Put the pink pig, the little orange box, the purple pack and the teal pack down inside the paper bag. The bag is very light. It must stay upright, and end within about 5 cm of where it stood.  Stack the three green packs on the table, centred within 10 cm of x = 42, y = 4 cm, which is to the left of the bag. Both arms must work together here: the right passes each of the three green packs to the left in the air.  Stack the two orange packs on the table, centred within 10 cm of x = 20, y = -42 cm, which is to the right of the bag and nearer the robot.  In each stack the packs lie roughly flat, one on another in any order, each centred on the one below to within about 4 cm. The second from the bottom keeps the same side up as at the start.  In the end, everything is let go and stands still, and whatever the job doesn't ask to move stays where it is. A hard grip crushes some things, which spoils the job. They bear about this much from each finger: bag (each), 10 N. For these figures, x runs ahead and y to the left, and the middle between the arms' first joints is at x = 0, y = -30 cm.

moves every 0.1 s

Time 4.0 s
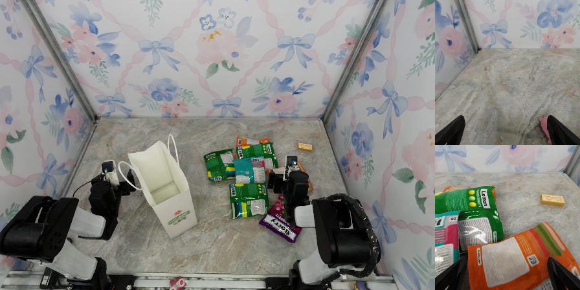C551 R560701380506544590600499494093 L401695377482525595598509517093

R501493487496504502495
R503486475493509503495
R503480464491513504494
R504485458488516505494
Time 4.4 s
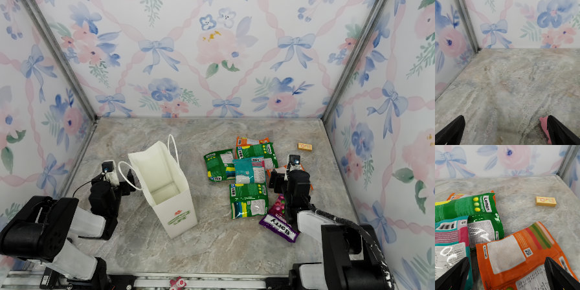C551 R559693374509545589599502489086 L401695377482525595598509517093

R504500452482518506494
R505508450479520506494
R503506449479521505494
R502503449480523504494
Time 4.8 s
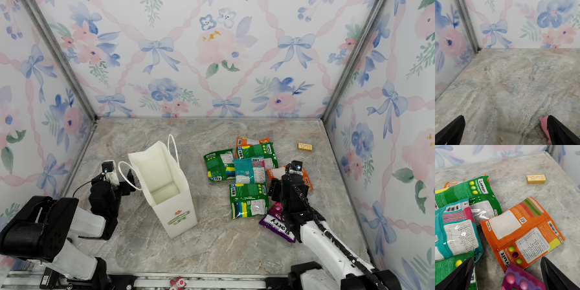C551 R556691361517559579597505475077 L401695377482525595598509517093

R505504461485519502494
R505506459485520501494
R504506456485521501494
R502501464489518501494
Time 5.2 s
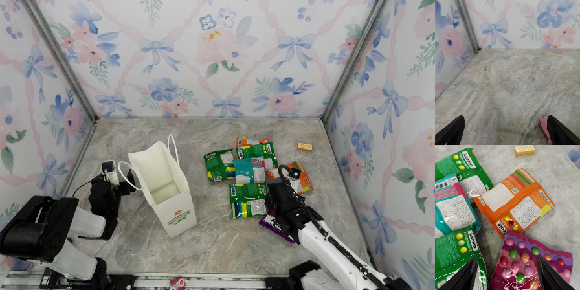C551 R553693350524571567593504463068 L401695377482525595598509517093

R503498463490519501494
R505500462490520500494
R502500462489519499494
R506500473492515498495
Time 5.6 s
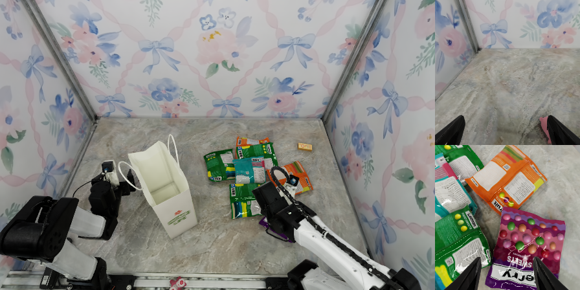C551 R549693341529578556587503451060 L401695377482525595598509517093

R509500476494515497494
R509499478495513497494
R505497480495511497494
R505496483496510497500
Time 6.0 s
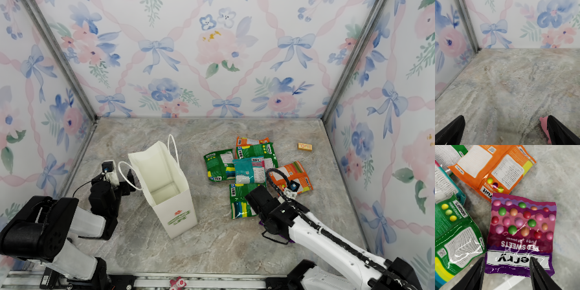C551 R549695335533581548582500443052 L401695377482525595598509517093

R506496484497509497500
R506496485497507497500
R506496486497507497500
R505496487497506496500
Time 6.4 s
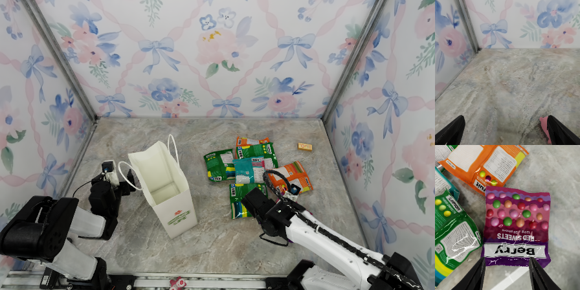C551 R548695332535583544579500439051 L401695377482525595598509517093

R504497488496506496500
R506496490497504496500
R507496493498503497500
R507496494498502497500
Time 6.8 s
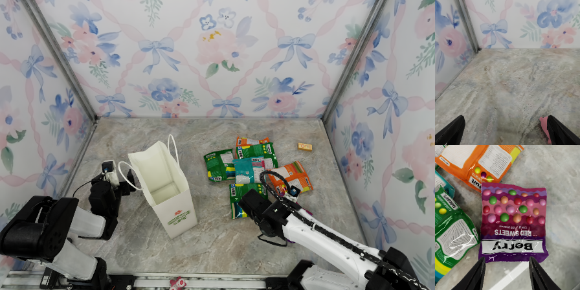C551 R548695330536583542577498436051 L401695377482525595598509517093

R506496495499502497500
R506496495499501497500
R506496496499501497500
R505496497499501497500
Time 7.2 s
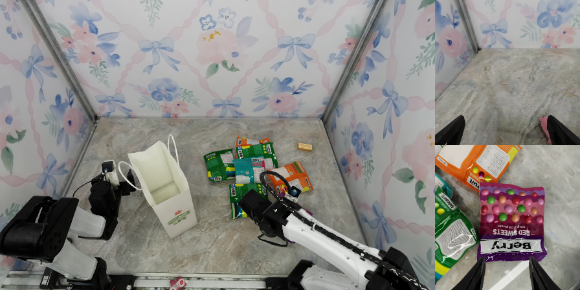C551 R548695330537583541576497436051 L401695377482525595598509517093

R504496498
R503497499
R502498500
R501499501
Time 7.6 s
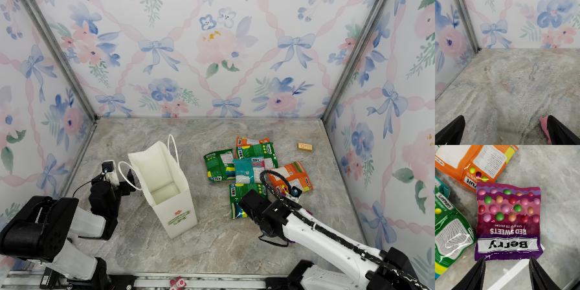C551 R549694329538583540576496435051 L401695377482525595598509517093

R501499502
R501499502
hold
hold
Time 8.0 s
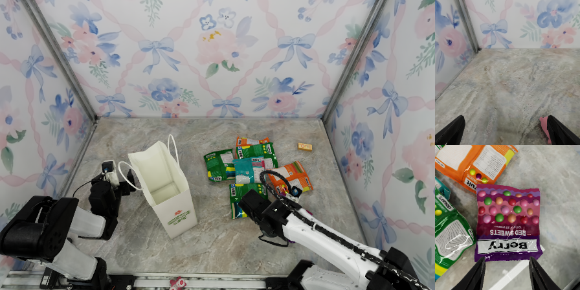C551 R549694329539583540576496435051 L401695377482525595598509517093

hold
R508512506
R516523511501500499500
R523530518
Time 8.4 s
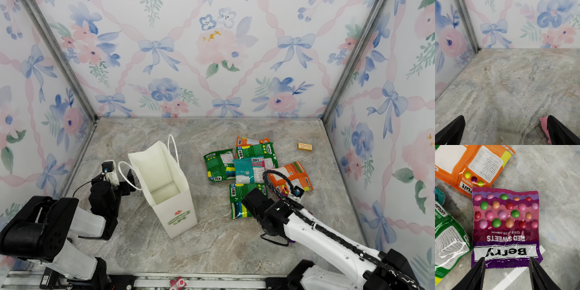C551 R553697331541582539574495433051 L401695377482525595598509517093

R521529522
R513520524502496501500
R505521520502494502500
R500523514501494502500
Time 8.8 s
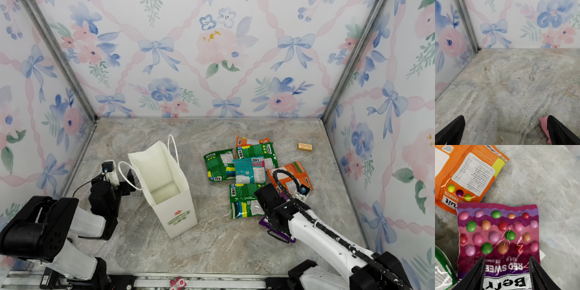C551 R559703336543581540573494432051 L401695377482525595598509517093

R498525509500495503500
R496520507499496503500
R495518504500497504500
R495517502500497504500
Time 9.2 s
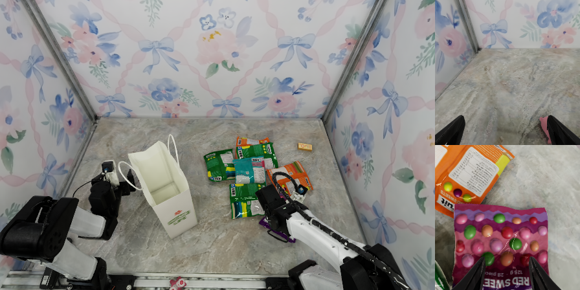C551 R560707338543580541575494434051 L401695377482525595598509517093

R496518499499498504500
R496518499498498504500
R497519498498498503500
R497520497498498503500
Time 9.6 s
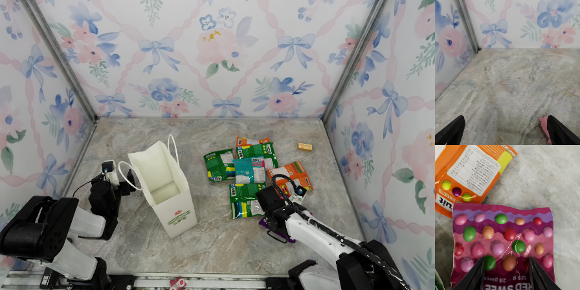C551 R560709339542580542575495434051 L401695377482525595598509517093

R497517496498498503500
R497514496497498503500
R497512496497498503495
R497512495497498503495
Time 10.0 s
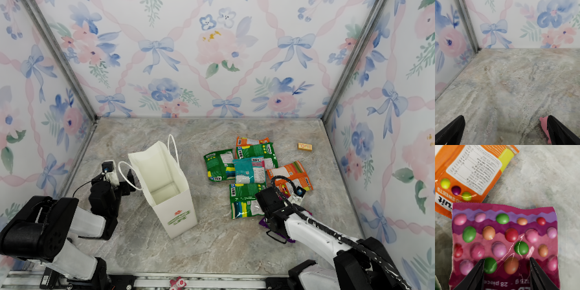C551 R559710340542580543575496434048 L401695377482525595598509517093

R498511494497498503494
R498512493496498503494
R499511493496499502494
R499508493496499502494
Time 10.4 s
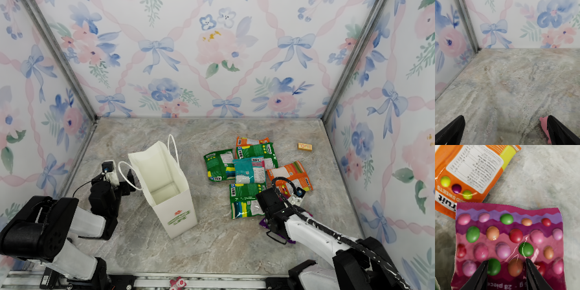C551 R559712340540580544575498434039 L401695377482525595598509517093

R499506494496499501494
R500506493496499501494
R501506493496499500494
R500505493496499500494
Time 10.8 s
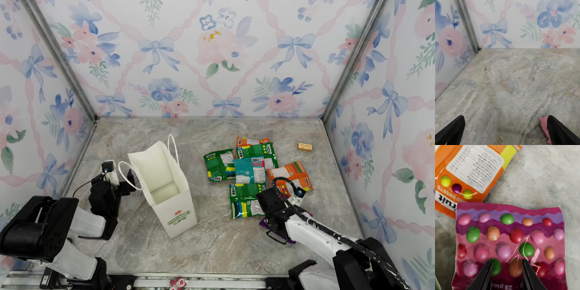C551 R559712340540581544575498434032 L401695377482525595598509517093

R500505494496499500494
R499505494497499500494
R499505495497499501494
R498505495497499501500
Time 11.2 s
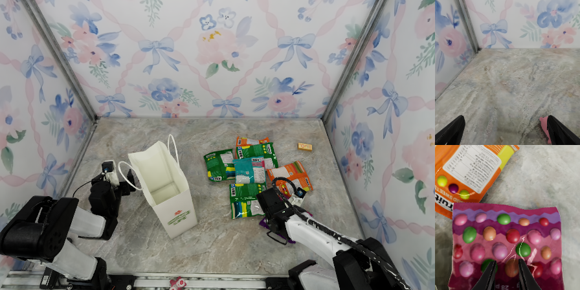C551 R560712339541580543575497434025 L401695377482525595598509517093

R498505495497499501500
R498505496497499501500
R498505496497499501500
R498505496497499501500
R497505496497499501500
R497505496497499501500
R497505496497499501500
R498505496497499501500
R498505496497499501500
R497505496497499501500
R497505496497499501500
R497505496497499501495 L498490497498503497500
R497505496497499501495 L497480494497506494500
R497498497497499501495 L496468491496509491500
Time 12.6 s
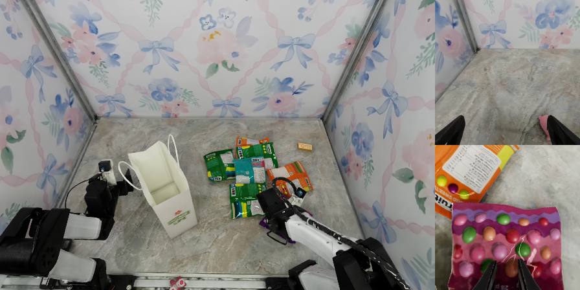C551 R560712339541580543575497434024 L400691375484525595599507514093

R497490498497499501507 L499467492494511489500
R497476501497499501500 L504473493489514488500
R497463505 L508477492486515487500
R496446508501498501500 L512474489484517485495
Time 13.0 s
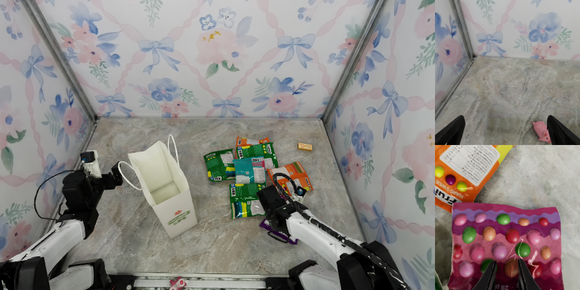C551 R559708337539584538576493436024 L397677374496529596600498505092

R496432512505498501500 L515468487484518483495
R493421511507494501500 L519459486483519481495
R492417506506491500500 L523453484483520480500
R486418499506485500500 L528451482482521479495
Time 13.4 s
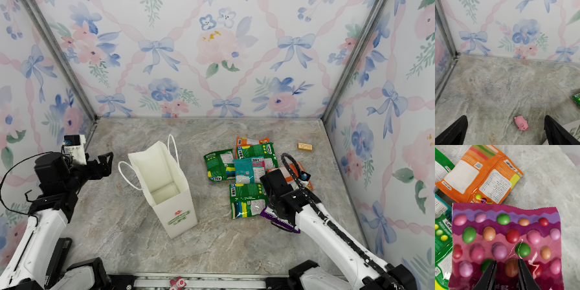C551 R556688340534584543580498441024 L399659372515538591598483491086

R481421495506480500500 L531451480481521478500
R476429492507477500500 L535454479479521477495
R474435492508475500500 L537454477479521477500
R473442493509475500500 L543454473480520477500
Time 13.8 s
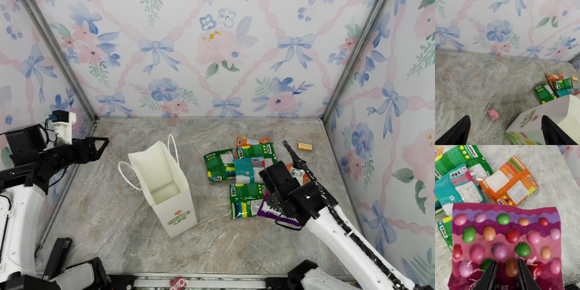C551 R547670337521583551593500463024 L407640370538546580591464477081

R472444494511475501500 L546453471480519477500
R475450497511478502500 L547461470481517479495
R478454498512481503500 L546467471482516481495
R480457500512483503500 L544473472483514483500
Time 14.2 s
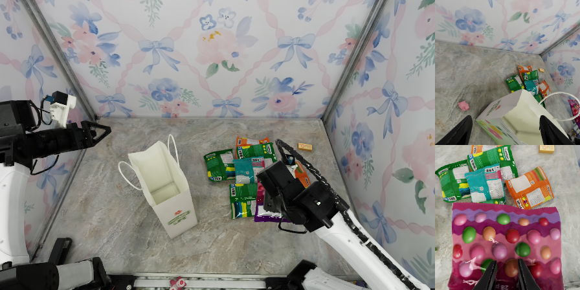C551 R540661334508582556599500487024 L418625365557548567579447470076

R485463502511488504500 L533482477487510486500
R484462503511489505500 L532481478488510487500
R482460502512488505500 L535479477488510487500
R478457501513485506500 L540471477488512487500
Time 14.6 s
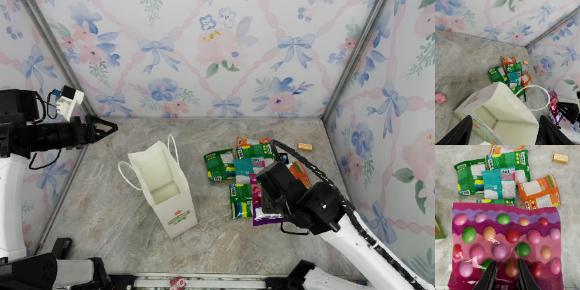C551 R536657332501582558600499499024 L425620361566548557572438470076

R482461503512489506500 L531477479490510489500
R482461503512489507500 L531481477489510488495
R480459502512487507500 L534484475487510488495
R476456501512485507500 L540481473487512487500
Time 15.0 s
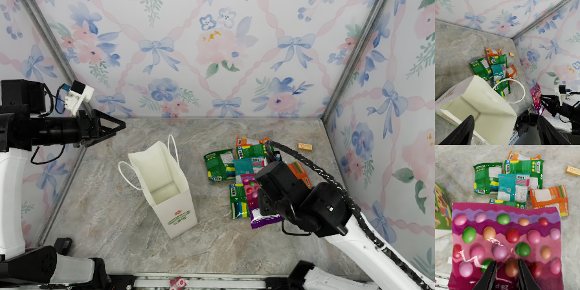C551 R530651331490580560599500516024 L436613355576546545562428468072

R474454501512483508500 L541480470486513486500
R472453500512481508500 L541483468485513486500
R475456500512483508500 L535487471486512487500
R472453498513481509500 L535490470485514488495
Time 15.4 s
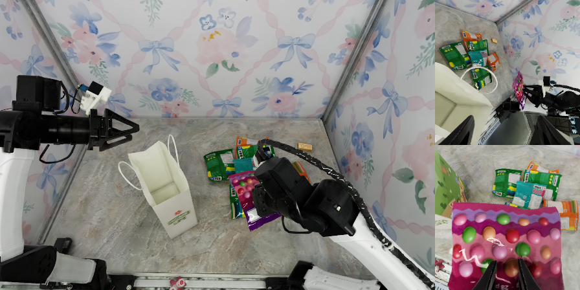C551 R524645329478578559594501534024 L448609348586542530550419470071

R469451497513479509500 L535492468484515488495
R474455499512483509500 L528493473486513490500
R472452499512482510500 L528496471485514490500
R469450497513479510500 L530500469483516490500
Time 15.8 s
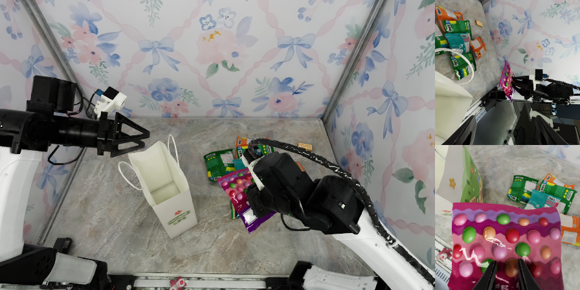C551 R517639327466576555585500552024 L457608341592538514540412474067

R466446495513477511500 L536504466481519490495
R467447495513478511500 L534504468483518491495
R472451496512481511500 L529501472487515491495
R480459498511487510500 L518497481491510493500
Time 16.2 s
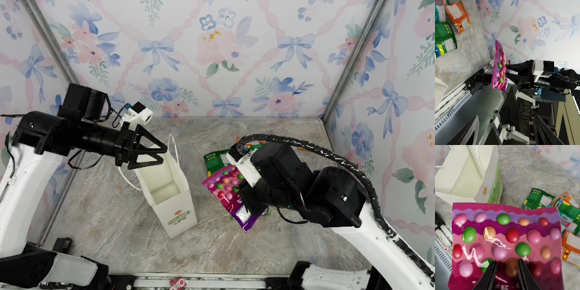C551 R509632325454574549573500569024 L467612333594533493532407484061

R483461498510489510500 L515494485495506494500
R485462498510491511500 L514492486498505495500
R485460499510491511500 L516495485498505495500
R486461499510492511500 L513495488498504496500
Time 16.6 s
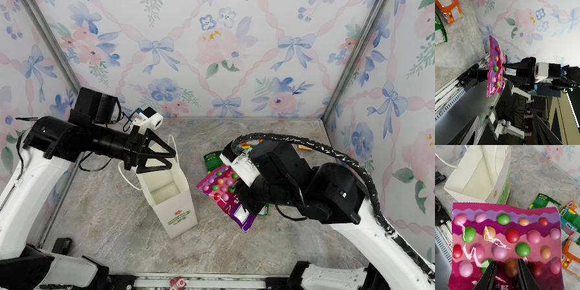C551 R506630324449573545566499575024 L472613330594530487529405486061

R487462500510494511500 L511495491499502497500
R488463500509495511500 L509495492500502497500
R489464500509495511500 L508497492
R489463500509495511500 L507498492500501499500
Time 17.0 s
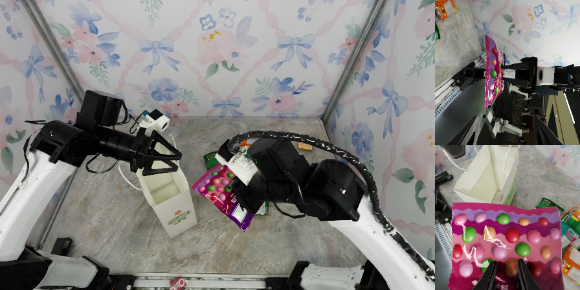C551 R504628324446573543561499579024 L475613329595528485527404487061

R490464500509495511500 L507497493
R491465501509497511500 L505497494
R493467502509499511500 L502497495
R495468502508500511500 L500498495
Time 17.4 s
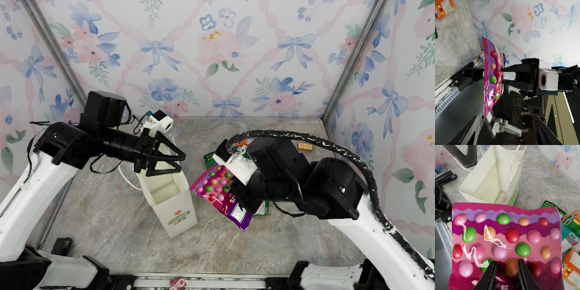C551 R503627323445572541559499581024 L477613329595528484526404487061

R495468503508500511500 L499497495
R495468503508500511500 L499497494
R495468503508500511500 L499497494
R495472503508500510500 L499497494
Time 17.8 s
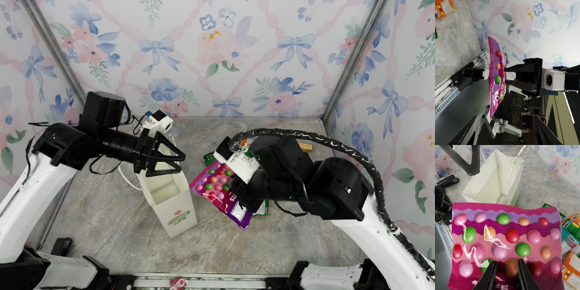C551 R502624323442570543558499581024 L477612328595528485526404487061

R495479503506500508500 L499498497
R496485503505501506500 L499500499
R498490502503501504500
R499494502502501502500
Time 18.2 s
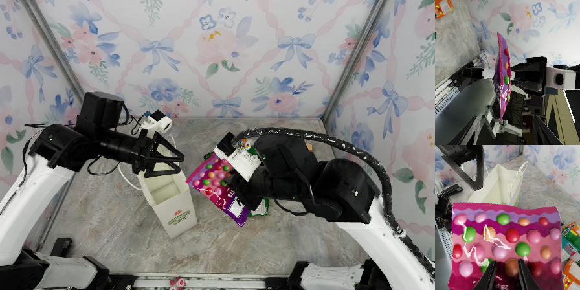C551 R501620323438564545558499582024 L477612327595528485526404486061

R500498501
hold
hold
hold
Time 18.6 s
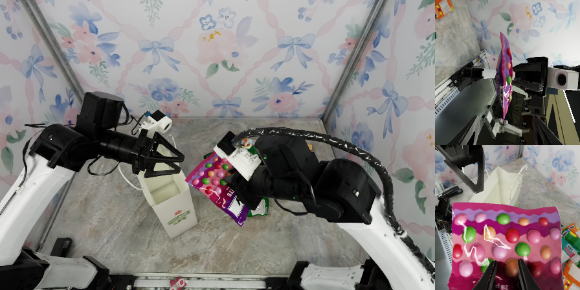C551 R501619324438564545558498582024 L477612327595528485526404486061

hold
hold
hold
hold
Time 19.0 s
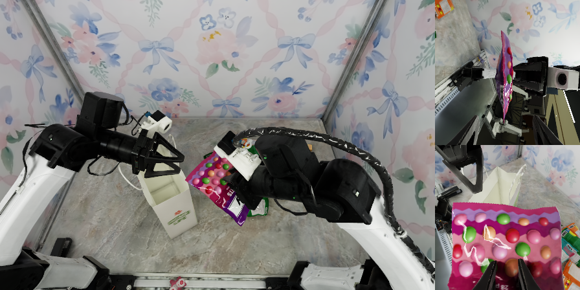C551 R501619324438564546558498581024 L476612327595528485526404486061

hold
L513504499501501498495
L523507498502502497495
L523505498503501497500
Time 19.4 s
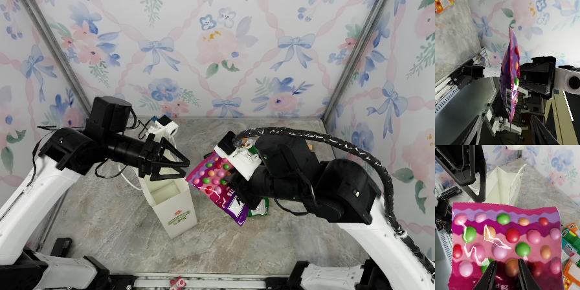C551 R501619324438564546558498581024 L480616326594528481527404488056

L521497500505499496495
L519492502506498495495
L518493500505498495500
L514493500504498496500
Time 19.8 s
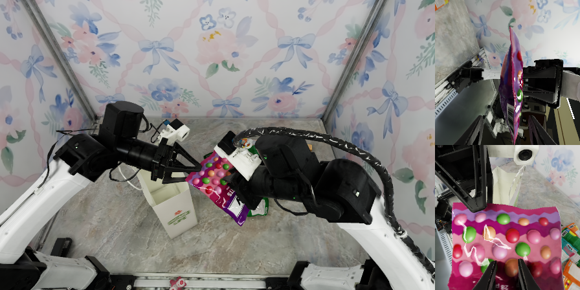C551 R501619324438564546558498581024 L486618325594528481525404486052

L511492501504498496495
L510491500504498496495
L510493500503499497500
L510494499503499497500
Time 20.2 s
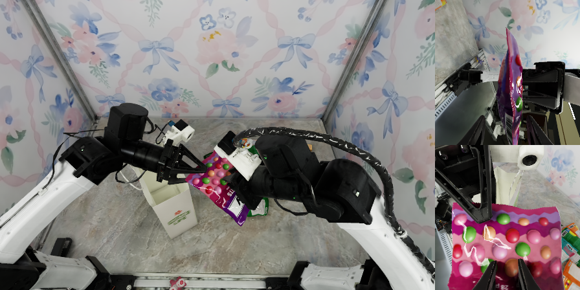C551 R501619324438564546558498581024 L489618325595527482524404485047

L510494500503499497500
L511495500502498498500
L509495501502498498495
L506495502502498498495
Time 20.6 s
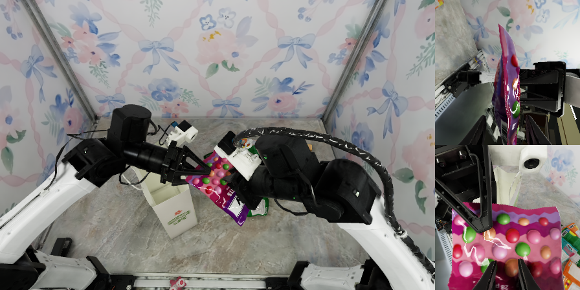C551 R501619324438564546558498581024 L491618324595527482524404484044

L504496504502499498494
L503496503501499498494
L503496503501499498494
L503496503501499498494
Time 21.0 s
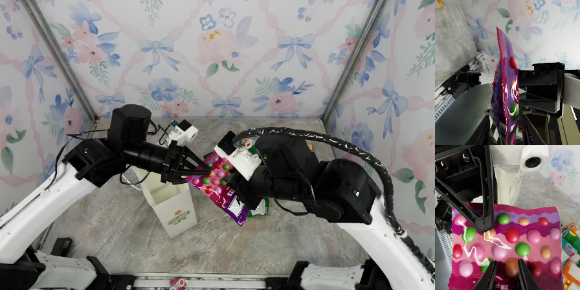C551 R501619324438564546558498581024 L492617325595526483524404484035

L503497502501499498494
L502497501501500499494
L502497501501500499494
L501496500501500499494
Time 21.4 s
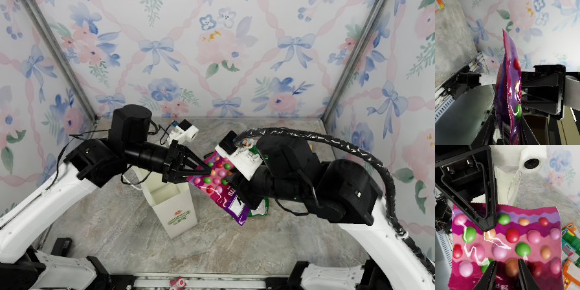C551 R501619324438563547559498581024 L492618325595526484524404484028

R499502500 L501496499501500499494
R499502500 L501496499501500499494
R498502500 L500496499501501499494
R498501500 L500496499501501499495
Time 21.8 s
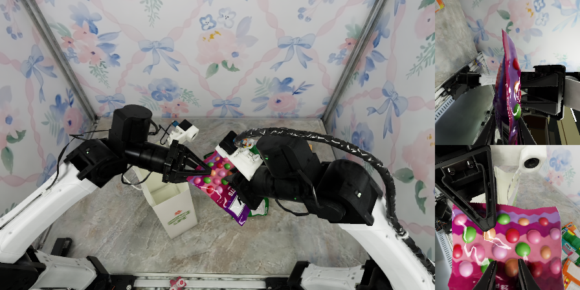C551 R502619324439563547559498581024 L492618325595526484524404484024

R498501500 L500496499501501499495
R498501500 L500496499501501499507
R498501500 L500496499
R498501500 L500496499
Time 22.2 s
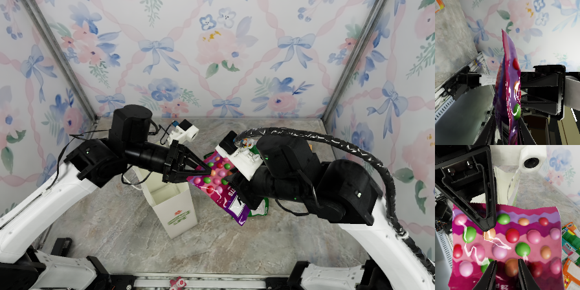C551 R502619324439563547559498580024 L492618325595526484524404484024

L500496499
L500496499
L500496499
L500496499
L500496499
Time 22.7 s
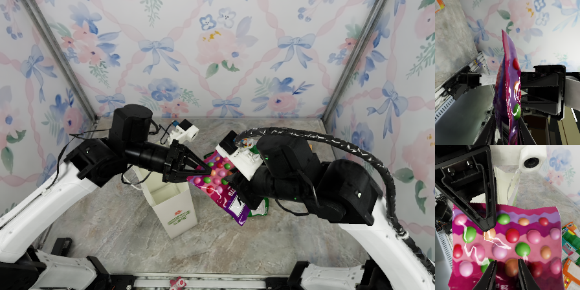C551 R502619324439563547560498580024 L492618325595527484524404484024

L500496499501500499527
L500497499501500499527
L500499499500500499515
R502497499 L500504500
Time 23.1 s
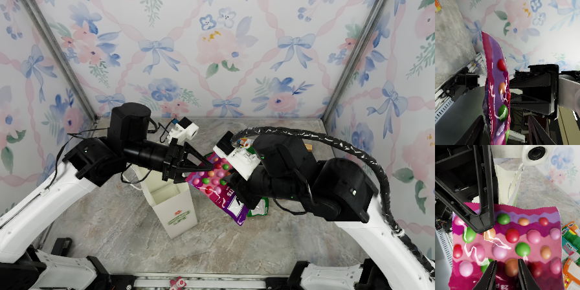C551 R501620324439565546559498581024 L492616325595525484522404483051

R502497499 L500504500
R502497499 L500504500
R501498499 L500504500
R501498500 L500504500
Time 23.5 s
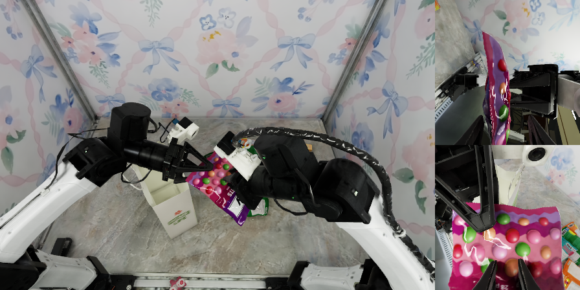C551 R501620324439564546559498581024 L492616325596524483522404483050

L499505500
L499504500
L501506500
L502508499
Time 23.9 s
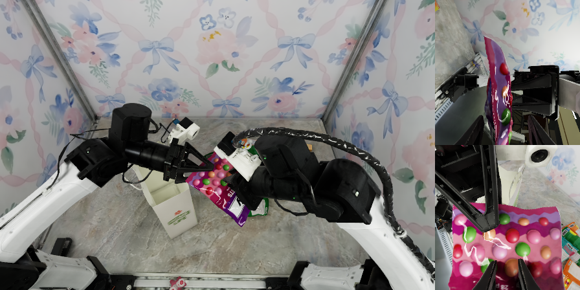C551 R501620323438564545558498581024 L493616325596524483521404482050

R500499502 L503508498
R500499502 L501506498499499502495
R501499502 L499505500499498502495
R501499503 L498504501499498502494
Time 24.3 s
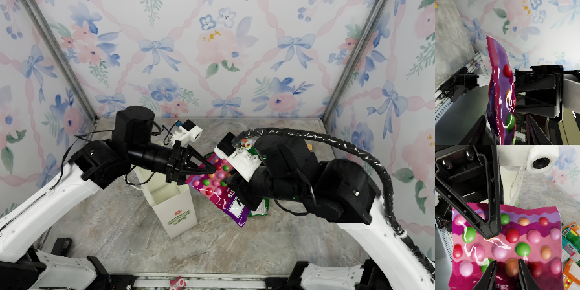C551 R501620323438565545558499582024 L494618325595524482521404482045

R501499503 L498502501499498502494
R500499502 L498502500499498502494
L498502500499499502494
L498501499499499501494
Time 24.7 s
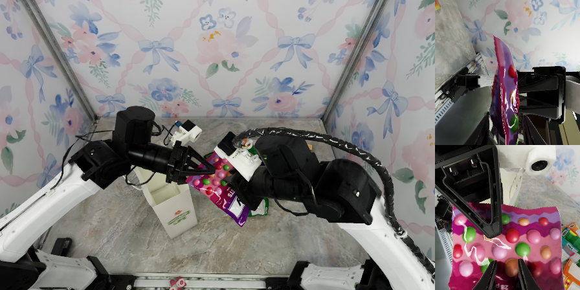C551 R501620323438564545558498581024 L494618325595525483522404483037

L498500499499499501494
L498499499500500501494
L499500498500500500494
L499499498500501500494
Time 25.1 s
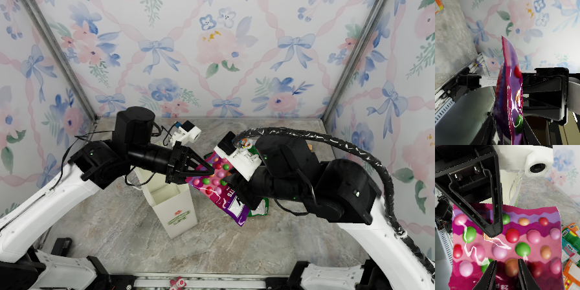C551 R501619323438564546558498581024 L494619325595526485523404484029

L499498498500501499494
L500498498500501499494
L500498498500501499494
L500498498500501499495
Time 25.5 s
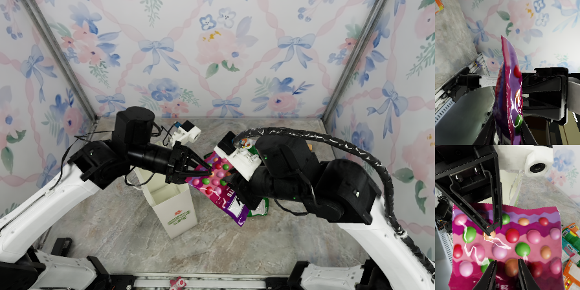C551 R501619323438564545558499582024 L494619325595526485523404483026

L500498498500501499495
L500498498500501499507
L500498498
L500498499
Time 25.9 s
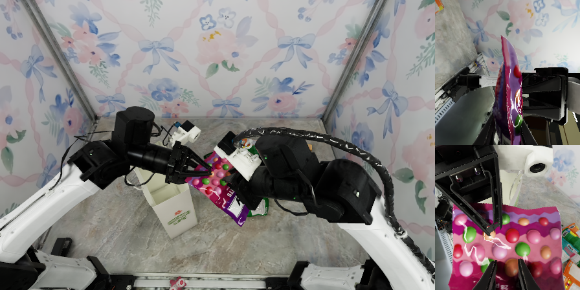C551 R501619323437563545558499581024 L493619325595526484523404483026

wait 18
L500499499503501503500
L500500499506501506500
L500500499509501509500
R501502501 L500502500510501511500
R502504500 L500505501511500512500
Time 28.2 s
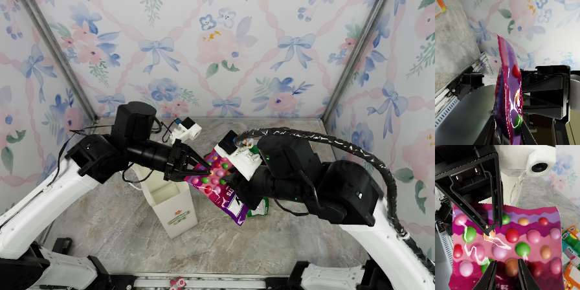C551 R500618323436561546558498582024 L493617325594531483527406479025

R503505499 L500507501512500513500
R503504499 L500507501511499511500
R503504499 L500507501509499508500
R503504499 L500506501507499506500
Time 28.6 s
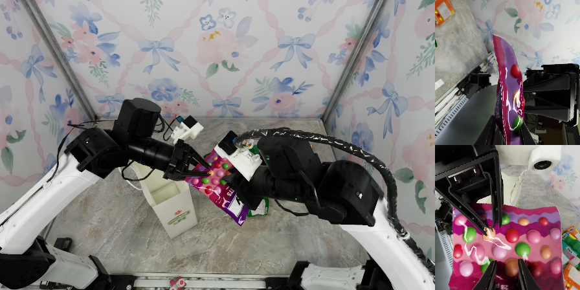C551 R501618323436562546557498582024 L493618325591538485533409473024

R503503499 L500505502506499505500
R503502499 L500504502505499504500
R503502499 L500503502505499504500
R502501499 L500502502504499503500
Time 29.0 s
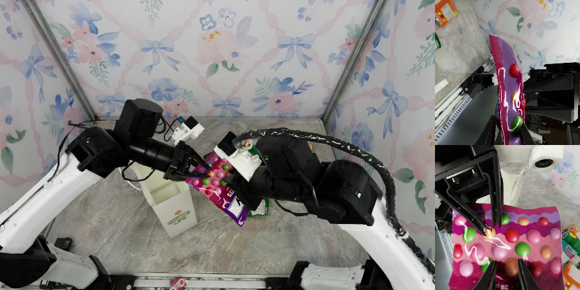C551 R501619323437563546557498582024 L493619324590540485535411471024

L499501502503499502500
L499501502
L499501502
hold
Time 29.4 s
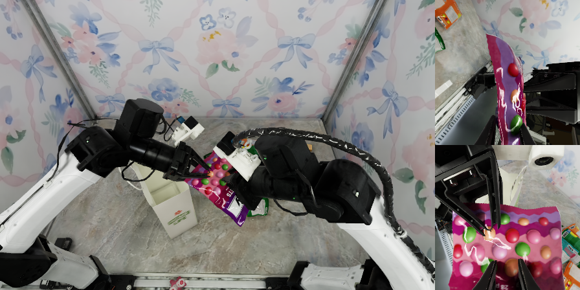C551 R500619323437563545558499582024 L493619325590542487536412469023

L500499501500499500507
hold
hold
hold
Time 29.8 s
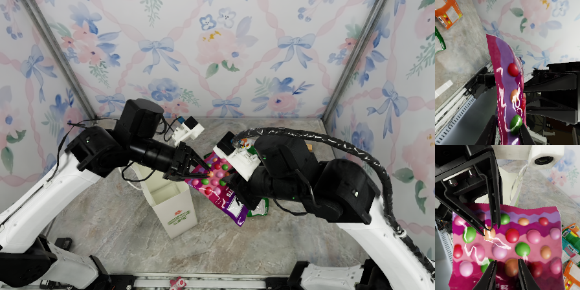C551 R500619323438564545558499582024 L493620325590542487537412469023

L500498501
L500498501
hold
R501500500500500500523
R501500500500500500523
R498497499501499502514 L500501501499500500507
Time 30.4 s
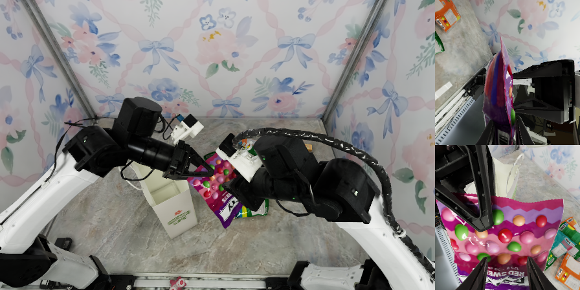C551 R503622324442568546560497580046 L493618325590541487535412467022

R492491499502497505500 L500505501
R491489499503497506500 L500507501
R491489499502497506500 L500507501
R499478494502497505500 L490507503
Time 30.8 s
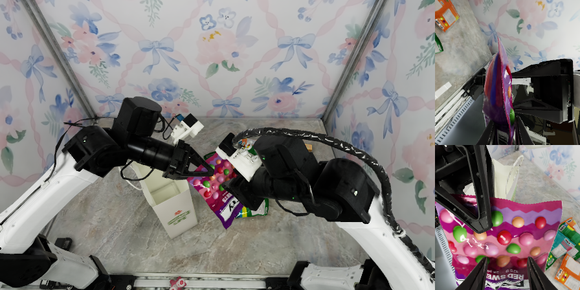C551 R503621324441566546560497580047 L493617324590541487535412468021

R508468489502498504500 L480508505
R514464486502498503500 L475508505
R526485485499498500500 L466503504501495502500
R535511486496498496500 L461497501503491503500
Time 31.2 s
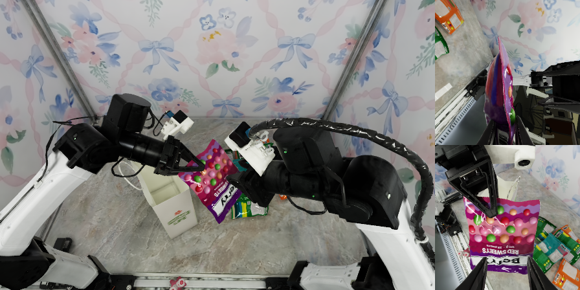C551 R507611322437561549560498580047 L487616328591540491535412469020

R536524488494498495500 L461494499503489503500
R530531492494497495500 L466493500504487503500
R521535497494495495500 L472496503503485504500
R516541502494495495500 L475498507503483505500
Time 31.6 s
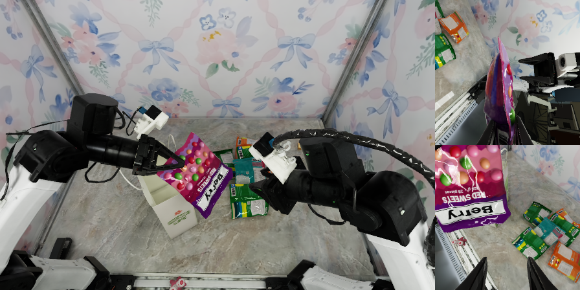C551 R519621322443566548564500577047 L477610326593538502536413466020

R507527500496494497500 L481503510501485506500
R503525505497494498500 L482502511501484506500
R502523510498495499500 L481499512501482506500
R507532517496498498500 L478493512503480505500
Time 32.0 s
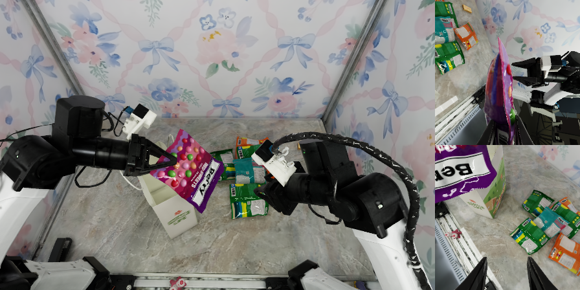C551 R523631325446572544565502576047 L473609327591540514542415470020

R503521511498497499500 L482493509503483504500
R503514517498498500500 L482492508504483503500
R504511525497500501500 L482493510503482504500
R509516534494503500500 L481492510504480504500
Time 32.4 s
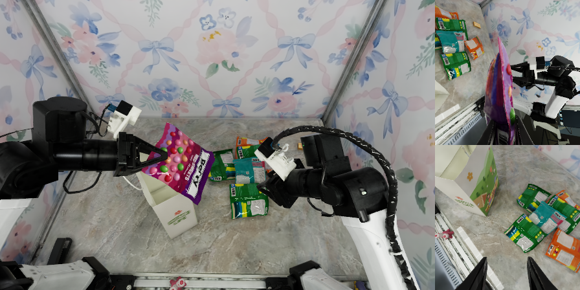C551 R526637332450574544568503573047 L469605328588540527547416472020

R505515525494501500500 L484494510503483504500
R505514524494502501500 L482494509504482504500
R507513525494504501500 L480493511504480504500
R511512531494507502500 L479492511505478504500
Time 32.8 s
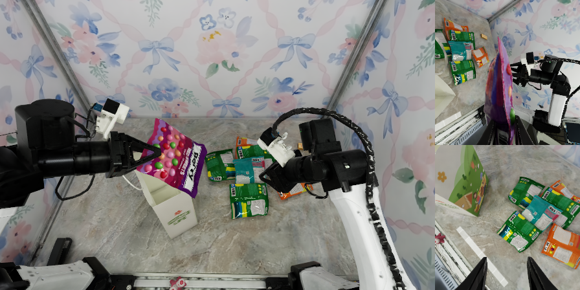C551 R530643342454578542574508567047 L466602328583540539551418475020

R508519535493510501500 L476490512505476504500
R504522535494513501500 L473490513506474505500
R502520529495513501500 L474492515505475505500
R502527527495517499500 L472496516505473506500
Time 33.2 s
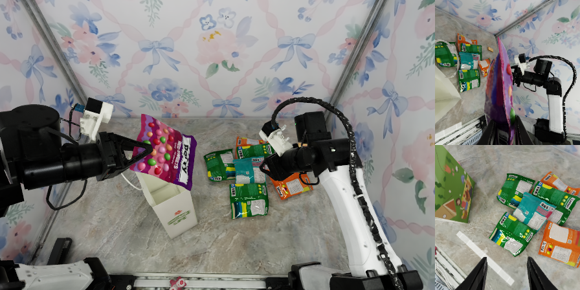C551 R532649353459581542581512557047 L462598327576539553556420479020

R500532527495519498500 L471499517504472507500
R499532523496518497500 L472500516504474506500
R500533524497519497500 L470501517504473507500
R500535524498520496500 L470504518504472508500
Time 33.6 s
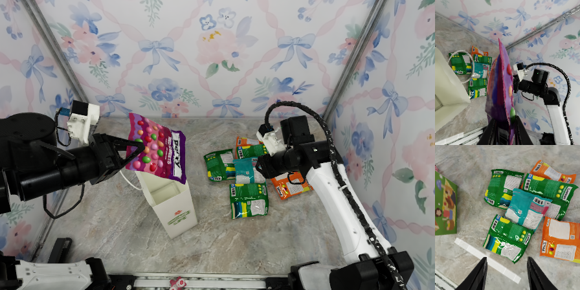C551 R531660359468584544590511543047 L457598328565540565562422486020

R500536523498519496500 L471505516504473508500
R499538522498519495500 L472509518504473509507
R500538522499519495500 L472512519503472510500
R499540521499520495500 L473515519503472512500
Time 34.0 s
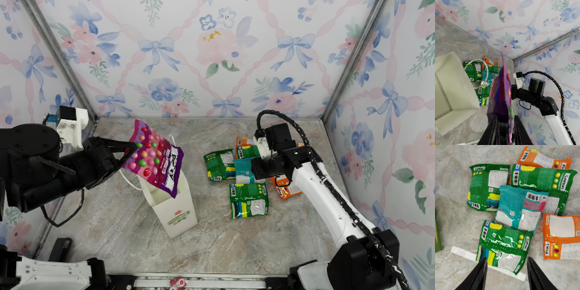C551 R530673364480587545596508527047 L453599329552541575566425496019

R501528515500515496500 L477513516503477510500
R500528515501515496500 L478517515502479512500
R500530514501516495500 L481523515501480514500
R497540515500517494500 L484532515500480517500
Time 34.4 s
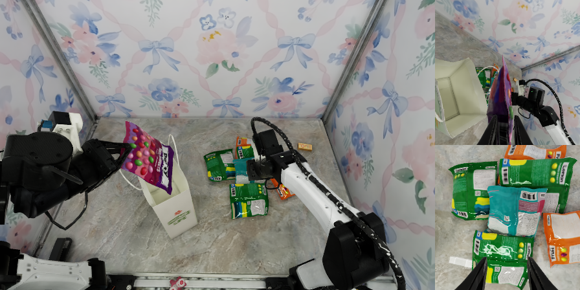C551 R529683368490588547599504514047 L449602331540544581569428505019

R499533511499513495500 L486528513500483516500
R502518507501510496500 L490534512499486519500
R504502505502506498500 L493539512498488520500
R503498503502504498500 L495542512497490522500
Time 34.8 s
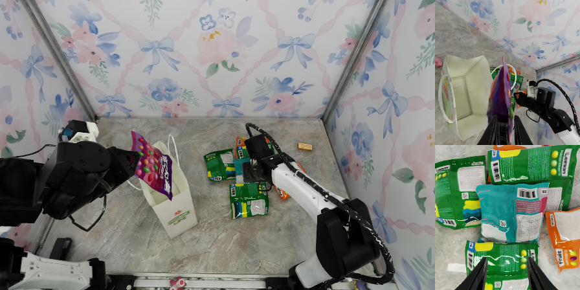C551 R528690371496588547600502505047 L451613333529553580577438514019

R503500500 L495543513496491522500
R502500499 L496543514496491523500
R502501499 L495541514496492522500
L497545515494492523500
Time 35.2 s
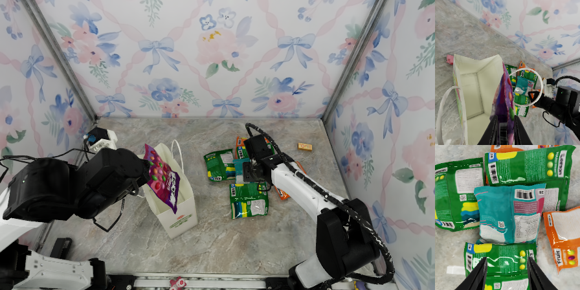C551 R529689371498588548600501504047 L454623335520560577583448519019

L497547515493492524500
L496546514492492523500
L492536510494494520500
L489531508495494518500
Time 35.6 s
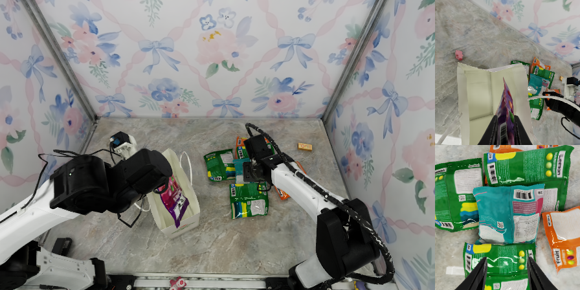C551 R529689371498588548600500503047 L457633338511567573587458526018

R500501498 L486527507496494517500
L488530507495494518500
L490533507494495518500
L491534505493495518500
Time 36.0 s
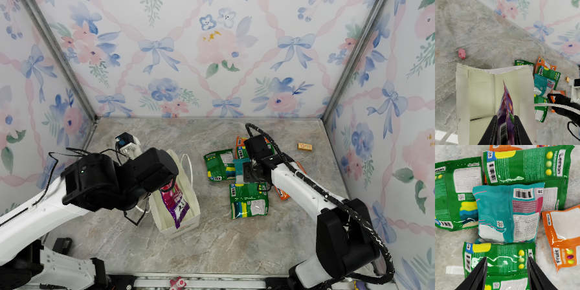C551 R529690371498588547600500503047 L458637339507570571588462529018

L488528505495495517500
L485522504496495515500
L485522504496495515500
L486525504495495516500
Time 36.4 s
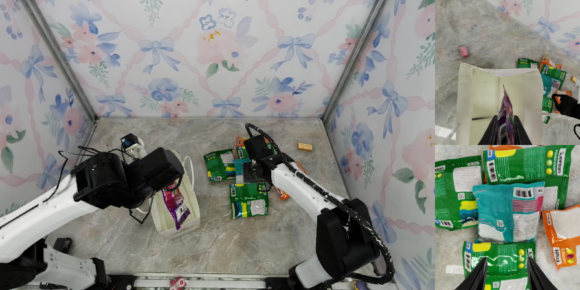C551 R529690370499588547600500504047 L459640340505572569588465531018

L487524503495496516500
L484520503497496516500
L481515503499496515500
L480512503500496514500
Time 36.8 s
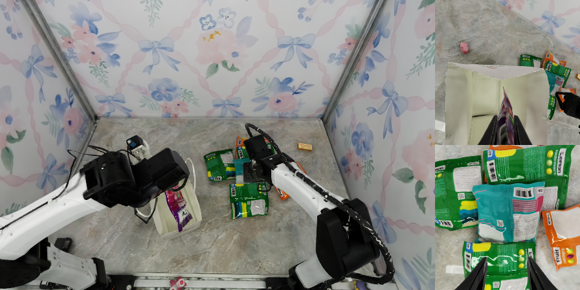C551 R529690370499588547600500504047 L460643340504575567589467532018

L480512503500496514500
L480511503500496514500
L482509503500497514500
L484505503501497512500
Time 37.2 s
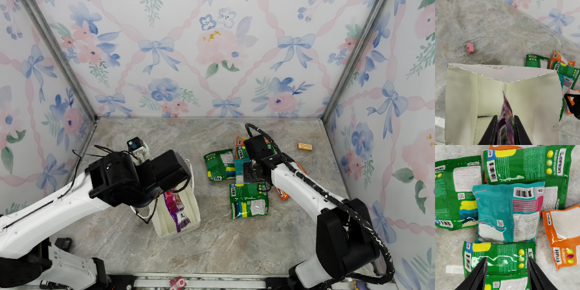C551 R529690370499588547600500504047 L458645340498576565590473534018

L488501503502498509500
L491499502503499505500
L494498502502499503500
L497498501
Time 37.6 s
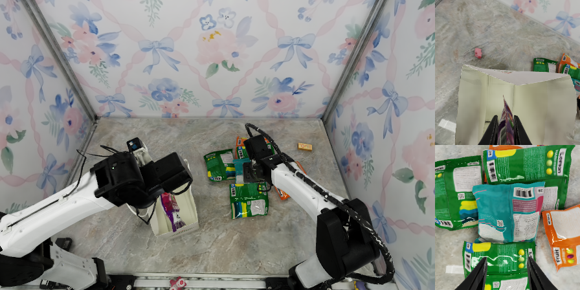C551 R529690370499588547600500504047 L455646341491575566591479536018

L500497501
L501497500
L502497500
L502498500
L502498500
L502498500
L502498500
L502498500
L502498500
L502498500
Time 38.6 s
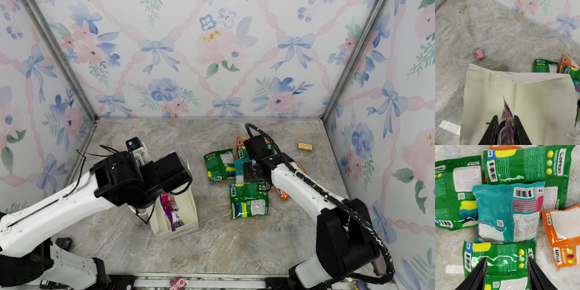C551 R529690370499588547600500504047 L455646341491574566591479536018

L502498500
L502499500
hold
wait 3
L500497503
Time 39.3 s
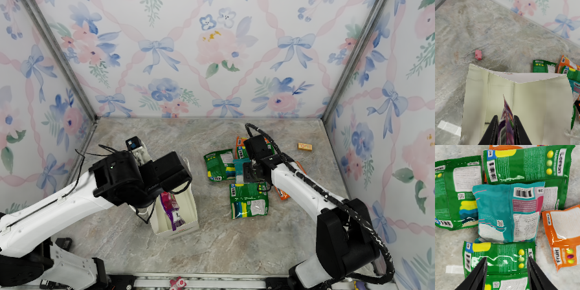C551 R529690370499588547600500504047 L455645341491574567591478536018

L498494507500501499500
L497492511
L498493512500501500500
L499492511
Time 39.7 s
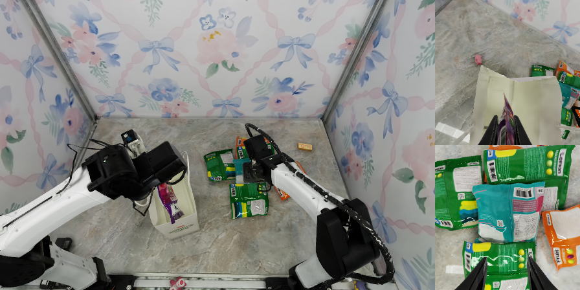C551 R529690370499588547600500504047 L453642345491573568590476536018

L501493512500502500500
L501495512
L501495512
L502494513500503500500
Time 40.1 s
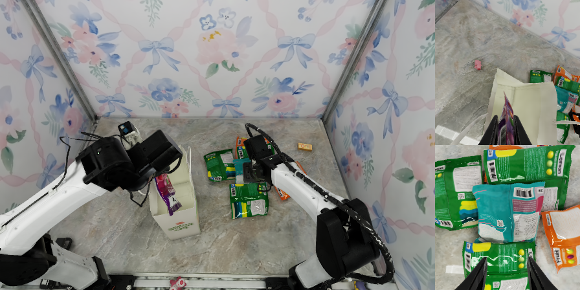C551 R529690370499588547600500504047 L451638349491572569590476536018

L502493513500503499500
L502492513501503500500
L503489513501503500500
L503487512503503500500
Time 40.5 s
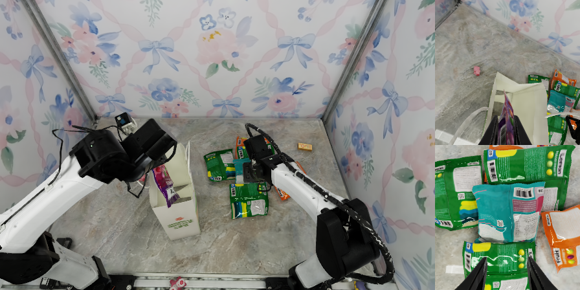C551 R529690370499588547600500504047 L450635353492571570590475535018

L502485511504503500500
L501482508507502500500
L501478506509502500500
L500474504513500501500
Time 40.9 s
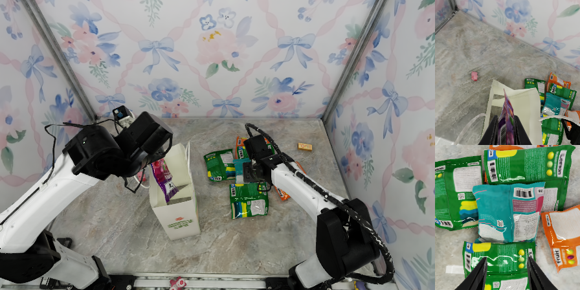C551 R529690370498588547600500504047 L450630355493567574591474532018

L498469503516499501507
L497464500519497501500
L496459498521496500500
L494456497522494499500
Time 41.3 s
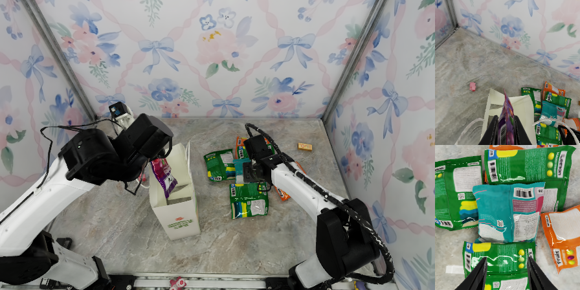C551 R529690370498588547600500504047 L450623355491557582592473529018

L493456497523493499500
L492456496523492498500
L492457495523491498500
L493466497518492497500
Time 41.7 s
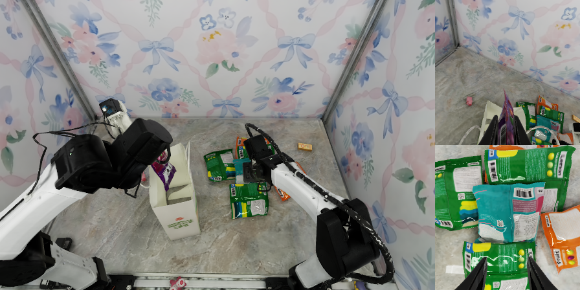C551 R529690370498588547600500504047 L450614354488542590591469527018

L493475498513494497500
L494484499509495497500
L495488499507496497500
L497490498506497496500
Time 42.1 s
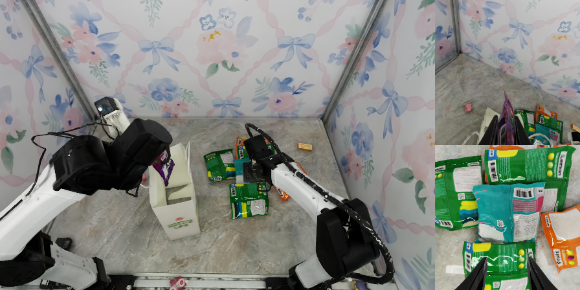C551 R529690370498588547600500504047 L449611354485537592590468528018

L497491498505498496500
L498492498504498497500
L498496499503499498500
hold
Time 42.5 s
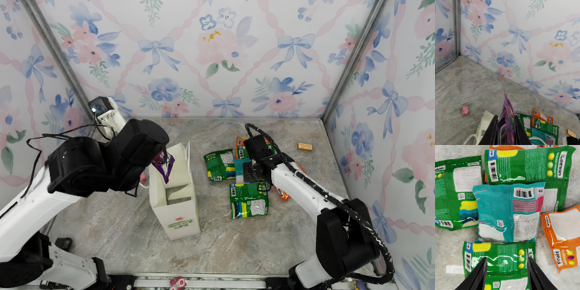C551 R529690370498588547600500504047 L448608353485533593589463528018

hold
L501503501
L502504501
L502504501
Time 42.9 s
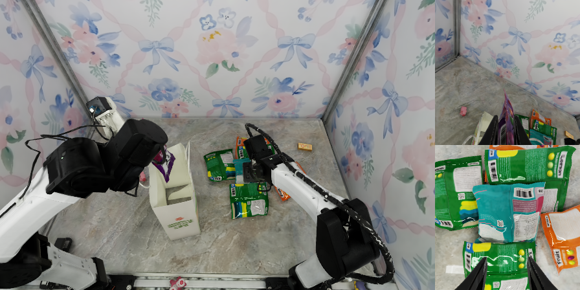C551 R529690370498588547600500504047 L448608354485532593588462528018

L502504501
L502503500
L501502500
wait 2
R491500498498497504500 L498486502502500501500
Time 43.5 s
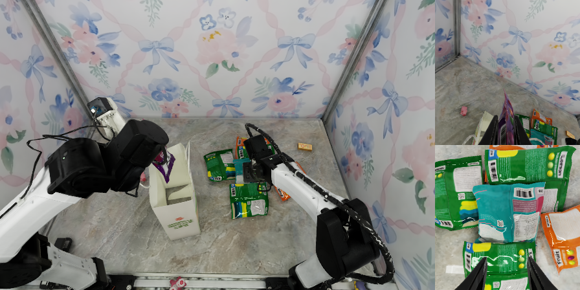C551 R529690370498588547600500504047 L448608354485532593589463528018

R482500496495493507500 L496471504506500502500
R474499493493491510500 L493457505509500502500
R479501493494492507500 L493463505508500501500
R478503489493491508495 L498461504510500500500
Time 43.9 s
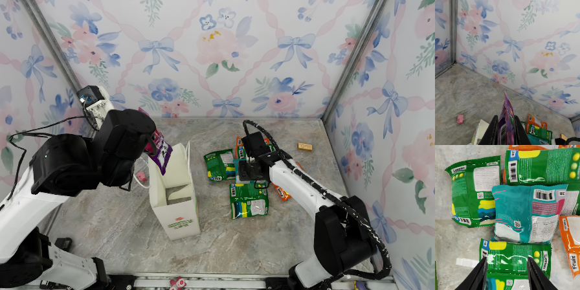C551 R522688370488589543599509510046 L447598354487526596589461523018

R476504488492490508495 L504459503512500499500
R472503488491489510495 L508452502515501497500
R467504487490486512495 L519454498517503493500
R464506485489485514495 L530459493517505490500
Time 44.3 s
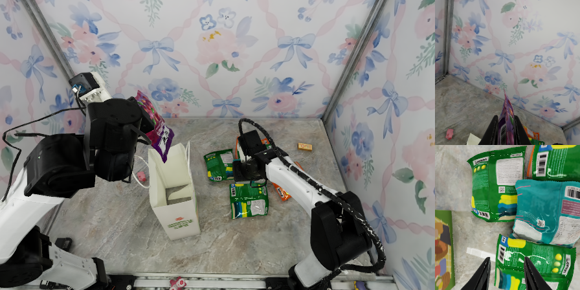C551 R514689369475590536596520518038 L451588354489514598589458516018

R471506486490487511495 L526470493514504490500
R469509484489486512495 L527481491512504489500
R466511484489485514495 L527488490511505488500
R463517483488483516495 L531495487511507488500
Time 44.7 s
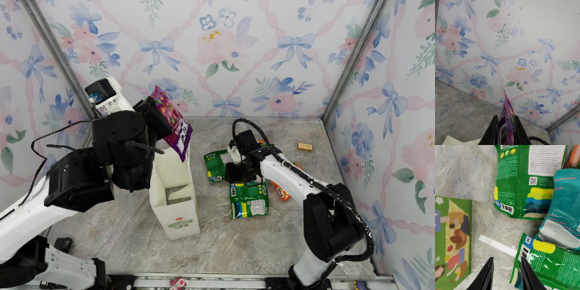C551 R507691366463589525591531526032 L460586351494505600588453507018

R461521483487482518495 L532499487511507487500
R460524486488482520495 L530502488511507487500
R459524487489481521495 L528503488511507487500
R468514490493486517495 L517495491509506488500
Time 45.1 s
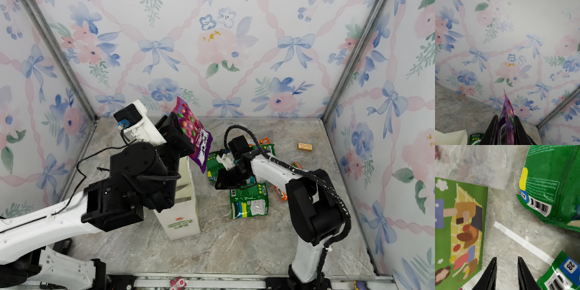C551 R495702362446584503580551533024 L473594347500497600586449498018

R466512492495487515495 L512495490508506488500
R463510494496488515495 L511496490508507489500
R461515495495488515495 L515504489507507492500
R464516496495490512495 L519513488508508494500
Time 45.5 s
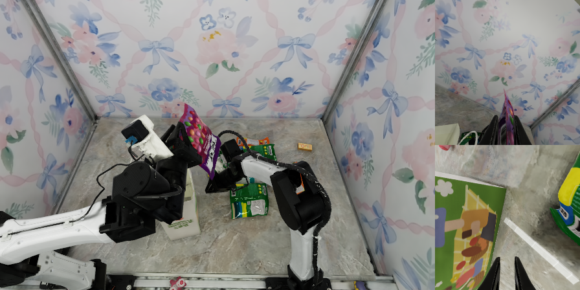C551 R485708361437577493570561537017 L476598344502493600583445494018

R467511498497493509495 L520517487508509494500
R473502500499495507495 L518515489508508495500
R476498501499497506495 L518515488508508495500
R480499501498499504495 L519518487508509495500
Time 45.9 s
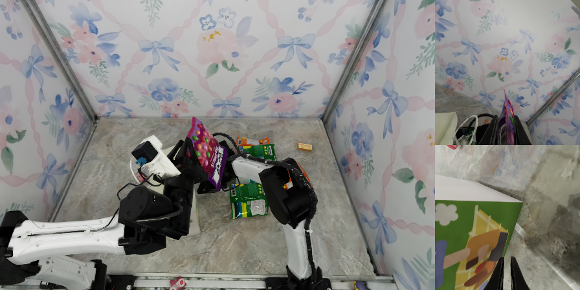C551 R478710362434574490565564541010 L479606341505490599582444490018

R485502500497500503500 L519517489508508497500
R486503499497500502500 L515507493507507498500
R485502499497500502500 L511494497506506497500
R483501500 L507488497506506497500
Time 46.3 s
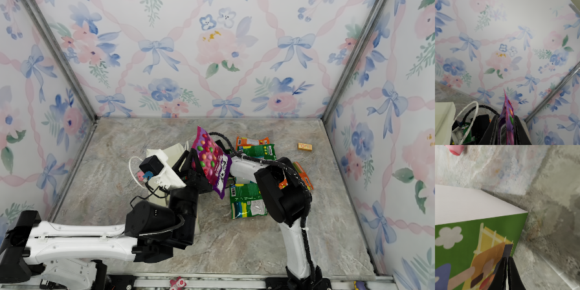C551 R472710364433573490564565540004 L481613338507488599581442487018

R482501501 L508489497505506498500
R482502501 L509490498505506499500
R483503501 L510491498505506500500
R484503501 L510492498505506500500
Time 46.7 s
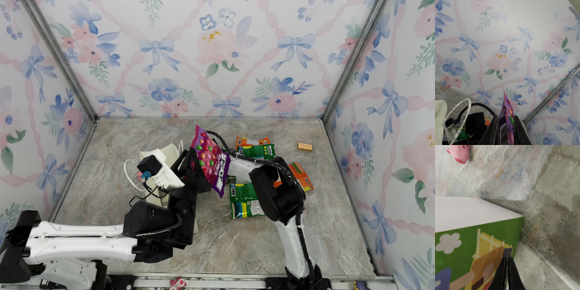C551 R467710366432572490564566540004 L481612338507487599580442487018

R485502500 L510492498505506500500
R487502498 L511493498504506500500
R491502497 L510494498504506500500
R491502495 L509495498503505500500
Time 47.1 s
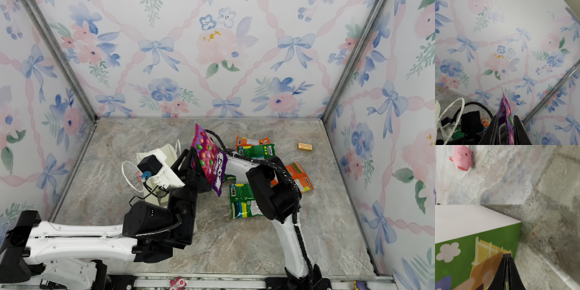C551 R465710367431572490564567539004 L481612338508486599580442485018

R489502495 L508495498503504500500
R487503495 L506497499502503499500
R486503494 L505497499502503499500
R489503492499498498500 L505498499
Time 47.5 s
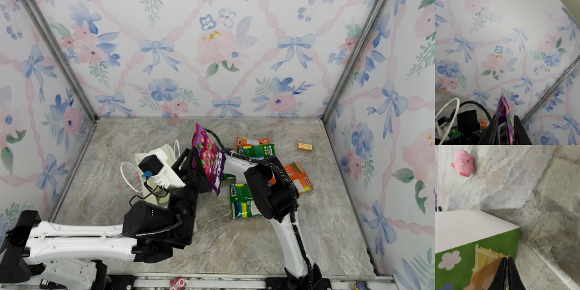C551 R462710369431571491564567539004 L482611338510485598580443483019

R492503490498498498500 L505498499
R494503489498497498500 L505499499
R494503489498497499500 L504499499
R494503489498497499500 L504499499
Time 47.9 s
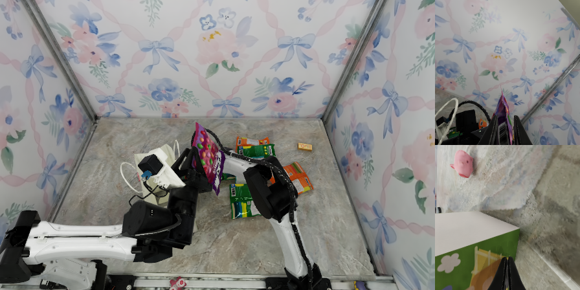C551 R462710369431572491564566539004 L482611338510484598580443483019

R494503489499497499500 L504499499
R494502490 L504500499
R496501492 L504500499
R498499496 L505501500
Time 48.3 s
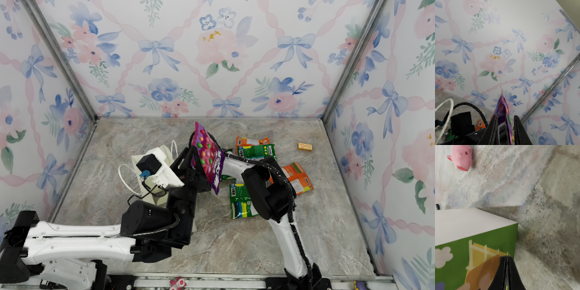C551 R461711367432572489564566539004 L482610338511484598580442482019

R499499499 L505503500
L505503500
L505503500
R507497502 L504500501498500503500
R514497505 L503498503497500505500
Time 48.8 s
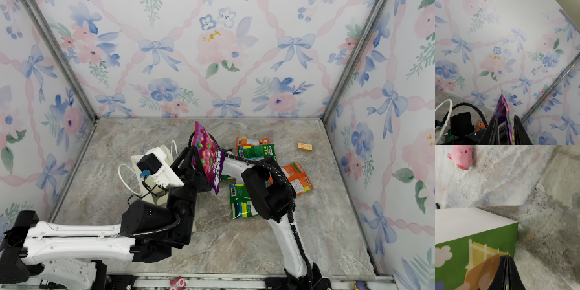C551 R461711367432573488564566540004 L483609338511484598580443482019

R520496507 L501496504496500507500
R526494510 L498495505495499507500
R534483509501502502506 L494496505495498506500
R541471507503502504506 L490496506494496506500
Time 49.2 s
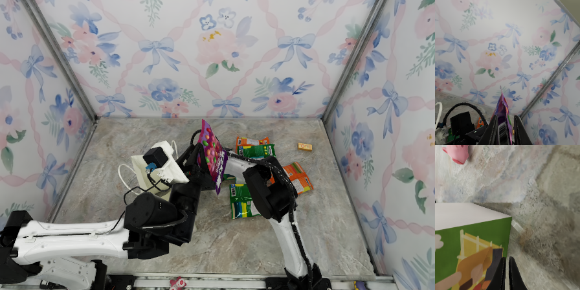C551 R465712367433574487564565542008 L486608338517487598583448478019

R545460505506503505500 L485497507494493506500
R543452502509502508500 L480494507494492506500
R539452500510501509500 L477494507494490506500
R538455497510500510500 L476495508494489507500
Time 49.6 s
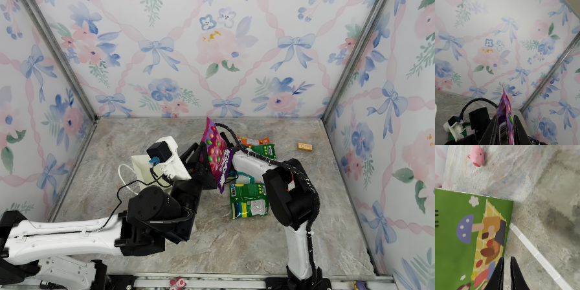C551 R475699366430571494561564547009 L488606338521491597584451477018

R528469500507501508500 L475497508495489505500
R529471499508501508508 L474496509496488505500
R530470497509501509508 L472493509496488504500
R535464494511501510505 L470487509496487503500
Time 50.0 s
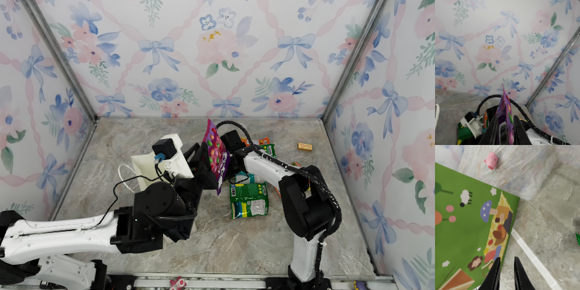C551 R482691363426567498557564552017 L488607339522495597588458478018

R528468500510501509500 L470487508497487501500
R525465500512501511500 L470489509497487502500
R526468497512500511500 L470490509497487503500
R532466493512501512500 L469487510497486503500
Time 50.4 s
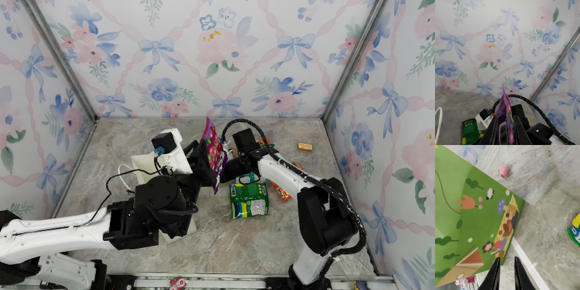C551 R488681361421561505551562560017 L487606339522499598589460479018

R533458494515501513508 L469486510497486503500
R531455493517500514508 L470488510497486505500
R529459492516499513500 L472491510497486506500
R528462490515499513505 L473493510498486507500
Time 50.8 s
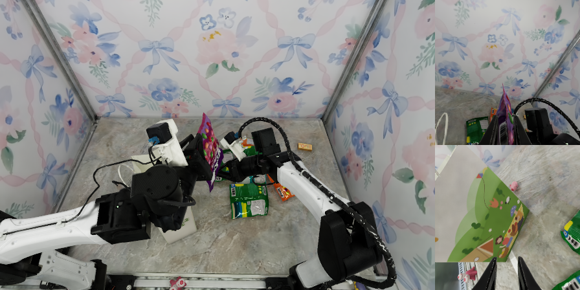C551 R496667358415550514544557569026 L486602340522502598591462481018

R528462489515499513500 L474494510498485507500
R527464489514499513500 L473493510498485507500
R526462488515498513500 L473492509499485505500
R526462488515498513500 L473493508501485503500
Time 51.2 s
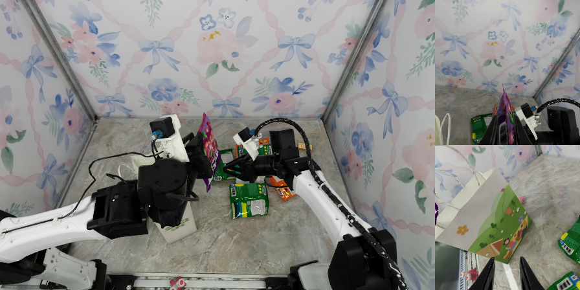C551 R502655354410538519538550578030 L486602341522507597592467481018

R524465487514498512500 L473494508502485502500
R524464486515498512508 L474493508502485501500
R523463485515498513508 L474493508502485501500
R522466487514498512500 L474492508503485501500
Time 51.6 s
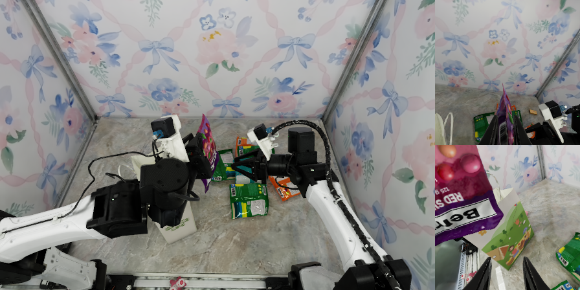C551 R508643350406525522531540586037 L485603342521508597593468482018

R520464487514498512500 L475491507503486500500
R519463487514498512500 L477491505503487500500
R516470489511498511500 L480492503503489499500
R513470490511498510508 L483493501502490499500
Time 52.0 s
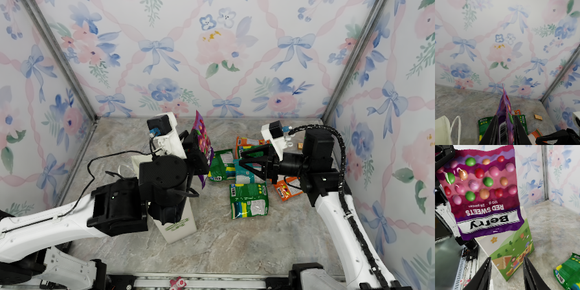C551 R512631346403511522524529592039 L482602343515506599594469488018

R511470491511498510508 L487495500501492499500
R504468493511497510509 L490497500501495500500
R498467494511497510505 L494499500
R498475498508499507500 L498501499
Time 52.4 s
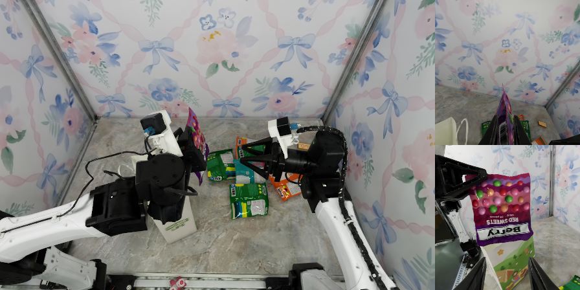C551 R511621342401500517517519597049 L479600343509505599594468493018

R492485502505501505500 L500502499
R490495507501503503500 L500502499
R488499511499504502500 L501502499
R491500515498507502500 L501502499
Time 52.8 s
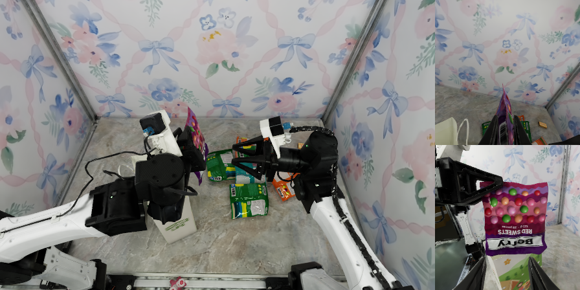C551 R505619340401497511510516598049 L479600343509505600594468494018

R495498517499508501500 L501503500
R497497516500508501500 L502503500
R499497516500508501500 L502503500
R499499515499508501500 L502502500
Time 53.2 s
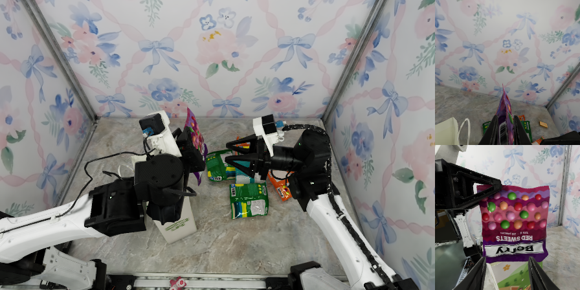C551 R501618341401496511510516598049 L479600343508505600595468494018

R499499515499508501500 L502501500
R499499514499507501500 L502500500
R502499514499507501500
R505499514499507501500
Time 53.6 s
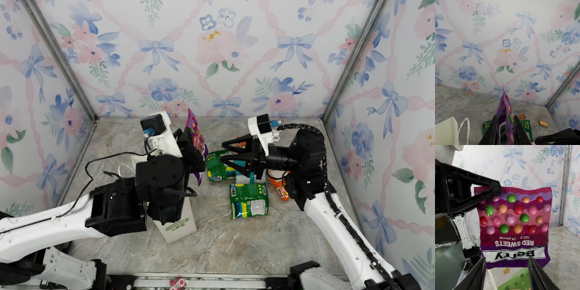C551 R499618341401496511510517598049 L479601343509505599595468493018

R507499513500508501500
R507498512500507501500
R507498512500507501500
R507498511500506500500
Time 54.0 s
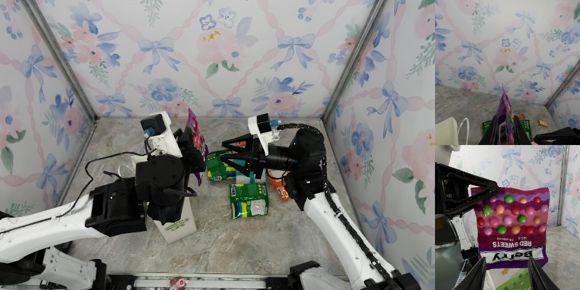C551 R499618342401496513512517598049 L479601343510505599595468493018

R506499510500505500500
R505499507500504500500
R504501505499503500500
R502501503
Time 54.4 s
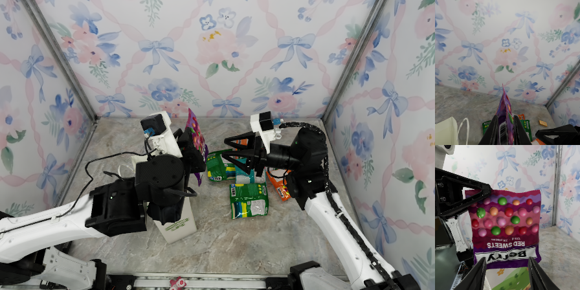C551 R500618344402496517516517597049 L479601343510505599595468493018

hold
hold
hold
hold
R489498500502499504500
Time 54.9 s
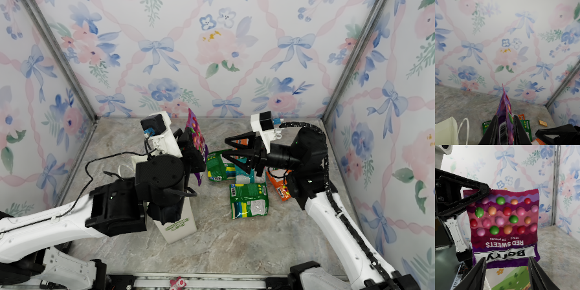C551 R500618345402496518517517597049 L479601343510505599595468493018

R478497501505499508500
R471497502506499510500
R472499503505499510500
R481496504504501508500
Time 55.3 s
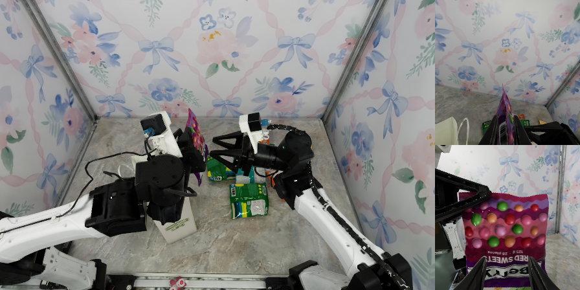C551 R492618346402489515513515598049 L479601343510505599595468493018

R485495502504502507500
R487496500503502505500
R487499500502501504500
R490502501
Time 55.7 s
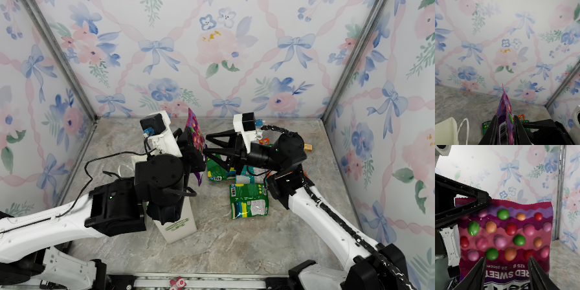C551 R488617346402485515514512598049 L479600343510505599594468493018

R491502501
R491501500
R489501499
R489500500
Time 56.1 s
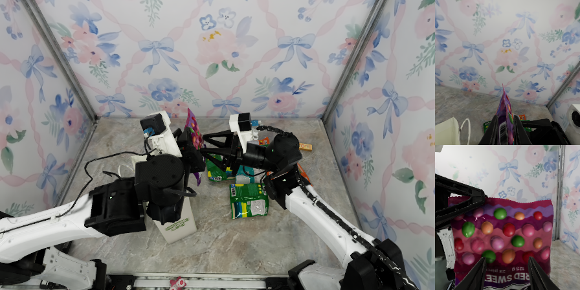C551 R486618347403484516514514598049 L479601343508505600595470494018

R490500499
R493499499 L502500500
R495498499 L502499500
R495498498 L502499500
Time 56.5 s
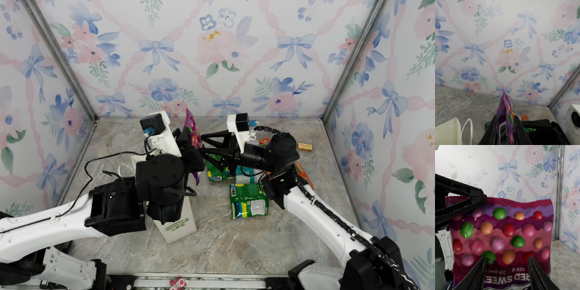C551 R485618347403484517515514598049 L478601344508505600595470494018

R495498498 L502499500
R495498498502499501495 L502500500
R496498498502499500495 L502499500
R498498498501499500494 L502500500
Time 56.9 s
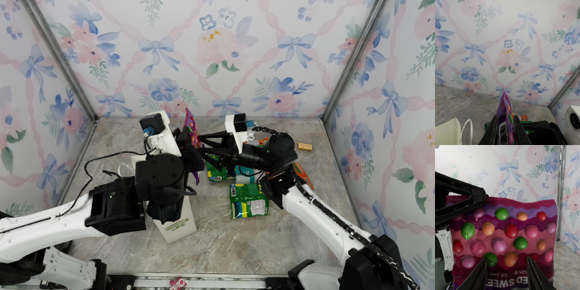C551 R484618347403484516514513598044 L478600344507505600595470495018

R500498499501500500494 L502500500
R500500499500500500494 L502500499
R500500500500500500494 L502501499
R500500500500500500494 L502501499
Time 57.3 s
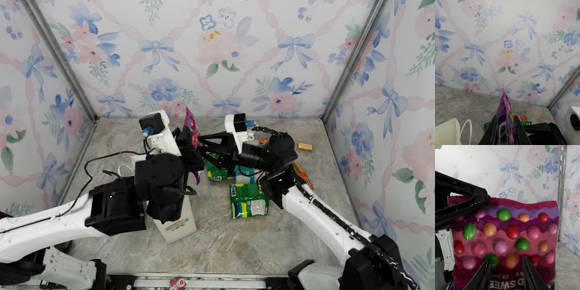C551 R484617347403483516514512598035 L478600344507505600595469494018

R500500500500500500494 L502501499
R500500500500500500494 L502501499
R500500500500500500494
R500501500500500500494
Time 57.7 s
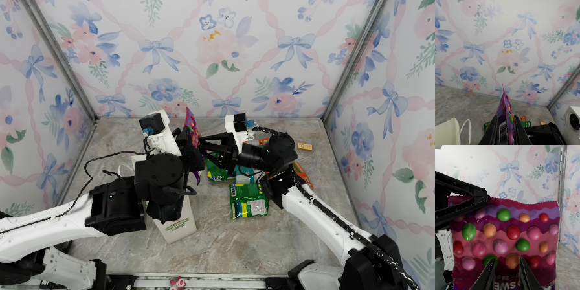C551 R484617347403483516514512598027 L478600344508505600595469494018

R500500500500500500494
hold
hold
hold
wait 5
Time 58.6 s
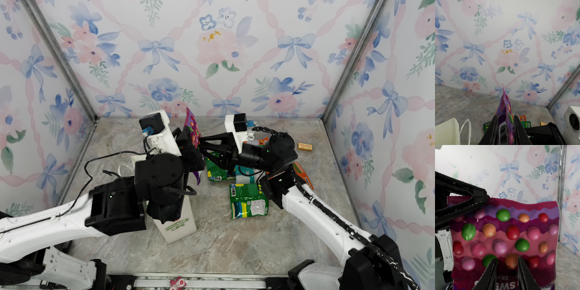C551 R484617347403483516514512598024 L478600344508505600595469494018

R500501500499500500495 L501501500500500500529
R500501500499500500507 L501501500500500500529
L498502501500498502517
R502498499 L494503503500496504500
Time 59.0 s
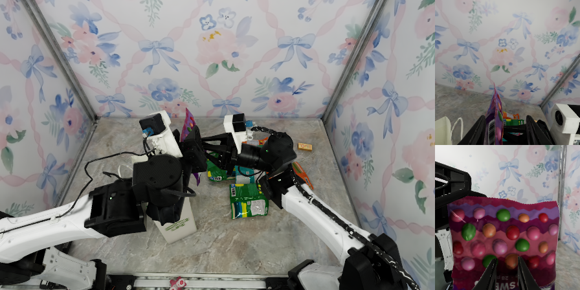C551 R483618347403484516514513598024 L481600343512504599593464490046

R502497499 L493504503499496505500
R502497499 L493504503499496505500
R504499499502500499500 L495507503494498503500
R506502499504499497500 L497508501489500500500
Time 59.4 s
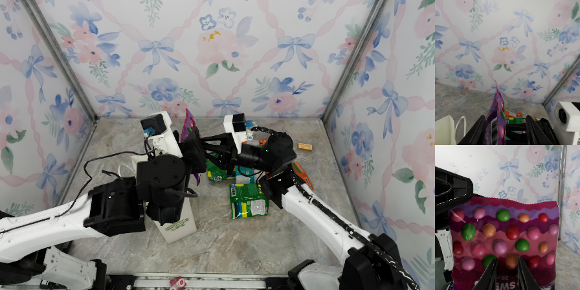C551 R483618347402484516514513598024 L480600343512507599594466492046

R507504498505498495500 L499511501485503498500
R508505497505498494500 L500520500482505499500
R508504496506498494500 L502528500481507501500
R508501495507497494500 L503530499480507501500
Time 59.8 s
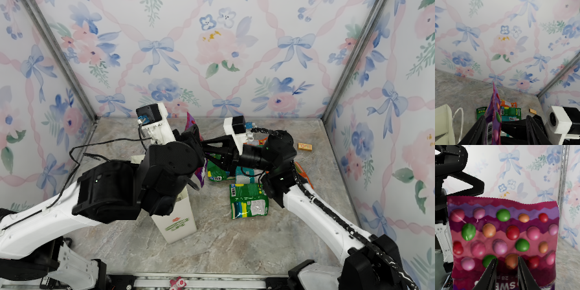C551 R485622347402490515513511599024 L480600343516520597591459493046

R509499494508497494500 L503530498479508501500
R509497494508497494500 L503527497479508499500
R509498493508497494500 L503525497479509499500
R509499493508497494500 L504524496480509499500
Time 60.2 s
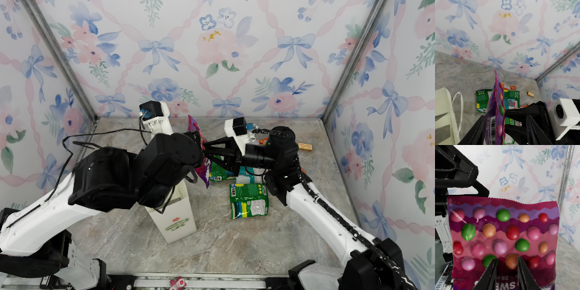C551 R487624347401496513513505599024 L481605343524537590590456494046

R509500493507497494500 L505523496480510498500
R509500494507496494500 L506523495480510498500
R508500494507496494500 L507522495480511498500
R508500493507496494500 L508520495481511497500
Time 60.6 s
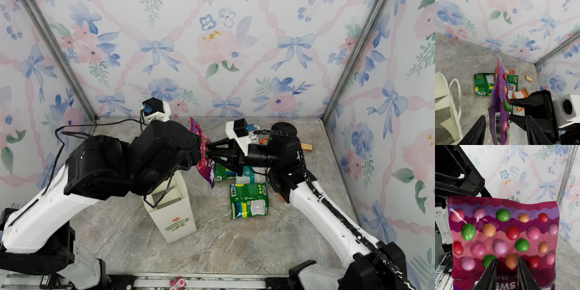C551 R489626348401501512512500599024 L482610342532551580588452495046

R508501493506496494500 L508520495482511497500
R508502493506496495500 L508518494483511497500
R507500493505496496500 L508514494486510497500
R507500493505496496500 L508512494487510497500
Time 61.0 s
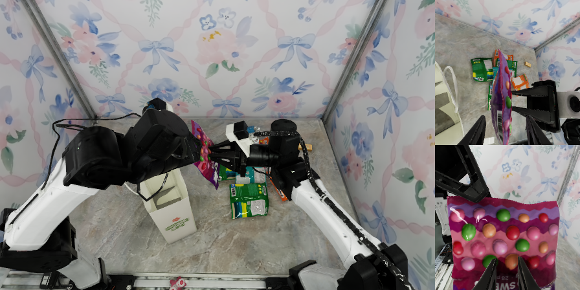C551 R490628347401507511511496599024 L482614342540561568586449496046

R507499492505496496500 L508512495486511497500
R507498493505496496500 L507509496488509498500
R505497493504496498500 L507506497492507499500
R504496493502497499500 L507505495496506500500
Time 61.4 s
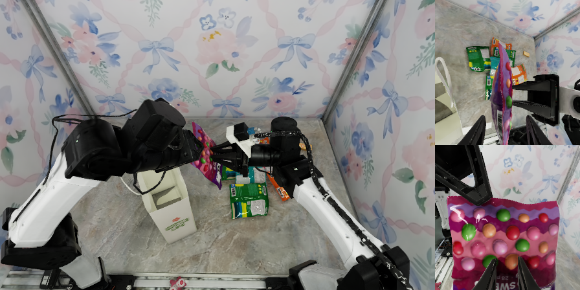C551 R491629347401510510510492599024 L483616341545567559584446496046

R503496493501497500500 L504504497498504500500
R502495494501497500500 L503503499499503500500
R502494494501497501500 L502503500
R502493494502497501500
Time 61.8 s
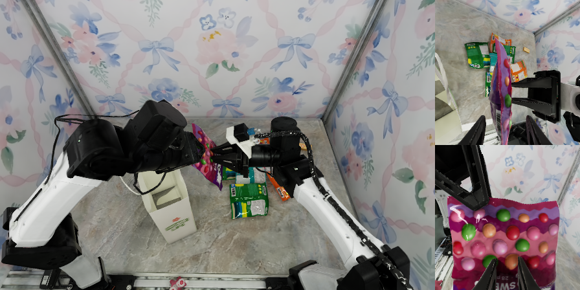C551 R491629347401511509508492599024 L484617340546568557585447495046

R502494495
R501495497 L500497501
R500497498 L500496500
L499496500
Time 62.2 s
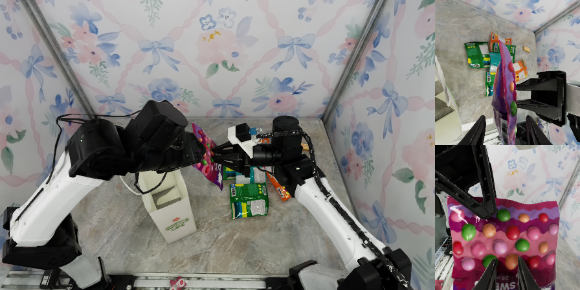C551 R492627345401510507506490599024 L485618341546568556585447495046

L499497500
L498497500
L498498499
L499498500
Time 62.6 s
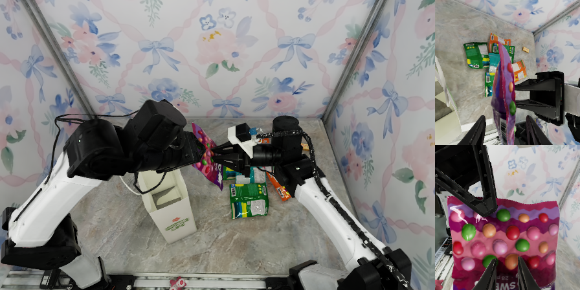C551 R492627345401510507506490599024 L484617341547568557584446494046

L499499500
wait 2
L501502502500500501495
L503503503500500501495
L503503503500500500494
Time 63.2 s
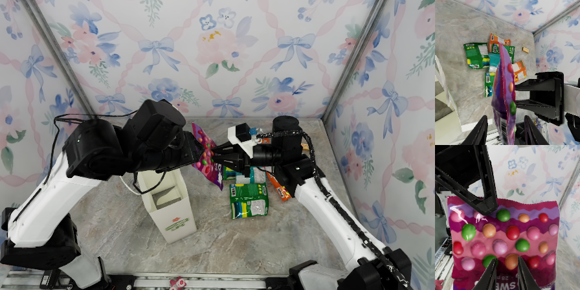C551 R492627345401510507506490599024 L484617341547568557584446494041

L503503502500500500494
L503503502500500501494
L502502501500500501494
L501501501500500500495
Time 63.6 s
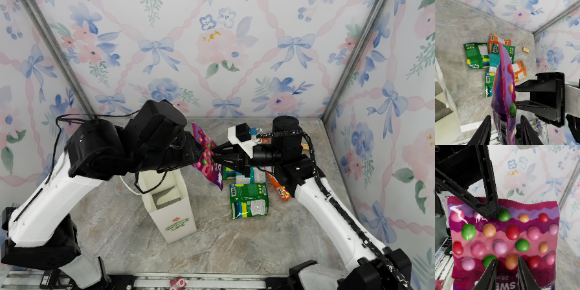C551 R492627345401510507506490599024 L485617341547568557584446495033

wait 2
L501501501
L501502501
L501502501500500501495
L501502501500500501495
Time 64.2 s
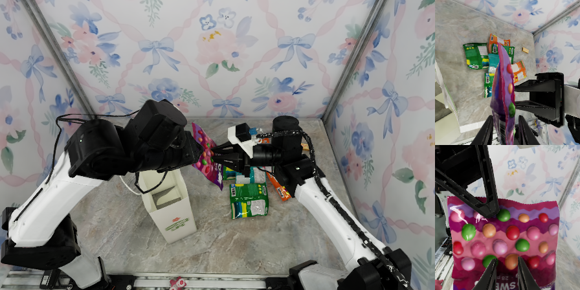C551 R492627346401510508507490599024 L485617341547567557584446494028

L501501500500500501494
L501501500500500501494
L501501501500500500494
L501501501500500500494
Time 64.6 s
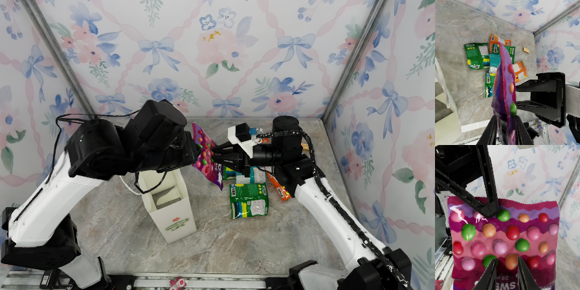C551 R492627346401510508507490599024 L484617341547568557584447494020

L502501500500500500495
hold
hold
hold
L501501501500500500507
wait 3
R500501500499500500523
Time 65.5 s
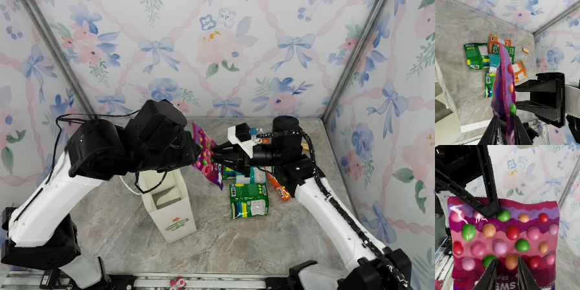C551 R492627346401510508507490599029 L484618341546568557585447495019

R500501500499500500523
R500501500499500500514 L502498500
L502493501501500497500
L501492501501500497500
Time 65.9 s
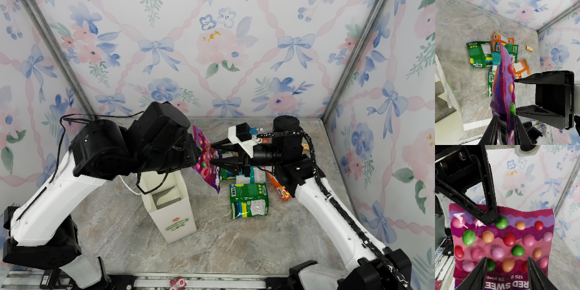C551 R492627346401510508507489599047 L484620341545570556586449495019

L501492501501500497500
R515497499 L496487500502500496500
R529493498 L490482499502499495500
R535490497 L487480498502499494500
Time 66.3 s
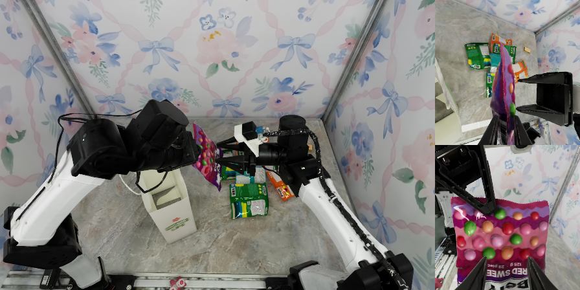C551 R497626347401510511510491599047 L484617342546568557584447495019

R535490494499499499500 L480471494503497492500
R533490491499499499500 L474464490504496490500
R527494491498499498500 L473463488504496489500
R526501493495501497500 L464464485504493489500
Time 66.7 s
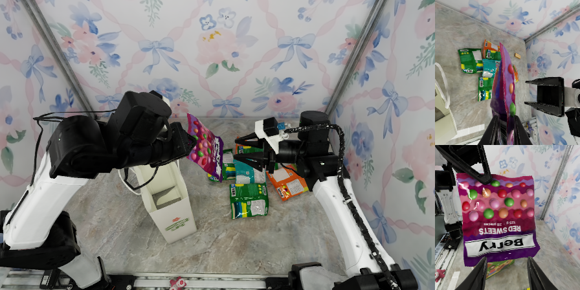C551 R508623347402511515514490599047 L482608341552560560579439494019

R525506495493504496500 L458467483504491489500
R522510498492505496500 L461472486503491491500
R520519501489508495500 L456476487503489491500
R518524504487511494500 L453482486502487492500
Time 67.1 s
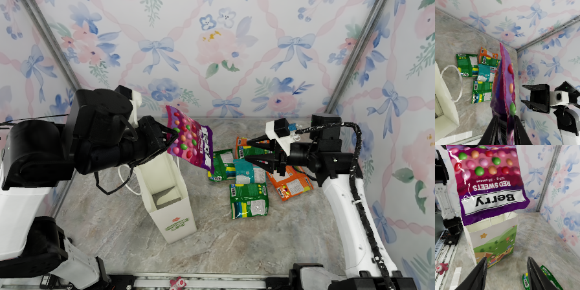C551 R515626348404516522521495598047 L472599338554552567571430497019

R515522506489511494500 L457489488501488494500
R513527508488513493500 L454495488500487495500
R511531508487515492500 L452501490499486496500
R510529508487514493500 L459506492498487498500
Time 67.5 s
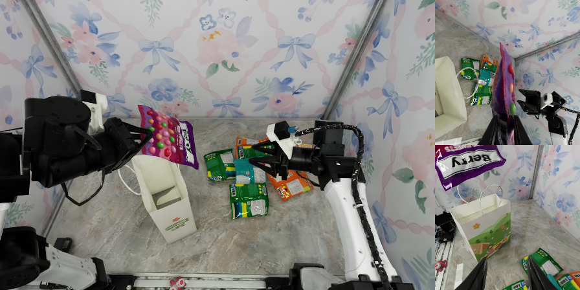C551 R519632349408525531533502594047 L460595334551547573566425503019

R510529511487516492500 L457511494498486499500
R510531514487518491500 L455517496497484500500
R508528513489516492500 L461519497497485501500
R507529513489516492500 L467526501496485503500
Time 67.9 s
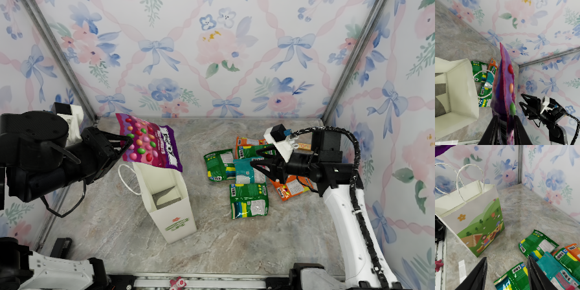C551 R522640352417536542548509587047 L450598332544547577563423511019

R507529514490517492500 L472536504494484506500
R506526513491515493500 L478537506494486507500
R507529515490518492500 L489538506495488511500
R507531517489520491500 L496538506496491514500
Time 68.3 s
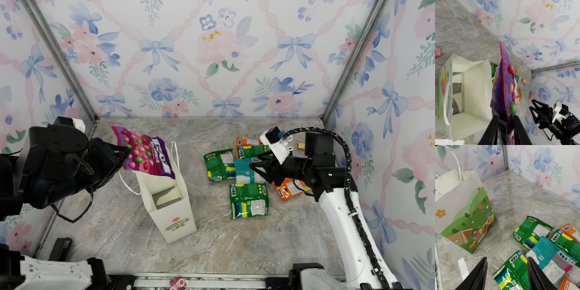C551 R523649355426547549561514578047 L446610334532555577568430522019

R506525513492516492500 L496528504497493511500
R508526515492518492500 L494517503499495508500
R509529517491520491500 L491507502500495505500
R508536518489522489500 L490505500501496504500
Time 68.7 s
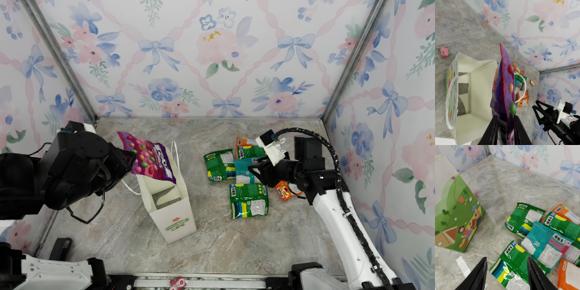C551 R524657358439558554573516566047 L447614335528558577571434525019

R509539520488524488500 L490505500501496504500
R511541522487526488500 L490505500501496504500
R512541522487527488500 L491504499500497503500
R513540522488527488500 L492502499500498502500
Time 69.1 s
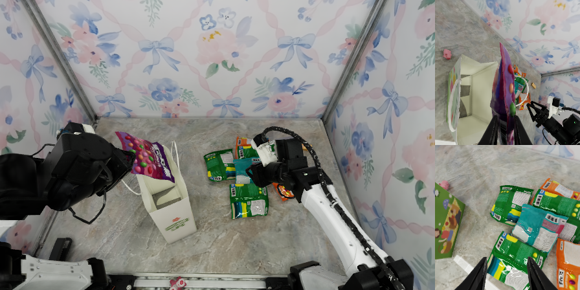C551 R525669362458572555587515547047 L446615335525558578571435526019

R513540521489527487500 L494502498
R511526517493520491500 L496502498
R510522516494518492500 L498503499
R509517516496517492500 L500503500
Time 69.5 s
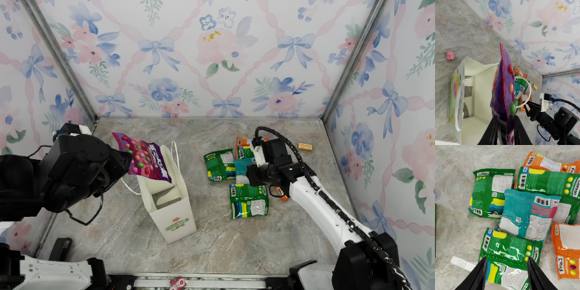C551 R527680365476582552596511528047 L445615335523558578571435527019

R506517515496516492500
R503509513498512494500
R504504513499511495500
R504502512499509496500
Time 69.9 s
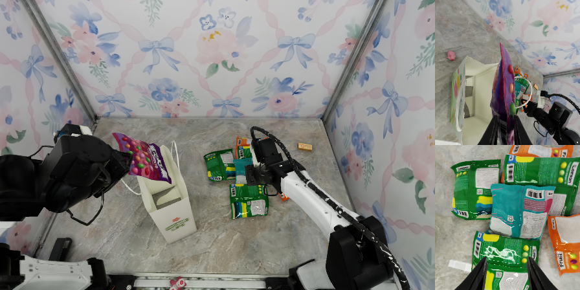C551 R528685367486585551598506516047 L445616335523558578572436527019

R503504511498508496500
R503507508497507495500
R502507506497507495500
R502506506497507495500
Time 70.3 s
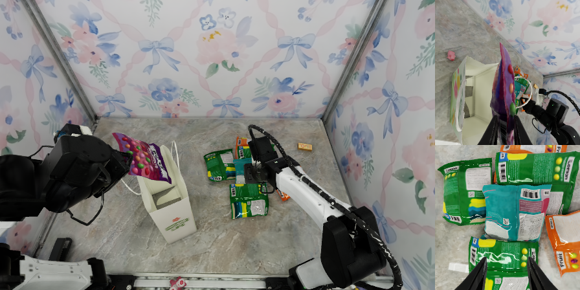C551 R528688369492587549599504509047 L445616335523558578572436527019

R503506506497507495500
R503504505498505496500
R503502504499504496500
R502500503499502497500
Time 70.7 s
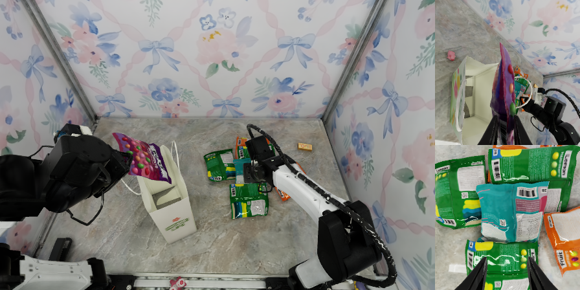C551 R528690370495588547600503505047 L445616335523558578572436527019

R501499503500501497500
R501499503
R501499502
R501499502
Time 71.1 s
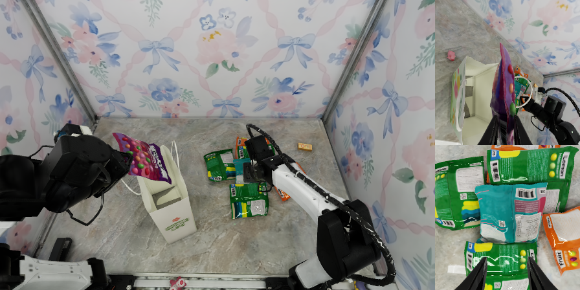C551 R529690370497588547600501504047 L445616335523558578572436527019

hold
hold
hold
hold
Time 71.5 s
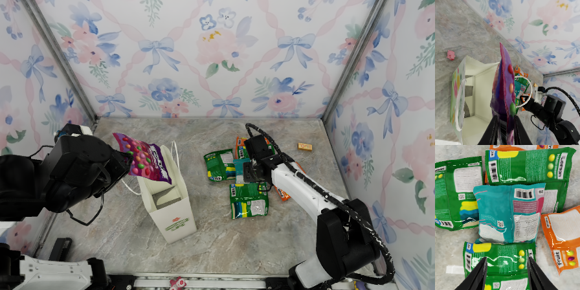C551 R529689370498588547600500504047 L445616335523558578572436527019

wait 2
L504506499502502507500
L508513497504505514500
L511520498505506521500
L510522500507505524500
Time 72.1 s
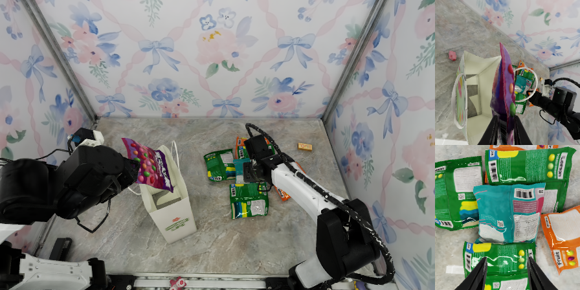C551 R529689370498588547600500504047 L449621332523561576581444520019

L509526506504503524500
L510532510500502525500
L510534513496501522500
L509532512495500519500
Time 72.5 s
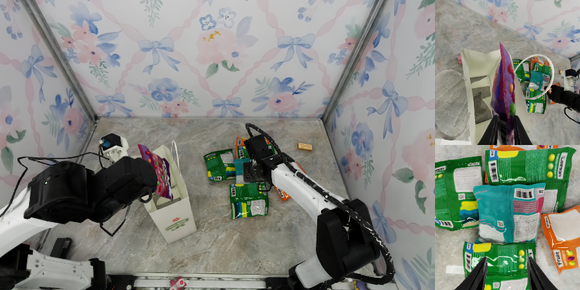C551 R529689370498588547600500504047 L454631334513566574592463516019

L506528510495500515500
L502519506496500511500
L501517504495499509500
L500516503495499508500
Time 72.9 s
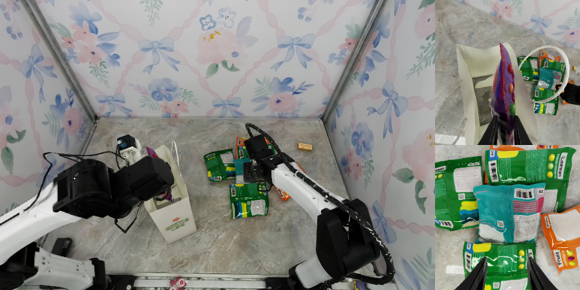C551 R529689370498588547600500504047 L456637336508569572594472517019

L500518503495498508500
L499517502495498507500
L498516502495498507500
L498515502495498506500
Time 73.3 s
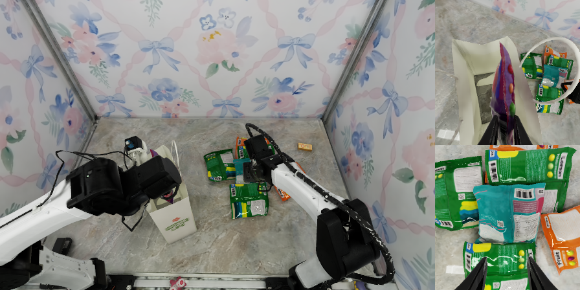C551 R529689370498588547600500504047 L458640337506572569595475518019

L498515502495498507500
L498515502496498507500
L497513501496498506500
L495510501497498506500
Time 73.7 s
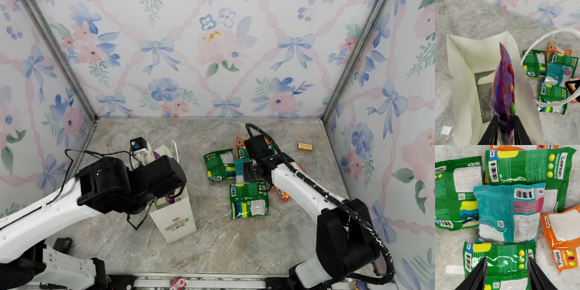C551 R529689370498588547600500504047 L459643337504574567596478519019

L494507500498498505500
L494506500498499505500
L494506500498499505500
L494506500498499505500
L494506500498499505500
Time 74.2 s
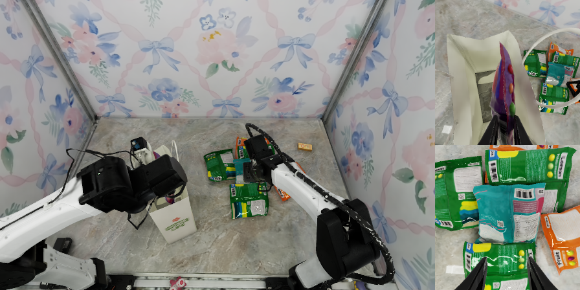C551 R529689370498588547600500504047 L458644337502575566596479520019

L495505499499499504500
L496503499499499503500
L497501499
L498500500
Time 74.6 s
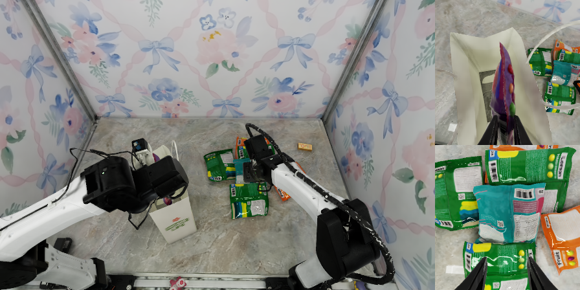C551 R529689370498588547600500504047 L458645337500576565596483521019

hold
L500498501
L500498501
L500498501
L500498501
hold
L500498501
L500498501
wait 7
R498512510498502501500 L501510504495501502500
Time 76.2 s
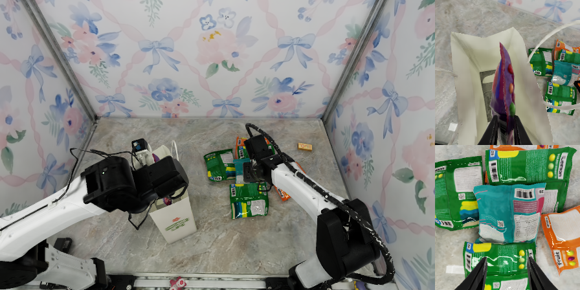C551 R529690371498588547600500504047 L457645337499576565596483521019

R498523519497505501500 L502521507488502505500
R498531528497505501500 L503532506484500505500
R499532532499504501500 L507539501482499504500
R502517526502504502500 L508530495485501501500
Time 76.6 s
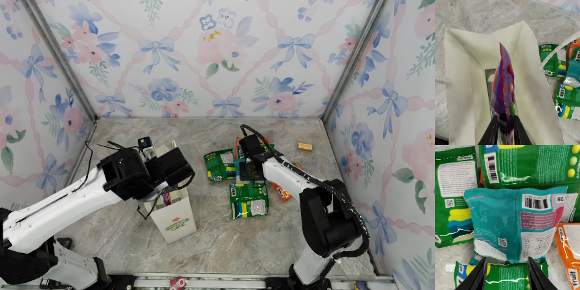C551 R527699376499591542600499503047 L456651341492581558596490527019

R502515520503503502500 L505532494486498500500
R502516514503502502500 L503537494486495499500
R502524510502502501500 L500545496485492500500
R504531505 L500548496485491500500
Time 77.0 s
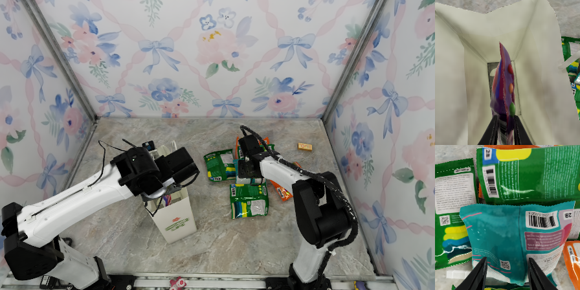C551 R526705383498589546600501501047 L456660342487586549594495534019

R505526500 L500545496488492500500
R506519497 L500539494490494500500
R506514494 L500534494492496500500
R506514493497501500500 L500525493493498500500
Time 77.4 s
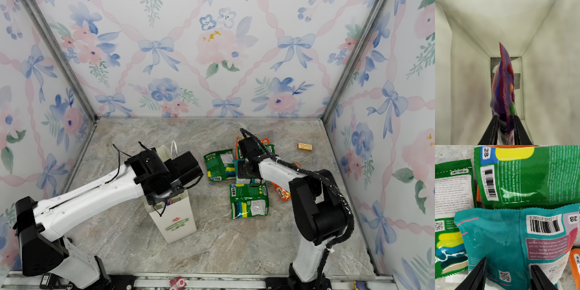C551 R526707384498588547600501501047 L455670343482588543591498540019

R506514493497501500495 L500523493493498500500
R506514493497501500495 L499521492493499500500
R506513492496501499494 L498522492493499501500
R505511491496501499494 L497523492493499502500
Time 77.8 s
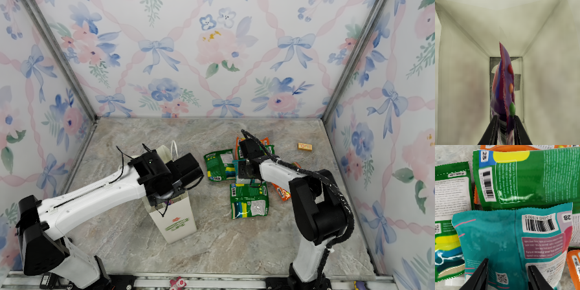C551 R527707385498587549600502500040 L455673344482589543591498542019

R505510491495501498494 L498522491493499502500
R503510491495500499494 L497522491493499502500
R502510490495500499494 L497521491493499502500
R502510490495500499494 L497518491494499501500
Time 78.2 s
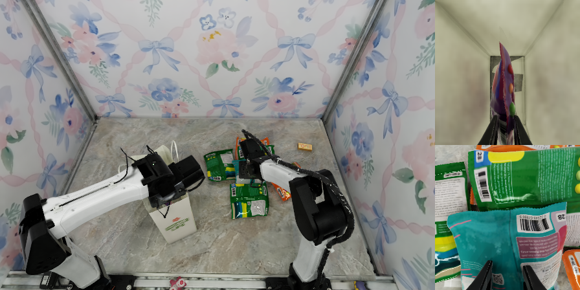C551 R528708385499587549600501499032 L455675344481589542590499543019

R501510490495500499494 L497515491494499501500
R501510491495499500494 L497513491494500501500
R501510491495499500494 L497512491494500501500
R500509490495499500500 L497512491494500501500
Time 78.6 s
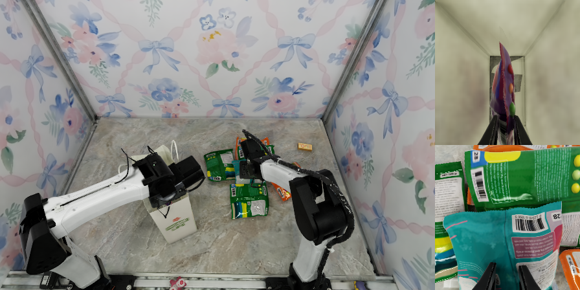C551 R528708385500587549600500499024 L455676344481589542590499544019

R499509490495499500500 L497512490494500501500
R499509490495499500500 L498510491494500501500
R500509491495499500500 L499506494496500500500
R500509491495499500500 L499503496
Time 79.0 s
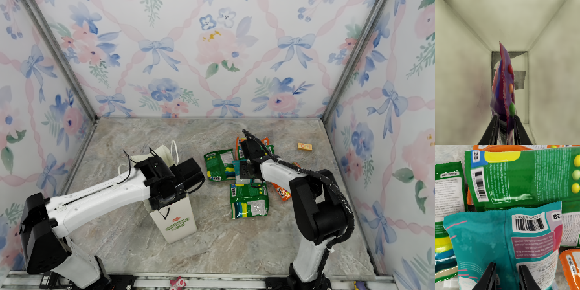C551 R528708385500587549600500499024 L455679343480590538590501543019

R500509491495499500500 L498502497
R499509491495499500500 L498501498
R500509491495499500500 L498500499
R500509491495499500500
R500509491495499500500
R500509491495499500500
R500509491495499500500
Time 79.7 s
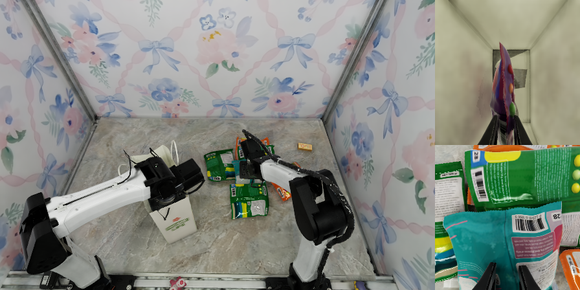C551 R528708385500587549600500499024 L455679342480591537590502543019

R500509491495499500495 L500499500500500501518
R500509491495499500507 L500499500500500500518
R500509491495499500500 L500499500500500500511
R500509491495499500500
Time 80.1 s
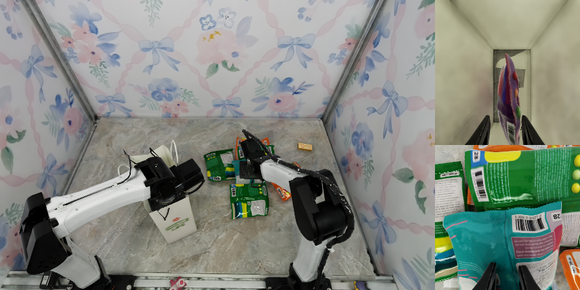C551 R528708385500587549600500499024 L454679342480591537590502544036

R500509491495499500500
R500509491495499500500
R499502494495499500500
R499495496495499500500
R499487500495499500500
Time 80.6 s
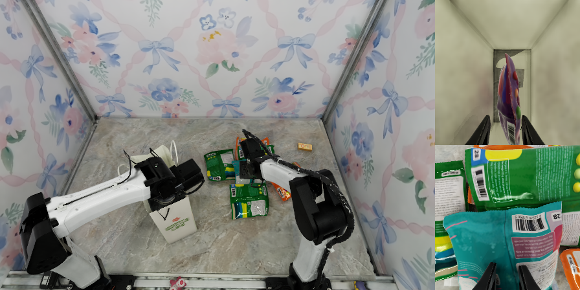C551 R528708384500588547600501499024 L454679342480591537590503544036

R498479503496500500500
R498465510
R498453517
R498454520504500500500
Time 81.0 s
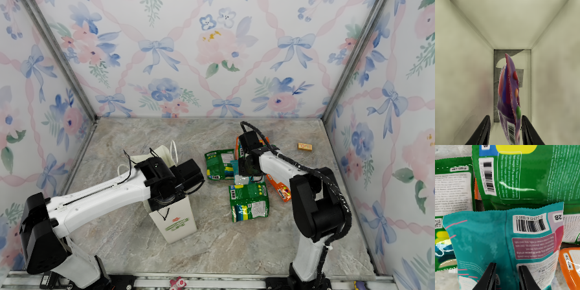C551 R526703384498591540600501501024 L454679342479591537590503544036

R499444518506500500500 L504481499502502498500
R500436511505499500500 L508464498503505495500
R499423502505496501500 L510450496506509494500
R497413494507494502500 L509445492508512495500
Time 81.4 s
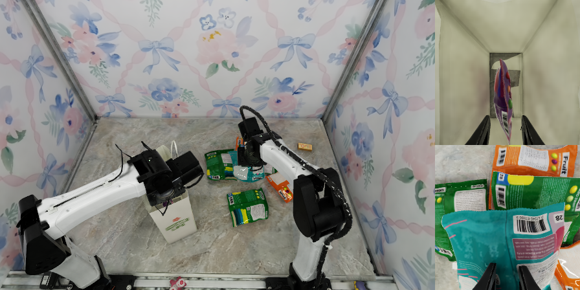C551 R525691386497592539600502503024 L457669342485590541591496541036

R500429492507495501500 L505462490505511498500
R498424483509491503500 L502461492509513500500
R495420477511487504500 L499458495512516502500
R496430483511489504500 L500465497512514501500
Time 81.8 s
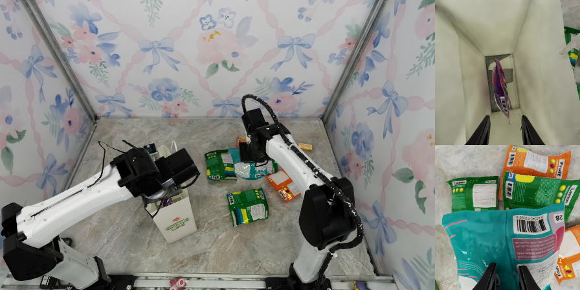C551 R524678380491592538599505511024 L458658339493588548595492530036

R492429480515486506500 L498456497515514499500
R490433476516482507500 L496452497518514499500
R488438470517479508500 L500447494519516496500
R488443468517478508500 L502445493519517493500
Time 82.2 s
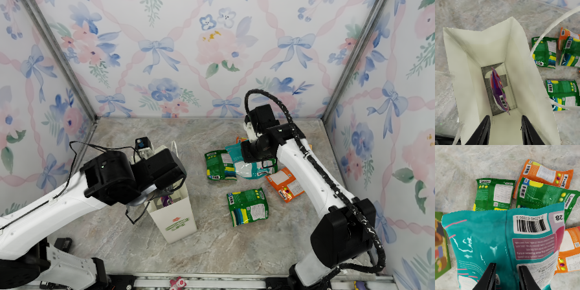C551 R522665372479588542596509527024 L457645336503580559598486515036

R490454475515482506500 L503455495515514493500
R488457476515481507500 L510461494511515491500
R487459473516479508500 L519464492508518488500
R486457468518476509500 L526467488504521484505
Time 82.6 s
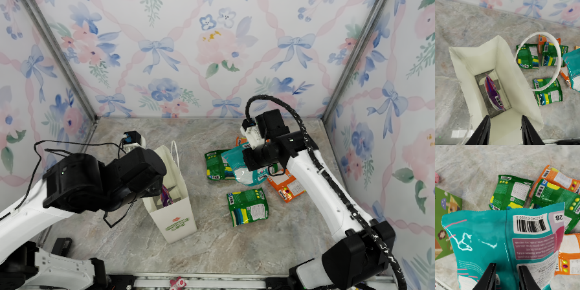C551 R519660363467585542589513545024 L457634334517574565598478500037

R486452467520475511500 L531469484501523480505
R485451468521475512500 L534473481498525478509
R484454468521474512500 L536476481496525477507
R484457468521474512500 L538478481494526477510
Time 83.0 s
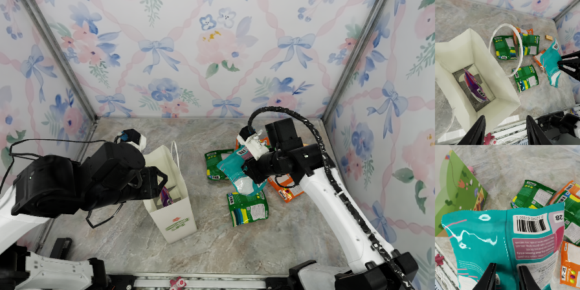C551 R516654352449577539574515566024 L461629328540572556591462484048

R484457468521474512500 L539479481494526477507
R485457468521474512500 L541481480494526477510
R486457467521474513500 L542481479494527476507
R486460465520474513500 L545483480494527476511
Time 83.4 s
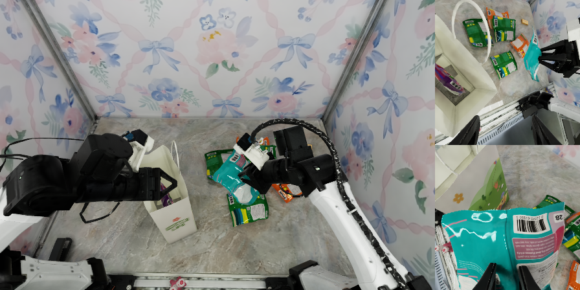C551 R512648342434567533555513583024 L468627323560570539580446473061

R487462463519475512500 L548483481495527475508
R490467472516481510500 L541483485498522479500
R492470477514485508500 L539485491500517482506
R494474482513488507500 L535485496503512485506
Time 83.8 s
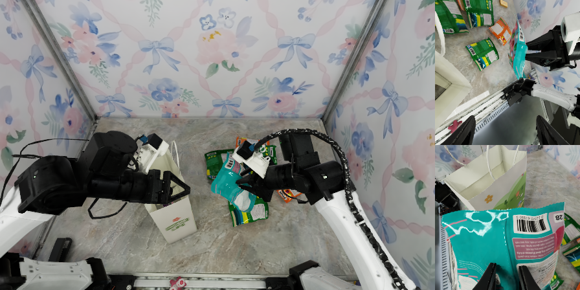C551 R509644335424560526539510592024 L476627319573564524568434467070

R495476483512489507500 L534490499504510487500
R497476484511491507500 L532493501504508489500
R497476485511492506500 L531493501503507490500
R497476487510493506500 L529491500503507490500
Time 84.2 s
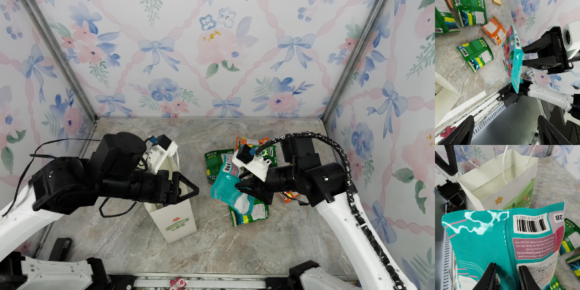C551 R508643332421557522532508595024 L481629320576562521565432466072

R498477488510494506500 L527490500503506490500
R498478489510495506500 L525491499503506490500
R498478488510495505500 L524492499503506490500
R498478489509495505500 L524492499502506491500
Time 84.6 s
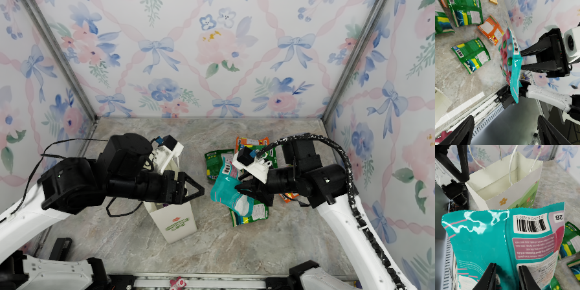C551 R507642331420556520529507596024 L483630320577561520563431465072

R499478491509496505500 L521490499502505491500
R499478492508496505500 L519489498503505491500
R499479493508497505500 L517488498503505491500
R499479494508498505500 L515488497503505492500
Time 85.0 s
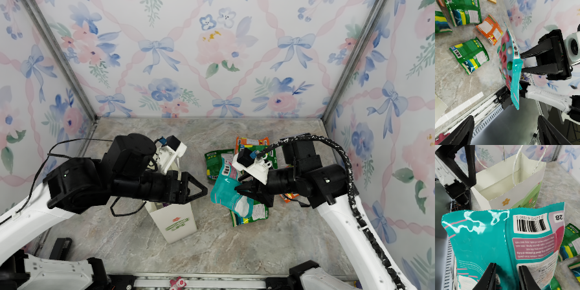C551 R507642330419555519527506596024 L485631320577560519563431465072

R499479494508498504500 L515487497503505492500
R499480495508498504500 L514488497503505492500
R499483498507499503500 L513489498503504493500
R499488500505499502500 L510490500503503494500
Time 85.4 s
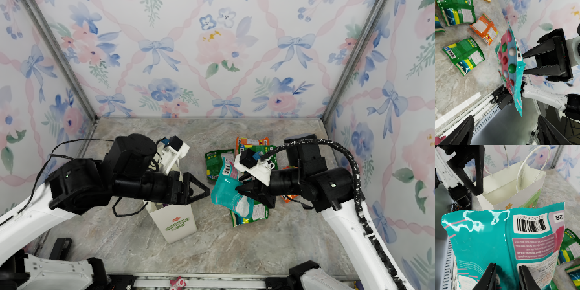C551 R507638328417552520525502597024 L487629319580557517559429462072

R499493502503500501500 L507491501503502495500
R499497502 L505494502502501497500
R499499502 L502497501
hold
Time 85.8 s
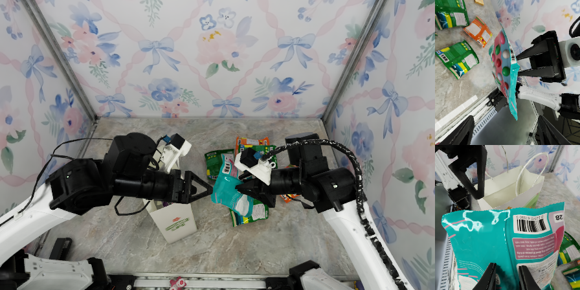C551 R507637328417551521525501597024 L489627319583554517556427461072

hold
hold
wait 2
L510506503498499501500
L519509505497499501500
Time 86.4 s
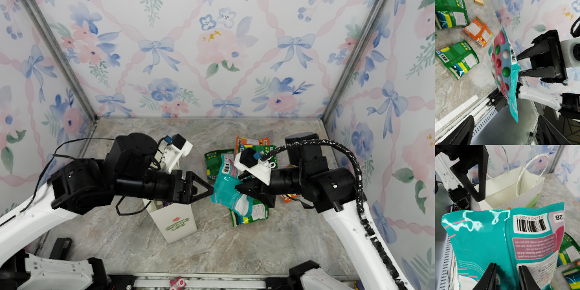C551 R507637328416551521525500597024 L490629319582555516556427460072

L519509505497499501500
L518506507497498499495
L515501506498497498495
L515500506499497497495
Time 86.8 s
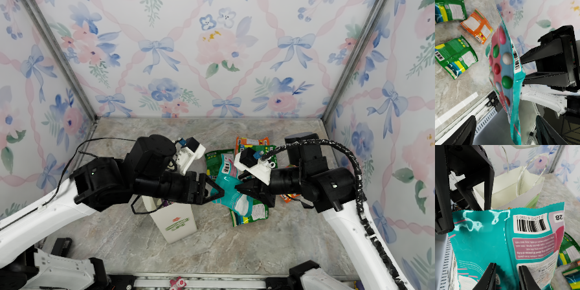C551 R507637329416551521525500597024 L496633320581557513557427462067

L512500505499497498500
L509500506499496498494
L507500506500496498494
L508502506500496499500
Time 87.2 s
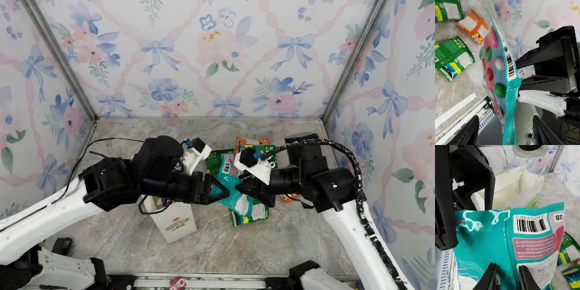C551 R507637329417551521525500597024 L499633321582556513556427462061

L508504506499497499500
L508507506499497500500
L507506506499497500500
L504505504499497500495
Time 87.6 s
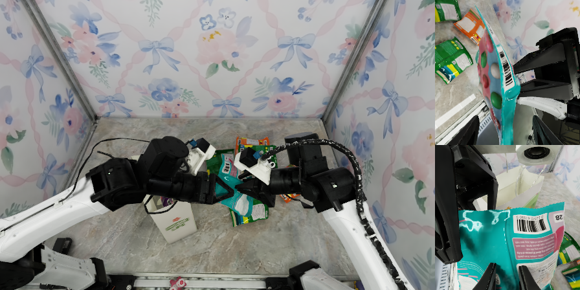C551 R507637329417551521525500597024 L502634321582555513556426461059

L502504504499497500495
L500503503499496500494
L500503503499496500494
L499503503499497501494
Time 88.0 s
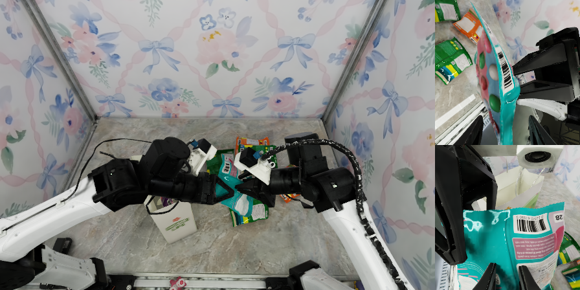C551 R507637329417551521525500597024 L502635321582555514556426462051

L499502504499497501494
L499502503499497500494
L499501503499498500494
L499501502499498500494
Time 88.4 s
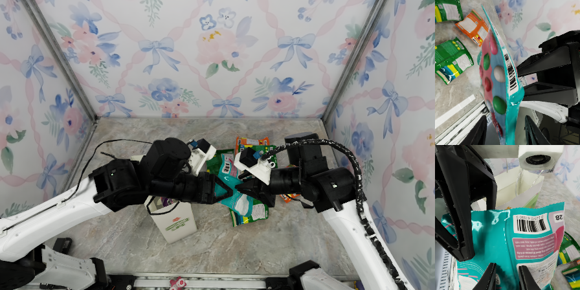C551 R507637329417551521525500597024 L502635322582556515557426464042

L499500501500499500494
L499500501500500500494
L499500501500500500494
L499499500500500500494
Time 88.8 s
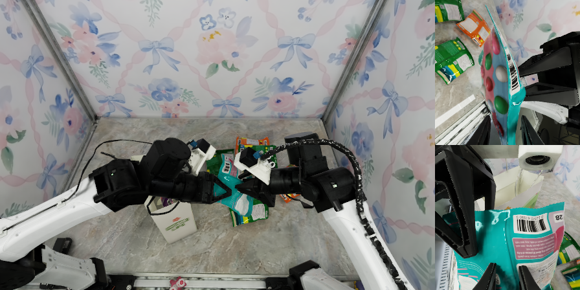C551 R507637329417551522525500597024 L502635322582556515557426464034

L500499499500501500494
L500499499500501500494
L500498499500501500494
L501498499500501499494
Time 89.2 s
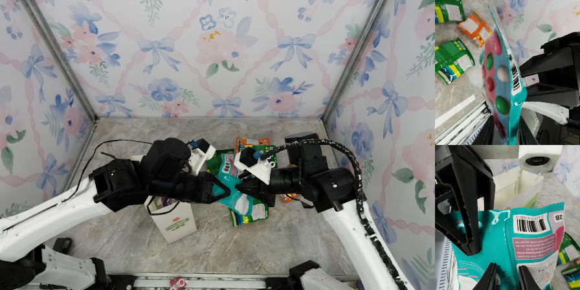C551 R507637329417551522525500597024 L502635322581556516557426464027

L500499499500501500494
L500499499500500500494
L500499499500501500495
L500499499501501500495
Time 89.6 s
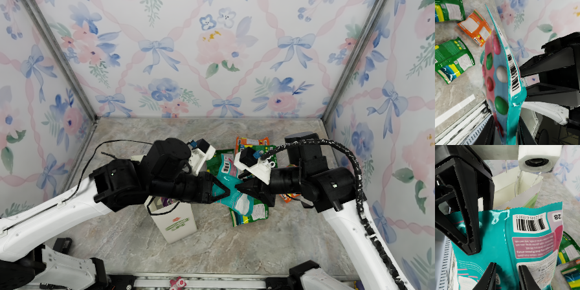C551 R507637329417551522526500597024 L502636322581556516558426465025

L500498500501501500507
L500498499
L500498499
L500498499
L500498499
L500498500
L500498500
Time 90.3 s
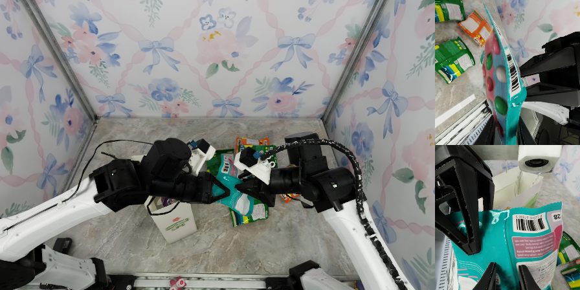C551 R507637329417551522526500597024 L502636322581556516558426465024

L500498499
L501498499
L500498499
L500497500
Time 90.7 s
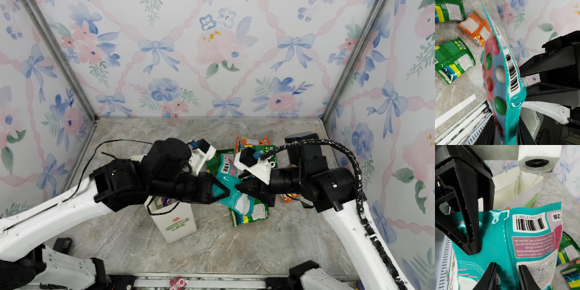C551 R507637329417551522525500597024 L502636322581556515558427464024

L500497500
L500498499
L501498499
L500498500
L500498500
L500498500
L501498499
L500498499
L500498500
L500498500
L500498500
L500498499
L500498500
hold
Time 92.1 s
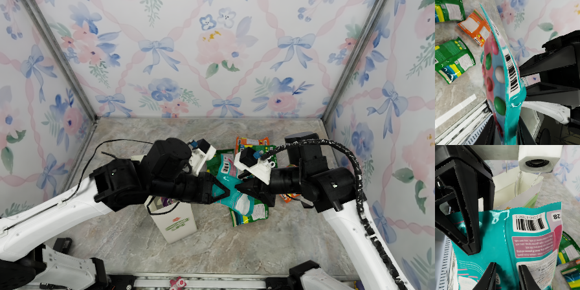C551 R507637329417551522525500597024 L502636322581557515558427464024

R500500500500500500523 L500498500
R500500500500500500523
R501501501500500500514 L500498500500499499507
R502503503 L500498502
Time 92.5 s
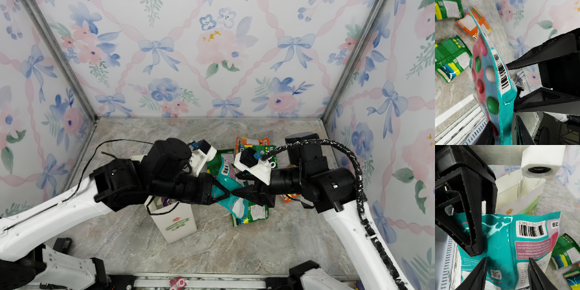C551 R507636328416550520524501597047 L502636321581557514557427464023

R502503503 L500498503
R501503503 L500498504
R514495499 L500498503
R526487497 L500498503
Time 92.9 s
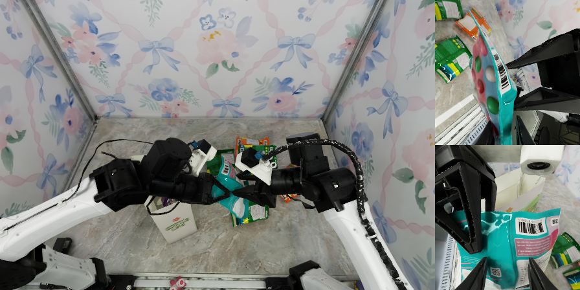C551 R509636329416551521526501597047 L502636321581556514557426463023

R529481494 L499499502
R530478493502503501500 L499499502
R532482492501507502500
R526488494500507502500
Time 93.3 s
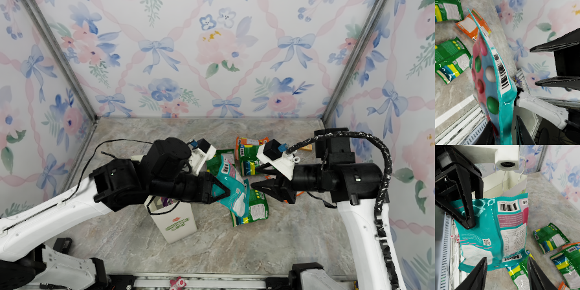C551 R521630330419550531536500593047 L502635322582556515557426464023

R523493500499511502500
R520499506499514503500
R523506516498520504500 L487498499
R523513523497523504500 L474495498
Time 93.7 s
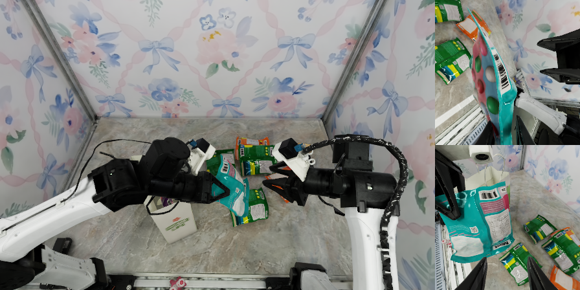C551 R528631332424549543550502586047 L501634322582555516556426464023

R521515529496523504500 L464487496501498500500
R522515534497525503500 L460486495501496501500
R520510531498521501500 L470494494500497503500
R520510532499522501500 L474493498500494504500
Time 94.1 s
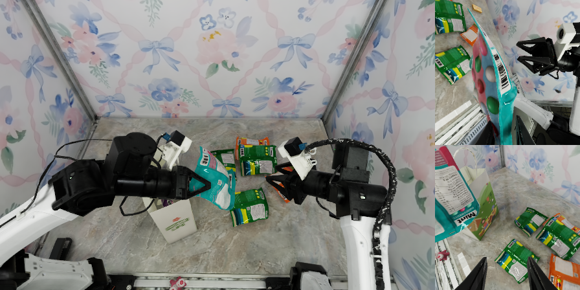C551 R532637338432549554566509575047 L490625321584549522554424464023

R521510533499523500500 L475488503501490503500
R520511530499522500500 L477484505501488502500
R521511532499523500500 L474475506502485499500
R520511534500524500500 L473472507502482498500
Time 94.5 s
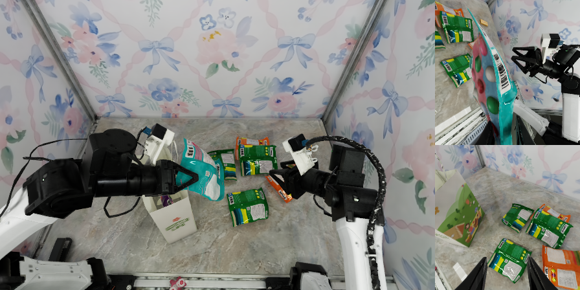C551 R537643345442551564579513560047 L483617323582546533556423468023

R518509530501521500500 L478479507501484499500
R521510533501524500500 L477480508501481500500
R524509536501526500500 L475480510501479500500
R520505530502522500500 L481488509500482501500
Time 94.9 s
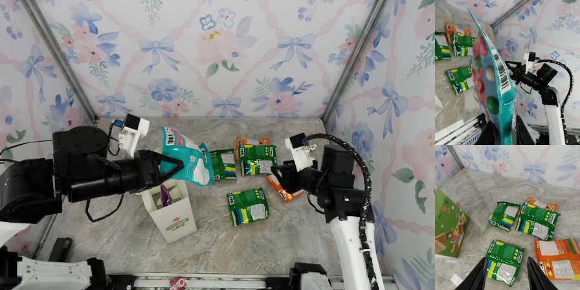C551 R541650352455554571588517544047 L476605324578539548555421475023

R522507533502524500500 L478489512500480501500
R524510537502526501500 L476491514500477502500
R526515541500530501505 L471490514499474502500
R528516544500532501505 L469492516499471502500
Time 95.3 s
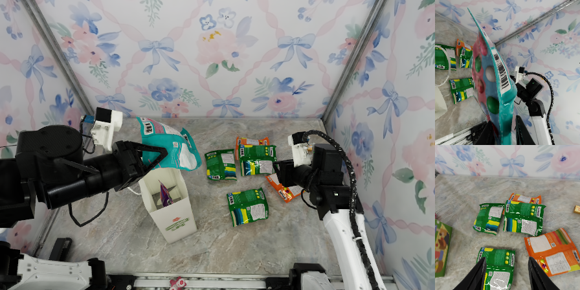C551 R545657360470558575595519523050 L469597325570534563554418484023

R529513544501533501500 L467504517497470505500
R531511544503534501500 L467514517496469507500
R531511543503534501500 L467526517495469510500
R531510542503534500500 L466532517494469511500
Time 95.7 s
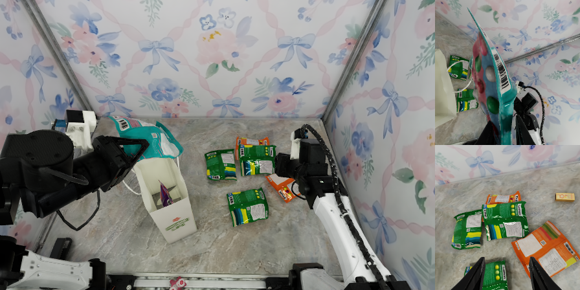C551 R550665369488563577598521499052 L461595328555535576555416499023

R531510542503534500500 L471543515494474517500
R530508542504534500500 L477551513494480523500
R530503543505534500500 L487556508495490529500
R530497545507534500500 L494559504495497534500
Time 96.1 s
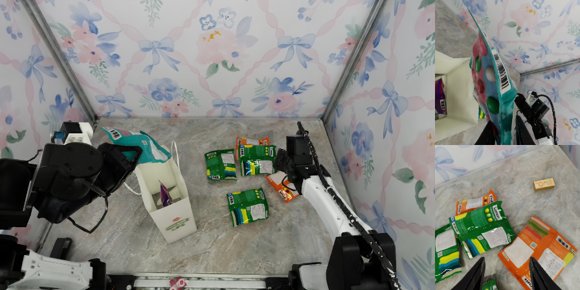C551 R557678378509570571593519470052 L454604331536543583561422514023

R530496545507534500500 L497557502496502535500
R529499543507534500500 L497554501496505536500
R528502541506534500500 L496542501497504529500
R528504539505533499500 L495528501498503522500
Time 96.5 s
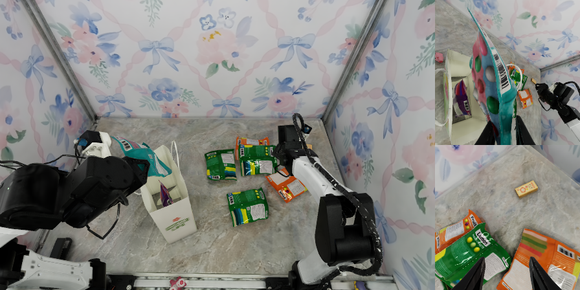C551 R564684392529572563579519441052 L455617331527553580578439514023

R528506537503533499500 L495519501499502517500
R528509533501533498500 L495518500499501515500
R529512530499534498500 L495518500498501514500
R530515527498534498500 L495518501498500514500
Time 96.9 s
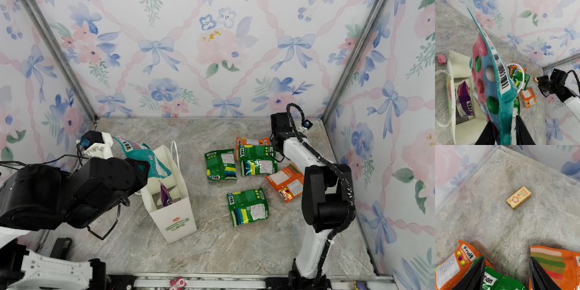C551 R568690405543575551559519422052 L454619331526554580580442513023

R530516524497533498500 L495515501499500513500
R531515518497531497500 L497511501499500510500
R528510509497525496500 L498507501500499507500
R525508504497522495500 L498503501500499503500
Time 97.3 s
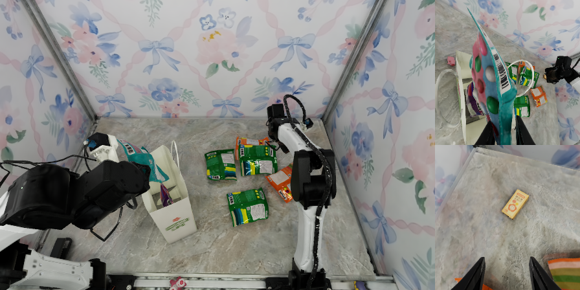C551 R573697413551577538540519410052 L454622331522558578585450514023

R522505503496519495500 L498500501
R521504505497517494500 L498498502
R520504501496515494500 L499498501
R520504497496513493505 L499498501
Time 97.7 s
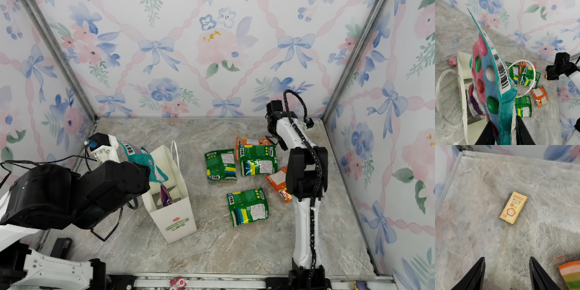C551 R575700417554579530527517405052 L454623331521558578586451514023

R518502497496511493505 L499498501
R518501498497510493500
R518501499497510493500
R518502499496510493500
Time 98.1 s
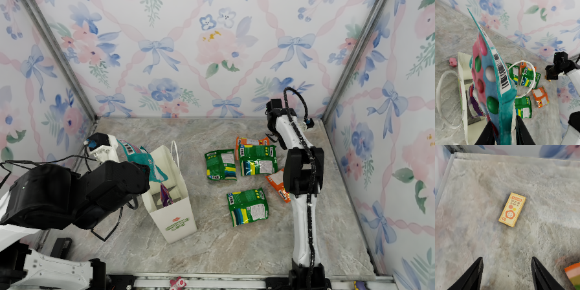C551 R577701419555580524519516403056 L453622331520558579586451514023

R517501497496509493500
R516500493496507493500
R515499490496505492500
R514496492497504492500
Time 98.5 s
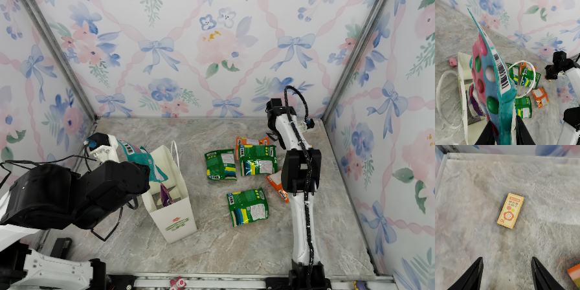C551 R577703419556581520515514402056 L453622331520558579586451514023

R513496495498503492500
R513496495499503492500
R512496497499503493500
R509497498499502494500
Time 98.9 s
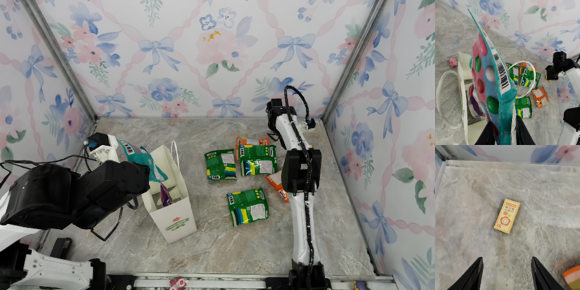C551 R580702418559578518514513402056 L453622331520558579586451514023

R506499499499501496500
R503500499
hold
hold
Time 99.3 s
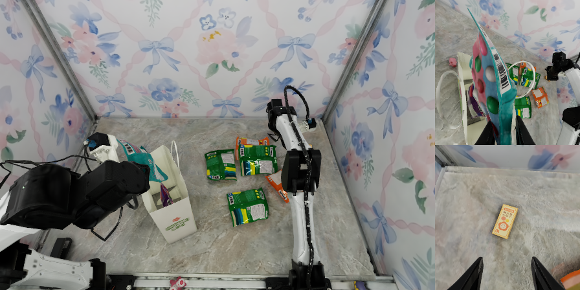C551 R581702418562577517513512402056 L453622331521558579586451514023

hold
hold
R505509504499500493500 L504507501498504506500
R510517507499501486500 L507515501496509512500
R517526511498501480500 L511525501494513518500
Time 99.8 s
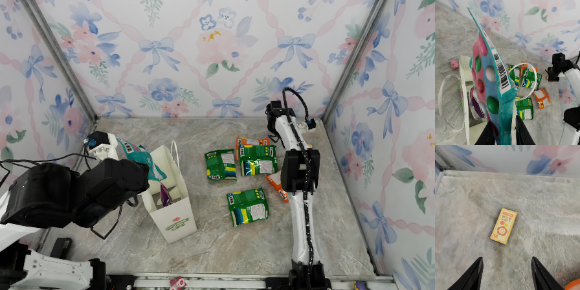C551 R583705418568572515512509401056 L453623332519558579588454513023

R521529514498501478500 L516534499490517522500
R525522515500500482500 L516545496486515521500
R526512515502500487500 L514551495483511519500
R521500512504500492500 L511542493485508514500
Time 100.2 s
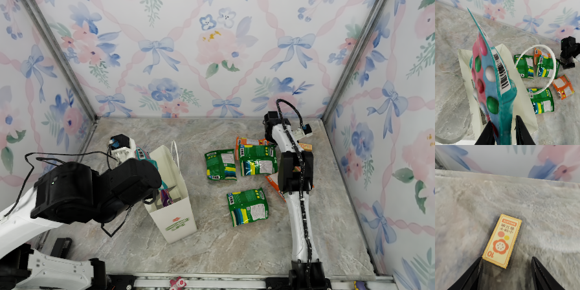C551 R588715421577562512513503401056 L455632333514567573595470509023

R523503510503500495500 L509542493483505511500
R524510509502499497500 L506544493482503511500
R516512506500499498495 L505547495480501511500
R508509504500499499495 L506546496480500510500
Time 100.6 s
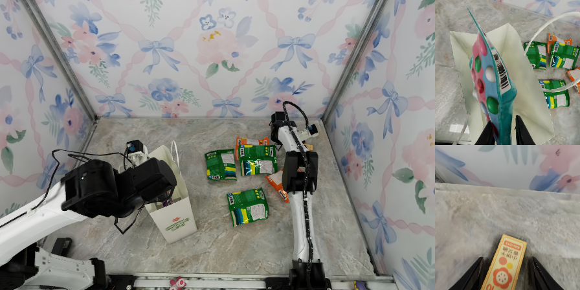C551 R597716422580559513512505401053 L456644334506578563597482513023

R501504505500498499494 L506542498481499508500
R498504504500498500494 L505540498481498507500
R497504503500498500494 L505538500482496506500
R497505502499499500494 L505538501482495505500
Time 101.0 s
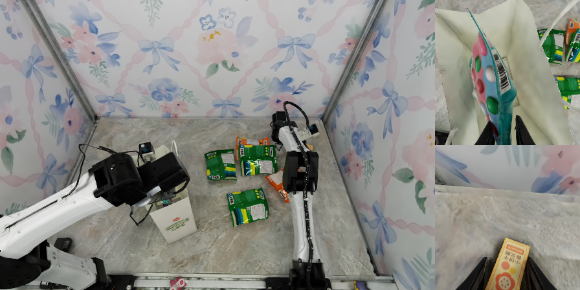C551 R597716423580558514513506401045 L457654337498585552597490520023

R497504501499499500494 L504537502483494502500
R498504501500499501494 L503536502485493500500
R498503501500499501494 L502536502487492499500
R498503500500499501494 L503537502489492499500
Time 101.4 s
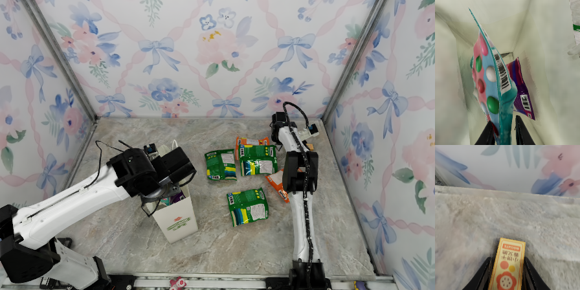C551 R598716423581557514513505401036 L457662341493589544595493529023

R498503501500500502494 L502537502492493499500
R498503500500500502494 L502537501494493499500
R498503501500500503494 L502528498495496499500
R497503501500500503494 L502528498496496500500
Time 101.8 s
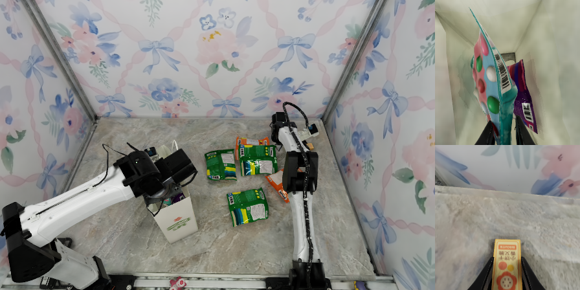C551 R598716423581557514513505401030 L457667342493590544594491534022

R498503501500500503495 L502535499495496501500
R498503500500500502495 L500540499494496503500
R499503499500500501507 L500541499493496504500
R499503499 L500546498492496506500
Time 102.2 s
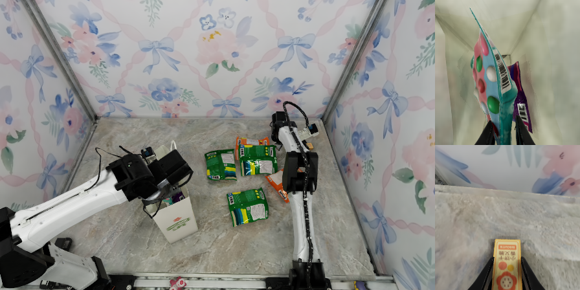C551 R598716423581558514513505401030 L457666343497588548593484534022

R499503499 L499547498491496507500
R499503499 L499550498491496508500
R499503499 L499552499491496508500
R500503499 L499555499491496508500
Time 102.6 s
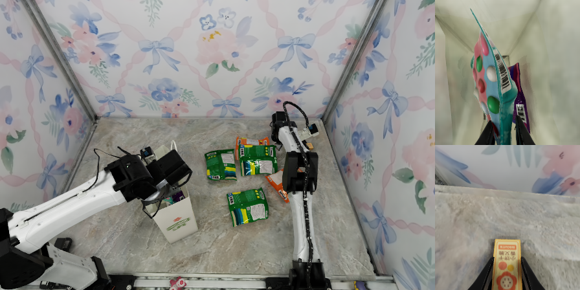C551 R598716423581558514513505401030 L457665343499587549592482534022

R500503499 L498559498490496509500
R500503499 L496560497489496510500
R499503499 L495561496488497512500
R498503499 L495561495487497513500
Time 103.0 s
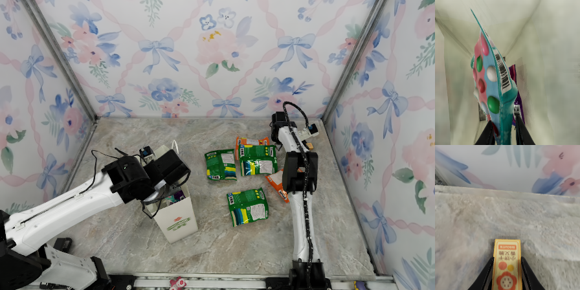C551 R597716423581557514513506401030 L458665344501586551591478534022

R499503499 L494562495487497513500
R499503499 L495562495487497513500
R499503499 L495562495487497513500
R499503499 L494562495487497513500
R499503499 L494562495487497513500
R499503499 L494562495487497513500
R499503499 L500500500500500500500
R499503499
R499503499 L500504499
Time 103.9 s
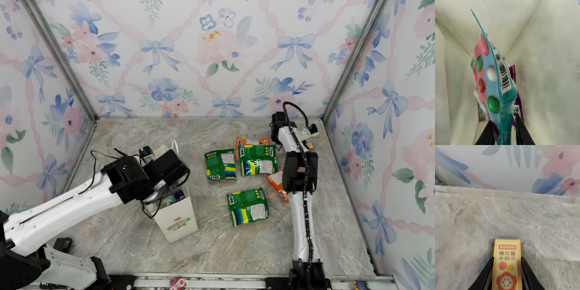C551 R597716423581557514513506401030 L458664344502585552591477534022

R499503499 L500507500498500502500
R498503499 L500507500498500502500
R497494498 L501504499497499503500
R496487497 L502501498496498503500
R497486496 L502500498496498503500
R494482494 L502500497495497503500
R492479492 L501501495494497503500
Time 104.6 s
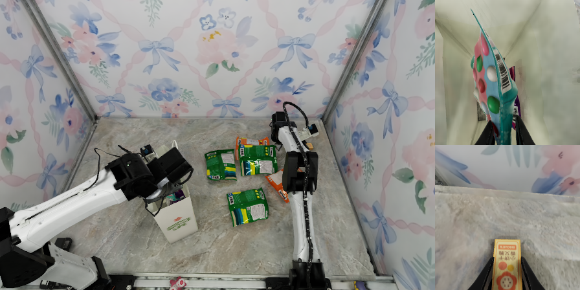C551 R597716423581558514513506401030 L459664345500586551591479537022

R491476492 L500502494494497503500
R491474492 L500503493494497503500
R492472494 L499503492494498503500
R493469494 L500502493494498503500
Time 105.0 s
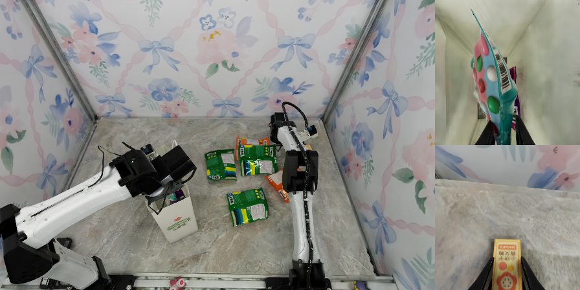C551 R595716420579560512513503401030 L459664345497587549589481541022

R495468496 L500503493494499503500
R497468498503500497500 L501504491492497503500
R499468500503500497500 L503505489490495504500
R500468501503500496500 L503504490490496504500
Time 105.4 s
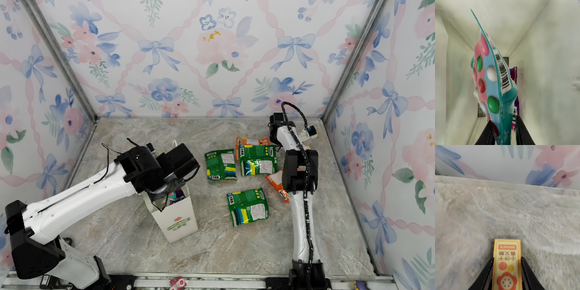C551 R594716419578561512513503401030 L460663345493588546588483545022

R500468501503500496500 L501505489491498503500
R500468502504500496500 L499505487492500502500
R501469503504500496500 L499505487493500502500
R502472504505500496500 L501504488494501501500
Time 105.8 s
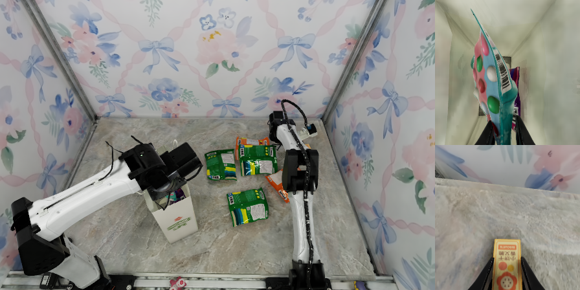C551 R593713419578561512514502401030 L459664345491589545587485547022

R504481503503501496500 L501504489494501501500
R505491501501501496500 L502504490495501501500
R504499500 L502503493496501501500
R503503500 L501502496
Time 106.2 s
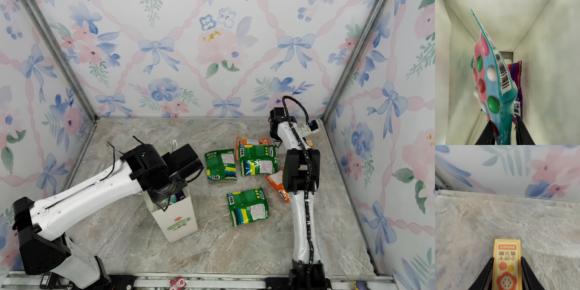C551 R594708420580559514513505401030 L460664343491591541587487547022

R502504500 L500501498
R501505500
R501505501
R500505501
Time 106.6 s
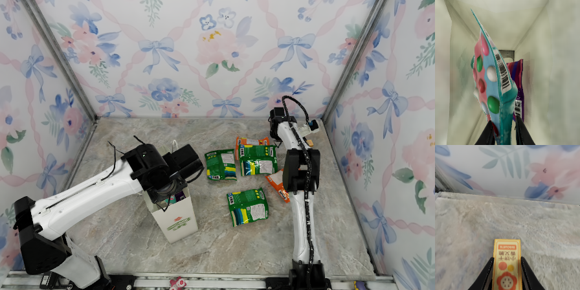C551 R594707420580558514513505401030 L460665342491591540587488547022

R500506501
R500508499
R500510498
R500508498
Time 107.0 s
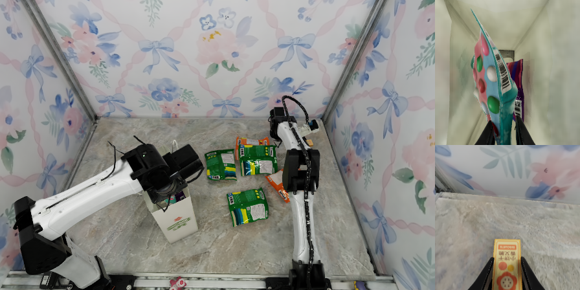C551 R594708420580558514513506401030 L460665342491591540588488547022

R500505499
R500502499
hold
L501503501500501499500
L501506500500502498500
L501508499499502498500
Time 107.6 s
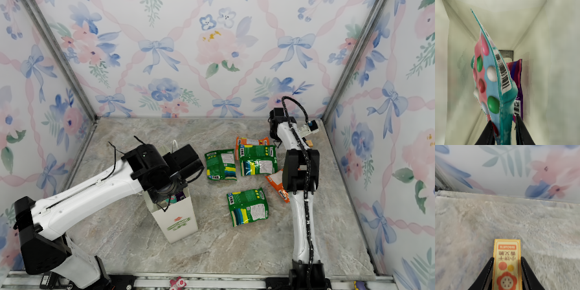C551 R594708420580558514513505401030 L460665343491591540588488547022

L500511498499503498500
L500511498499503498500
L500511499499503498500
L500512500498503499500
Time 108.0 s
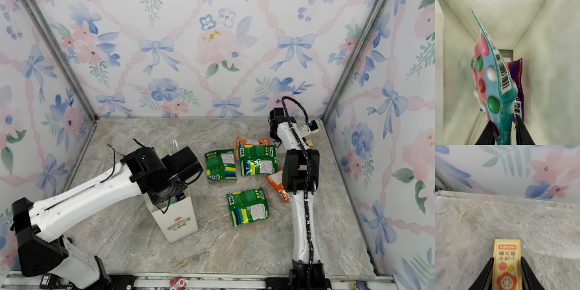C551 R594708420580558514513505401030 L460666342493591541588486546022

L500514500498503499500
L499515499498503500500
L500500500500500500500
L500500500
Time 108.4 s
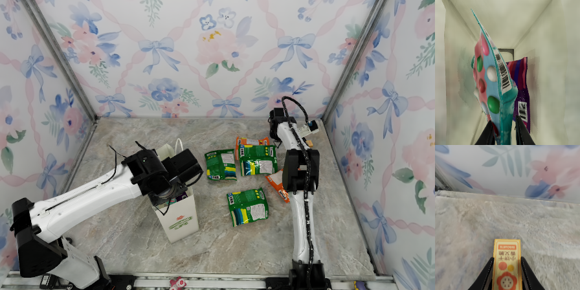C551 R594708420580558513513505401030 L460668342492591541589487544022

L501498502
L502500503
L502500503
L502500503
L504500504500498500500
L505500505499496501500
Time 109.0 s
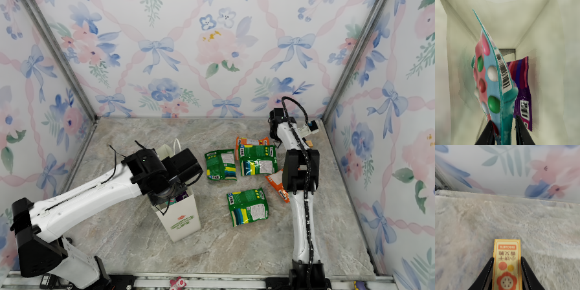C551 R594708420580558513513505401030 L460668342492591541589488545022

L506501505499494502500
L505503504499493502500
L501506503499495503500
L499507502500496502500
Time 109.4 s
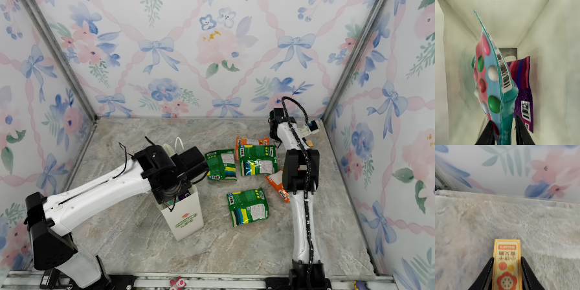C551 R594708420580558513513505401030 L462669343488592538586491550022

L498507502501497502500
L498508503502498502500
L497511503502498503500
L497512504502499503500
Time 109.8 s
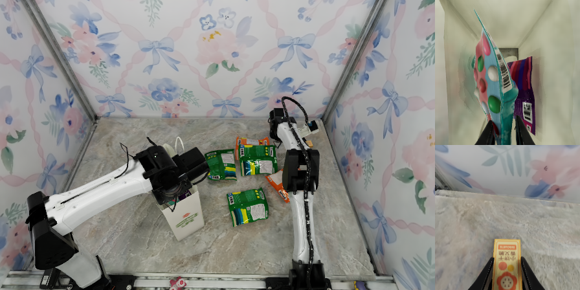C551 R594708420580558513513505401030 L462670343487592538585491551022

L497513504502499503500
L497514504502499503500
L496514504502499503500
L496514504501499503500
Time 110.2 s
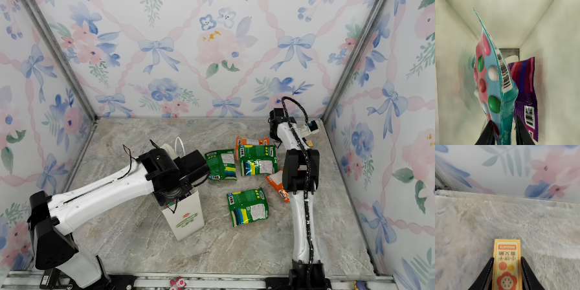C551 R594708420580558513513505401030 L462672344486591538585491551022

L495514504501499503500
L495513504501499503500
L494514504501498503500
L493515503501498503500
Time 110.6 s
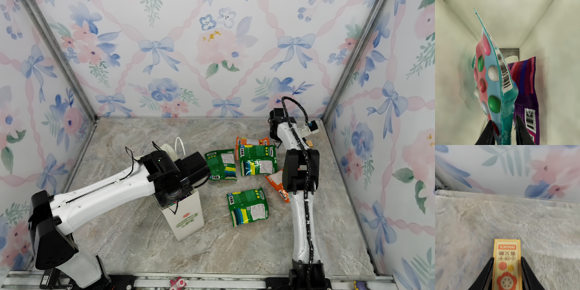C551 R594708420580558513513505401030 L462674344486591539585491551022

L493515503501498503500
L493515503500499503500
L494514503
L495513504
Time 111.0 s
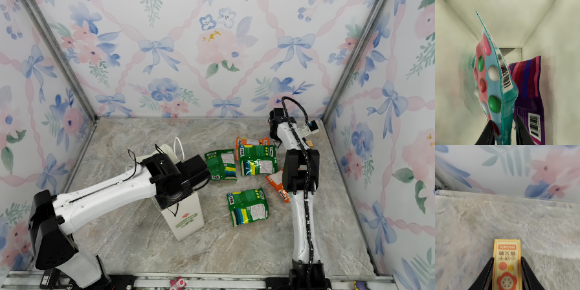C551 R594708420580558513513505401030 L461677344485591538585493552022

L494514505501498502500
L494513505
L494513505
L494511505
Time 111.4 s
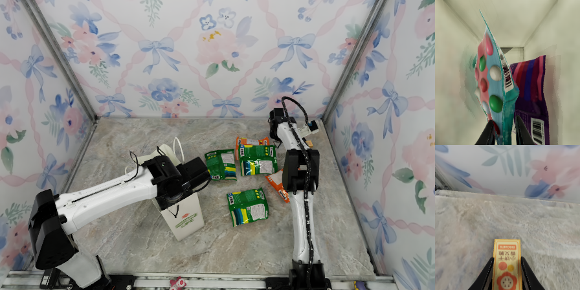C551 R594708420580558513513505401030 L461680344484591538585493552022

L495508505
L495506504
L495506504
L495506504
L495506504
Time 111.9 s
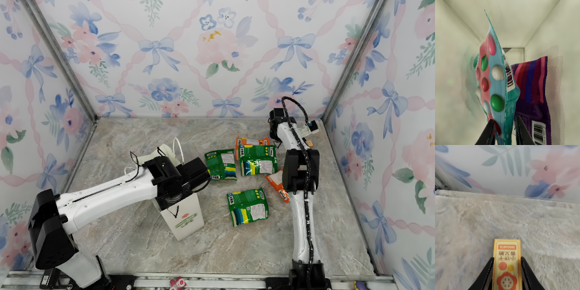C551 R594708420580558513513505401030 L460681344484591538585493552022

L496505504
L497503502
L497503500
L497502498
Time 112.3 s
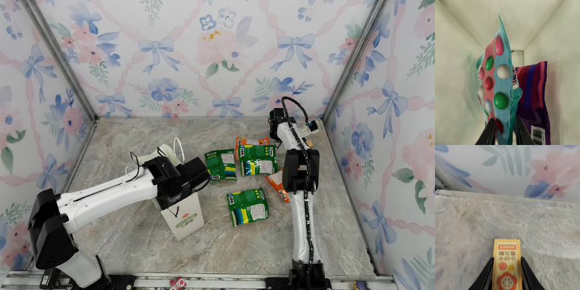C551 R594709420580558513513505401030 L460681346484590540585492553022

L497502498
L500500500500500500500
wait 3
R490490494501496500500 L500500500500500500520
R480481487501491499500 L500500500500500500520
R480476491503491499500 L500500499499500500512
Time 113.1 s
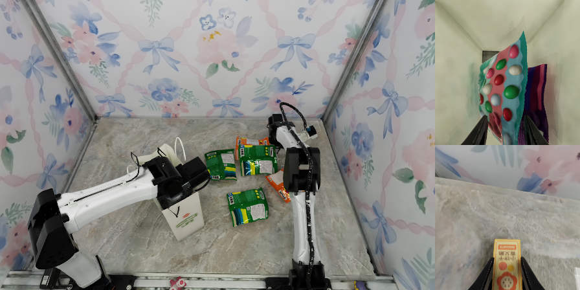C551 R592712413580559511516496401030 L461681346485590541584490553041

R474456502510489499500 L499499498
R472450505512488499500 L498499497
R471455495508487499500 L498499497
R469456494507486499500 L499493497499501502500
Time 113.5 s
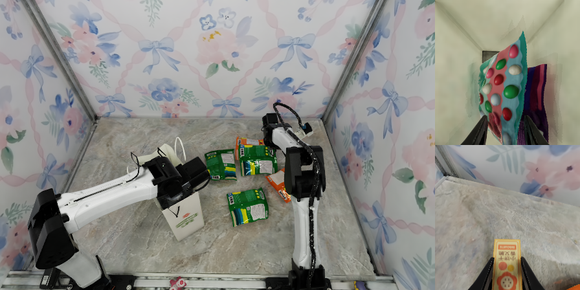C551 R583702410578558523528499404030 L461681346484590541584491553042

R468457494508486499500 L499487496499502503500
R468458493507486499500 L501481497499504504500
R476466498507489499500 L501484498500503503500
R470461494507487499500 L503477498504504504500
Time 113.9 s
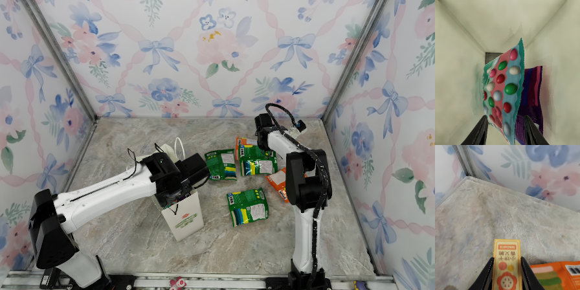C551 R574693405575556534541501409030 L460677346483590540585493553042

R464457487506484499500 L504469498507505505500
R454449479505480498500 L505454500514507505500
R448440480507478499500 L503446502518507506500
R449440480507478499500 L497443504521507508500
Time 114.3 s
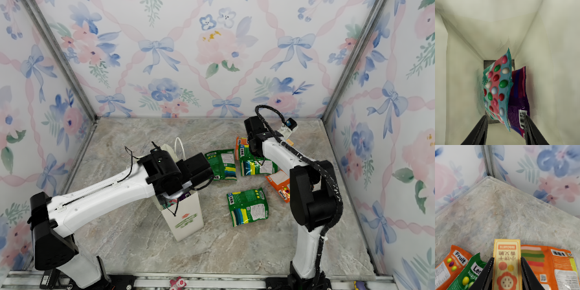C551 R560680397568554549558501419030 L462666345482584551588491546042

R451445478506479499500 L493439507523507507500
R452450476504479498500 L491434509524506503500
R452452474503479497500 L490429509525505500500
R452453472502479497500 L489422513523505496500
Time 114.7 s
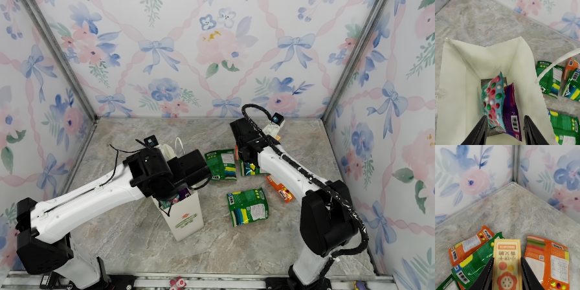C551 R544664389555551566575504434030 L461649348484572568590483539042

R454453470501479497500 L488419516520505493500
R454453470501479497500 L485423526515504491500
R454451470501479497500 L482429533510503491500
R458452475502481498500 L481454538503502493500
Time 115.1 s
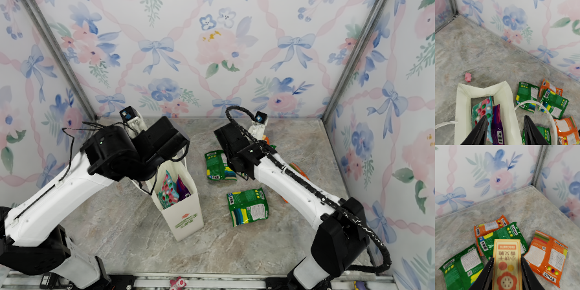C551 R528653379541549577588500453030 L455625356491562578587467536042

R463454478503484499500 L489480538495505494500
R469459480503486499500 L497504538489507496500
R479469487502490500500 L507509527490509497500
R479468486502490500500 L506513522490509496506
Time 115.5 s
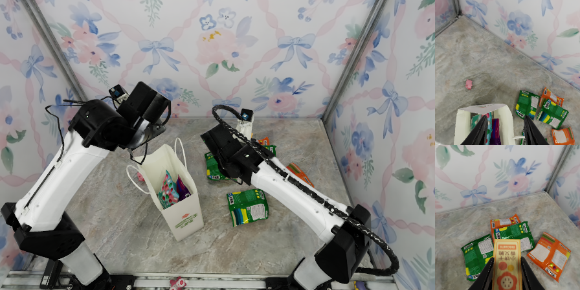C551 R518644373531549582594497466030 L449625368490569572586469541043

R477465485503489501500 L501517520489508495506
R469460481503487501500 L495520526488506493500
R476467485503489502500 L499515521491506494500
R477469486503490501500 L502519517491507494500
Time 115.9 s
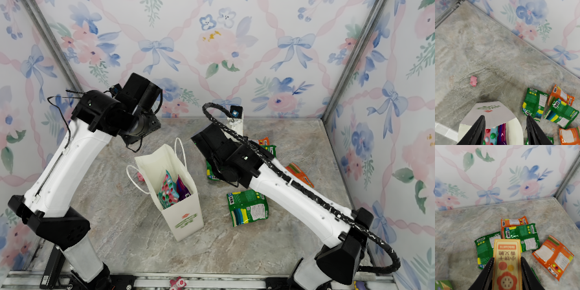C551 R510636368521548585597497478030 L443632375491578562585473545047

R475471485502489500500 L501522515491507494500
R468465482502487500500 L496528517489505494500
R473472486502489501500 L498524516492504495500
R473478488501489500500 L501528515492505495505
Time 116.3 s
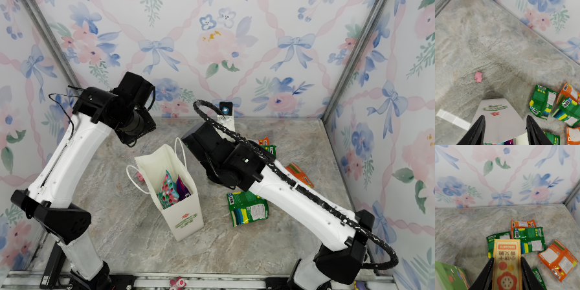C551 R502628363511546588599497489030 L438640378493585552584478549048

R471481486500488498500 L500530514491505495505
R463474483500486499500 L496534516490505495500
R470477486501489500500 L499525515494504495500
R472480487500489500500 L500528513494504495500
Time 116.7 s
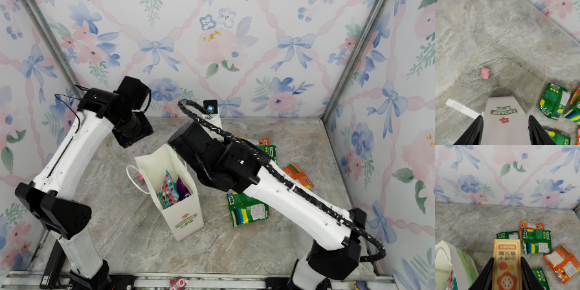C551 R493622358501546589600495501030 L433651380493591541584483552052

R470482485500488498500 L500531512494504495500
R461477482500485499500 L496536513492504495500
R469482485500488499500 L497527513495503495500
R470487486499487499500 L499529513495503495505
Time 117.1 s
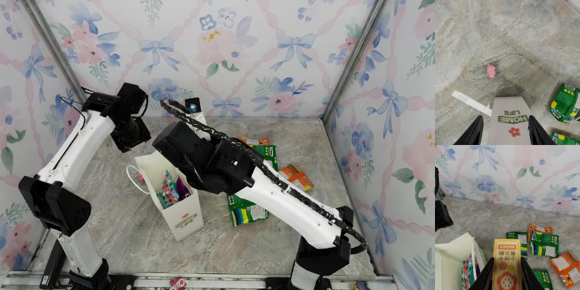C551 R484616353491547588599493514030 L429661381493595531583488554053

R468491486498486498500 L499532510494504495505
R458490483498483498500 L496539509492503496500
R465492486498487499500 L497531510495503496500
R467502488497487498500 L499532509495503496500
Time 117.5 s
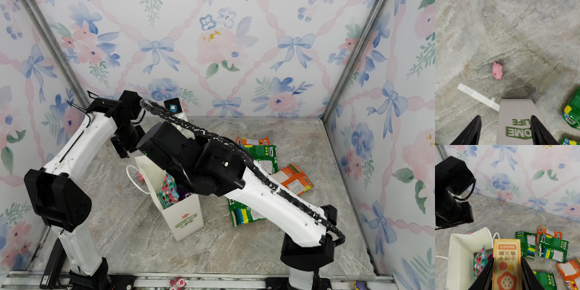C551 R475614349482549585596491526030 L425670381493597522583493555056

R468509490495487497500 L499533507495503496500
R462512489494485497500 L496540506493502496500
R467507491496487499500 L498533506495502496500
R470516493494488498500 L498534506495502496500
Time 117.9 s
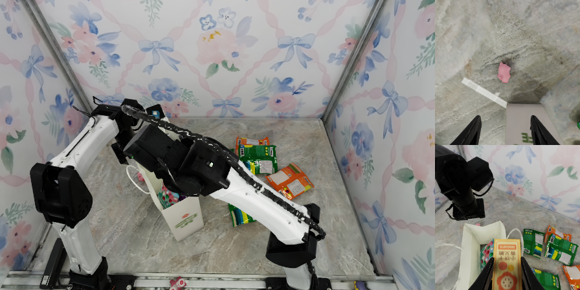C551 R466618347475555580592488537030 L422681381493599513583498556056

R473523496492489498500 L498535505495502496500
R470530498490488497500 L495542503493502496500
R473525500491491498500 L497535503494502497500
R478531502490493497500 L502521505497502497500
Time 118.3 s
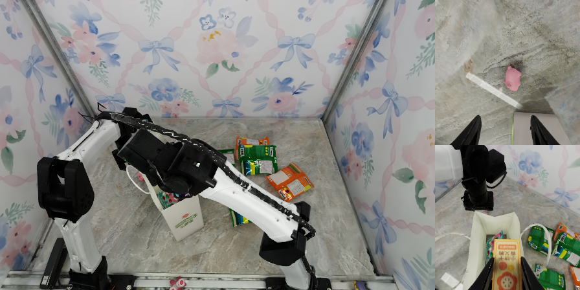C551 R460628345471564571587487548030 L418692380493600504582503557056

R484532503490495498500 L507507507501502496500
R489531502489496499500 L508502506502502496500
R489523502492497501500 L508502505502502496500
R489513502494498504500 L507502504502502496500
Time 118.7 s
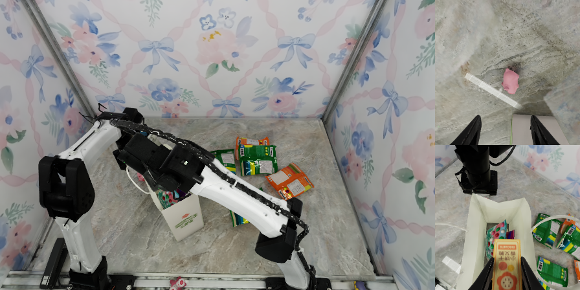C551 R459640345475574562584485551030 L419693381495600505583501556056

R489511502495498504500 L506501503501502497500
R490510502495499505500 L504501501
R491508503496499505500 L503501500
R491505503497500506500
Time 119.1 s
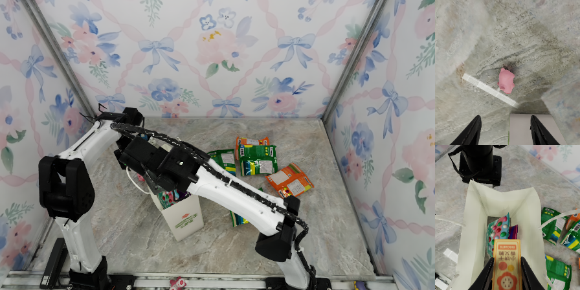C551 R458646345477579557583486553030 L420693381497600506583499555056

R491501503498500507500
R491498503499500507500
R492496503499501508500
R493495503499501508500
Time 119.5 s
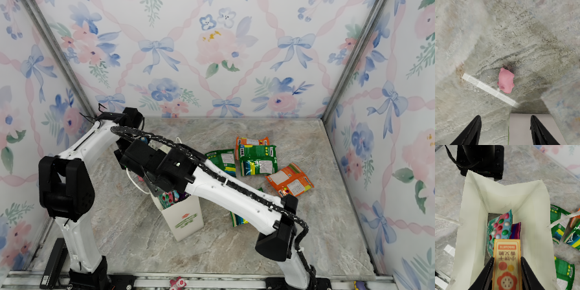C551 R458650345478581555583486554030 L420693381497600506583499555056

R493493504499501508500
R493489504500501508500
R493486503501501508500
R493486503501501508500
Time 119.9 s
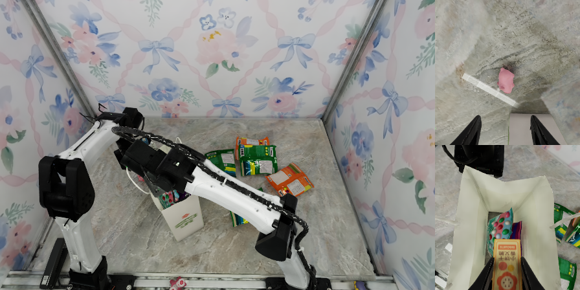C551 R458651345478582553583487554030 L420693381497600506583499555056

R493486503502501508500
R493486503502500508500
R494486503502500508500
R496488502501500506500
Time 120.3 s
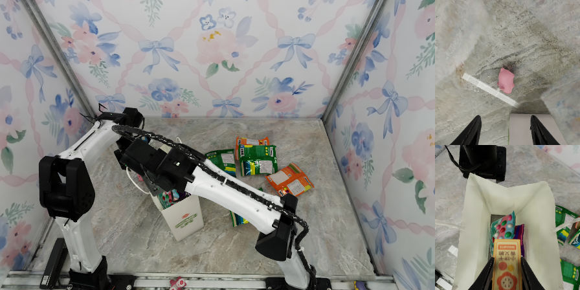C551 R456650346475580554584490554030 L420693381497600506583499555056

R499490501501500504500
R500494501
R500496500
R500497500
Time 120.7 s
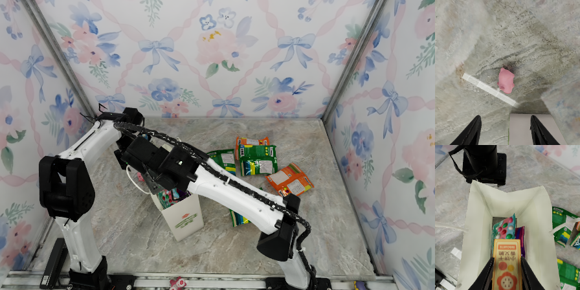C551 R456648346473579554584492554030 L420693381497600506583499555056

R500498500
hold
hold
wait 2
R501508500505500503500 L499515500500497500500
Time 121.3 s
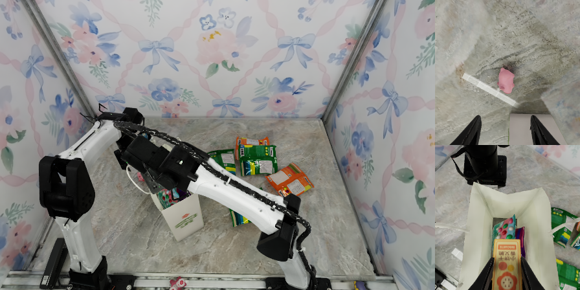C551 R456648346472579555584492554030 L420694381497600506583499555056

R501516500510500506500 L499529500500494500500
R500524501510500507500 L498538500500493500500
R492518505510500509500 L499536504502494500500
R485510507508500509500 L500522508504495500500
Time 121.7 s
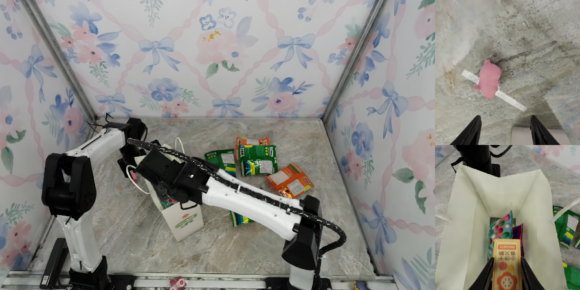C551 R460655345470576558585493553030 L420704379497600502581501558056

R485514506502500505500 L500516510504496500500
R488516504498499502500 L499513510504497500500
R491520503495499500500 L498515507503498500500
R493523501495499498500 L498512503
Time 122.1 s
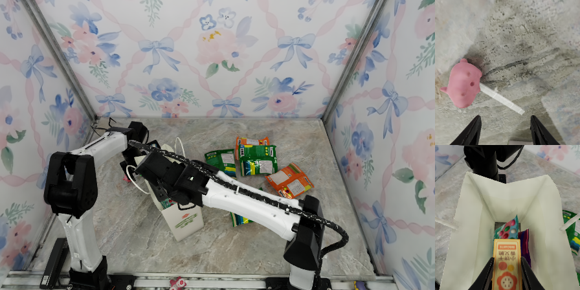C551 R457656346465573558584498554030 L420710381497600504580500559056

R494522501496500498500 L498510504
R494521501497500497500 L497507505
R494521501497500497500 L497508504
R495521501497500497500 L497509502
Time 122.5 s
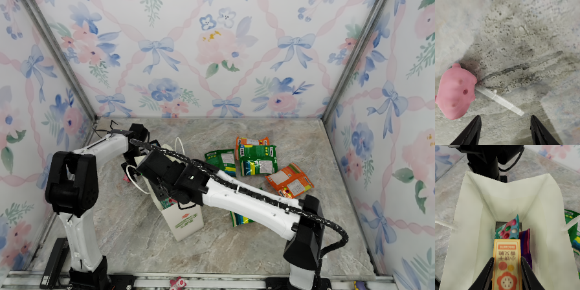C551 R457656346465574557584499554030 L420713382497600506580499559056

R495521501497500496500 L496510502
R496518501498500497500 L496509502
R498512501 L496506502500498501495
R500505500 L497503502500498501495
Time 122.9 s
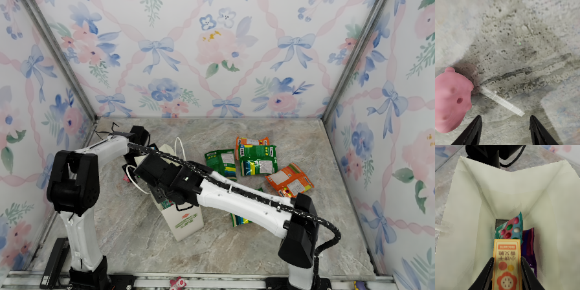C551 R455661346466576556584498554030 L420716382497600505580499560053

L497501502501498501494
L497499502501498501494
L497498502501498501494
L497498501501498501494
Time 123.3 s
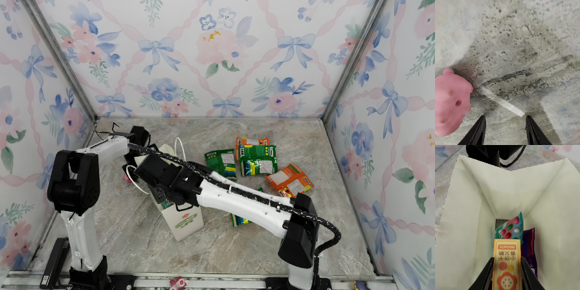C551 R455661346466576556584498554030 L420716382497600505580499560045

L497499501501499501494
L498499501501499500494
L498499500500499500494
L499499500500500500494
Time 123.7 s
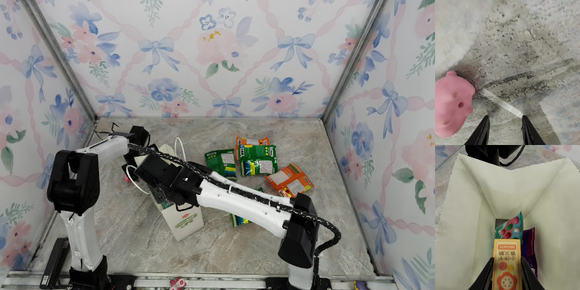C551 R455662346467576556584498554030 L419716382496600506579499561036

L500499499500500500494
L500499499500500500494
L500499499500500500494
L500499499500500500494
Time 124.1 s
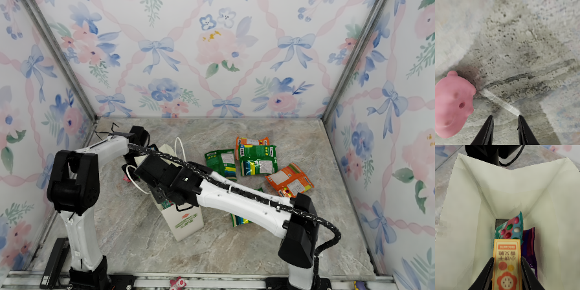C551 R455662346467576556584498554030 L419716382496600506579499561027

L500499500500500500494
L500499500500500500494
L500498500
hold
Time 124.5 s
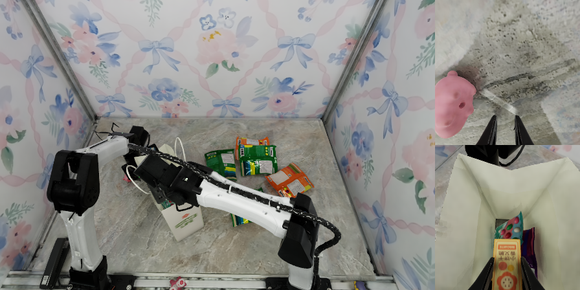C551 R455662346467576556584498554030 L419716382496600506579499561021

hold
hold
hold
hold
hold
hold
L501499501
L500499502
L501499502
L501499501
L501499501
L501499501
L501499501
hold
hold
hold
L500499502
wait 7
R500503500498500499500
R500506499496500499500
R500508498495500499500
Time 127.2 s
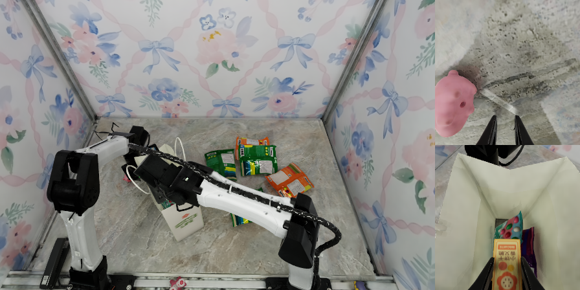C551 R456662346467576555584498554030 L419716382496600505579500561021

R499510498493500499500
R498512497492499499500
R498512497491499499500
R496513497491499499500
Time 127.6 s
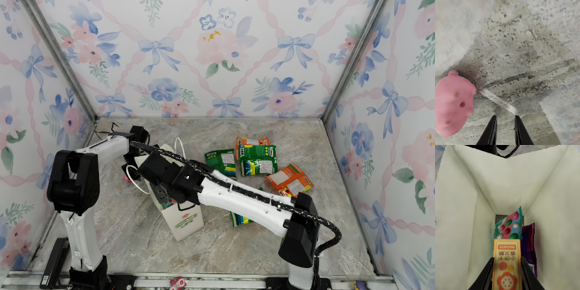C551 R457663346467579552584500554030 L419716382496600506579500561021

R495515497491499499500
R494516497491499498500
R494518497491499498500
R493519497490499498500
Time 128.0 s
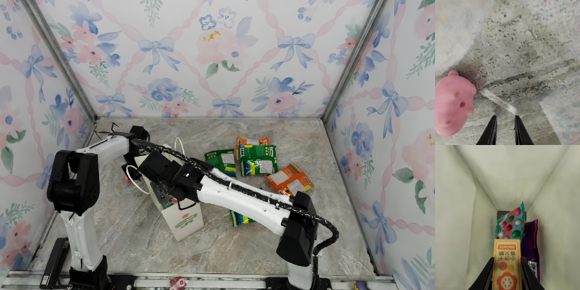C551 R457665345467582547584503554030 L419716382496600506579500561021

R494518497491499498500
R494517497491499498500
R494518497491499498500
R494517497492499499500
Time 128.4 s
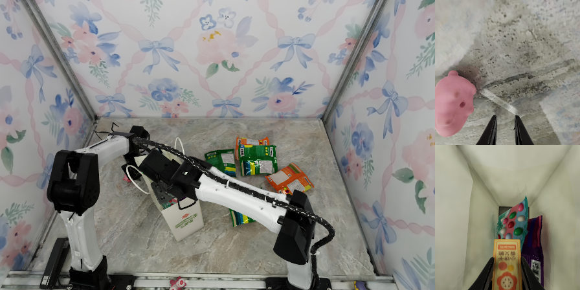C551 R457667344468584543584505554030 L419716382496600506579500561021

R494517497492499499500
R495518496491499499500
R495519497491499498500
R495522497491499498500
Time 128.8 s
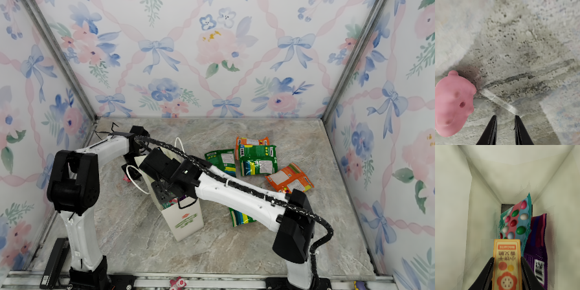C551 R457669344467586538584508554030 L419716382496600506579500561021

R495523496491499497500
R495521496492499498500
R496521496492499498500
R496522496492499497500
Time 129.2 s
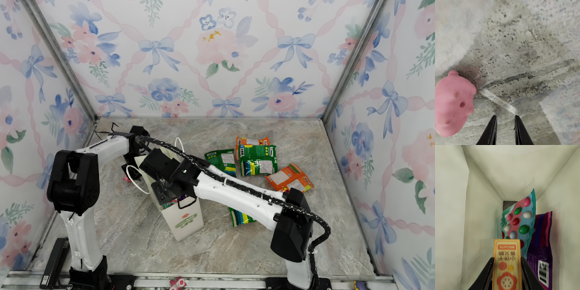C551 R456671343466587535583511554030 L419716382496600506579500561021

R497524497492499497500
R497526497491499496500
R497526497491499496500
R498526496491499496500
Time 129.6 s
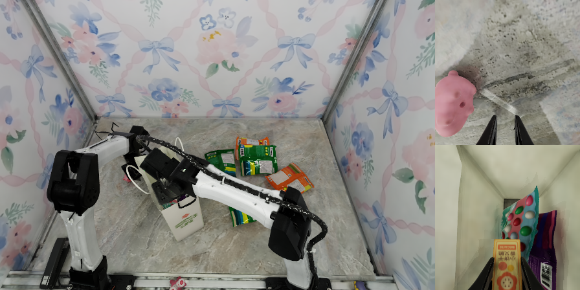C551 R456673343466589532583512554030 L419716382496600506579500561021

R498525496492498496500
R498525495492498496500
R498527496492498496500
R498529496491498495500
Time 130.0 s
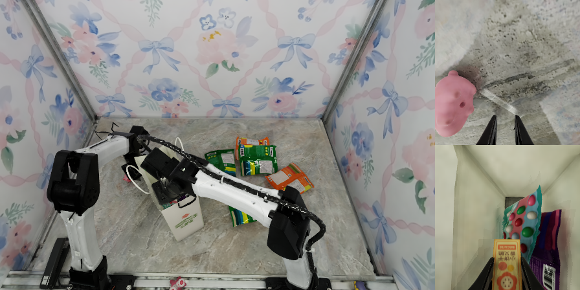C551 R455674343466589529583514554030 L419716382496600506579500561021

R498531496491498495500
R499530496491498495500
R499530496492498494500
R500532496492498494500
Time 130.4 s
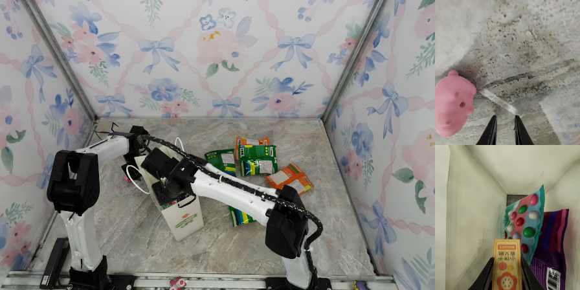C551 R455676343465590526583516554030 L419716382496600506579500561021

R501532496492499494500
R501534496492499493500
R502536496491499493500
R502537496491499492500
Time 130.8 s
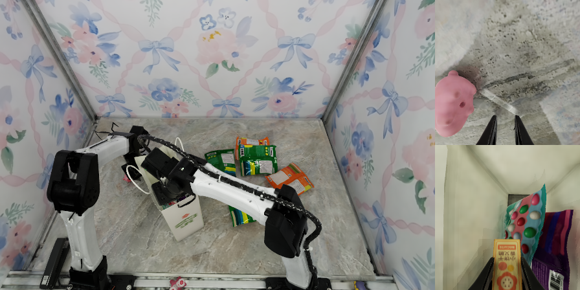C551 R454677343465590525582517554029 L419716382496600506579500561021

R500500500500500500500
R500500500
hold
hold
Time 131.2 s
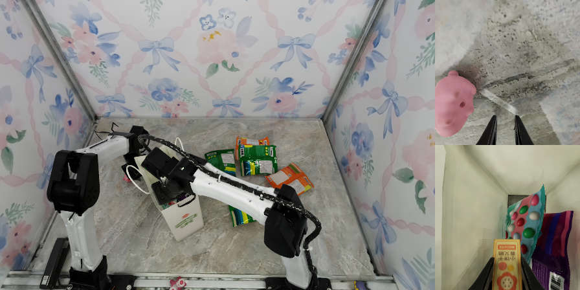C551 R454677343465590525582517554029 L419716382496600506579500561021

R501502499
R501502499
R501505499499500499500
R502508499498500498500
R502509498498500497500
R502512497497499496500
R503515497497499496500
R503516497496499495500
R503518496496499495500
R504521496495499494500
R504522496495499494500
R504525495494499493500
R504528495494499493500
R504529495493499493500
R504532494493499492500
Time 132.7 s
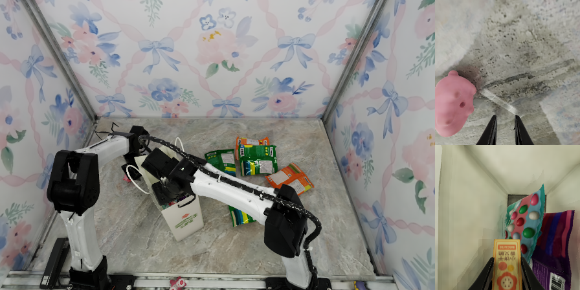C551 R454677343465590525582517554030 L419716382496600506579500561021

R504534495492499492500
R504535495492499492500
R505537495492499492500
R505539494491499491500
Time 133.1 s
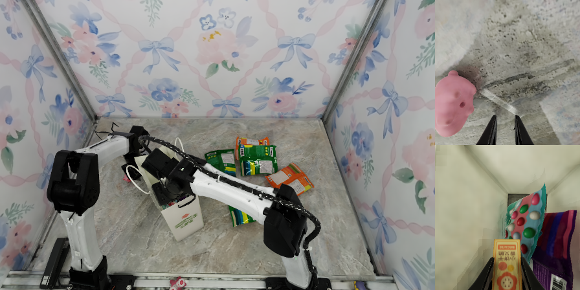C551 R454679343465591524582518554030 L419716382496600506579500561021

R505539494491499491500
R504538495491499492500
R504538494491499492500
R504539493491498492500
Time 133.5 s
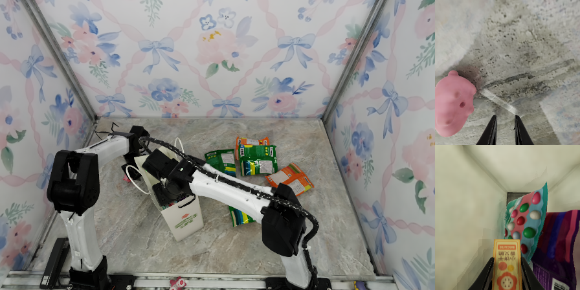C551 R454680343465591523582518554030 L419716382496600506579500561021

R505538494491499491500
R505538493491499491500
R500500500500500500500
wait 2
R500502499
R500502499
R502503499498502499500
R505503500497505498500
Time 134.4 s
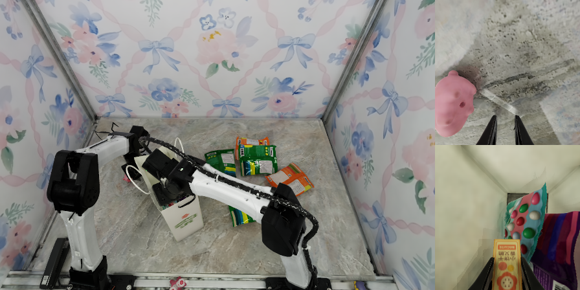C551 R454680343465591523583518553030 L419716382496600506579500561021

R507504499495507496500
R509505499494509495500
R509508499494507494500
R508514499495505494500
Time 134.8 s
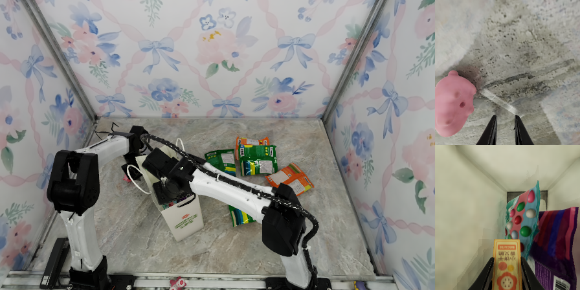C551 R455679343466591523585520548030 L419716382496600506579500561021

R507517500495503494500
R507520500495502493500
R507523499495501492500
R507525499495501492500
R507528499494501491500
R508531499494500491500
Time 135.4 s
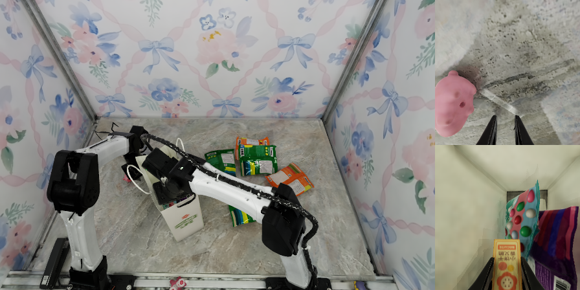C551 R455680343467592522586520548030 L419716382496600506579500561021

R508532498494500491500
R508533498494500491500
R508536498493500490500
R508537498493500490500
R509537498493500490500
R500500500500500500500
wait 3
R501502500
R501496502504501499500
R501489504508502499500
R502485509512503498500
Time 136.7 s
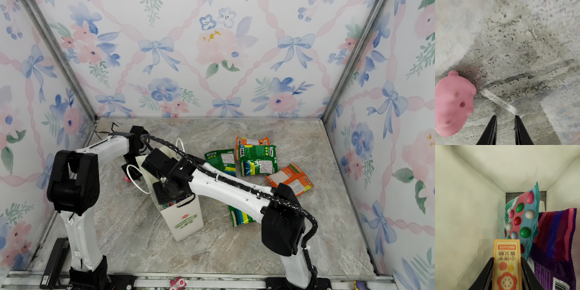C551 R455679344467591525586518548030 L419716382496600506579500561021

R504481514514504496500
R505483517513504494500
R505485518511504492500
R506491517508503491500
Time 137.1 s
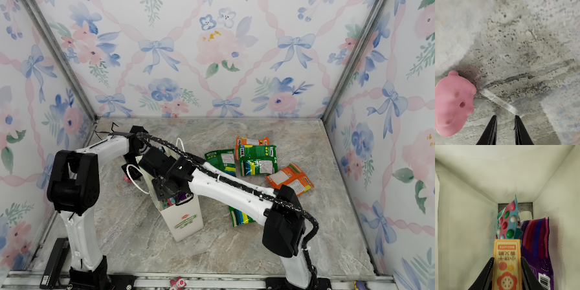C551 R456673348472588537588509546030 L419716382496600506579500561021

R503501511505501491500
R504509509503500490500
R504509509502500490500
R503506510503501490500
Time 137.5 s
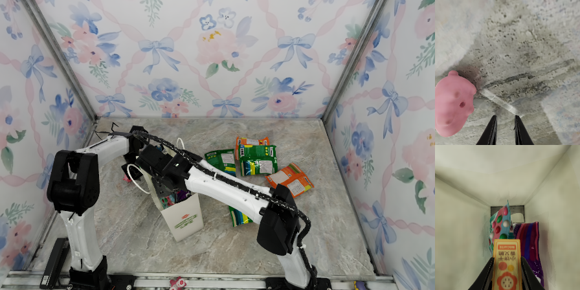C551 R457673350478589540589502545030 L419716382496600506579500561021

R502504511503501491500
R502504509503501492500
R503505507502500494500
R502505504501500495500
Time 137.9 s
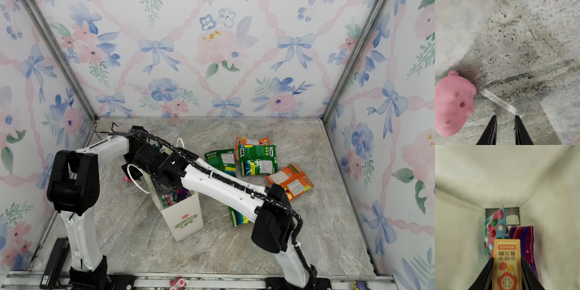C551 R458673352482589542590497544030 L419716382496600506579500561021

R501505503501499496500
R500505502500499496500
R499505503500499497500
R499504503
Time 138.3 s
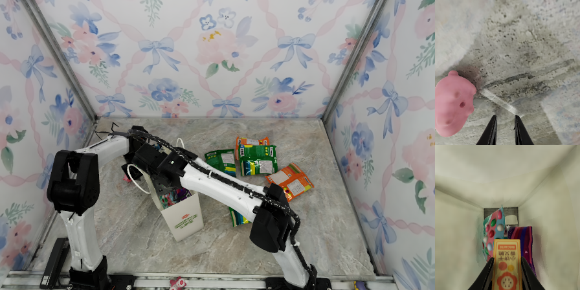C551 R458674352484589542589495545030 L419716382496600506579500561021

R499503501
hold
hold
hold
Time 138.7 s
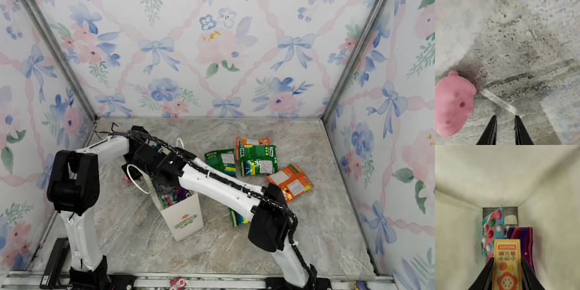C551 R458674353485589542589494545030 L419716382496600506579500561021

hold
R500503500501500501500
R500506500502500501500
R500508500503500502500
R500507500504499503500
R499501501505499505500
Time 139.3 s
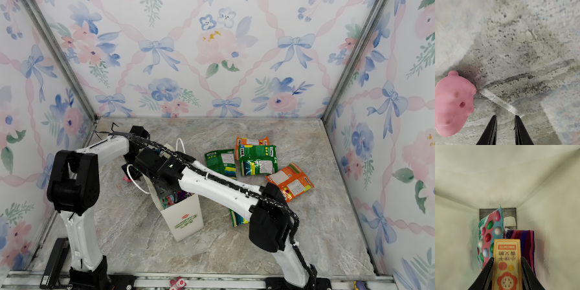C551 R458678354486588545589492544030 L419716382496600506579500561021

R500500499503499505500
R500502499503499504500
R500505498504498504500
R501506497504498504500
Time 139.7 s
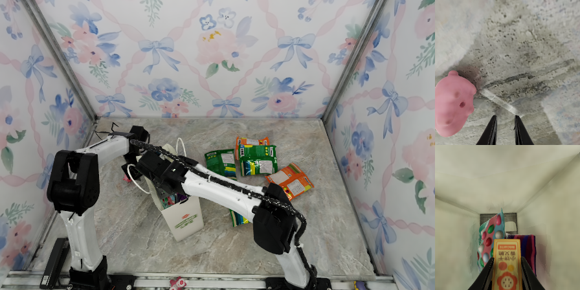C551 R457679355483586548589493544030 L419716382496600506579500561021

R500500500500500500500
R500500500500500500500
hold
R501502498
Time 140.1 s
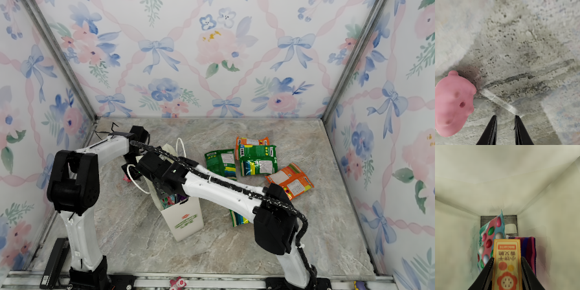C551 R457679355482585550589493545030 L419716382496600506579500561021

R502502498
R502502498500500500514 L500485499500500500508
R502502498500500500514 L500470500500500500508
R501501499500500500509 L500469500500500500505
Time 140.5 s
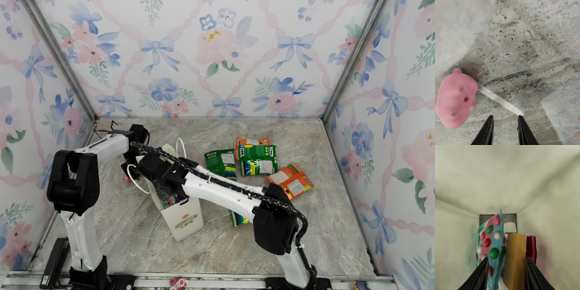C551 R457680355483585549589492545043 L419713383496600505579500561028

L497461497502503500509
R499497500 L494457491503506501508
R499497500 L494460490502507501500
R499497500 L489463490505512502508
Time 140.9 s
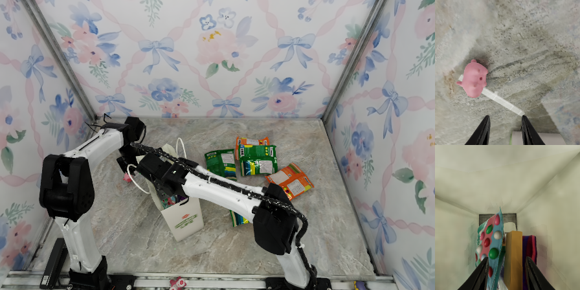C551 R457680355483585549589492545043 L419702382497600509582498557038

R500497500 L483469488507517504508
R499488496500499504500 L479479483508520505510
R499479491500498507500 L478487481509522506506
R501467482498497507500 L480494485510524506509
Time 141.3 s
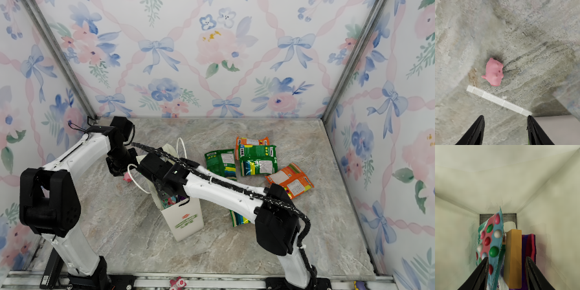C551 R458678354481585550589493545043 L413695375496599516591497542050

R502459474496496506500 L482498490511525506506
R501469478496496504500 L488498498509519504500
R503469476494497501500 L489498499510518504506
R506469473493497499500 L489499499511519504506
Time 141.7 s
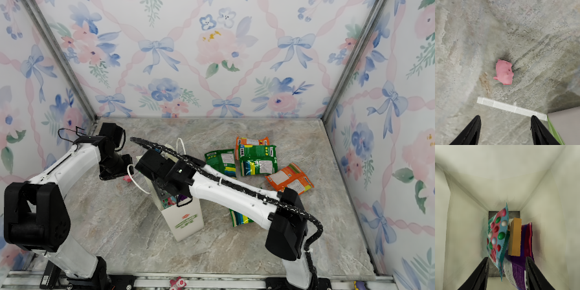C551 R458668349477584548588497548043 L408695372495597524597499525058

R504472474493497499500 L490501496509516503500
R502469483499499499500 L495498501508512501500
R503467493504500499500 L501497508506508500500
R502470500506501500500 L503499507504505499500
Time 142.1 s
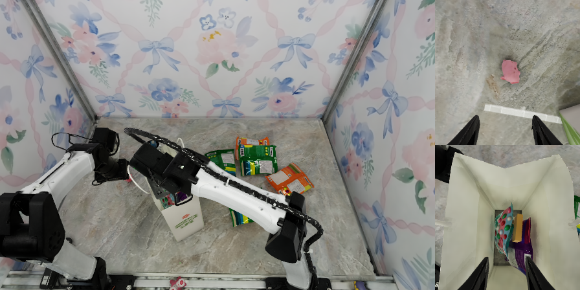C551 R458656345473583550587498550043 L405694370495595529599501515060

R502469500508502500500 L503500504503503498500
R504470497509503499500 L503500504503503498500
R502469495509502500500 L502501503502502498500
R507473486508504500500
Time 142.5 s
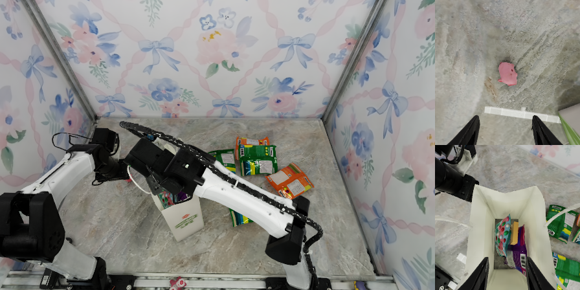C551 R458644344472576558587496548043 L406695371497595531599499513060

R514478479506506499500
R519476471505507500500
R518476478504506502500
R529478484502507504500
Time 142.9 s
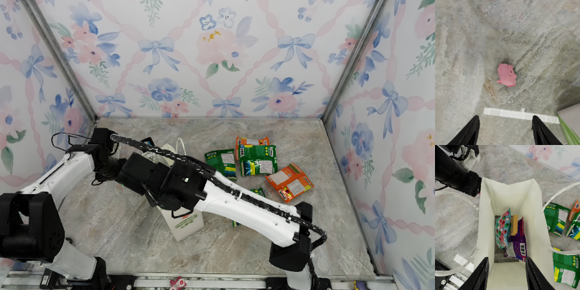C551 R461640335474574562588493546043 L406695371498595532599498512060

R540484489501509504500
R546492488500510502500
R547499496499510502500
R544505503498509501500
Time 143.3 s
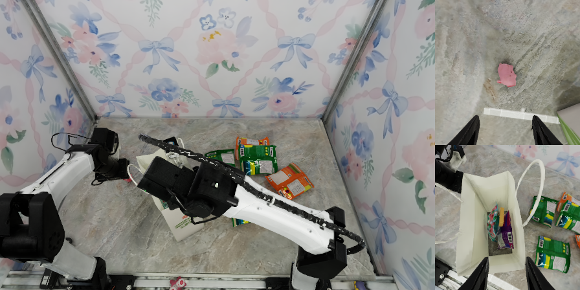C551 R475637332477574564592495539043 L406695371498595532599498512060

R542512510498508501500
R527508511499506502500
R523509514498505503500
R520511517497504503500
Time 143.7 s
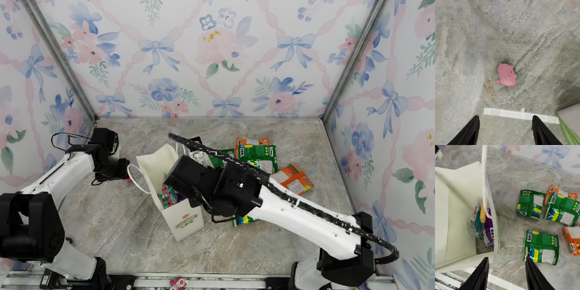C551 R487640335482574565595495532043 L406695371498595532599498512060

R526518521496504502500
R517513515497502502500
R514513515497500503500
R513515519497500503500
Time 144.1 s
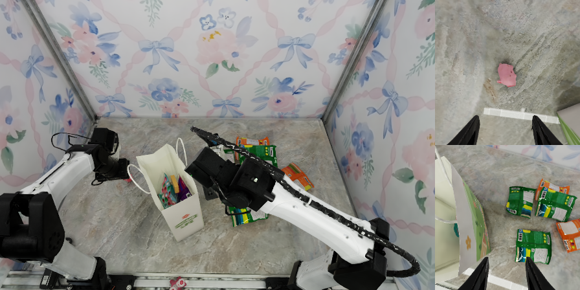C551 R497645341486576564597496526043 L406695371498595532599498512060

R518522524496501502500
R511516518497500502500
R508515518498498503500
R508517520498498504500
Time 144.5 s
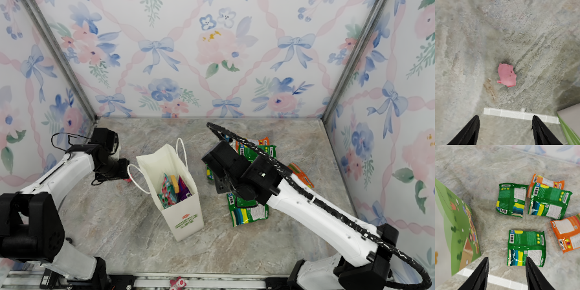C551 R504652348489577562598496522043 L406695371498595532599498512060

R515522525497500503500
R509515520498499503500
R505515520499498504500
R507516523499498504500
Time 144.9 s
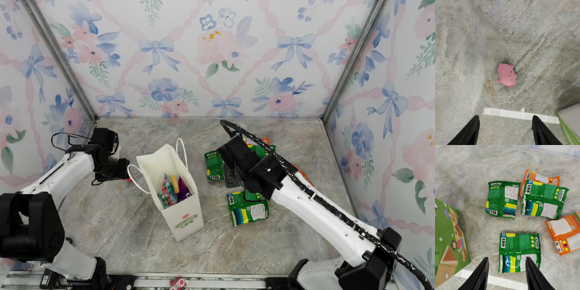C551 R511658354492579561598497518043 L406695371498595532599498512060

R513522527498500503500
R508515522499499503500
R505516522499498503505
R506519525498498503505
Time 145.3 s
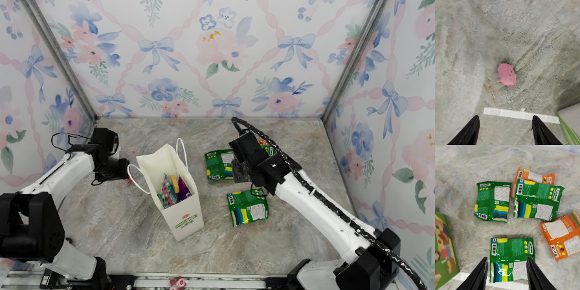C551 R518663361493579560599498514046 L406695371498595532599498512060

R512526530497500503500
R507522525497500502500
R505524524497499502500
R506523527498498503500
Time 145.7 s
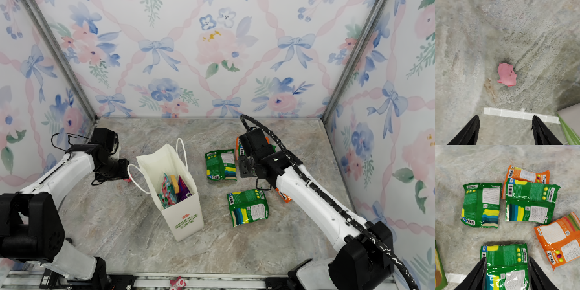C551 R524670368496581559599498510048 L406695371498595532599498512060

R512528531498500503500
R509524525498499502500
R507523525498499502500
R508523527498499503500
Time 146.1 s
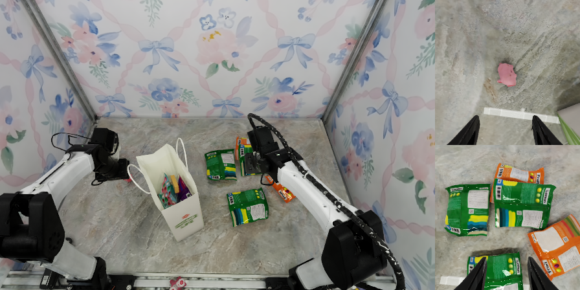C551 R530677375498582557600498507048 L406695371498595532599498512060

R511527530498500503500
R510524525498500502500
R505520522498498502500
R503517520499498503500
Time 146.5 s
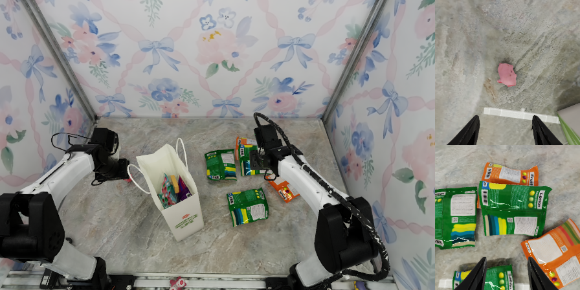C551 R535683381500583555600498503048 L406695371498595532599498512060

R504516520499499503500
R504514518499499503500
R501511516500498503500
R499509515500498503500
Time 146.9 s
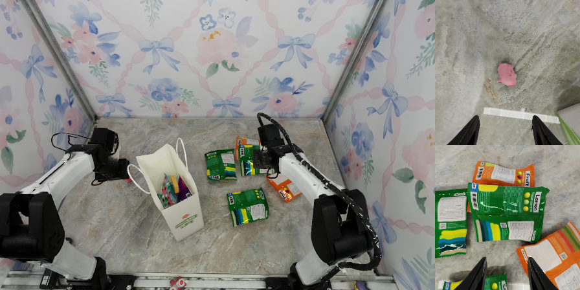C551 R538687384500584554600498502048 L406695371498595532599498512060

R499508514500498503500
R499508513499498503500
R499507513
R499506514
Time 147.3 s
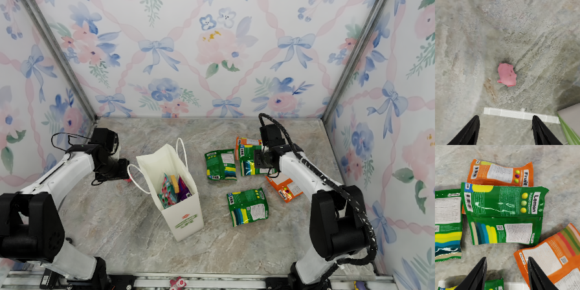C551 R540690386500585553600499501048 L406695371498595532599498512060

R497503513
R496501512501498503500
R495499511501498503500
R495498510501498503500
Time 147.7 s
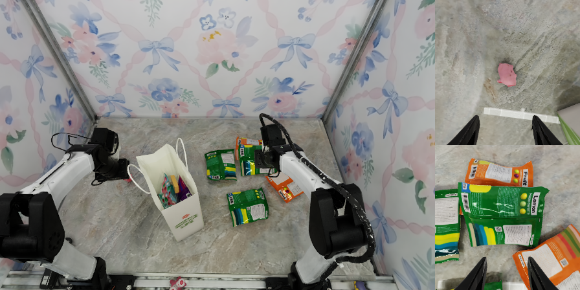C551 R541691386500585553600499501048 L406695371498595532599498512060

R495499510501498502500
R495499510501498502500
R495499508
R497499505
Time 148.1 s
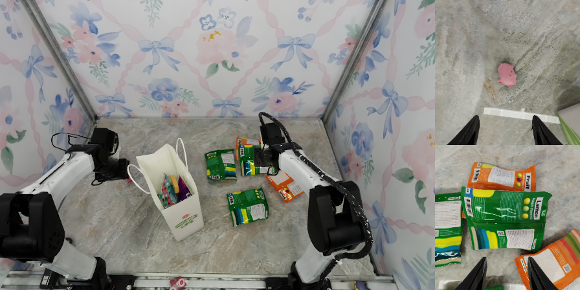C551 R539691388499585553600500503048 L406695371497595532599499512060

R498499502
hold
hold
hold
R501511510501501500500 L500508505500492500506
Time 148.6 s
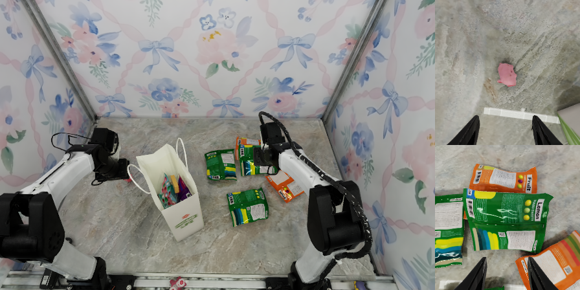C551 R539690389498584554600501503048 L406695371497595532599499513061

R501523520 L500517511500483500506
R500529530 L500527517500477500500
R500527534 L501534520500476500500
R499514530 L502528518501480500500
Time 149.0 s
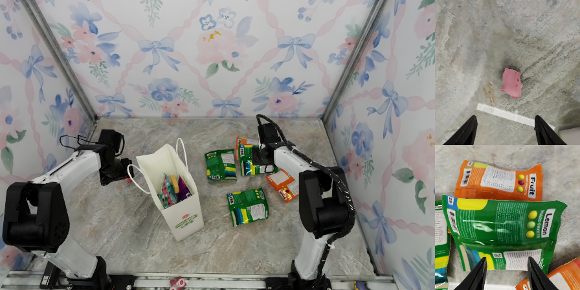C551 R540701397499585552600500502048 L405702374491595528595500531065

R498510522504500501500 L500524517502485500500
R498511514503500501500 L499523516503490500500
R499515510 L499525515502493500500
R499513506 L500522511501496501500
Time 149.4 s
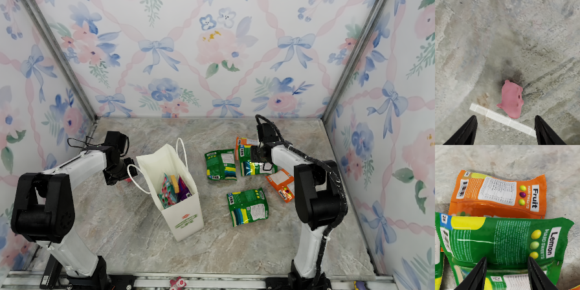C551 R539704402499584554600500502048 L405707378488595529591499541065

R500512503 L500520508
R500512501 L500517507
R500513500 L500518506
R501515498 L500518505
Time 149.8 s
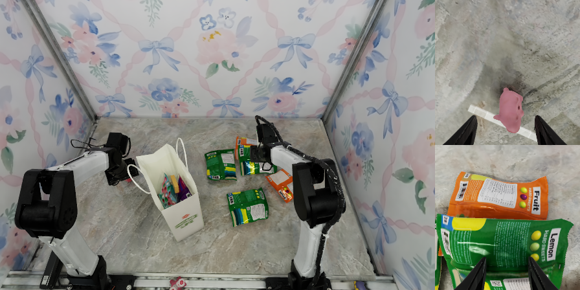C551 R539705404498583556600501502048 L404710380487594530591499542065

R501516497 L500518504
R501518495 L500518504
R501519494 L500518504
R502518492497501499500 L500516502499499500495
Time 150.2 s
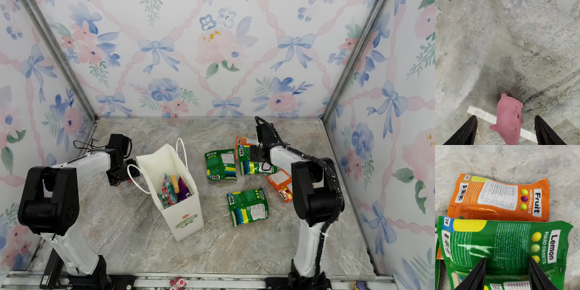C551 R539706405498582557600501502048 L405713381487594531591499542065

R502518491496501499500 L500513501499499500495
R502517490496501499500 L500510500498499500494
R501517490496500499500 L500509501498499500495
R501516490496500499500 L500509501
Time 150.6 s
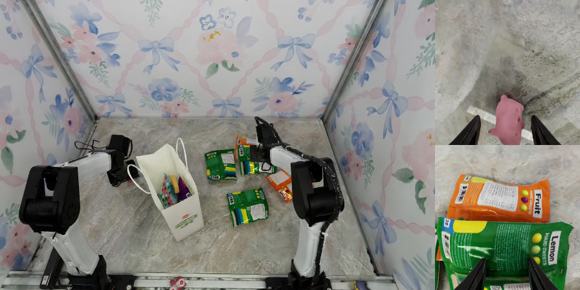C551 R539707405498582558600501502048 L405715381487595530591499542057

R501516489496500499500 L500507501
R501515490495500499500 L500502502
R501514490495500499500 L500499503
R501510492496500500500 L500499502
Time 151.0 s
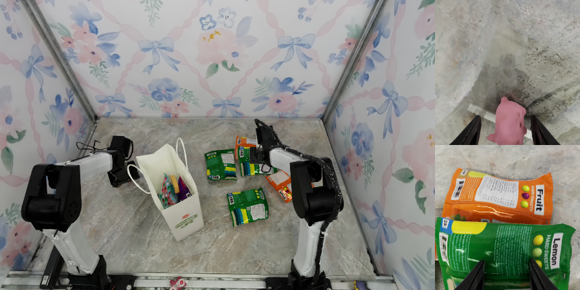C551 R539709405498582557600501502048 L404716381487595528590499543057

R501507493496500500495 L500499502501500500495
R501506493497500500495 L500499502501500500495
R501505494497500499494 L500499502501501500494
R501504495497500499494 L500499501500501500494
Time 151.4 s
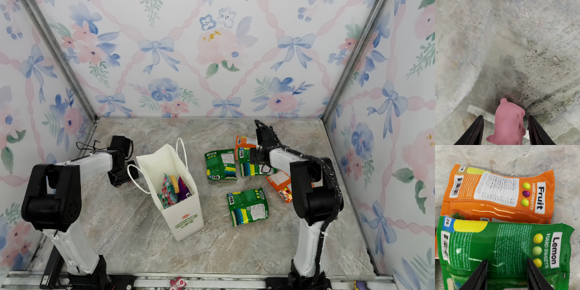C551 R539709404498582557600501502041 L404716381487595529590499543049

R501504495497500500494 L500499500500501500494
R501504495497500500494 L500500500500501500494
R501503496498500500494 L500500500500500500494
R501503496498500499494 L500500500500500500494
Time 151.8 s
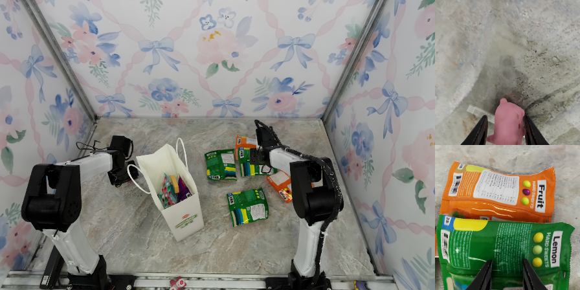C551 R539710404498583556600501502032 L404716381487595529590499543040

R501503496498500499494 L500499500500500500494
R501503497498500499494 L500500500500500500494
R501503497498500499494 L500500500500500500494
R502503497498501499494 L500500500500500500494
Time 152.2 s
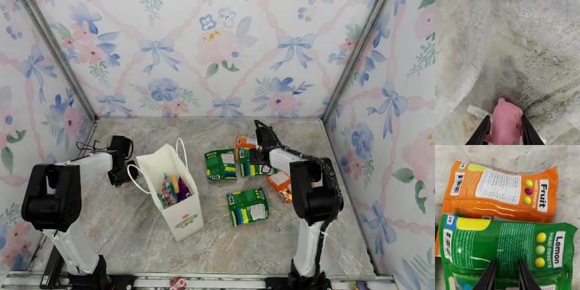C551 R538710404497583556600502503024 L404716381487595529590499543035

R502503497 L500500500500500500495
R503503497 L500499500500500500495
R503503497 L500500500500500500507
R503503497
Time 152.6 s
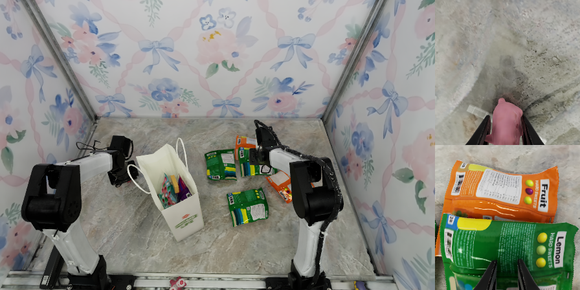C551 R538710404497583556600502503023 L404716381487595529590499543035

R503503497
R503502497
R503503497
R503503497
R503502497
R503503497
R503503497
R503503497
R503503497 L500482500
R503503497 L500464500
R503503497 L506443501502500500500
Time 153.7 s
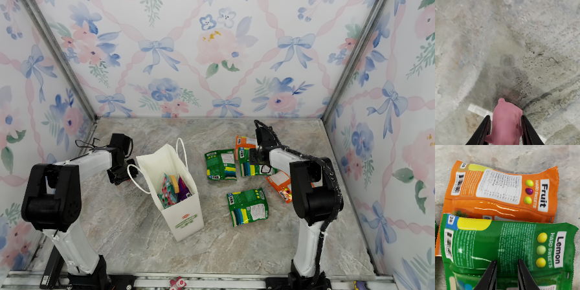C551 R538710404497583556600502503023 L404712382487595528590499543035

R503503497 L511428501504500500500
R503503497 L520422498505499499500
R503503497 L527424496505499499500
R503503497 L533429492505499498500
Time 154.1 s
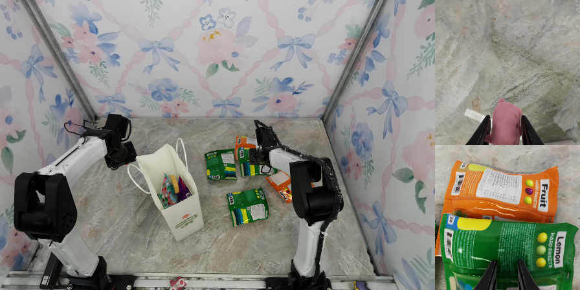C551 R538710404497583556600502503023 L410689386488592537591495542035

R503503497 L533432489505498498500
R503503497 L533431488506497498500
R503503497 L533430488508496498500
R503503497 L534430487509496498500
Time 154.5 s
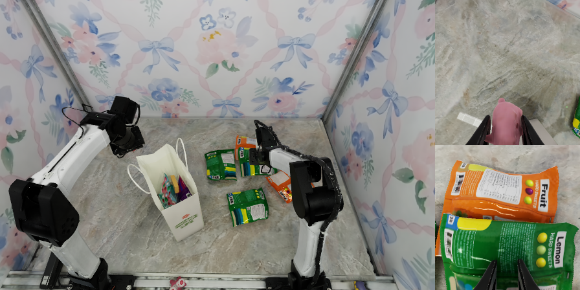C551 R538710404497583556600502503023 L422668387491589545591489541035

R503503497 L534431485510495499500
R503503497 L534433482511495499500
R503502497 L534437481511495499500
R503503497 L534445477510495500500
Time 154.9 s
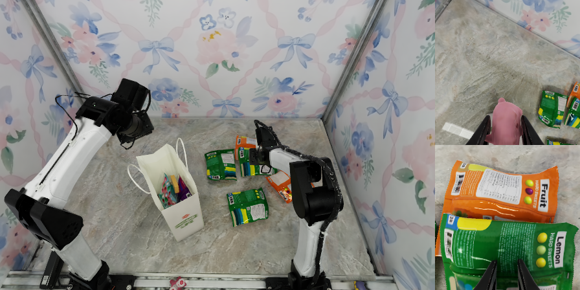C551 R538710404497583556600502503023 L436644384494581558590479539035

R503503497 L535449476511495500500
R503503497 L535456468512495501500
R503503497 L533460462514494501500
R503502497 L524471459514494502500
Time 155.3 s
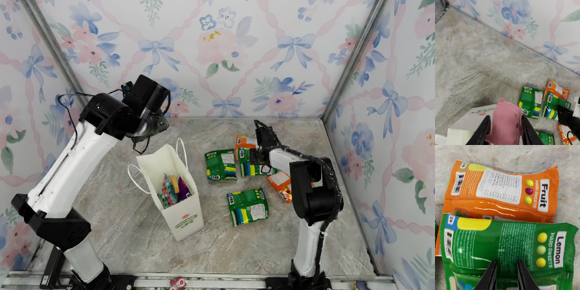C551 R538710404497583556600502503023 L452630375495573568590474534035

R503503497 L515477459514493501500
R503503497 L507478459514493500500
R503503497 L499481470512493500500
R503503497 L498489469512494500500
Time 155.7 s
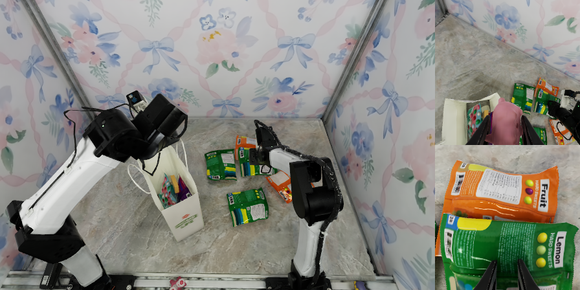C551 R538710404497583556600502503023 L458625363494565576590470532035

R503502497 L498499466511495501500
R503502497 L503504459511497502500
R503503497 L502498470511497499500
R503503497 L497507479507496500500
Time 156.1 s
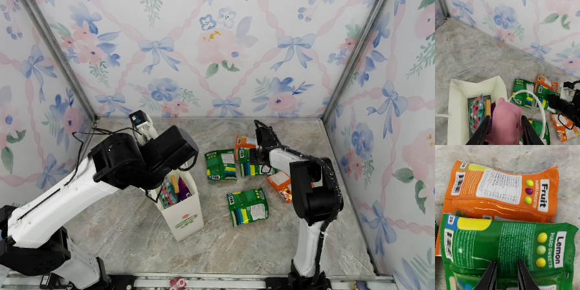C551 R538710404497583556600502503023 L462629352494560580591470529035

R503503497 L494518484503495502500
R503503497 L496525484500496504500
R503503497 L498519486500498503500
R503502497 L495516492499498503500
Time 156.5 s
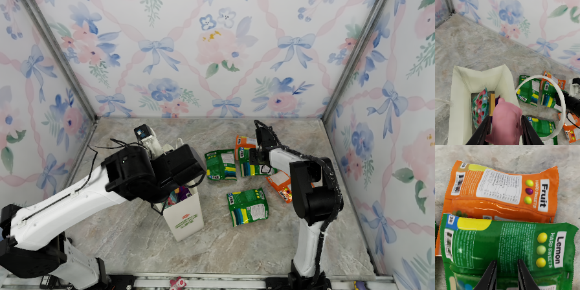C551 R538710404497583556600502503023 L462636348490561579591473532035

R503503497 L493515496498498504500
R503502497 L494515497497498504500
R503503497 L495514497496498504500
R503503497 L496515497495499504500
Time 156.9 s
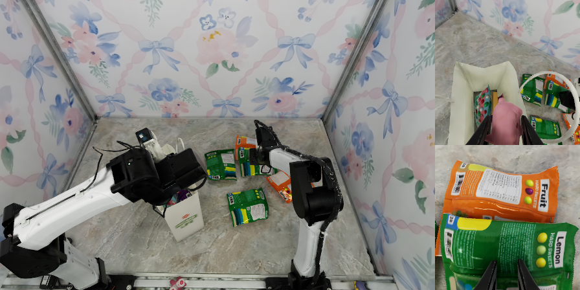C551 R538710404497583556600502503023 L462639348488562578591475534035

R503503497 L497518497494499505500
R503503497 L496519497494499505500
R503503497 L496520497493499505500
R503503497 L496519497493499505500
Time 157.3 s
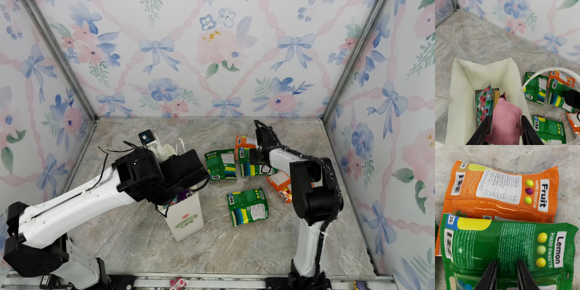C551 R538710404497583556600502503023 L462642348486564576591478535035

R503503497 L497517497494500504500
R503503497 L496514496495500504500
R503503497 L496512496496500504500
R503502497 L496509496497500503500
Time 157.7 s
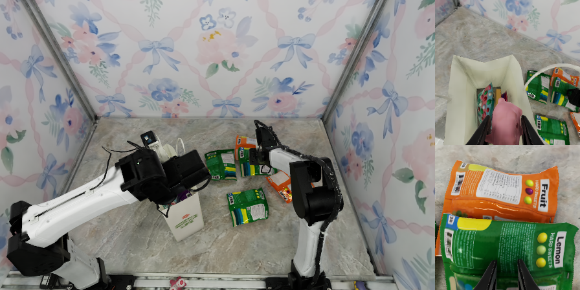C551 R538710404497583556600502503023 L462644348486565575591479536035

R503503497 L496509496497500503500
R503503497 L496509496497500503500
R503503497 L496508496497500503500
R503503497 L497506497497500502500
R503503497 L497504497
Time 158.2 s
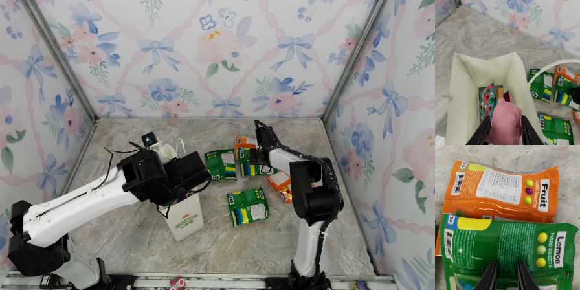C551 R538710404497583556600502503023 L462645347485566573592482536035

R503502497 L498503498
R503503497 L498502499
R503503497
R503503497
R503503497
R503503497 L499509504496499494500
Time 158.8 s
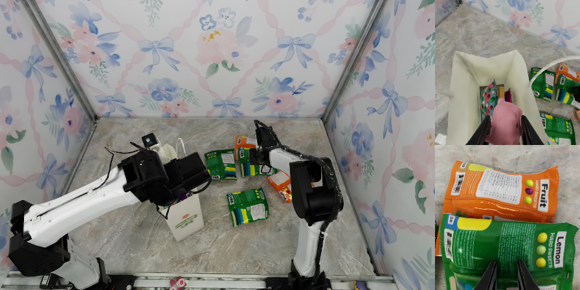C551 R538710404497583556600502503023 L462646347484567573592483536035

R503503497 L498519508491497487500
R503503497 L499525510489498484500
R503503497 L504521509491500482500
R503503497 L509516507493503484500
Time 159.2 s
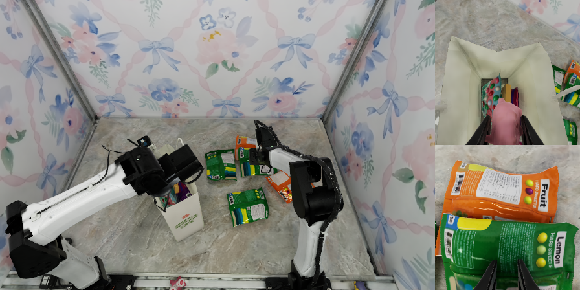C551 R538710404497583556600502503023 L458655350485576563587480544035

R503502497 L512507505496504487500
R503502497 L513504504499505492500
R503503497 L512503504501506495500
R503503497 L509503504501505497500
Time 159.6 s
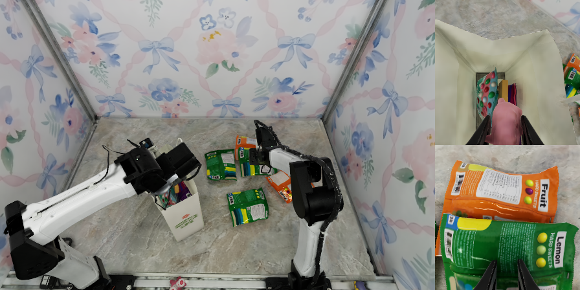C551 R538710404497583556600502503023 L459660351491580559587477544035

R503503497 L508502504502505497500
R503503497 L507500505502504497500
R503503497 L506501505502504497500
R503503497 L506500505503504497500
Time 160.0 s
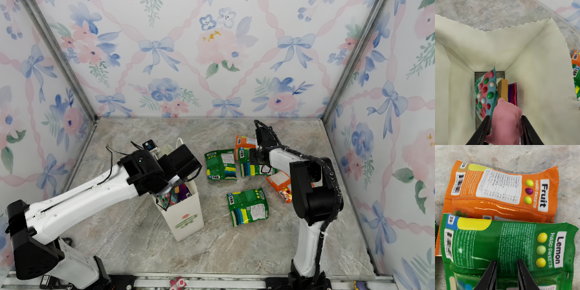C551 R538710404497583556600502503023 L460663352492581559588478543035

R503503497 L506499504503504498500
R503502497 L506495503503504497500
R503502497 L506492503503503497500
R503503497 L505491503503503497500
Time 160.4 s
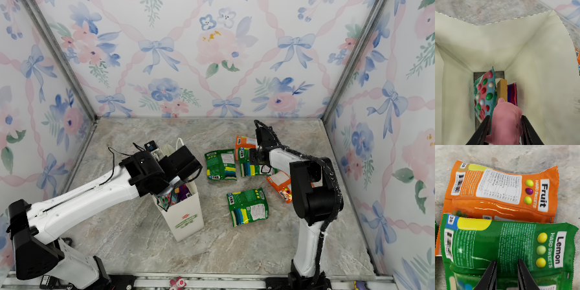C551 R538710404497583556600502503023 L461665352493581559588478541035

R503503497 L504492502503502497500
R503503497 L504492502503502497500
R503503497 L503493502502502497500
R503503497 L502495501
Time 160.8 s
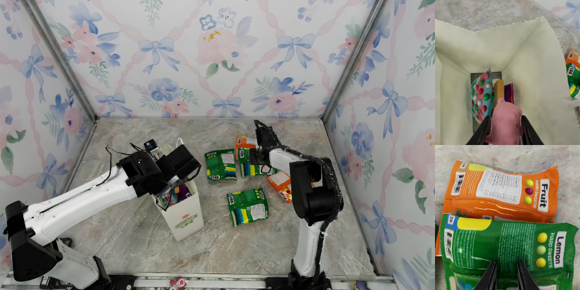C551 R538710404497583556600502503023 L461663352496580560589475539035

R503503497 L502498501
R503502497 L501499501
R503503497
R503502497 L500503501
R503503497 L501506501
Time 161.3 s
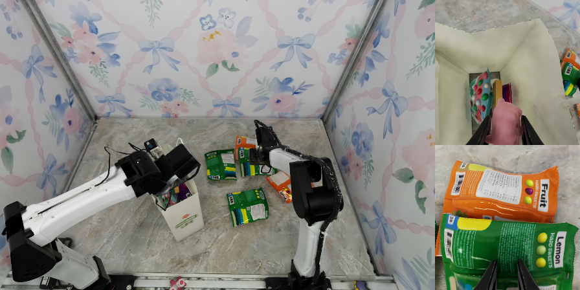C551 R538710404497583556600502503023 L462663353497579561589474539035

R503503497 L501507501
R503503497 L501509501500500501500
R503502497 L501509501
R503503497 L501509501500501501500
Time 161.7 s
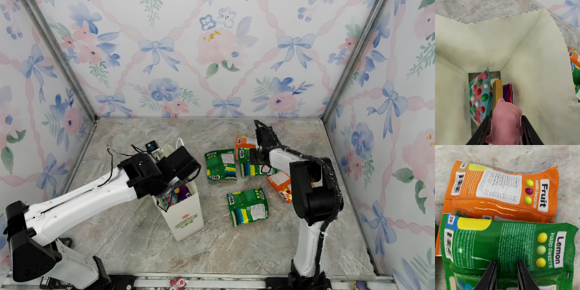C551 R538710404497583556600502503023 L462665353496580560589475538034

R503503497 L501509501
R503503497 L502508502
R503503497 L501508501
R503503497 L501508501501501500500
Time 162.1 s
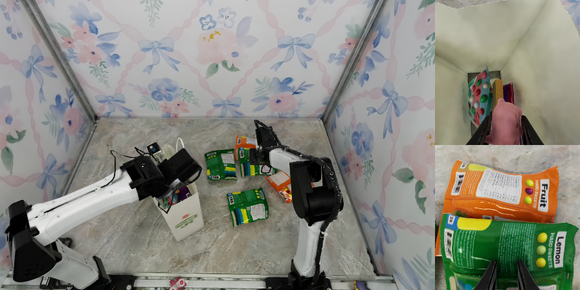C551 R538710404497583556600502503023 L462668353496580560589475538034

R503503497 L501509501
R503503497 L501507501
R503503497 L502506502
R503502497 L502506502
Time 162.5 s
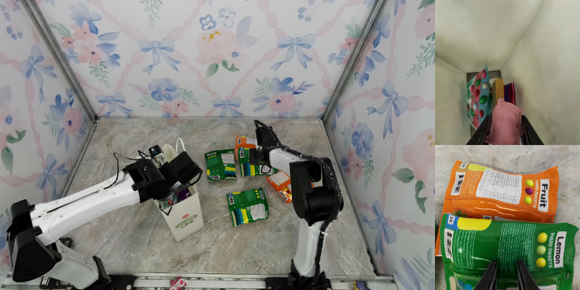C551 R538710404497583556600502503023 L462671353497580560590476537034

R503503497 L501506501
R503503497 L501507501
R503503497 L500508501
R503503497 L500508501
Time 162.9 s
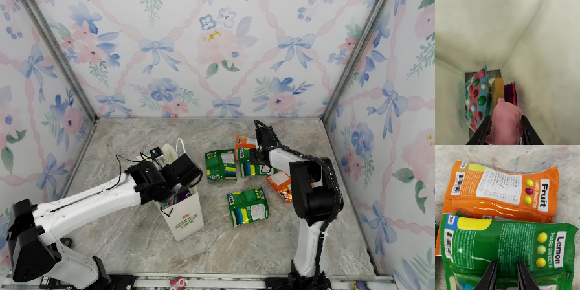C551 R538710404497583556600502503023 L463673353497580561590476537034

R503503497 L500508501
R503503497 L501507501
R503503497 L501507501
R503502497 L501507501
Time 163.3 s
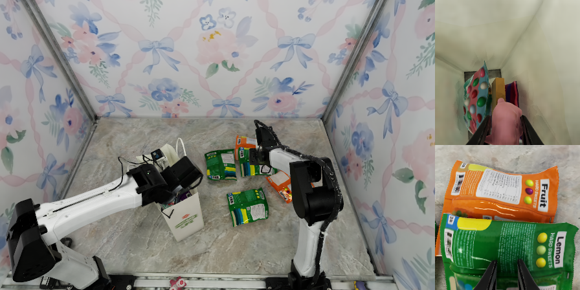C551 R538710404497583556600502503023 L463676353497579561590475537034

R503503497 L501508501
R503503497 L501508500
R503503497 L500509500
R503503497 L500511499499500500500
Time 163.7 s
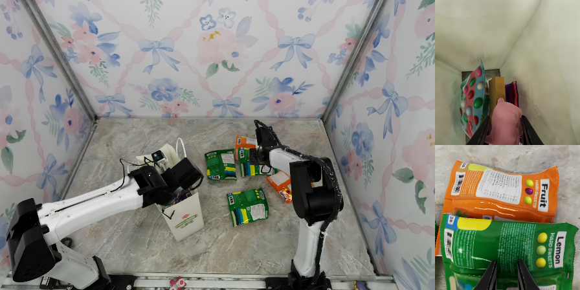C551 R538710404497583556600502503023 L463677354498579561589474536034

R503503497 L500511499
R503503497 L499512498
R503503497 L498513497
R503503497 L498514497497501502500
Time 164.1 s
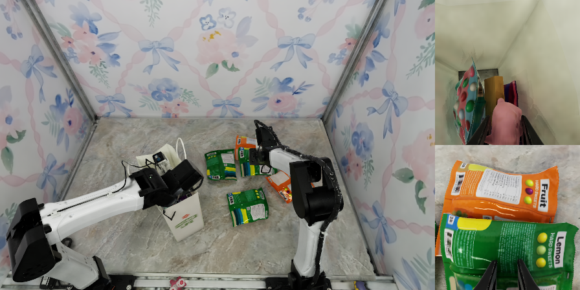C551 R538710404497583556600502503023 L464679354499579562589473536034

R503503497 L497511497497501502500
R503502497 L497509497497500502500
R503503497 L497507497498500502500
R503503497 L497507497498500502500
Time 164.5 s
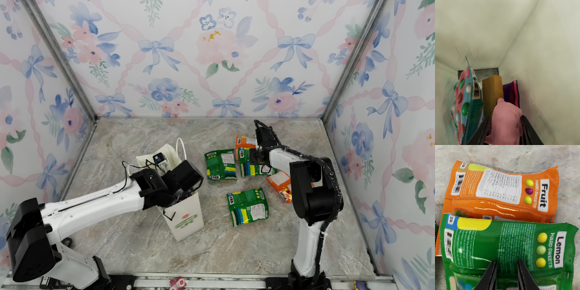C551 R538710404497583556600502503023 L464680354499579561589473536034

R503503497 L497507497498500502500
R503502497 L497506497498500502500
R503503497 L497506497498500502500
R503503497 L498505497498500502500
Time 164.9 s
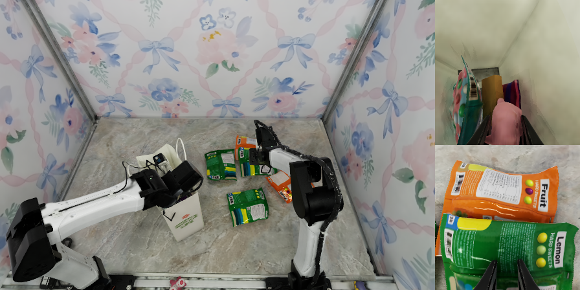C551 R538710404497583556600502503023 L464681354499579561589473536034

R503503497 L498504498
R503503497 L498503498
R503502497 L498503498
R503503497 L498503498
R503503497 L499503498
R503503497 L499502499
R503503497 L499502499
R503503497 L500500500500500500500
R503503497
R503503497
R503503497
R503502497499501499495 L500500500500500500514
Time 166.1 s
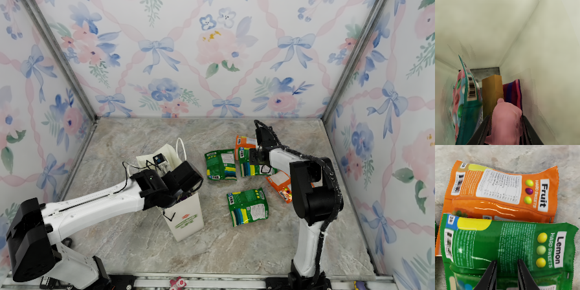C551 R538710404497583556600502503023 L463681353499579561590474536037

R503503497499501499495 L500500500500500500509
R503503497498501499495
R503503497498501499507 L503500501
R503503497 L503500501
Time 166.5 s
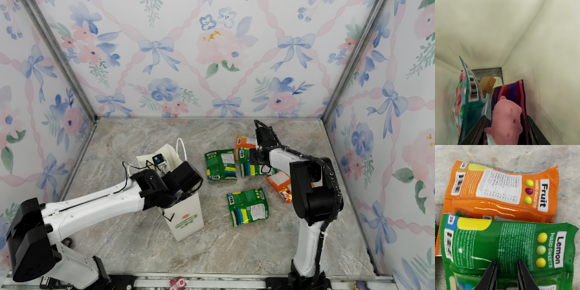C551 R538710404497583556600502503023 L463681353498580561590475536044

R503503497 L503500500
R503503497 L502500501
R503495499 L502500501
R502487500 L502500500
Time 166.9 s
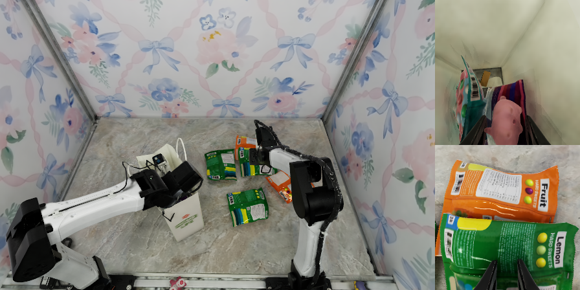C551 R538710403497583555600502503023 L463681353498580560590475536044

R502475502 L502500500
R501462506 L502500500
R500448510503500499500 L501492499500500500500
R498435514506499500500 L499485498500500501500
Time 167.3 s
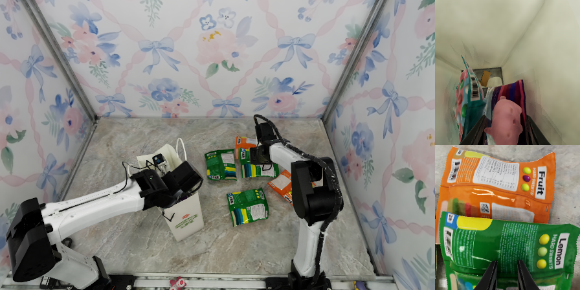C551 R539707400499589546600500502023 L463681353498580560590475536044

R497433516509498500500 L498481497
R494419510509495499500 L496468498501498501500
R493426512512495500500 L496470500502497501500
R491411508513492500500 L495461500503496501500
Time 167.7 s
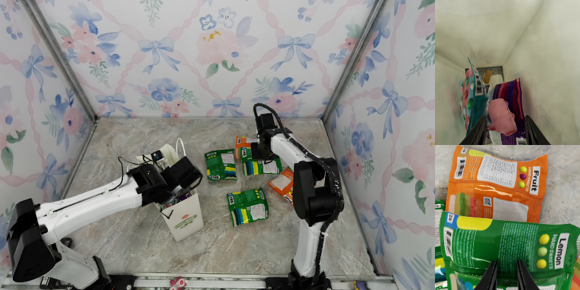C551 R540699398501592539600497504023 L462676352497581558590477537044

R492422511515493501500 L495471500503497501500
R487421497514486500500 L494460499504495499500
R483422483512481500500 L493450497506493498500
R483431487512483501500 L495455498506493498500
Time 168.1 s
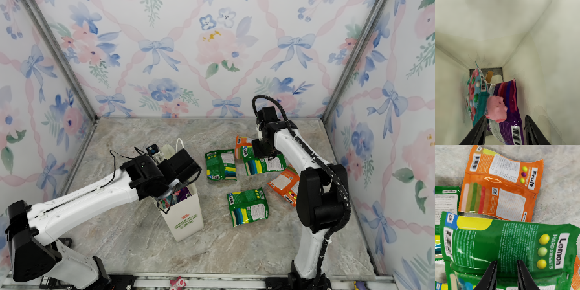C551 R539688391501593536599494515023 L462666351497581558588475540044

R482440484513482502500 L494455496509493500500
R482450482513480503500 L490458495511492503500
R481457480512480503500 L490456496512492504500
R480461475511479504500 L491449496517493504500
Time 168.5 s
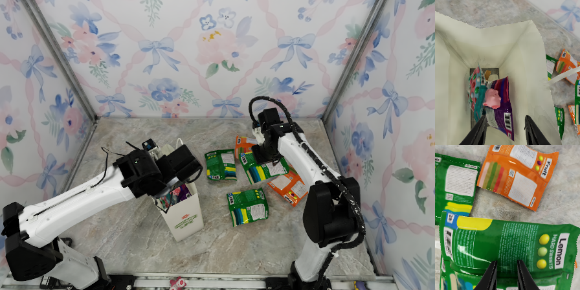C551 R537683381496594533595493530023 L463656348497579561587472541044

R479464475512478504500 L491448495521493506500
R480468476512479505500 L491450494522494507500
R479470475512478505500 L494451491523496504500
R479472475512478505500 L495451488525497501500
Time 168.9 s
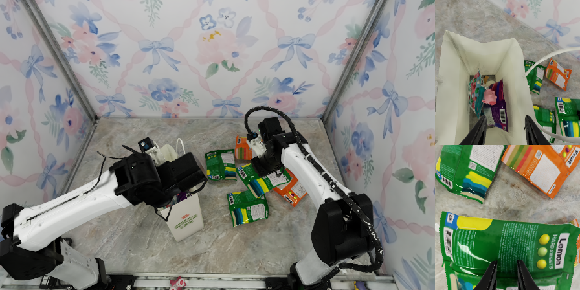C551 R534682368491595529588494547023 L465646344494570571588470537044

R479474476512479505500 L497452486524498499500
R479476475511478506500 L500454483524499494500
R478478474511478506500 L502456481523500489500
R479480475511479507500 L502461479522501487500
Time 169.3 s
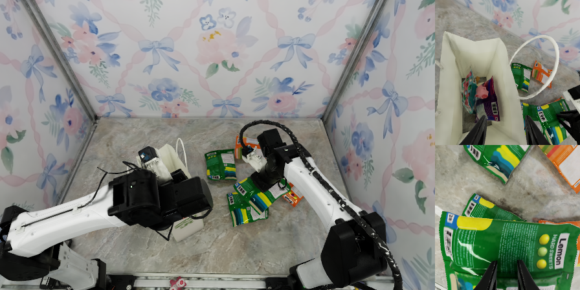C551 R531683355486596524578495562023 L470640336501559581588461527044

R478481473511478507500 L504471478519502485500
R478483473510478507500 L507480479517502483500
R478483475510479507500 L510485480516501482500
R478485473509479507500 L513488480514502480500
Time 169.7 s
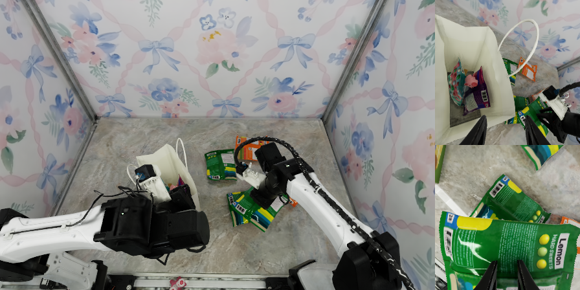C551 R529685342482597519565497576023 L474640326514552584585450517044

R478487472509479507500 L515491480513502478500
R479488472508479508500 L514492482512502477500
R479489471508479508500 L514494482511502476505
R478489470507480508500 L515496482511502474505
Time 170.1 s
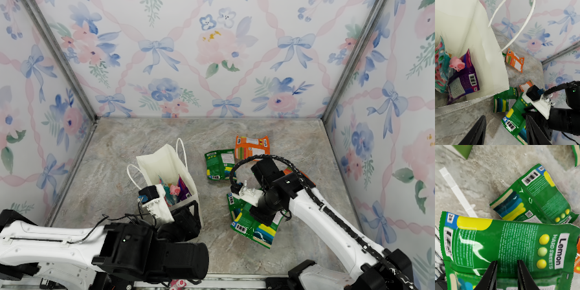C551 R526687329480597513549498587023 L480646317527546585578438508047

R478490471507480508500 L515497483510502475500
R481487484507486509500 L517499483509501473500
R484485498507492510500 L518501482508501472500
R485484508508496510500 L515499484507500473500
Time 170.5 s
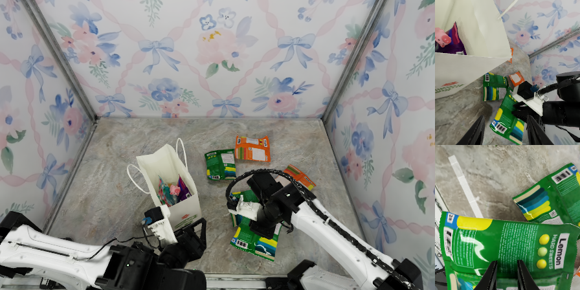C551 R525688321479597509538499592023 L485655310540538583568427501048

R484483510508497510500 L515500483505500472500
R484484510508497510500 L515500483504499471500
R485484510508497510500 L512497486504499474500
R485484510508497509500 L512499487503498474505
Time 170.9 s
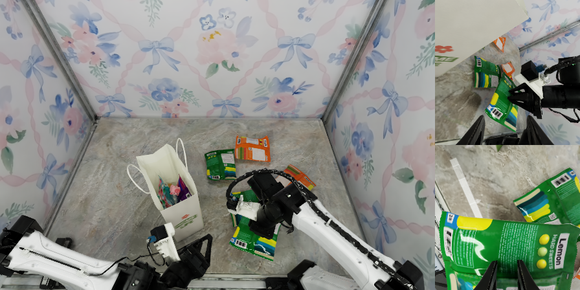C551 R523687321476596511537499593023 L489664303550531581555416498049

R488486510507498507500 L513502488503498474505
R491490508505499505500 L513507488502498475500
R493492507504499503500 L514509488502499476500
R496494505503500502500 L514504490501498476500
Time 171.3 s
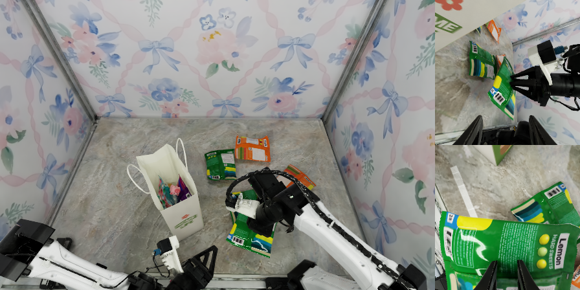C551 R521685323471595515536497593023 L493674299557523579542409496052

R498496503 L513502491500498475500
L513500492499498476500
L513500494499498476500
L514499496498498477505
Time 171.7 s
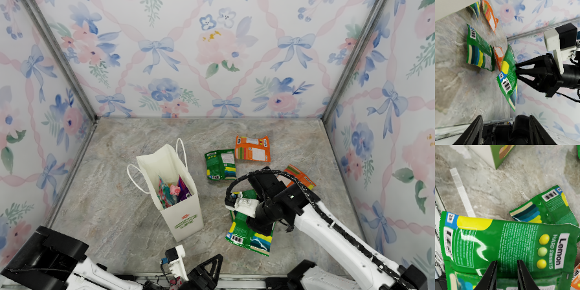C551 R521684323470594516536496593023 L498682296562515577529404495053

L514499498498499477505
L510492500498499480500
L510487506498499483500
L511483509497498486500
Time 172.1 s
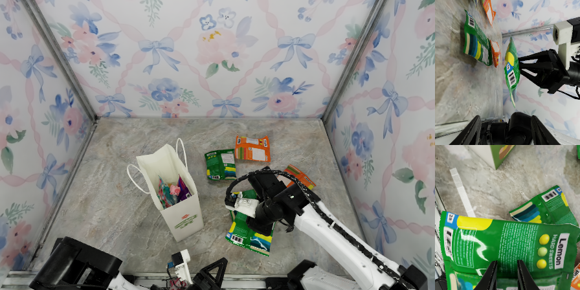C551 R521684323470594516536496593023 L501686296565509576518402496057

L512486512498498489500
L512489510499498491500
L513489507499499492500
L512487506499499492500
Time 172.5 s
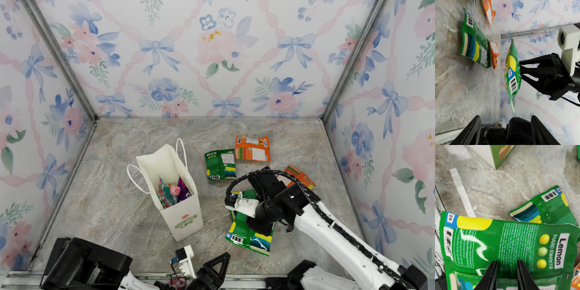C551 R521684323470594516536496593023 L503687299565507576515401497057

L512487506499499492500
L512488507499499492500
L511489507499499493500
L509487505499498493500
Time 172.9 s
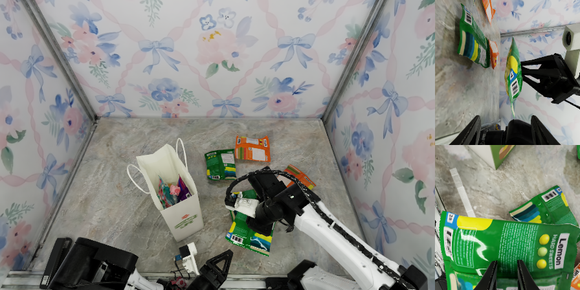C551 R521684323470594516536496593023 L505688301565507575514401497057

L507486502499498493500
L506486501499498493500
L504487501500498494500
L504487501500498494500
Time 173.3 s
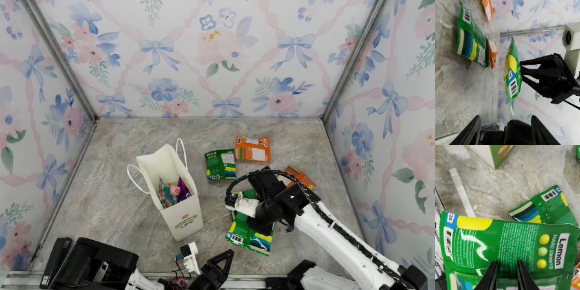C551 R521684323471594516536495593023 L506687301566506575512401498057

L504487501500498494500
L503489501500498495500
L501493502500498497500
L499497502
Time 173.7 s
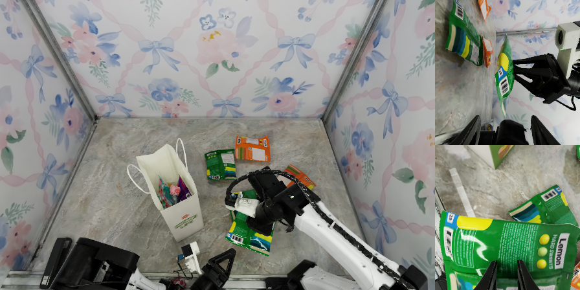C551 R521684323471594516536495593023 L507684301566503575508400498057

L498499502
L498500502
hold
hold
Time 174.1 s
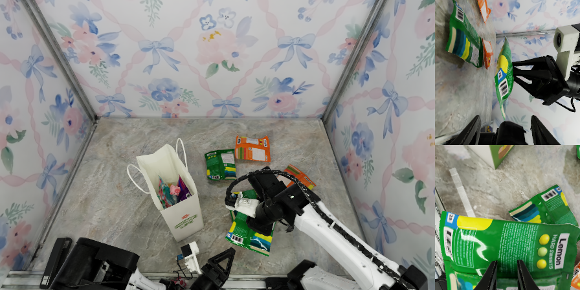C551 R521684323471594516536495593023 L507684301565503576508400498057

hold
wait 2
L507503510502501500500
L513505520505501499500
L513505519505502499500
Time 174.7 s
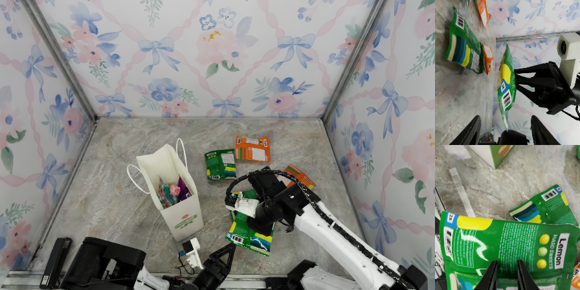C551 R521684323471594516536496593023 L508686306562502579509400496057

L516501514504504499495
L516494508503506497495
L518494507503506497500
L514499506503505499500
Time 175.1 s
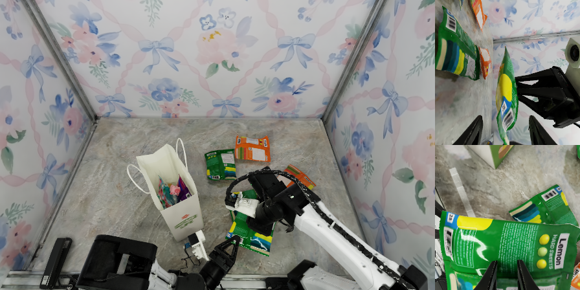C551 R521684323471594516536496593023 L511686311562499578508401493053

L512500504502505500495
L512498502501505499495
L512497502501505499500
L511499502501504500500
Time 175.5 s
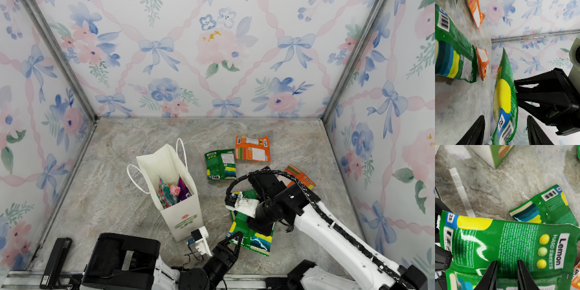C551 R521684323471594516536496593023 L514685314563498578507401492048

L511502502501504500500
L511502502500504501500
L509503501500504501500
L507502499500504501495
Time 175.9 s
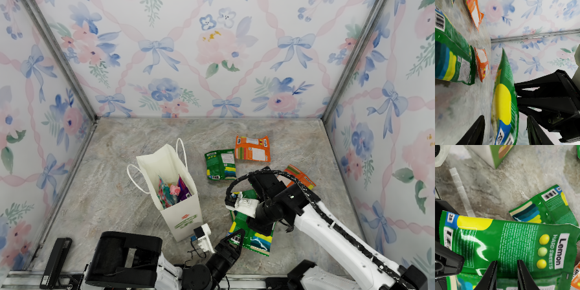C551 R521684323471594516536496593023 L515685316563498578507401491048

L506502497500504501495
L505502496500504501494
L505502496500504501494
L504501497500503500494
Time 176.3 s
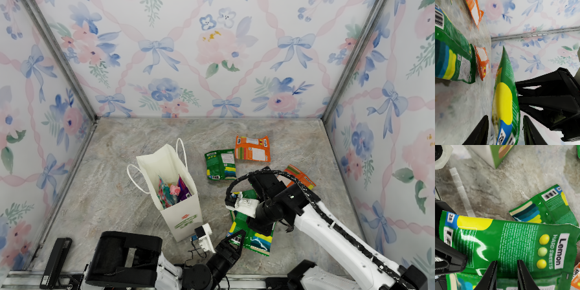C551 R521684323471594516536496593023 L516686315564498577508401491039

L503501497500502500494
L502499498500502499494
L502498498500501499494
L502497498500501498494
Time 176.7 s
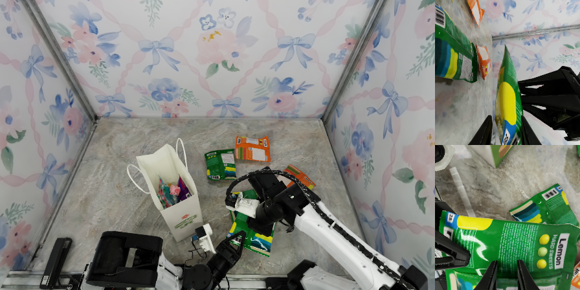C551 R521684323471594516536496593023 L516687315565499576509401491030

L502497498500501498494
L502497498500501498494
L501496499500501498494
L501496499500501498494
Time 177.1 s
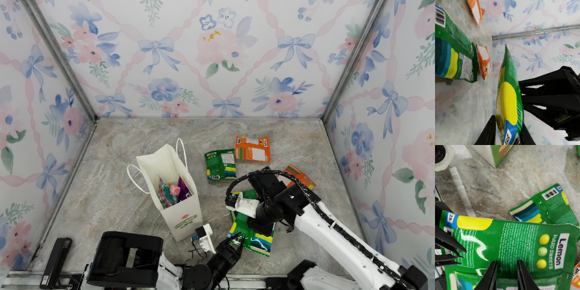C551 R521684323471594516536496593023 L516687315565499576509401491023

L501497499500501498494
L501498499500500499495
L501498499
hold
L500498501500500499507
hold
hold
L501498499
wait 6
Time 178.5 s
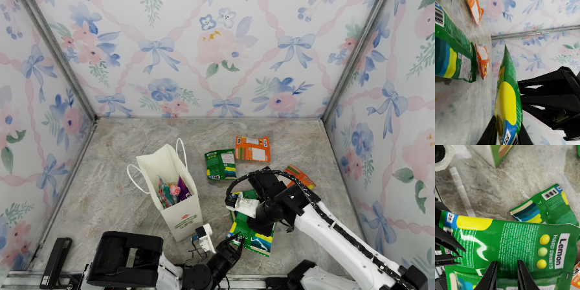C551 R521684323471594516536496593023 L516686315565498576508401491020

R499500500500500500525
R499500500500500500525
R501501498499500500514
R504503494497500498500 L497500502
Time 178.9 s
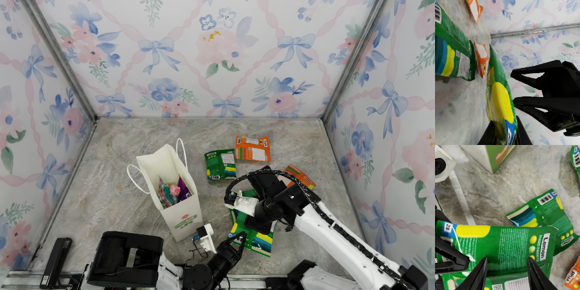C551 R520684325469593518536494593047 L517686315566498575507401491019

R504503494497500498500 L497500502
R504503494497500498500 L497500502
R507489492497500498500 L491505494
R510474490497500498500 L484510487
R511469491 L481513485
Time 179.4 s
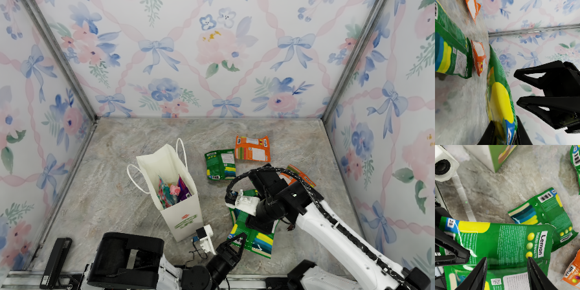C551 R521681324470594517536495593047 L517685313567496574504400491019

R510467494499503499500 L473511478499499504500
R512470495498505499500 L466501476497499503500
R512468497498508499500 L461491473496498501500
R510478499498507499500 L469486483496497499500
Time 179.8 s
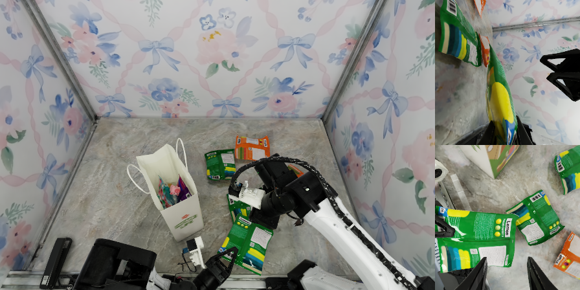C551 R522667323469593520539494592047 L509686303570499571506400493019

R508488502498510498500 L471485486496497501500
R506496506498513498500 L469490487496498505500
R505495511499517498500 L463489482497499507500
R504495511501514499500 L471495486498499507500
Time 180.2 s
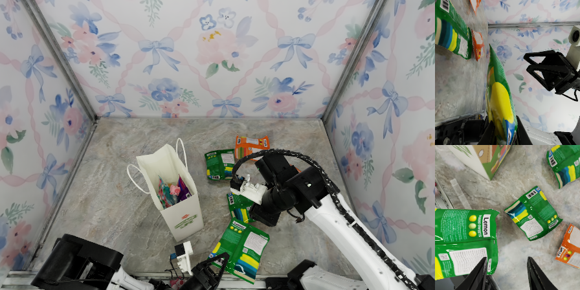C551 R523665324471594520548496588047 L503677297572498570501400497019

R503498513502515499500 L473496489499498509500
R502502515503516499500 L472496491500498511500
R499503518504518499500 L468488487500499510500
R499503517504514499500 L473495493501499509500
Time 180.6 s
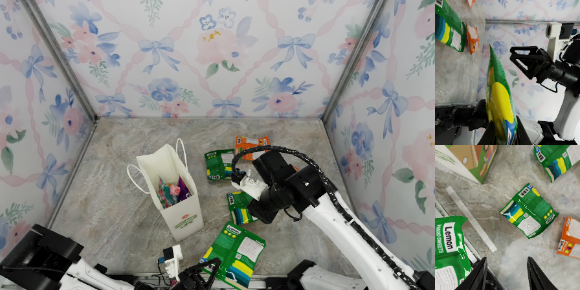C551 R522665327474594524561496580047 L497666290574499567497400502019

R499506518504515500500 L474497497502498511500
R500509519504516500500 L475498499504498513500
R499513520504518500500 L472487496503500511500
R499511516503514499500 L477491498503499509500
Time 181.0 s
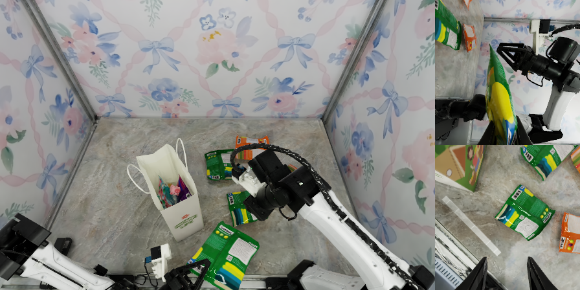C551 R522667330477593528570496572047 L491659288576500565498400503019

R500512517504515499500 L479489500504498509500
R500513518504516499500 L479487501504498510500
R501516519504518499500 L476477500504499508500
R501512517504514499500 L479482502503498507500
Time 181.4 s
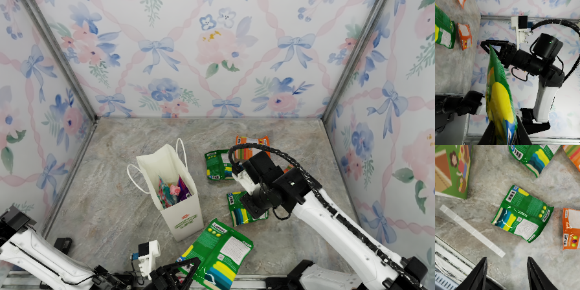C551 R521671333481593531579496561047 L485648287578500563497400504019

R502513516505515500500 L479484505504498507500
R502515516505516500500 L479487506506498510500
R503519516505518500500 L475479507506499508500
R503514515505514499500 L480482507505498507500
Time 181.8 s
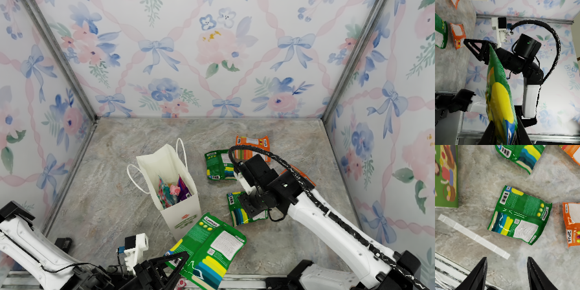C551 R521675335485593533586495551047 L480640287579500561496400505019

R504516515505515499500 L479484511506498508500
R505518514506516500500 L478486513507498510500
R507524513505518499500 L475482515507499510500
R507518511505515499500 L479486512506499508500
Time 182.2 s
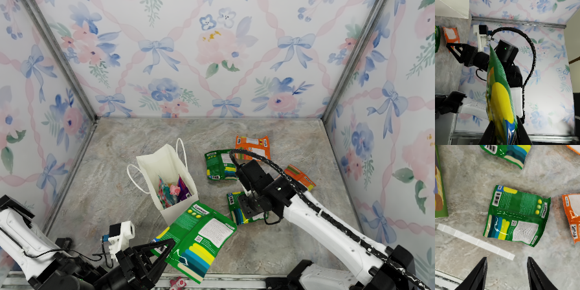C551 R522682337491593536593495538047 L473628292579498562493400506019

R509520511506515499500 L479489514507499509500
R512524509506516500500 L478491517508499510500
R516531506506518499500 L476487520508499510500
R512520506506515499500 L481491515507500509500
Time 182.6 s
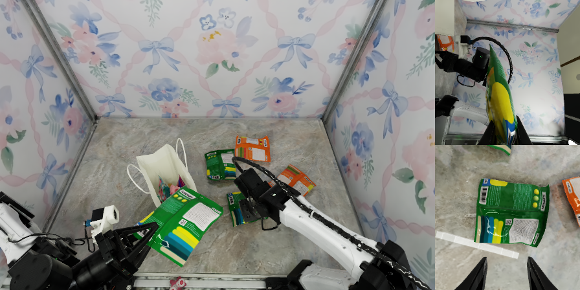C551 R524690337496593536596494526047 L467621296579497562491401506019

R507507509508510500500 L481492517506500509500
R503497511508506501500 L482495518507501511500
R504497509507504500500 L480493520507501510500
R505498506505503499500 L480494520505502508500
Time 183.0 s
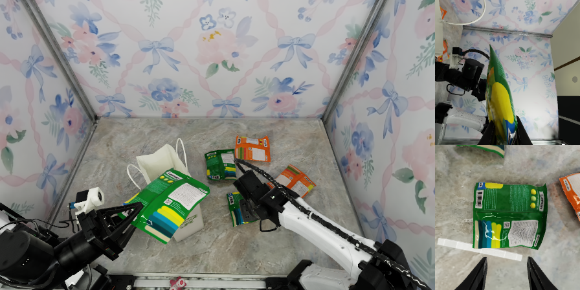C551 R525692338497592539598494520047 L458613304577495563490401504019

R506499505505503498500 L484500517505503509500
R505499504504502499500 L488504515505504510500
R503500503 L489504514504505510500
R501499502 L489503512502507508500
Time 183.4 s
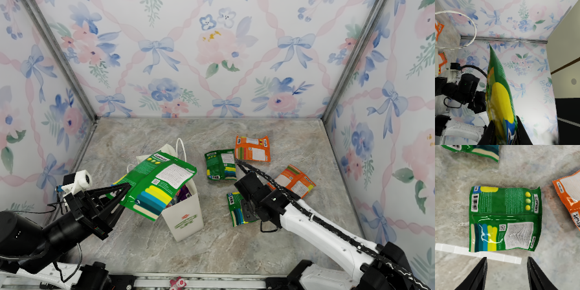C551 R526692339499591542598493517047 L452609313574494567492400500019

L490502510501508507500
L492503506499511505500
L496503501498514504500
L500502498497516503500
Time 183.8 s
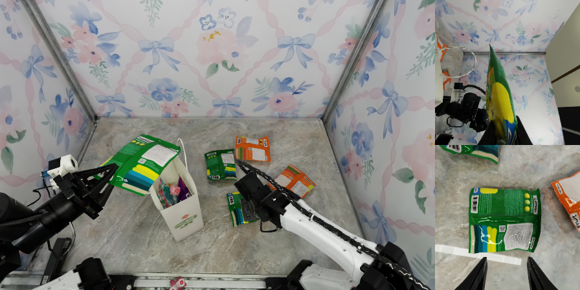C551 R526692339499590543598493517047 L443607323568495574496400497019

L505500493497519501500
L508499494497520500500
L508499497496519500500
L505495501497517499500
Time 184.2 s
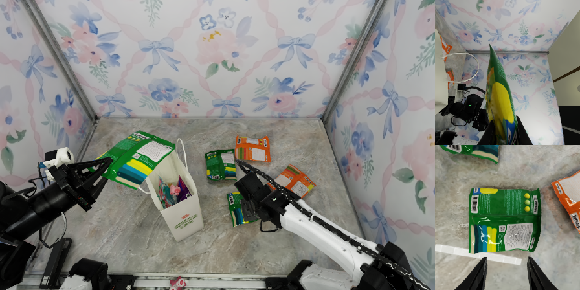C551 R526692339499590543598493517047 L440607327571498570497400500019

L502491502499515498500
L494490509500512498500
L487491517500508498500
L488493516500507498500
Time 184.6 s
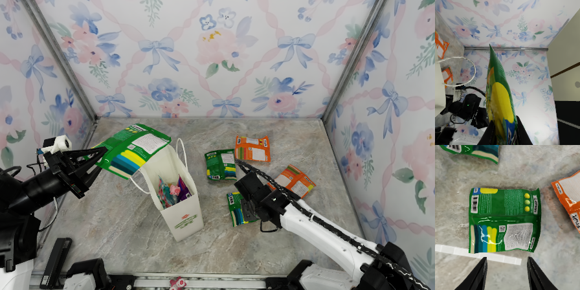C551 R526692339499590543598493517047 L436604333575497566496400500019

L487497519499506498500
L483500522499504498500
L477503529498501498500
L482506524497500498500
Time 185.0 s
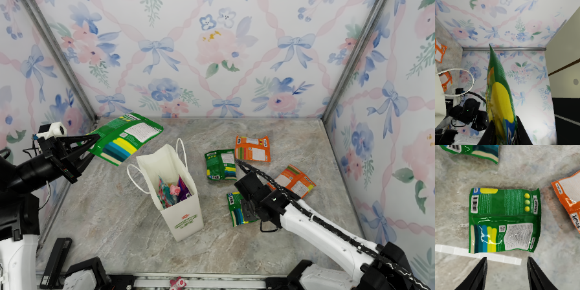C551 R526692339499590543598493517047 L430603341577496563496400498019

L481511525496499497500
L479515525496498497500
L473520531495497497500
L478520527494497497500
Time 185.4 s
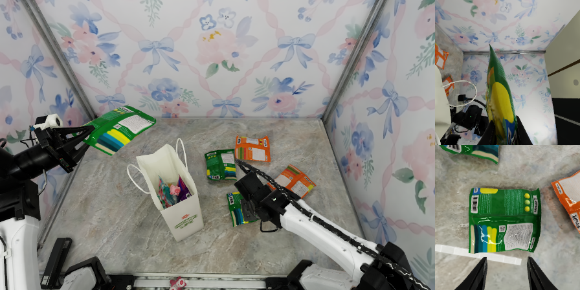C551 R526692339499590543598493517047 L424604348577495563496400497019

L478526528493496497500
L478531526493496497500
L475534527495495498500
L480530522495495498500
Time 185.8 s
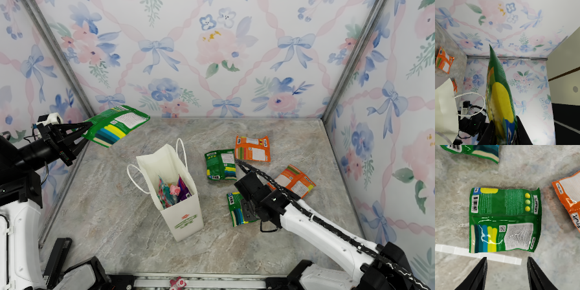C551 R526692339499590543598493517047 L418611357576497565495400502019

L480533521495495499500
L481536520496495500500
L478542524496494500500
L482538520495495499500
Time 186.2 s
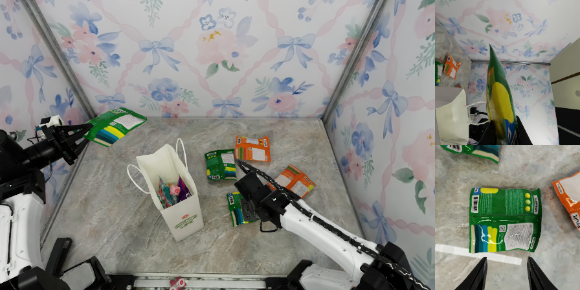C551 R526692339499590543598493517047 L413620363574499567495400503019

L483540518495494499500
L484540516496493500500
L482548519496493500500
L483541517495493499500
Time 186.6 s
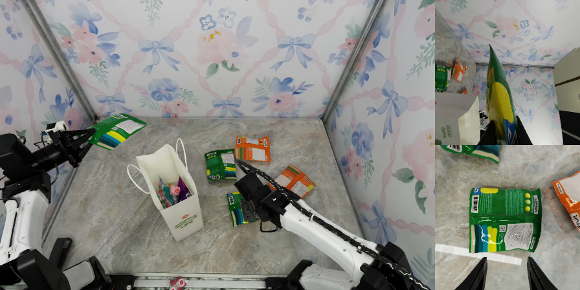C551 R526692339499590543598493517047 L410630368573500568496400504019

L484542516495492500500
L485542514497492501500
L485549515497492502500
L487543513495493500500
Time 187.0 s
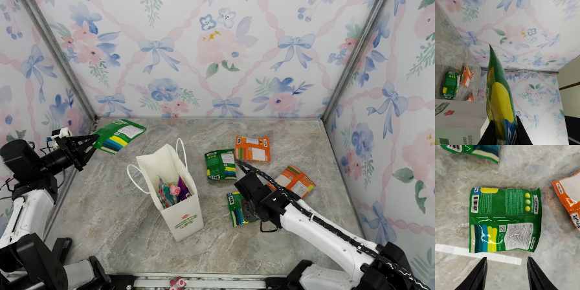C551 R526692339499590543598493517047 L407640372571502571497400505019

L487543512496493501500
L488543511497493502500
L487551512496493502500
L489544510495493500500
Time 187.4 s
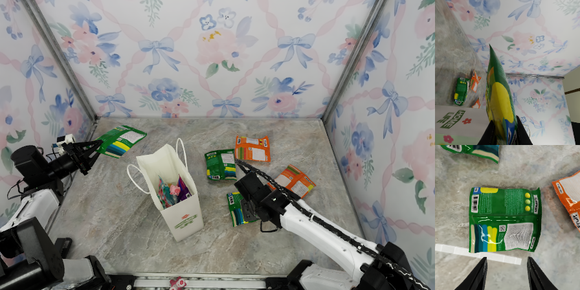C551 R526692339499590543598493517047 L404652376568504573499400507019

L489543509496493501500
L490543508498493502500
L490550510497493502500
L492542507496494501500
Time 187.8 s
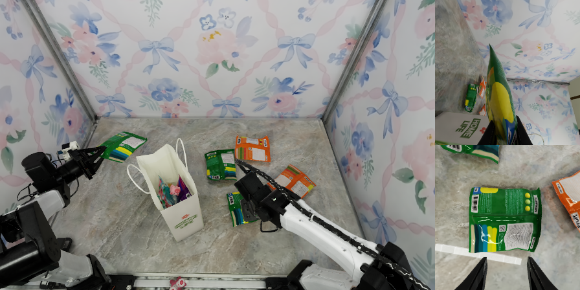C551 R526692339499590543598493517047 L401664379565506576500400509019

L493541507497494502500
L493540507498494503500
L493548507497494503500
L494542505496494501500
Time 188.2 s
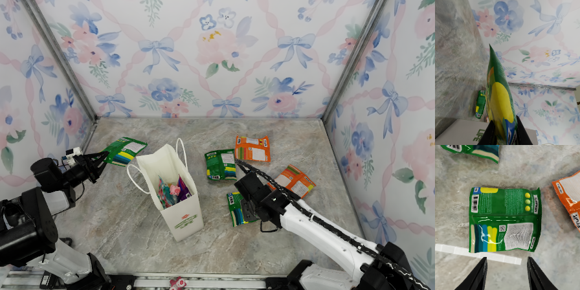C551 R526692339499590543598493517047 L399675382561509579501400510019

L496536503497495502500
L497529503499496502500
L498529502498496502500
L499529501497496501500
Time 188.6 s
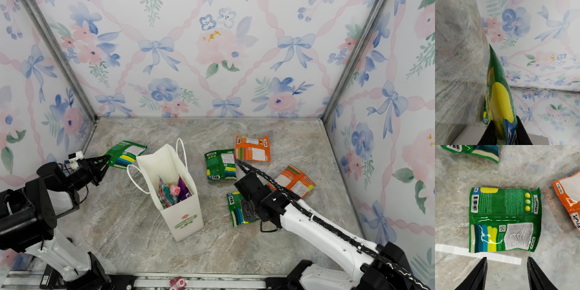C551 R526692339499590543598493517047 L397682384559509580503400509019

L500525499497497500500
L501521499497498500500
L502521498496498500500
L502520498496498500500
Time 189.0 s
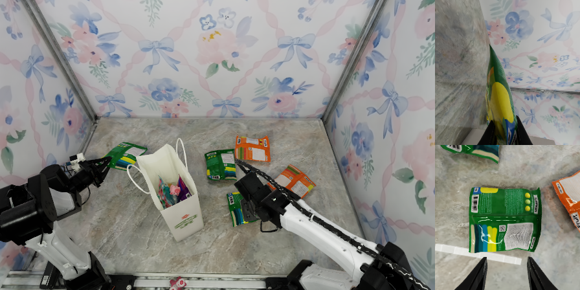C551 R526692339499590543598493517047 L396685385558509581505400508019

L502521498496497500500
L502522498495497499500
L503519497495498499500
L503516496495498499500
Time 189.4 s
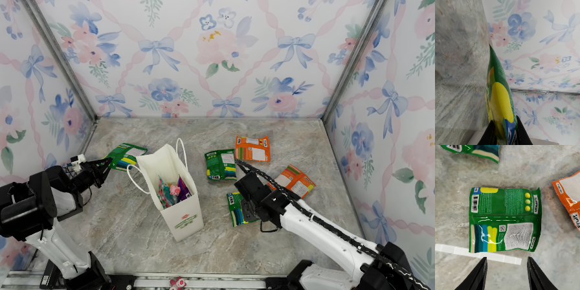C551 R526692339499590543598493517047 L396687385557510582505400508019

L503514496495498499500
L504513496495498498500
L504514496495499498500
L504514496495499498500
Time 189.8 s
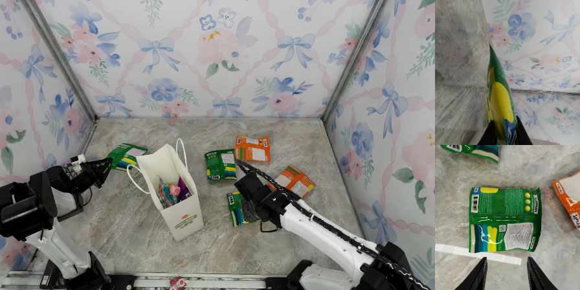C551 R526692339499590543598493517047 L396688385557510582506401509019

L503513496495499498500
L502508497496499499500
L501505498
L500503499
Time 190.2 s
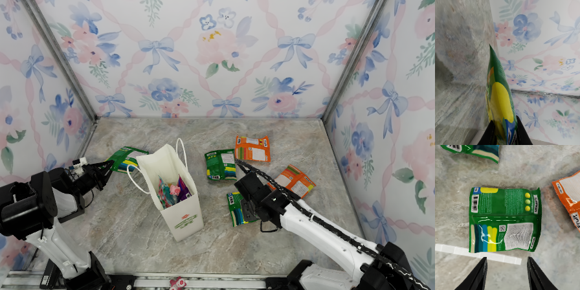C551 R526692339499590543598493517047 L397691384556512582505401512019

hold
hold
hold
L500498500
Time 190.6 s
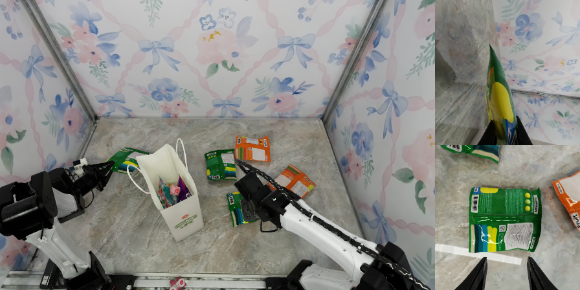C551 R526692339499590543598493517047 L397692384556513582504401513019

L500497500
L500497500
L500497500
L500497500
L500497500
L500497500
L500497500
L500497500
L500498500
hold
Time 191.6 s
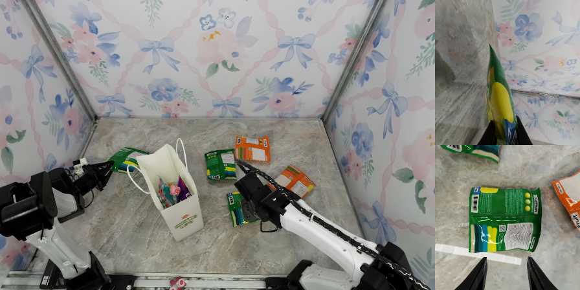C551 R526692339499590543598493517047 L397691384556513582504401513019

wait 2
R499513508498502499500 L500510500
R498525517497504499500 L500522500
R496534526497503499500 L500528500
R495534530 L501532499
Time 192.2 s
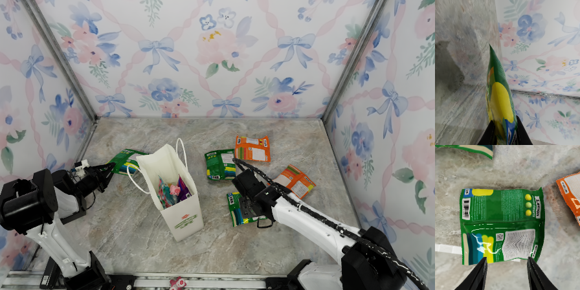C551 R526699343503592538599491514047 L397696384556513582504401513019

R495526526 L501523499
R495522519503499503500 L500516500
R496521513503499503500 L500514500
R497522508 L501515499
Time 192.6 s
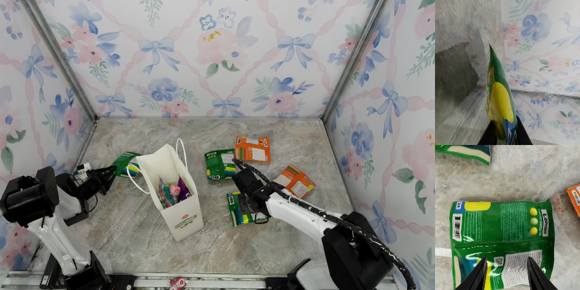C551 R526705348502592539599491514047 L397700384556513582504401513019

R498518506 L501514499
R498516505 L501513499
R499513504 L501513499
R500515502 L501514499
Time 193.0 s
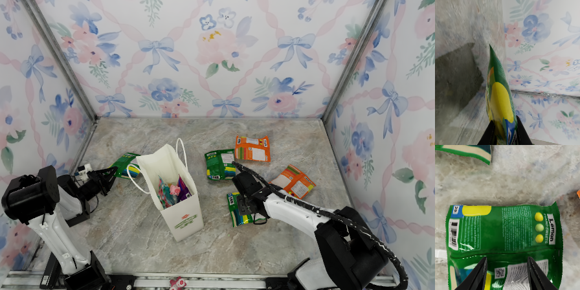C551 R525709350501591541599492515047 L397702384556513582505401512019

R502515500 L501514499
R502517498 L501514499
R503518498 L501514499
R503516498 L501512499
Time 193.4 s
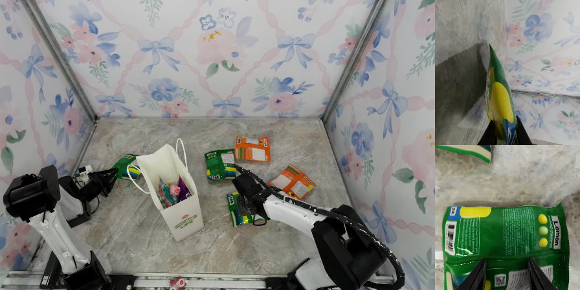C551 R525711350500591541599493515047 L397704384556513582505401512019

R503513498 L501510500
R503510497 L501508500
R504510497498500499495 L501508500
R504510496498500499495 L501508500
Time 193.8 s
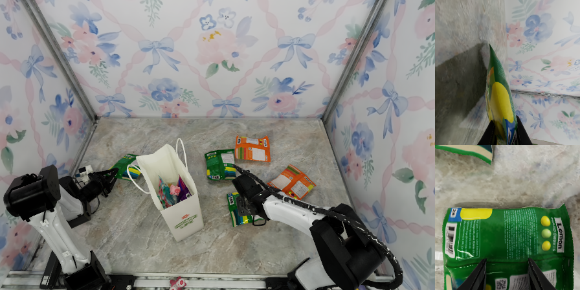C551 R524712351499591542599494515044 L397704384556513582505401512019

R505509496497500498494 L501508500
R506508495497501497494 L501507500
R506507494497501497494 L501505500
R506507493497501497494 L500504500
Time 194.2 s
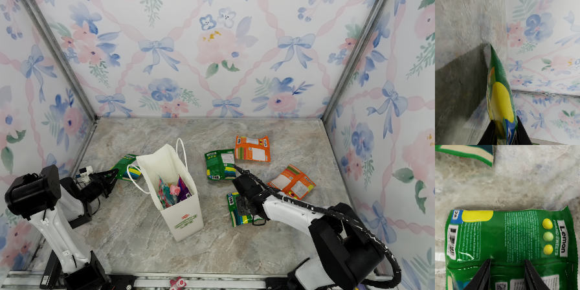C551 R524712351499590543599495515035 L397705384556512582505401511019

R506507493497501497494 L500504500
R506507493497501497494 L500504500
R506507493496501497494 L500504500
R506507492496500497494 L500503499
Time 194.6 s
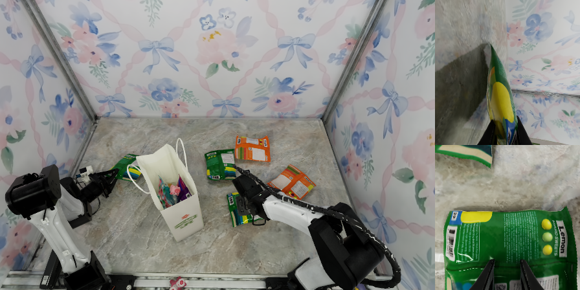C551 R524712352499590543599494514027 L397705384556512582505401511019

R505507492496500498494 L500503499
R504507492496500498500 L500503499
R503507491496500498500 L500503499
R503507491496500498500 L500502499
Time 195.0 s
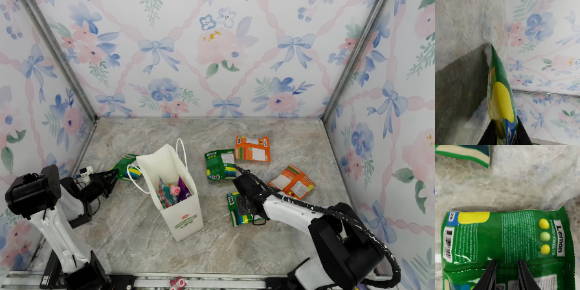C551 R525712352500590543599494514024 L397705384556512582505401512019

R503507491496499498500
R503507491496499498500
R503507491496499498500
R503507491496499498500
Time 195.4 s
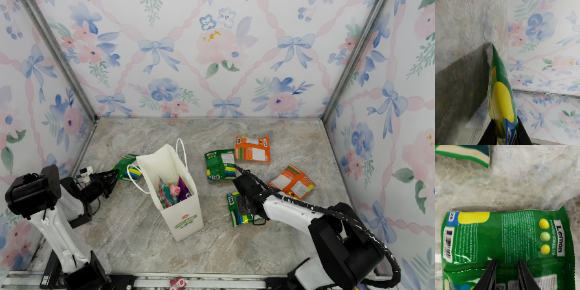C551 R525712352500590543599494514024 L397706384556513582505401512019

R503506491496500498500
R503507491496500498500
R503507491496499498500
R503507491496499498500
R503507491496499498500
R503507491496500498495 L500500500500500500528
R503507491496500498495 L500500500500500500528
R503506491496499498495 L500498500501500500516
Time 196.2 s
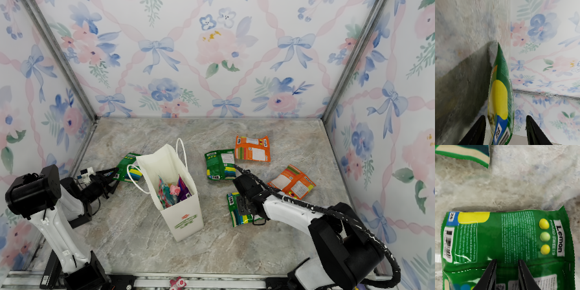C551 R525712352500590543599494514024 L397707384556514582504401514046

R503507491496499498507 L500497501
R504507491496500498500 L499497501
R503506491496499498500 L499497501
R503499492496499498500 L500497501
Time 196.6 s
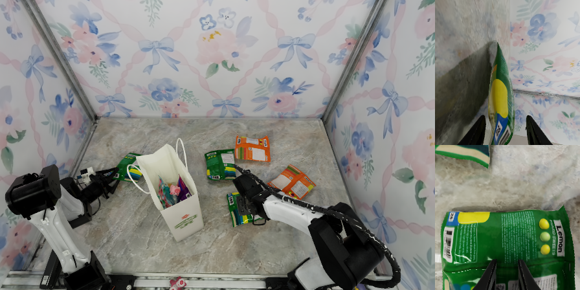C551 R525712352500590543599494514024 L397706384556514582504401514046

R502492493496500498500 L500497501
R502481495496500498500 L492498488
R500471497496500498500 L484499475
R499471499 L484500473
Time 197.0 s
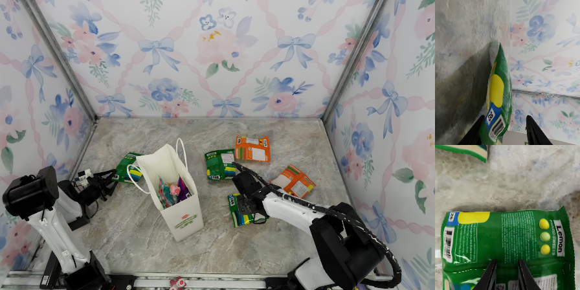C551 R526710350503592538599491514024 L394707380555513582503401514046

R495460505501499501500 L486494471
R490449512503499503500 L491490469503504502500
R486446518506499505500 L494489471502504501500
R477441529508497508500 L510475478504509503500
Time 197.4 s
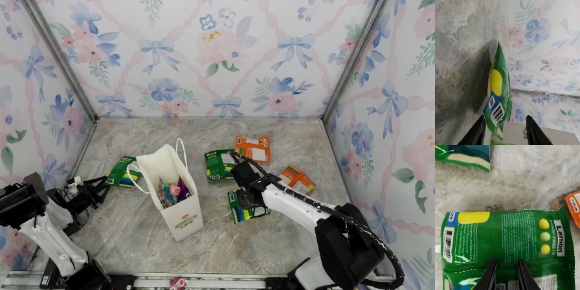C551 R525702352504593536598490515024 L389705373554513583504401512046

R472442533507495509500 L529462485505515505500
R466448538507493510500 L540459495505518506505
R462458540507492511500 L543466502504520505505
R463468536506492510500 L541478507500519503500
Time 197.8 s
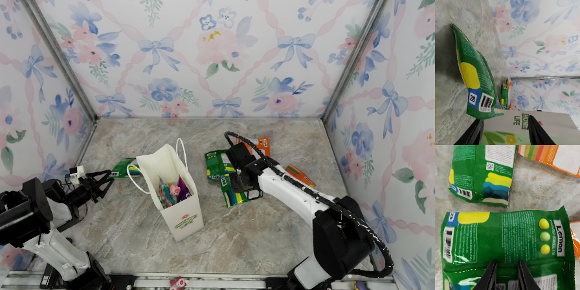C551 R517692362496592539598496520024 L399692372565511575514401503051

R462472536507491510500 L537482512499517503500
R460470539508491512500 L535479515500516504500
R459469542510491513500 L535479515500516505500
R456468545511491514500 L534480517499515505500
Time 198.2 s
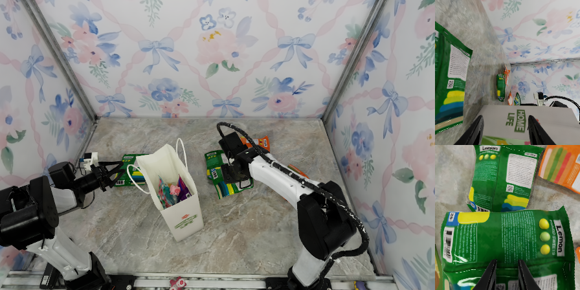C551 R508692371489592537596501527024 L410686378577513562519402497051

R454467546512491515500 L534480518499515506500
R453467546512491515500 L534482518499515506500
R453466547513491516500 L534484519499514506506
R452466547513491516500 L534488519498513506506
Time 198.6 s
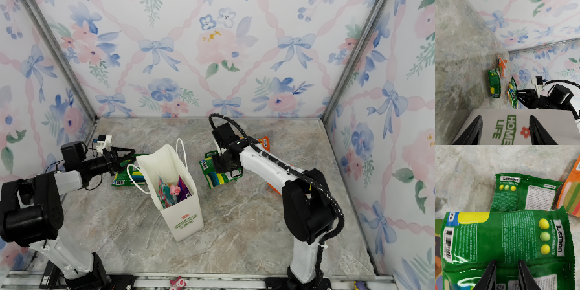C551 R499692381480590538594507533024 L422678386586516549524404488055

R452466546513491516500 L533494518496513506500
R451465546513491516500 L534497518496512506500
R450464545513491517500 L534497518496512506500
R452463542513491516500 L533498516496511505500
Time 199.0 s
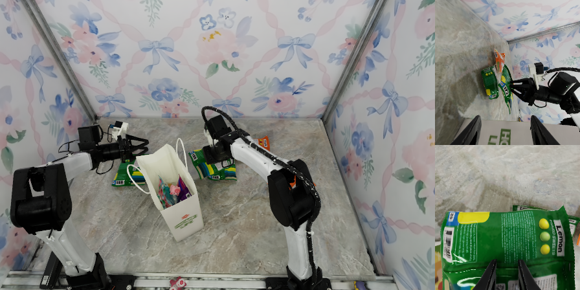C551 R488693392470587539591514540024 L433675393591520536528406483056

R461462533512493514500 L523500510496508504500
R465462529512494513500 L519503506496505503500
R467461525512494513500 L517505504495503503500
R467462525512495513500 L518504505496502502500
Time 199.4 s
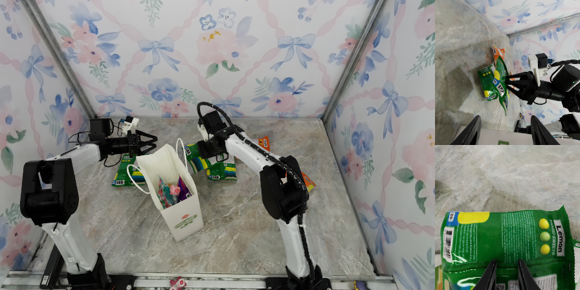C551 R482693398464584540588517544024 L440675396592523530529406482056

R469463523511495512500 L517503506497502502500
R471462521511495512500 L513501505497501502500
R472461519511495511500 L509499507
R474461517511496511500 L508498506
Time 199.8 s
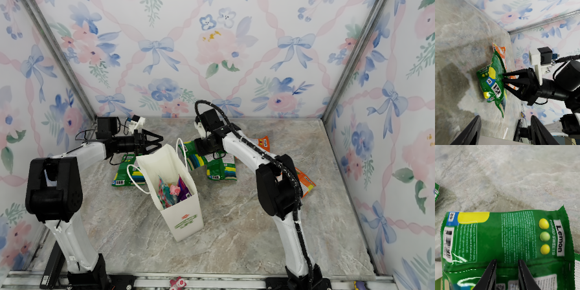C551 R478693402461583540587519546024 L444676397593525528531407482056

R475461517511496510500 L508498505498500501500
R475462516510496510500 L509499505
R475462516510496510500 L509499506499501501500
R478462513510496510500 L507498505
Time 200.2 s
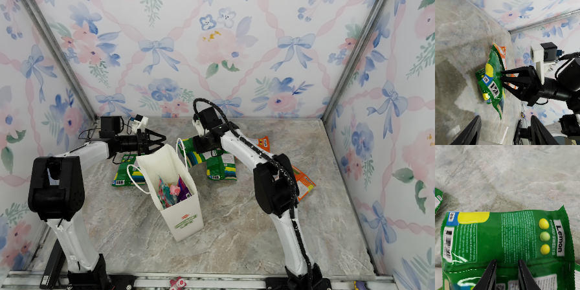C551 R476693404459581541586521547024 L446677398593525527531407482056

R482463510509497509500 L504497504
R483463509509497509500 L502497502
R483463509509497508500 L501497502
R483463509509497508500 L501497502
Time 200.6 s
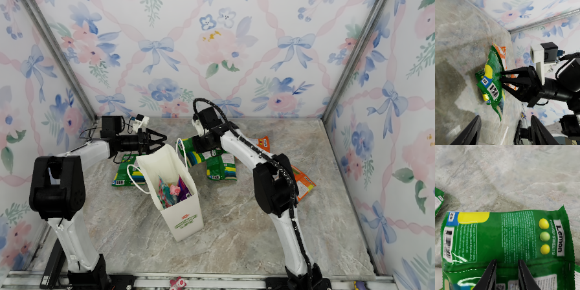C551 R475692405458581541586521547024 L447677399593525527531407482056

R483463509509497508500 L501497502
R486467507508498507500 L501498501
R489477504506498506500
R493484502504499504500 L501502498
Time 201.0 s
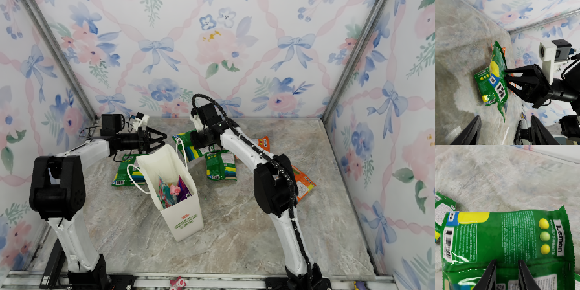C551 R472687407453577544584523550024 L447676399593526528531407481056

R495486501503499503500 L500502498
R498488501503500502500
R499489501
R500490501
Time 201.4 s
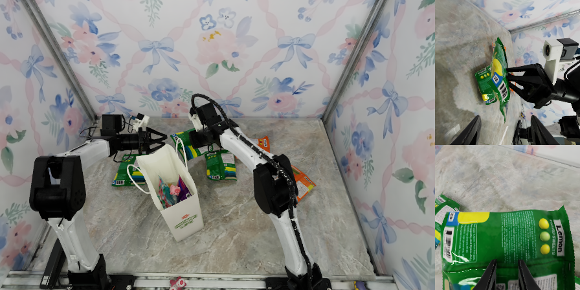C551 R471686407452575544583523551024 L447676399593526527531407483056

R501491500
R502492499
R502494499
R501499499
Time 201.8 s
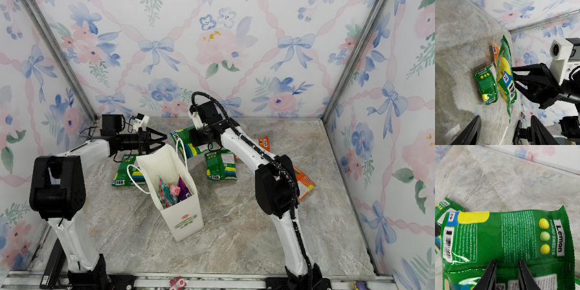C551 R471682407451574546583523551024 L447676399593526527531407483056

R501504499
R502508499
R502509499
R502509499
R502508499
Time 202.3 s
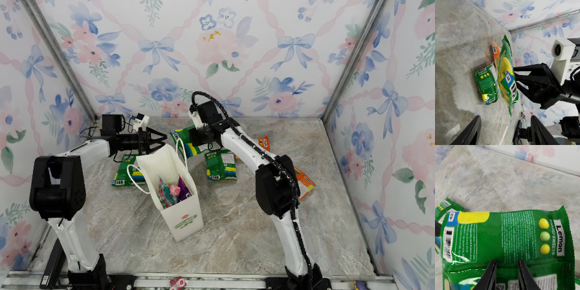C551 R471682407451574546583523551024 L447676399593526527531407483056

R501507500
R501505500
R501504500
R501504500
R500504500
R500503501
R500502501
R500503500 L511503502497499494500
R500503500 L520507504494497489500
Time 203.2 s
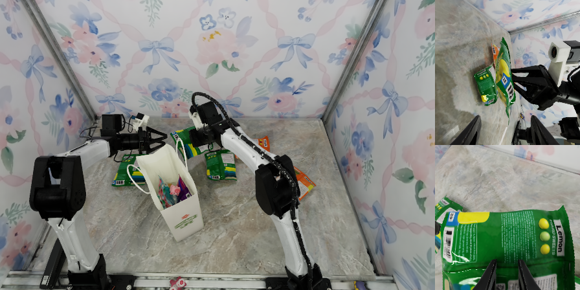C551 R472683407451574546583523551024 L448676400593525528530406484056

R500502500 L520508503495498490500
R500502500 L521507504495498491500
R500502500 L518501508498497492500
R500502500 L517500507498497493500
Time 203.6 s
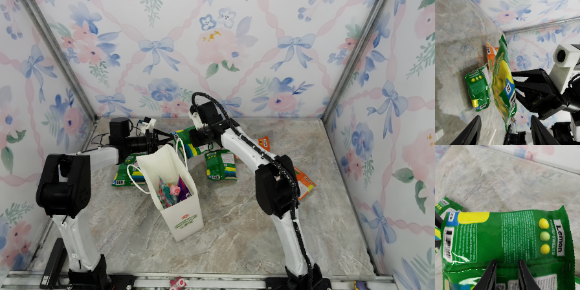C551 R472683407451574546583523551024 L455678400594518528522403489056

R500502500 L514503505498498495500
R500502500 L512504505498498497495
R500502500 L509503505499498498495
R500502500 L509504505499498499494
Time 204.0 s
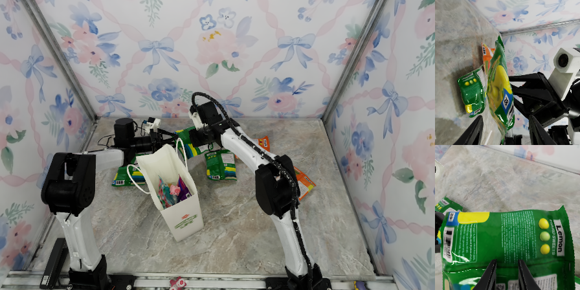C551 R472683407451574546583523551024 L458678401595515528518402491051

R500502500 L510505504
R500502500 L510505505
R500502500 L510503505
R500502500 L507502505
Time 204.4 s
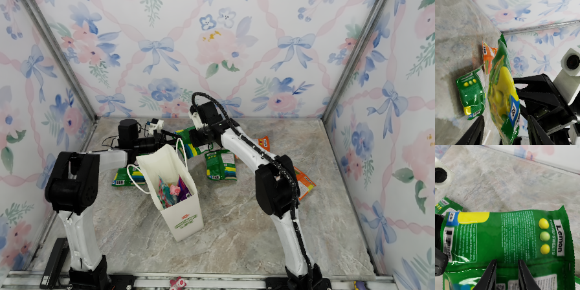C551 R472683407451574546583523551024 L461680401595516528518402493049

L504499505502498500495
L501498505502498500495
L501498505502499500494
L501499504501499500494
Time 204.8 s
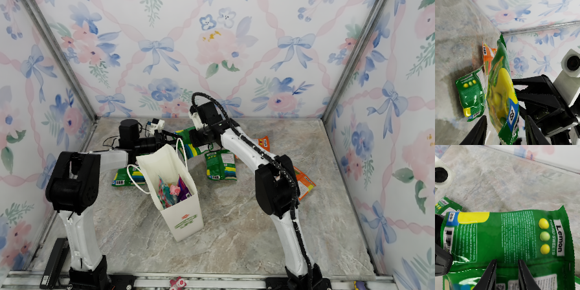C551 R472683407451574546583523551024 L462680402595515529518402493043

L501499504501499500494
L501498504502499500494
L501497503502499500494
L501497502502500500494
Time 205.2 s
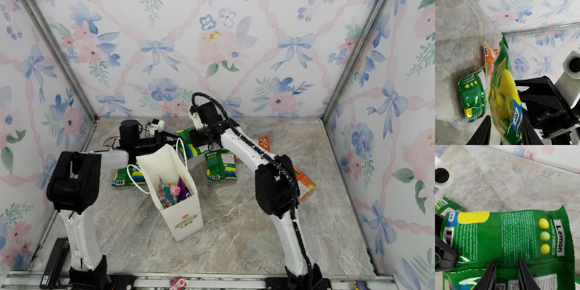C551 R472684407452574546583523550024 L462681402594516529519402493033

L501496502502500500494
L501495501502500500494
L501495501502500500494
L500496501502500500494
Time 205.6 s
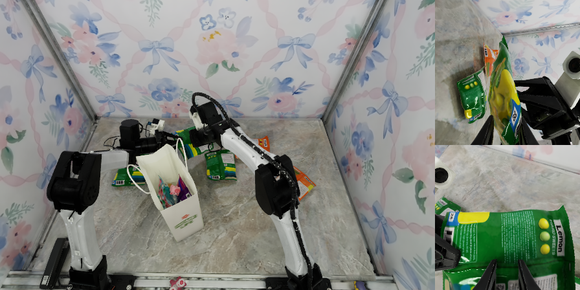C551 R472684407452574547584523550024 L462681403594516530519402493027

L500496500502500500495
R499500498 L501496500502501500494
R499500498 L501496500501501500495
R499500498 L500496500501501500495
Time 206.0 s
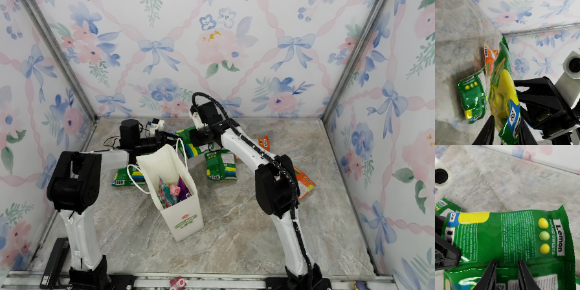C551 R472683407452574547584523550024 L462681403594516530519402493026

R498500498 L500496500501501500507
R499500498 L500497500
R499501498 L500497499
R499501498 L500498499
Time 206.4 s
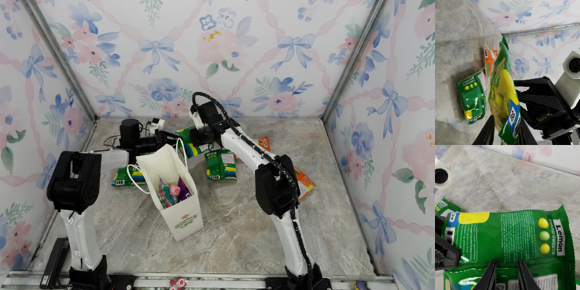C551 R472683408452574547584523550024 L462680403594516530519402492026

R498501497 L500498499
R498501497 L500498499
R499501498 L500498499
R499502498 L500498499
R499502498 L500498499
R499502498
R499502497
R499502498
R499501498
R499501498
R499501498
R499501498
R499501498
R499502498
R499501499
R499501499
R499501499
R499501499
R499501499
hold
R499501499
L500500500503500502514
L501501500505500505510
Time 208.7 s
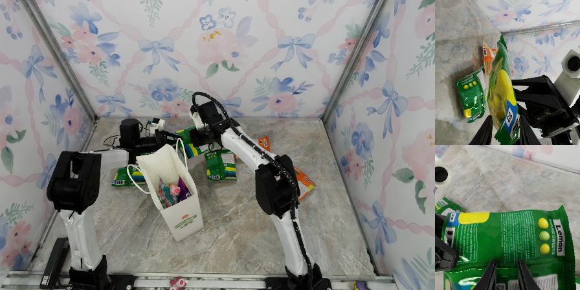C551 R472683407452575546583523550024 L462680402595515528519402491034

L500503500508500508505
L500507501508499511500
R499499501 L500506501506498509500
R499499501 L500505502503497507500
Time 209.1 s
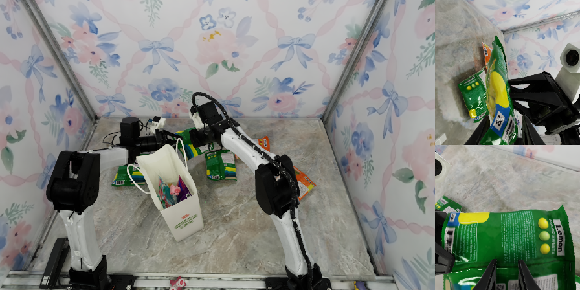C551 R472684407452575545583524550024 L462680402595518527523404483037

R499498502 L500505502501497506495
R499499502 L500505502501497505495
R500499502 L500504502500496504494
R500499502 L500503502501496504494
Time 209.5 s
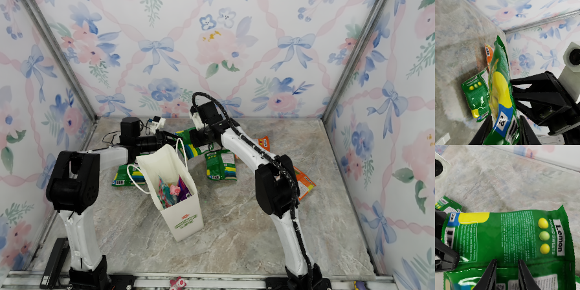C551 R472684407451575545583524550024 L462681402594520527525405483030

R500499502 L500503502500497503494
L501502501500498502494
L501502500500499501494
L501502500500499501495
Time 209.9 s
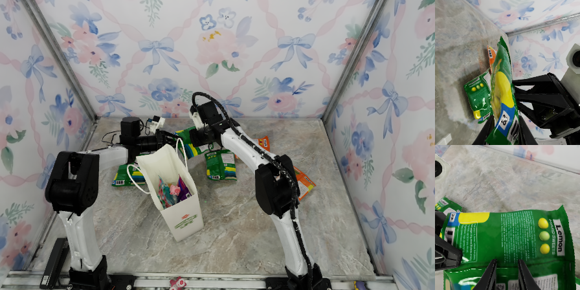C551 R472683407451574546583523551024 L462681403593522529527405484026

L501502499500500501495
L501502499500500500507
L501502499
L500502499
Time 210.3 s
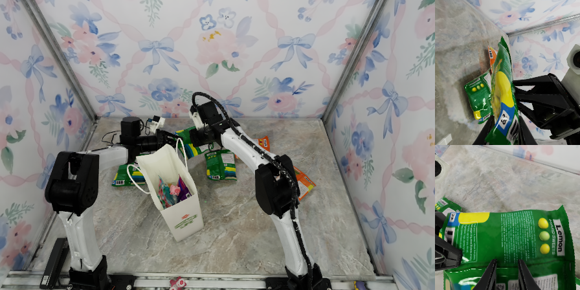C551 R472683407452574546583523551024 L462681403593522530528405484026

L500502499
L501502499
L500502499
L500502499
L500502499
L500502499
L500502499
L500502499
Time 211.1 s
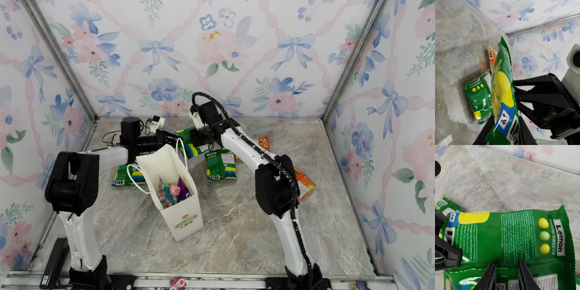C551 R472683407452574546583523551024 L462681403593522530528405483026

L500502499
hold
hold
hold
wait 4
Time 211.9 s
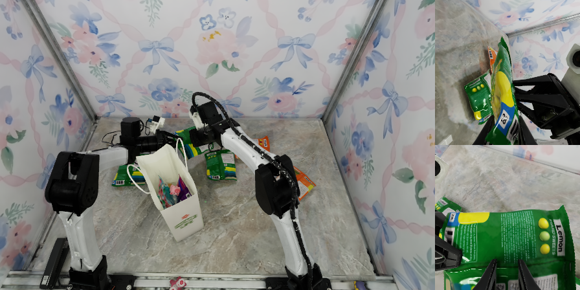C551 R472684407452574546583523551024 L462681403593522530528405483026

R500500500500500500523
R500500500500500500523
R501500501500500499514 L501501499499501500507
R505499505
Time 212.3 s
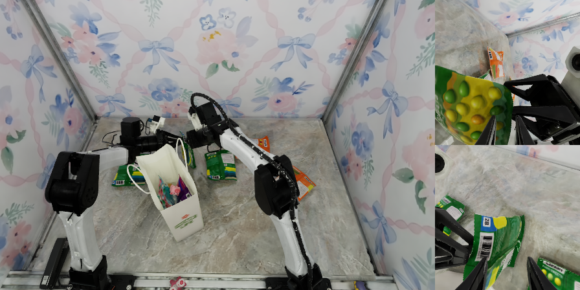C551 R471684406451575544582524551046 L462681403593522530528406482022

R505498505
R505498505 L500501499498500500507
R505498505
R504498505
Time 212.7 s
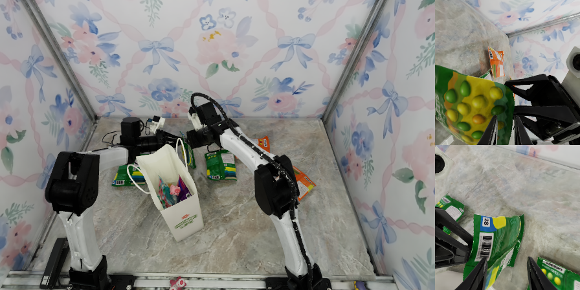C551 R471684406451575544583524551046 L462681403593522530528406482019

R504498505 L500500499499500500507
R504498505
R503498504
R502498504 L500500500499500500507
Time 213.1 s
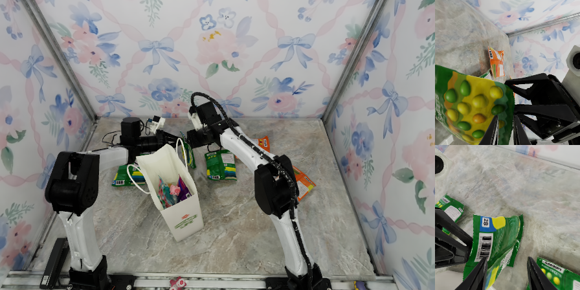C551 R471684406451575544583524551047 L462681403593522530528406483017

R503498504
R502498503
R502499502 L500499500500500500507
R501499502
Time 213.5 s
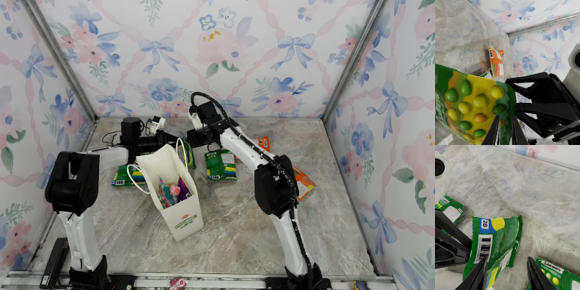C551 R471684406451575545583524551047 L462681403593522530528406483014

R501499502
L500499501500500500514
hold
L499499502500500500494
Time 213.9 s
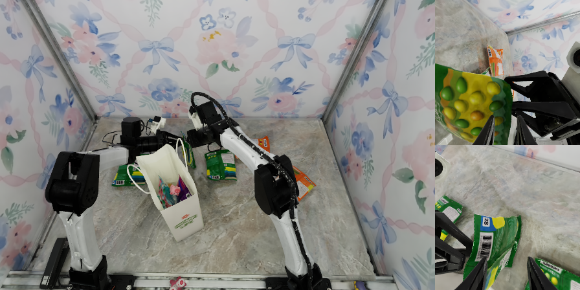C551 R471684407452575545583523551047 L462681402593522529527405483023

L498501502500499500494
L498501502500499500494
L498500502
L498500502501499500495
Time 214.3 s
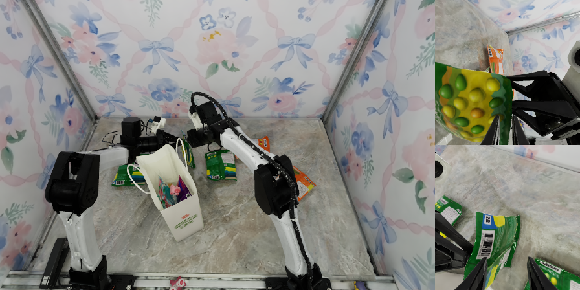C551 R471684407452575545583523551047 L462681402593522529528405483014

L498500502
L498500502
L499500502
L499500501
L499500501
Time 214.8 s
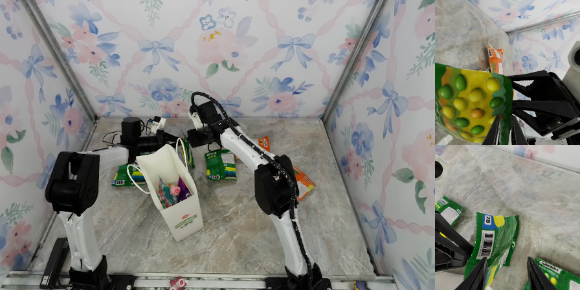C551 R472684407452575546583523551047 L462681402593522529528405483013

R506487495
R513475490
R516467486 L499501501
R525465476499503498500 L499502500
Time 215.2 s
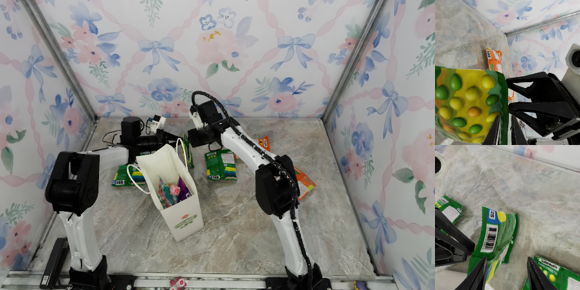C551 R473682406452575545583523550047 L462680403593521529527406481013

R536465470498507495500 L499504499
R540472468497509493500 L499505499
R542492469496513490500 L489507496
R544512469494516488500 L479509494
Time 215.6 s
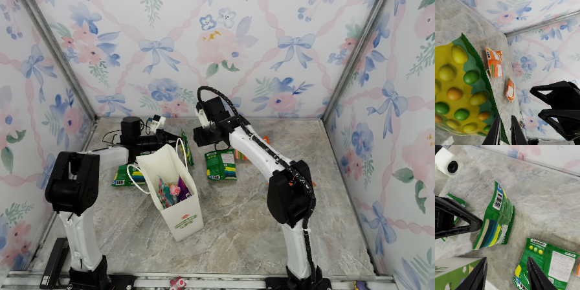C551 R481674398458577548587519545047 L462680403593521530527406481013

R541523471493517487500 L476510492
R537524475494517487500 L467509494498499500500
R533520477495517488500 L463506496499499499500
R532520475496517488500 L459504498500498498500
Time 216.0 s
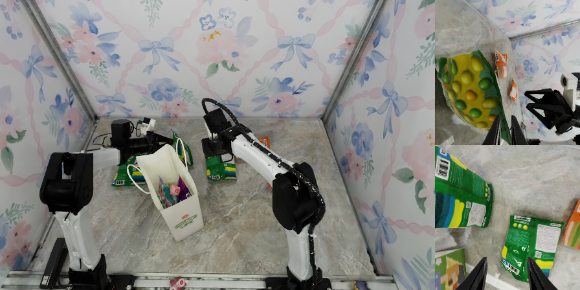C551 R490684393475584547594511531047 L450683404592521534528405484013

R533520474496518488500 L457504494500496497500
R534522475496518488500 L458505489499494496500
R534522476497518488500 L459504486499493496500
R528513481498514490500 L473495489501496496500
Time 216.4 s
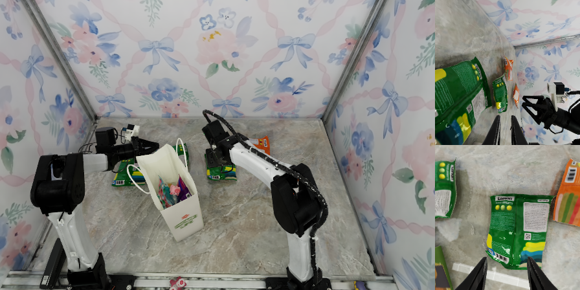C551 R497693387490589545598502517047 L436688403588521542527404491013

R520503486500510493500 L473488489503494496500
R514494491501506496500 L471487485503492495500
R513494491500504497500 L465491480501490494500
R512494490500503497500 L459491480501487493500
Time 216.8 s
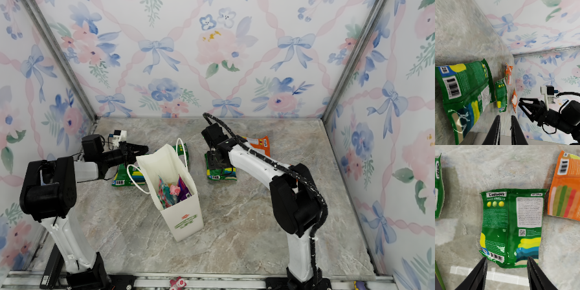C551 R498694386494589546599500513047 L425688398584518552524403495013

R511494490500503497500 L460490480501486493500
R510495491500502497500 L466490480502487493500
R506498493 L466489480502486493500
R504502495 L466489481502486494500
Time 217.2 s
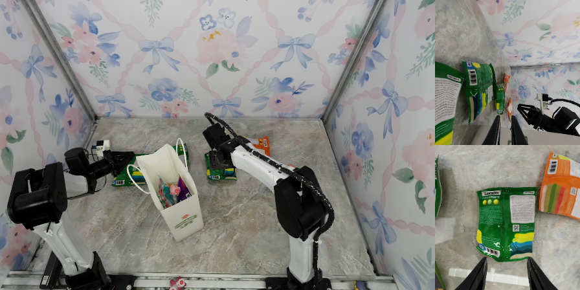C551 R501691385497588547599498511047 L413688392576513564517401500013

R502504497 L468490482501486494500
R501504498 L477490489502490496500
R500502499 L482491491502491497500
R499502500 L483494492501492498500
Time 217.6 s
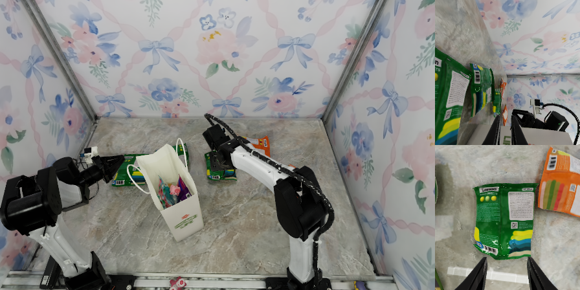C551 R501692384498589546599497511047 L406687388570510571512401501013

L483495491500491498500
L483495492500492498500
L487496494501493498500
L488497495500494499500
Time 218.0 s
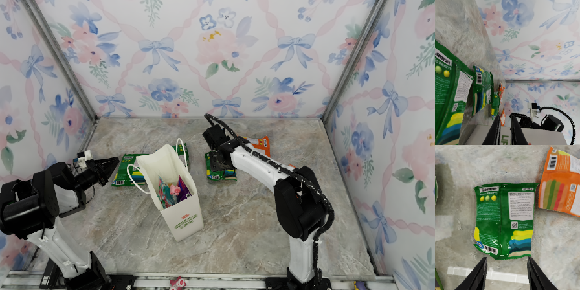C551 R501692384498589546599497511047 L402686385565508576509400503013

L489498495500494499500
L489499495500494499500
L489499494500494499500
L491498496500495499500
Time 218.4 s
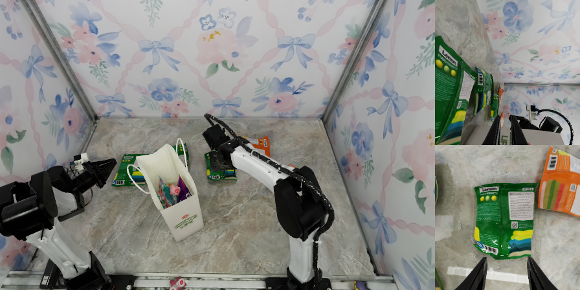C551 R501692384498589546599497511047 L399687384562508578507400504013

L493498497500496500500
L496497499
L497498499
L497499499
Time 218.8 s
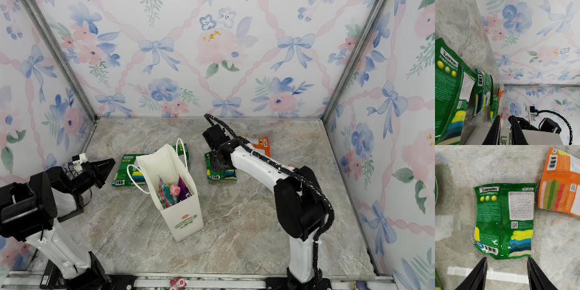C551 R501692384498589546599497511047 L398686383561507579507400503013

L497500499
L497499499
L498499500
hold
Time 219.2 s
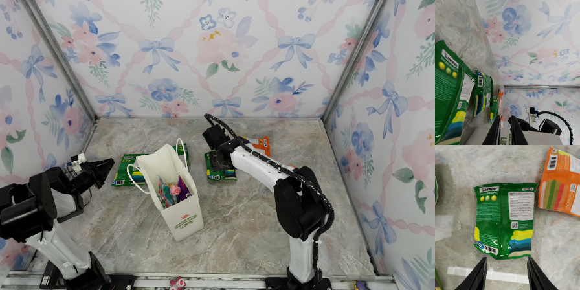C551 R501692384498589546599497511047 L398686383559507580508400503013

hold
hold
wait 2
R488502507501493502500
R476504514503486503500
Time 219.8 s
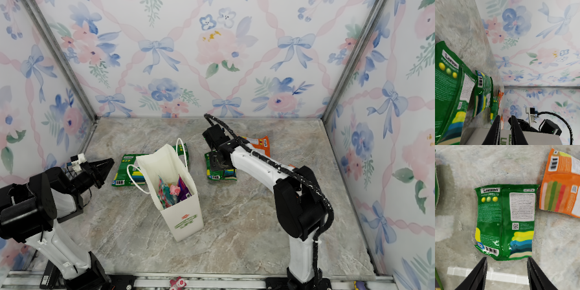C551 R500693384497589546599497513047 L398686383559507580508400503013

R465505519504480505500
R458503522506477506500
R454499523507475507500
R452497523508474507500
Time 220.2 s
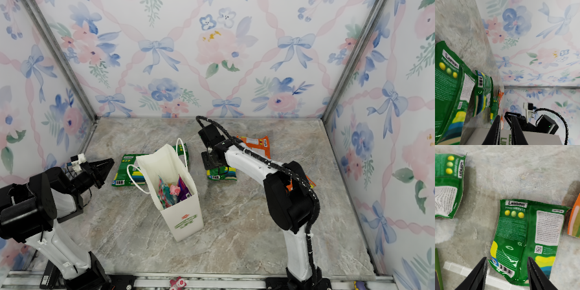C551 R490697390484587547595500532047 L398686383559508580508400504013

R450497522508474507500
R449497520508474506500
R462496514507480505500
R462495511507481505500
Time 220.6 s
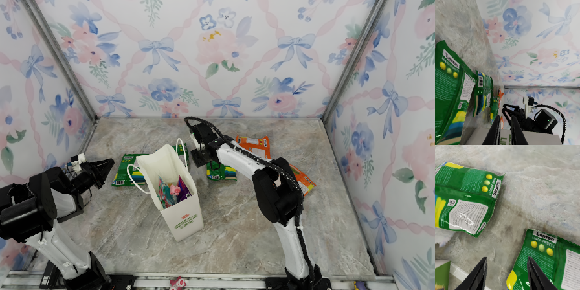C551 R477699396471583547586501551047 L398686383559508580508400504013

R462495509506482505500
R461494511506483505500
R463496507506485505500
R470496504505488504500
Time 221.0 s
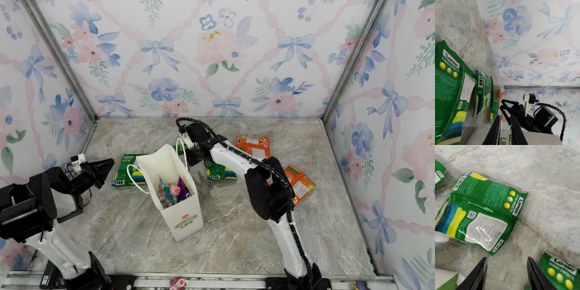C551 R468700398462580546578501563047 L398686383559508580508400504013

R474495503504490503500
R477493504504491503500
R481493504503493503500
R484495502502494503500
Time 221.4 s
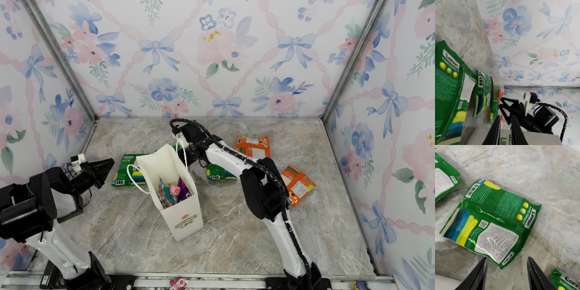C551 R462699399458579545573500568047 L398686383559508580508400504013

R485496502502494503500
R486497501502494502500
R485496501502494502500
R487495502502495503500
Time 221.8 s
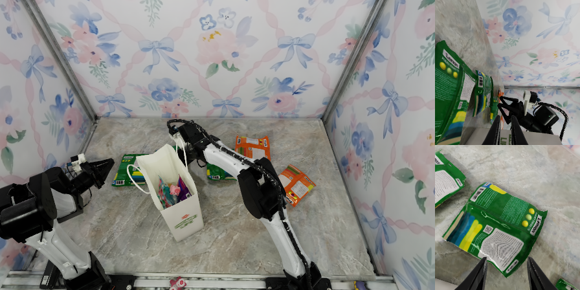C551 R459700400456578545570499571047 L398686383559508580508400504013

R490495501501496503500
R494495501501497502500
R494495501501498502500
R495495501501498502500
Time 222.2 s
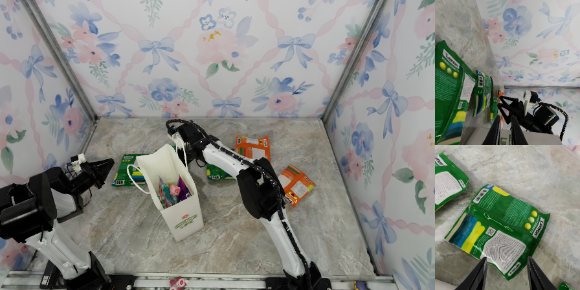C551 R458700400455578544570499572047 L398686383559508580508400504013

R495495501
R496496501
R497497501
R498498501
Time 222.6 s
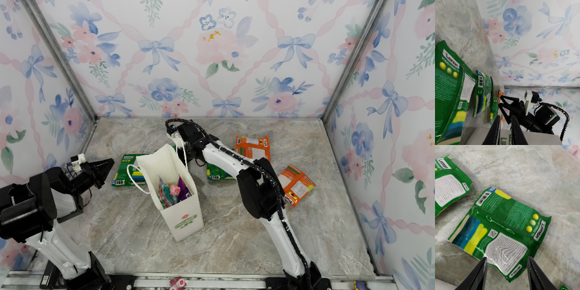C551 R457699400453577544569500573047 L398686383559508580508400504013

hold
hold
hold
hold
R491508505500500500509
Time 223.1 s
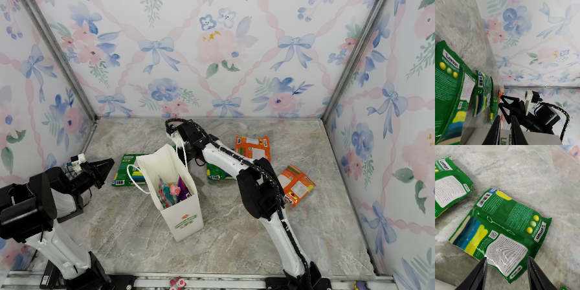C551 R456699400453576544568500573049 L398686383559508580508400504013

R481517510500500500509
R474521515500500500505
R475522513
R484516510497501498500
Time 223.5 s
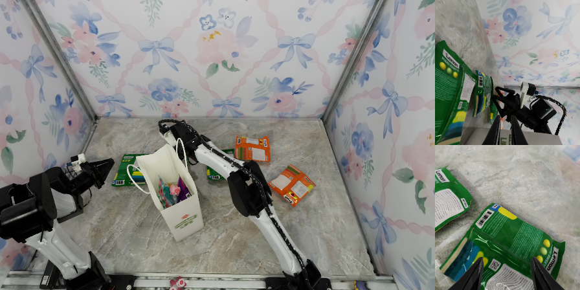C551 R447704406450574545567500574055 L398686383559508580508400504013

R494516505497502497500
R503517500497503497500
R506521498496503496500
R505520498496503497500
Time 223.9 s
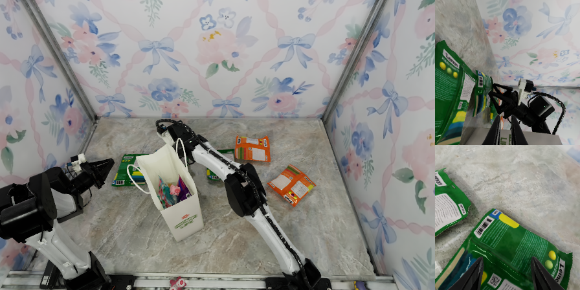C551 R445706408450574545566500575055 L398686383559508580508400504013

R505521498497503497500
R505518498498503497500
R505514498498503498500
R506518497498503498500
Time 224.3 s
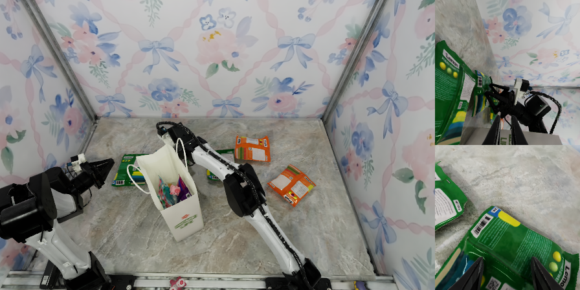C551 R445709408450574544567500575055 L398686383559508580508400504013

R507520496498502498500
R507520496497502497500
R508514496497503497500
R508510496497503497500
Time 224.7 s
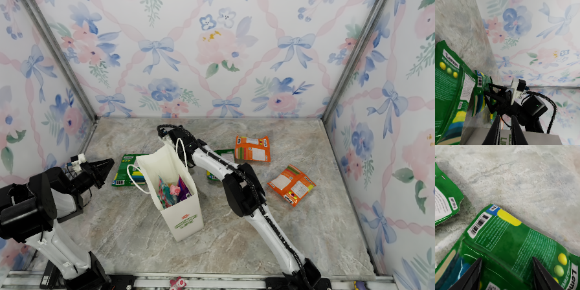C551 R445712408450574545567500575055 L398686383559508580508400504013

R508510496497503497495
R508510495497502497495
R508511495497502496494
R509510496497502496494
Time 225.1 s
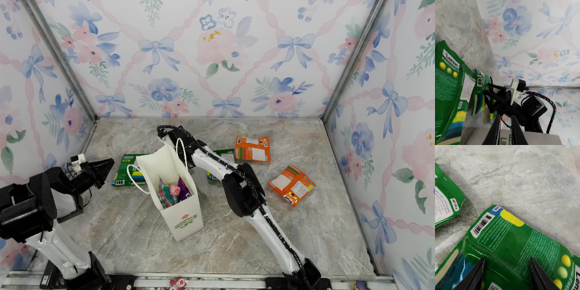C551 R444712408449573545566500575049 L398686383559508580508400504013

R509509495496502496494
R510509496496502496494
R509509496497502496494
R507509496497501496494
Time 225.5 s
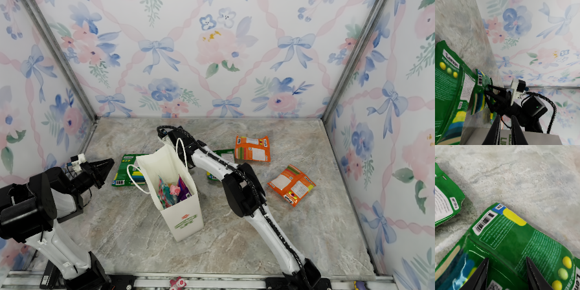C551 R444712407450574545567500574040 L398686383559508580508400504013

R505509495497500497494
R504508496497500497494
R503508496497500498494
R502507496497499498494
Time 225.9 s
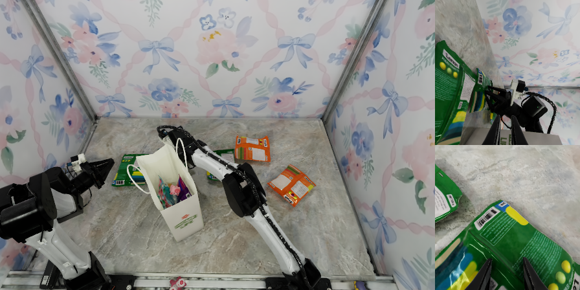C551 R445712407452575545568500573034 L398686383559508580508400504013

R501507496498499499494
R501507496498499499495
R501507496498499499495
R501507497498499499507
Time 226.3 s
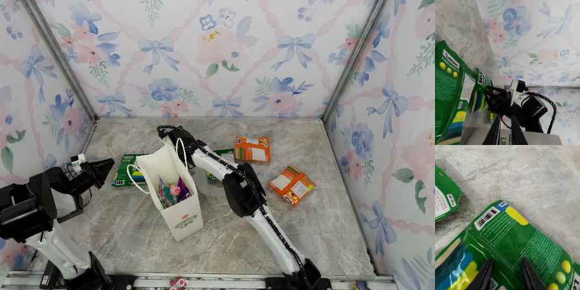C551 R445712407452575545568500573034 L398686383559508580508400504013

R501507497
R501507497
R501507497
R501507497
R501507497
R501507497
R501507497
R505499497
R509492497
R515490499498494499500
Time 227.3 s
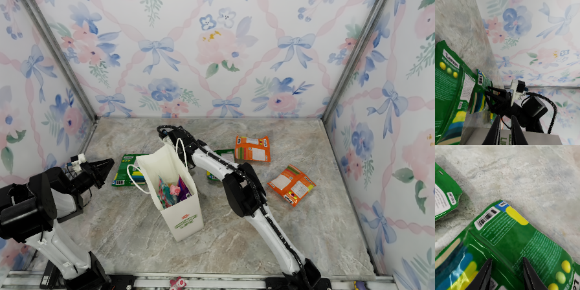C551 R446712406452576544568500573034 L398686383559508580508400504013

R521488502499489499500
R523489507500484500500
R523490510501481501500
R522490511502479501500
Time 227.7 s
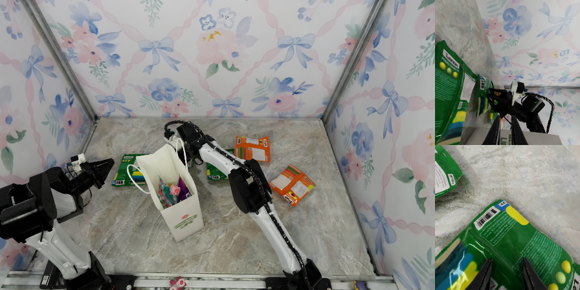C551 R452712406448578536559503580034 L398686383559508580508400504013

R522491511503478501500
R516495512504480502500
R508500511505481504500
R499499509506486505500
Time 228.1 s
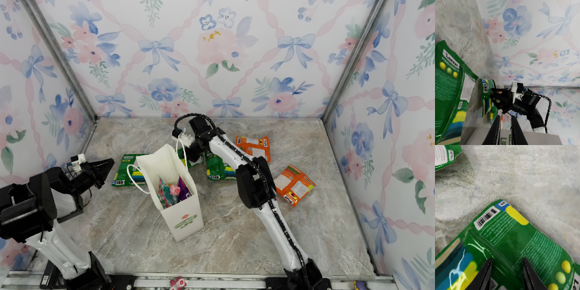C551 R461712408444579524544504590034 L398686383559508580508400504013

R496499506506490504500
R494499506505494503519
R494499506504496504519
R494498508504497504511
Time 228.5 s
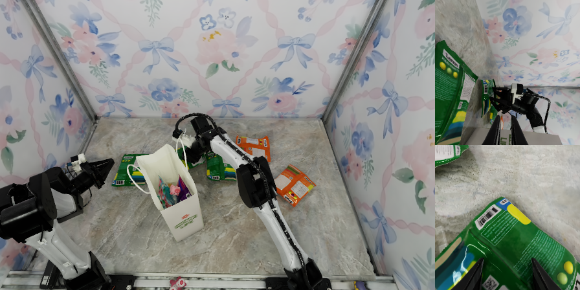C551 R461712408443579522540503592052 L398686383559508580508400504013

R493498508504497504500
R493498508504498504500
R494498507504498503500
R496498506504499502500
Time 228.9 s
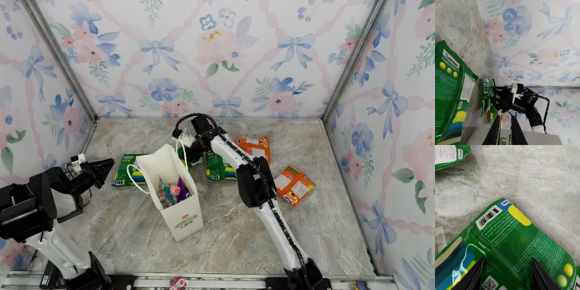C551 R460712409441578522538503592052 L398686383559508580508400504013

R497498505503500502500
R499494505502509500500
R500489503500517499500
R503489502499525498500
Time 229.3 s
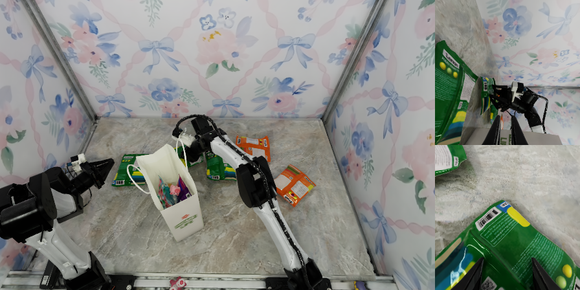C551 R459712410440576526543503590052 L398686383559508580508400504013

R505488501499530496500
R506489500498532496500
R507490499498533496500
R509490498498534497500
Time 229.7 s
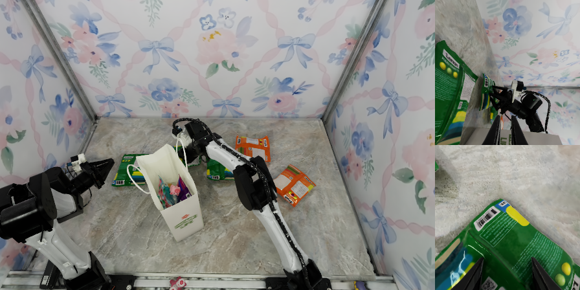C551 R459712410450578538562502578052 L398686383559508580508400504013

R510491497498534497500
R511493496497534497500
R512494496497534497500
R512497495497527497500
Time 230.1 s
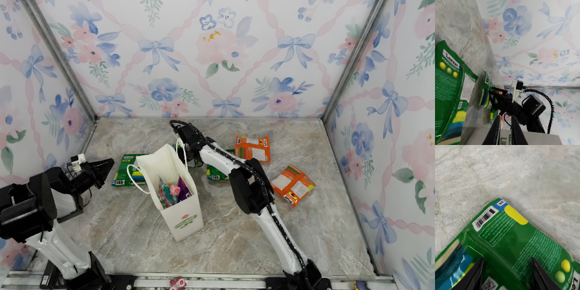C551 R459712411466579551584501555052 L398686383559508580508400504013

R512499495497519497500
R511503496497513498500
R510505496497510498500
R509508496498508497500
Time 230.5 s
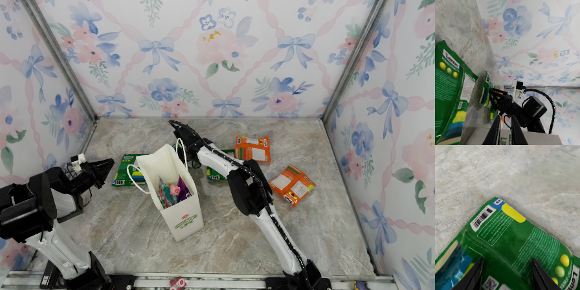C551 R460712410471579554589501546052 L398686383559508580508400504013

R509508496498507497500
R509508496498505497500
R508508495498505497495
R508508495498504497495
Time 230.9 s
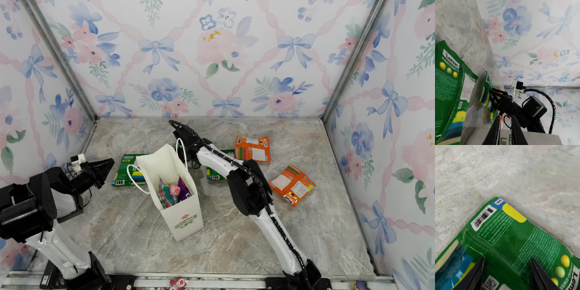C551 R460712411472579555590501544049 L398686383559508580508400504013

R508508495497504497494
R508508495497504497494
R508507495497503497494
R507507494497502497494
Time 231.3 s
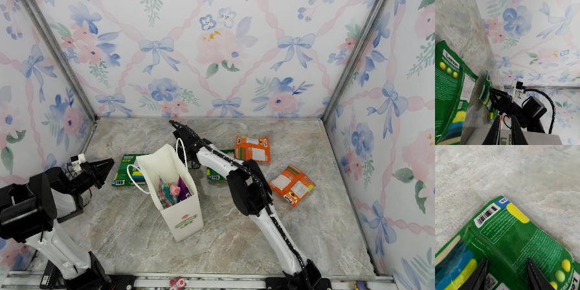C551 R461712411473578556591501542043 L398686383559508580508400504013

R506507494497501497495
R506507494497501497495
R506507494497501497507
R506507494497500497500
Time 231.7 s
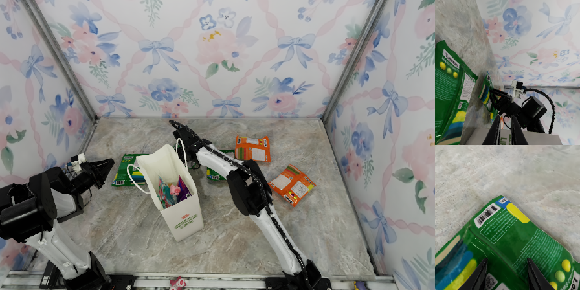C551 R461712411474578556591501541043 L398686383559508580508400504013

R506507494497500497500
R506507494497500497500
R505506494497500497500
R505507494497500497500
R505506494497500497500
R506507494497500497500
R506507494497500497514
R506507494497500497500
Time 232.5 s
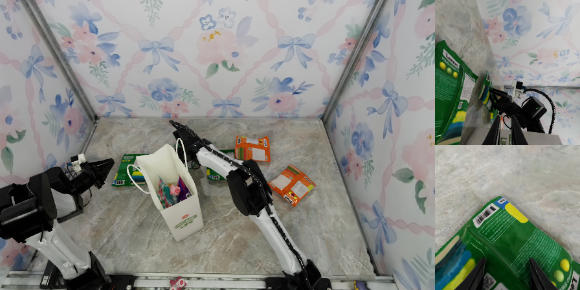C551 R461712411475578557592501540051 L398686383559508580508400504013

R505506493497499497496
R504507492496499498494
R504507492496499497500
R504507492496498497500
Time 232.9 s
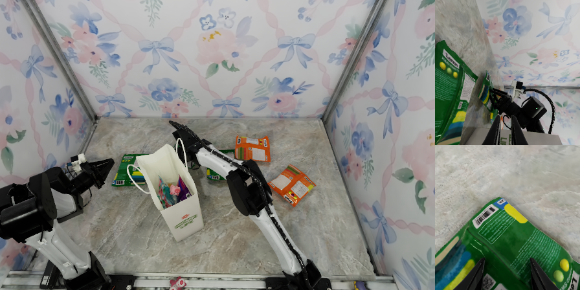C551 R461712411475578558592500540049 L398686383559508580508400504013

R503507491496498497500
R503507491496498497500
R503507491496498498500
R504506492496498498500
R504506492496498497500
R505494489495498497500
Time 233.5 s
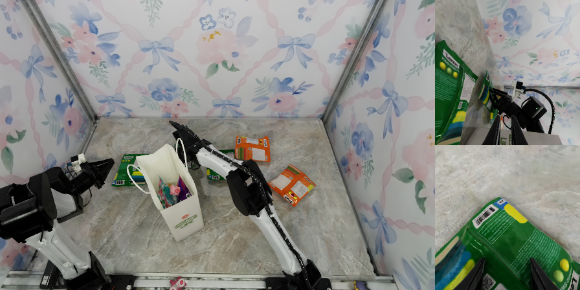C551 R461712411475578558592500540049 L398686383559508580508400504013

R506481486495498497500
R509468484495497498500
R511457483496496498500
R514451487497489502500
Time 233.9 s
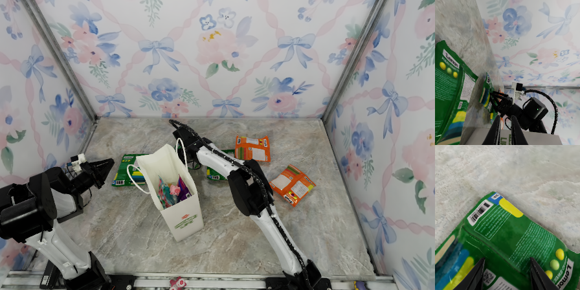C551 R464711408478582553592499540049 L398686383559508580508400504013

R515445491499482506500
R513449495501476508500
R510454499503473509500
R499459499506471510500
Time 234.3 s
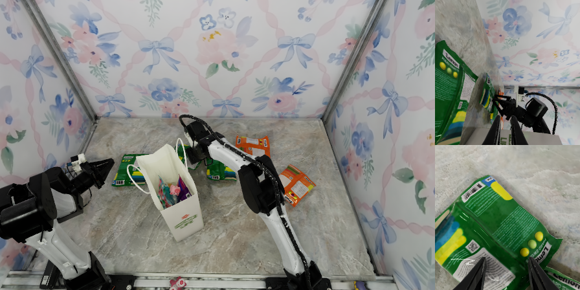C551 R472709405470586542584503554049 L398686383559508580508400504013

R490458497508469511500
R487458497509468511500
R488459498509468511500
R490462498508469511500
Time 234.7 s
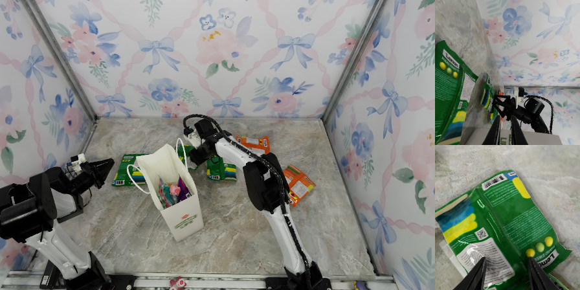C551 R472709403457584532568507573049 L398686383559508580508400504013

R490465497508469510500
R489467498507476509500
R488470498507476509500
R488476498507475509500
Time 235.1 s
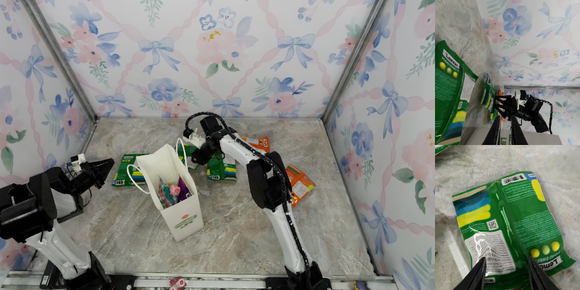C551 R473708402448583522551509586049 L398686383559508580508400504013

R488477499506478508500
R490475501506484508500
R490472502506489508500
R490473502506492507500
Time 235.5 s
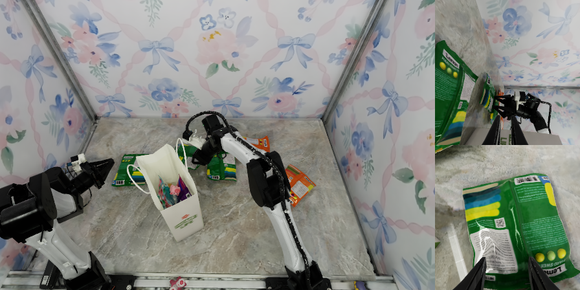C551 R473708401445582517541509591049 L398686383559508580508400504013

R490474503505494507500
R490474504505495507500
R491475505505496507500
R494480504504497505500
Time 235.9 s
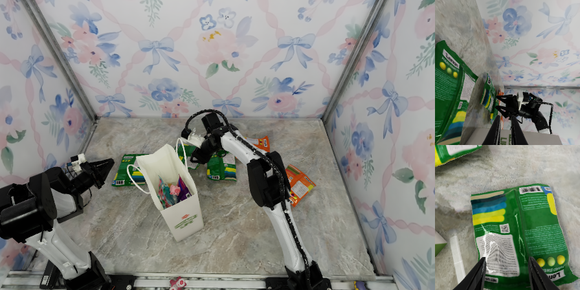C551 R471706401442580516537509593049 L398686383559508580508400504013

R497486504503499503500
R498488504503500502500
R500491503
R500493502
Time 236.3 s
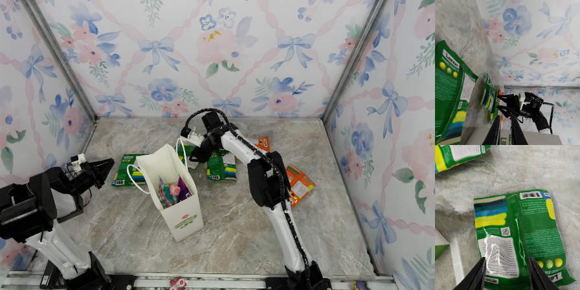C551 R470704401440578516535508593049 L398686383559508580508400504013

R500493502
R500493502
R500493501
R500494501
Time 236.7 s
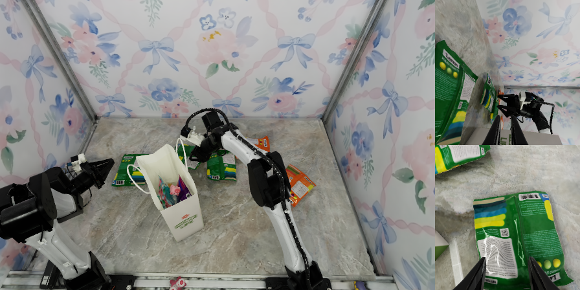C551 R470703402439578517535508593049 L398686383559508580508400504013

R500495501
R501498500
hold
R501503499
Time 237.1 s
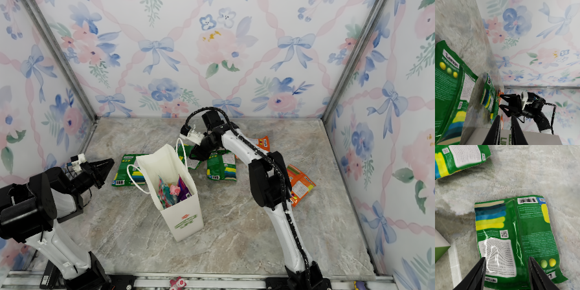C551 R470701402439577518535507593049 L398686383559508580508400504013

R501504499
R501504499
R501504499
R501503499
R501502500
hold
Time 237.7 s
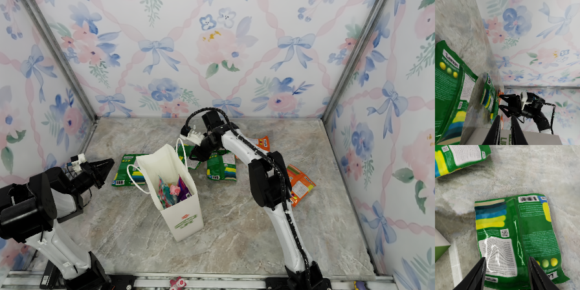C551 R470702402439577517535507593049 L398686383559508580508400504013

hold
R493507508499497502500
R486511514499494503500
R485514515498493503500
R489531505495493501500
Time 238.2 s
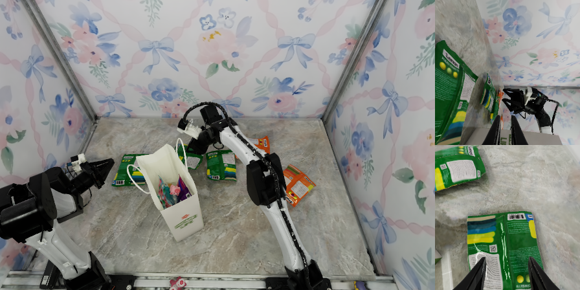C551 R466698408435574520533503594049 L398686383559508580508400504013

R495542494492494499500
R495541492492495499500
R495531495494495500500
R494526496496496501500
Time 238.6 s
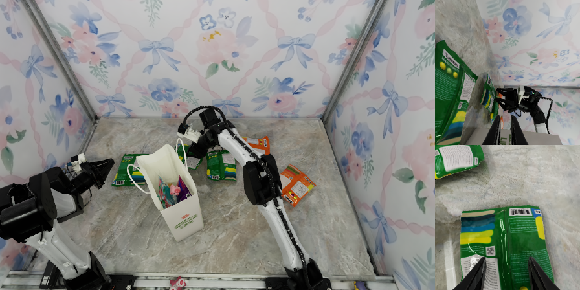C551 R465705408436575516531506595049 L398686383559508580508400504013

R494524495496496501500
R495525495496497501500
R494528495496497500500
R494531495496497500500
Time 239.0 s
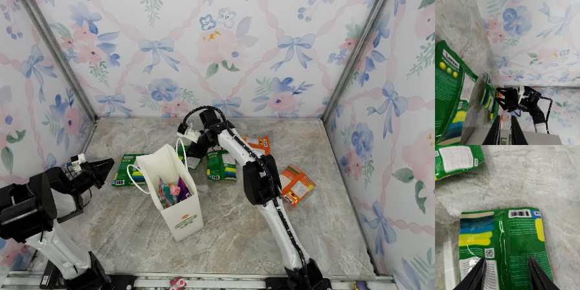C551 R465706408435575516530506595049 L398686383559508580508400504013

R494533494496497500500
R495530494496497500500
R496527494496497500500
R496525494496497500495
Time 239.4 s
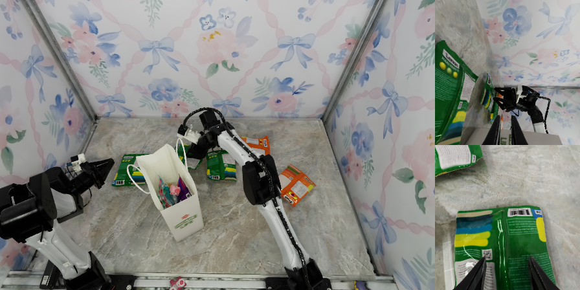C551 R465707409435575516530506595048 L398686383559508580508400504013

R496525494496497500495
R496525494496497500494
R496525493496497500494
R497523494496498500494
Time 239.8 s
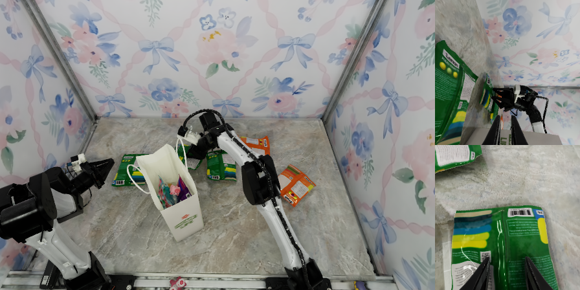C551 R464710409435574515529506595040 L398686383559508580508400504013

R499517494496498499494
R501516494496499498494
R502515495496500497494
R504515496497501496494
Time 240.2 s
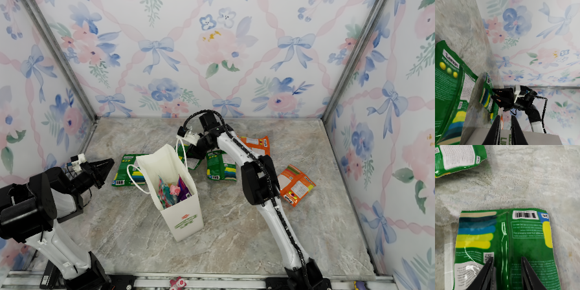C551 R463710408432572513527508596031 L398686383559508580508400504013

R505515497497501496494
R505515497497502495494
R506515498498502495494
R506515499498502494500
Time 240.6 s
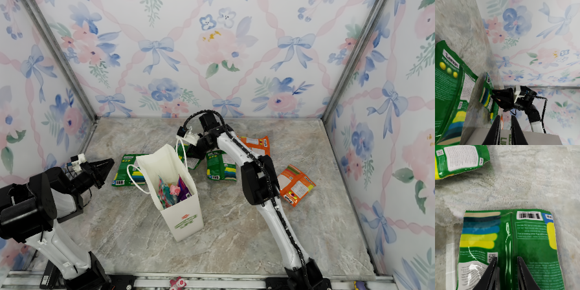C551 R462710408431571512526509596024 L398686383559508580508400504013

R507515499498502494500
R507515499498502494500
R507515499498503494500
R507515499498503494500
R507515499498503494500
R507515499498503494500
R507515499498503494500
R507515499498503494500
R507515499498503494500
R507515499498502494500
R507515499498503494500
R507515499498503494495 L514495501501507503508
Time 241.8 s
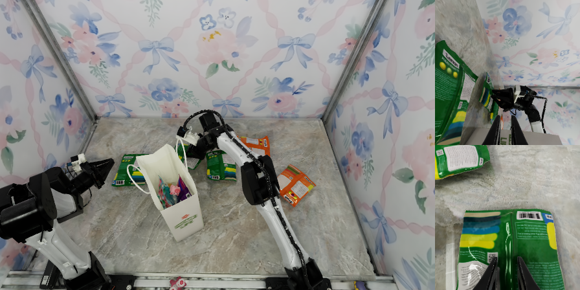C551 R462710408431571512526509596024 L398686383559508580508400504014

R507515499498503494495 L528490503502514507508
R508507497498503494495 L539484505502519510513
R509500496498503494507 L544479506503522513509
R511487493498503494500 L545482505502523513514
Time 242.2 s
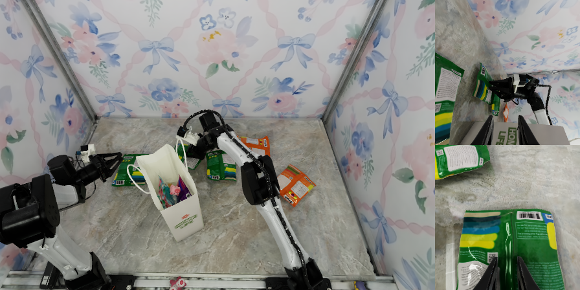C551 R462710408431571512526509596023 L408680386572511569518402497030

R513473491498503494500 L545489503500522512510
R513474491498503494500 L532498499498516508506
R513460490499501496500 L531500497497514507512
R511446491502500499507 L532498498498514507512
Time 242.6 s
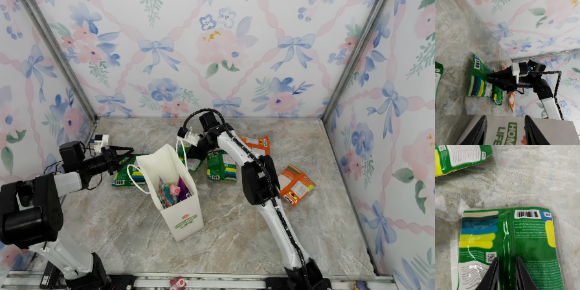C551 R464709405433574509526512596020 L419678387581518556527404493046

R509436492504500501500 L535492501500515507507
R505432494508498505500 L536495504500512506509
R500500500500500500508 L500500500500500500509
R500500500 L500500500500500500505
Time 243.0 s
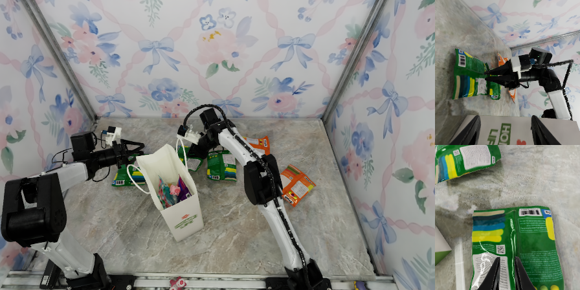C551 R465704403434575507525512596018 L428675388586521547530406486058

R499502502 L496501500
R500490503 L502499500
R500483504503501501500 L502499500
R500484504503501501500 L502499500
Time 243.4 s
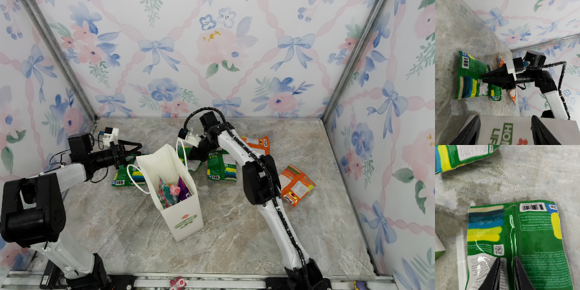C551 R466709402435576505525515596017 L426675388585520549530406487058

R500482504503501501524 L502499500
R500480504503501501524 L502499500
R497483506503503502513 L502499501
R494488509503504502500 L501498501
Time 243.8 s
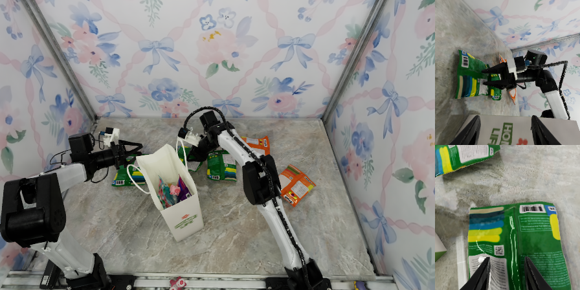C551 R465708403434575506525515596040 L427675388585521548530406487058

R495489509503504502500 L500498501
R496493508504504502500
R496496508504503502500
R497499506503503501500
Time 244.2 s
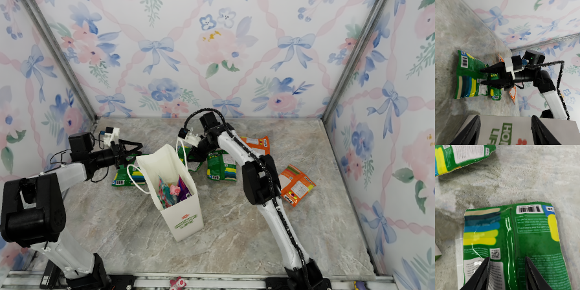C551 R465710404434575507527515595040 L427675388585521548530406487058

R497496505503502501500
R497498505503502501500
R498501504503502500500
R498500503502502500500
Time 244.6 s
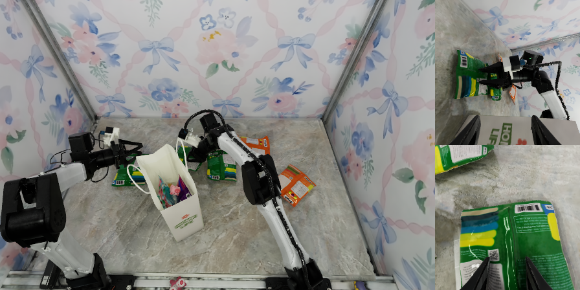C551 R465711404433574508527514595040 L427675388585521548530406487058

R498497503
R499494503
R499495503
R499495503
R499495503
R499495502
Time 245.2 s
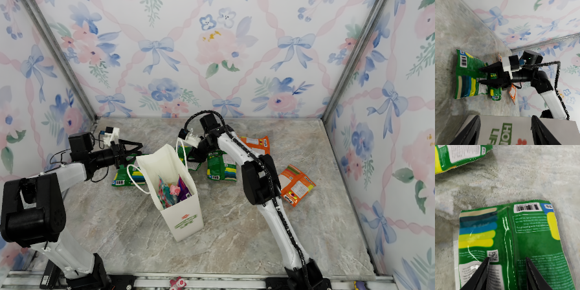C551 R464711405433574509528514595040 L427675388585521548530406487058

R499495502
R500495501
R500494501
R500494500
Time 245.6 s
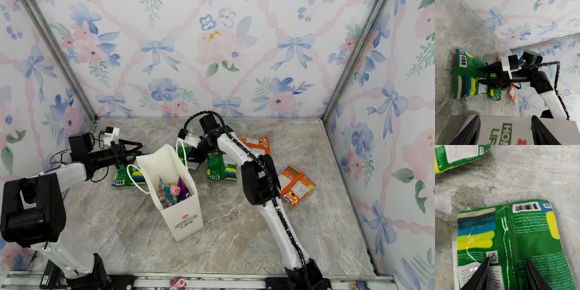C551 R464712405433574510528513595040 L427675388585521548530406487058

R501494500
R501494500
R501494500
R501495500
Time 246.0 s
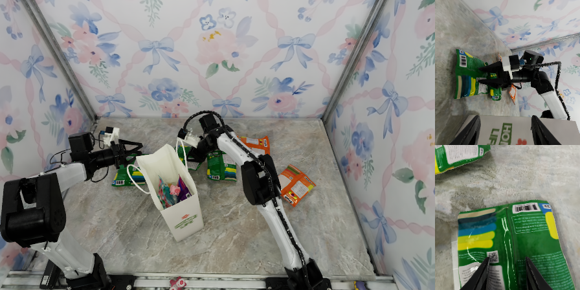C551 R464711405434574510529512595040 L427675388585521548530406487058

R501497500
hold
hold
hold
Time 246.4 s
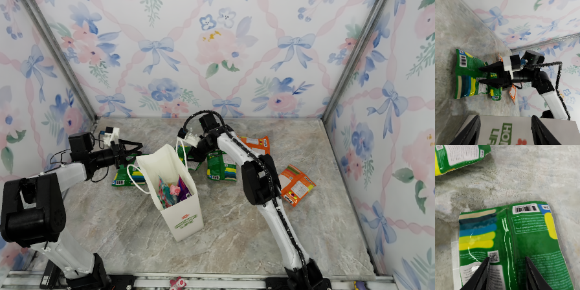C551 R464710405434574510529512595040 L427675388585521548530406487058

R501486500500505499514
R501472500501510498514
R500472501502516497509
R498476503503521497500
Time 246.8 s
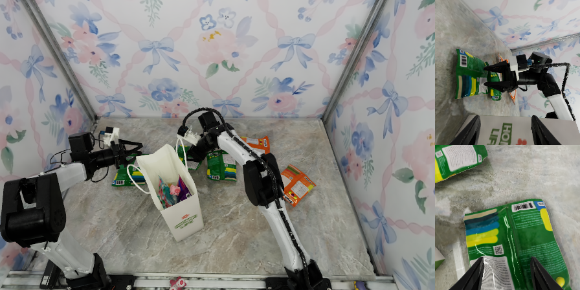C551 R465706403438577515538512592055 L427675388585521548530406487058

R496485506504524497500
R494488510506525498500
R494487514507526499500
R494484517509527500500
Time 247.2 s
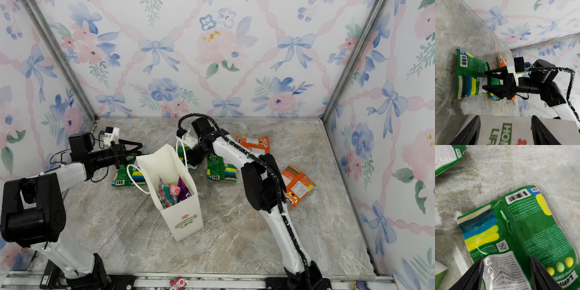C551 R466707401448582526556509582055 L427675388585521548530406487058

R495481518510527500500
R495481517510527500500
R495482516510527500500
R496485515509528500500
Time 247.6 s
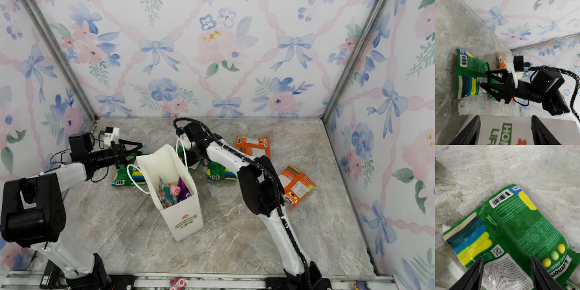C551 R465707402463583542576501565055 L427675388585521548530406487058

R496491514508523501500
R497496514508517502500
R498499514507513502500
R497503513506509502500
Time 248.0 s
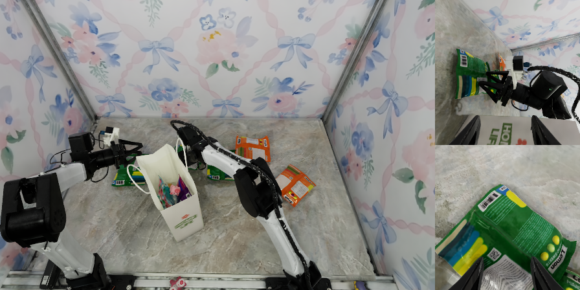C551 R466707403473583549586498552055 L427675388585521548530406487058

R495504511506506503500
R493507509505503503500
R493510508504502503500
R492509509504502503500
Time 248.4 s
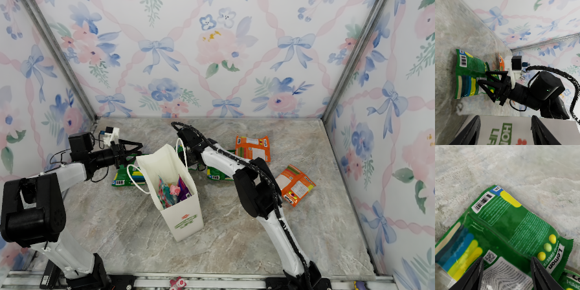C551 R466709404474582552587497549055 L427675388585521548530406487058

R492509508504502502500
R492509507503501502500
R493509506503501502500
R493510506503501501500
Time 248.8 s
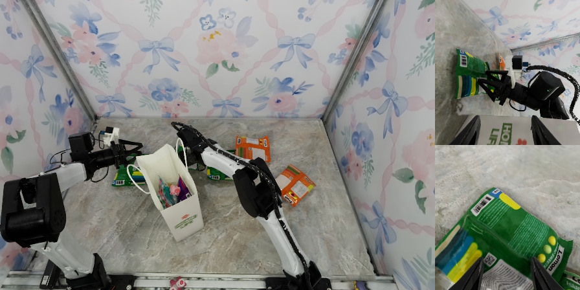C551 R466708404474581553588497548055 L427675388585521548530406487058

R493510506
R493509506503500501495
R494509505502500501495
R496508503501500501494
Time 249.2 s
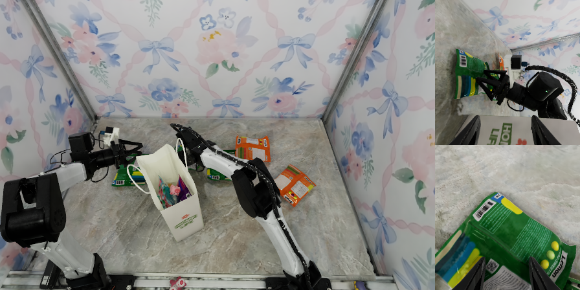C551 R464709405473579555588497547050 L427675388585521548530406487058

R499507502500500500494
R500504501499500500494
R502503500499500499494
R502501500499500499494
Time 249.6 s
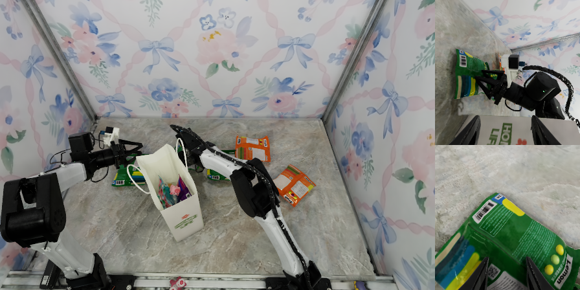C551 R464711406473579555588497547041 L427675388585521548530406487058

R502501499499500499494
R502501499
R502501499
R502502499
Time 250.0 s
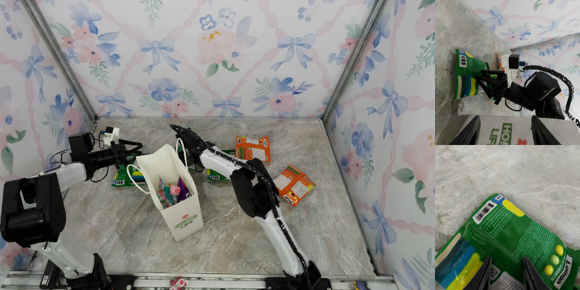C551 R464710406473579555588497547037 L427675388585521548530406487058

R502501499
R502502498
R501502498
R501502498
R501502498
R502502499
R501502498
R501502499
hold
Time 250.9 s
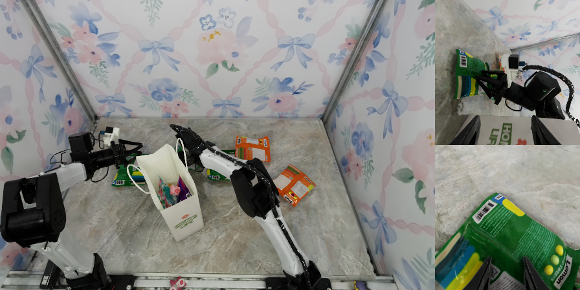C551 R464710406473579555588497547037 L427675388585521548530406487058

R501503499
R500506499
R500507499
R500508499
R501508500500493501500
R501507500501486501500
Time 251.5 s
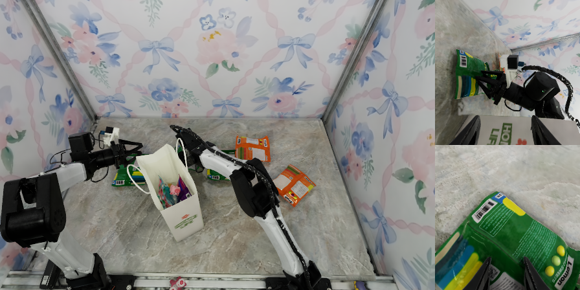C551 R464712405472579554587497549037 L427675388585521548530406487058

R500506498501480502500
R500502499501476502500
R501502497501474502500
R502502496501474501500
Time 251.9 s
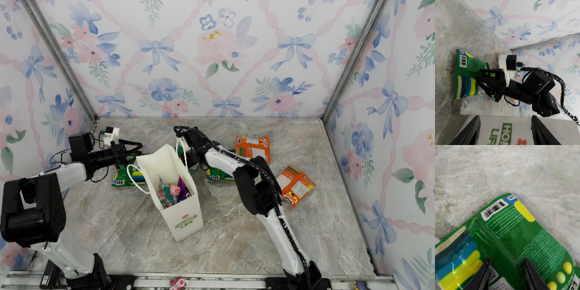C551 R463712406461578549577498564037 L427675388585521548530406487058

R502502495502473501500
R503502494502473501500
R503502494501473501500
R502503494501473502500
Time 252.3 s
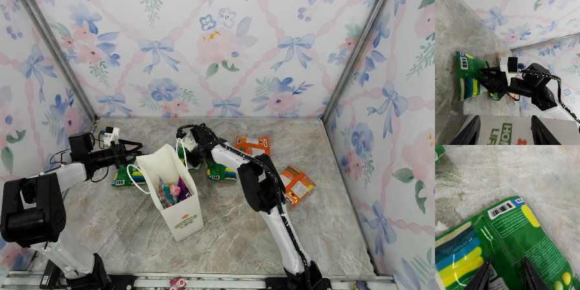C551 R464712406449577539558498581037 L427675388585521548530406487058

R500503494501473502500
R499502494501472502500
R499502494501479502500
R499502494500486501500
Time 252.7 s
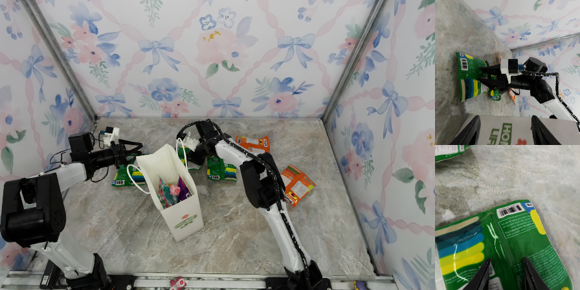C551 R464712406440575528540498592037 L427675388585521548530406487058

R500503494500492501500
R500502495500495501500
R500503496499496501500
R500503496499497501500
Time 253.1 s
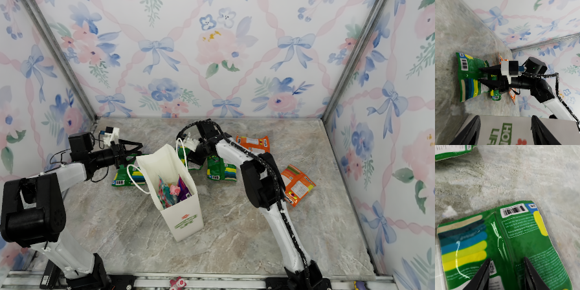C551 R464712405439575526536497593037 L427675388585521548530406487058

R500503496
R500503497
R500503497
R500503497
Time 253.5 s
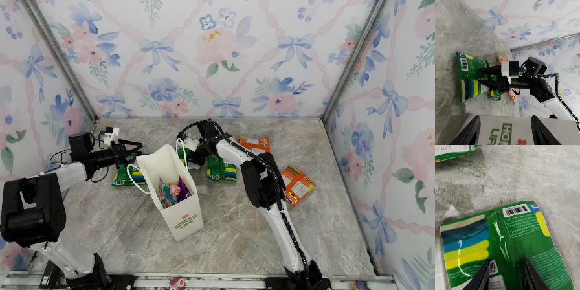C551 R464712405438575524534498594037 L427675388585521548530406487058

R500503498
R500502499
hold
R500502499
hold
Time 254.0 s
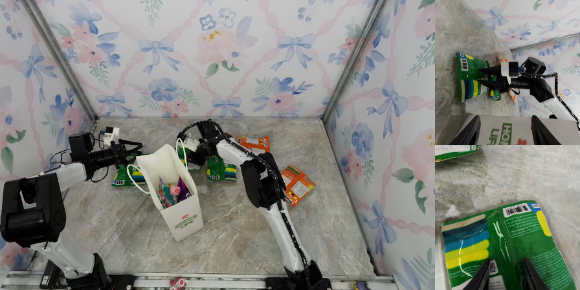C551 R464712405438574524534498594037 L427675388585521548530406487058

R501502500497496502500
R501501500495492504500
R500501499493487506500
R500501498492485507500
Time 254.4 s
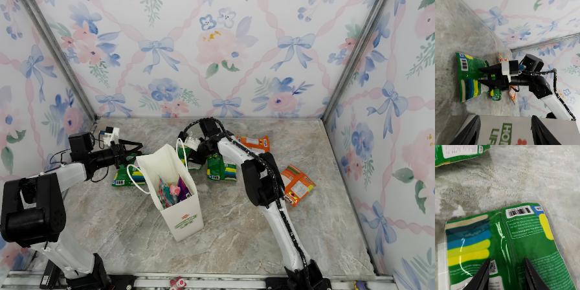C551 R464712405433572516526503596037 L427675388585521548530406487058

R500501497495489505495
R501502496496494503495
R501502494497497501494
R500502495497498500494
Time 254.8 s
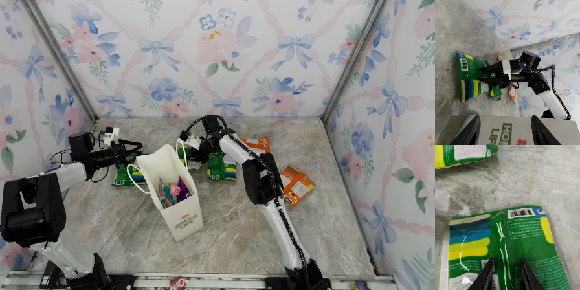C551 R464712406429570511520506598031 L427675388585521548530406487058

R500502496497499500494
R500502497497499500494
R500502498498500500495
R500502498
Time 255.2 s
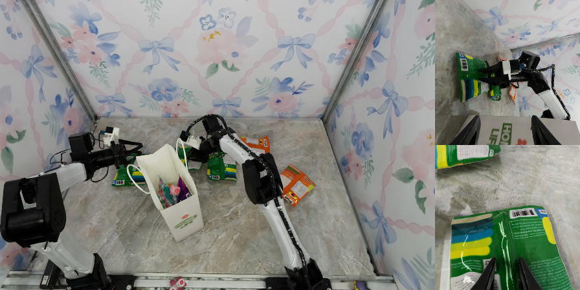C551 R464712405429570509519506598027 L427675388585521548530406487058

R500502498
R501502498498500499507
R501502498
R500501498
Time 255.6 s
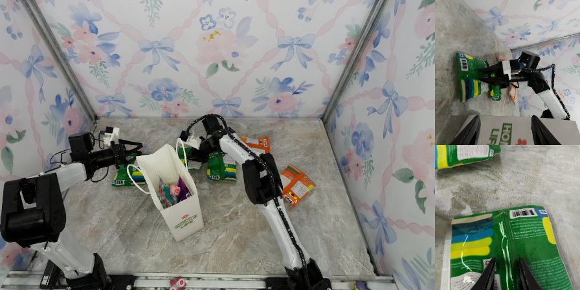C551 R464712405429570509519507598027 L427675388585521548530406487058

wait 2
R501495500500501500500
R501490500
R501482500502501502500
R501475499503501502500
R501466498504501504500
R501457498506501505500
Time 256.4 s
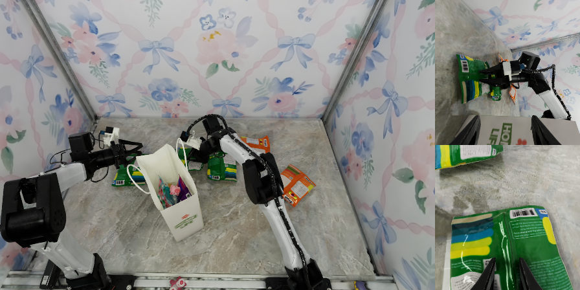C551 R465712403429570507518509598027 L427675388585521548530406487058

R501458501506501504500
R498459505508501505500
R496459508509501505500
R496459509509501505500
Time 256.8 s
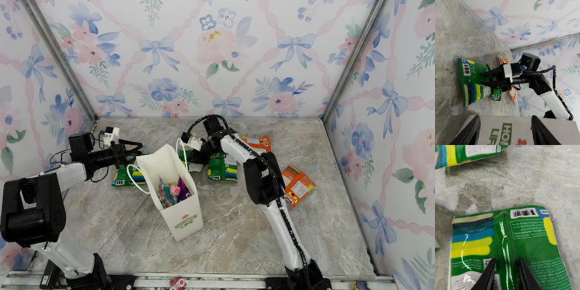C551 R466712402429571506519511598026 L427675388585521548530406487058

R496459509509501505500
R495459509509500505500
R496461509509500505500
R495464510509500505500
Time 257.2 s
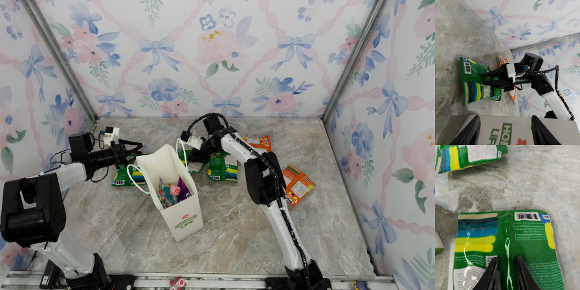C551 R466708402429570507519510598024 L427675388585521548530406487058

R495469509509500505507
R496479508507500504500
R500500500500500500507
R500500500500500500500
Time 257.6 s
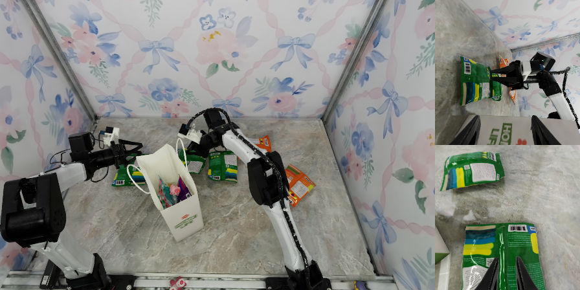C551 R465699404426567512519503598021 L427675388585521548530406487058

R501504499499500499507
R501504499
R501504499
R501504499
R501504499
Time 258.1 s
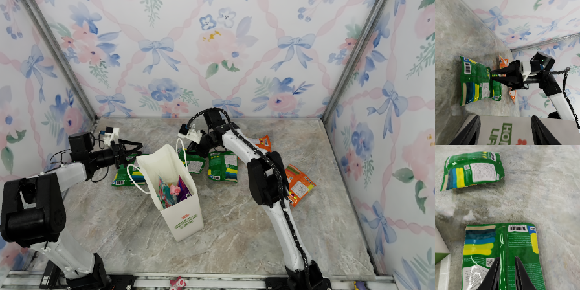C551 R465699404426567512519503598018 L427675388585521548530406487058

R508505502497508498514
R516505506496516497500
R522504511496523495500
R524497519498526495494
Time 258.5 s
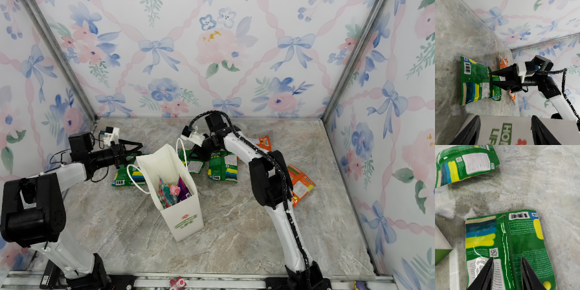C551 R469702402431570516531509595031 L427675388585521548530406487058

R525494524500528495495
R527496525499530495500
R528500524499530495500
R528502523498531494500
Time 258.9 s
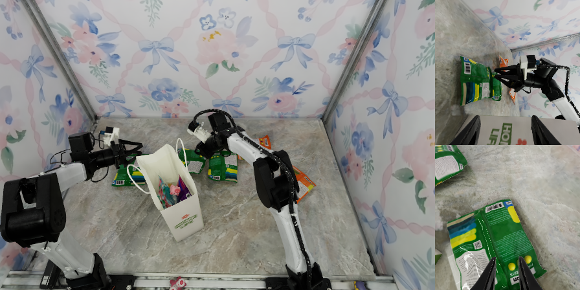C551 R475701406441575530555510583027 L427675388585521548530406487058

R529502522498531494507
R530500522499531494507
R531499522499531494508
R531499521499531494500
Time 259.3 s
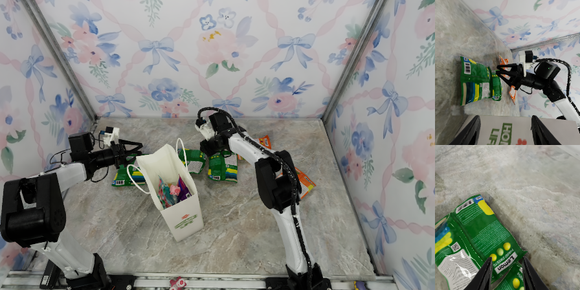C551 R482702410455579541576509565036 L427675388585521548530406487058

R532499520498531494506
R533499519498531493500
R533497520498531493506
R533496521498531493500
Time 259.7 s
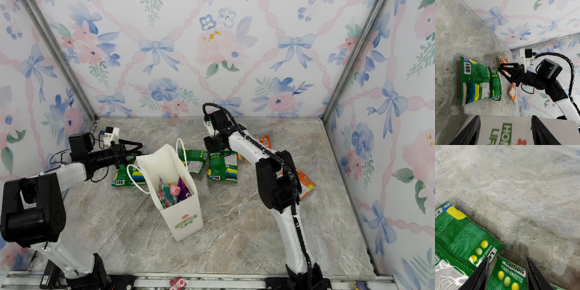C551 R489700414471582548590507542043 L427675388585521548530406487058

R534503519497531493506
R535515517495531492500
R534536513493528491500
R531551509492525491500
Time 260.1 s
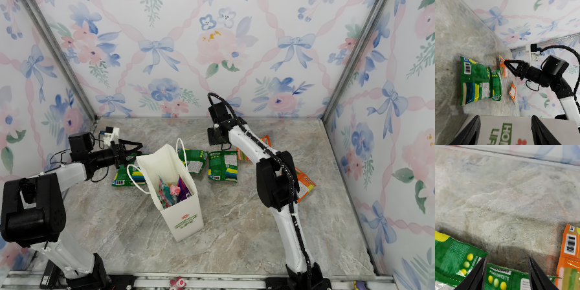C551 R496697419486584553598506518048 L427675388585521548530406487058

R525557505493518492500
R518555504496512494500
R513549501498507495500
R510547498499505496500
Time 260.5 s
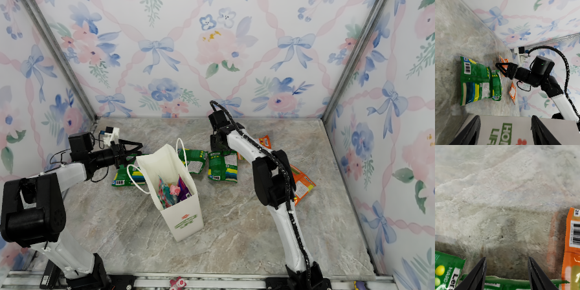C551 R500709417493587549600503508048 L427675388585521548530406487058

R509538490498503496500
R508527483497502496500
R507517475496501496500
R509509468494501496500
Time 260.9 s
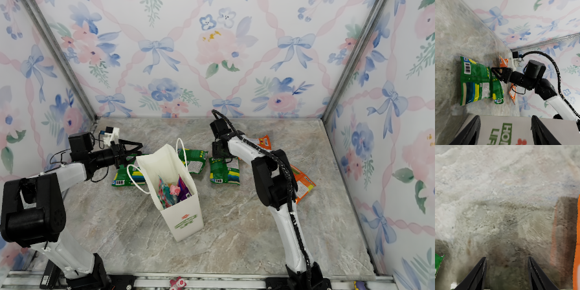C551 R501715414494588547600503506048 L427675388585521548530406487058

R506508464493500496500
R504508463493499496500
R504510461493498496500
R505510459492497496500
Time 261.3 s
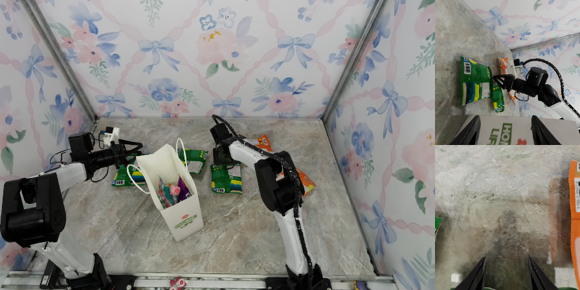C551 R503714402495591542600502507048 L427675388585521548530406487058

R507511458493496496500
R508510458493495497500
R510510458494494497500
R510509459495493497500
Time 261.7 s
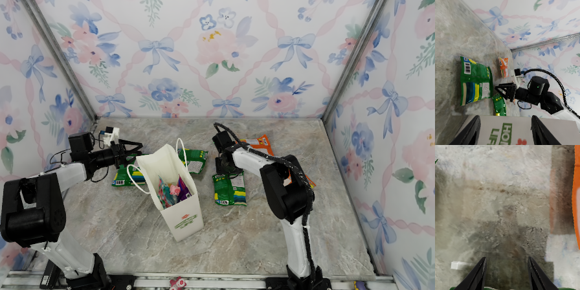C551 R505714390494593537599502510048 L427675388585521548530406487058

R510509460495491497500
R510509460495490496500
R507500471497490496500
R504491482499490497500
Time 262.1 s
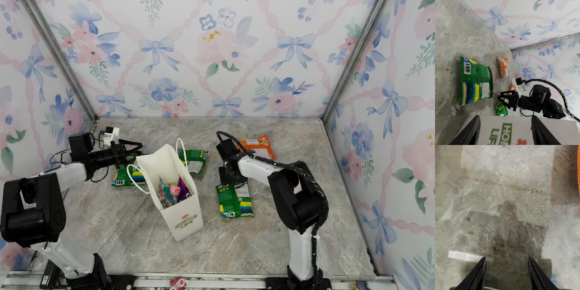C551 R508714379492594533599502516048 L427675388585521548530406487058

R498475502502489498500
R494465515505488499500
R484466525507485500500
R475471529509481501500
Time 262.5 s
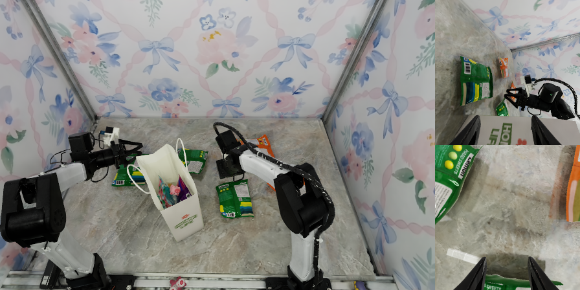C551 R504702383486591538596503529048 L427675388585521548530406487058

R480485522506483500500
R476499520505481500500
R471509521504479499500
R475514518503483499500
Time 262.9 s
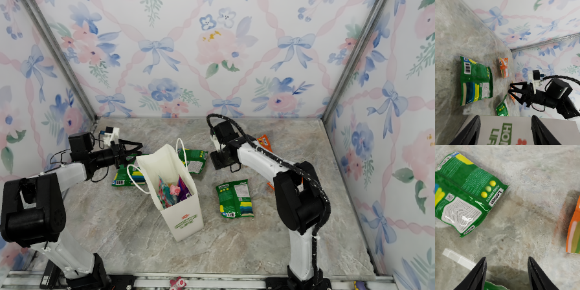C551 R497696390476588541589504545048 L427675388585521548530406487058

R470510522506481501500
R466506525508480502500
R469504524508483502500
R464506523508481503500
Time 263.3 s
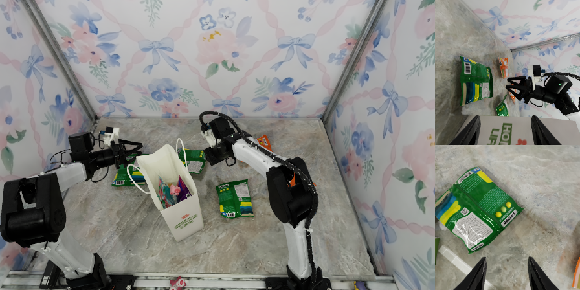C551 R490696395468585541582503557048 L427675388585521548530406487058

R460507519508479504500
R463508516507482503500
R459510513507481504495
R455511511507480505495
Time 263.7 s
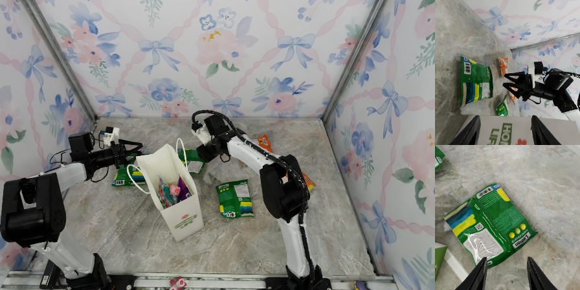C551 R480695399457581540570503571045 L427675388585521548530406487058

R458511511506482505494
R455513508506481505494
R456513505506481505494
R456513504506482505494
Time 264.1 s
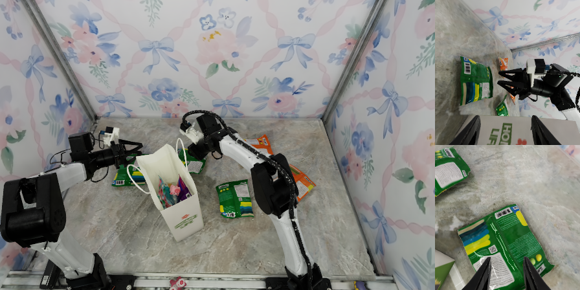C551 R468695401446576535558503582037 L427675388585521548530406487058

R467513502504486504494
R471514502504488503494
R474513503504490503494
R474514504504490503494
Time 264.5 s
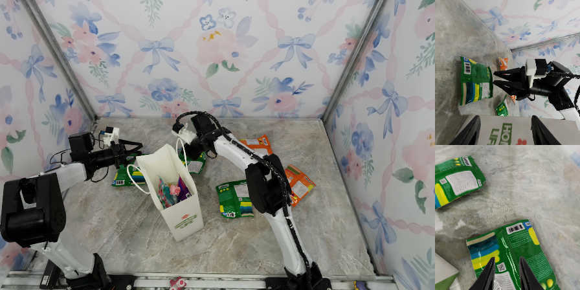C551 R462696401440573532550503587029 L427675388585521548530406487058

R476515502503491503494
R478515502502492502494
R481515502502493502494
R482514502502493501494
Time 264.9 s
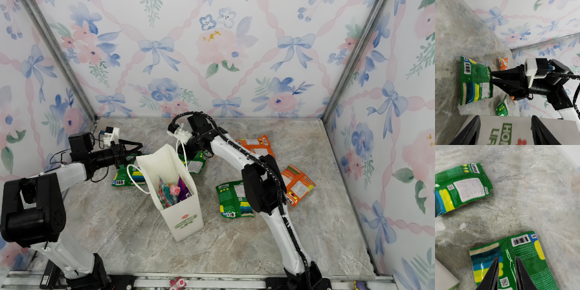C551 R456695402436571529544502590019 L427675388585521548530406487058

R483516501502493501494
R483517501501493501495
R487519499500494500500
R490519499500496499500
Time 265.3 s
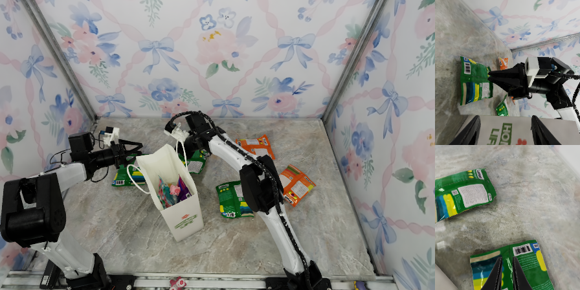C551 R453695403433569528540502592013 L427675388585521548530406487058

R493519498500497498500
R494519498500497498500
R494519499
R494519499
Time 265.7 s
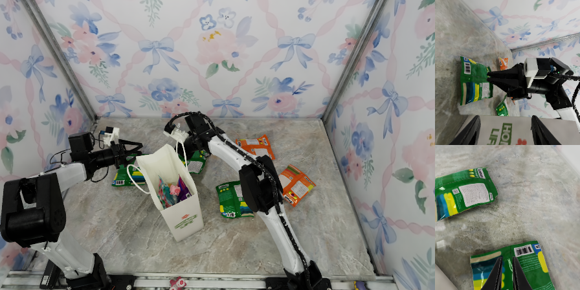C551 R453696402433569527539501592013 L427675388585521548530406487058

R495517499
R497510499
R498502501
R499496502
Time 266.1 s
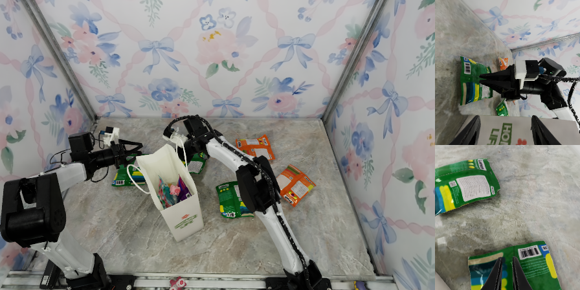C551 R452701402434570525537501593013 L427675388585521548530406487058

R499496502
R500498502
R500498502
hold
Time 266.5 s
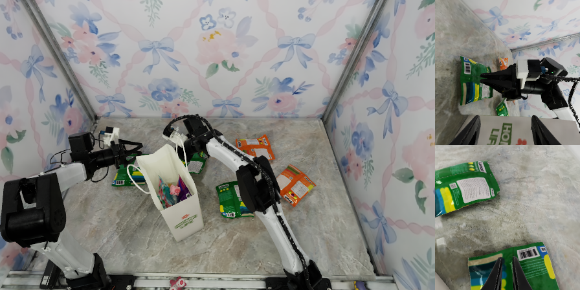C551 R451700402433570526537501593013 L427675388585521548530406487058

hold
hold
hold
R489510499500501501500
R476518499
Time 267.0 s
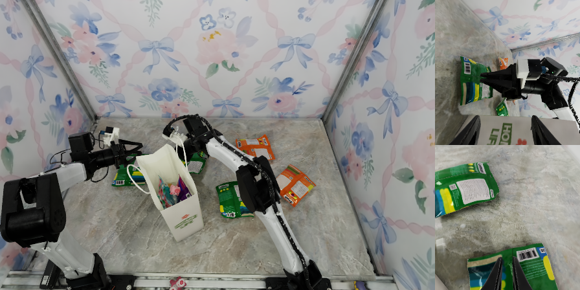C551 R450700402433569526537501593013 L427675388585521548530406487058

R465526498500500502500
R471522497
R479525498
R486525503500504500500
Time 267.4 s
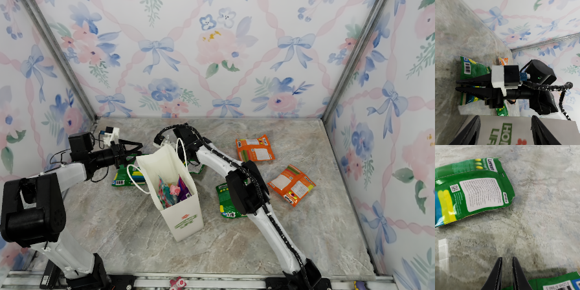C551 R440710399431569523533503594013 L427675388585521548530406487058

R492525507502504501500
R499528507501504500500
R514520502500502498500
R526517498499501496500
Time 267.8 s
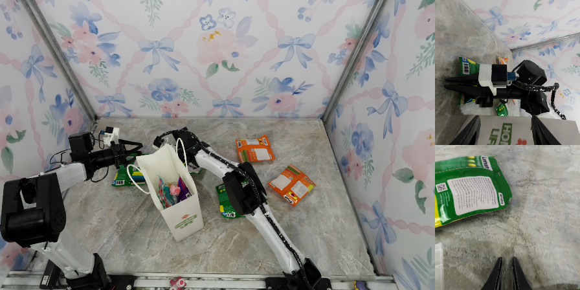C551 R439714401429566525534500594013 L427675388585521548530406487058

R536515492497500494500
R545510491496500493500
R549510491495500493500
R549509491495499493500
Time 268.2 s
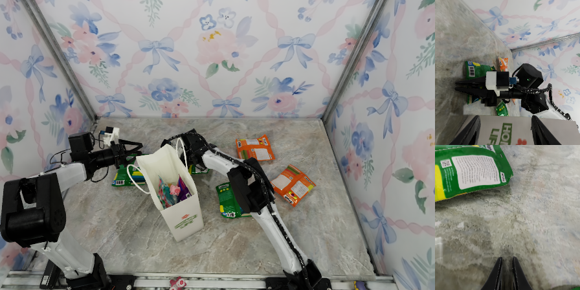C551 R447715399430568523531500595013 L427675388585521548530406487058

R548509490495498493500
R547509488495498492500
R547508486495498492500
R548507485495498492500
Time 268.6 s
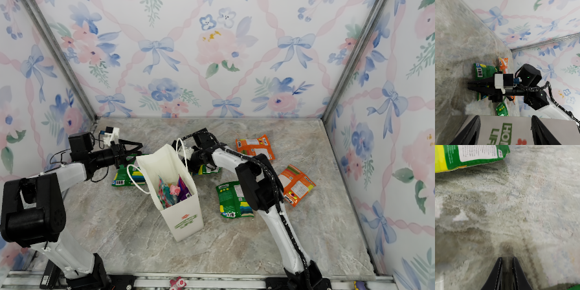C551 R458716398431570521528499596013 L427675388585521548530406487058

R535488487494503492500
R521468489494508492500
R516459489492515491500
R518455492492522490500
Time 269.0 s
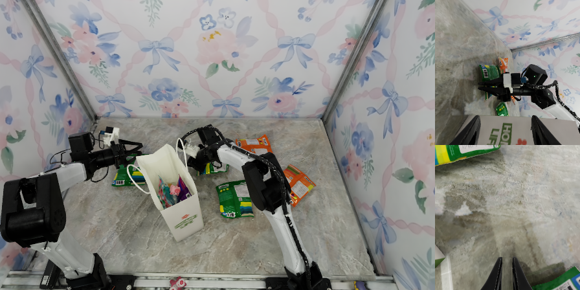C551 R465710396437575521534502594013 L427675388585521548530406487058

R521459493492527491508
R525465494493529491508
R530474494492531491510
R534482493491532490505
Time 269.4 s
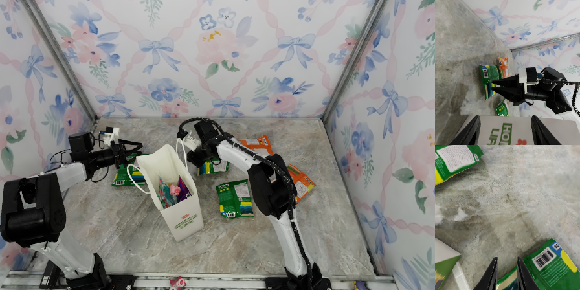C551 R468701396448580531556504583024 L427675388585521548530406487058

R537489490490532490508
R537491489490532490505
R537490488491532490508
R537487488491532490505
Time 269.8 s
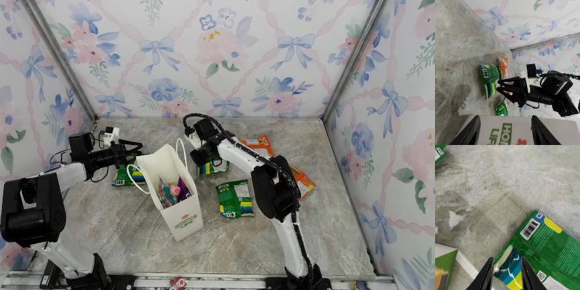C551 R476700394464586535577506564034 L427675388585521548530406487058

R537485488492531491508
R537481490493531491505
R534477492495530492508
R531475493496527493506
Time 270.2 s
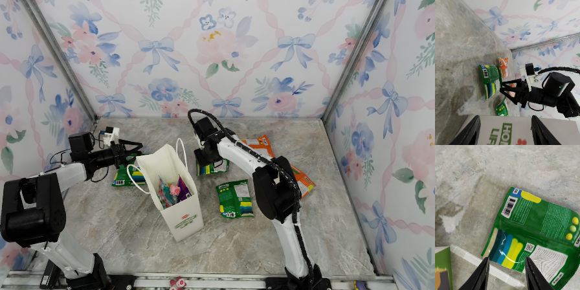C551 R483699392479591535591505541044 L427675388585521548530406487058

R528477492497524493500
R523481491498517494500
R520484492498515494505
R519486491498513494505
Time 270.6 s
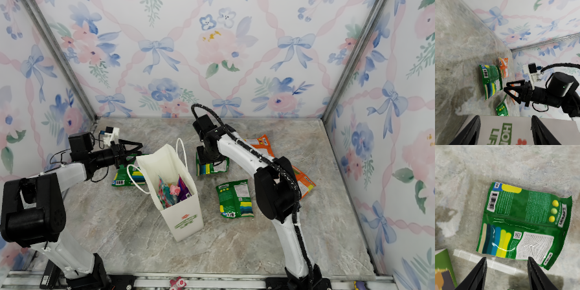C551 R487696392487593534596503527049 L427675388585521548530406487058

R519485492498513494500
R520488492498513494500
R521490492497514493500
R518493493498511494500
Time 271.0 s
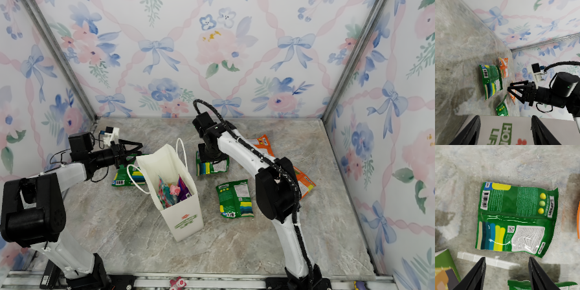C551 R490693391492594534598503517050 L427675388585521548530406487058

R516494494499508494500
R514500494498506494500
R513500494499505494500
R512500495499504495500
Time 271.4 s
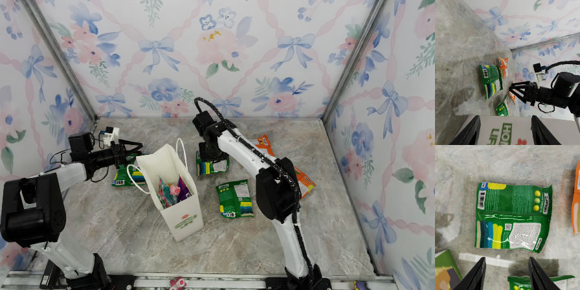C551 R491692391494594533599502513050 L427675388585521548530406487058

R511500496499503495500
R509500496499502495500
R507499497500502497500
R504499498
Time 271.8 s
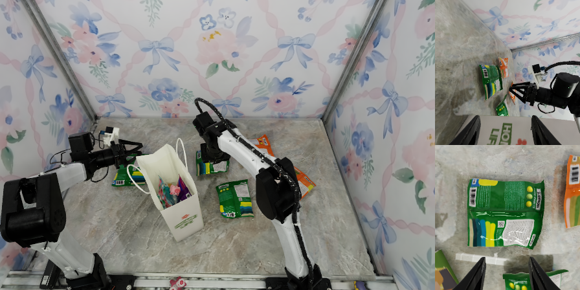C551 R493693390498595532599498511050 L427675388585521548530406487058

R501498499
R500498499
R500499498
R499499498
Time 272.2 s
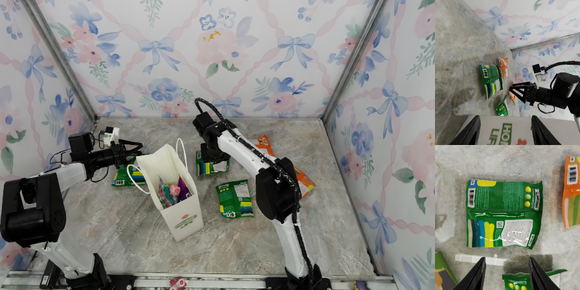C551 R493693390499595533599497510050 L427675388585521548530406487058

R500499499
R499496500
R499496501
R499496501
R499496501
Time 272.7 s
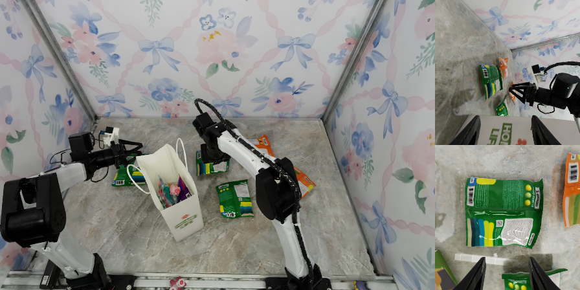C551 R494693389499595532599497511050 L427675388585521548530406487058

R499497501
hold
hold
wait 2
R495509511500502499500
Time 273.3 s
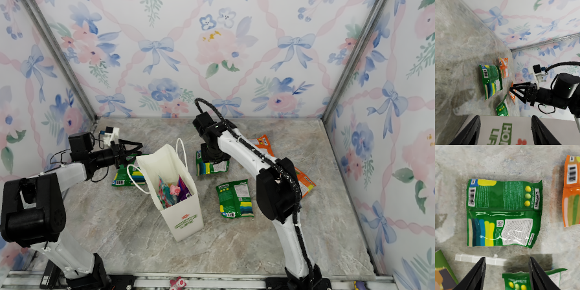C551 R493692390499594533599498511050 L427675388585521548530406487058

R492519522500505498500
R492519522500505498500
R497535523497504496500
R503543520495503495500
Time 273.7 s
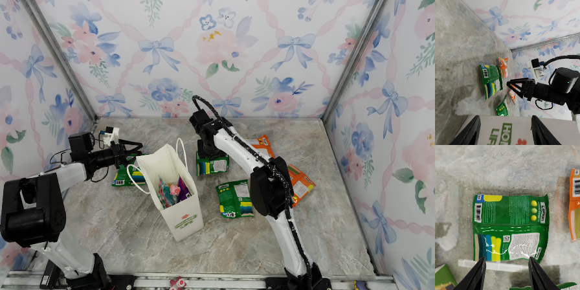C551 R489695396498594535600499508050 L427675388585521548530406487058

R503538521497502496500
R506539515497502496500
R508536511498502496500
R506533511499501497500
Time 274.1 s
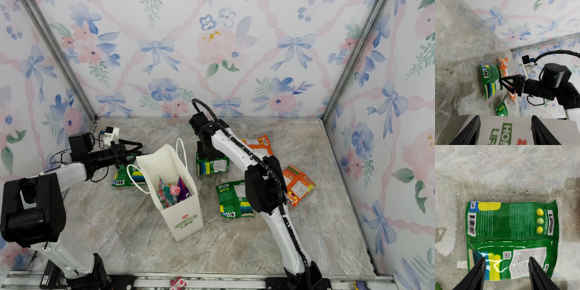C551 R489701400499594534600498507050 L427675388585521548530406487058

R505533508499501497500
R507536505497501496500
R508536503497501496500
R508535503497501496500
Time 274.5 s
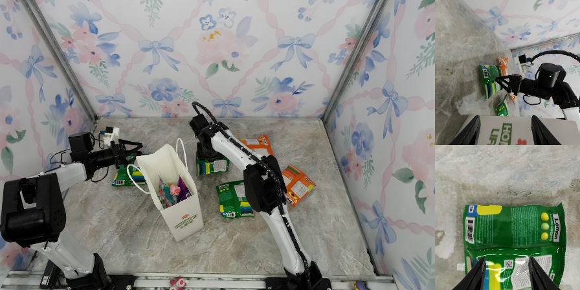C551 R489705401499594535600498507050 L427675388585521548530406487058

R508534502497501496500
R508531503498501497500
R508531503498501497500
R508530502497501496500
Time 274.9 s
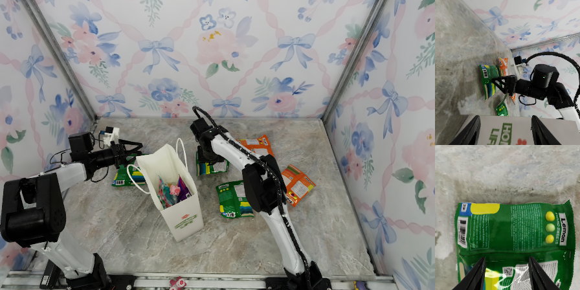C551 R489709400500594535600498507050 L427675388585521548530406487058

R507523503498500497500
R507522503498500497500
R508522502497500496500
R508522501497501496500
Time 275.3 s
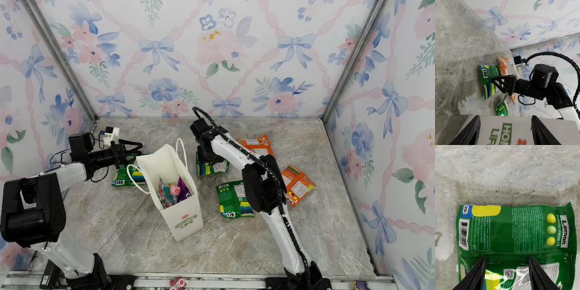C551 R489709401499593535600499507050 L427675388585521548530406487058

R508522501497501496495
R509522501497501496495
R509521500497500496494
R509518499497500496494
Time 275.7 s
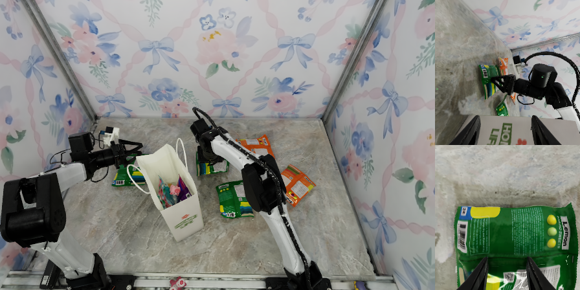C551 R489710402499593536600498507043 L427675388585521548530406487058

R508518498496500497494
R506518497496500497494
R505517497496500497494
R504517496496500498494
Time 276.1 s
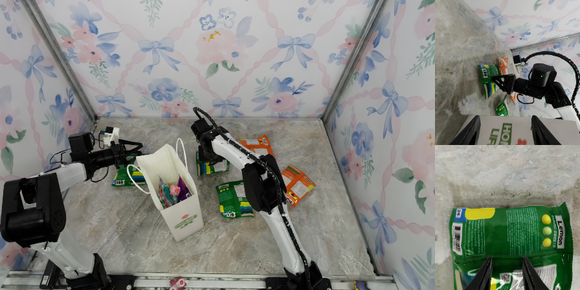C551 R490710402501593537600497506034 L427675388585521548530406487058

R503517495496500498494
R502517495495500499494
R501517494495500499494
R501517494495500499494
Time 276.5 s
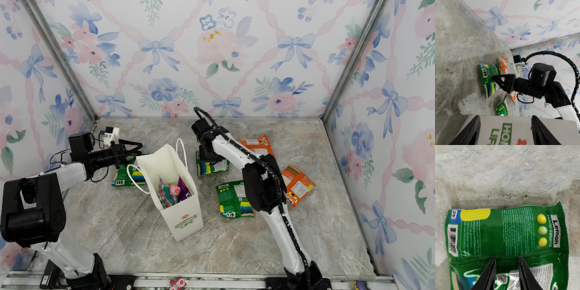C551 R491710403502593537600496506026 L427675388585521548530406487058

R500517493495499499495
R499517493495499500500
R498517492495499500500
R498518492495499500500
R499517492495499500500
R499517492495499500500
R498517492495499500500
R499517492494499500500
R499517492495499500500
R498517492495499500500
R498517492495499500500
R499517492494499500500
R499517492495499500500
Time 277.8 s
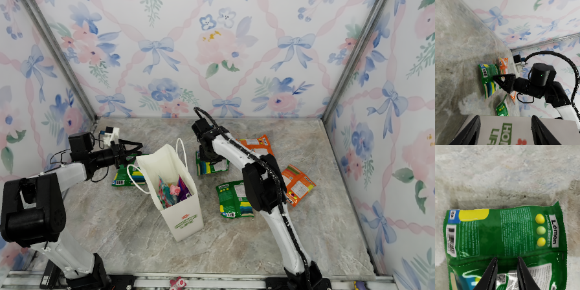C551 R491710403502593537600495505024 L427675388585521548530406487058

R499517492495499500517
R498517492495499500517
R499517492494499499510
R498509492495499500500
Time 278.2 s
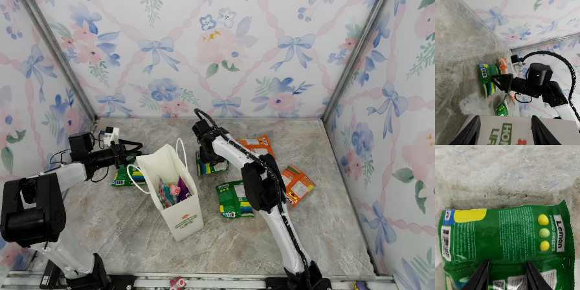C551 R491712403503593537600495505040 L427675388585521548530406487058

R498508492496499500500
R498508492496499500500
R498508495496499500500
R498509498496499500500
R498509498496499500500
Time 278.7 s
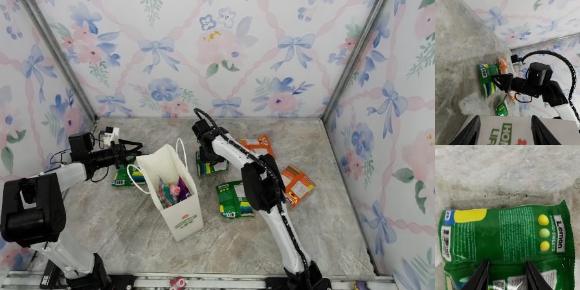C551 R491712403503593536600495505040 L427675388585521548530406487058

R498509497496499500500
R498509496496499500500
R498509496496499500500
R499509496496499500500
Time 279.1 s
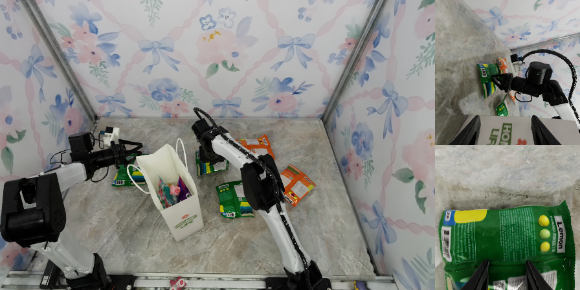C551 R491712404503593536600495506040 L427675388585521548530406487058

R499509496497499501495
R498509496497499501495
R499509496497500500494
R500509495497500500494
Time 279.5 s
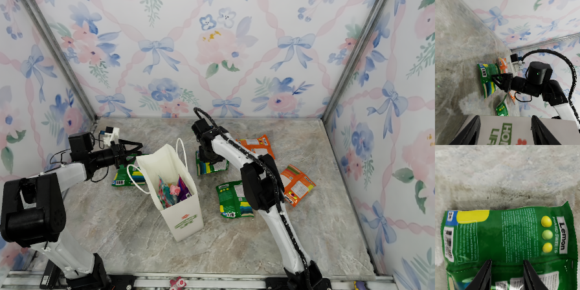C551 R491712404502593536600496506033 L427675388585521548530406487058

R501509495497500499494
R501509495497500499494
R502509495497500499494
R501509494496500499494
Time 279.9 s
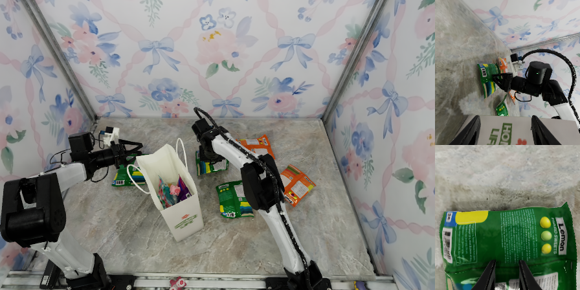C551 R491712404502593536600496506025 L427675388585521548530406487058

R500508494496500499500
R500508494497499499500
R500508494497499499500
R500508494497499499500
R500508494497499499500
R500508494497499499500
R500508494497499499500
R500508494497499499500
R500508494497499499500
R500508494497499499500
R499508494497499499500
R500508494497499499500
R500508494497499499495 L511508508499504501500
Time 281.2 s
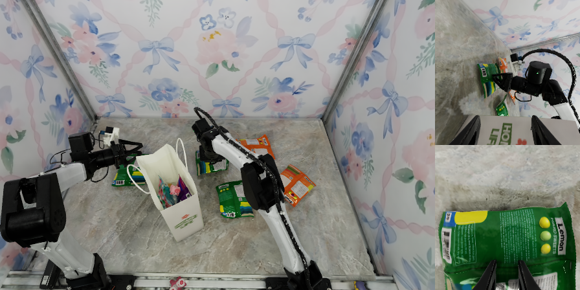C551 R491713404502593536600496506024 L427675388585521548530406487058

R500508494497499499507 L521515516499509502500
R500508494497499499500 L522516517499509502500
R499503495497499499500 L526517518499510502500
R499497496497499499500 L527517517499510503500
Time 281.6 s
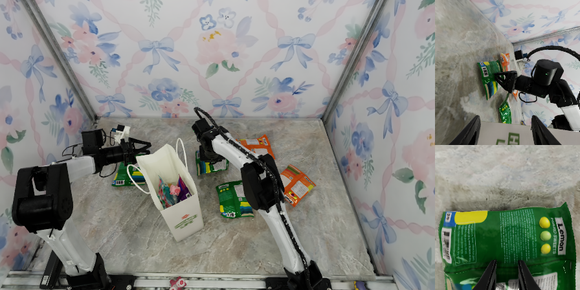C551 R491713404502593536600496506024 L433680394589523540530406486058

R499496496497500499500 L524513516499509503500
R500491497497500500500 L529514514499507502500
R499485498 L532515513499505502500
R500484498 L527513513499503501500
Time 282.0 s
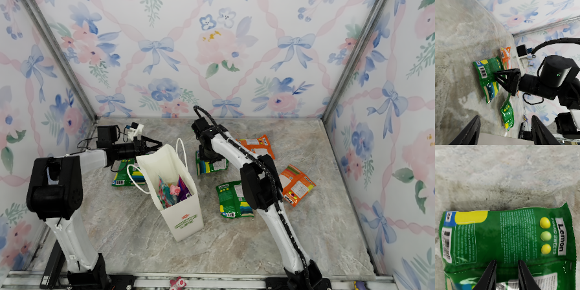C551 R491712404503594534600495506024 L443685397592524531530406484058

R500471498 L516508512
R500459498 L504501509
R495446498502496503500 L499498509502497501500
R490438499506493506500 L498498508501498501500
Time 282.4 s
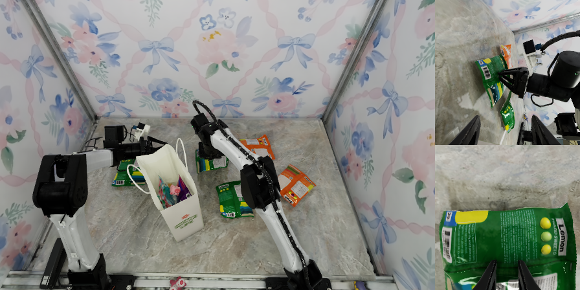C551 R491708404503595531600494507024 L446686398592524529530406484058

R489444500507493506500 L498499507
R481445503511490510500 L498499506
R471440508515486514500 L499501505
R463440512519483518500 L499502503
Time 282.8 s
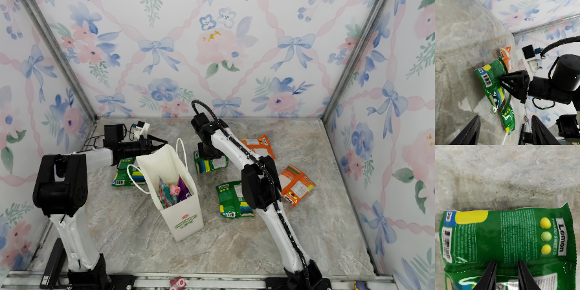C551 R489707402499596529599497516024 L446685399592524531531406483058

R456439516522481521500 L500503501
R462440516520485518500
R459441517521485519500
R459442517521486519500
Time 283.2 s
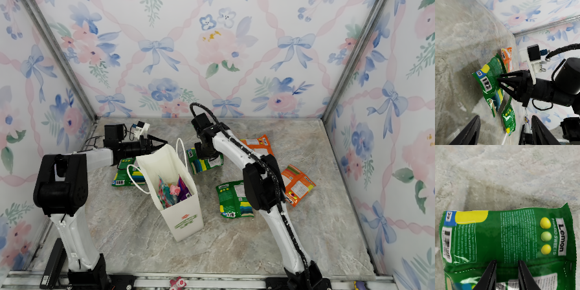C551 R483707404485593535596505528024 L446686400592525531531406484058

R460444514520486518500
R465440514518489516500
R471436513517492514500
R472437512517493514500
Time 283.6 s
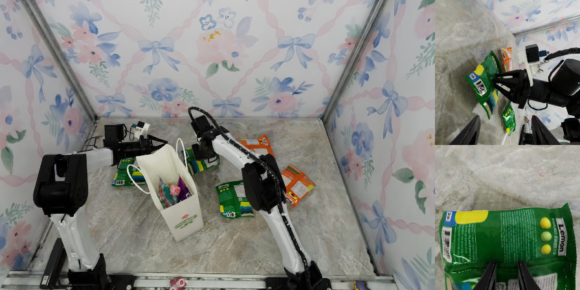C551 R479708405477590537593509536024 L446686400592525531531406484058

R472439511516493514500
R472440510516492514500
R471439510516492514500
R471439510517492514500
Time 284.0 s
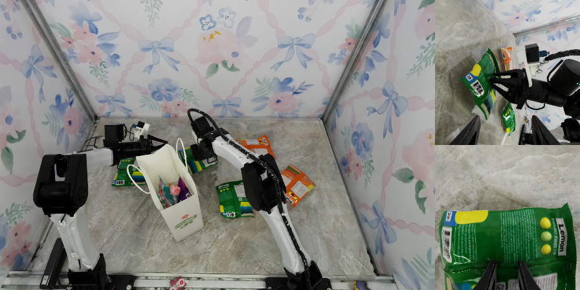C551 R476709406472588539591511541024 L446686400592525531531406484058

R471439510517492515500
R471438510516492514500
R474435510515494514500
R476437509514495513500
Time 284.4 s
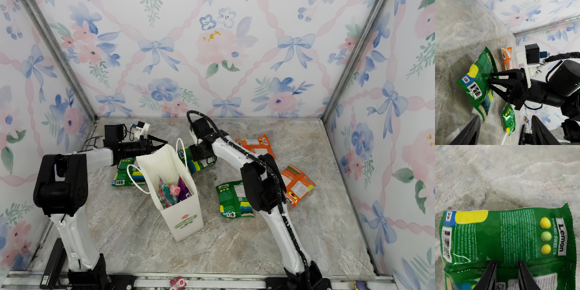C551 R474709407468586540589513544024 L446686400592525531531406484058

R479438508514496512500
R480439508513496511500
R481439507513497510500
R481438507513497510500
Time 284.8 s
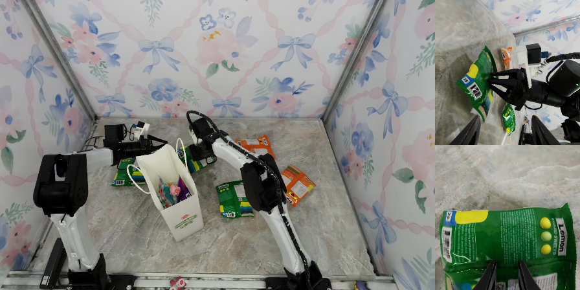C551 R472708407466585541588514546024 L446686400592525531531406484058

R483440507512497510500
R487448507511498509500
R493461508508499506500
R498479506505501503500
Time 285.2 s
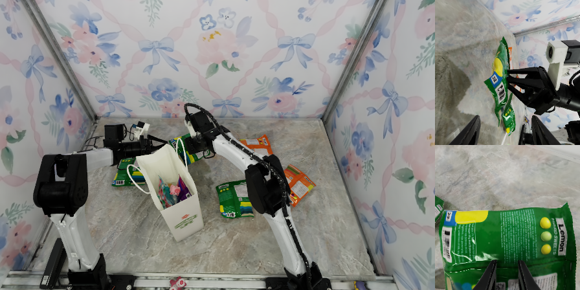C551 R468694408458577548585516550024 L446686400592525531531406484058

R500496504
R502505501
R502506500
R502506500
R502506500
R502506500
R502506500
R502506499
R502505499
R501505499
R501505499
R501505499
R501505499
R501505499
R500504499
R500504499 L511503505501500500500
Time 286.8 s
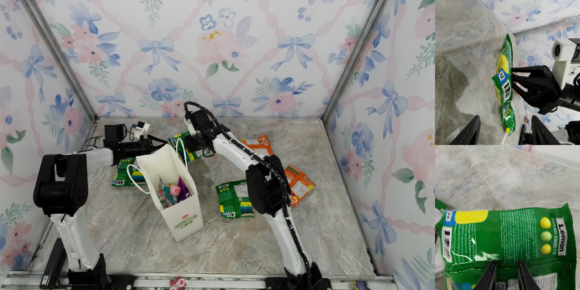C551 R468693409458576549585516549024 L446686400592525531531406484058

R501504500 L520506510
R500504500 L520506511
R500504500 L522504512503499500495
R500504500 L518500513504498500495
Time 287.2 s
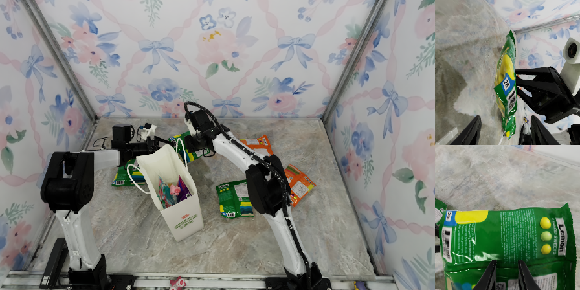C551 R468693409458577548586516549024 L452689401592525529530406485055

R500503500 L516498514505498500500
R500503500 L513498513504498500500
L511498511504498500495
L510497510503498500495
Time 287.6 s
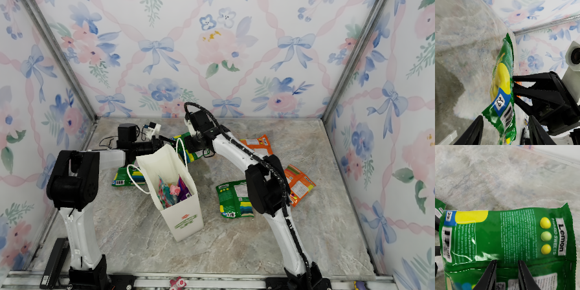C551 R468694409458577548586516549024 L456690403592524529530406485050

L510498509503498501500
L511498509503498501500
L511498509503498501500
L510499509503498500500
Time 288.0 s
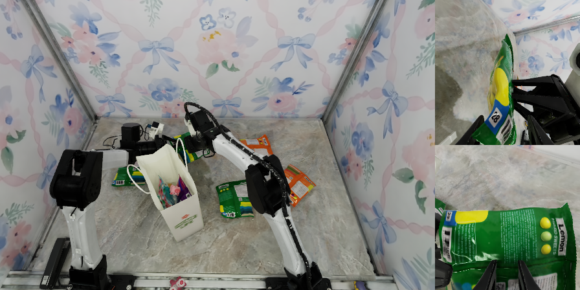C551 R468694409458577548586516549024 L459691404592524530530406485049

L507499508503498500500
L504498507503498500495
L503496506503498501495
L503495506504499501500
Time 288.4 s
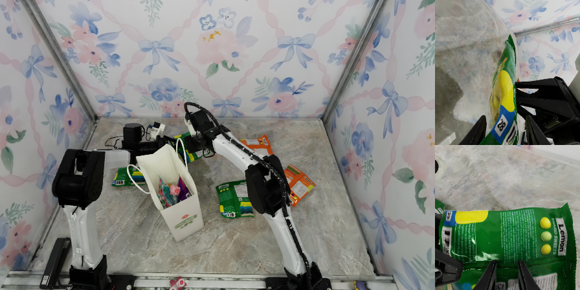C551 R468694409458577548586515549024 L460692404592525530530406486045

L503494505504499500500
L503494505504499500500
L503494504504499500500
L502494504504500500495
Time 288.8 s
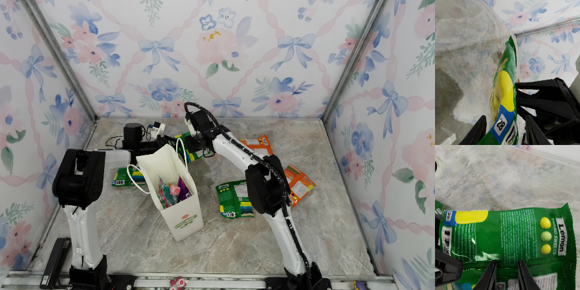C551 R469694409459577549586515549024 L460692405592525531531406485044

L501494503503500500495
R499500498 L501495502503500500494
R498500498 L501494501503501500494
R499501497 L501494501503501500494
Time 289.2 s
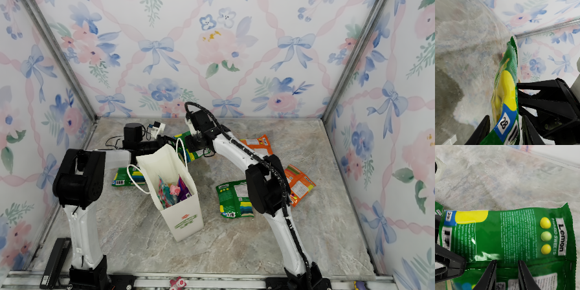C551 R469694410459576550586515548024 L460692406591525532531406485035

R499501497 L501495500503501500494
R499501497 L501495500502501500494
R499502496 L502495500502501499494
R499502496 L502494499502502499494
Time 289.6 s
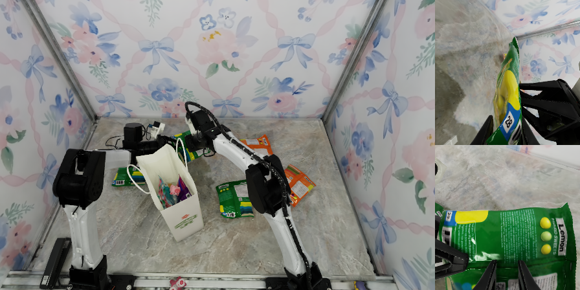C551 R469693410459576550586515548024 L460692406591526533532406485028

R499502496 L502494498502502499494
R499502496 L502493498502502499494
R499502496 L502493498502502499495
R499502496 L502494498502502499495
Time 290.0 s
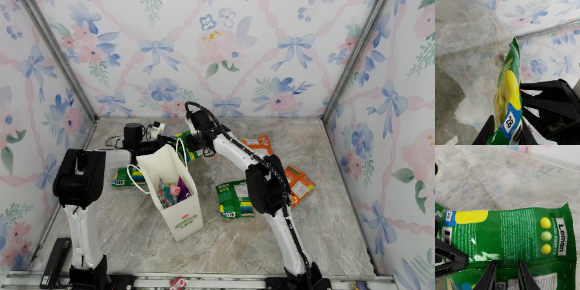C551 R469693410459576550586515548024 L460692406591526533532406485027

R499502496 L502494498502502499507
R499502496 L502494498
R499502496 L502494499
R499502496 L502494499
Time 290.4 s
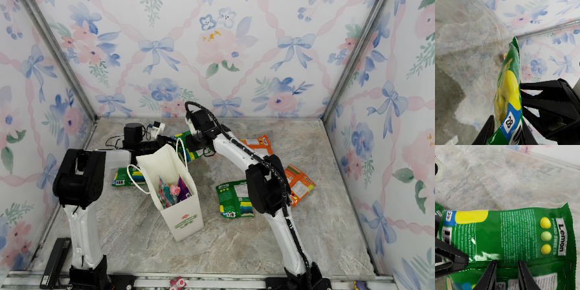C551 R469693410459576550586515548024 L460692406591526533532406485027

R499502496 L502494499
R499502496 L502494499
R499502497 L502495499
R499502497 L501495499
R499502497 L500497499
R499503497 L498500498
R499503497 L497502498
R499503498 L497502499
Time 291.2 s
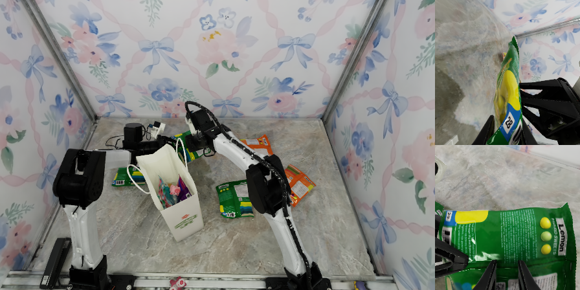C551 R469693410459577550586515548024 L460692406591525532531406484027

R498503498 L497502499
R498503498 L497502499
R498503498 L497502499
R498503498 L497502499
R498503498 L497502499
R498503498 L497502499
R498504498 L497502499
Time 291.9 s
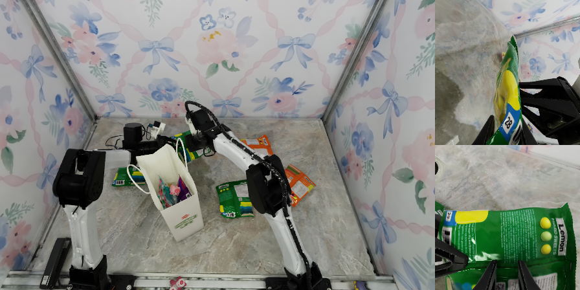C551 R469693410459576550586515548024 L460691405592524532531407482027

R498504498 L497503499
R499505499 L498503500
R499505499 L498503500
R499505499 L498503500
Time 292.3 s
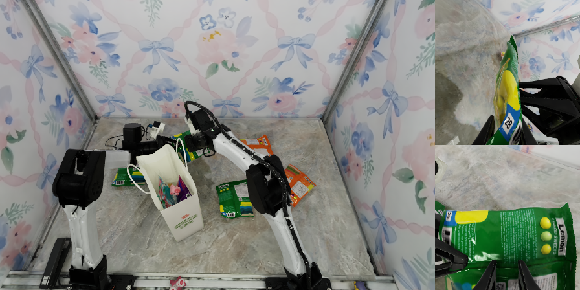C551 R469693409459576550586515549024 L460691405592524531530407482027

R499505499 L499503500
R500504499 L499503500
R500504500 L499503501
R500504500 L499503501
R500504500 L499503501
R500504499 L499503501
R500504499 L499503501
R500504500 L499503501
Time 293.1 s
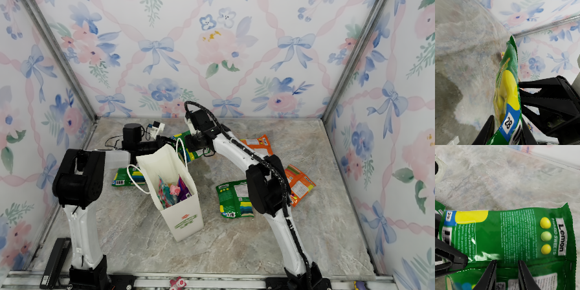C551 R469693409459576550586515549024 L460691405592524531530407481026

R500504500499500500514 L499503501
R500504500499500500514 L499503501
R500503501500500500509 L500503500
R503496508503502500500 L500507499495499501507
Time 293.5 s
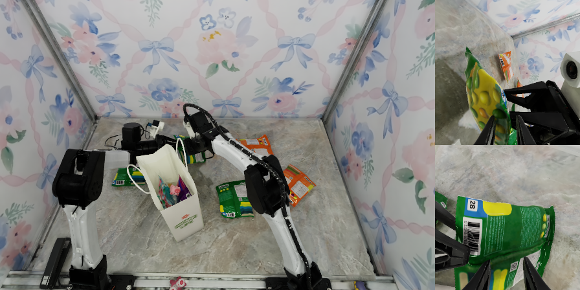C551 R467696406457579544585518550037 L459690406592522532530407478024

R505491511504502500500 L500508498495499501500
R505491511504502500500 L500507498495499501500
R505491511504502500500 L500507499495499501507
R505491511504503500500 L500507499495499501500
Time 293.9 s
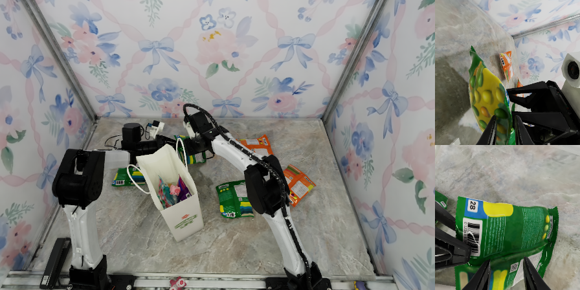C551 R467696406457579544585517550038 L459691405592523532530407480020

R503491510504502500500 L500506499496499501500
R502491508504502500500 L500504500497499500507
R501493507503501501500 L500503500
R500496504
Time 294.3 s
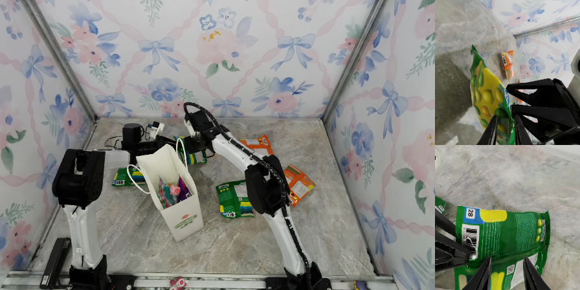C551 R468694408458578547586516549038 L459692405592524532530406483020

R499497502
R499497502
R499498501
R500498500
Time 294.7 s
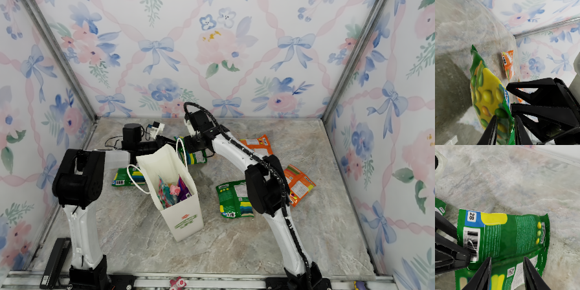C551 R468694408458577548585516549038 L459692405592524532530406483020

hold
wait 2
R506486498
R511475497
R514468497
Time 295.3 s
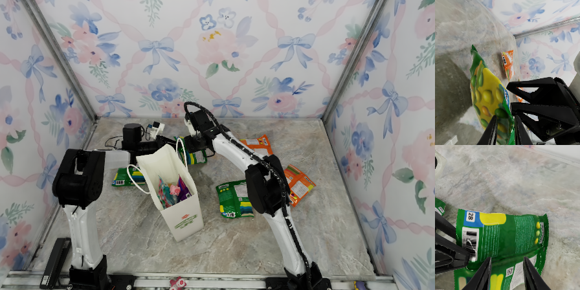C551 R468694409458577548586516549038 L459692405592524532530406483020

R517464492500500500500 L499499500
R517462488501501500500 L499497500
R515463484 L499496500
R514469483 L499495500
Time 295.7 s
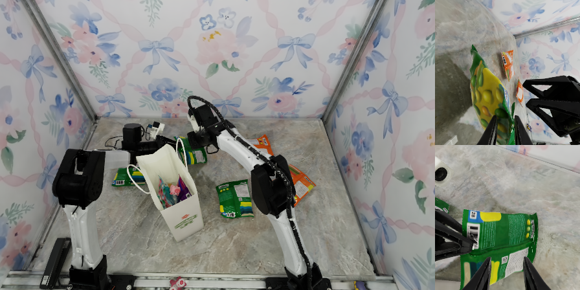C551 R472686408459577549586515549038 L459692405592524532530406483020

R513479485 L499495500
R513486486498501498500 L498494500
R513488487498501498500 L498493500
R514485487 L498492500
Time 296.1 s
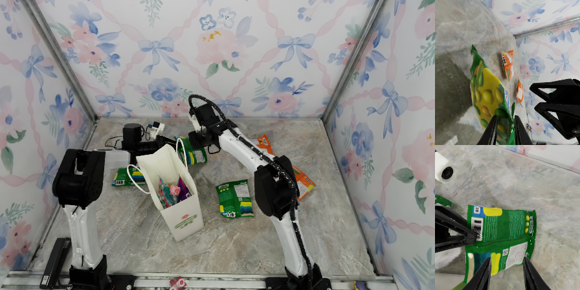C551 R474685406459578548586515549038 L459692405592524532530406483020

R514482487 L498492500
R513481488 L498492500
R511483490 L498492500
R509487491 L498491500
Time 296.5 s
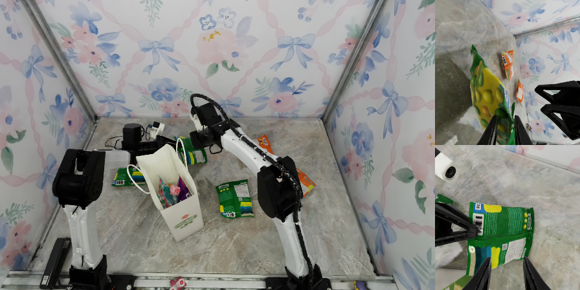C551 R475683404459577548586515548038 L459692405592524532530406483020

R508490492 L498492500
R508490493 L498492500
R508490493 L498492500
R506490494 L499492501
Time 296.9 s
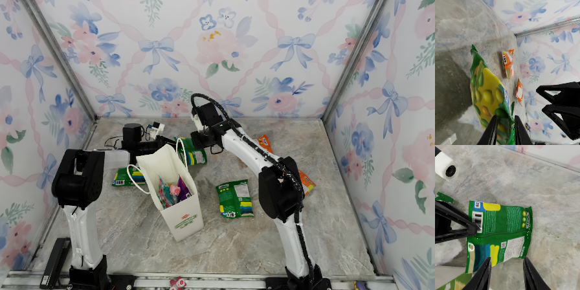C551 R476682403460578548586515548038 L459691405592525531530406485020

R504492496 L500492501
R502497498 L500494501
R501502499 L500496501
R500505499 L500497501
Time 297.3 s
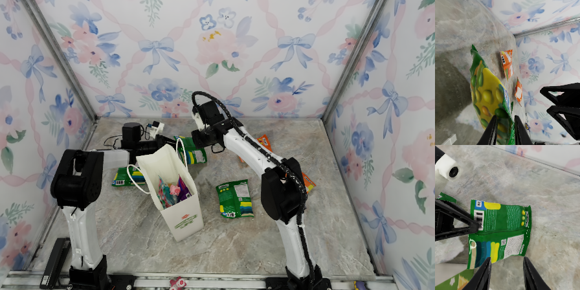C551 R477679402459578548586515548038 L459690405592524531530406484020

R500504500 L500498501
R500503501 L500498501
R499502501 L500498501
R499502501 L500498501
R499502501 L500498501
R499502501
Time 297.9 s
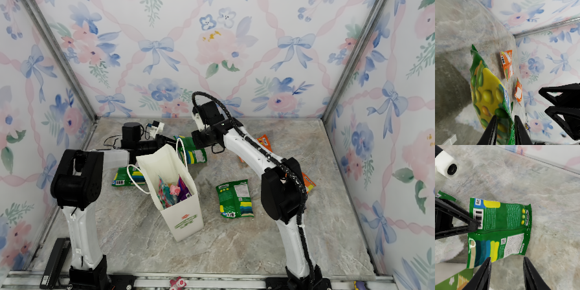C551 R477680402460578548586515548038 L459690405592524531530406484020

hold
hold
hold
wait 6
R508502489499503498505 L498496499
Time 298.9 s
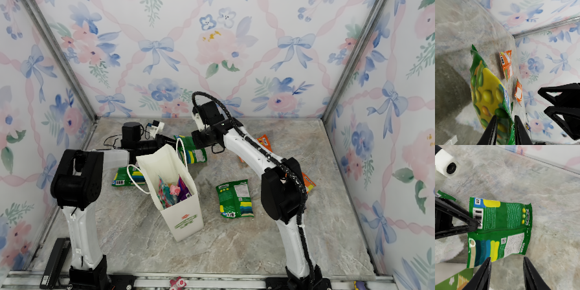C551 R477680402460578548586515548039 L459690405592524531530406483020

R517502477499505497505 L495491498
R525500465498506496500 L493486497
R520485474502505499500 L493488497
R515475476505506501500 L491488496
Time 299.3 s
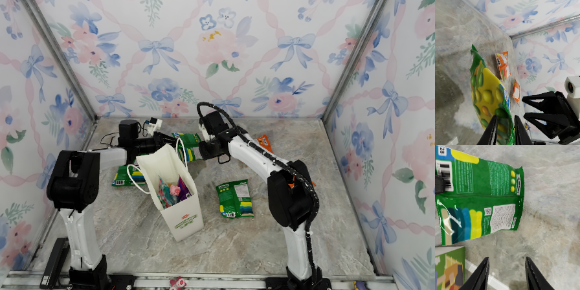C551 R485687394467584544589512544042 L458686405592523532530407481020

R515480473505506501500 L490489495
R519492464502507498500 L488489494496500501500
R514492472502506499500 L491492495497500501500
R514492474503507499500 L487491494497499500500
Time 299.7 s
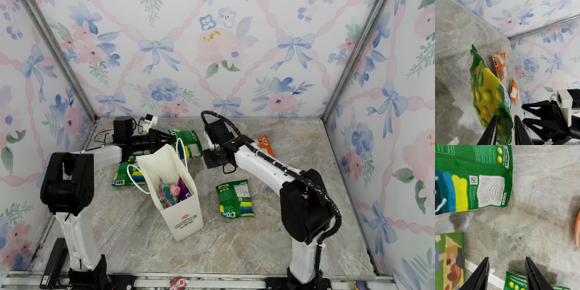C551 R491685383472584546592509539042 L455680404592522533530407479020

R517494472503507499500 L483492492496498499500
R522498465502508498500 L478491491494497499500
R516494474502506499500 L482496491494497499500
R515495475502507499505 L481501488493497498500
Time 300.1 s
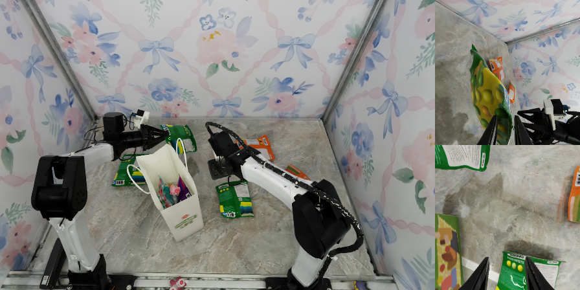C551 R496686374477585547594506535043 L449673404591521536530407478020

R518499472502508498505 L480507486492496497500
R523505463501508497500 L475509484490494497500
R518500472501507498500 L479510487491495497500
R518499474502507498500 L479508488492494496500
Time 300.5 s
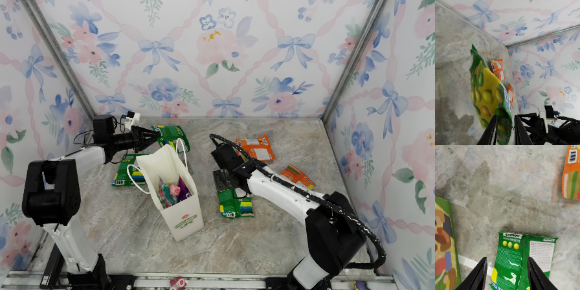C551 R501689365482586548595503531047 L442672402589520540529406481020

R520501472501508497500 L479510486492493495500
R525508462499509496500 L475512484491492494500
R520504470500507497500 L480511488492493495500
R522505470500508496500 L479510489493493495500
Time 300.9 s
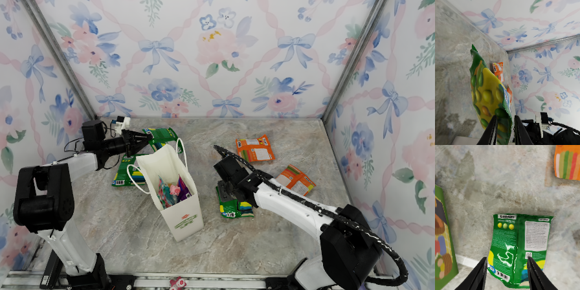C551 R506690355487586549597501525047 L434672399587518546527405486020

R524508468499509495500 L479511488493492494500
R529512460498509494500 L475514485492491493500
R524509469498508495500 L480513489493492494500
R518504482499506496500 L476514487493490494500
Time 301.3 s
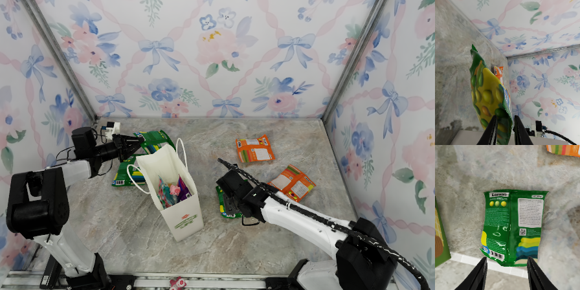C551 R511693346492587548598498520047 L427673396583515553524403491020

R512501492500505497500 L471515484493488493500
R509502494500504497500 L474516485492489493500
R508502494500503497500 L470517486492488492500
R508502494500502497500 L469517486493487491500
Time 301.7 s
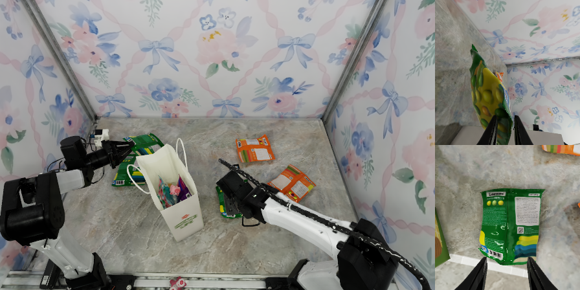C551 R512693346493587549598498518047 L419674392578513561520402495020

R508502494499502497500 L476517486493489492500
R507501495 L474517486493488492500
R504500497 L476515488494489493500
R502500498 L476516487493489493500
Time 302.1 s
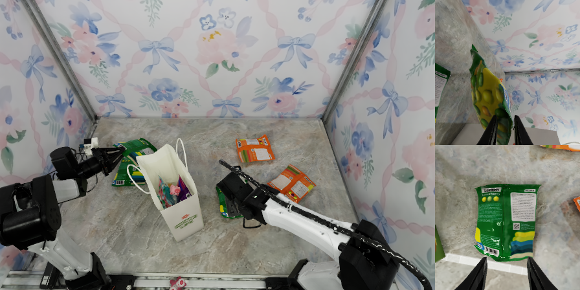C551 R514693344496587548599495516047 L409677388571511569515401500020

L482515490494491494500
L486515491494492494500
L489515491494493494500
L487516491493492494500
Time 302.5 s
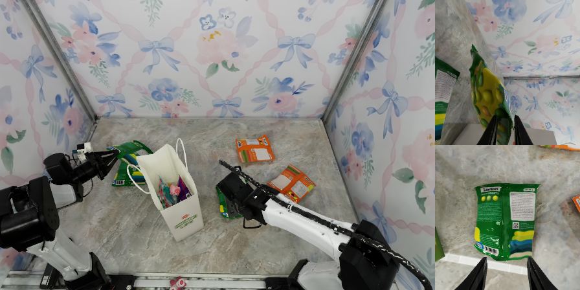C551 R514693344496588548599495516047 L404678386567509574511401502020

L487515492493493494500
L489515493494493495500
L490515494494494495500
L491516493494494495500
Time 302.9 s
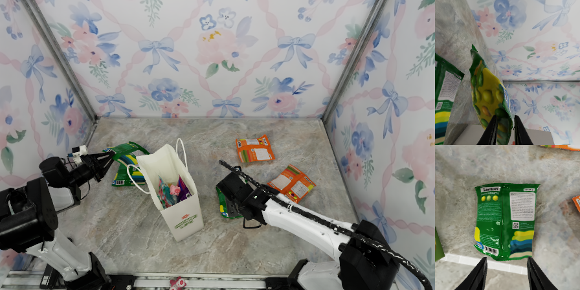C551 R514693344496588548599495516047 L401678385564509576510401503020

L491517493493494494500
L493517494493495495500
L496516495493495495500
L498516496494496495500
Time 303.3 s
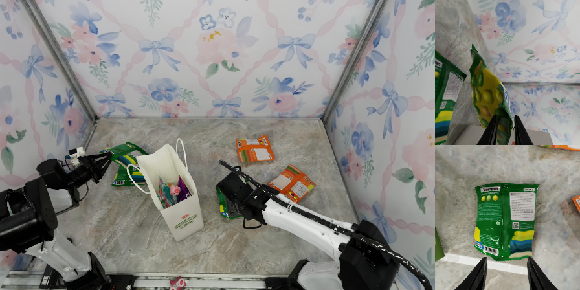C551 R514693344496588548599495516047 L399679384562508578508400504020

L498516496494497496500
L498515497494497496500
L498516497493497496500
L498515497494497496500
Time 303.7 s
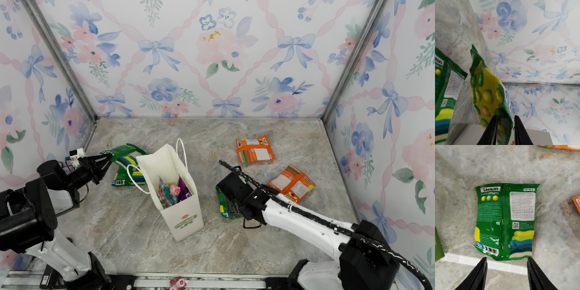C551 R514693344496588548599495516047 L399679384562508578508400504020

L498513499495497497500
L498509500496497498500
L498507502497498499500
L499505501
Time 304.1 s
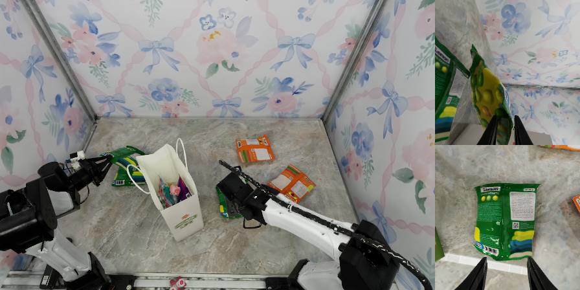C551 R514693344496588548599495516047 L399681383560510579505400508020

L500505501
L500503500
hold
hold
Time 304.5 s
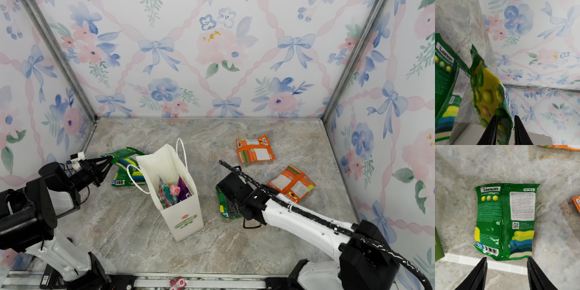C551 R514693344496588548599495516047 L398682383560511579504401510020

hold
hold
hold
hold
R498510511501502501500 L500510500
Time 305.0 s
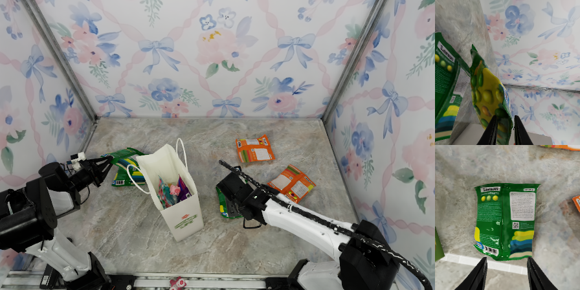C551 R514693344496587548599495516047 L398683383560511579504401511020

R495520521502504502500 L500521499
R494528531501503501500 L500527499
R494528535 L500524497
R493518530 L500513498504501502500
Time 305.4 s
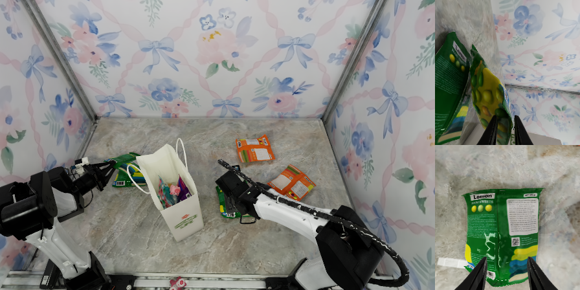C551 R514702351499588548599494512047 L398691383560512579503401512020

R492515522503499503500 L500510497504500502500
R492514515503498503500 L500512497
R494516511502499502500 L501513497
R497515508 L501512497
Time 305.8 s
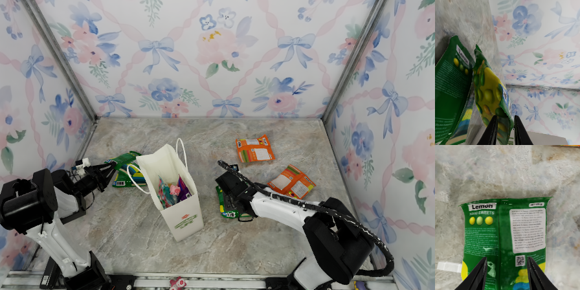C551 R512706355498587549599495513047 L398693383560510579505400508019

R498513507 L501511497
R499511506 L501510497
R499512504 L501511497
R500513503 L501511497
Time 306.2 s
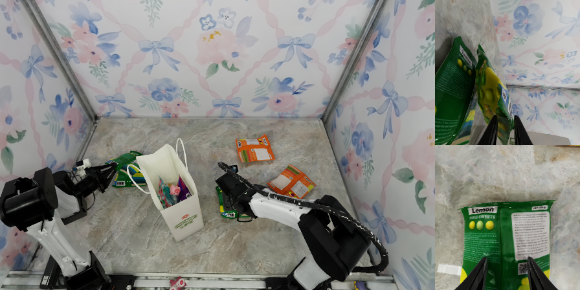C551 R512708356497586551599496513047 L398694384560509579505400508019

R501515501 L501511496
R502517500 L502512496
R502514500 L502511496
R502511500 L502510496
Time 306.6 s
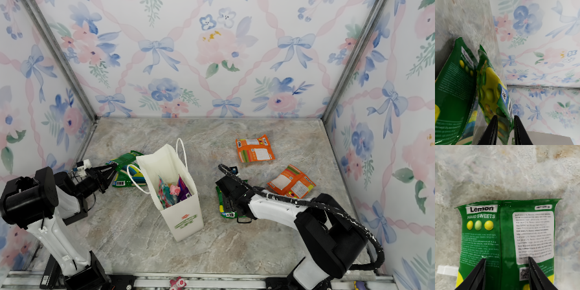C551 R512710356496586552599497513047 L398695384560509579506400506019

R502509500 L501509496497500498500
R502508500 L502509496497500498500
R502509500 L502509496497500498500
R502509500497499499495 L502509496496500498500
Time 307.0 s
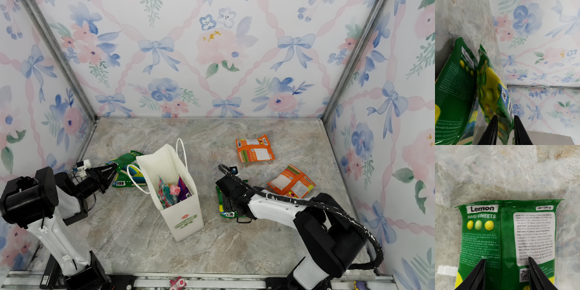C551 R511711356496586551599497513046 L398696383560509579506400506019

R503507499497499499495 L501508497496500498500
R503504499498500499494 L501507497496500498500
R503503499499500499494 L501507498497500498500
R503503498499500498494 L501506498497500499500
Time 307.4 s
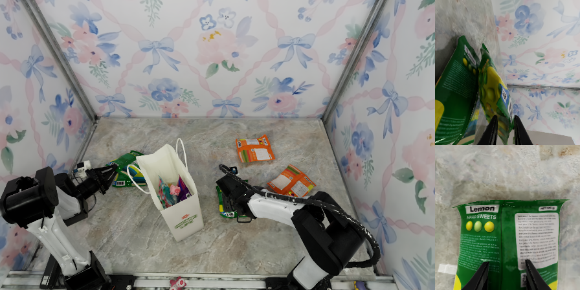C551 R511712357495586551599498514037 L398697383560509579506400507019

R503502498499500498494 L501505499
R503502498499500498494 L501502499
R503502498499500499494
R503502498499501499494
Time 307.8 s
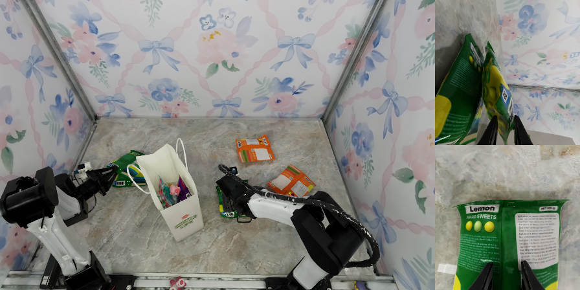C551 R511712357495586550599497514029 L398698382560511579505401510019

R503502498499501499494
R503502498499501499494 L500498501
R502501498 L500497501
R501501498 L500496501
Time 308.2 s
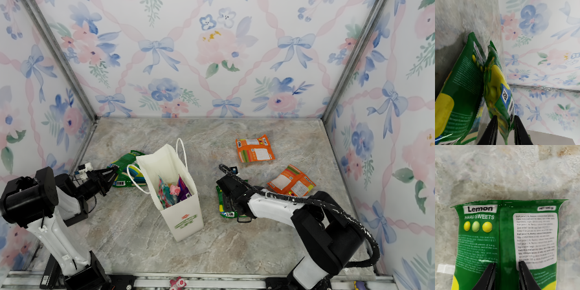C551 R512712357496586550599497514025 L398699382560511579504401511019

R501502497 L500496501
R501501498 L499496501
R501501498 L499496501
R501501498 L499496501
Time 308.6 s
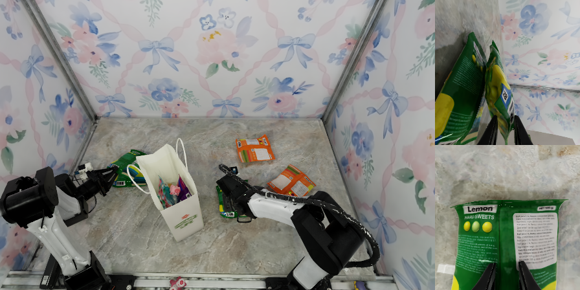C551 R512712357496586550599497513025 L398699382560511579504401511019

R501501498 L500496501
R501501498 L500496501
R501501498 L499496501
R501501498 L499497501
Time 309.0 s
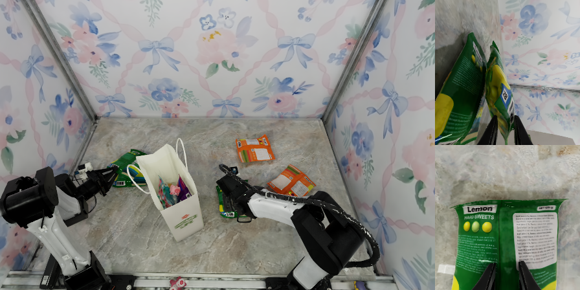C551 R512712357496586550599497513025 L398698382560511579504401511019

R501501499 L499497501
L500497501
L499498501
L499498501
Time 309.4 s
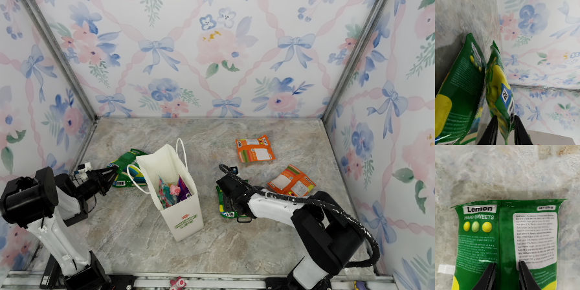C551 R512712357496586550599497513025 L398698382560511579505401510019

hold
hold
R501500500500499499495 L500499501501500500531
R501500500500499499507 L500499501501500500531
L500499501500500500518
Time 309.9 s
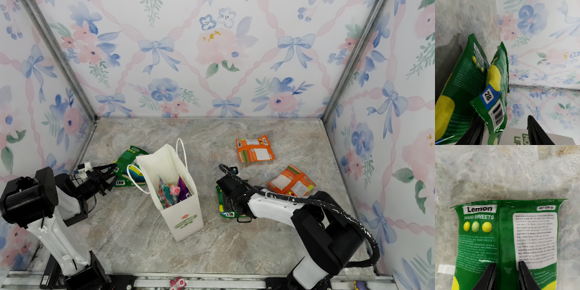C551 R512712357496586550599497513025 L398698382560510579505401509049

hold
hold
hold
R500494500
R500487500
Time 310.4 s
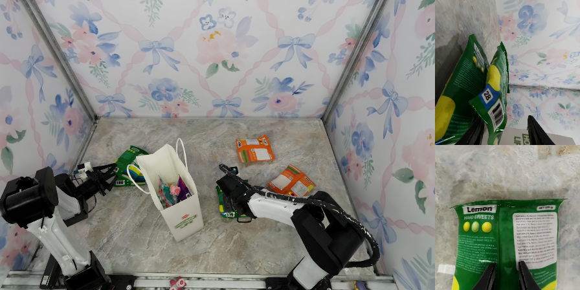C551 R512712356496587550599497513025 L398698382560510579505401509050

R500480500
R499473501
R496460504503499502500 L492501490
R493448509505499504500 L485501480
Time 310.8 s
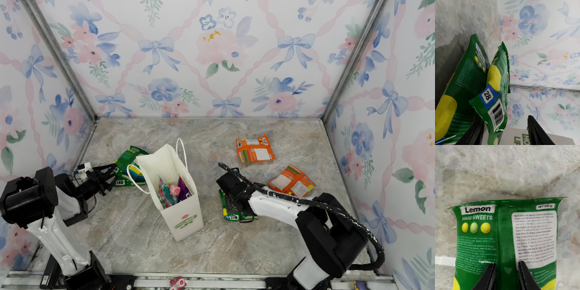C551 R515710353502590543599491513024 L397698382560511580505401510050

R485438518507496507500 L484500473
R477431527510492511500 L489499469501503500500
R474435530511490512500 L499500473500506499500
R469442535510485514500 L513492477499510499500
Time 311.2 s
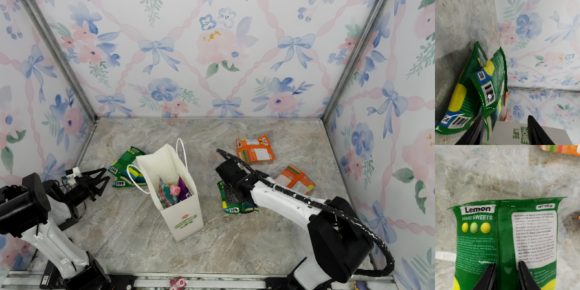C551 R514698356500591542598492518024 L391696376558510581506401508050

R464446539510479516500 L523484479498513499500
R457452545510475518500 L530478484497515500500
R453459548510472518500 L532480488496516499500
R450465548511470518500 L535485496493518498506
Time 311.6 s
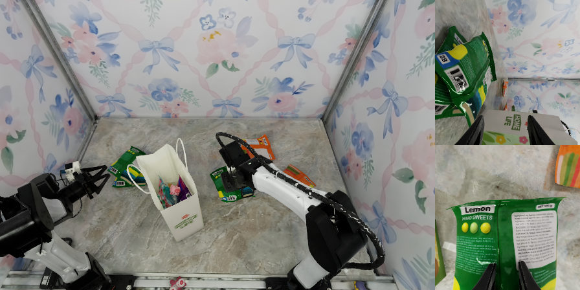C551 R508693364485591538594501535024 L396686373565512575512401506051

R449464548512469520500 L537487500492519498506
R448461550514470521500 L540487504491520498505
R456459542515477519500 L531494500492515497500
R455458541516477520500 L532494501492516498500
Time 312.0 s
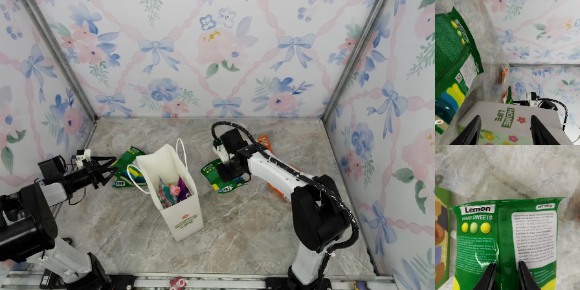C551 R501693372472591531585509552024 L405681377575517563516402507057

R462459533516482518500 L524499497493512497500
R461460538515480518500 L530494505494516498500
R460461540515479519500 L535496508493518499500
R461461540515480518500 L534498509492517498500
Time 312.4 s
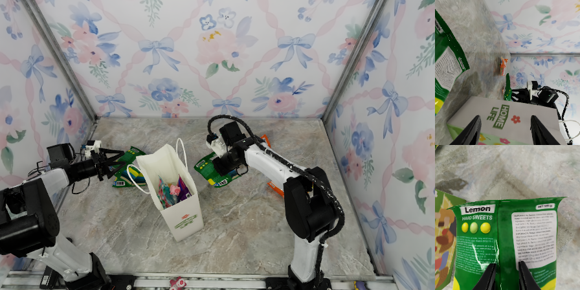C551 R495692379459587526574515565024 L414676381584520551520402506057

R461462537515479518500 L536500509491517499500
R461462534514478518500 L536503509490517499500
R462461532514478518500 L534503511490517500500
R462462531513478518500 L536504512490517500505
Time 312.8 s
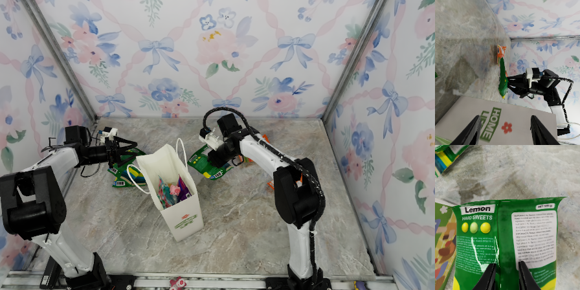C551 R488692386449584520562519576024 L425672387591524535524403504058

R463463529512478518500 L537506511489517501505
R463463528512478518500 L537507510488516501500
R464464525512478518500 L539509509488516501500
R466465521511479518500 L537510506488515501500
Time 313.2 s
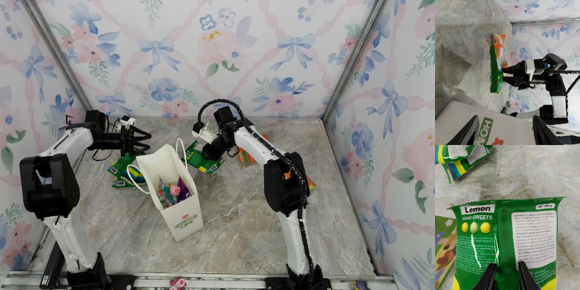C551 R481692392441580511547523585024 L436670393594528518528404503061

R467464518511480518500 L534512505488513501500
R473465514511483516500 L525513501489510500500
R479465510510488515500 L521515497489507500500
R484465508510491513500 L518515496490504499500
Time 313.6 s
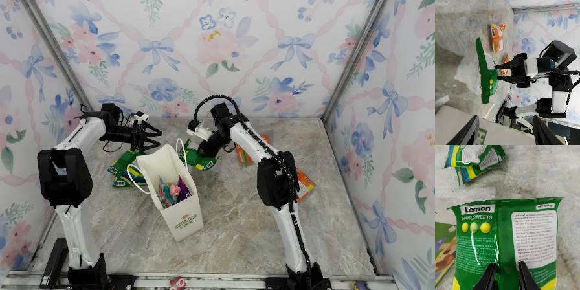C551 R477692394437577504536525590024 L444670396595531508530405503061

R486464509510494513500 L518515497491503499500
R486464511511495513500 L517515499492503499500
R486465512511495513500 L514515501492502499500
R486465512511495513500 L512516502492502499500
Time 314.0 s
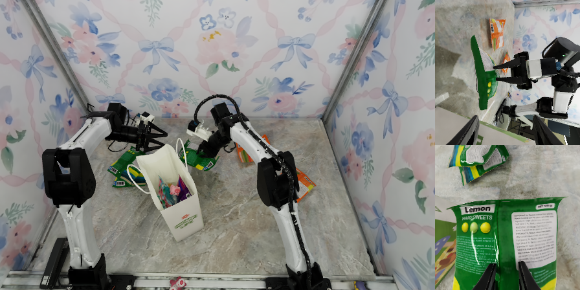C551 R476691394435576503534525590024 L449671395595531505531405504061

R486467512511496512500 L512515503493501499500
R488472511509497510500 L512514502493501499500
R492480507507498507500 L512513502493501499500
R495484505505499505500 L509513501493501499500
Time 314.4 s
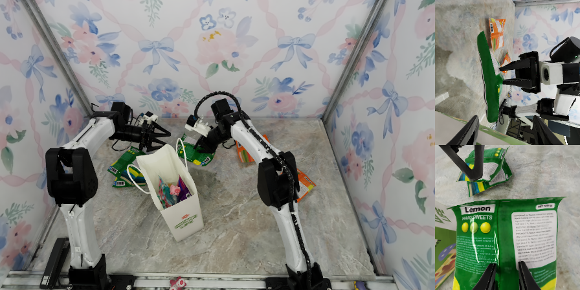C551 R473686396429570506530522593024 L452671396595531504531405503061

R498490503504500503500 L506513500493501499500
R500493502 L504514500493501499500
R501495500 L504513500493501499500
R502496498 L504513500493501499500
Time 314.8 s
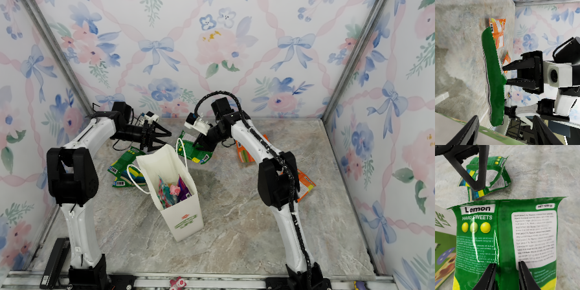C551 R473684397427568508529520594024 L452672396595532504531405504061

R502499497 L504513499493501499500
R502501498 L503511498494501499500
R501503499 L503506497495500499500
R501504500 L501500498
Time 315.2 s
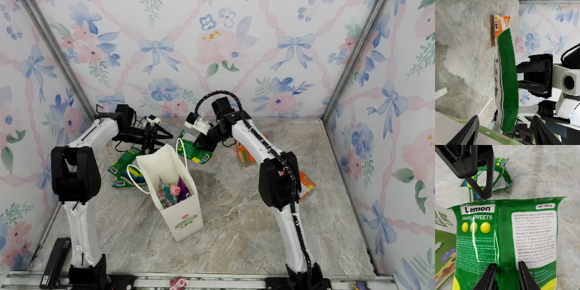C551 R473683397427568508529520594024 L453675396595532501532406509061

R501503500 L501498499
R501503500
R501503500 L500498499
R501503500
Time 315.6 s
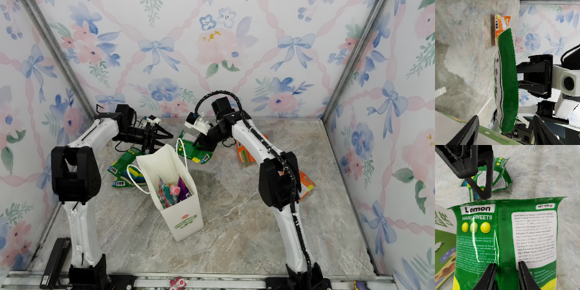C551 R473683397427568508529520594024 L453675396595532501532406510061

R501503500
R501503500
R501502500
R500502500
L500498499
L500497499
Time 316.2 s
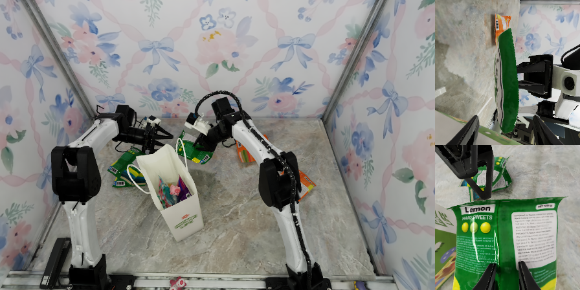C551 R473683397427568508529520594024 L453675396595532501532406510061

L500497499
L500497499
L500497500
L500497500
L500497500
L500497500
L512501500501499501500
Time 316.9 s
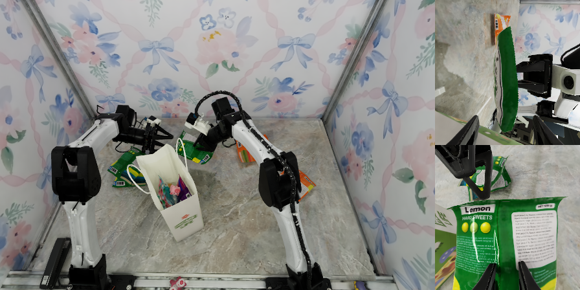C551 R473683397428569508529520594024 L453676396595531501531405510061

L522504500501497503500
L523504500501497503500
L523503506503496504500
L517505512504495504500
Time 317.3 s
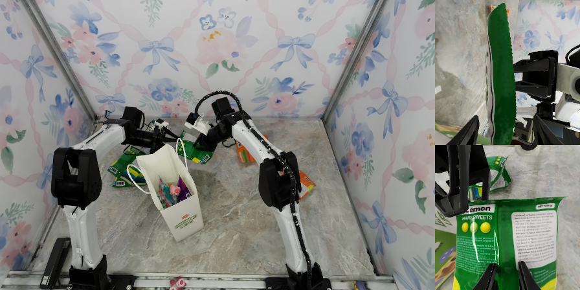C551 R473683397428569508529520594024 L461676393595530500530405512061

L513508512503495505500
L510508511502495505500
L509507510503496505495
L507507509502496505495
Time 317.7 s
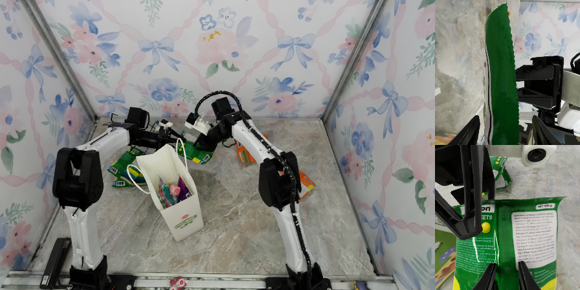C551 R473683397428569508530520593024 L465678394595531502531406512058

L507506509503496504494
L508505508503497504500
L509505507503498503500
L510504507504498503500
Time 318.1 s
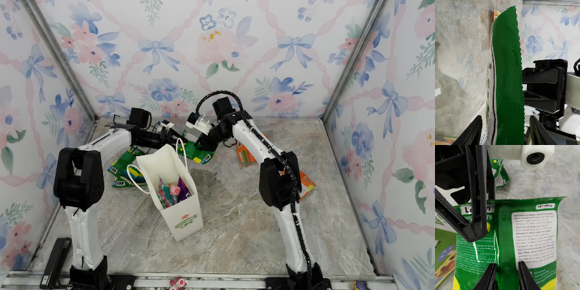C551 R474684398428569509531520593024 L466679395594533503532406513054

R498499499 L509503506504498503495
R497499499 L508503505504499503495
R497499499 L506501505503499502500
R497499499 L505499505504499502500
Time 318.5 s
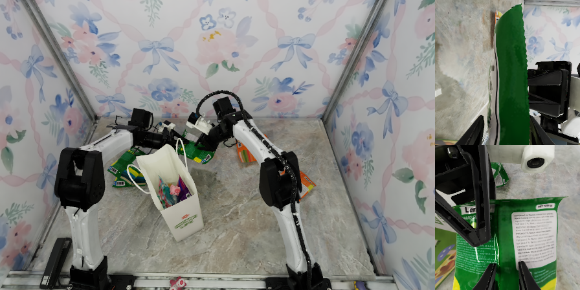C551 R475684398428569509531520593024 L467680395594533504533407514050

R497499499 L504499505504499502500
R497499499 L504499505504499502500
R497499499 L503499505504499502495
R497499499 L502499504503500501495
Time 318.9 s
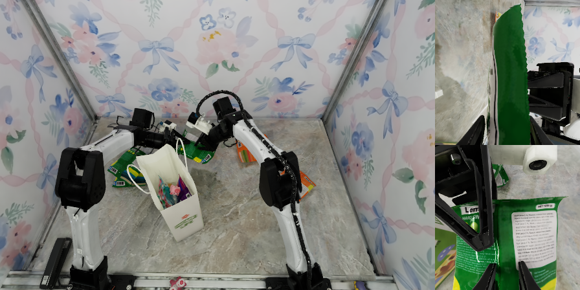C551 R475683398428569509531520593024 L468681395594535505534407513047

R497500499 L500498504502500500494
R498501499 L500498503502500500494
R498501498 L500498503502500500494
R498501498 L500498502502500500494
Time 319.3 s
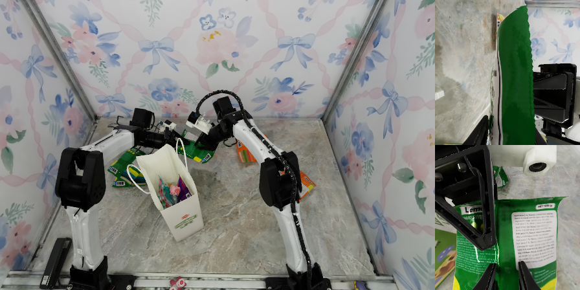C551 R474683398428569509531519593024 L468681396593535505535407512040

R498502498 L500497502502500499494
R499502497 L500496501501501499494
R499502497 L501496501501501499494
R499502497 L501496500501501498495
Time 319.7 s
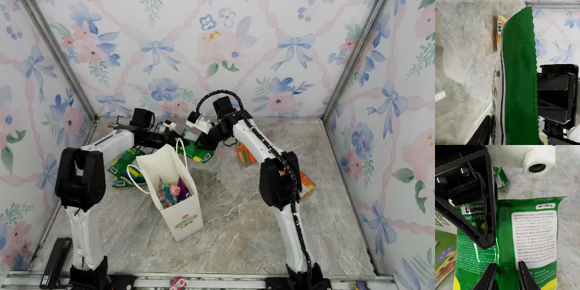C551 R474683398428569510531519593024 L468681396593536506535407512035

R499502497 L501496500501501498495
R499502497 L501496500500501498507
R499502497 L501496500
R499502497 L501496500
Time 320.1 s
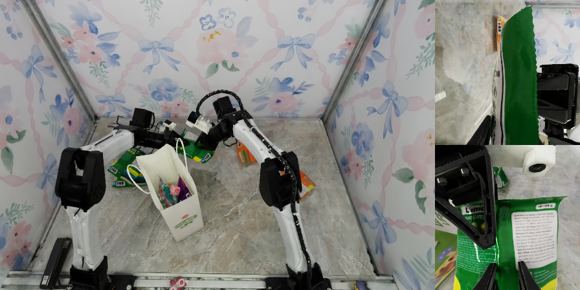C551 R474683398428568510531519593024 L468681396593536506535407511034

R499502497 L501496500
R499502497 L501496500
R499503497 L501496500
R499503497 L501497500
R499503497 L501497500
R499504496 L501497500
R499504496 L501498499
R499505496
R499505495
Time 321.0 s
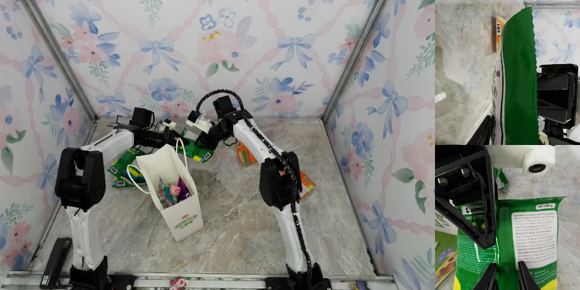C551 R474682399428568510531519593024 L468681396593536506535407511034

R499505495498499499520
R499505496498499499520
R500506496498499498512 L500502499500500500507
R502507498498500498500 L500504499
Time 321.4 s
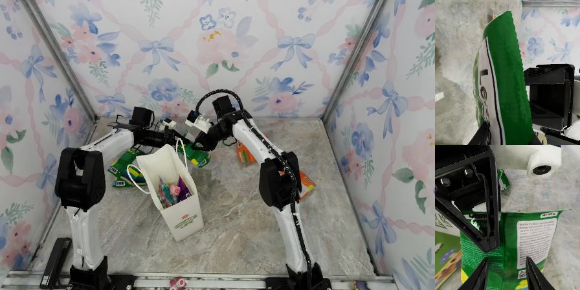C551 R473682398427567509529519594043 L469679396594534505534406510032

R503507498498500498500 L500504500
R503508498498500498500 L499504499
R503508498498500498500 L499504499
R503508498498500498500 L499504500
R512495498498500498500 L500504499
R520483498498500498500 L500504499
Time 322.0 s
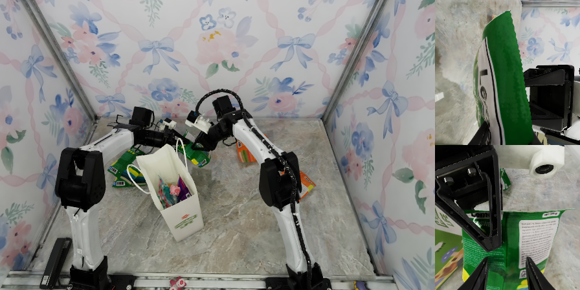C551 R474681397427568508528520594043 L469679396594534506533406510032

R524477500 L499504499
R534471503500503498500 L495504498
R542472504501504498500 L491505496496499502507
R551470505501506497500 L487504496496499502500
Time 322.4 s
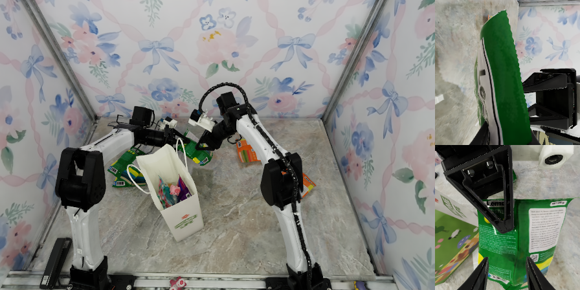C551 R479678394429571503528524593044 L469678396594533505532406508029

R555466503504507497500 L482500496496499503500
R556461499507508497500 L478496496497499503507
R556461495509508496500 L474490498498498503500
R543470498508507496500 L478489499
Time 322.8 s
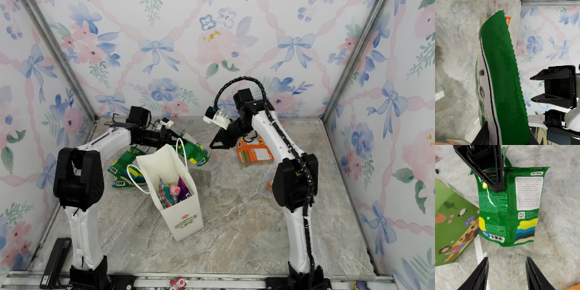C551 R493671391431572505533524591044 L465678396594533505533406510028

R544482500508508494500 L477488502500496501500
R548494499506509492500 L475485505501494500500
R556498496506511490500 L471481509502492499500
R548490504509510492500 L475482507502493500500
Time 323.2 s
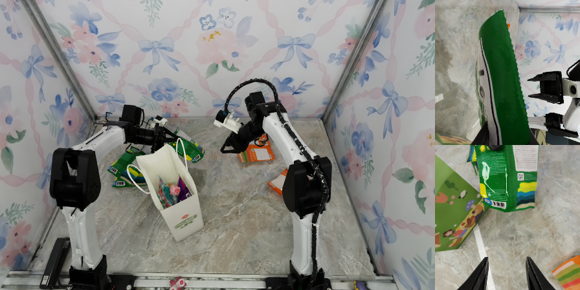C551 R503673386436576506539525589044 L459676398594532509532406510028

R548489504510510492500 L473484504502491499500
R548492503511510492500 L470488501502489498500
R554499498509511490500 L465490501502486497500
R546496503509510491500 L470490504502487498500
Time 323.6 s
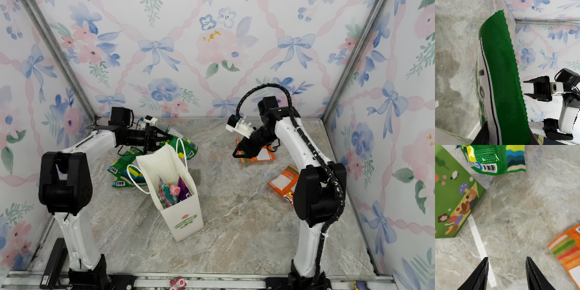C551 R513674383440580510544522587044 L453674398594530517528405511028

R546495505510510491500 L469489505504487498500
R547498502510510490500 L469490502505486498500
R554503497509511489500 L465492498504485498500
R547498502509510490500 L470492501503487499500
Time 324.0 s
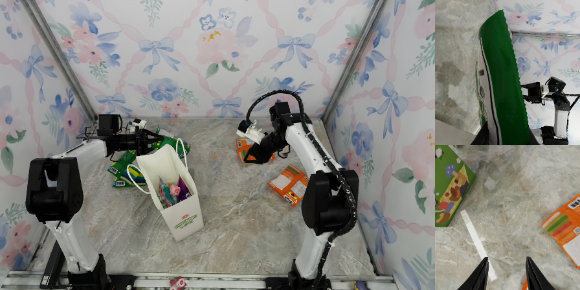C551 R524677379447584515552518583044 L444674397592526529523403513028

R547498503510509490505 L469490502505487499500
R547501501509509489505 L468492499505486499500
R554506495508511488500 L463496495504484498500
R546502500508510490500 L469495499504486499500
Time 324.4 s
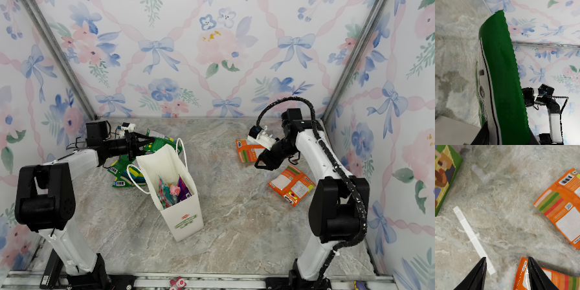C551 R535680375454587519558514580048 L436674395589522539518402512028

R547501500509510489500 L469494500505486499500
R548502500509510488500 L468494498505486499500
R554507495507511487500 L463496494504484499500
R547502499507510489500 L468495498504486500500
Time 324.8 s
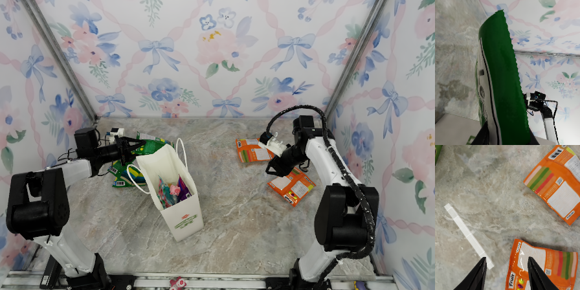C551 R545683371461589522564509576048 L429674393586518548514402512028

R547503499508509488500 L469494498504486500500
R548504497508509488500 L468495496504486500500
R555507493507511487500 L463498492504484499500
R547503497507510488500 L468498497503485500500
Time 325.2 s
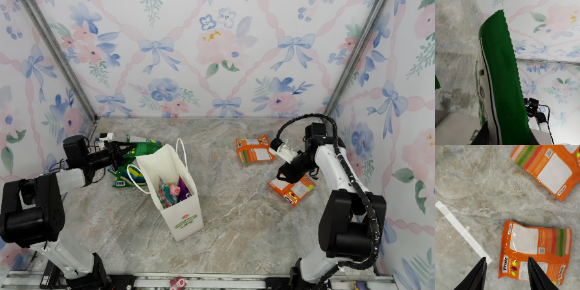C551 R555687368468591525570504572048 L421674389581514557510401511028

R547503497507509488500 L469497497504486500500
R547504496507509487500 L469496496504486500500
R549506494506510487500 L467497494503485499500
R548504495506510487500 L467497495503485499500
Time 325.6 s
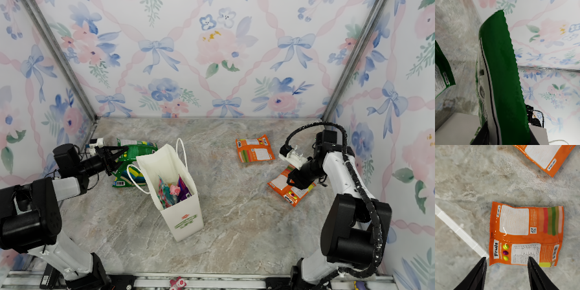C551 R564691364476593527574499567048 L414675387576511564506401510028

R536500500506507489500 L471497497503486500500
R526496503506505491500 L474497497503487500500
R520494504505504493500 L475497498503488500500
R519494503505504493500 L476497499503488500500
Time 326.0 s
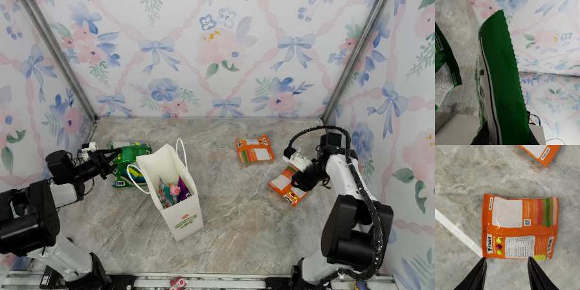C551 R567692364479593529575497567048 L410675384572509568504400509028

R519494503505505494500 L478497499502489501500
R518494503505505494500 L480498500502490501500
R515494502504504495500 L480498500501490501500
R510497502502503496500 L480499500501490500500
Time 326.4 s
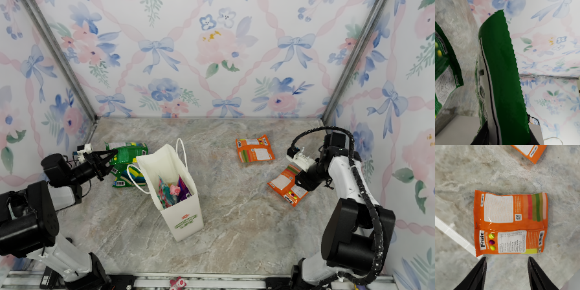C551 R571690364484593533576491564048 L406674383570507571503400507028

R505499501 L481500500501490500500
R502501500 L483500501501490501500
L486500502501491501500
L487500503500492501500
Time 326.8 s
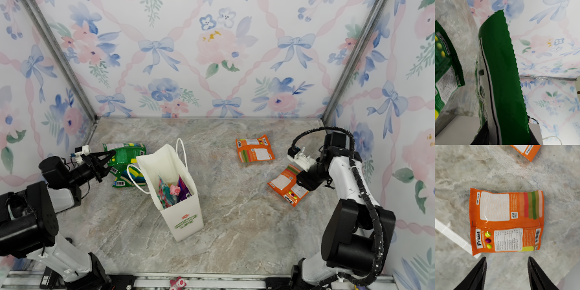C551 R572690364486593533576489564048 L405674382569506572502400506028

L487500504500492501500
L487500504500492501500
L486500504500492501500
L488500504499492501500
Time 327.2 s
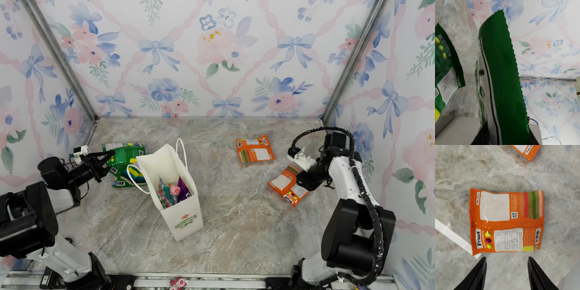C551 R572690364486593533577489563048 L403674382567506574502400506028

L491500504499493501500
L494501504499495501500
L496503502499497500500
L498505501
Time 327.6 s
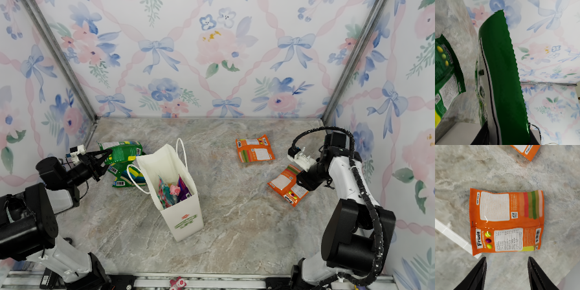C551 R572690364486593533577489563048 L402673383563506577503400505028

L500504500
L500503500
L500502500
L501502500
L501502500
L501502500
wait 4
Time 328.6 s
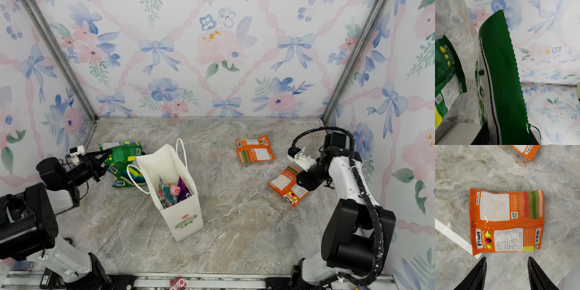C551 R572690364486593533577489563048 L402674383563506578503400506028

hold
hold
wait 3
R501513506500498503500 L502512503502501503500
R503527512499498505500 L504524506504502506500
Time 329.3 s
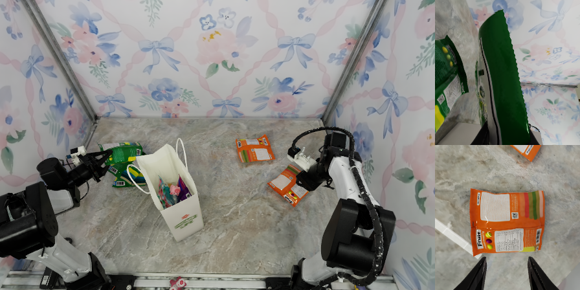C551 R572691365485593533577490563048 L401676384563507577503400507028

R504526512499498504500 L503521505504502506500
R498530518499498502500 L505519505507502507500
R490527524502498501500 L506513506510502509500
R490523523503498500500 L505511506510502509500
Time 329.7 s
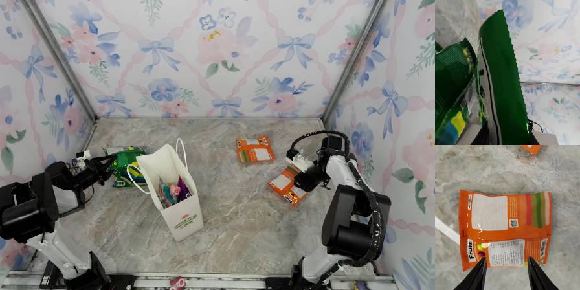C551 R572700368482593531577494564048 L402685385564508576506400506028

R491528519 L504512504508501508500
R496527515 L502508503508500507500
R498524513 L502508503506500505500
R499522510 L502508502505500504500
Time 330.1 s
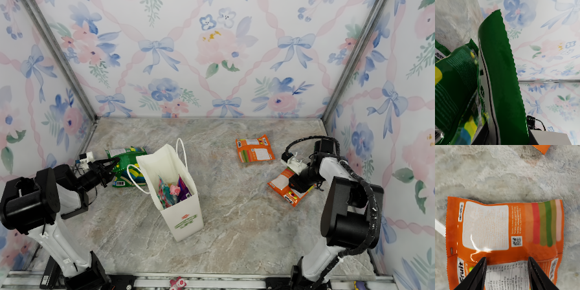C551 R570708371481593531576494564048 L403689386565508576509400502027

R500519508 L502506502504500504507
R501518507 L502505501504500503500
R501519506 L502505501503500503500
R502517505 L502505501503500502500
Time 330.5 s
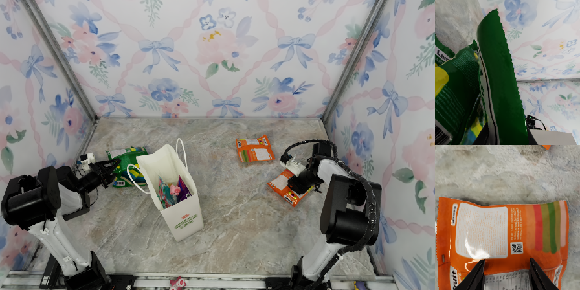C551 R570711372481593532576493564048 L403691386565507576511401500026

R501512505 L502505501502500502500
R501509505 L502507501
R501508504 L502509500
R501508504 L502509500
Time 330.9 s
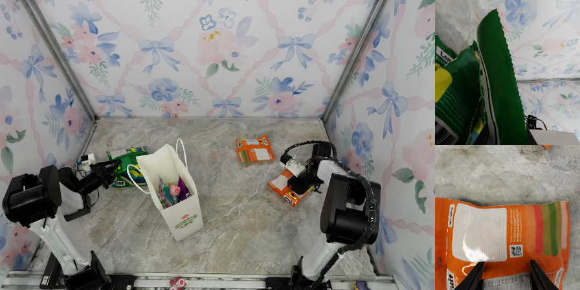C551 R570712372481593532576493564048 L403693386565507576511401499026

R501508503 L502507500
R501508502 L502504500501500502507
R501506501499500500495 L502502500
R502507500498500499495 L502503500
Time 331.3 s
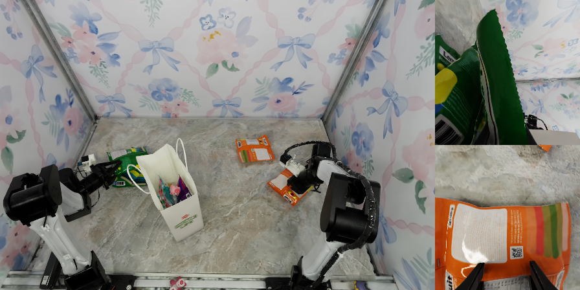C551 R570712373480592533576493564045 L403694386565507576511401499025

R502507500498500499494 L502503500
R503506500498500498494 L502503500
R504506500498500498494 L502503500
R504506500498501498494 L502502500
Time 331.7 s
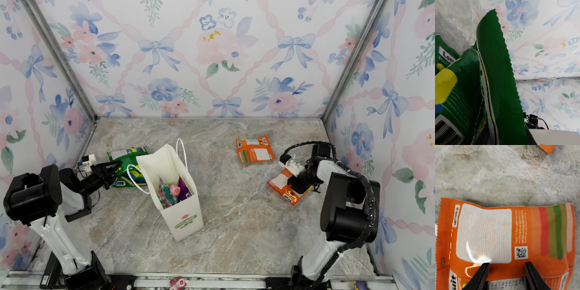C551 R569712373479592533576494565037 L403694386565507576513401498025

R505506500498501497494
R506506500498501497494
R506506499498501497494
R505506498498501497494
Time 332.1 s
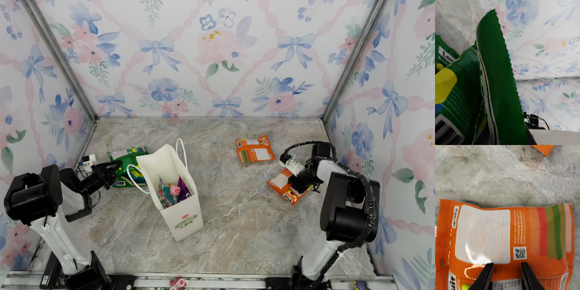C551 R569712374479592534576494564029 L403694386564507576513401498025

R504506497497500497494
R504506496497500497494
R503506495497500498500
R503506495497500498500
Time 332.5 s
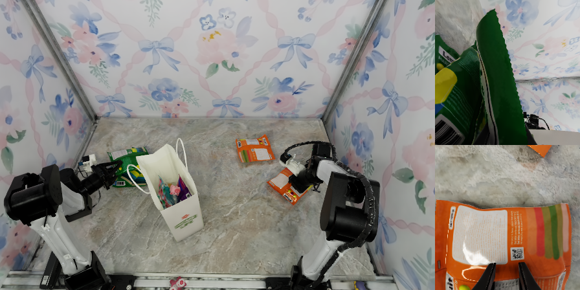C551 R570712374479592535576493564025 L403694386564507576513401498025

R503506495496500498500
R503506495496500498500
R503506495496500498500
R503506495497500498500
R503506495497500498500
R503506495497500498500
R503506495497500498500
R503506495497500498500
R503506495497500498500
R503506495497500498500
R503506495497500498495 L499501499500500499515
R503506495497500498507 L499501499500500499515
R502499496497500498500 L498498499500500499534
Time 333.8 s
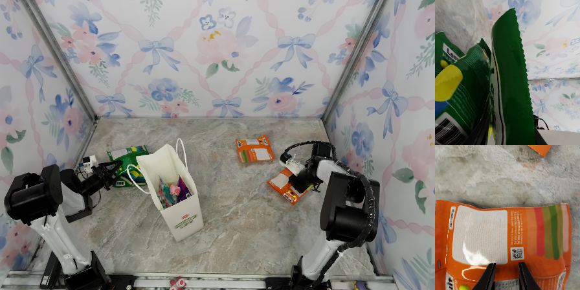C551 R570712374479592535576493564025 L403695386564508576512401500045

R501493497497500498500 L498493500501500500525
R501485498497500498500 L498491500501500501513
R501477499497500498500 L498490500
R501464499498500498500 L490490491
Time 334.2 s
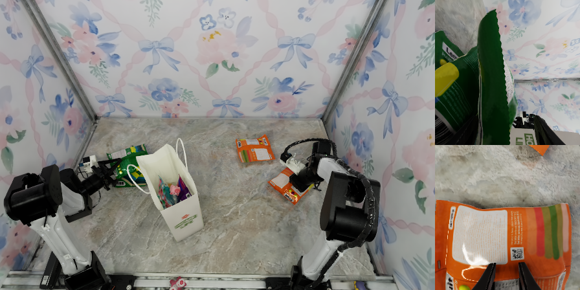C551 R570711374481593532577494564025 L403695385565508576511401500064

R500453500 L483492481
R490446495 L480493476
R481443489503501500500 L480493475503501501500
R473444482503502500500 L484492478503502502500
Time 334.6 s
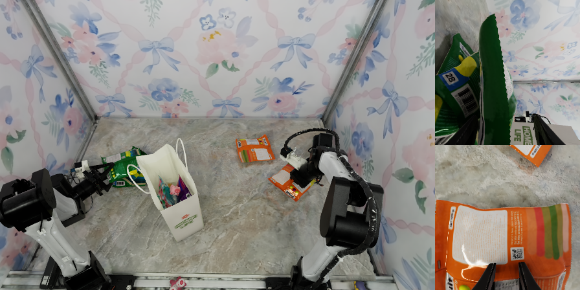C551 R568701372482594530576495564025 L397695380563508577510401502064

R469451479503503501500 L487491478504503502500
R468459476503505501500 L488489478504503503500
R467466473503506501500 L488489477504503503500
R476477477501506501500 L492491483504503502500
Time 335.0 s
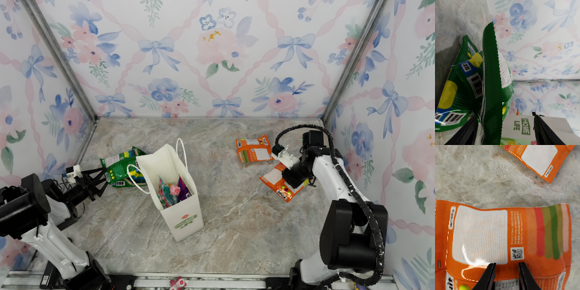C551 R557691366482593532577493563025 L392694374562508578511401501064

R476481477501506501500 L496480482504501501500
R474483477502507501500 L498470479505499500500
R468483472503507501500 L497458476506497499500
R475481479504506502500 L496464483506498500500
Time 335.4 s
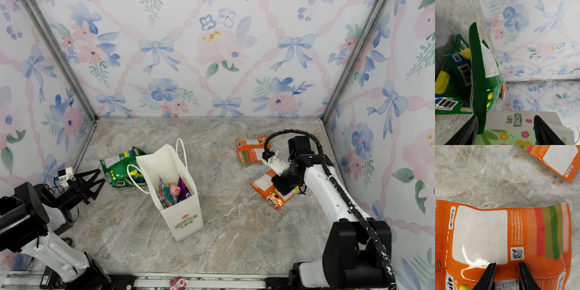C551 R547689358483594531579494561025 L391687368560505580511401499064

R478483481504507502500 L497463487505498499500
R476487480503508501500 L498461488503498499500
R469489474503508501500 L498454486503497499500
R476487481504506502500 L498463489503498499500
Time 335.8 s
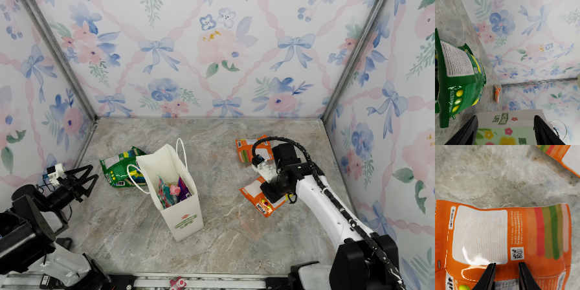C551 R537688351484594531580494560025 L390674365557501582512401493064

R479487482505508502500 L499482493
R478490482504509502500 L499498496497500496500
R469492476504508502500 L498500497498500497500
R477491484505508502500 L498499497
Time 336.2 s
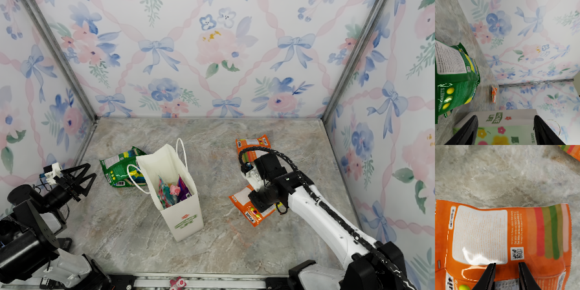C551 R528689344485594532581494558025 L390672364556501583509401495064

R480493486505510502500 L499498498
R479497485506511502500 L500498498
R472500481506510503500 L500498499
R478496488506508504500 L500498499
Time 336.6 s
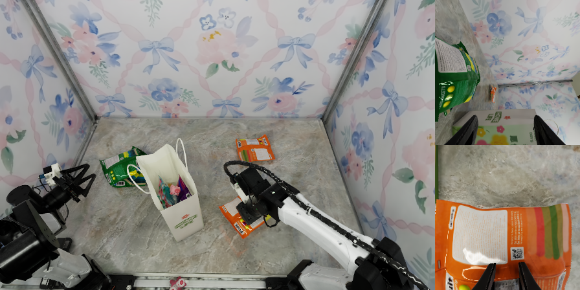C551 R520692335488594531583493555025 L390672364557501582508400495064

R482500495507510505500 L500498500
R482508497508510505500 L500498500
R479515494507508504500 L500498500
R483521498506506504500
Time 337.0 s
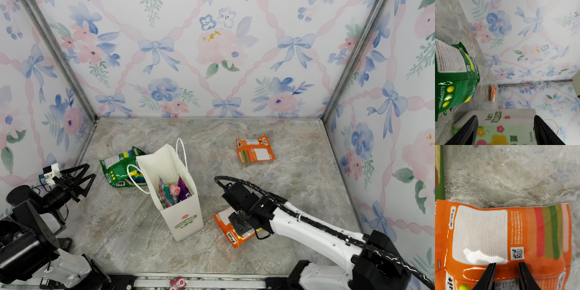C551 R515699330490594532585492552025 L390672364557501582508400495064

R490523508507506505500
R494520512508506506500
R493515512508504506500
R490509514508503507500
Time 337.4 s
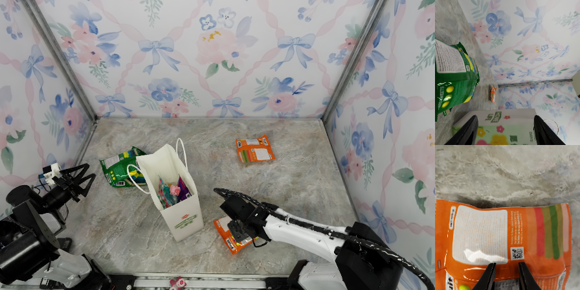C551 R515710329491594532587491549025 L390672364557500582509401495064

R489506514508502506500
R491500513507502506500
R494497510506502504500
R497495508505502503500
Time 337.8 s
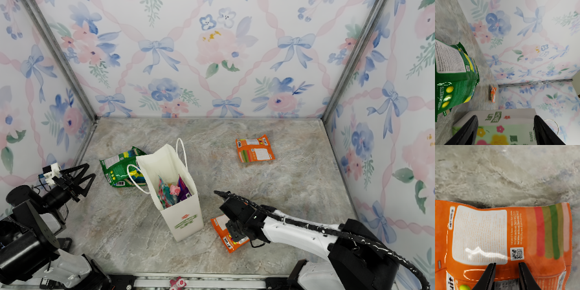C551 R513712331488593536588493548025 L390672364557500582509401494064

R498495506504501502500
R499495506503501501522
R500496505503501501522
R500496503502501501513
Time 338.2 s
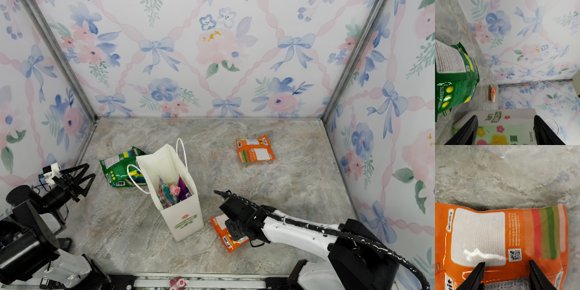C551 R513712332488592538588492547046 L390672364557500582509401494064

R499497501
R500497501
R500497501
R500498500
hold
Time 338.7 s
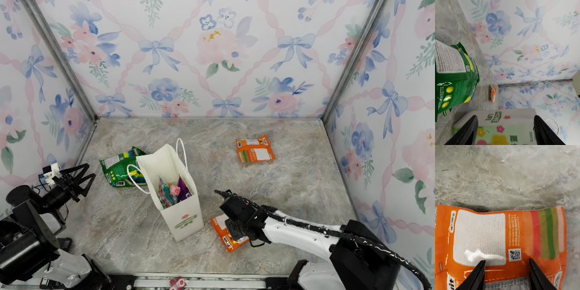C551 R513711332487591539588493547046 L390672364557500582509401494064

R501485498
R502471496
R502469496
R505465500
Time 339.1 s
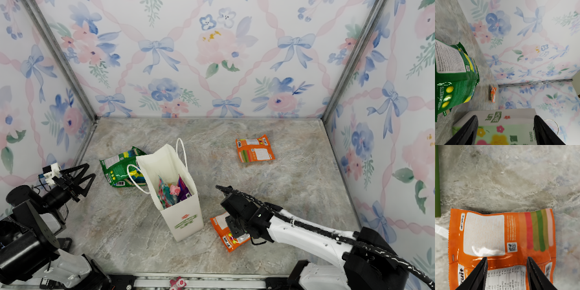C551 R513704333485590540589494546046 L390672364557500582509401494064

R508464502499501497500
R508462505
R511465516500502498500
R515473526500503498500
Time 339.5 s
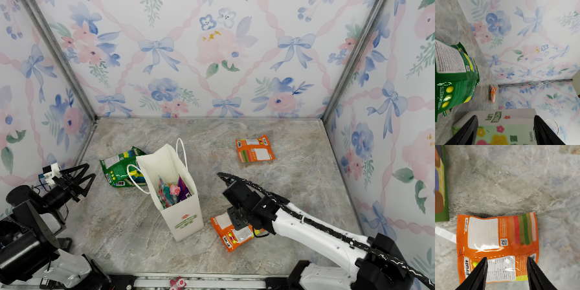C551 R514694335487590541590494544046 L390672364557500582509401494064

R515478531499503497500
R512485535499501498500
R508489537499500499500
R508492538500500500500
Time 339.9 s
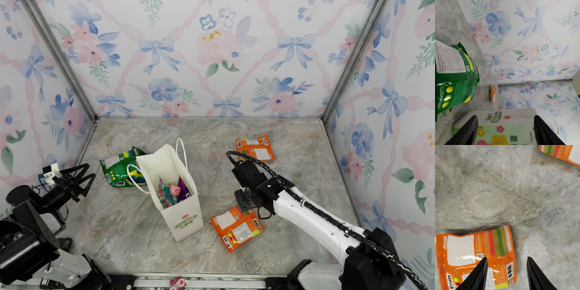C551 R522690348494591542593491535046 L390672364557500582509401494064

R505494541501500500500
R503494544502500501500
R502494546503500502500
R502495548504500503500
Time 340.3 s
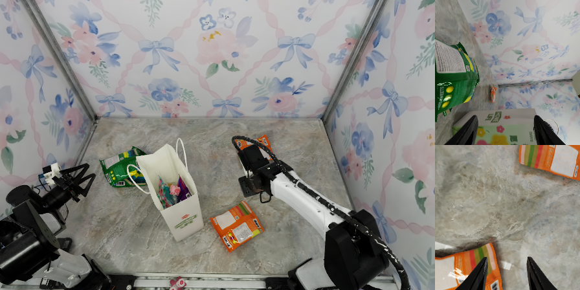C551 R526691360498591541595489529046 L390672364557500582509401494064

R502495549504500503500
R502496550504500503500
R502496550504501503500
R503497550505501502500
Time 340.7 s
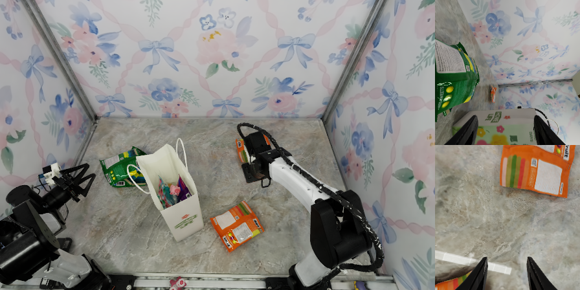C551 R530692374500591542596489524046 L390672364557500582509401494064

R503497549505501502500
R504498550505501502500
R504499550504502502500
R504499548504502502500
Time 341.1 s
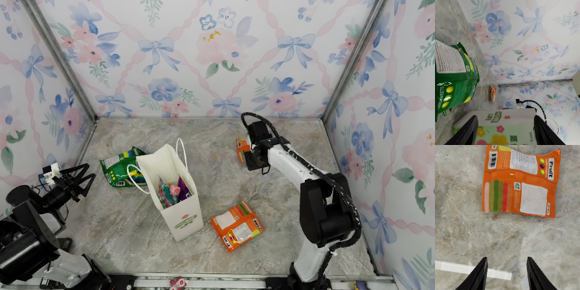C551 R534694388503590544597488519046 L390672364557500582509401494064

R501498536504500502500
R501497530503500502500
R500496527503499502500
R500496528503500502500
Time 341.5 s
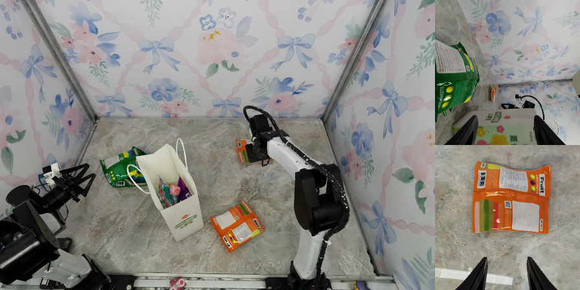C551 R535694396504589546598488516046 L390672364557500582509401494064

R500499523
R499499520
R499498518
R499497516502499501500
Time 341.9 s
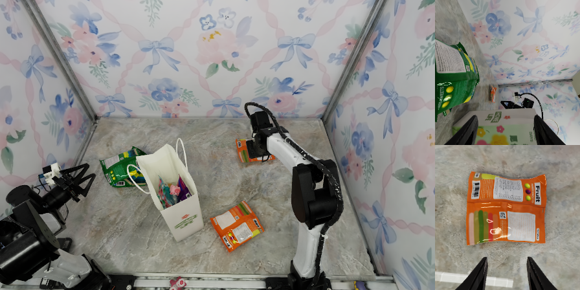C551 R537695401504589546598488514046 L390672364557500582509401494064

R499498515
R498498514
R499499515
R499498512
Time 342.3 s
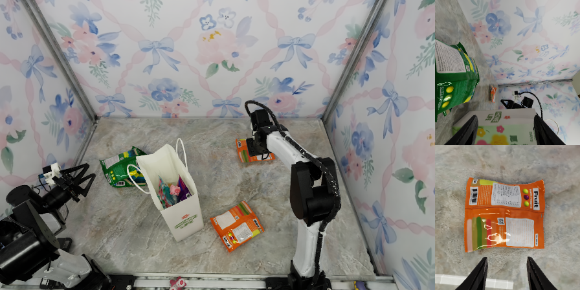C551 R537695403504588547598488513046 L390672364557500582509401494064

R499498509
R498498507
R497497506
R497497506
R497497506
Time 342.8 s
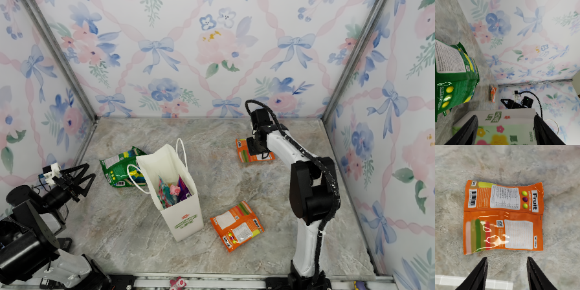C551 R537695405504588547598488514046 L390672364557500582509401494064

R498498504
R499500502
hold
hold
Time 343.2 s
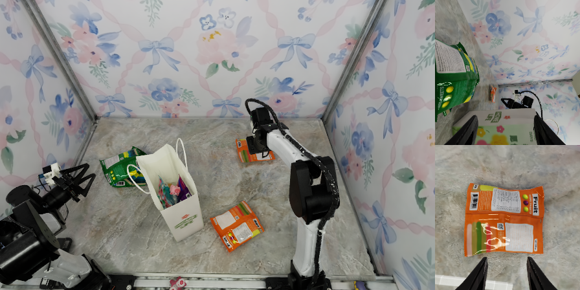C551 R537695405503588548598488515046 L390672364557500582509401494064

hold
hold
hold
R500510510499502501500
R501521520498503501500
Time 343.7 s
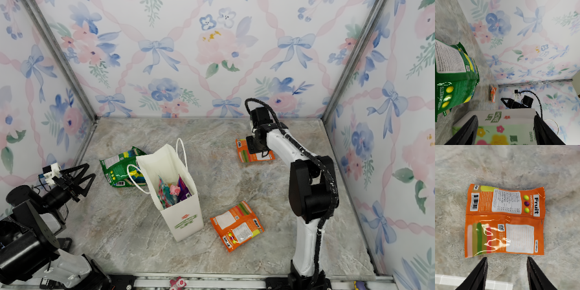C551 R536696407503588547598489515046 L390672364557500582509401494064

R501530529498503501500
R501533530498502501500
R499522523
R499517516
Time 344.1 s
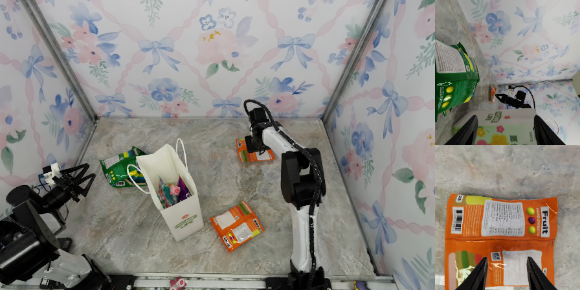C551 R537707415504590543598489514046 L390672364557500582509401494064

R499515511
R500516510503501501500
R501517507
R501518504
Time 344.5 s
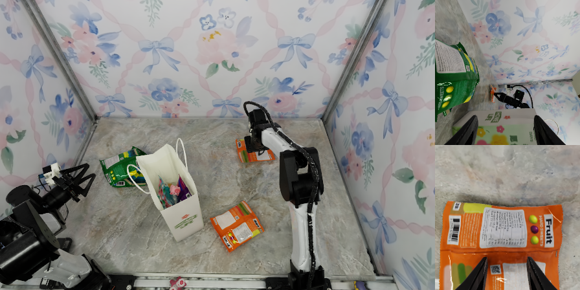C551 R537709418503589546599490514046 L390672364557500582509401494064

R501519501
R502522499
R503526496
R503527494
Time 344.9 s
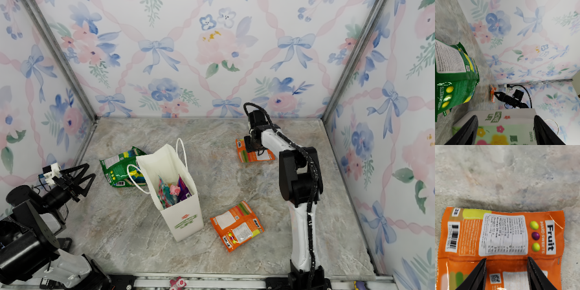C551 R536711419502588548599490513046 L390672364557500582509401494064

R503527493497501500500
R504526493497501499500
R504524493497501499500
R504523492496501499500
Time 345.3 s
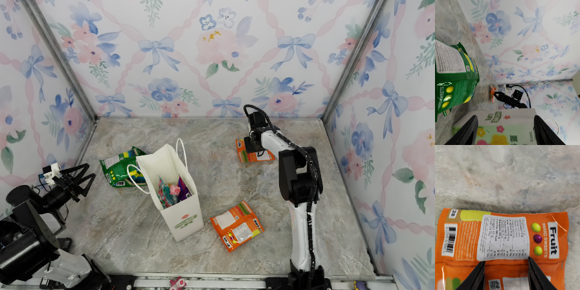C551 R536712420502587549599490513046 L390672364557500582509401494064

R504523491496501499500
R504523490495501499500
R504523490495500499500
R504523489495500499500
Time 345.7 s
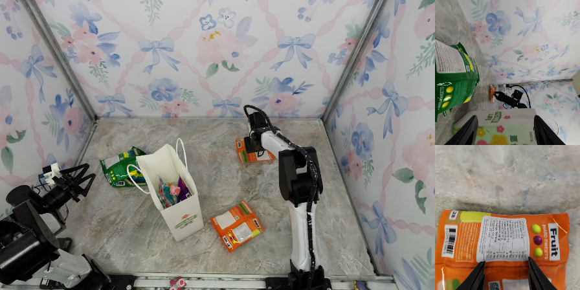C551 R536712420501587550599491513046 L390672364557500582509401494064

R504522490495501499495
R504521488494501498495
R505522487493501498494
R506521486493501497494
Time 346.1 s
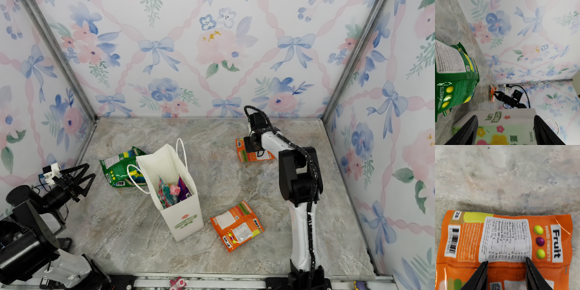C551 R536712421500586551599492514039 L390672364557500582509401494064

R506521486493501497494
R507521486492501496494
R507521485492501496494
R507521485492501496494
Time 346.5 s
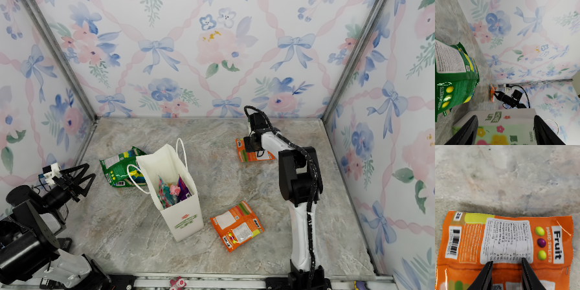C551 R535712421499586552599492514030 L390672364557500582509401494064

R507521485492501496494
R507521485492501496494
R507520485492501496495
R506520485492501497500
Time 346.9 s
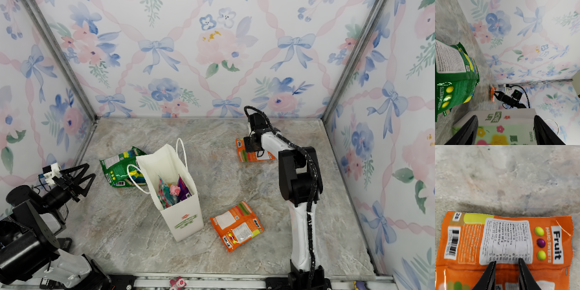C551 R536713421500585552599492514025 L390672364557500582509401494064

R506519485492501497500
R506520485492501497500
R506519485492501497500
R506520485492501497500
R506520485492501497500
R506519485492501497500
R506519485492501497500
R506519485492501497500
R506519485492501497500
R506519485492501497500
R506509485492501497518
R506499485492501497518
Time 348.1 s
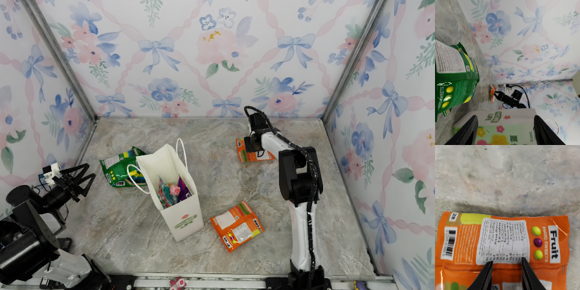C551 R537712422502585552599490512036 L390672364557500582509401494064

R504496484492500498513
R499493482493499499500
R498495484494499500500
R498496484494499500500
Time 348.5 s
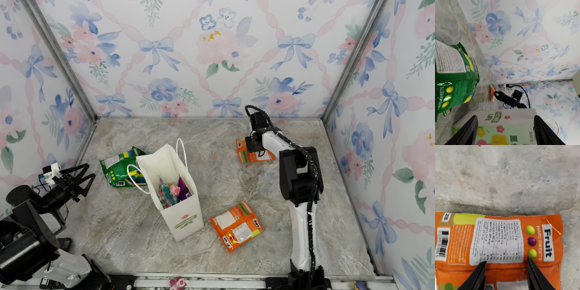C551 R538712421503586551599490512044 L390672364557500582509401494064

R498500484494499500500
R498503484494499500500
R498506484494499500500
R498509484494499500500
R498512484494499500500
R498514484494499500500
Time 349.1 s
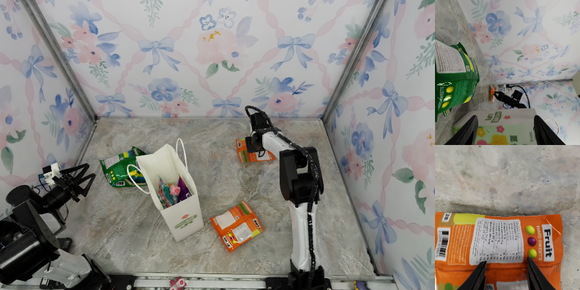C551 R538712421503586551599490511044 L390672364557500582509401494064

R498515485493499500500
R498515485493499500500
R498515484493499500500
R498515485493499500500
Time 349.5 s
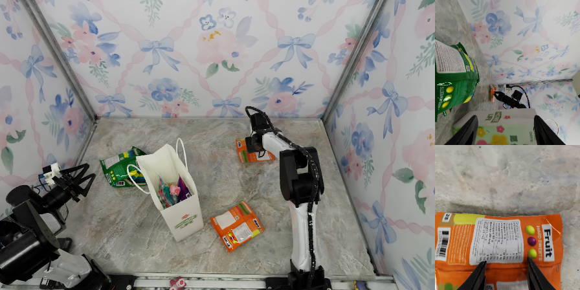C551 R538712421503585552599490511044 L390672364557500582509401494064

R498515484492499500500
R498515484492499500495
R498515484492499500495
R498515485492499499494
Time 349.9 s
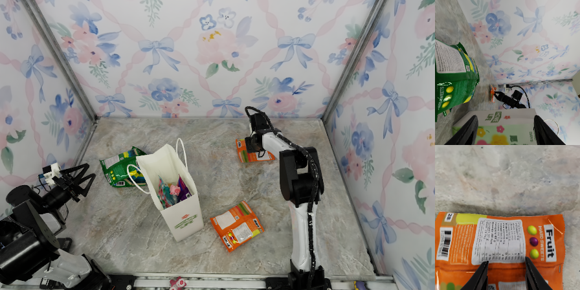C551 R537712421502585552599490512039 L390672364557500582509401494064

R500514485492499499494
R500514485492499499494
R501514485492500499494
R502514485492500498494
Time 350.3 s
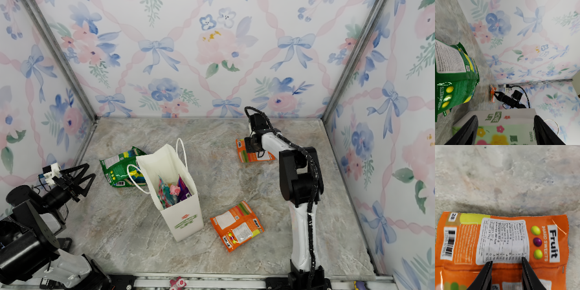C551 R537712421501585552599491513031 L390672364557500582509401494064

R503514485493500498494
R504514485493500498494
R504514486493500498495
R505514486493501498500
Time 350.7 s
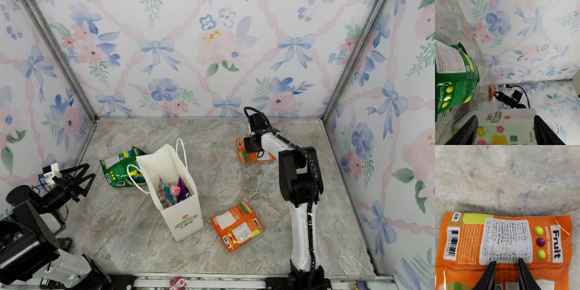C551 R536713421501585552599491513025 L390672364557500582509401494064

R505514486492501498500
R505514486493501498500
R505513486493501498500
R505514486492501498500
R505514486492501498500
R505514486493501498500
R505514486493501498500
R505513486493501498500
R505514486492501498500
R505514486492501498500
R505514486493501498495
R505514486493501498507
R505514486493501498500
R505513486492501498500
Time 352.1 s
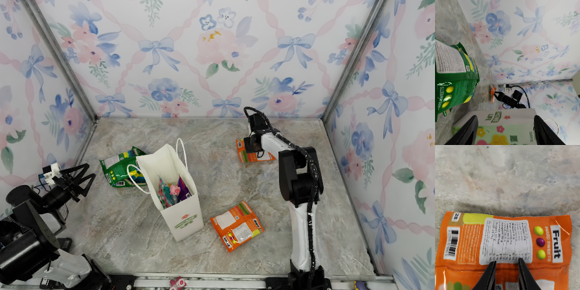C551 R536713421501585552599491513025 L390672364557500582509401494064

R505514486492501498500
R504506488493501498500
R504499490493501498500
R503493492492501498500
R502486494493501498500
R501475495495501499500
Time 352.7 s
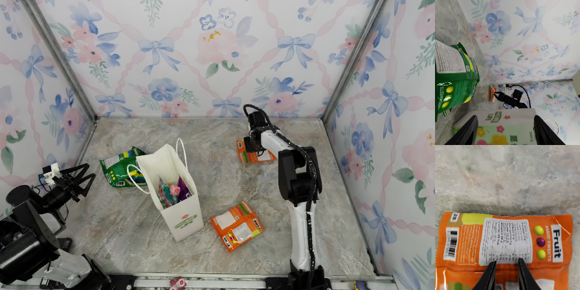C551 R536712420502588548599490513025 L390672364557500582509401494064

R501464496497500500500
R500453499
R498445503
R490431493507499502500
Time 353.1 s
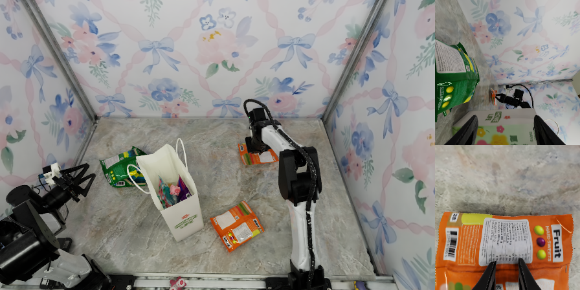C551 R538710415505593537598489514025 L390672364557500582509401494064

R483419482510498503500
R484424485512498503500
R484426498515498504500
R482430499518498505500
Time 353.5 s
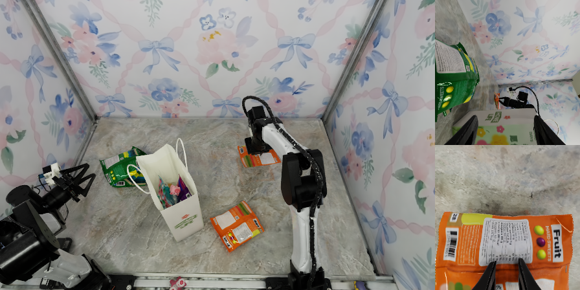C551 R537703406506594533598488517025 L390672364557500582509401494064

R482438488516498505500
R479436478515497505500
R477433490518498507500
R477432491519498507500
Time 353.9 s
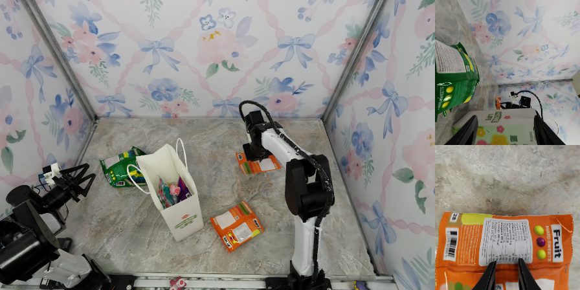C551 R534699396506595532597488520025 L390672364557500582509401494064

R479438486518499507500
R478441478517498507500
R479443488517498507500
R478442488518498508500
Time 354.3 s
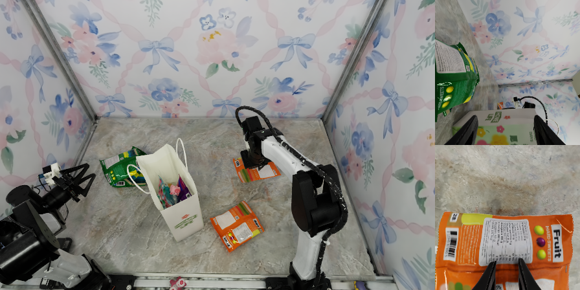C551 R531695385505595532597488522025 L390672364557500582509401494064

R479445485517499508500
R478448475516499507500
R479449485516499508500
R479450484516499508500
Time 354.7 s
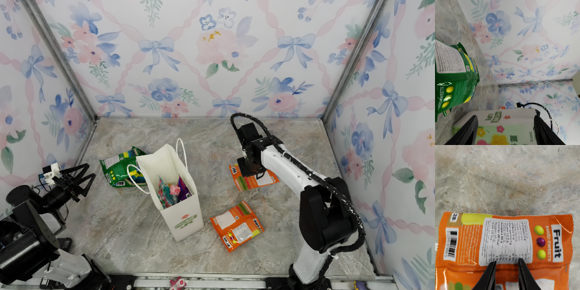C551 R527691374503594534596487525025 L390672364557500582509401494064

R480453481515499508500
R480456473514499507500
R480456480514499508500
R481457480514500509500
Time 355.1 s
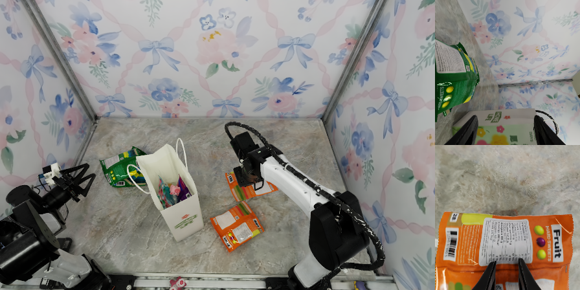C551 R523688364503594535595487528025 L390672364557500582509401494064

R482460478514500509500
R480463470513499508500
R481463478513499509500
R482466479512500510500
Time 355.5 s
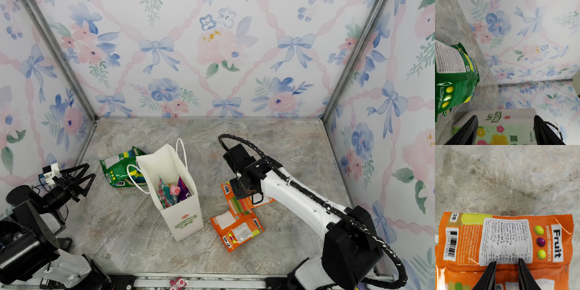C551 R519686353502593537594486532025 L390672364557500582509401494064

R482470477512501510500
R481473470511501509500
R481472478511500510500
R484480482511502511500
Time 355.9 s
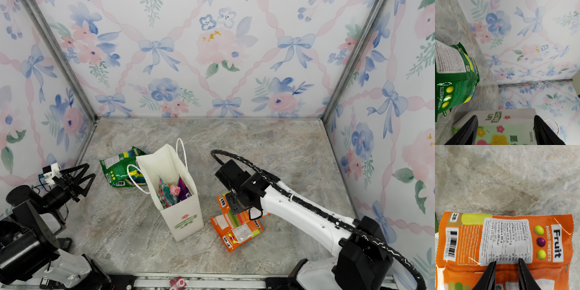C551 R516687341501593537592485535025 L390672364557500582509401494064

R485490483511502511500
R483498479511502511500
R479489490511501513500
R480489505512503515500
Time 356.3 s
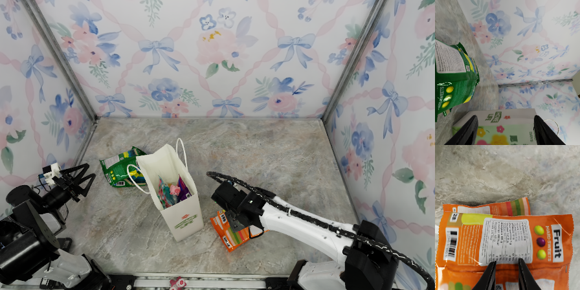C551 R516694332504593536591482537025 L390672364557500582509401494064

R480491514513504516500
R482495515512503515500
R481493515512502514500
R478489517512502515500
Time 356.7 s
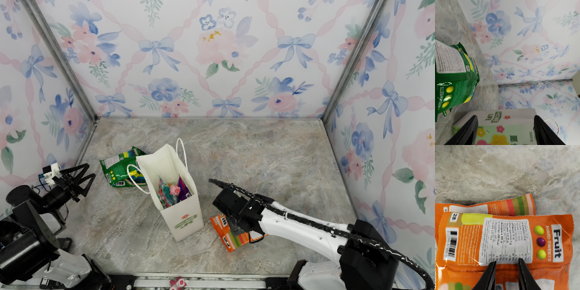C551 R517701331504593537592482535025 L390672364557500582509401494064

R478487517512502514500
R479485516511502514500
R480485515510501513500
R481487513509501512500
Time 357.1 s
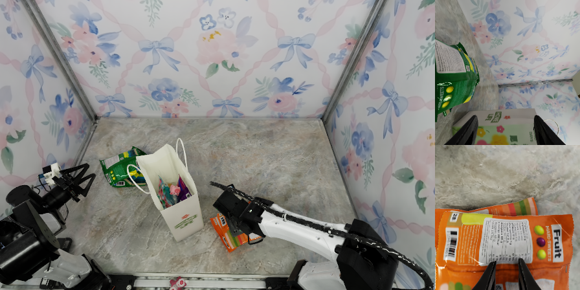C551 R516703332501592540593484534025 L390672364557500582509401494064

R481488512509501511500
R482490511508501511500
R484490511507501510500
R485488510506501510500
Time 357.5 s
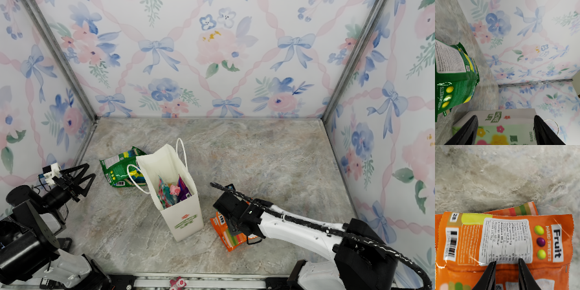C551 R515704334500591542593485533025 L390672364557500582509401494064

R486488507505500509500
R486488506505500509500
R486488506505500508500
R486488506505500508500
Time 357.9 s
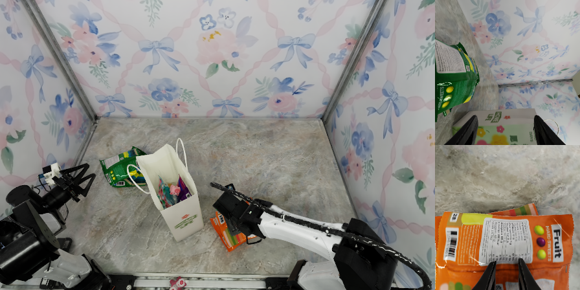C551 R515704334500590543593485533025 L390672364557500582509401494064

R487488505504500508500
R487488506504500508500
R487488506504500508500
R487488505504500508500
R487488505504500508500
R486488505504500508500
R487488505504500508500
R487486505504500508518
R487484505504500508518
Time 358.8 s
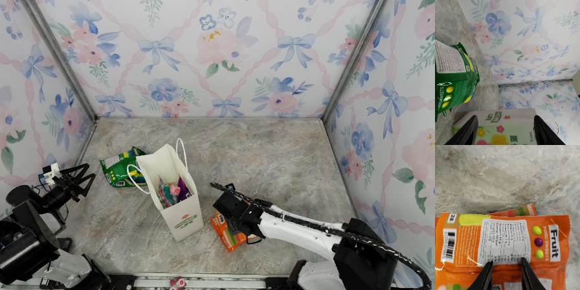C551 R515704335501590544593483532036 L390672364557500582509401494064

R485483504504499509511
R484482502503499510500
R485466501502499510500
R485450499502499510500
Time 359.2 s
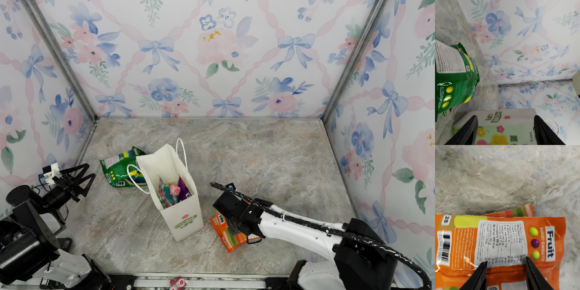C551 R516703335502590544593482532042 L390672364557500582509401494064

R486434497503499510500
R487425496504499511500
R496418492503499511500
R504413491503500510500
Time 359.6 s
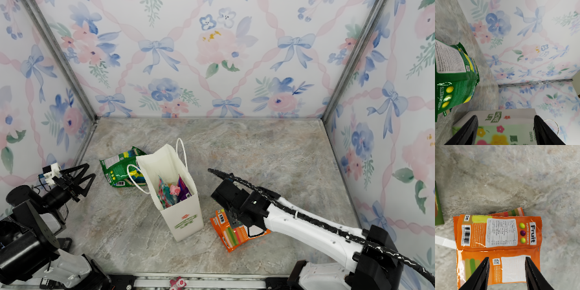C551 R515688334501590544593483533042 L390672364557500582509401494064

R513409489503500510500
R519410487503500509500
R516435489502500508500
R510459490502499507500
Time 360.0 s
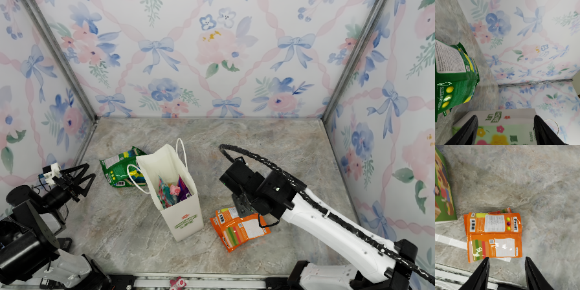C551 R519665332500590544594485531042 L390672364557500582509401494064

R503479492502498506500
R498481495503498508500
R494479498505498510500
R492479499505498511500
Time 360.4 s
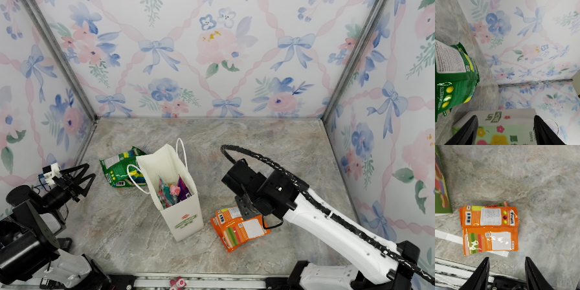C551 R521664330501591542593484532042 L390672364557500582509401494064

R492479500505499510500
R493483502505499508500
R494490503503499505500
R496497502502500503500
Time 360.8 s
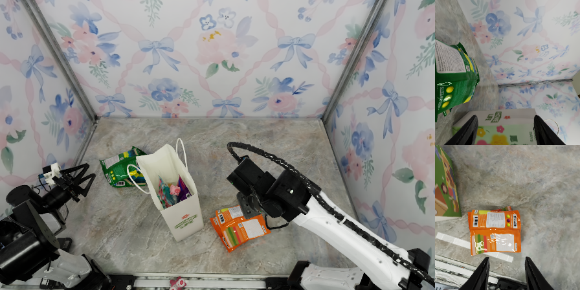C551 R520660330495589546594489532042 L390672364557500582509401494064

R496499502
R498499502
hold
hold
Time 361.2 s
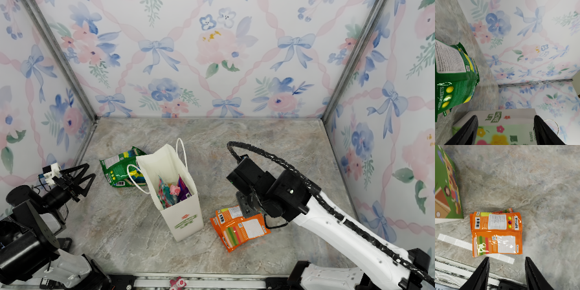C551 R520659331493588546594490532042 L390672364557500582509401494064

hold
hold
hold
hold
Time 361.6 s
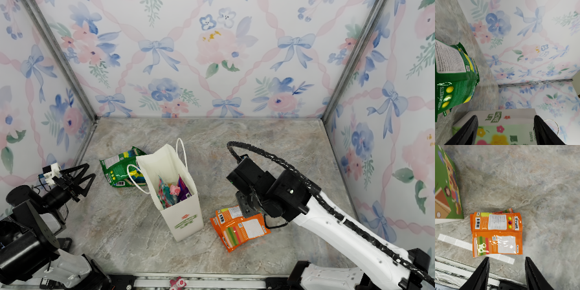C551 R519659331493588547594490532042 L390672364557500582509401494064

hold
hold
hold
hold
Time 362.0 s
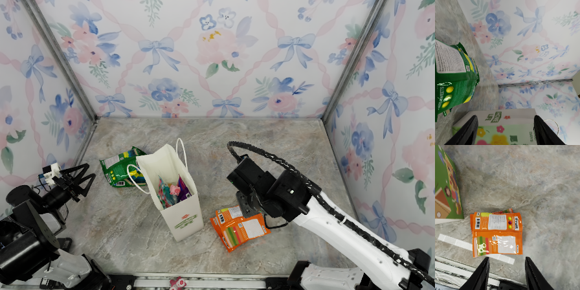C551 R520659331493588547594491532042 L390672364557500582509401494064

hold
hold
hold
hold
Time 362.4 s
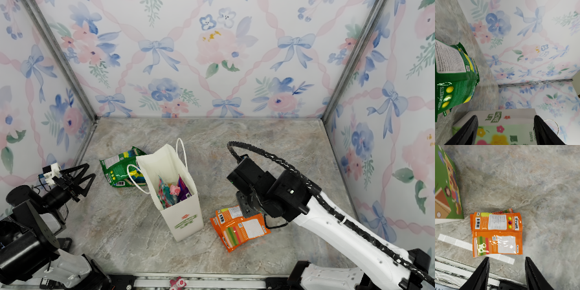C551 R520659331493588547594491532042 L390672364557500582509401494064

done
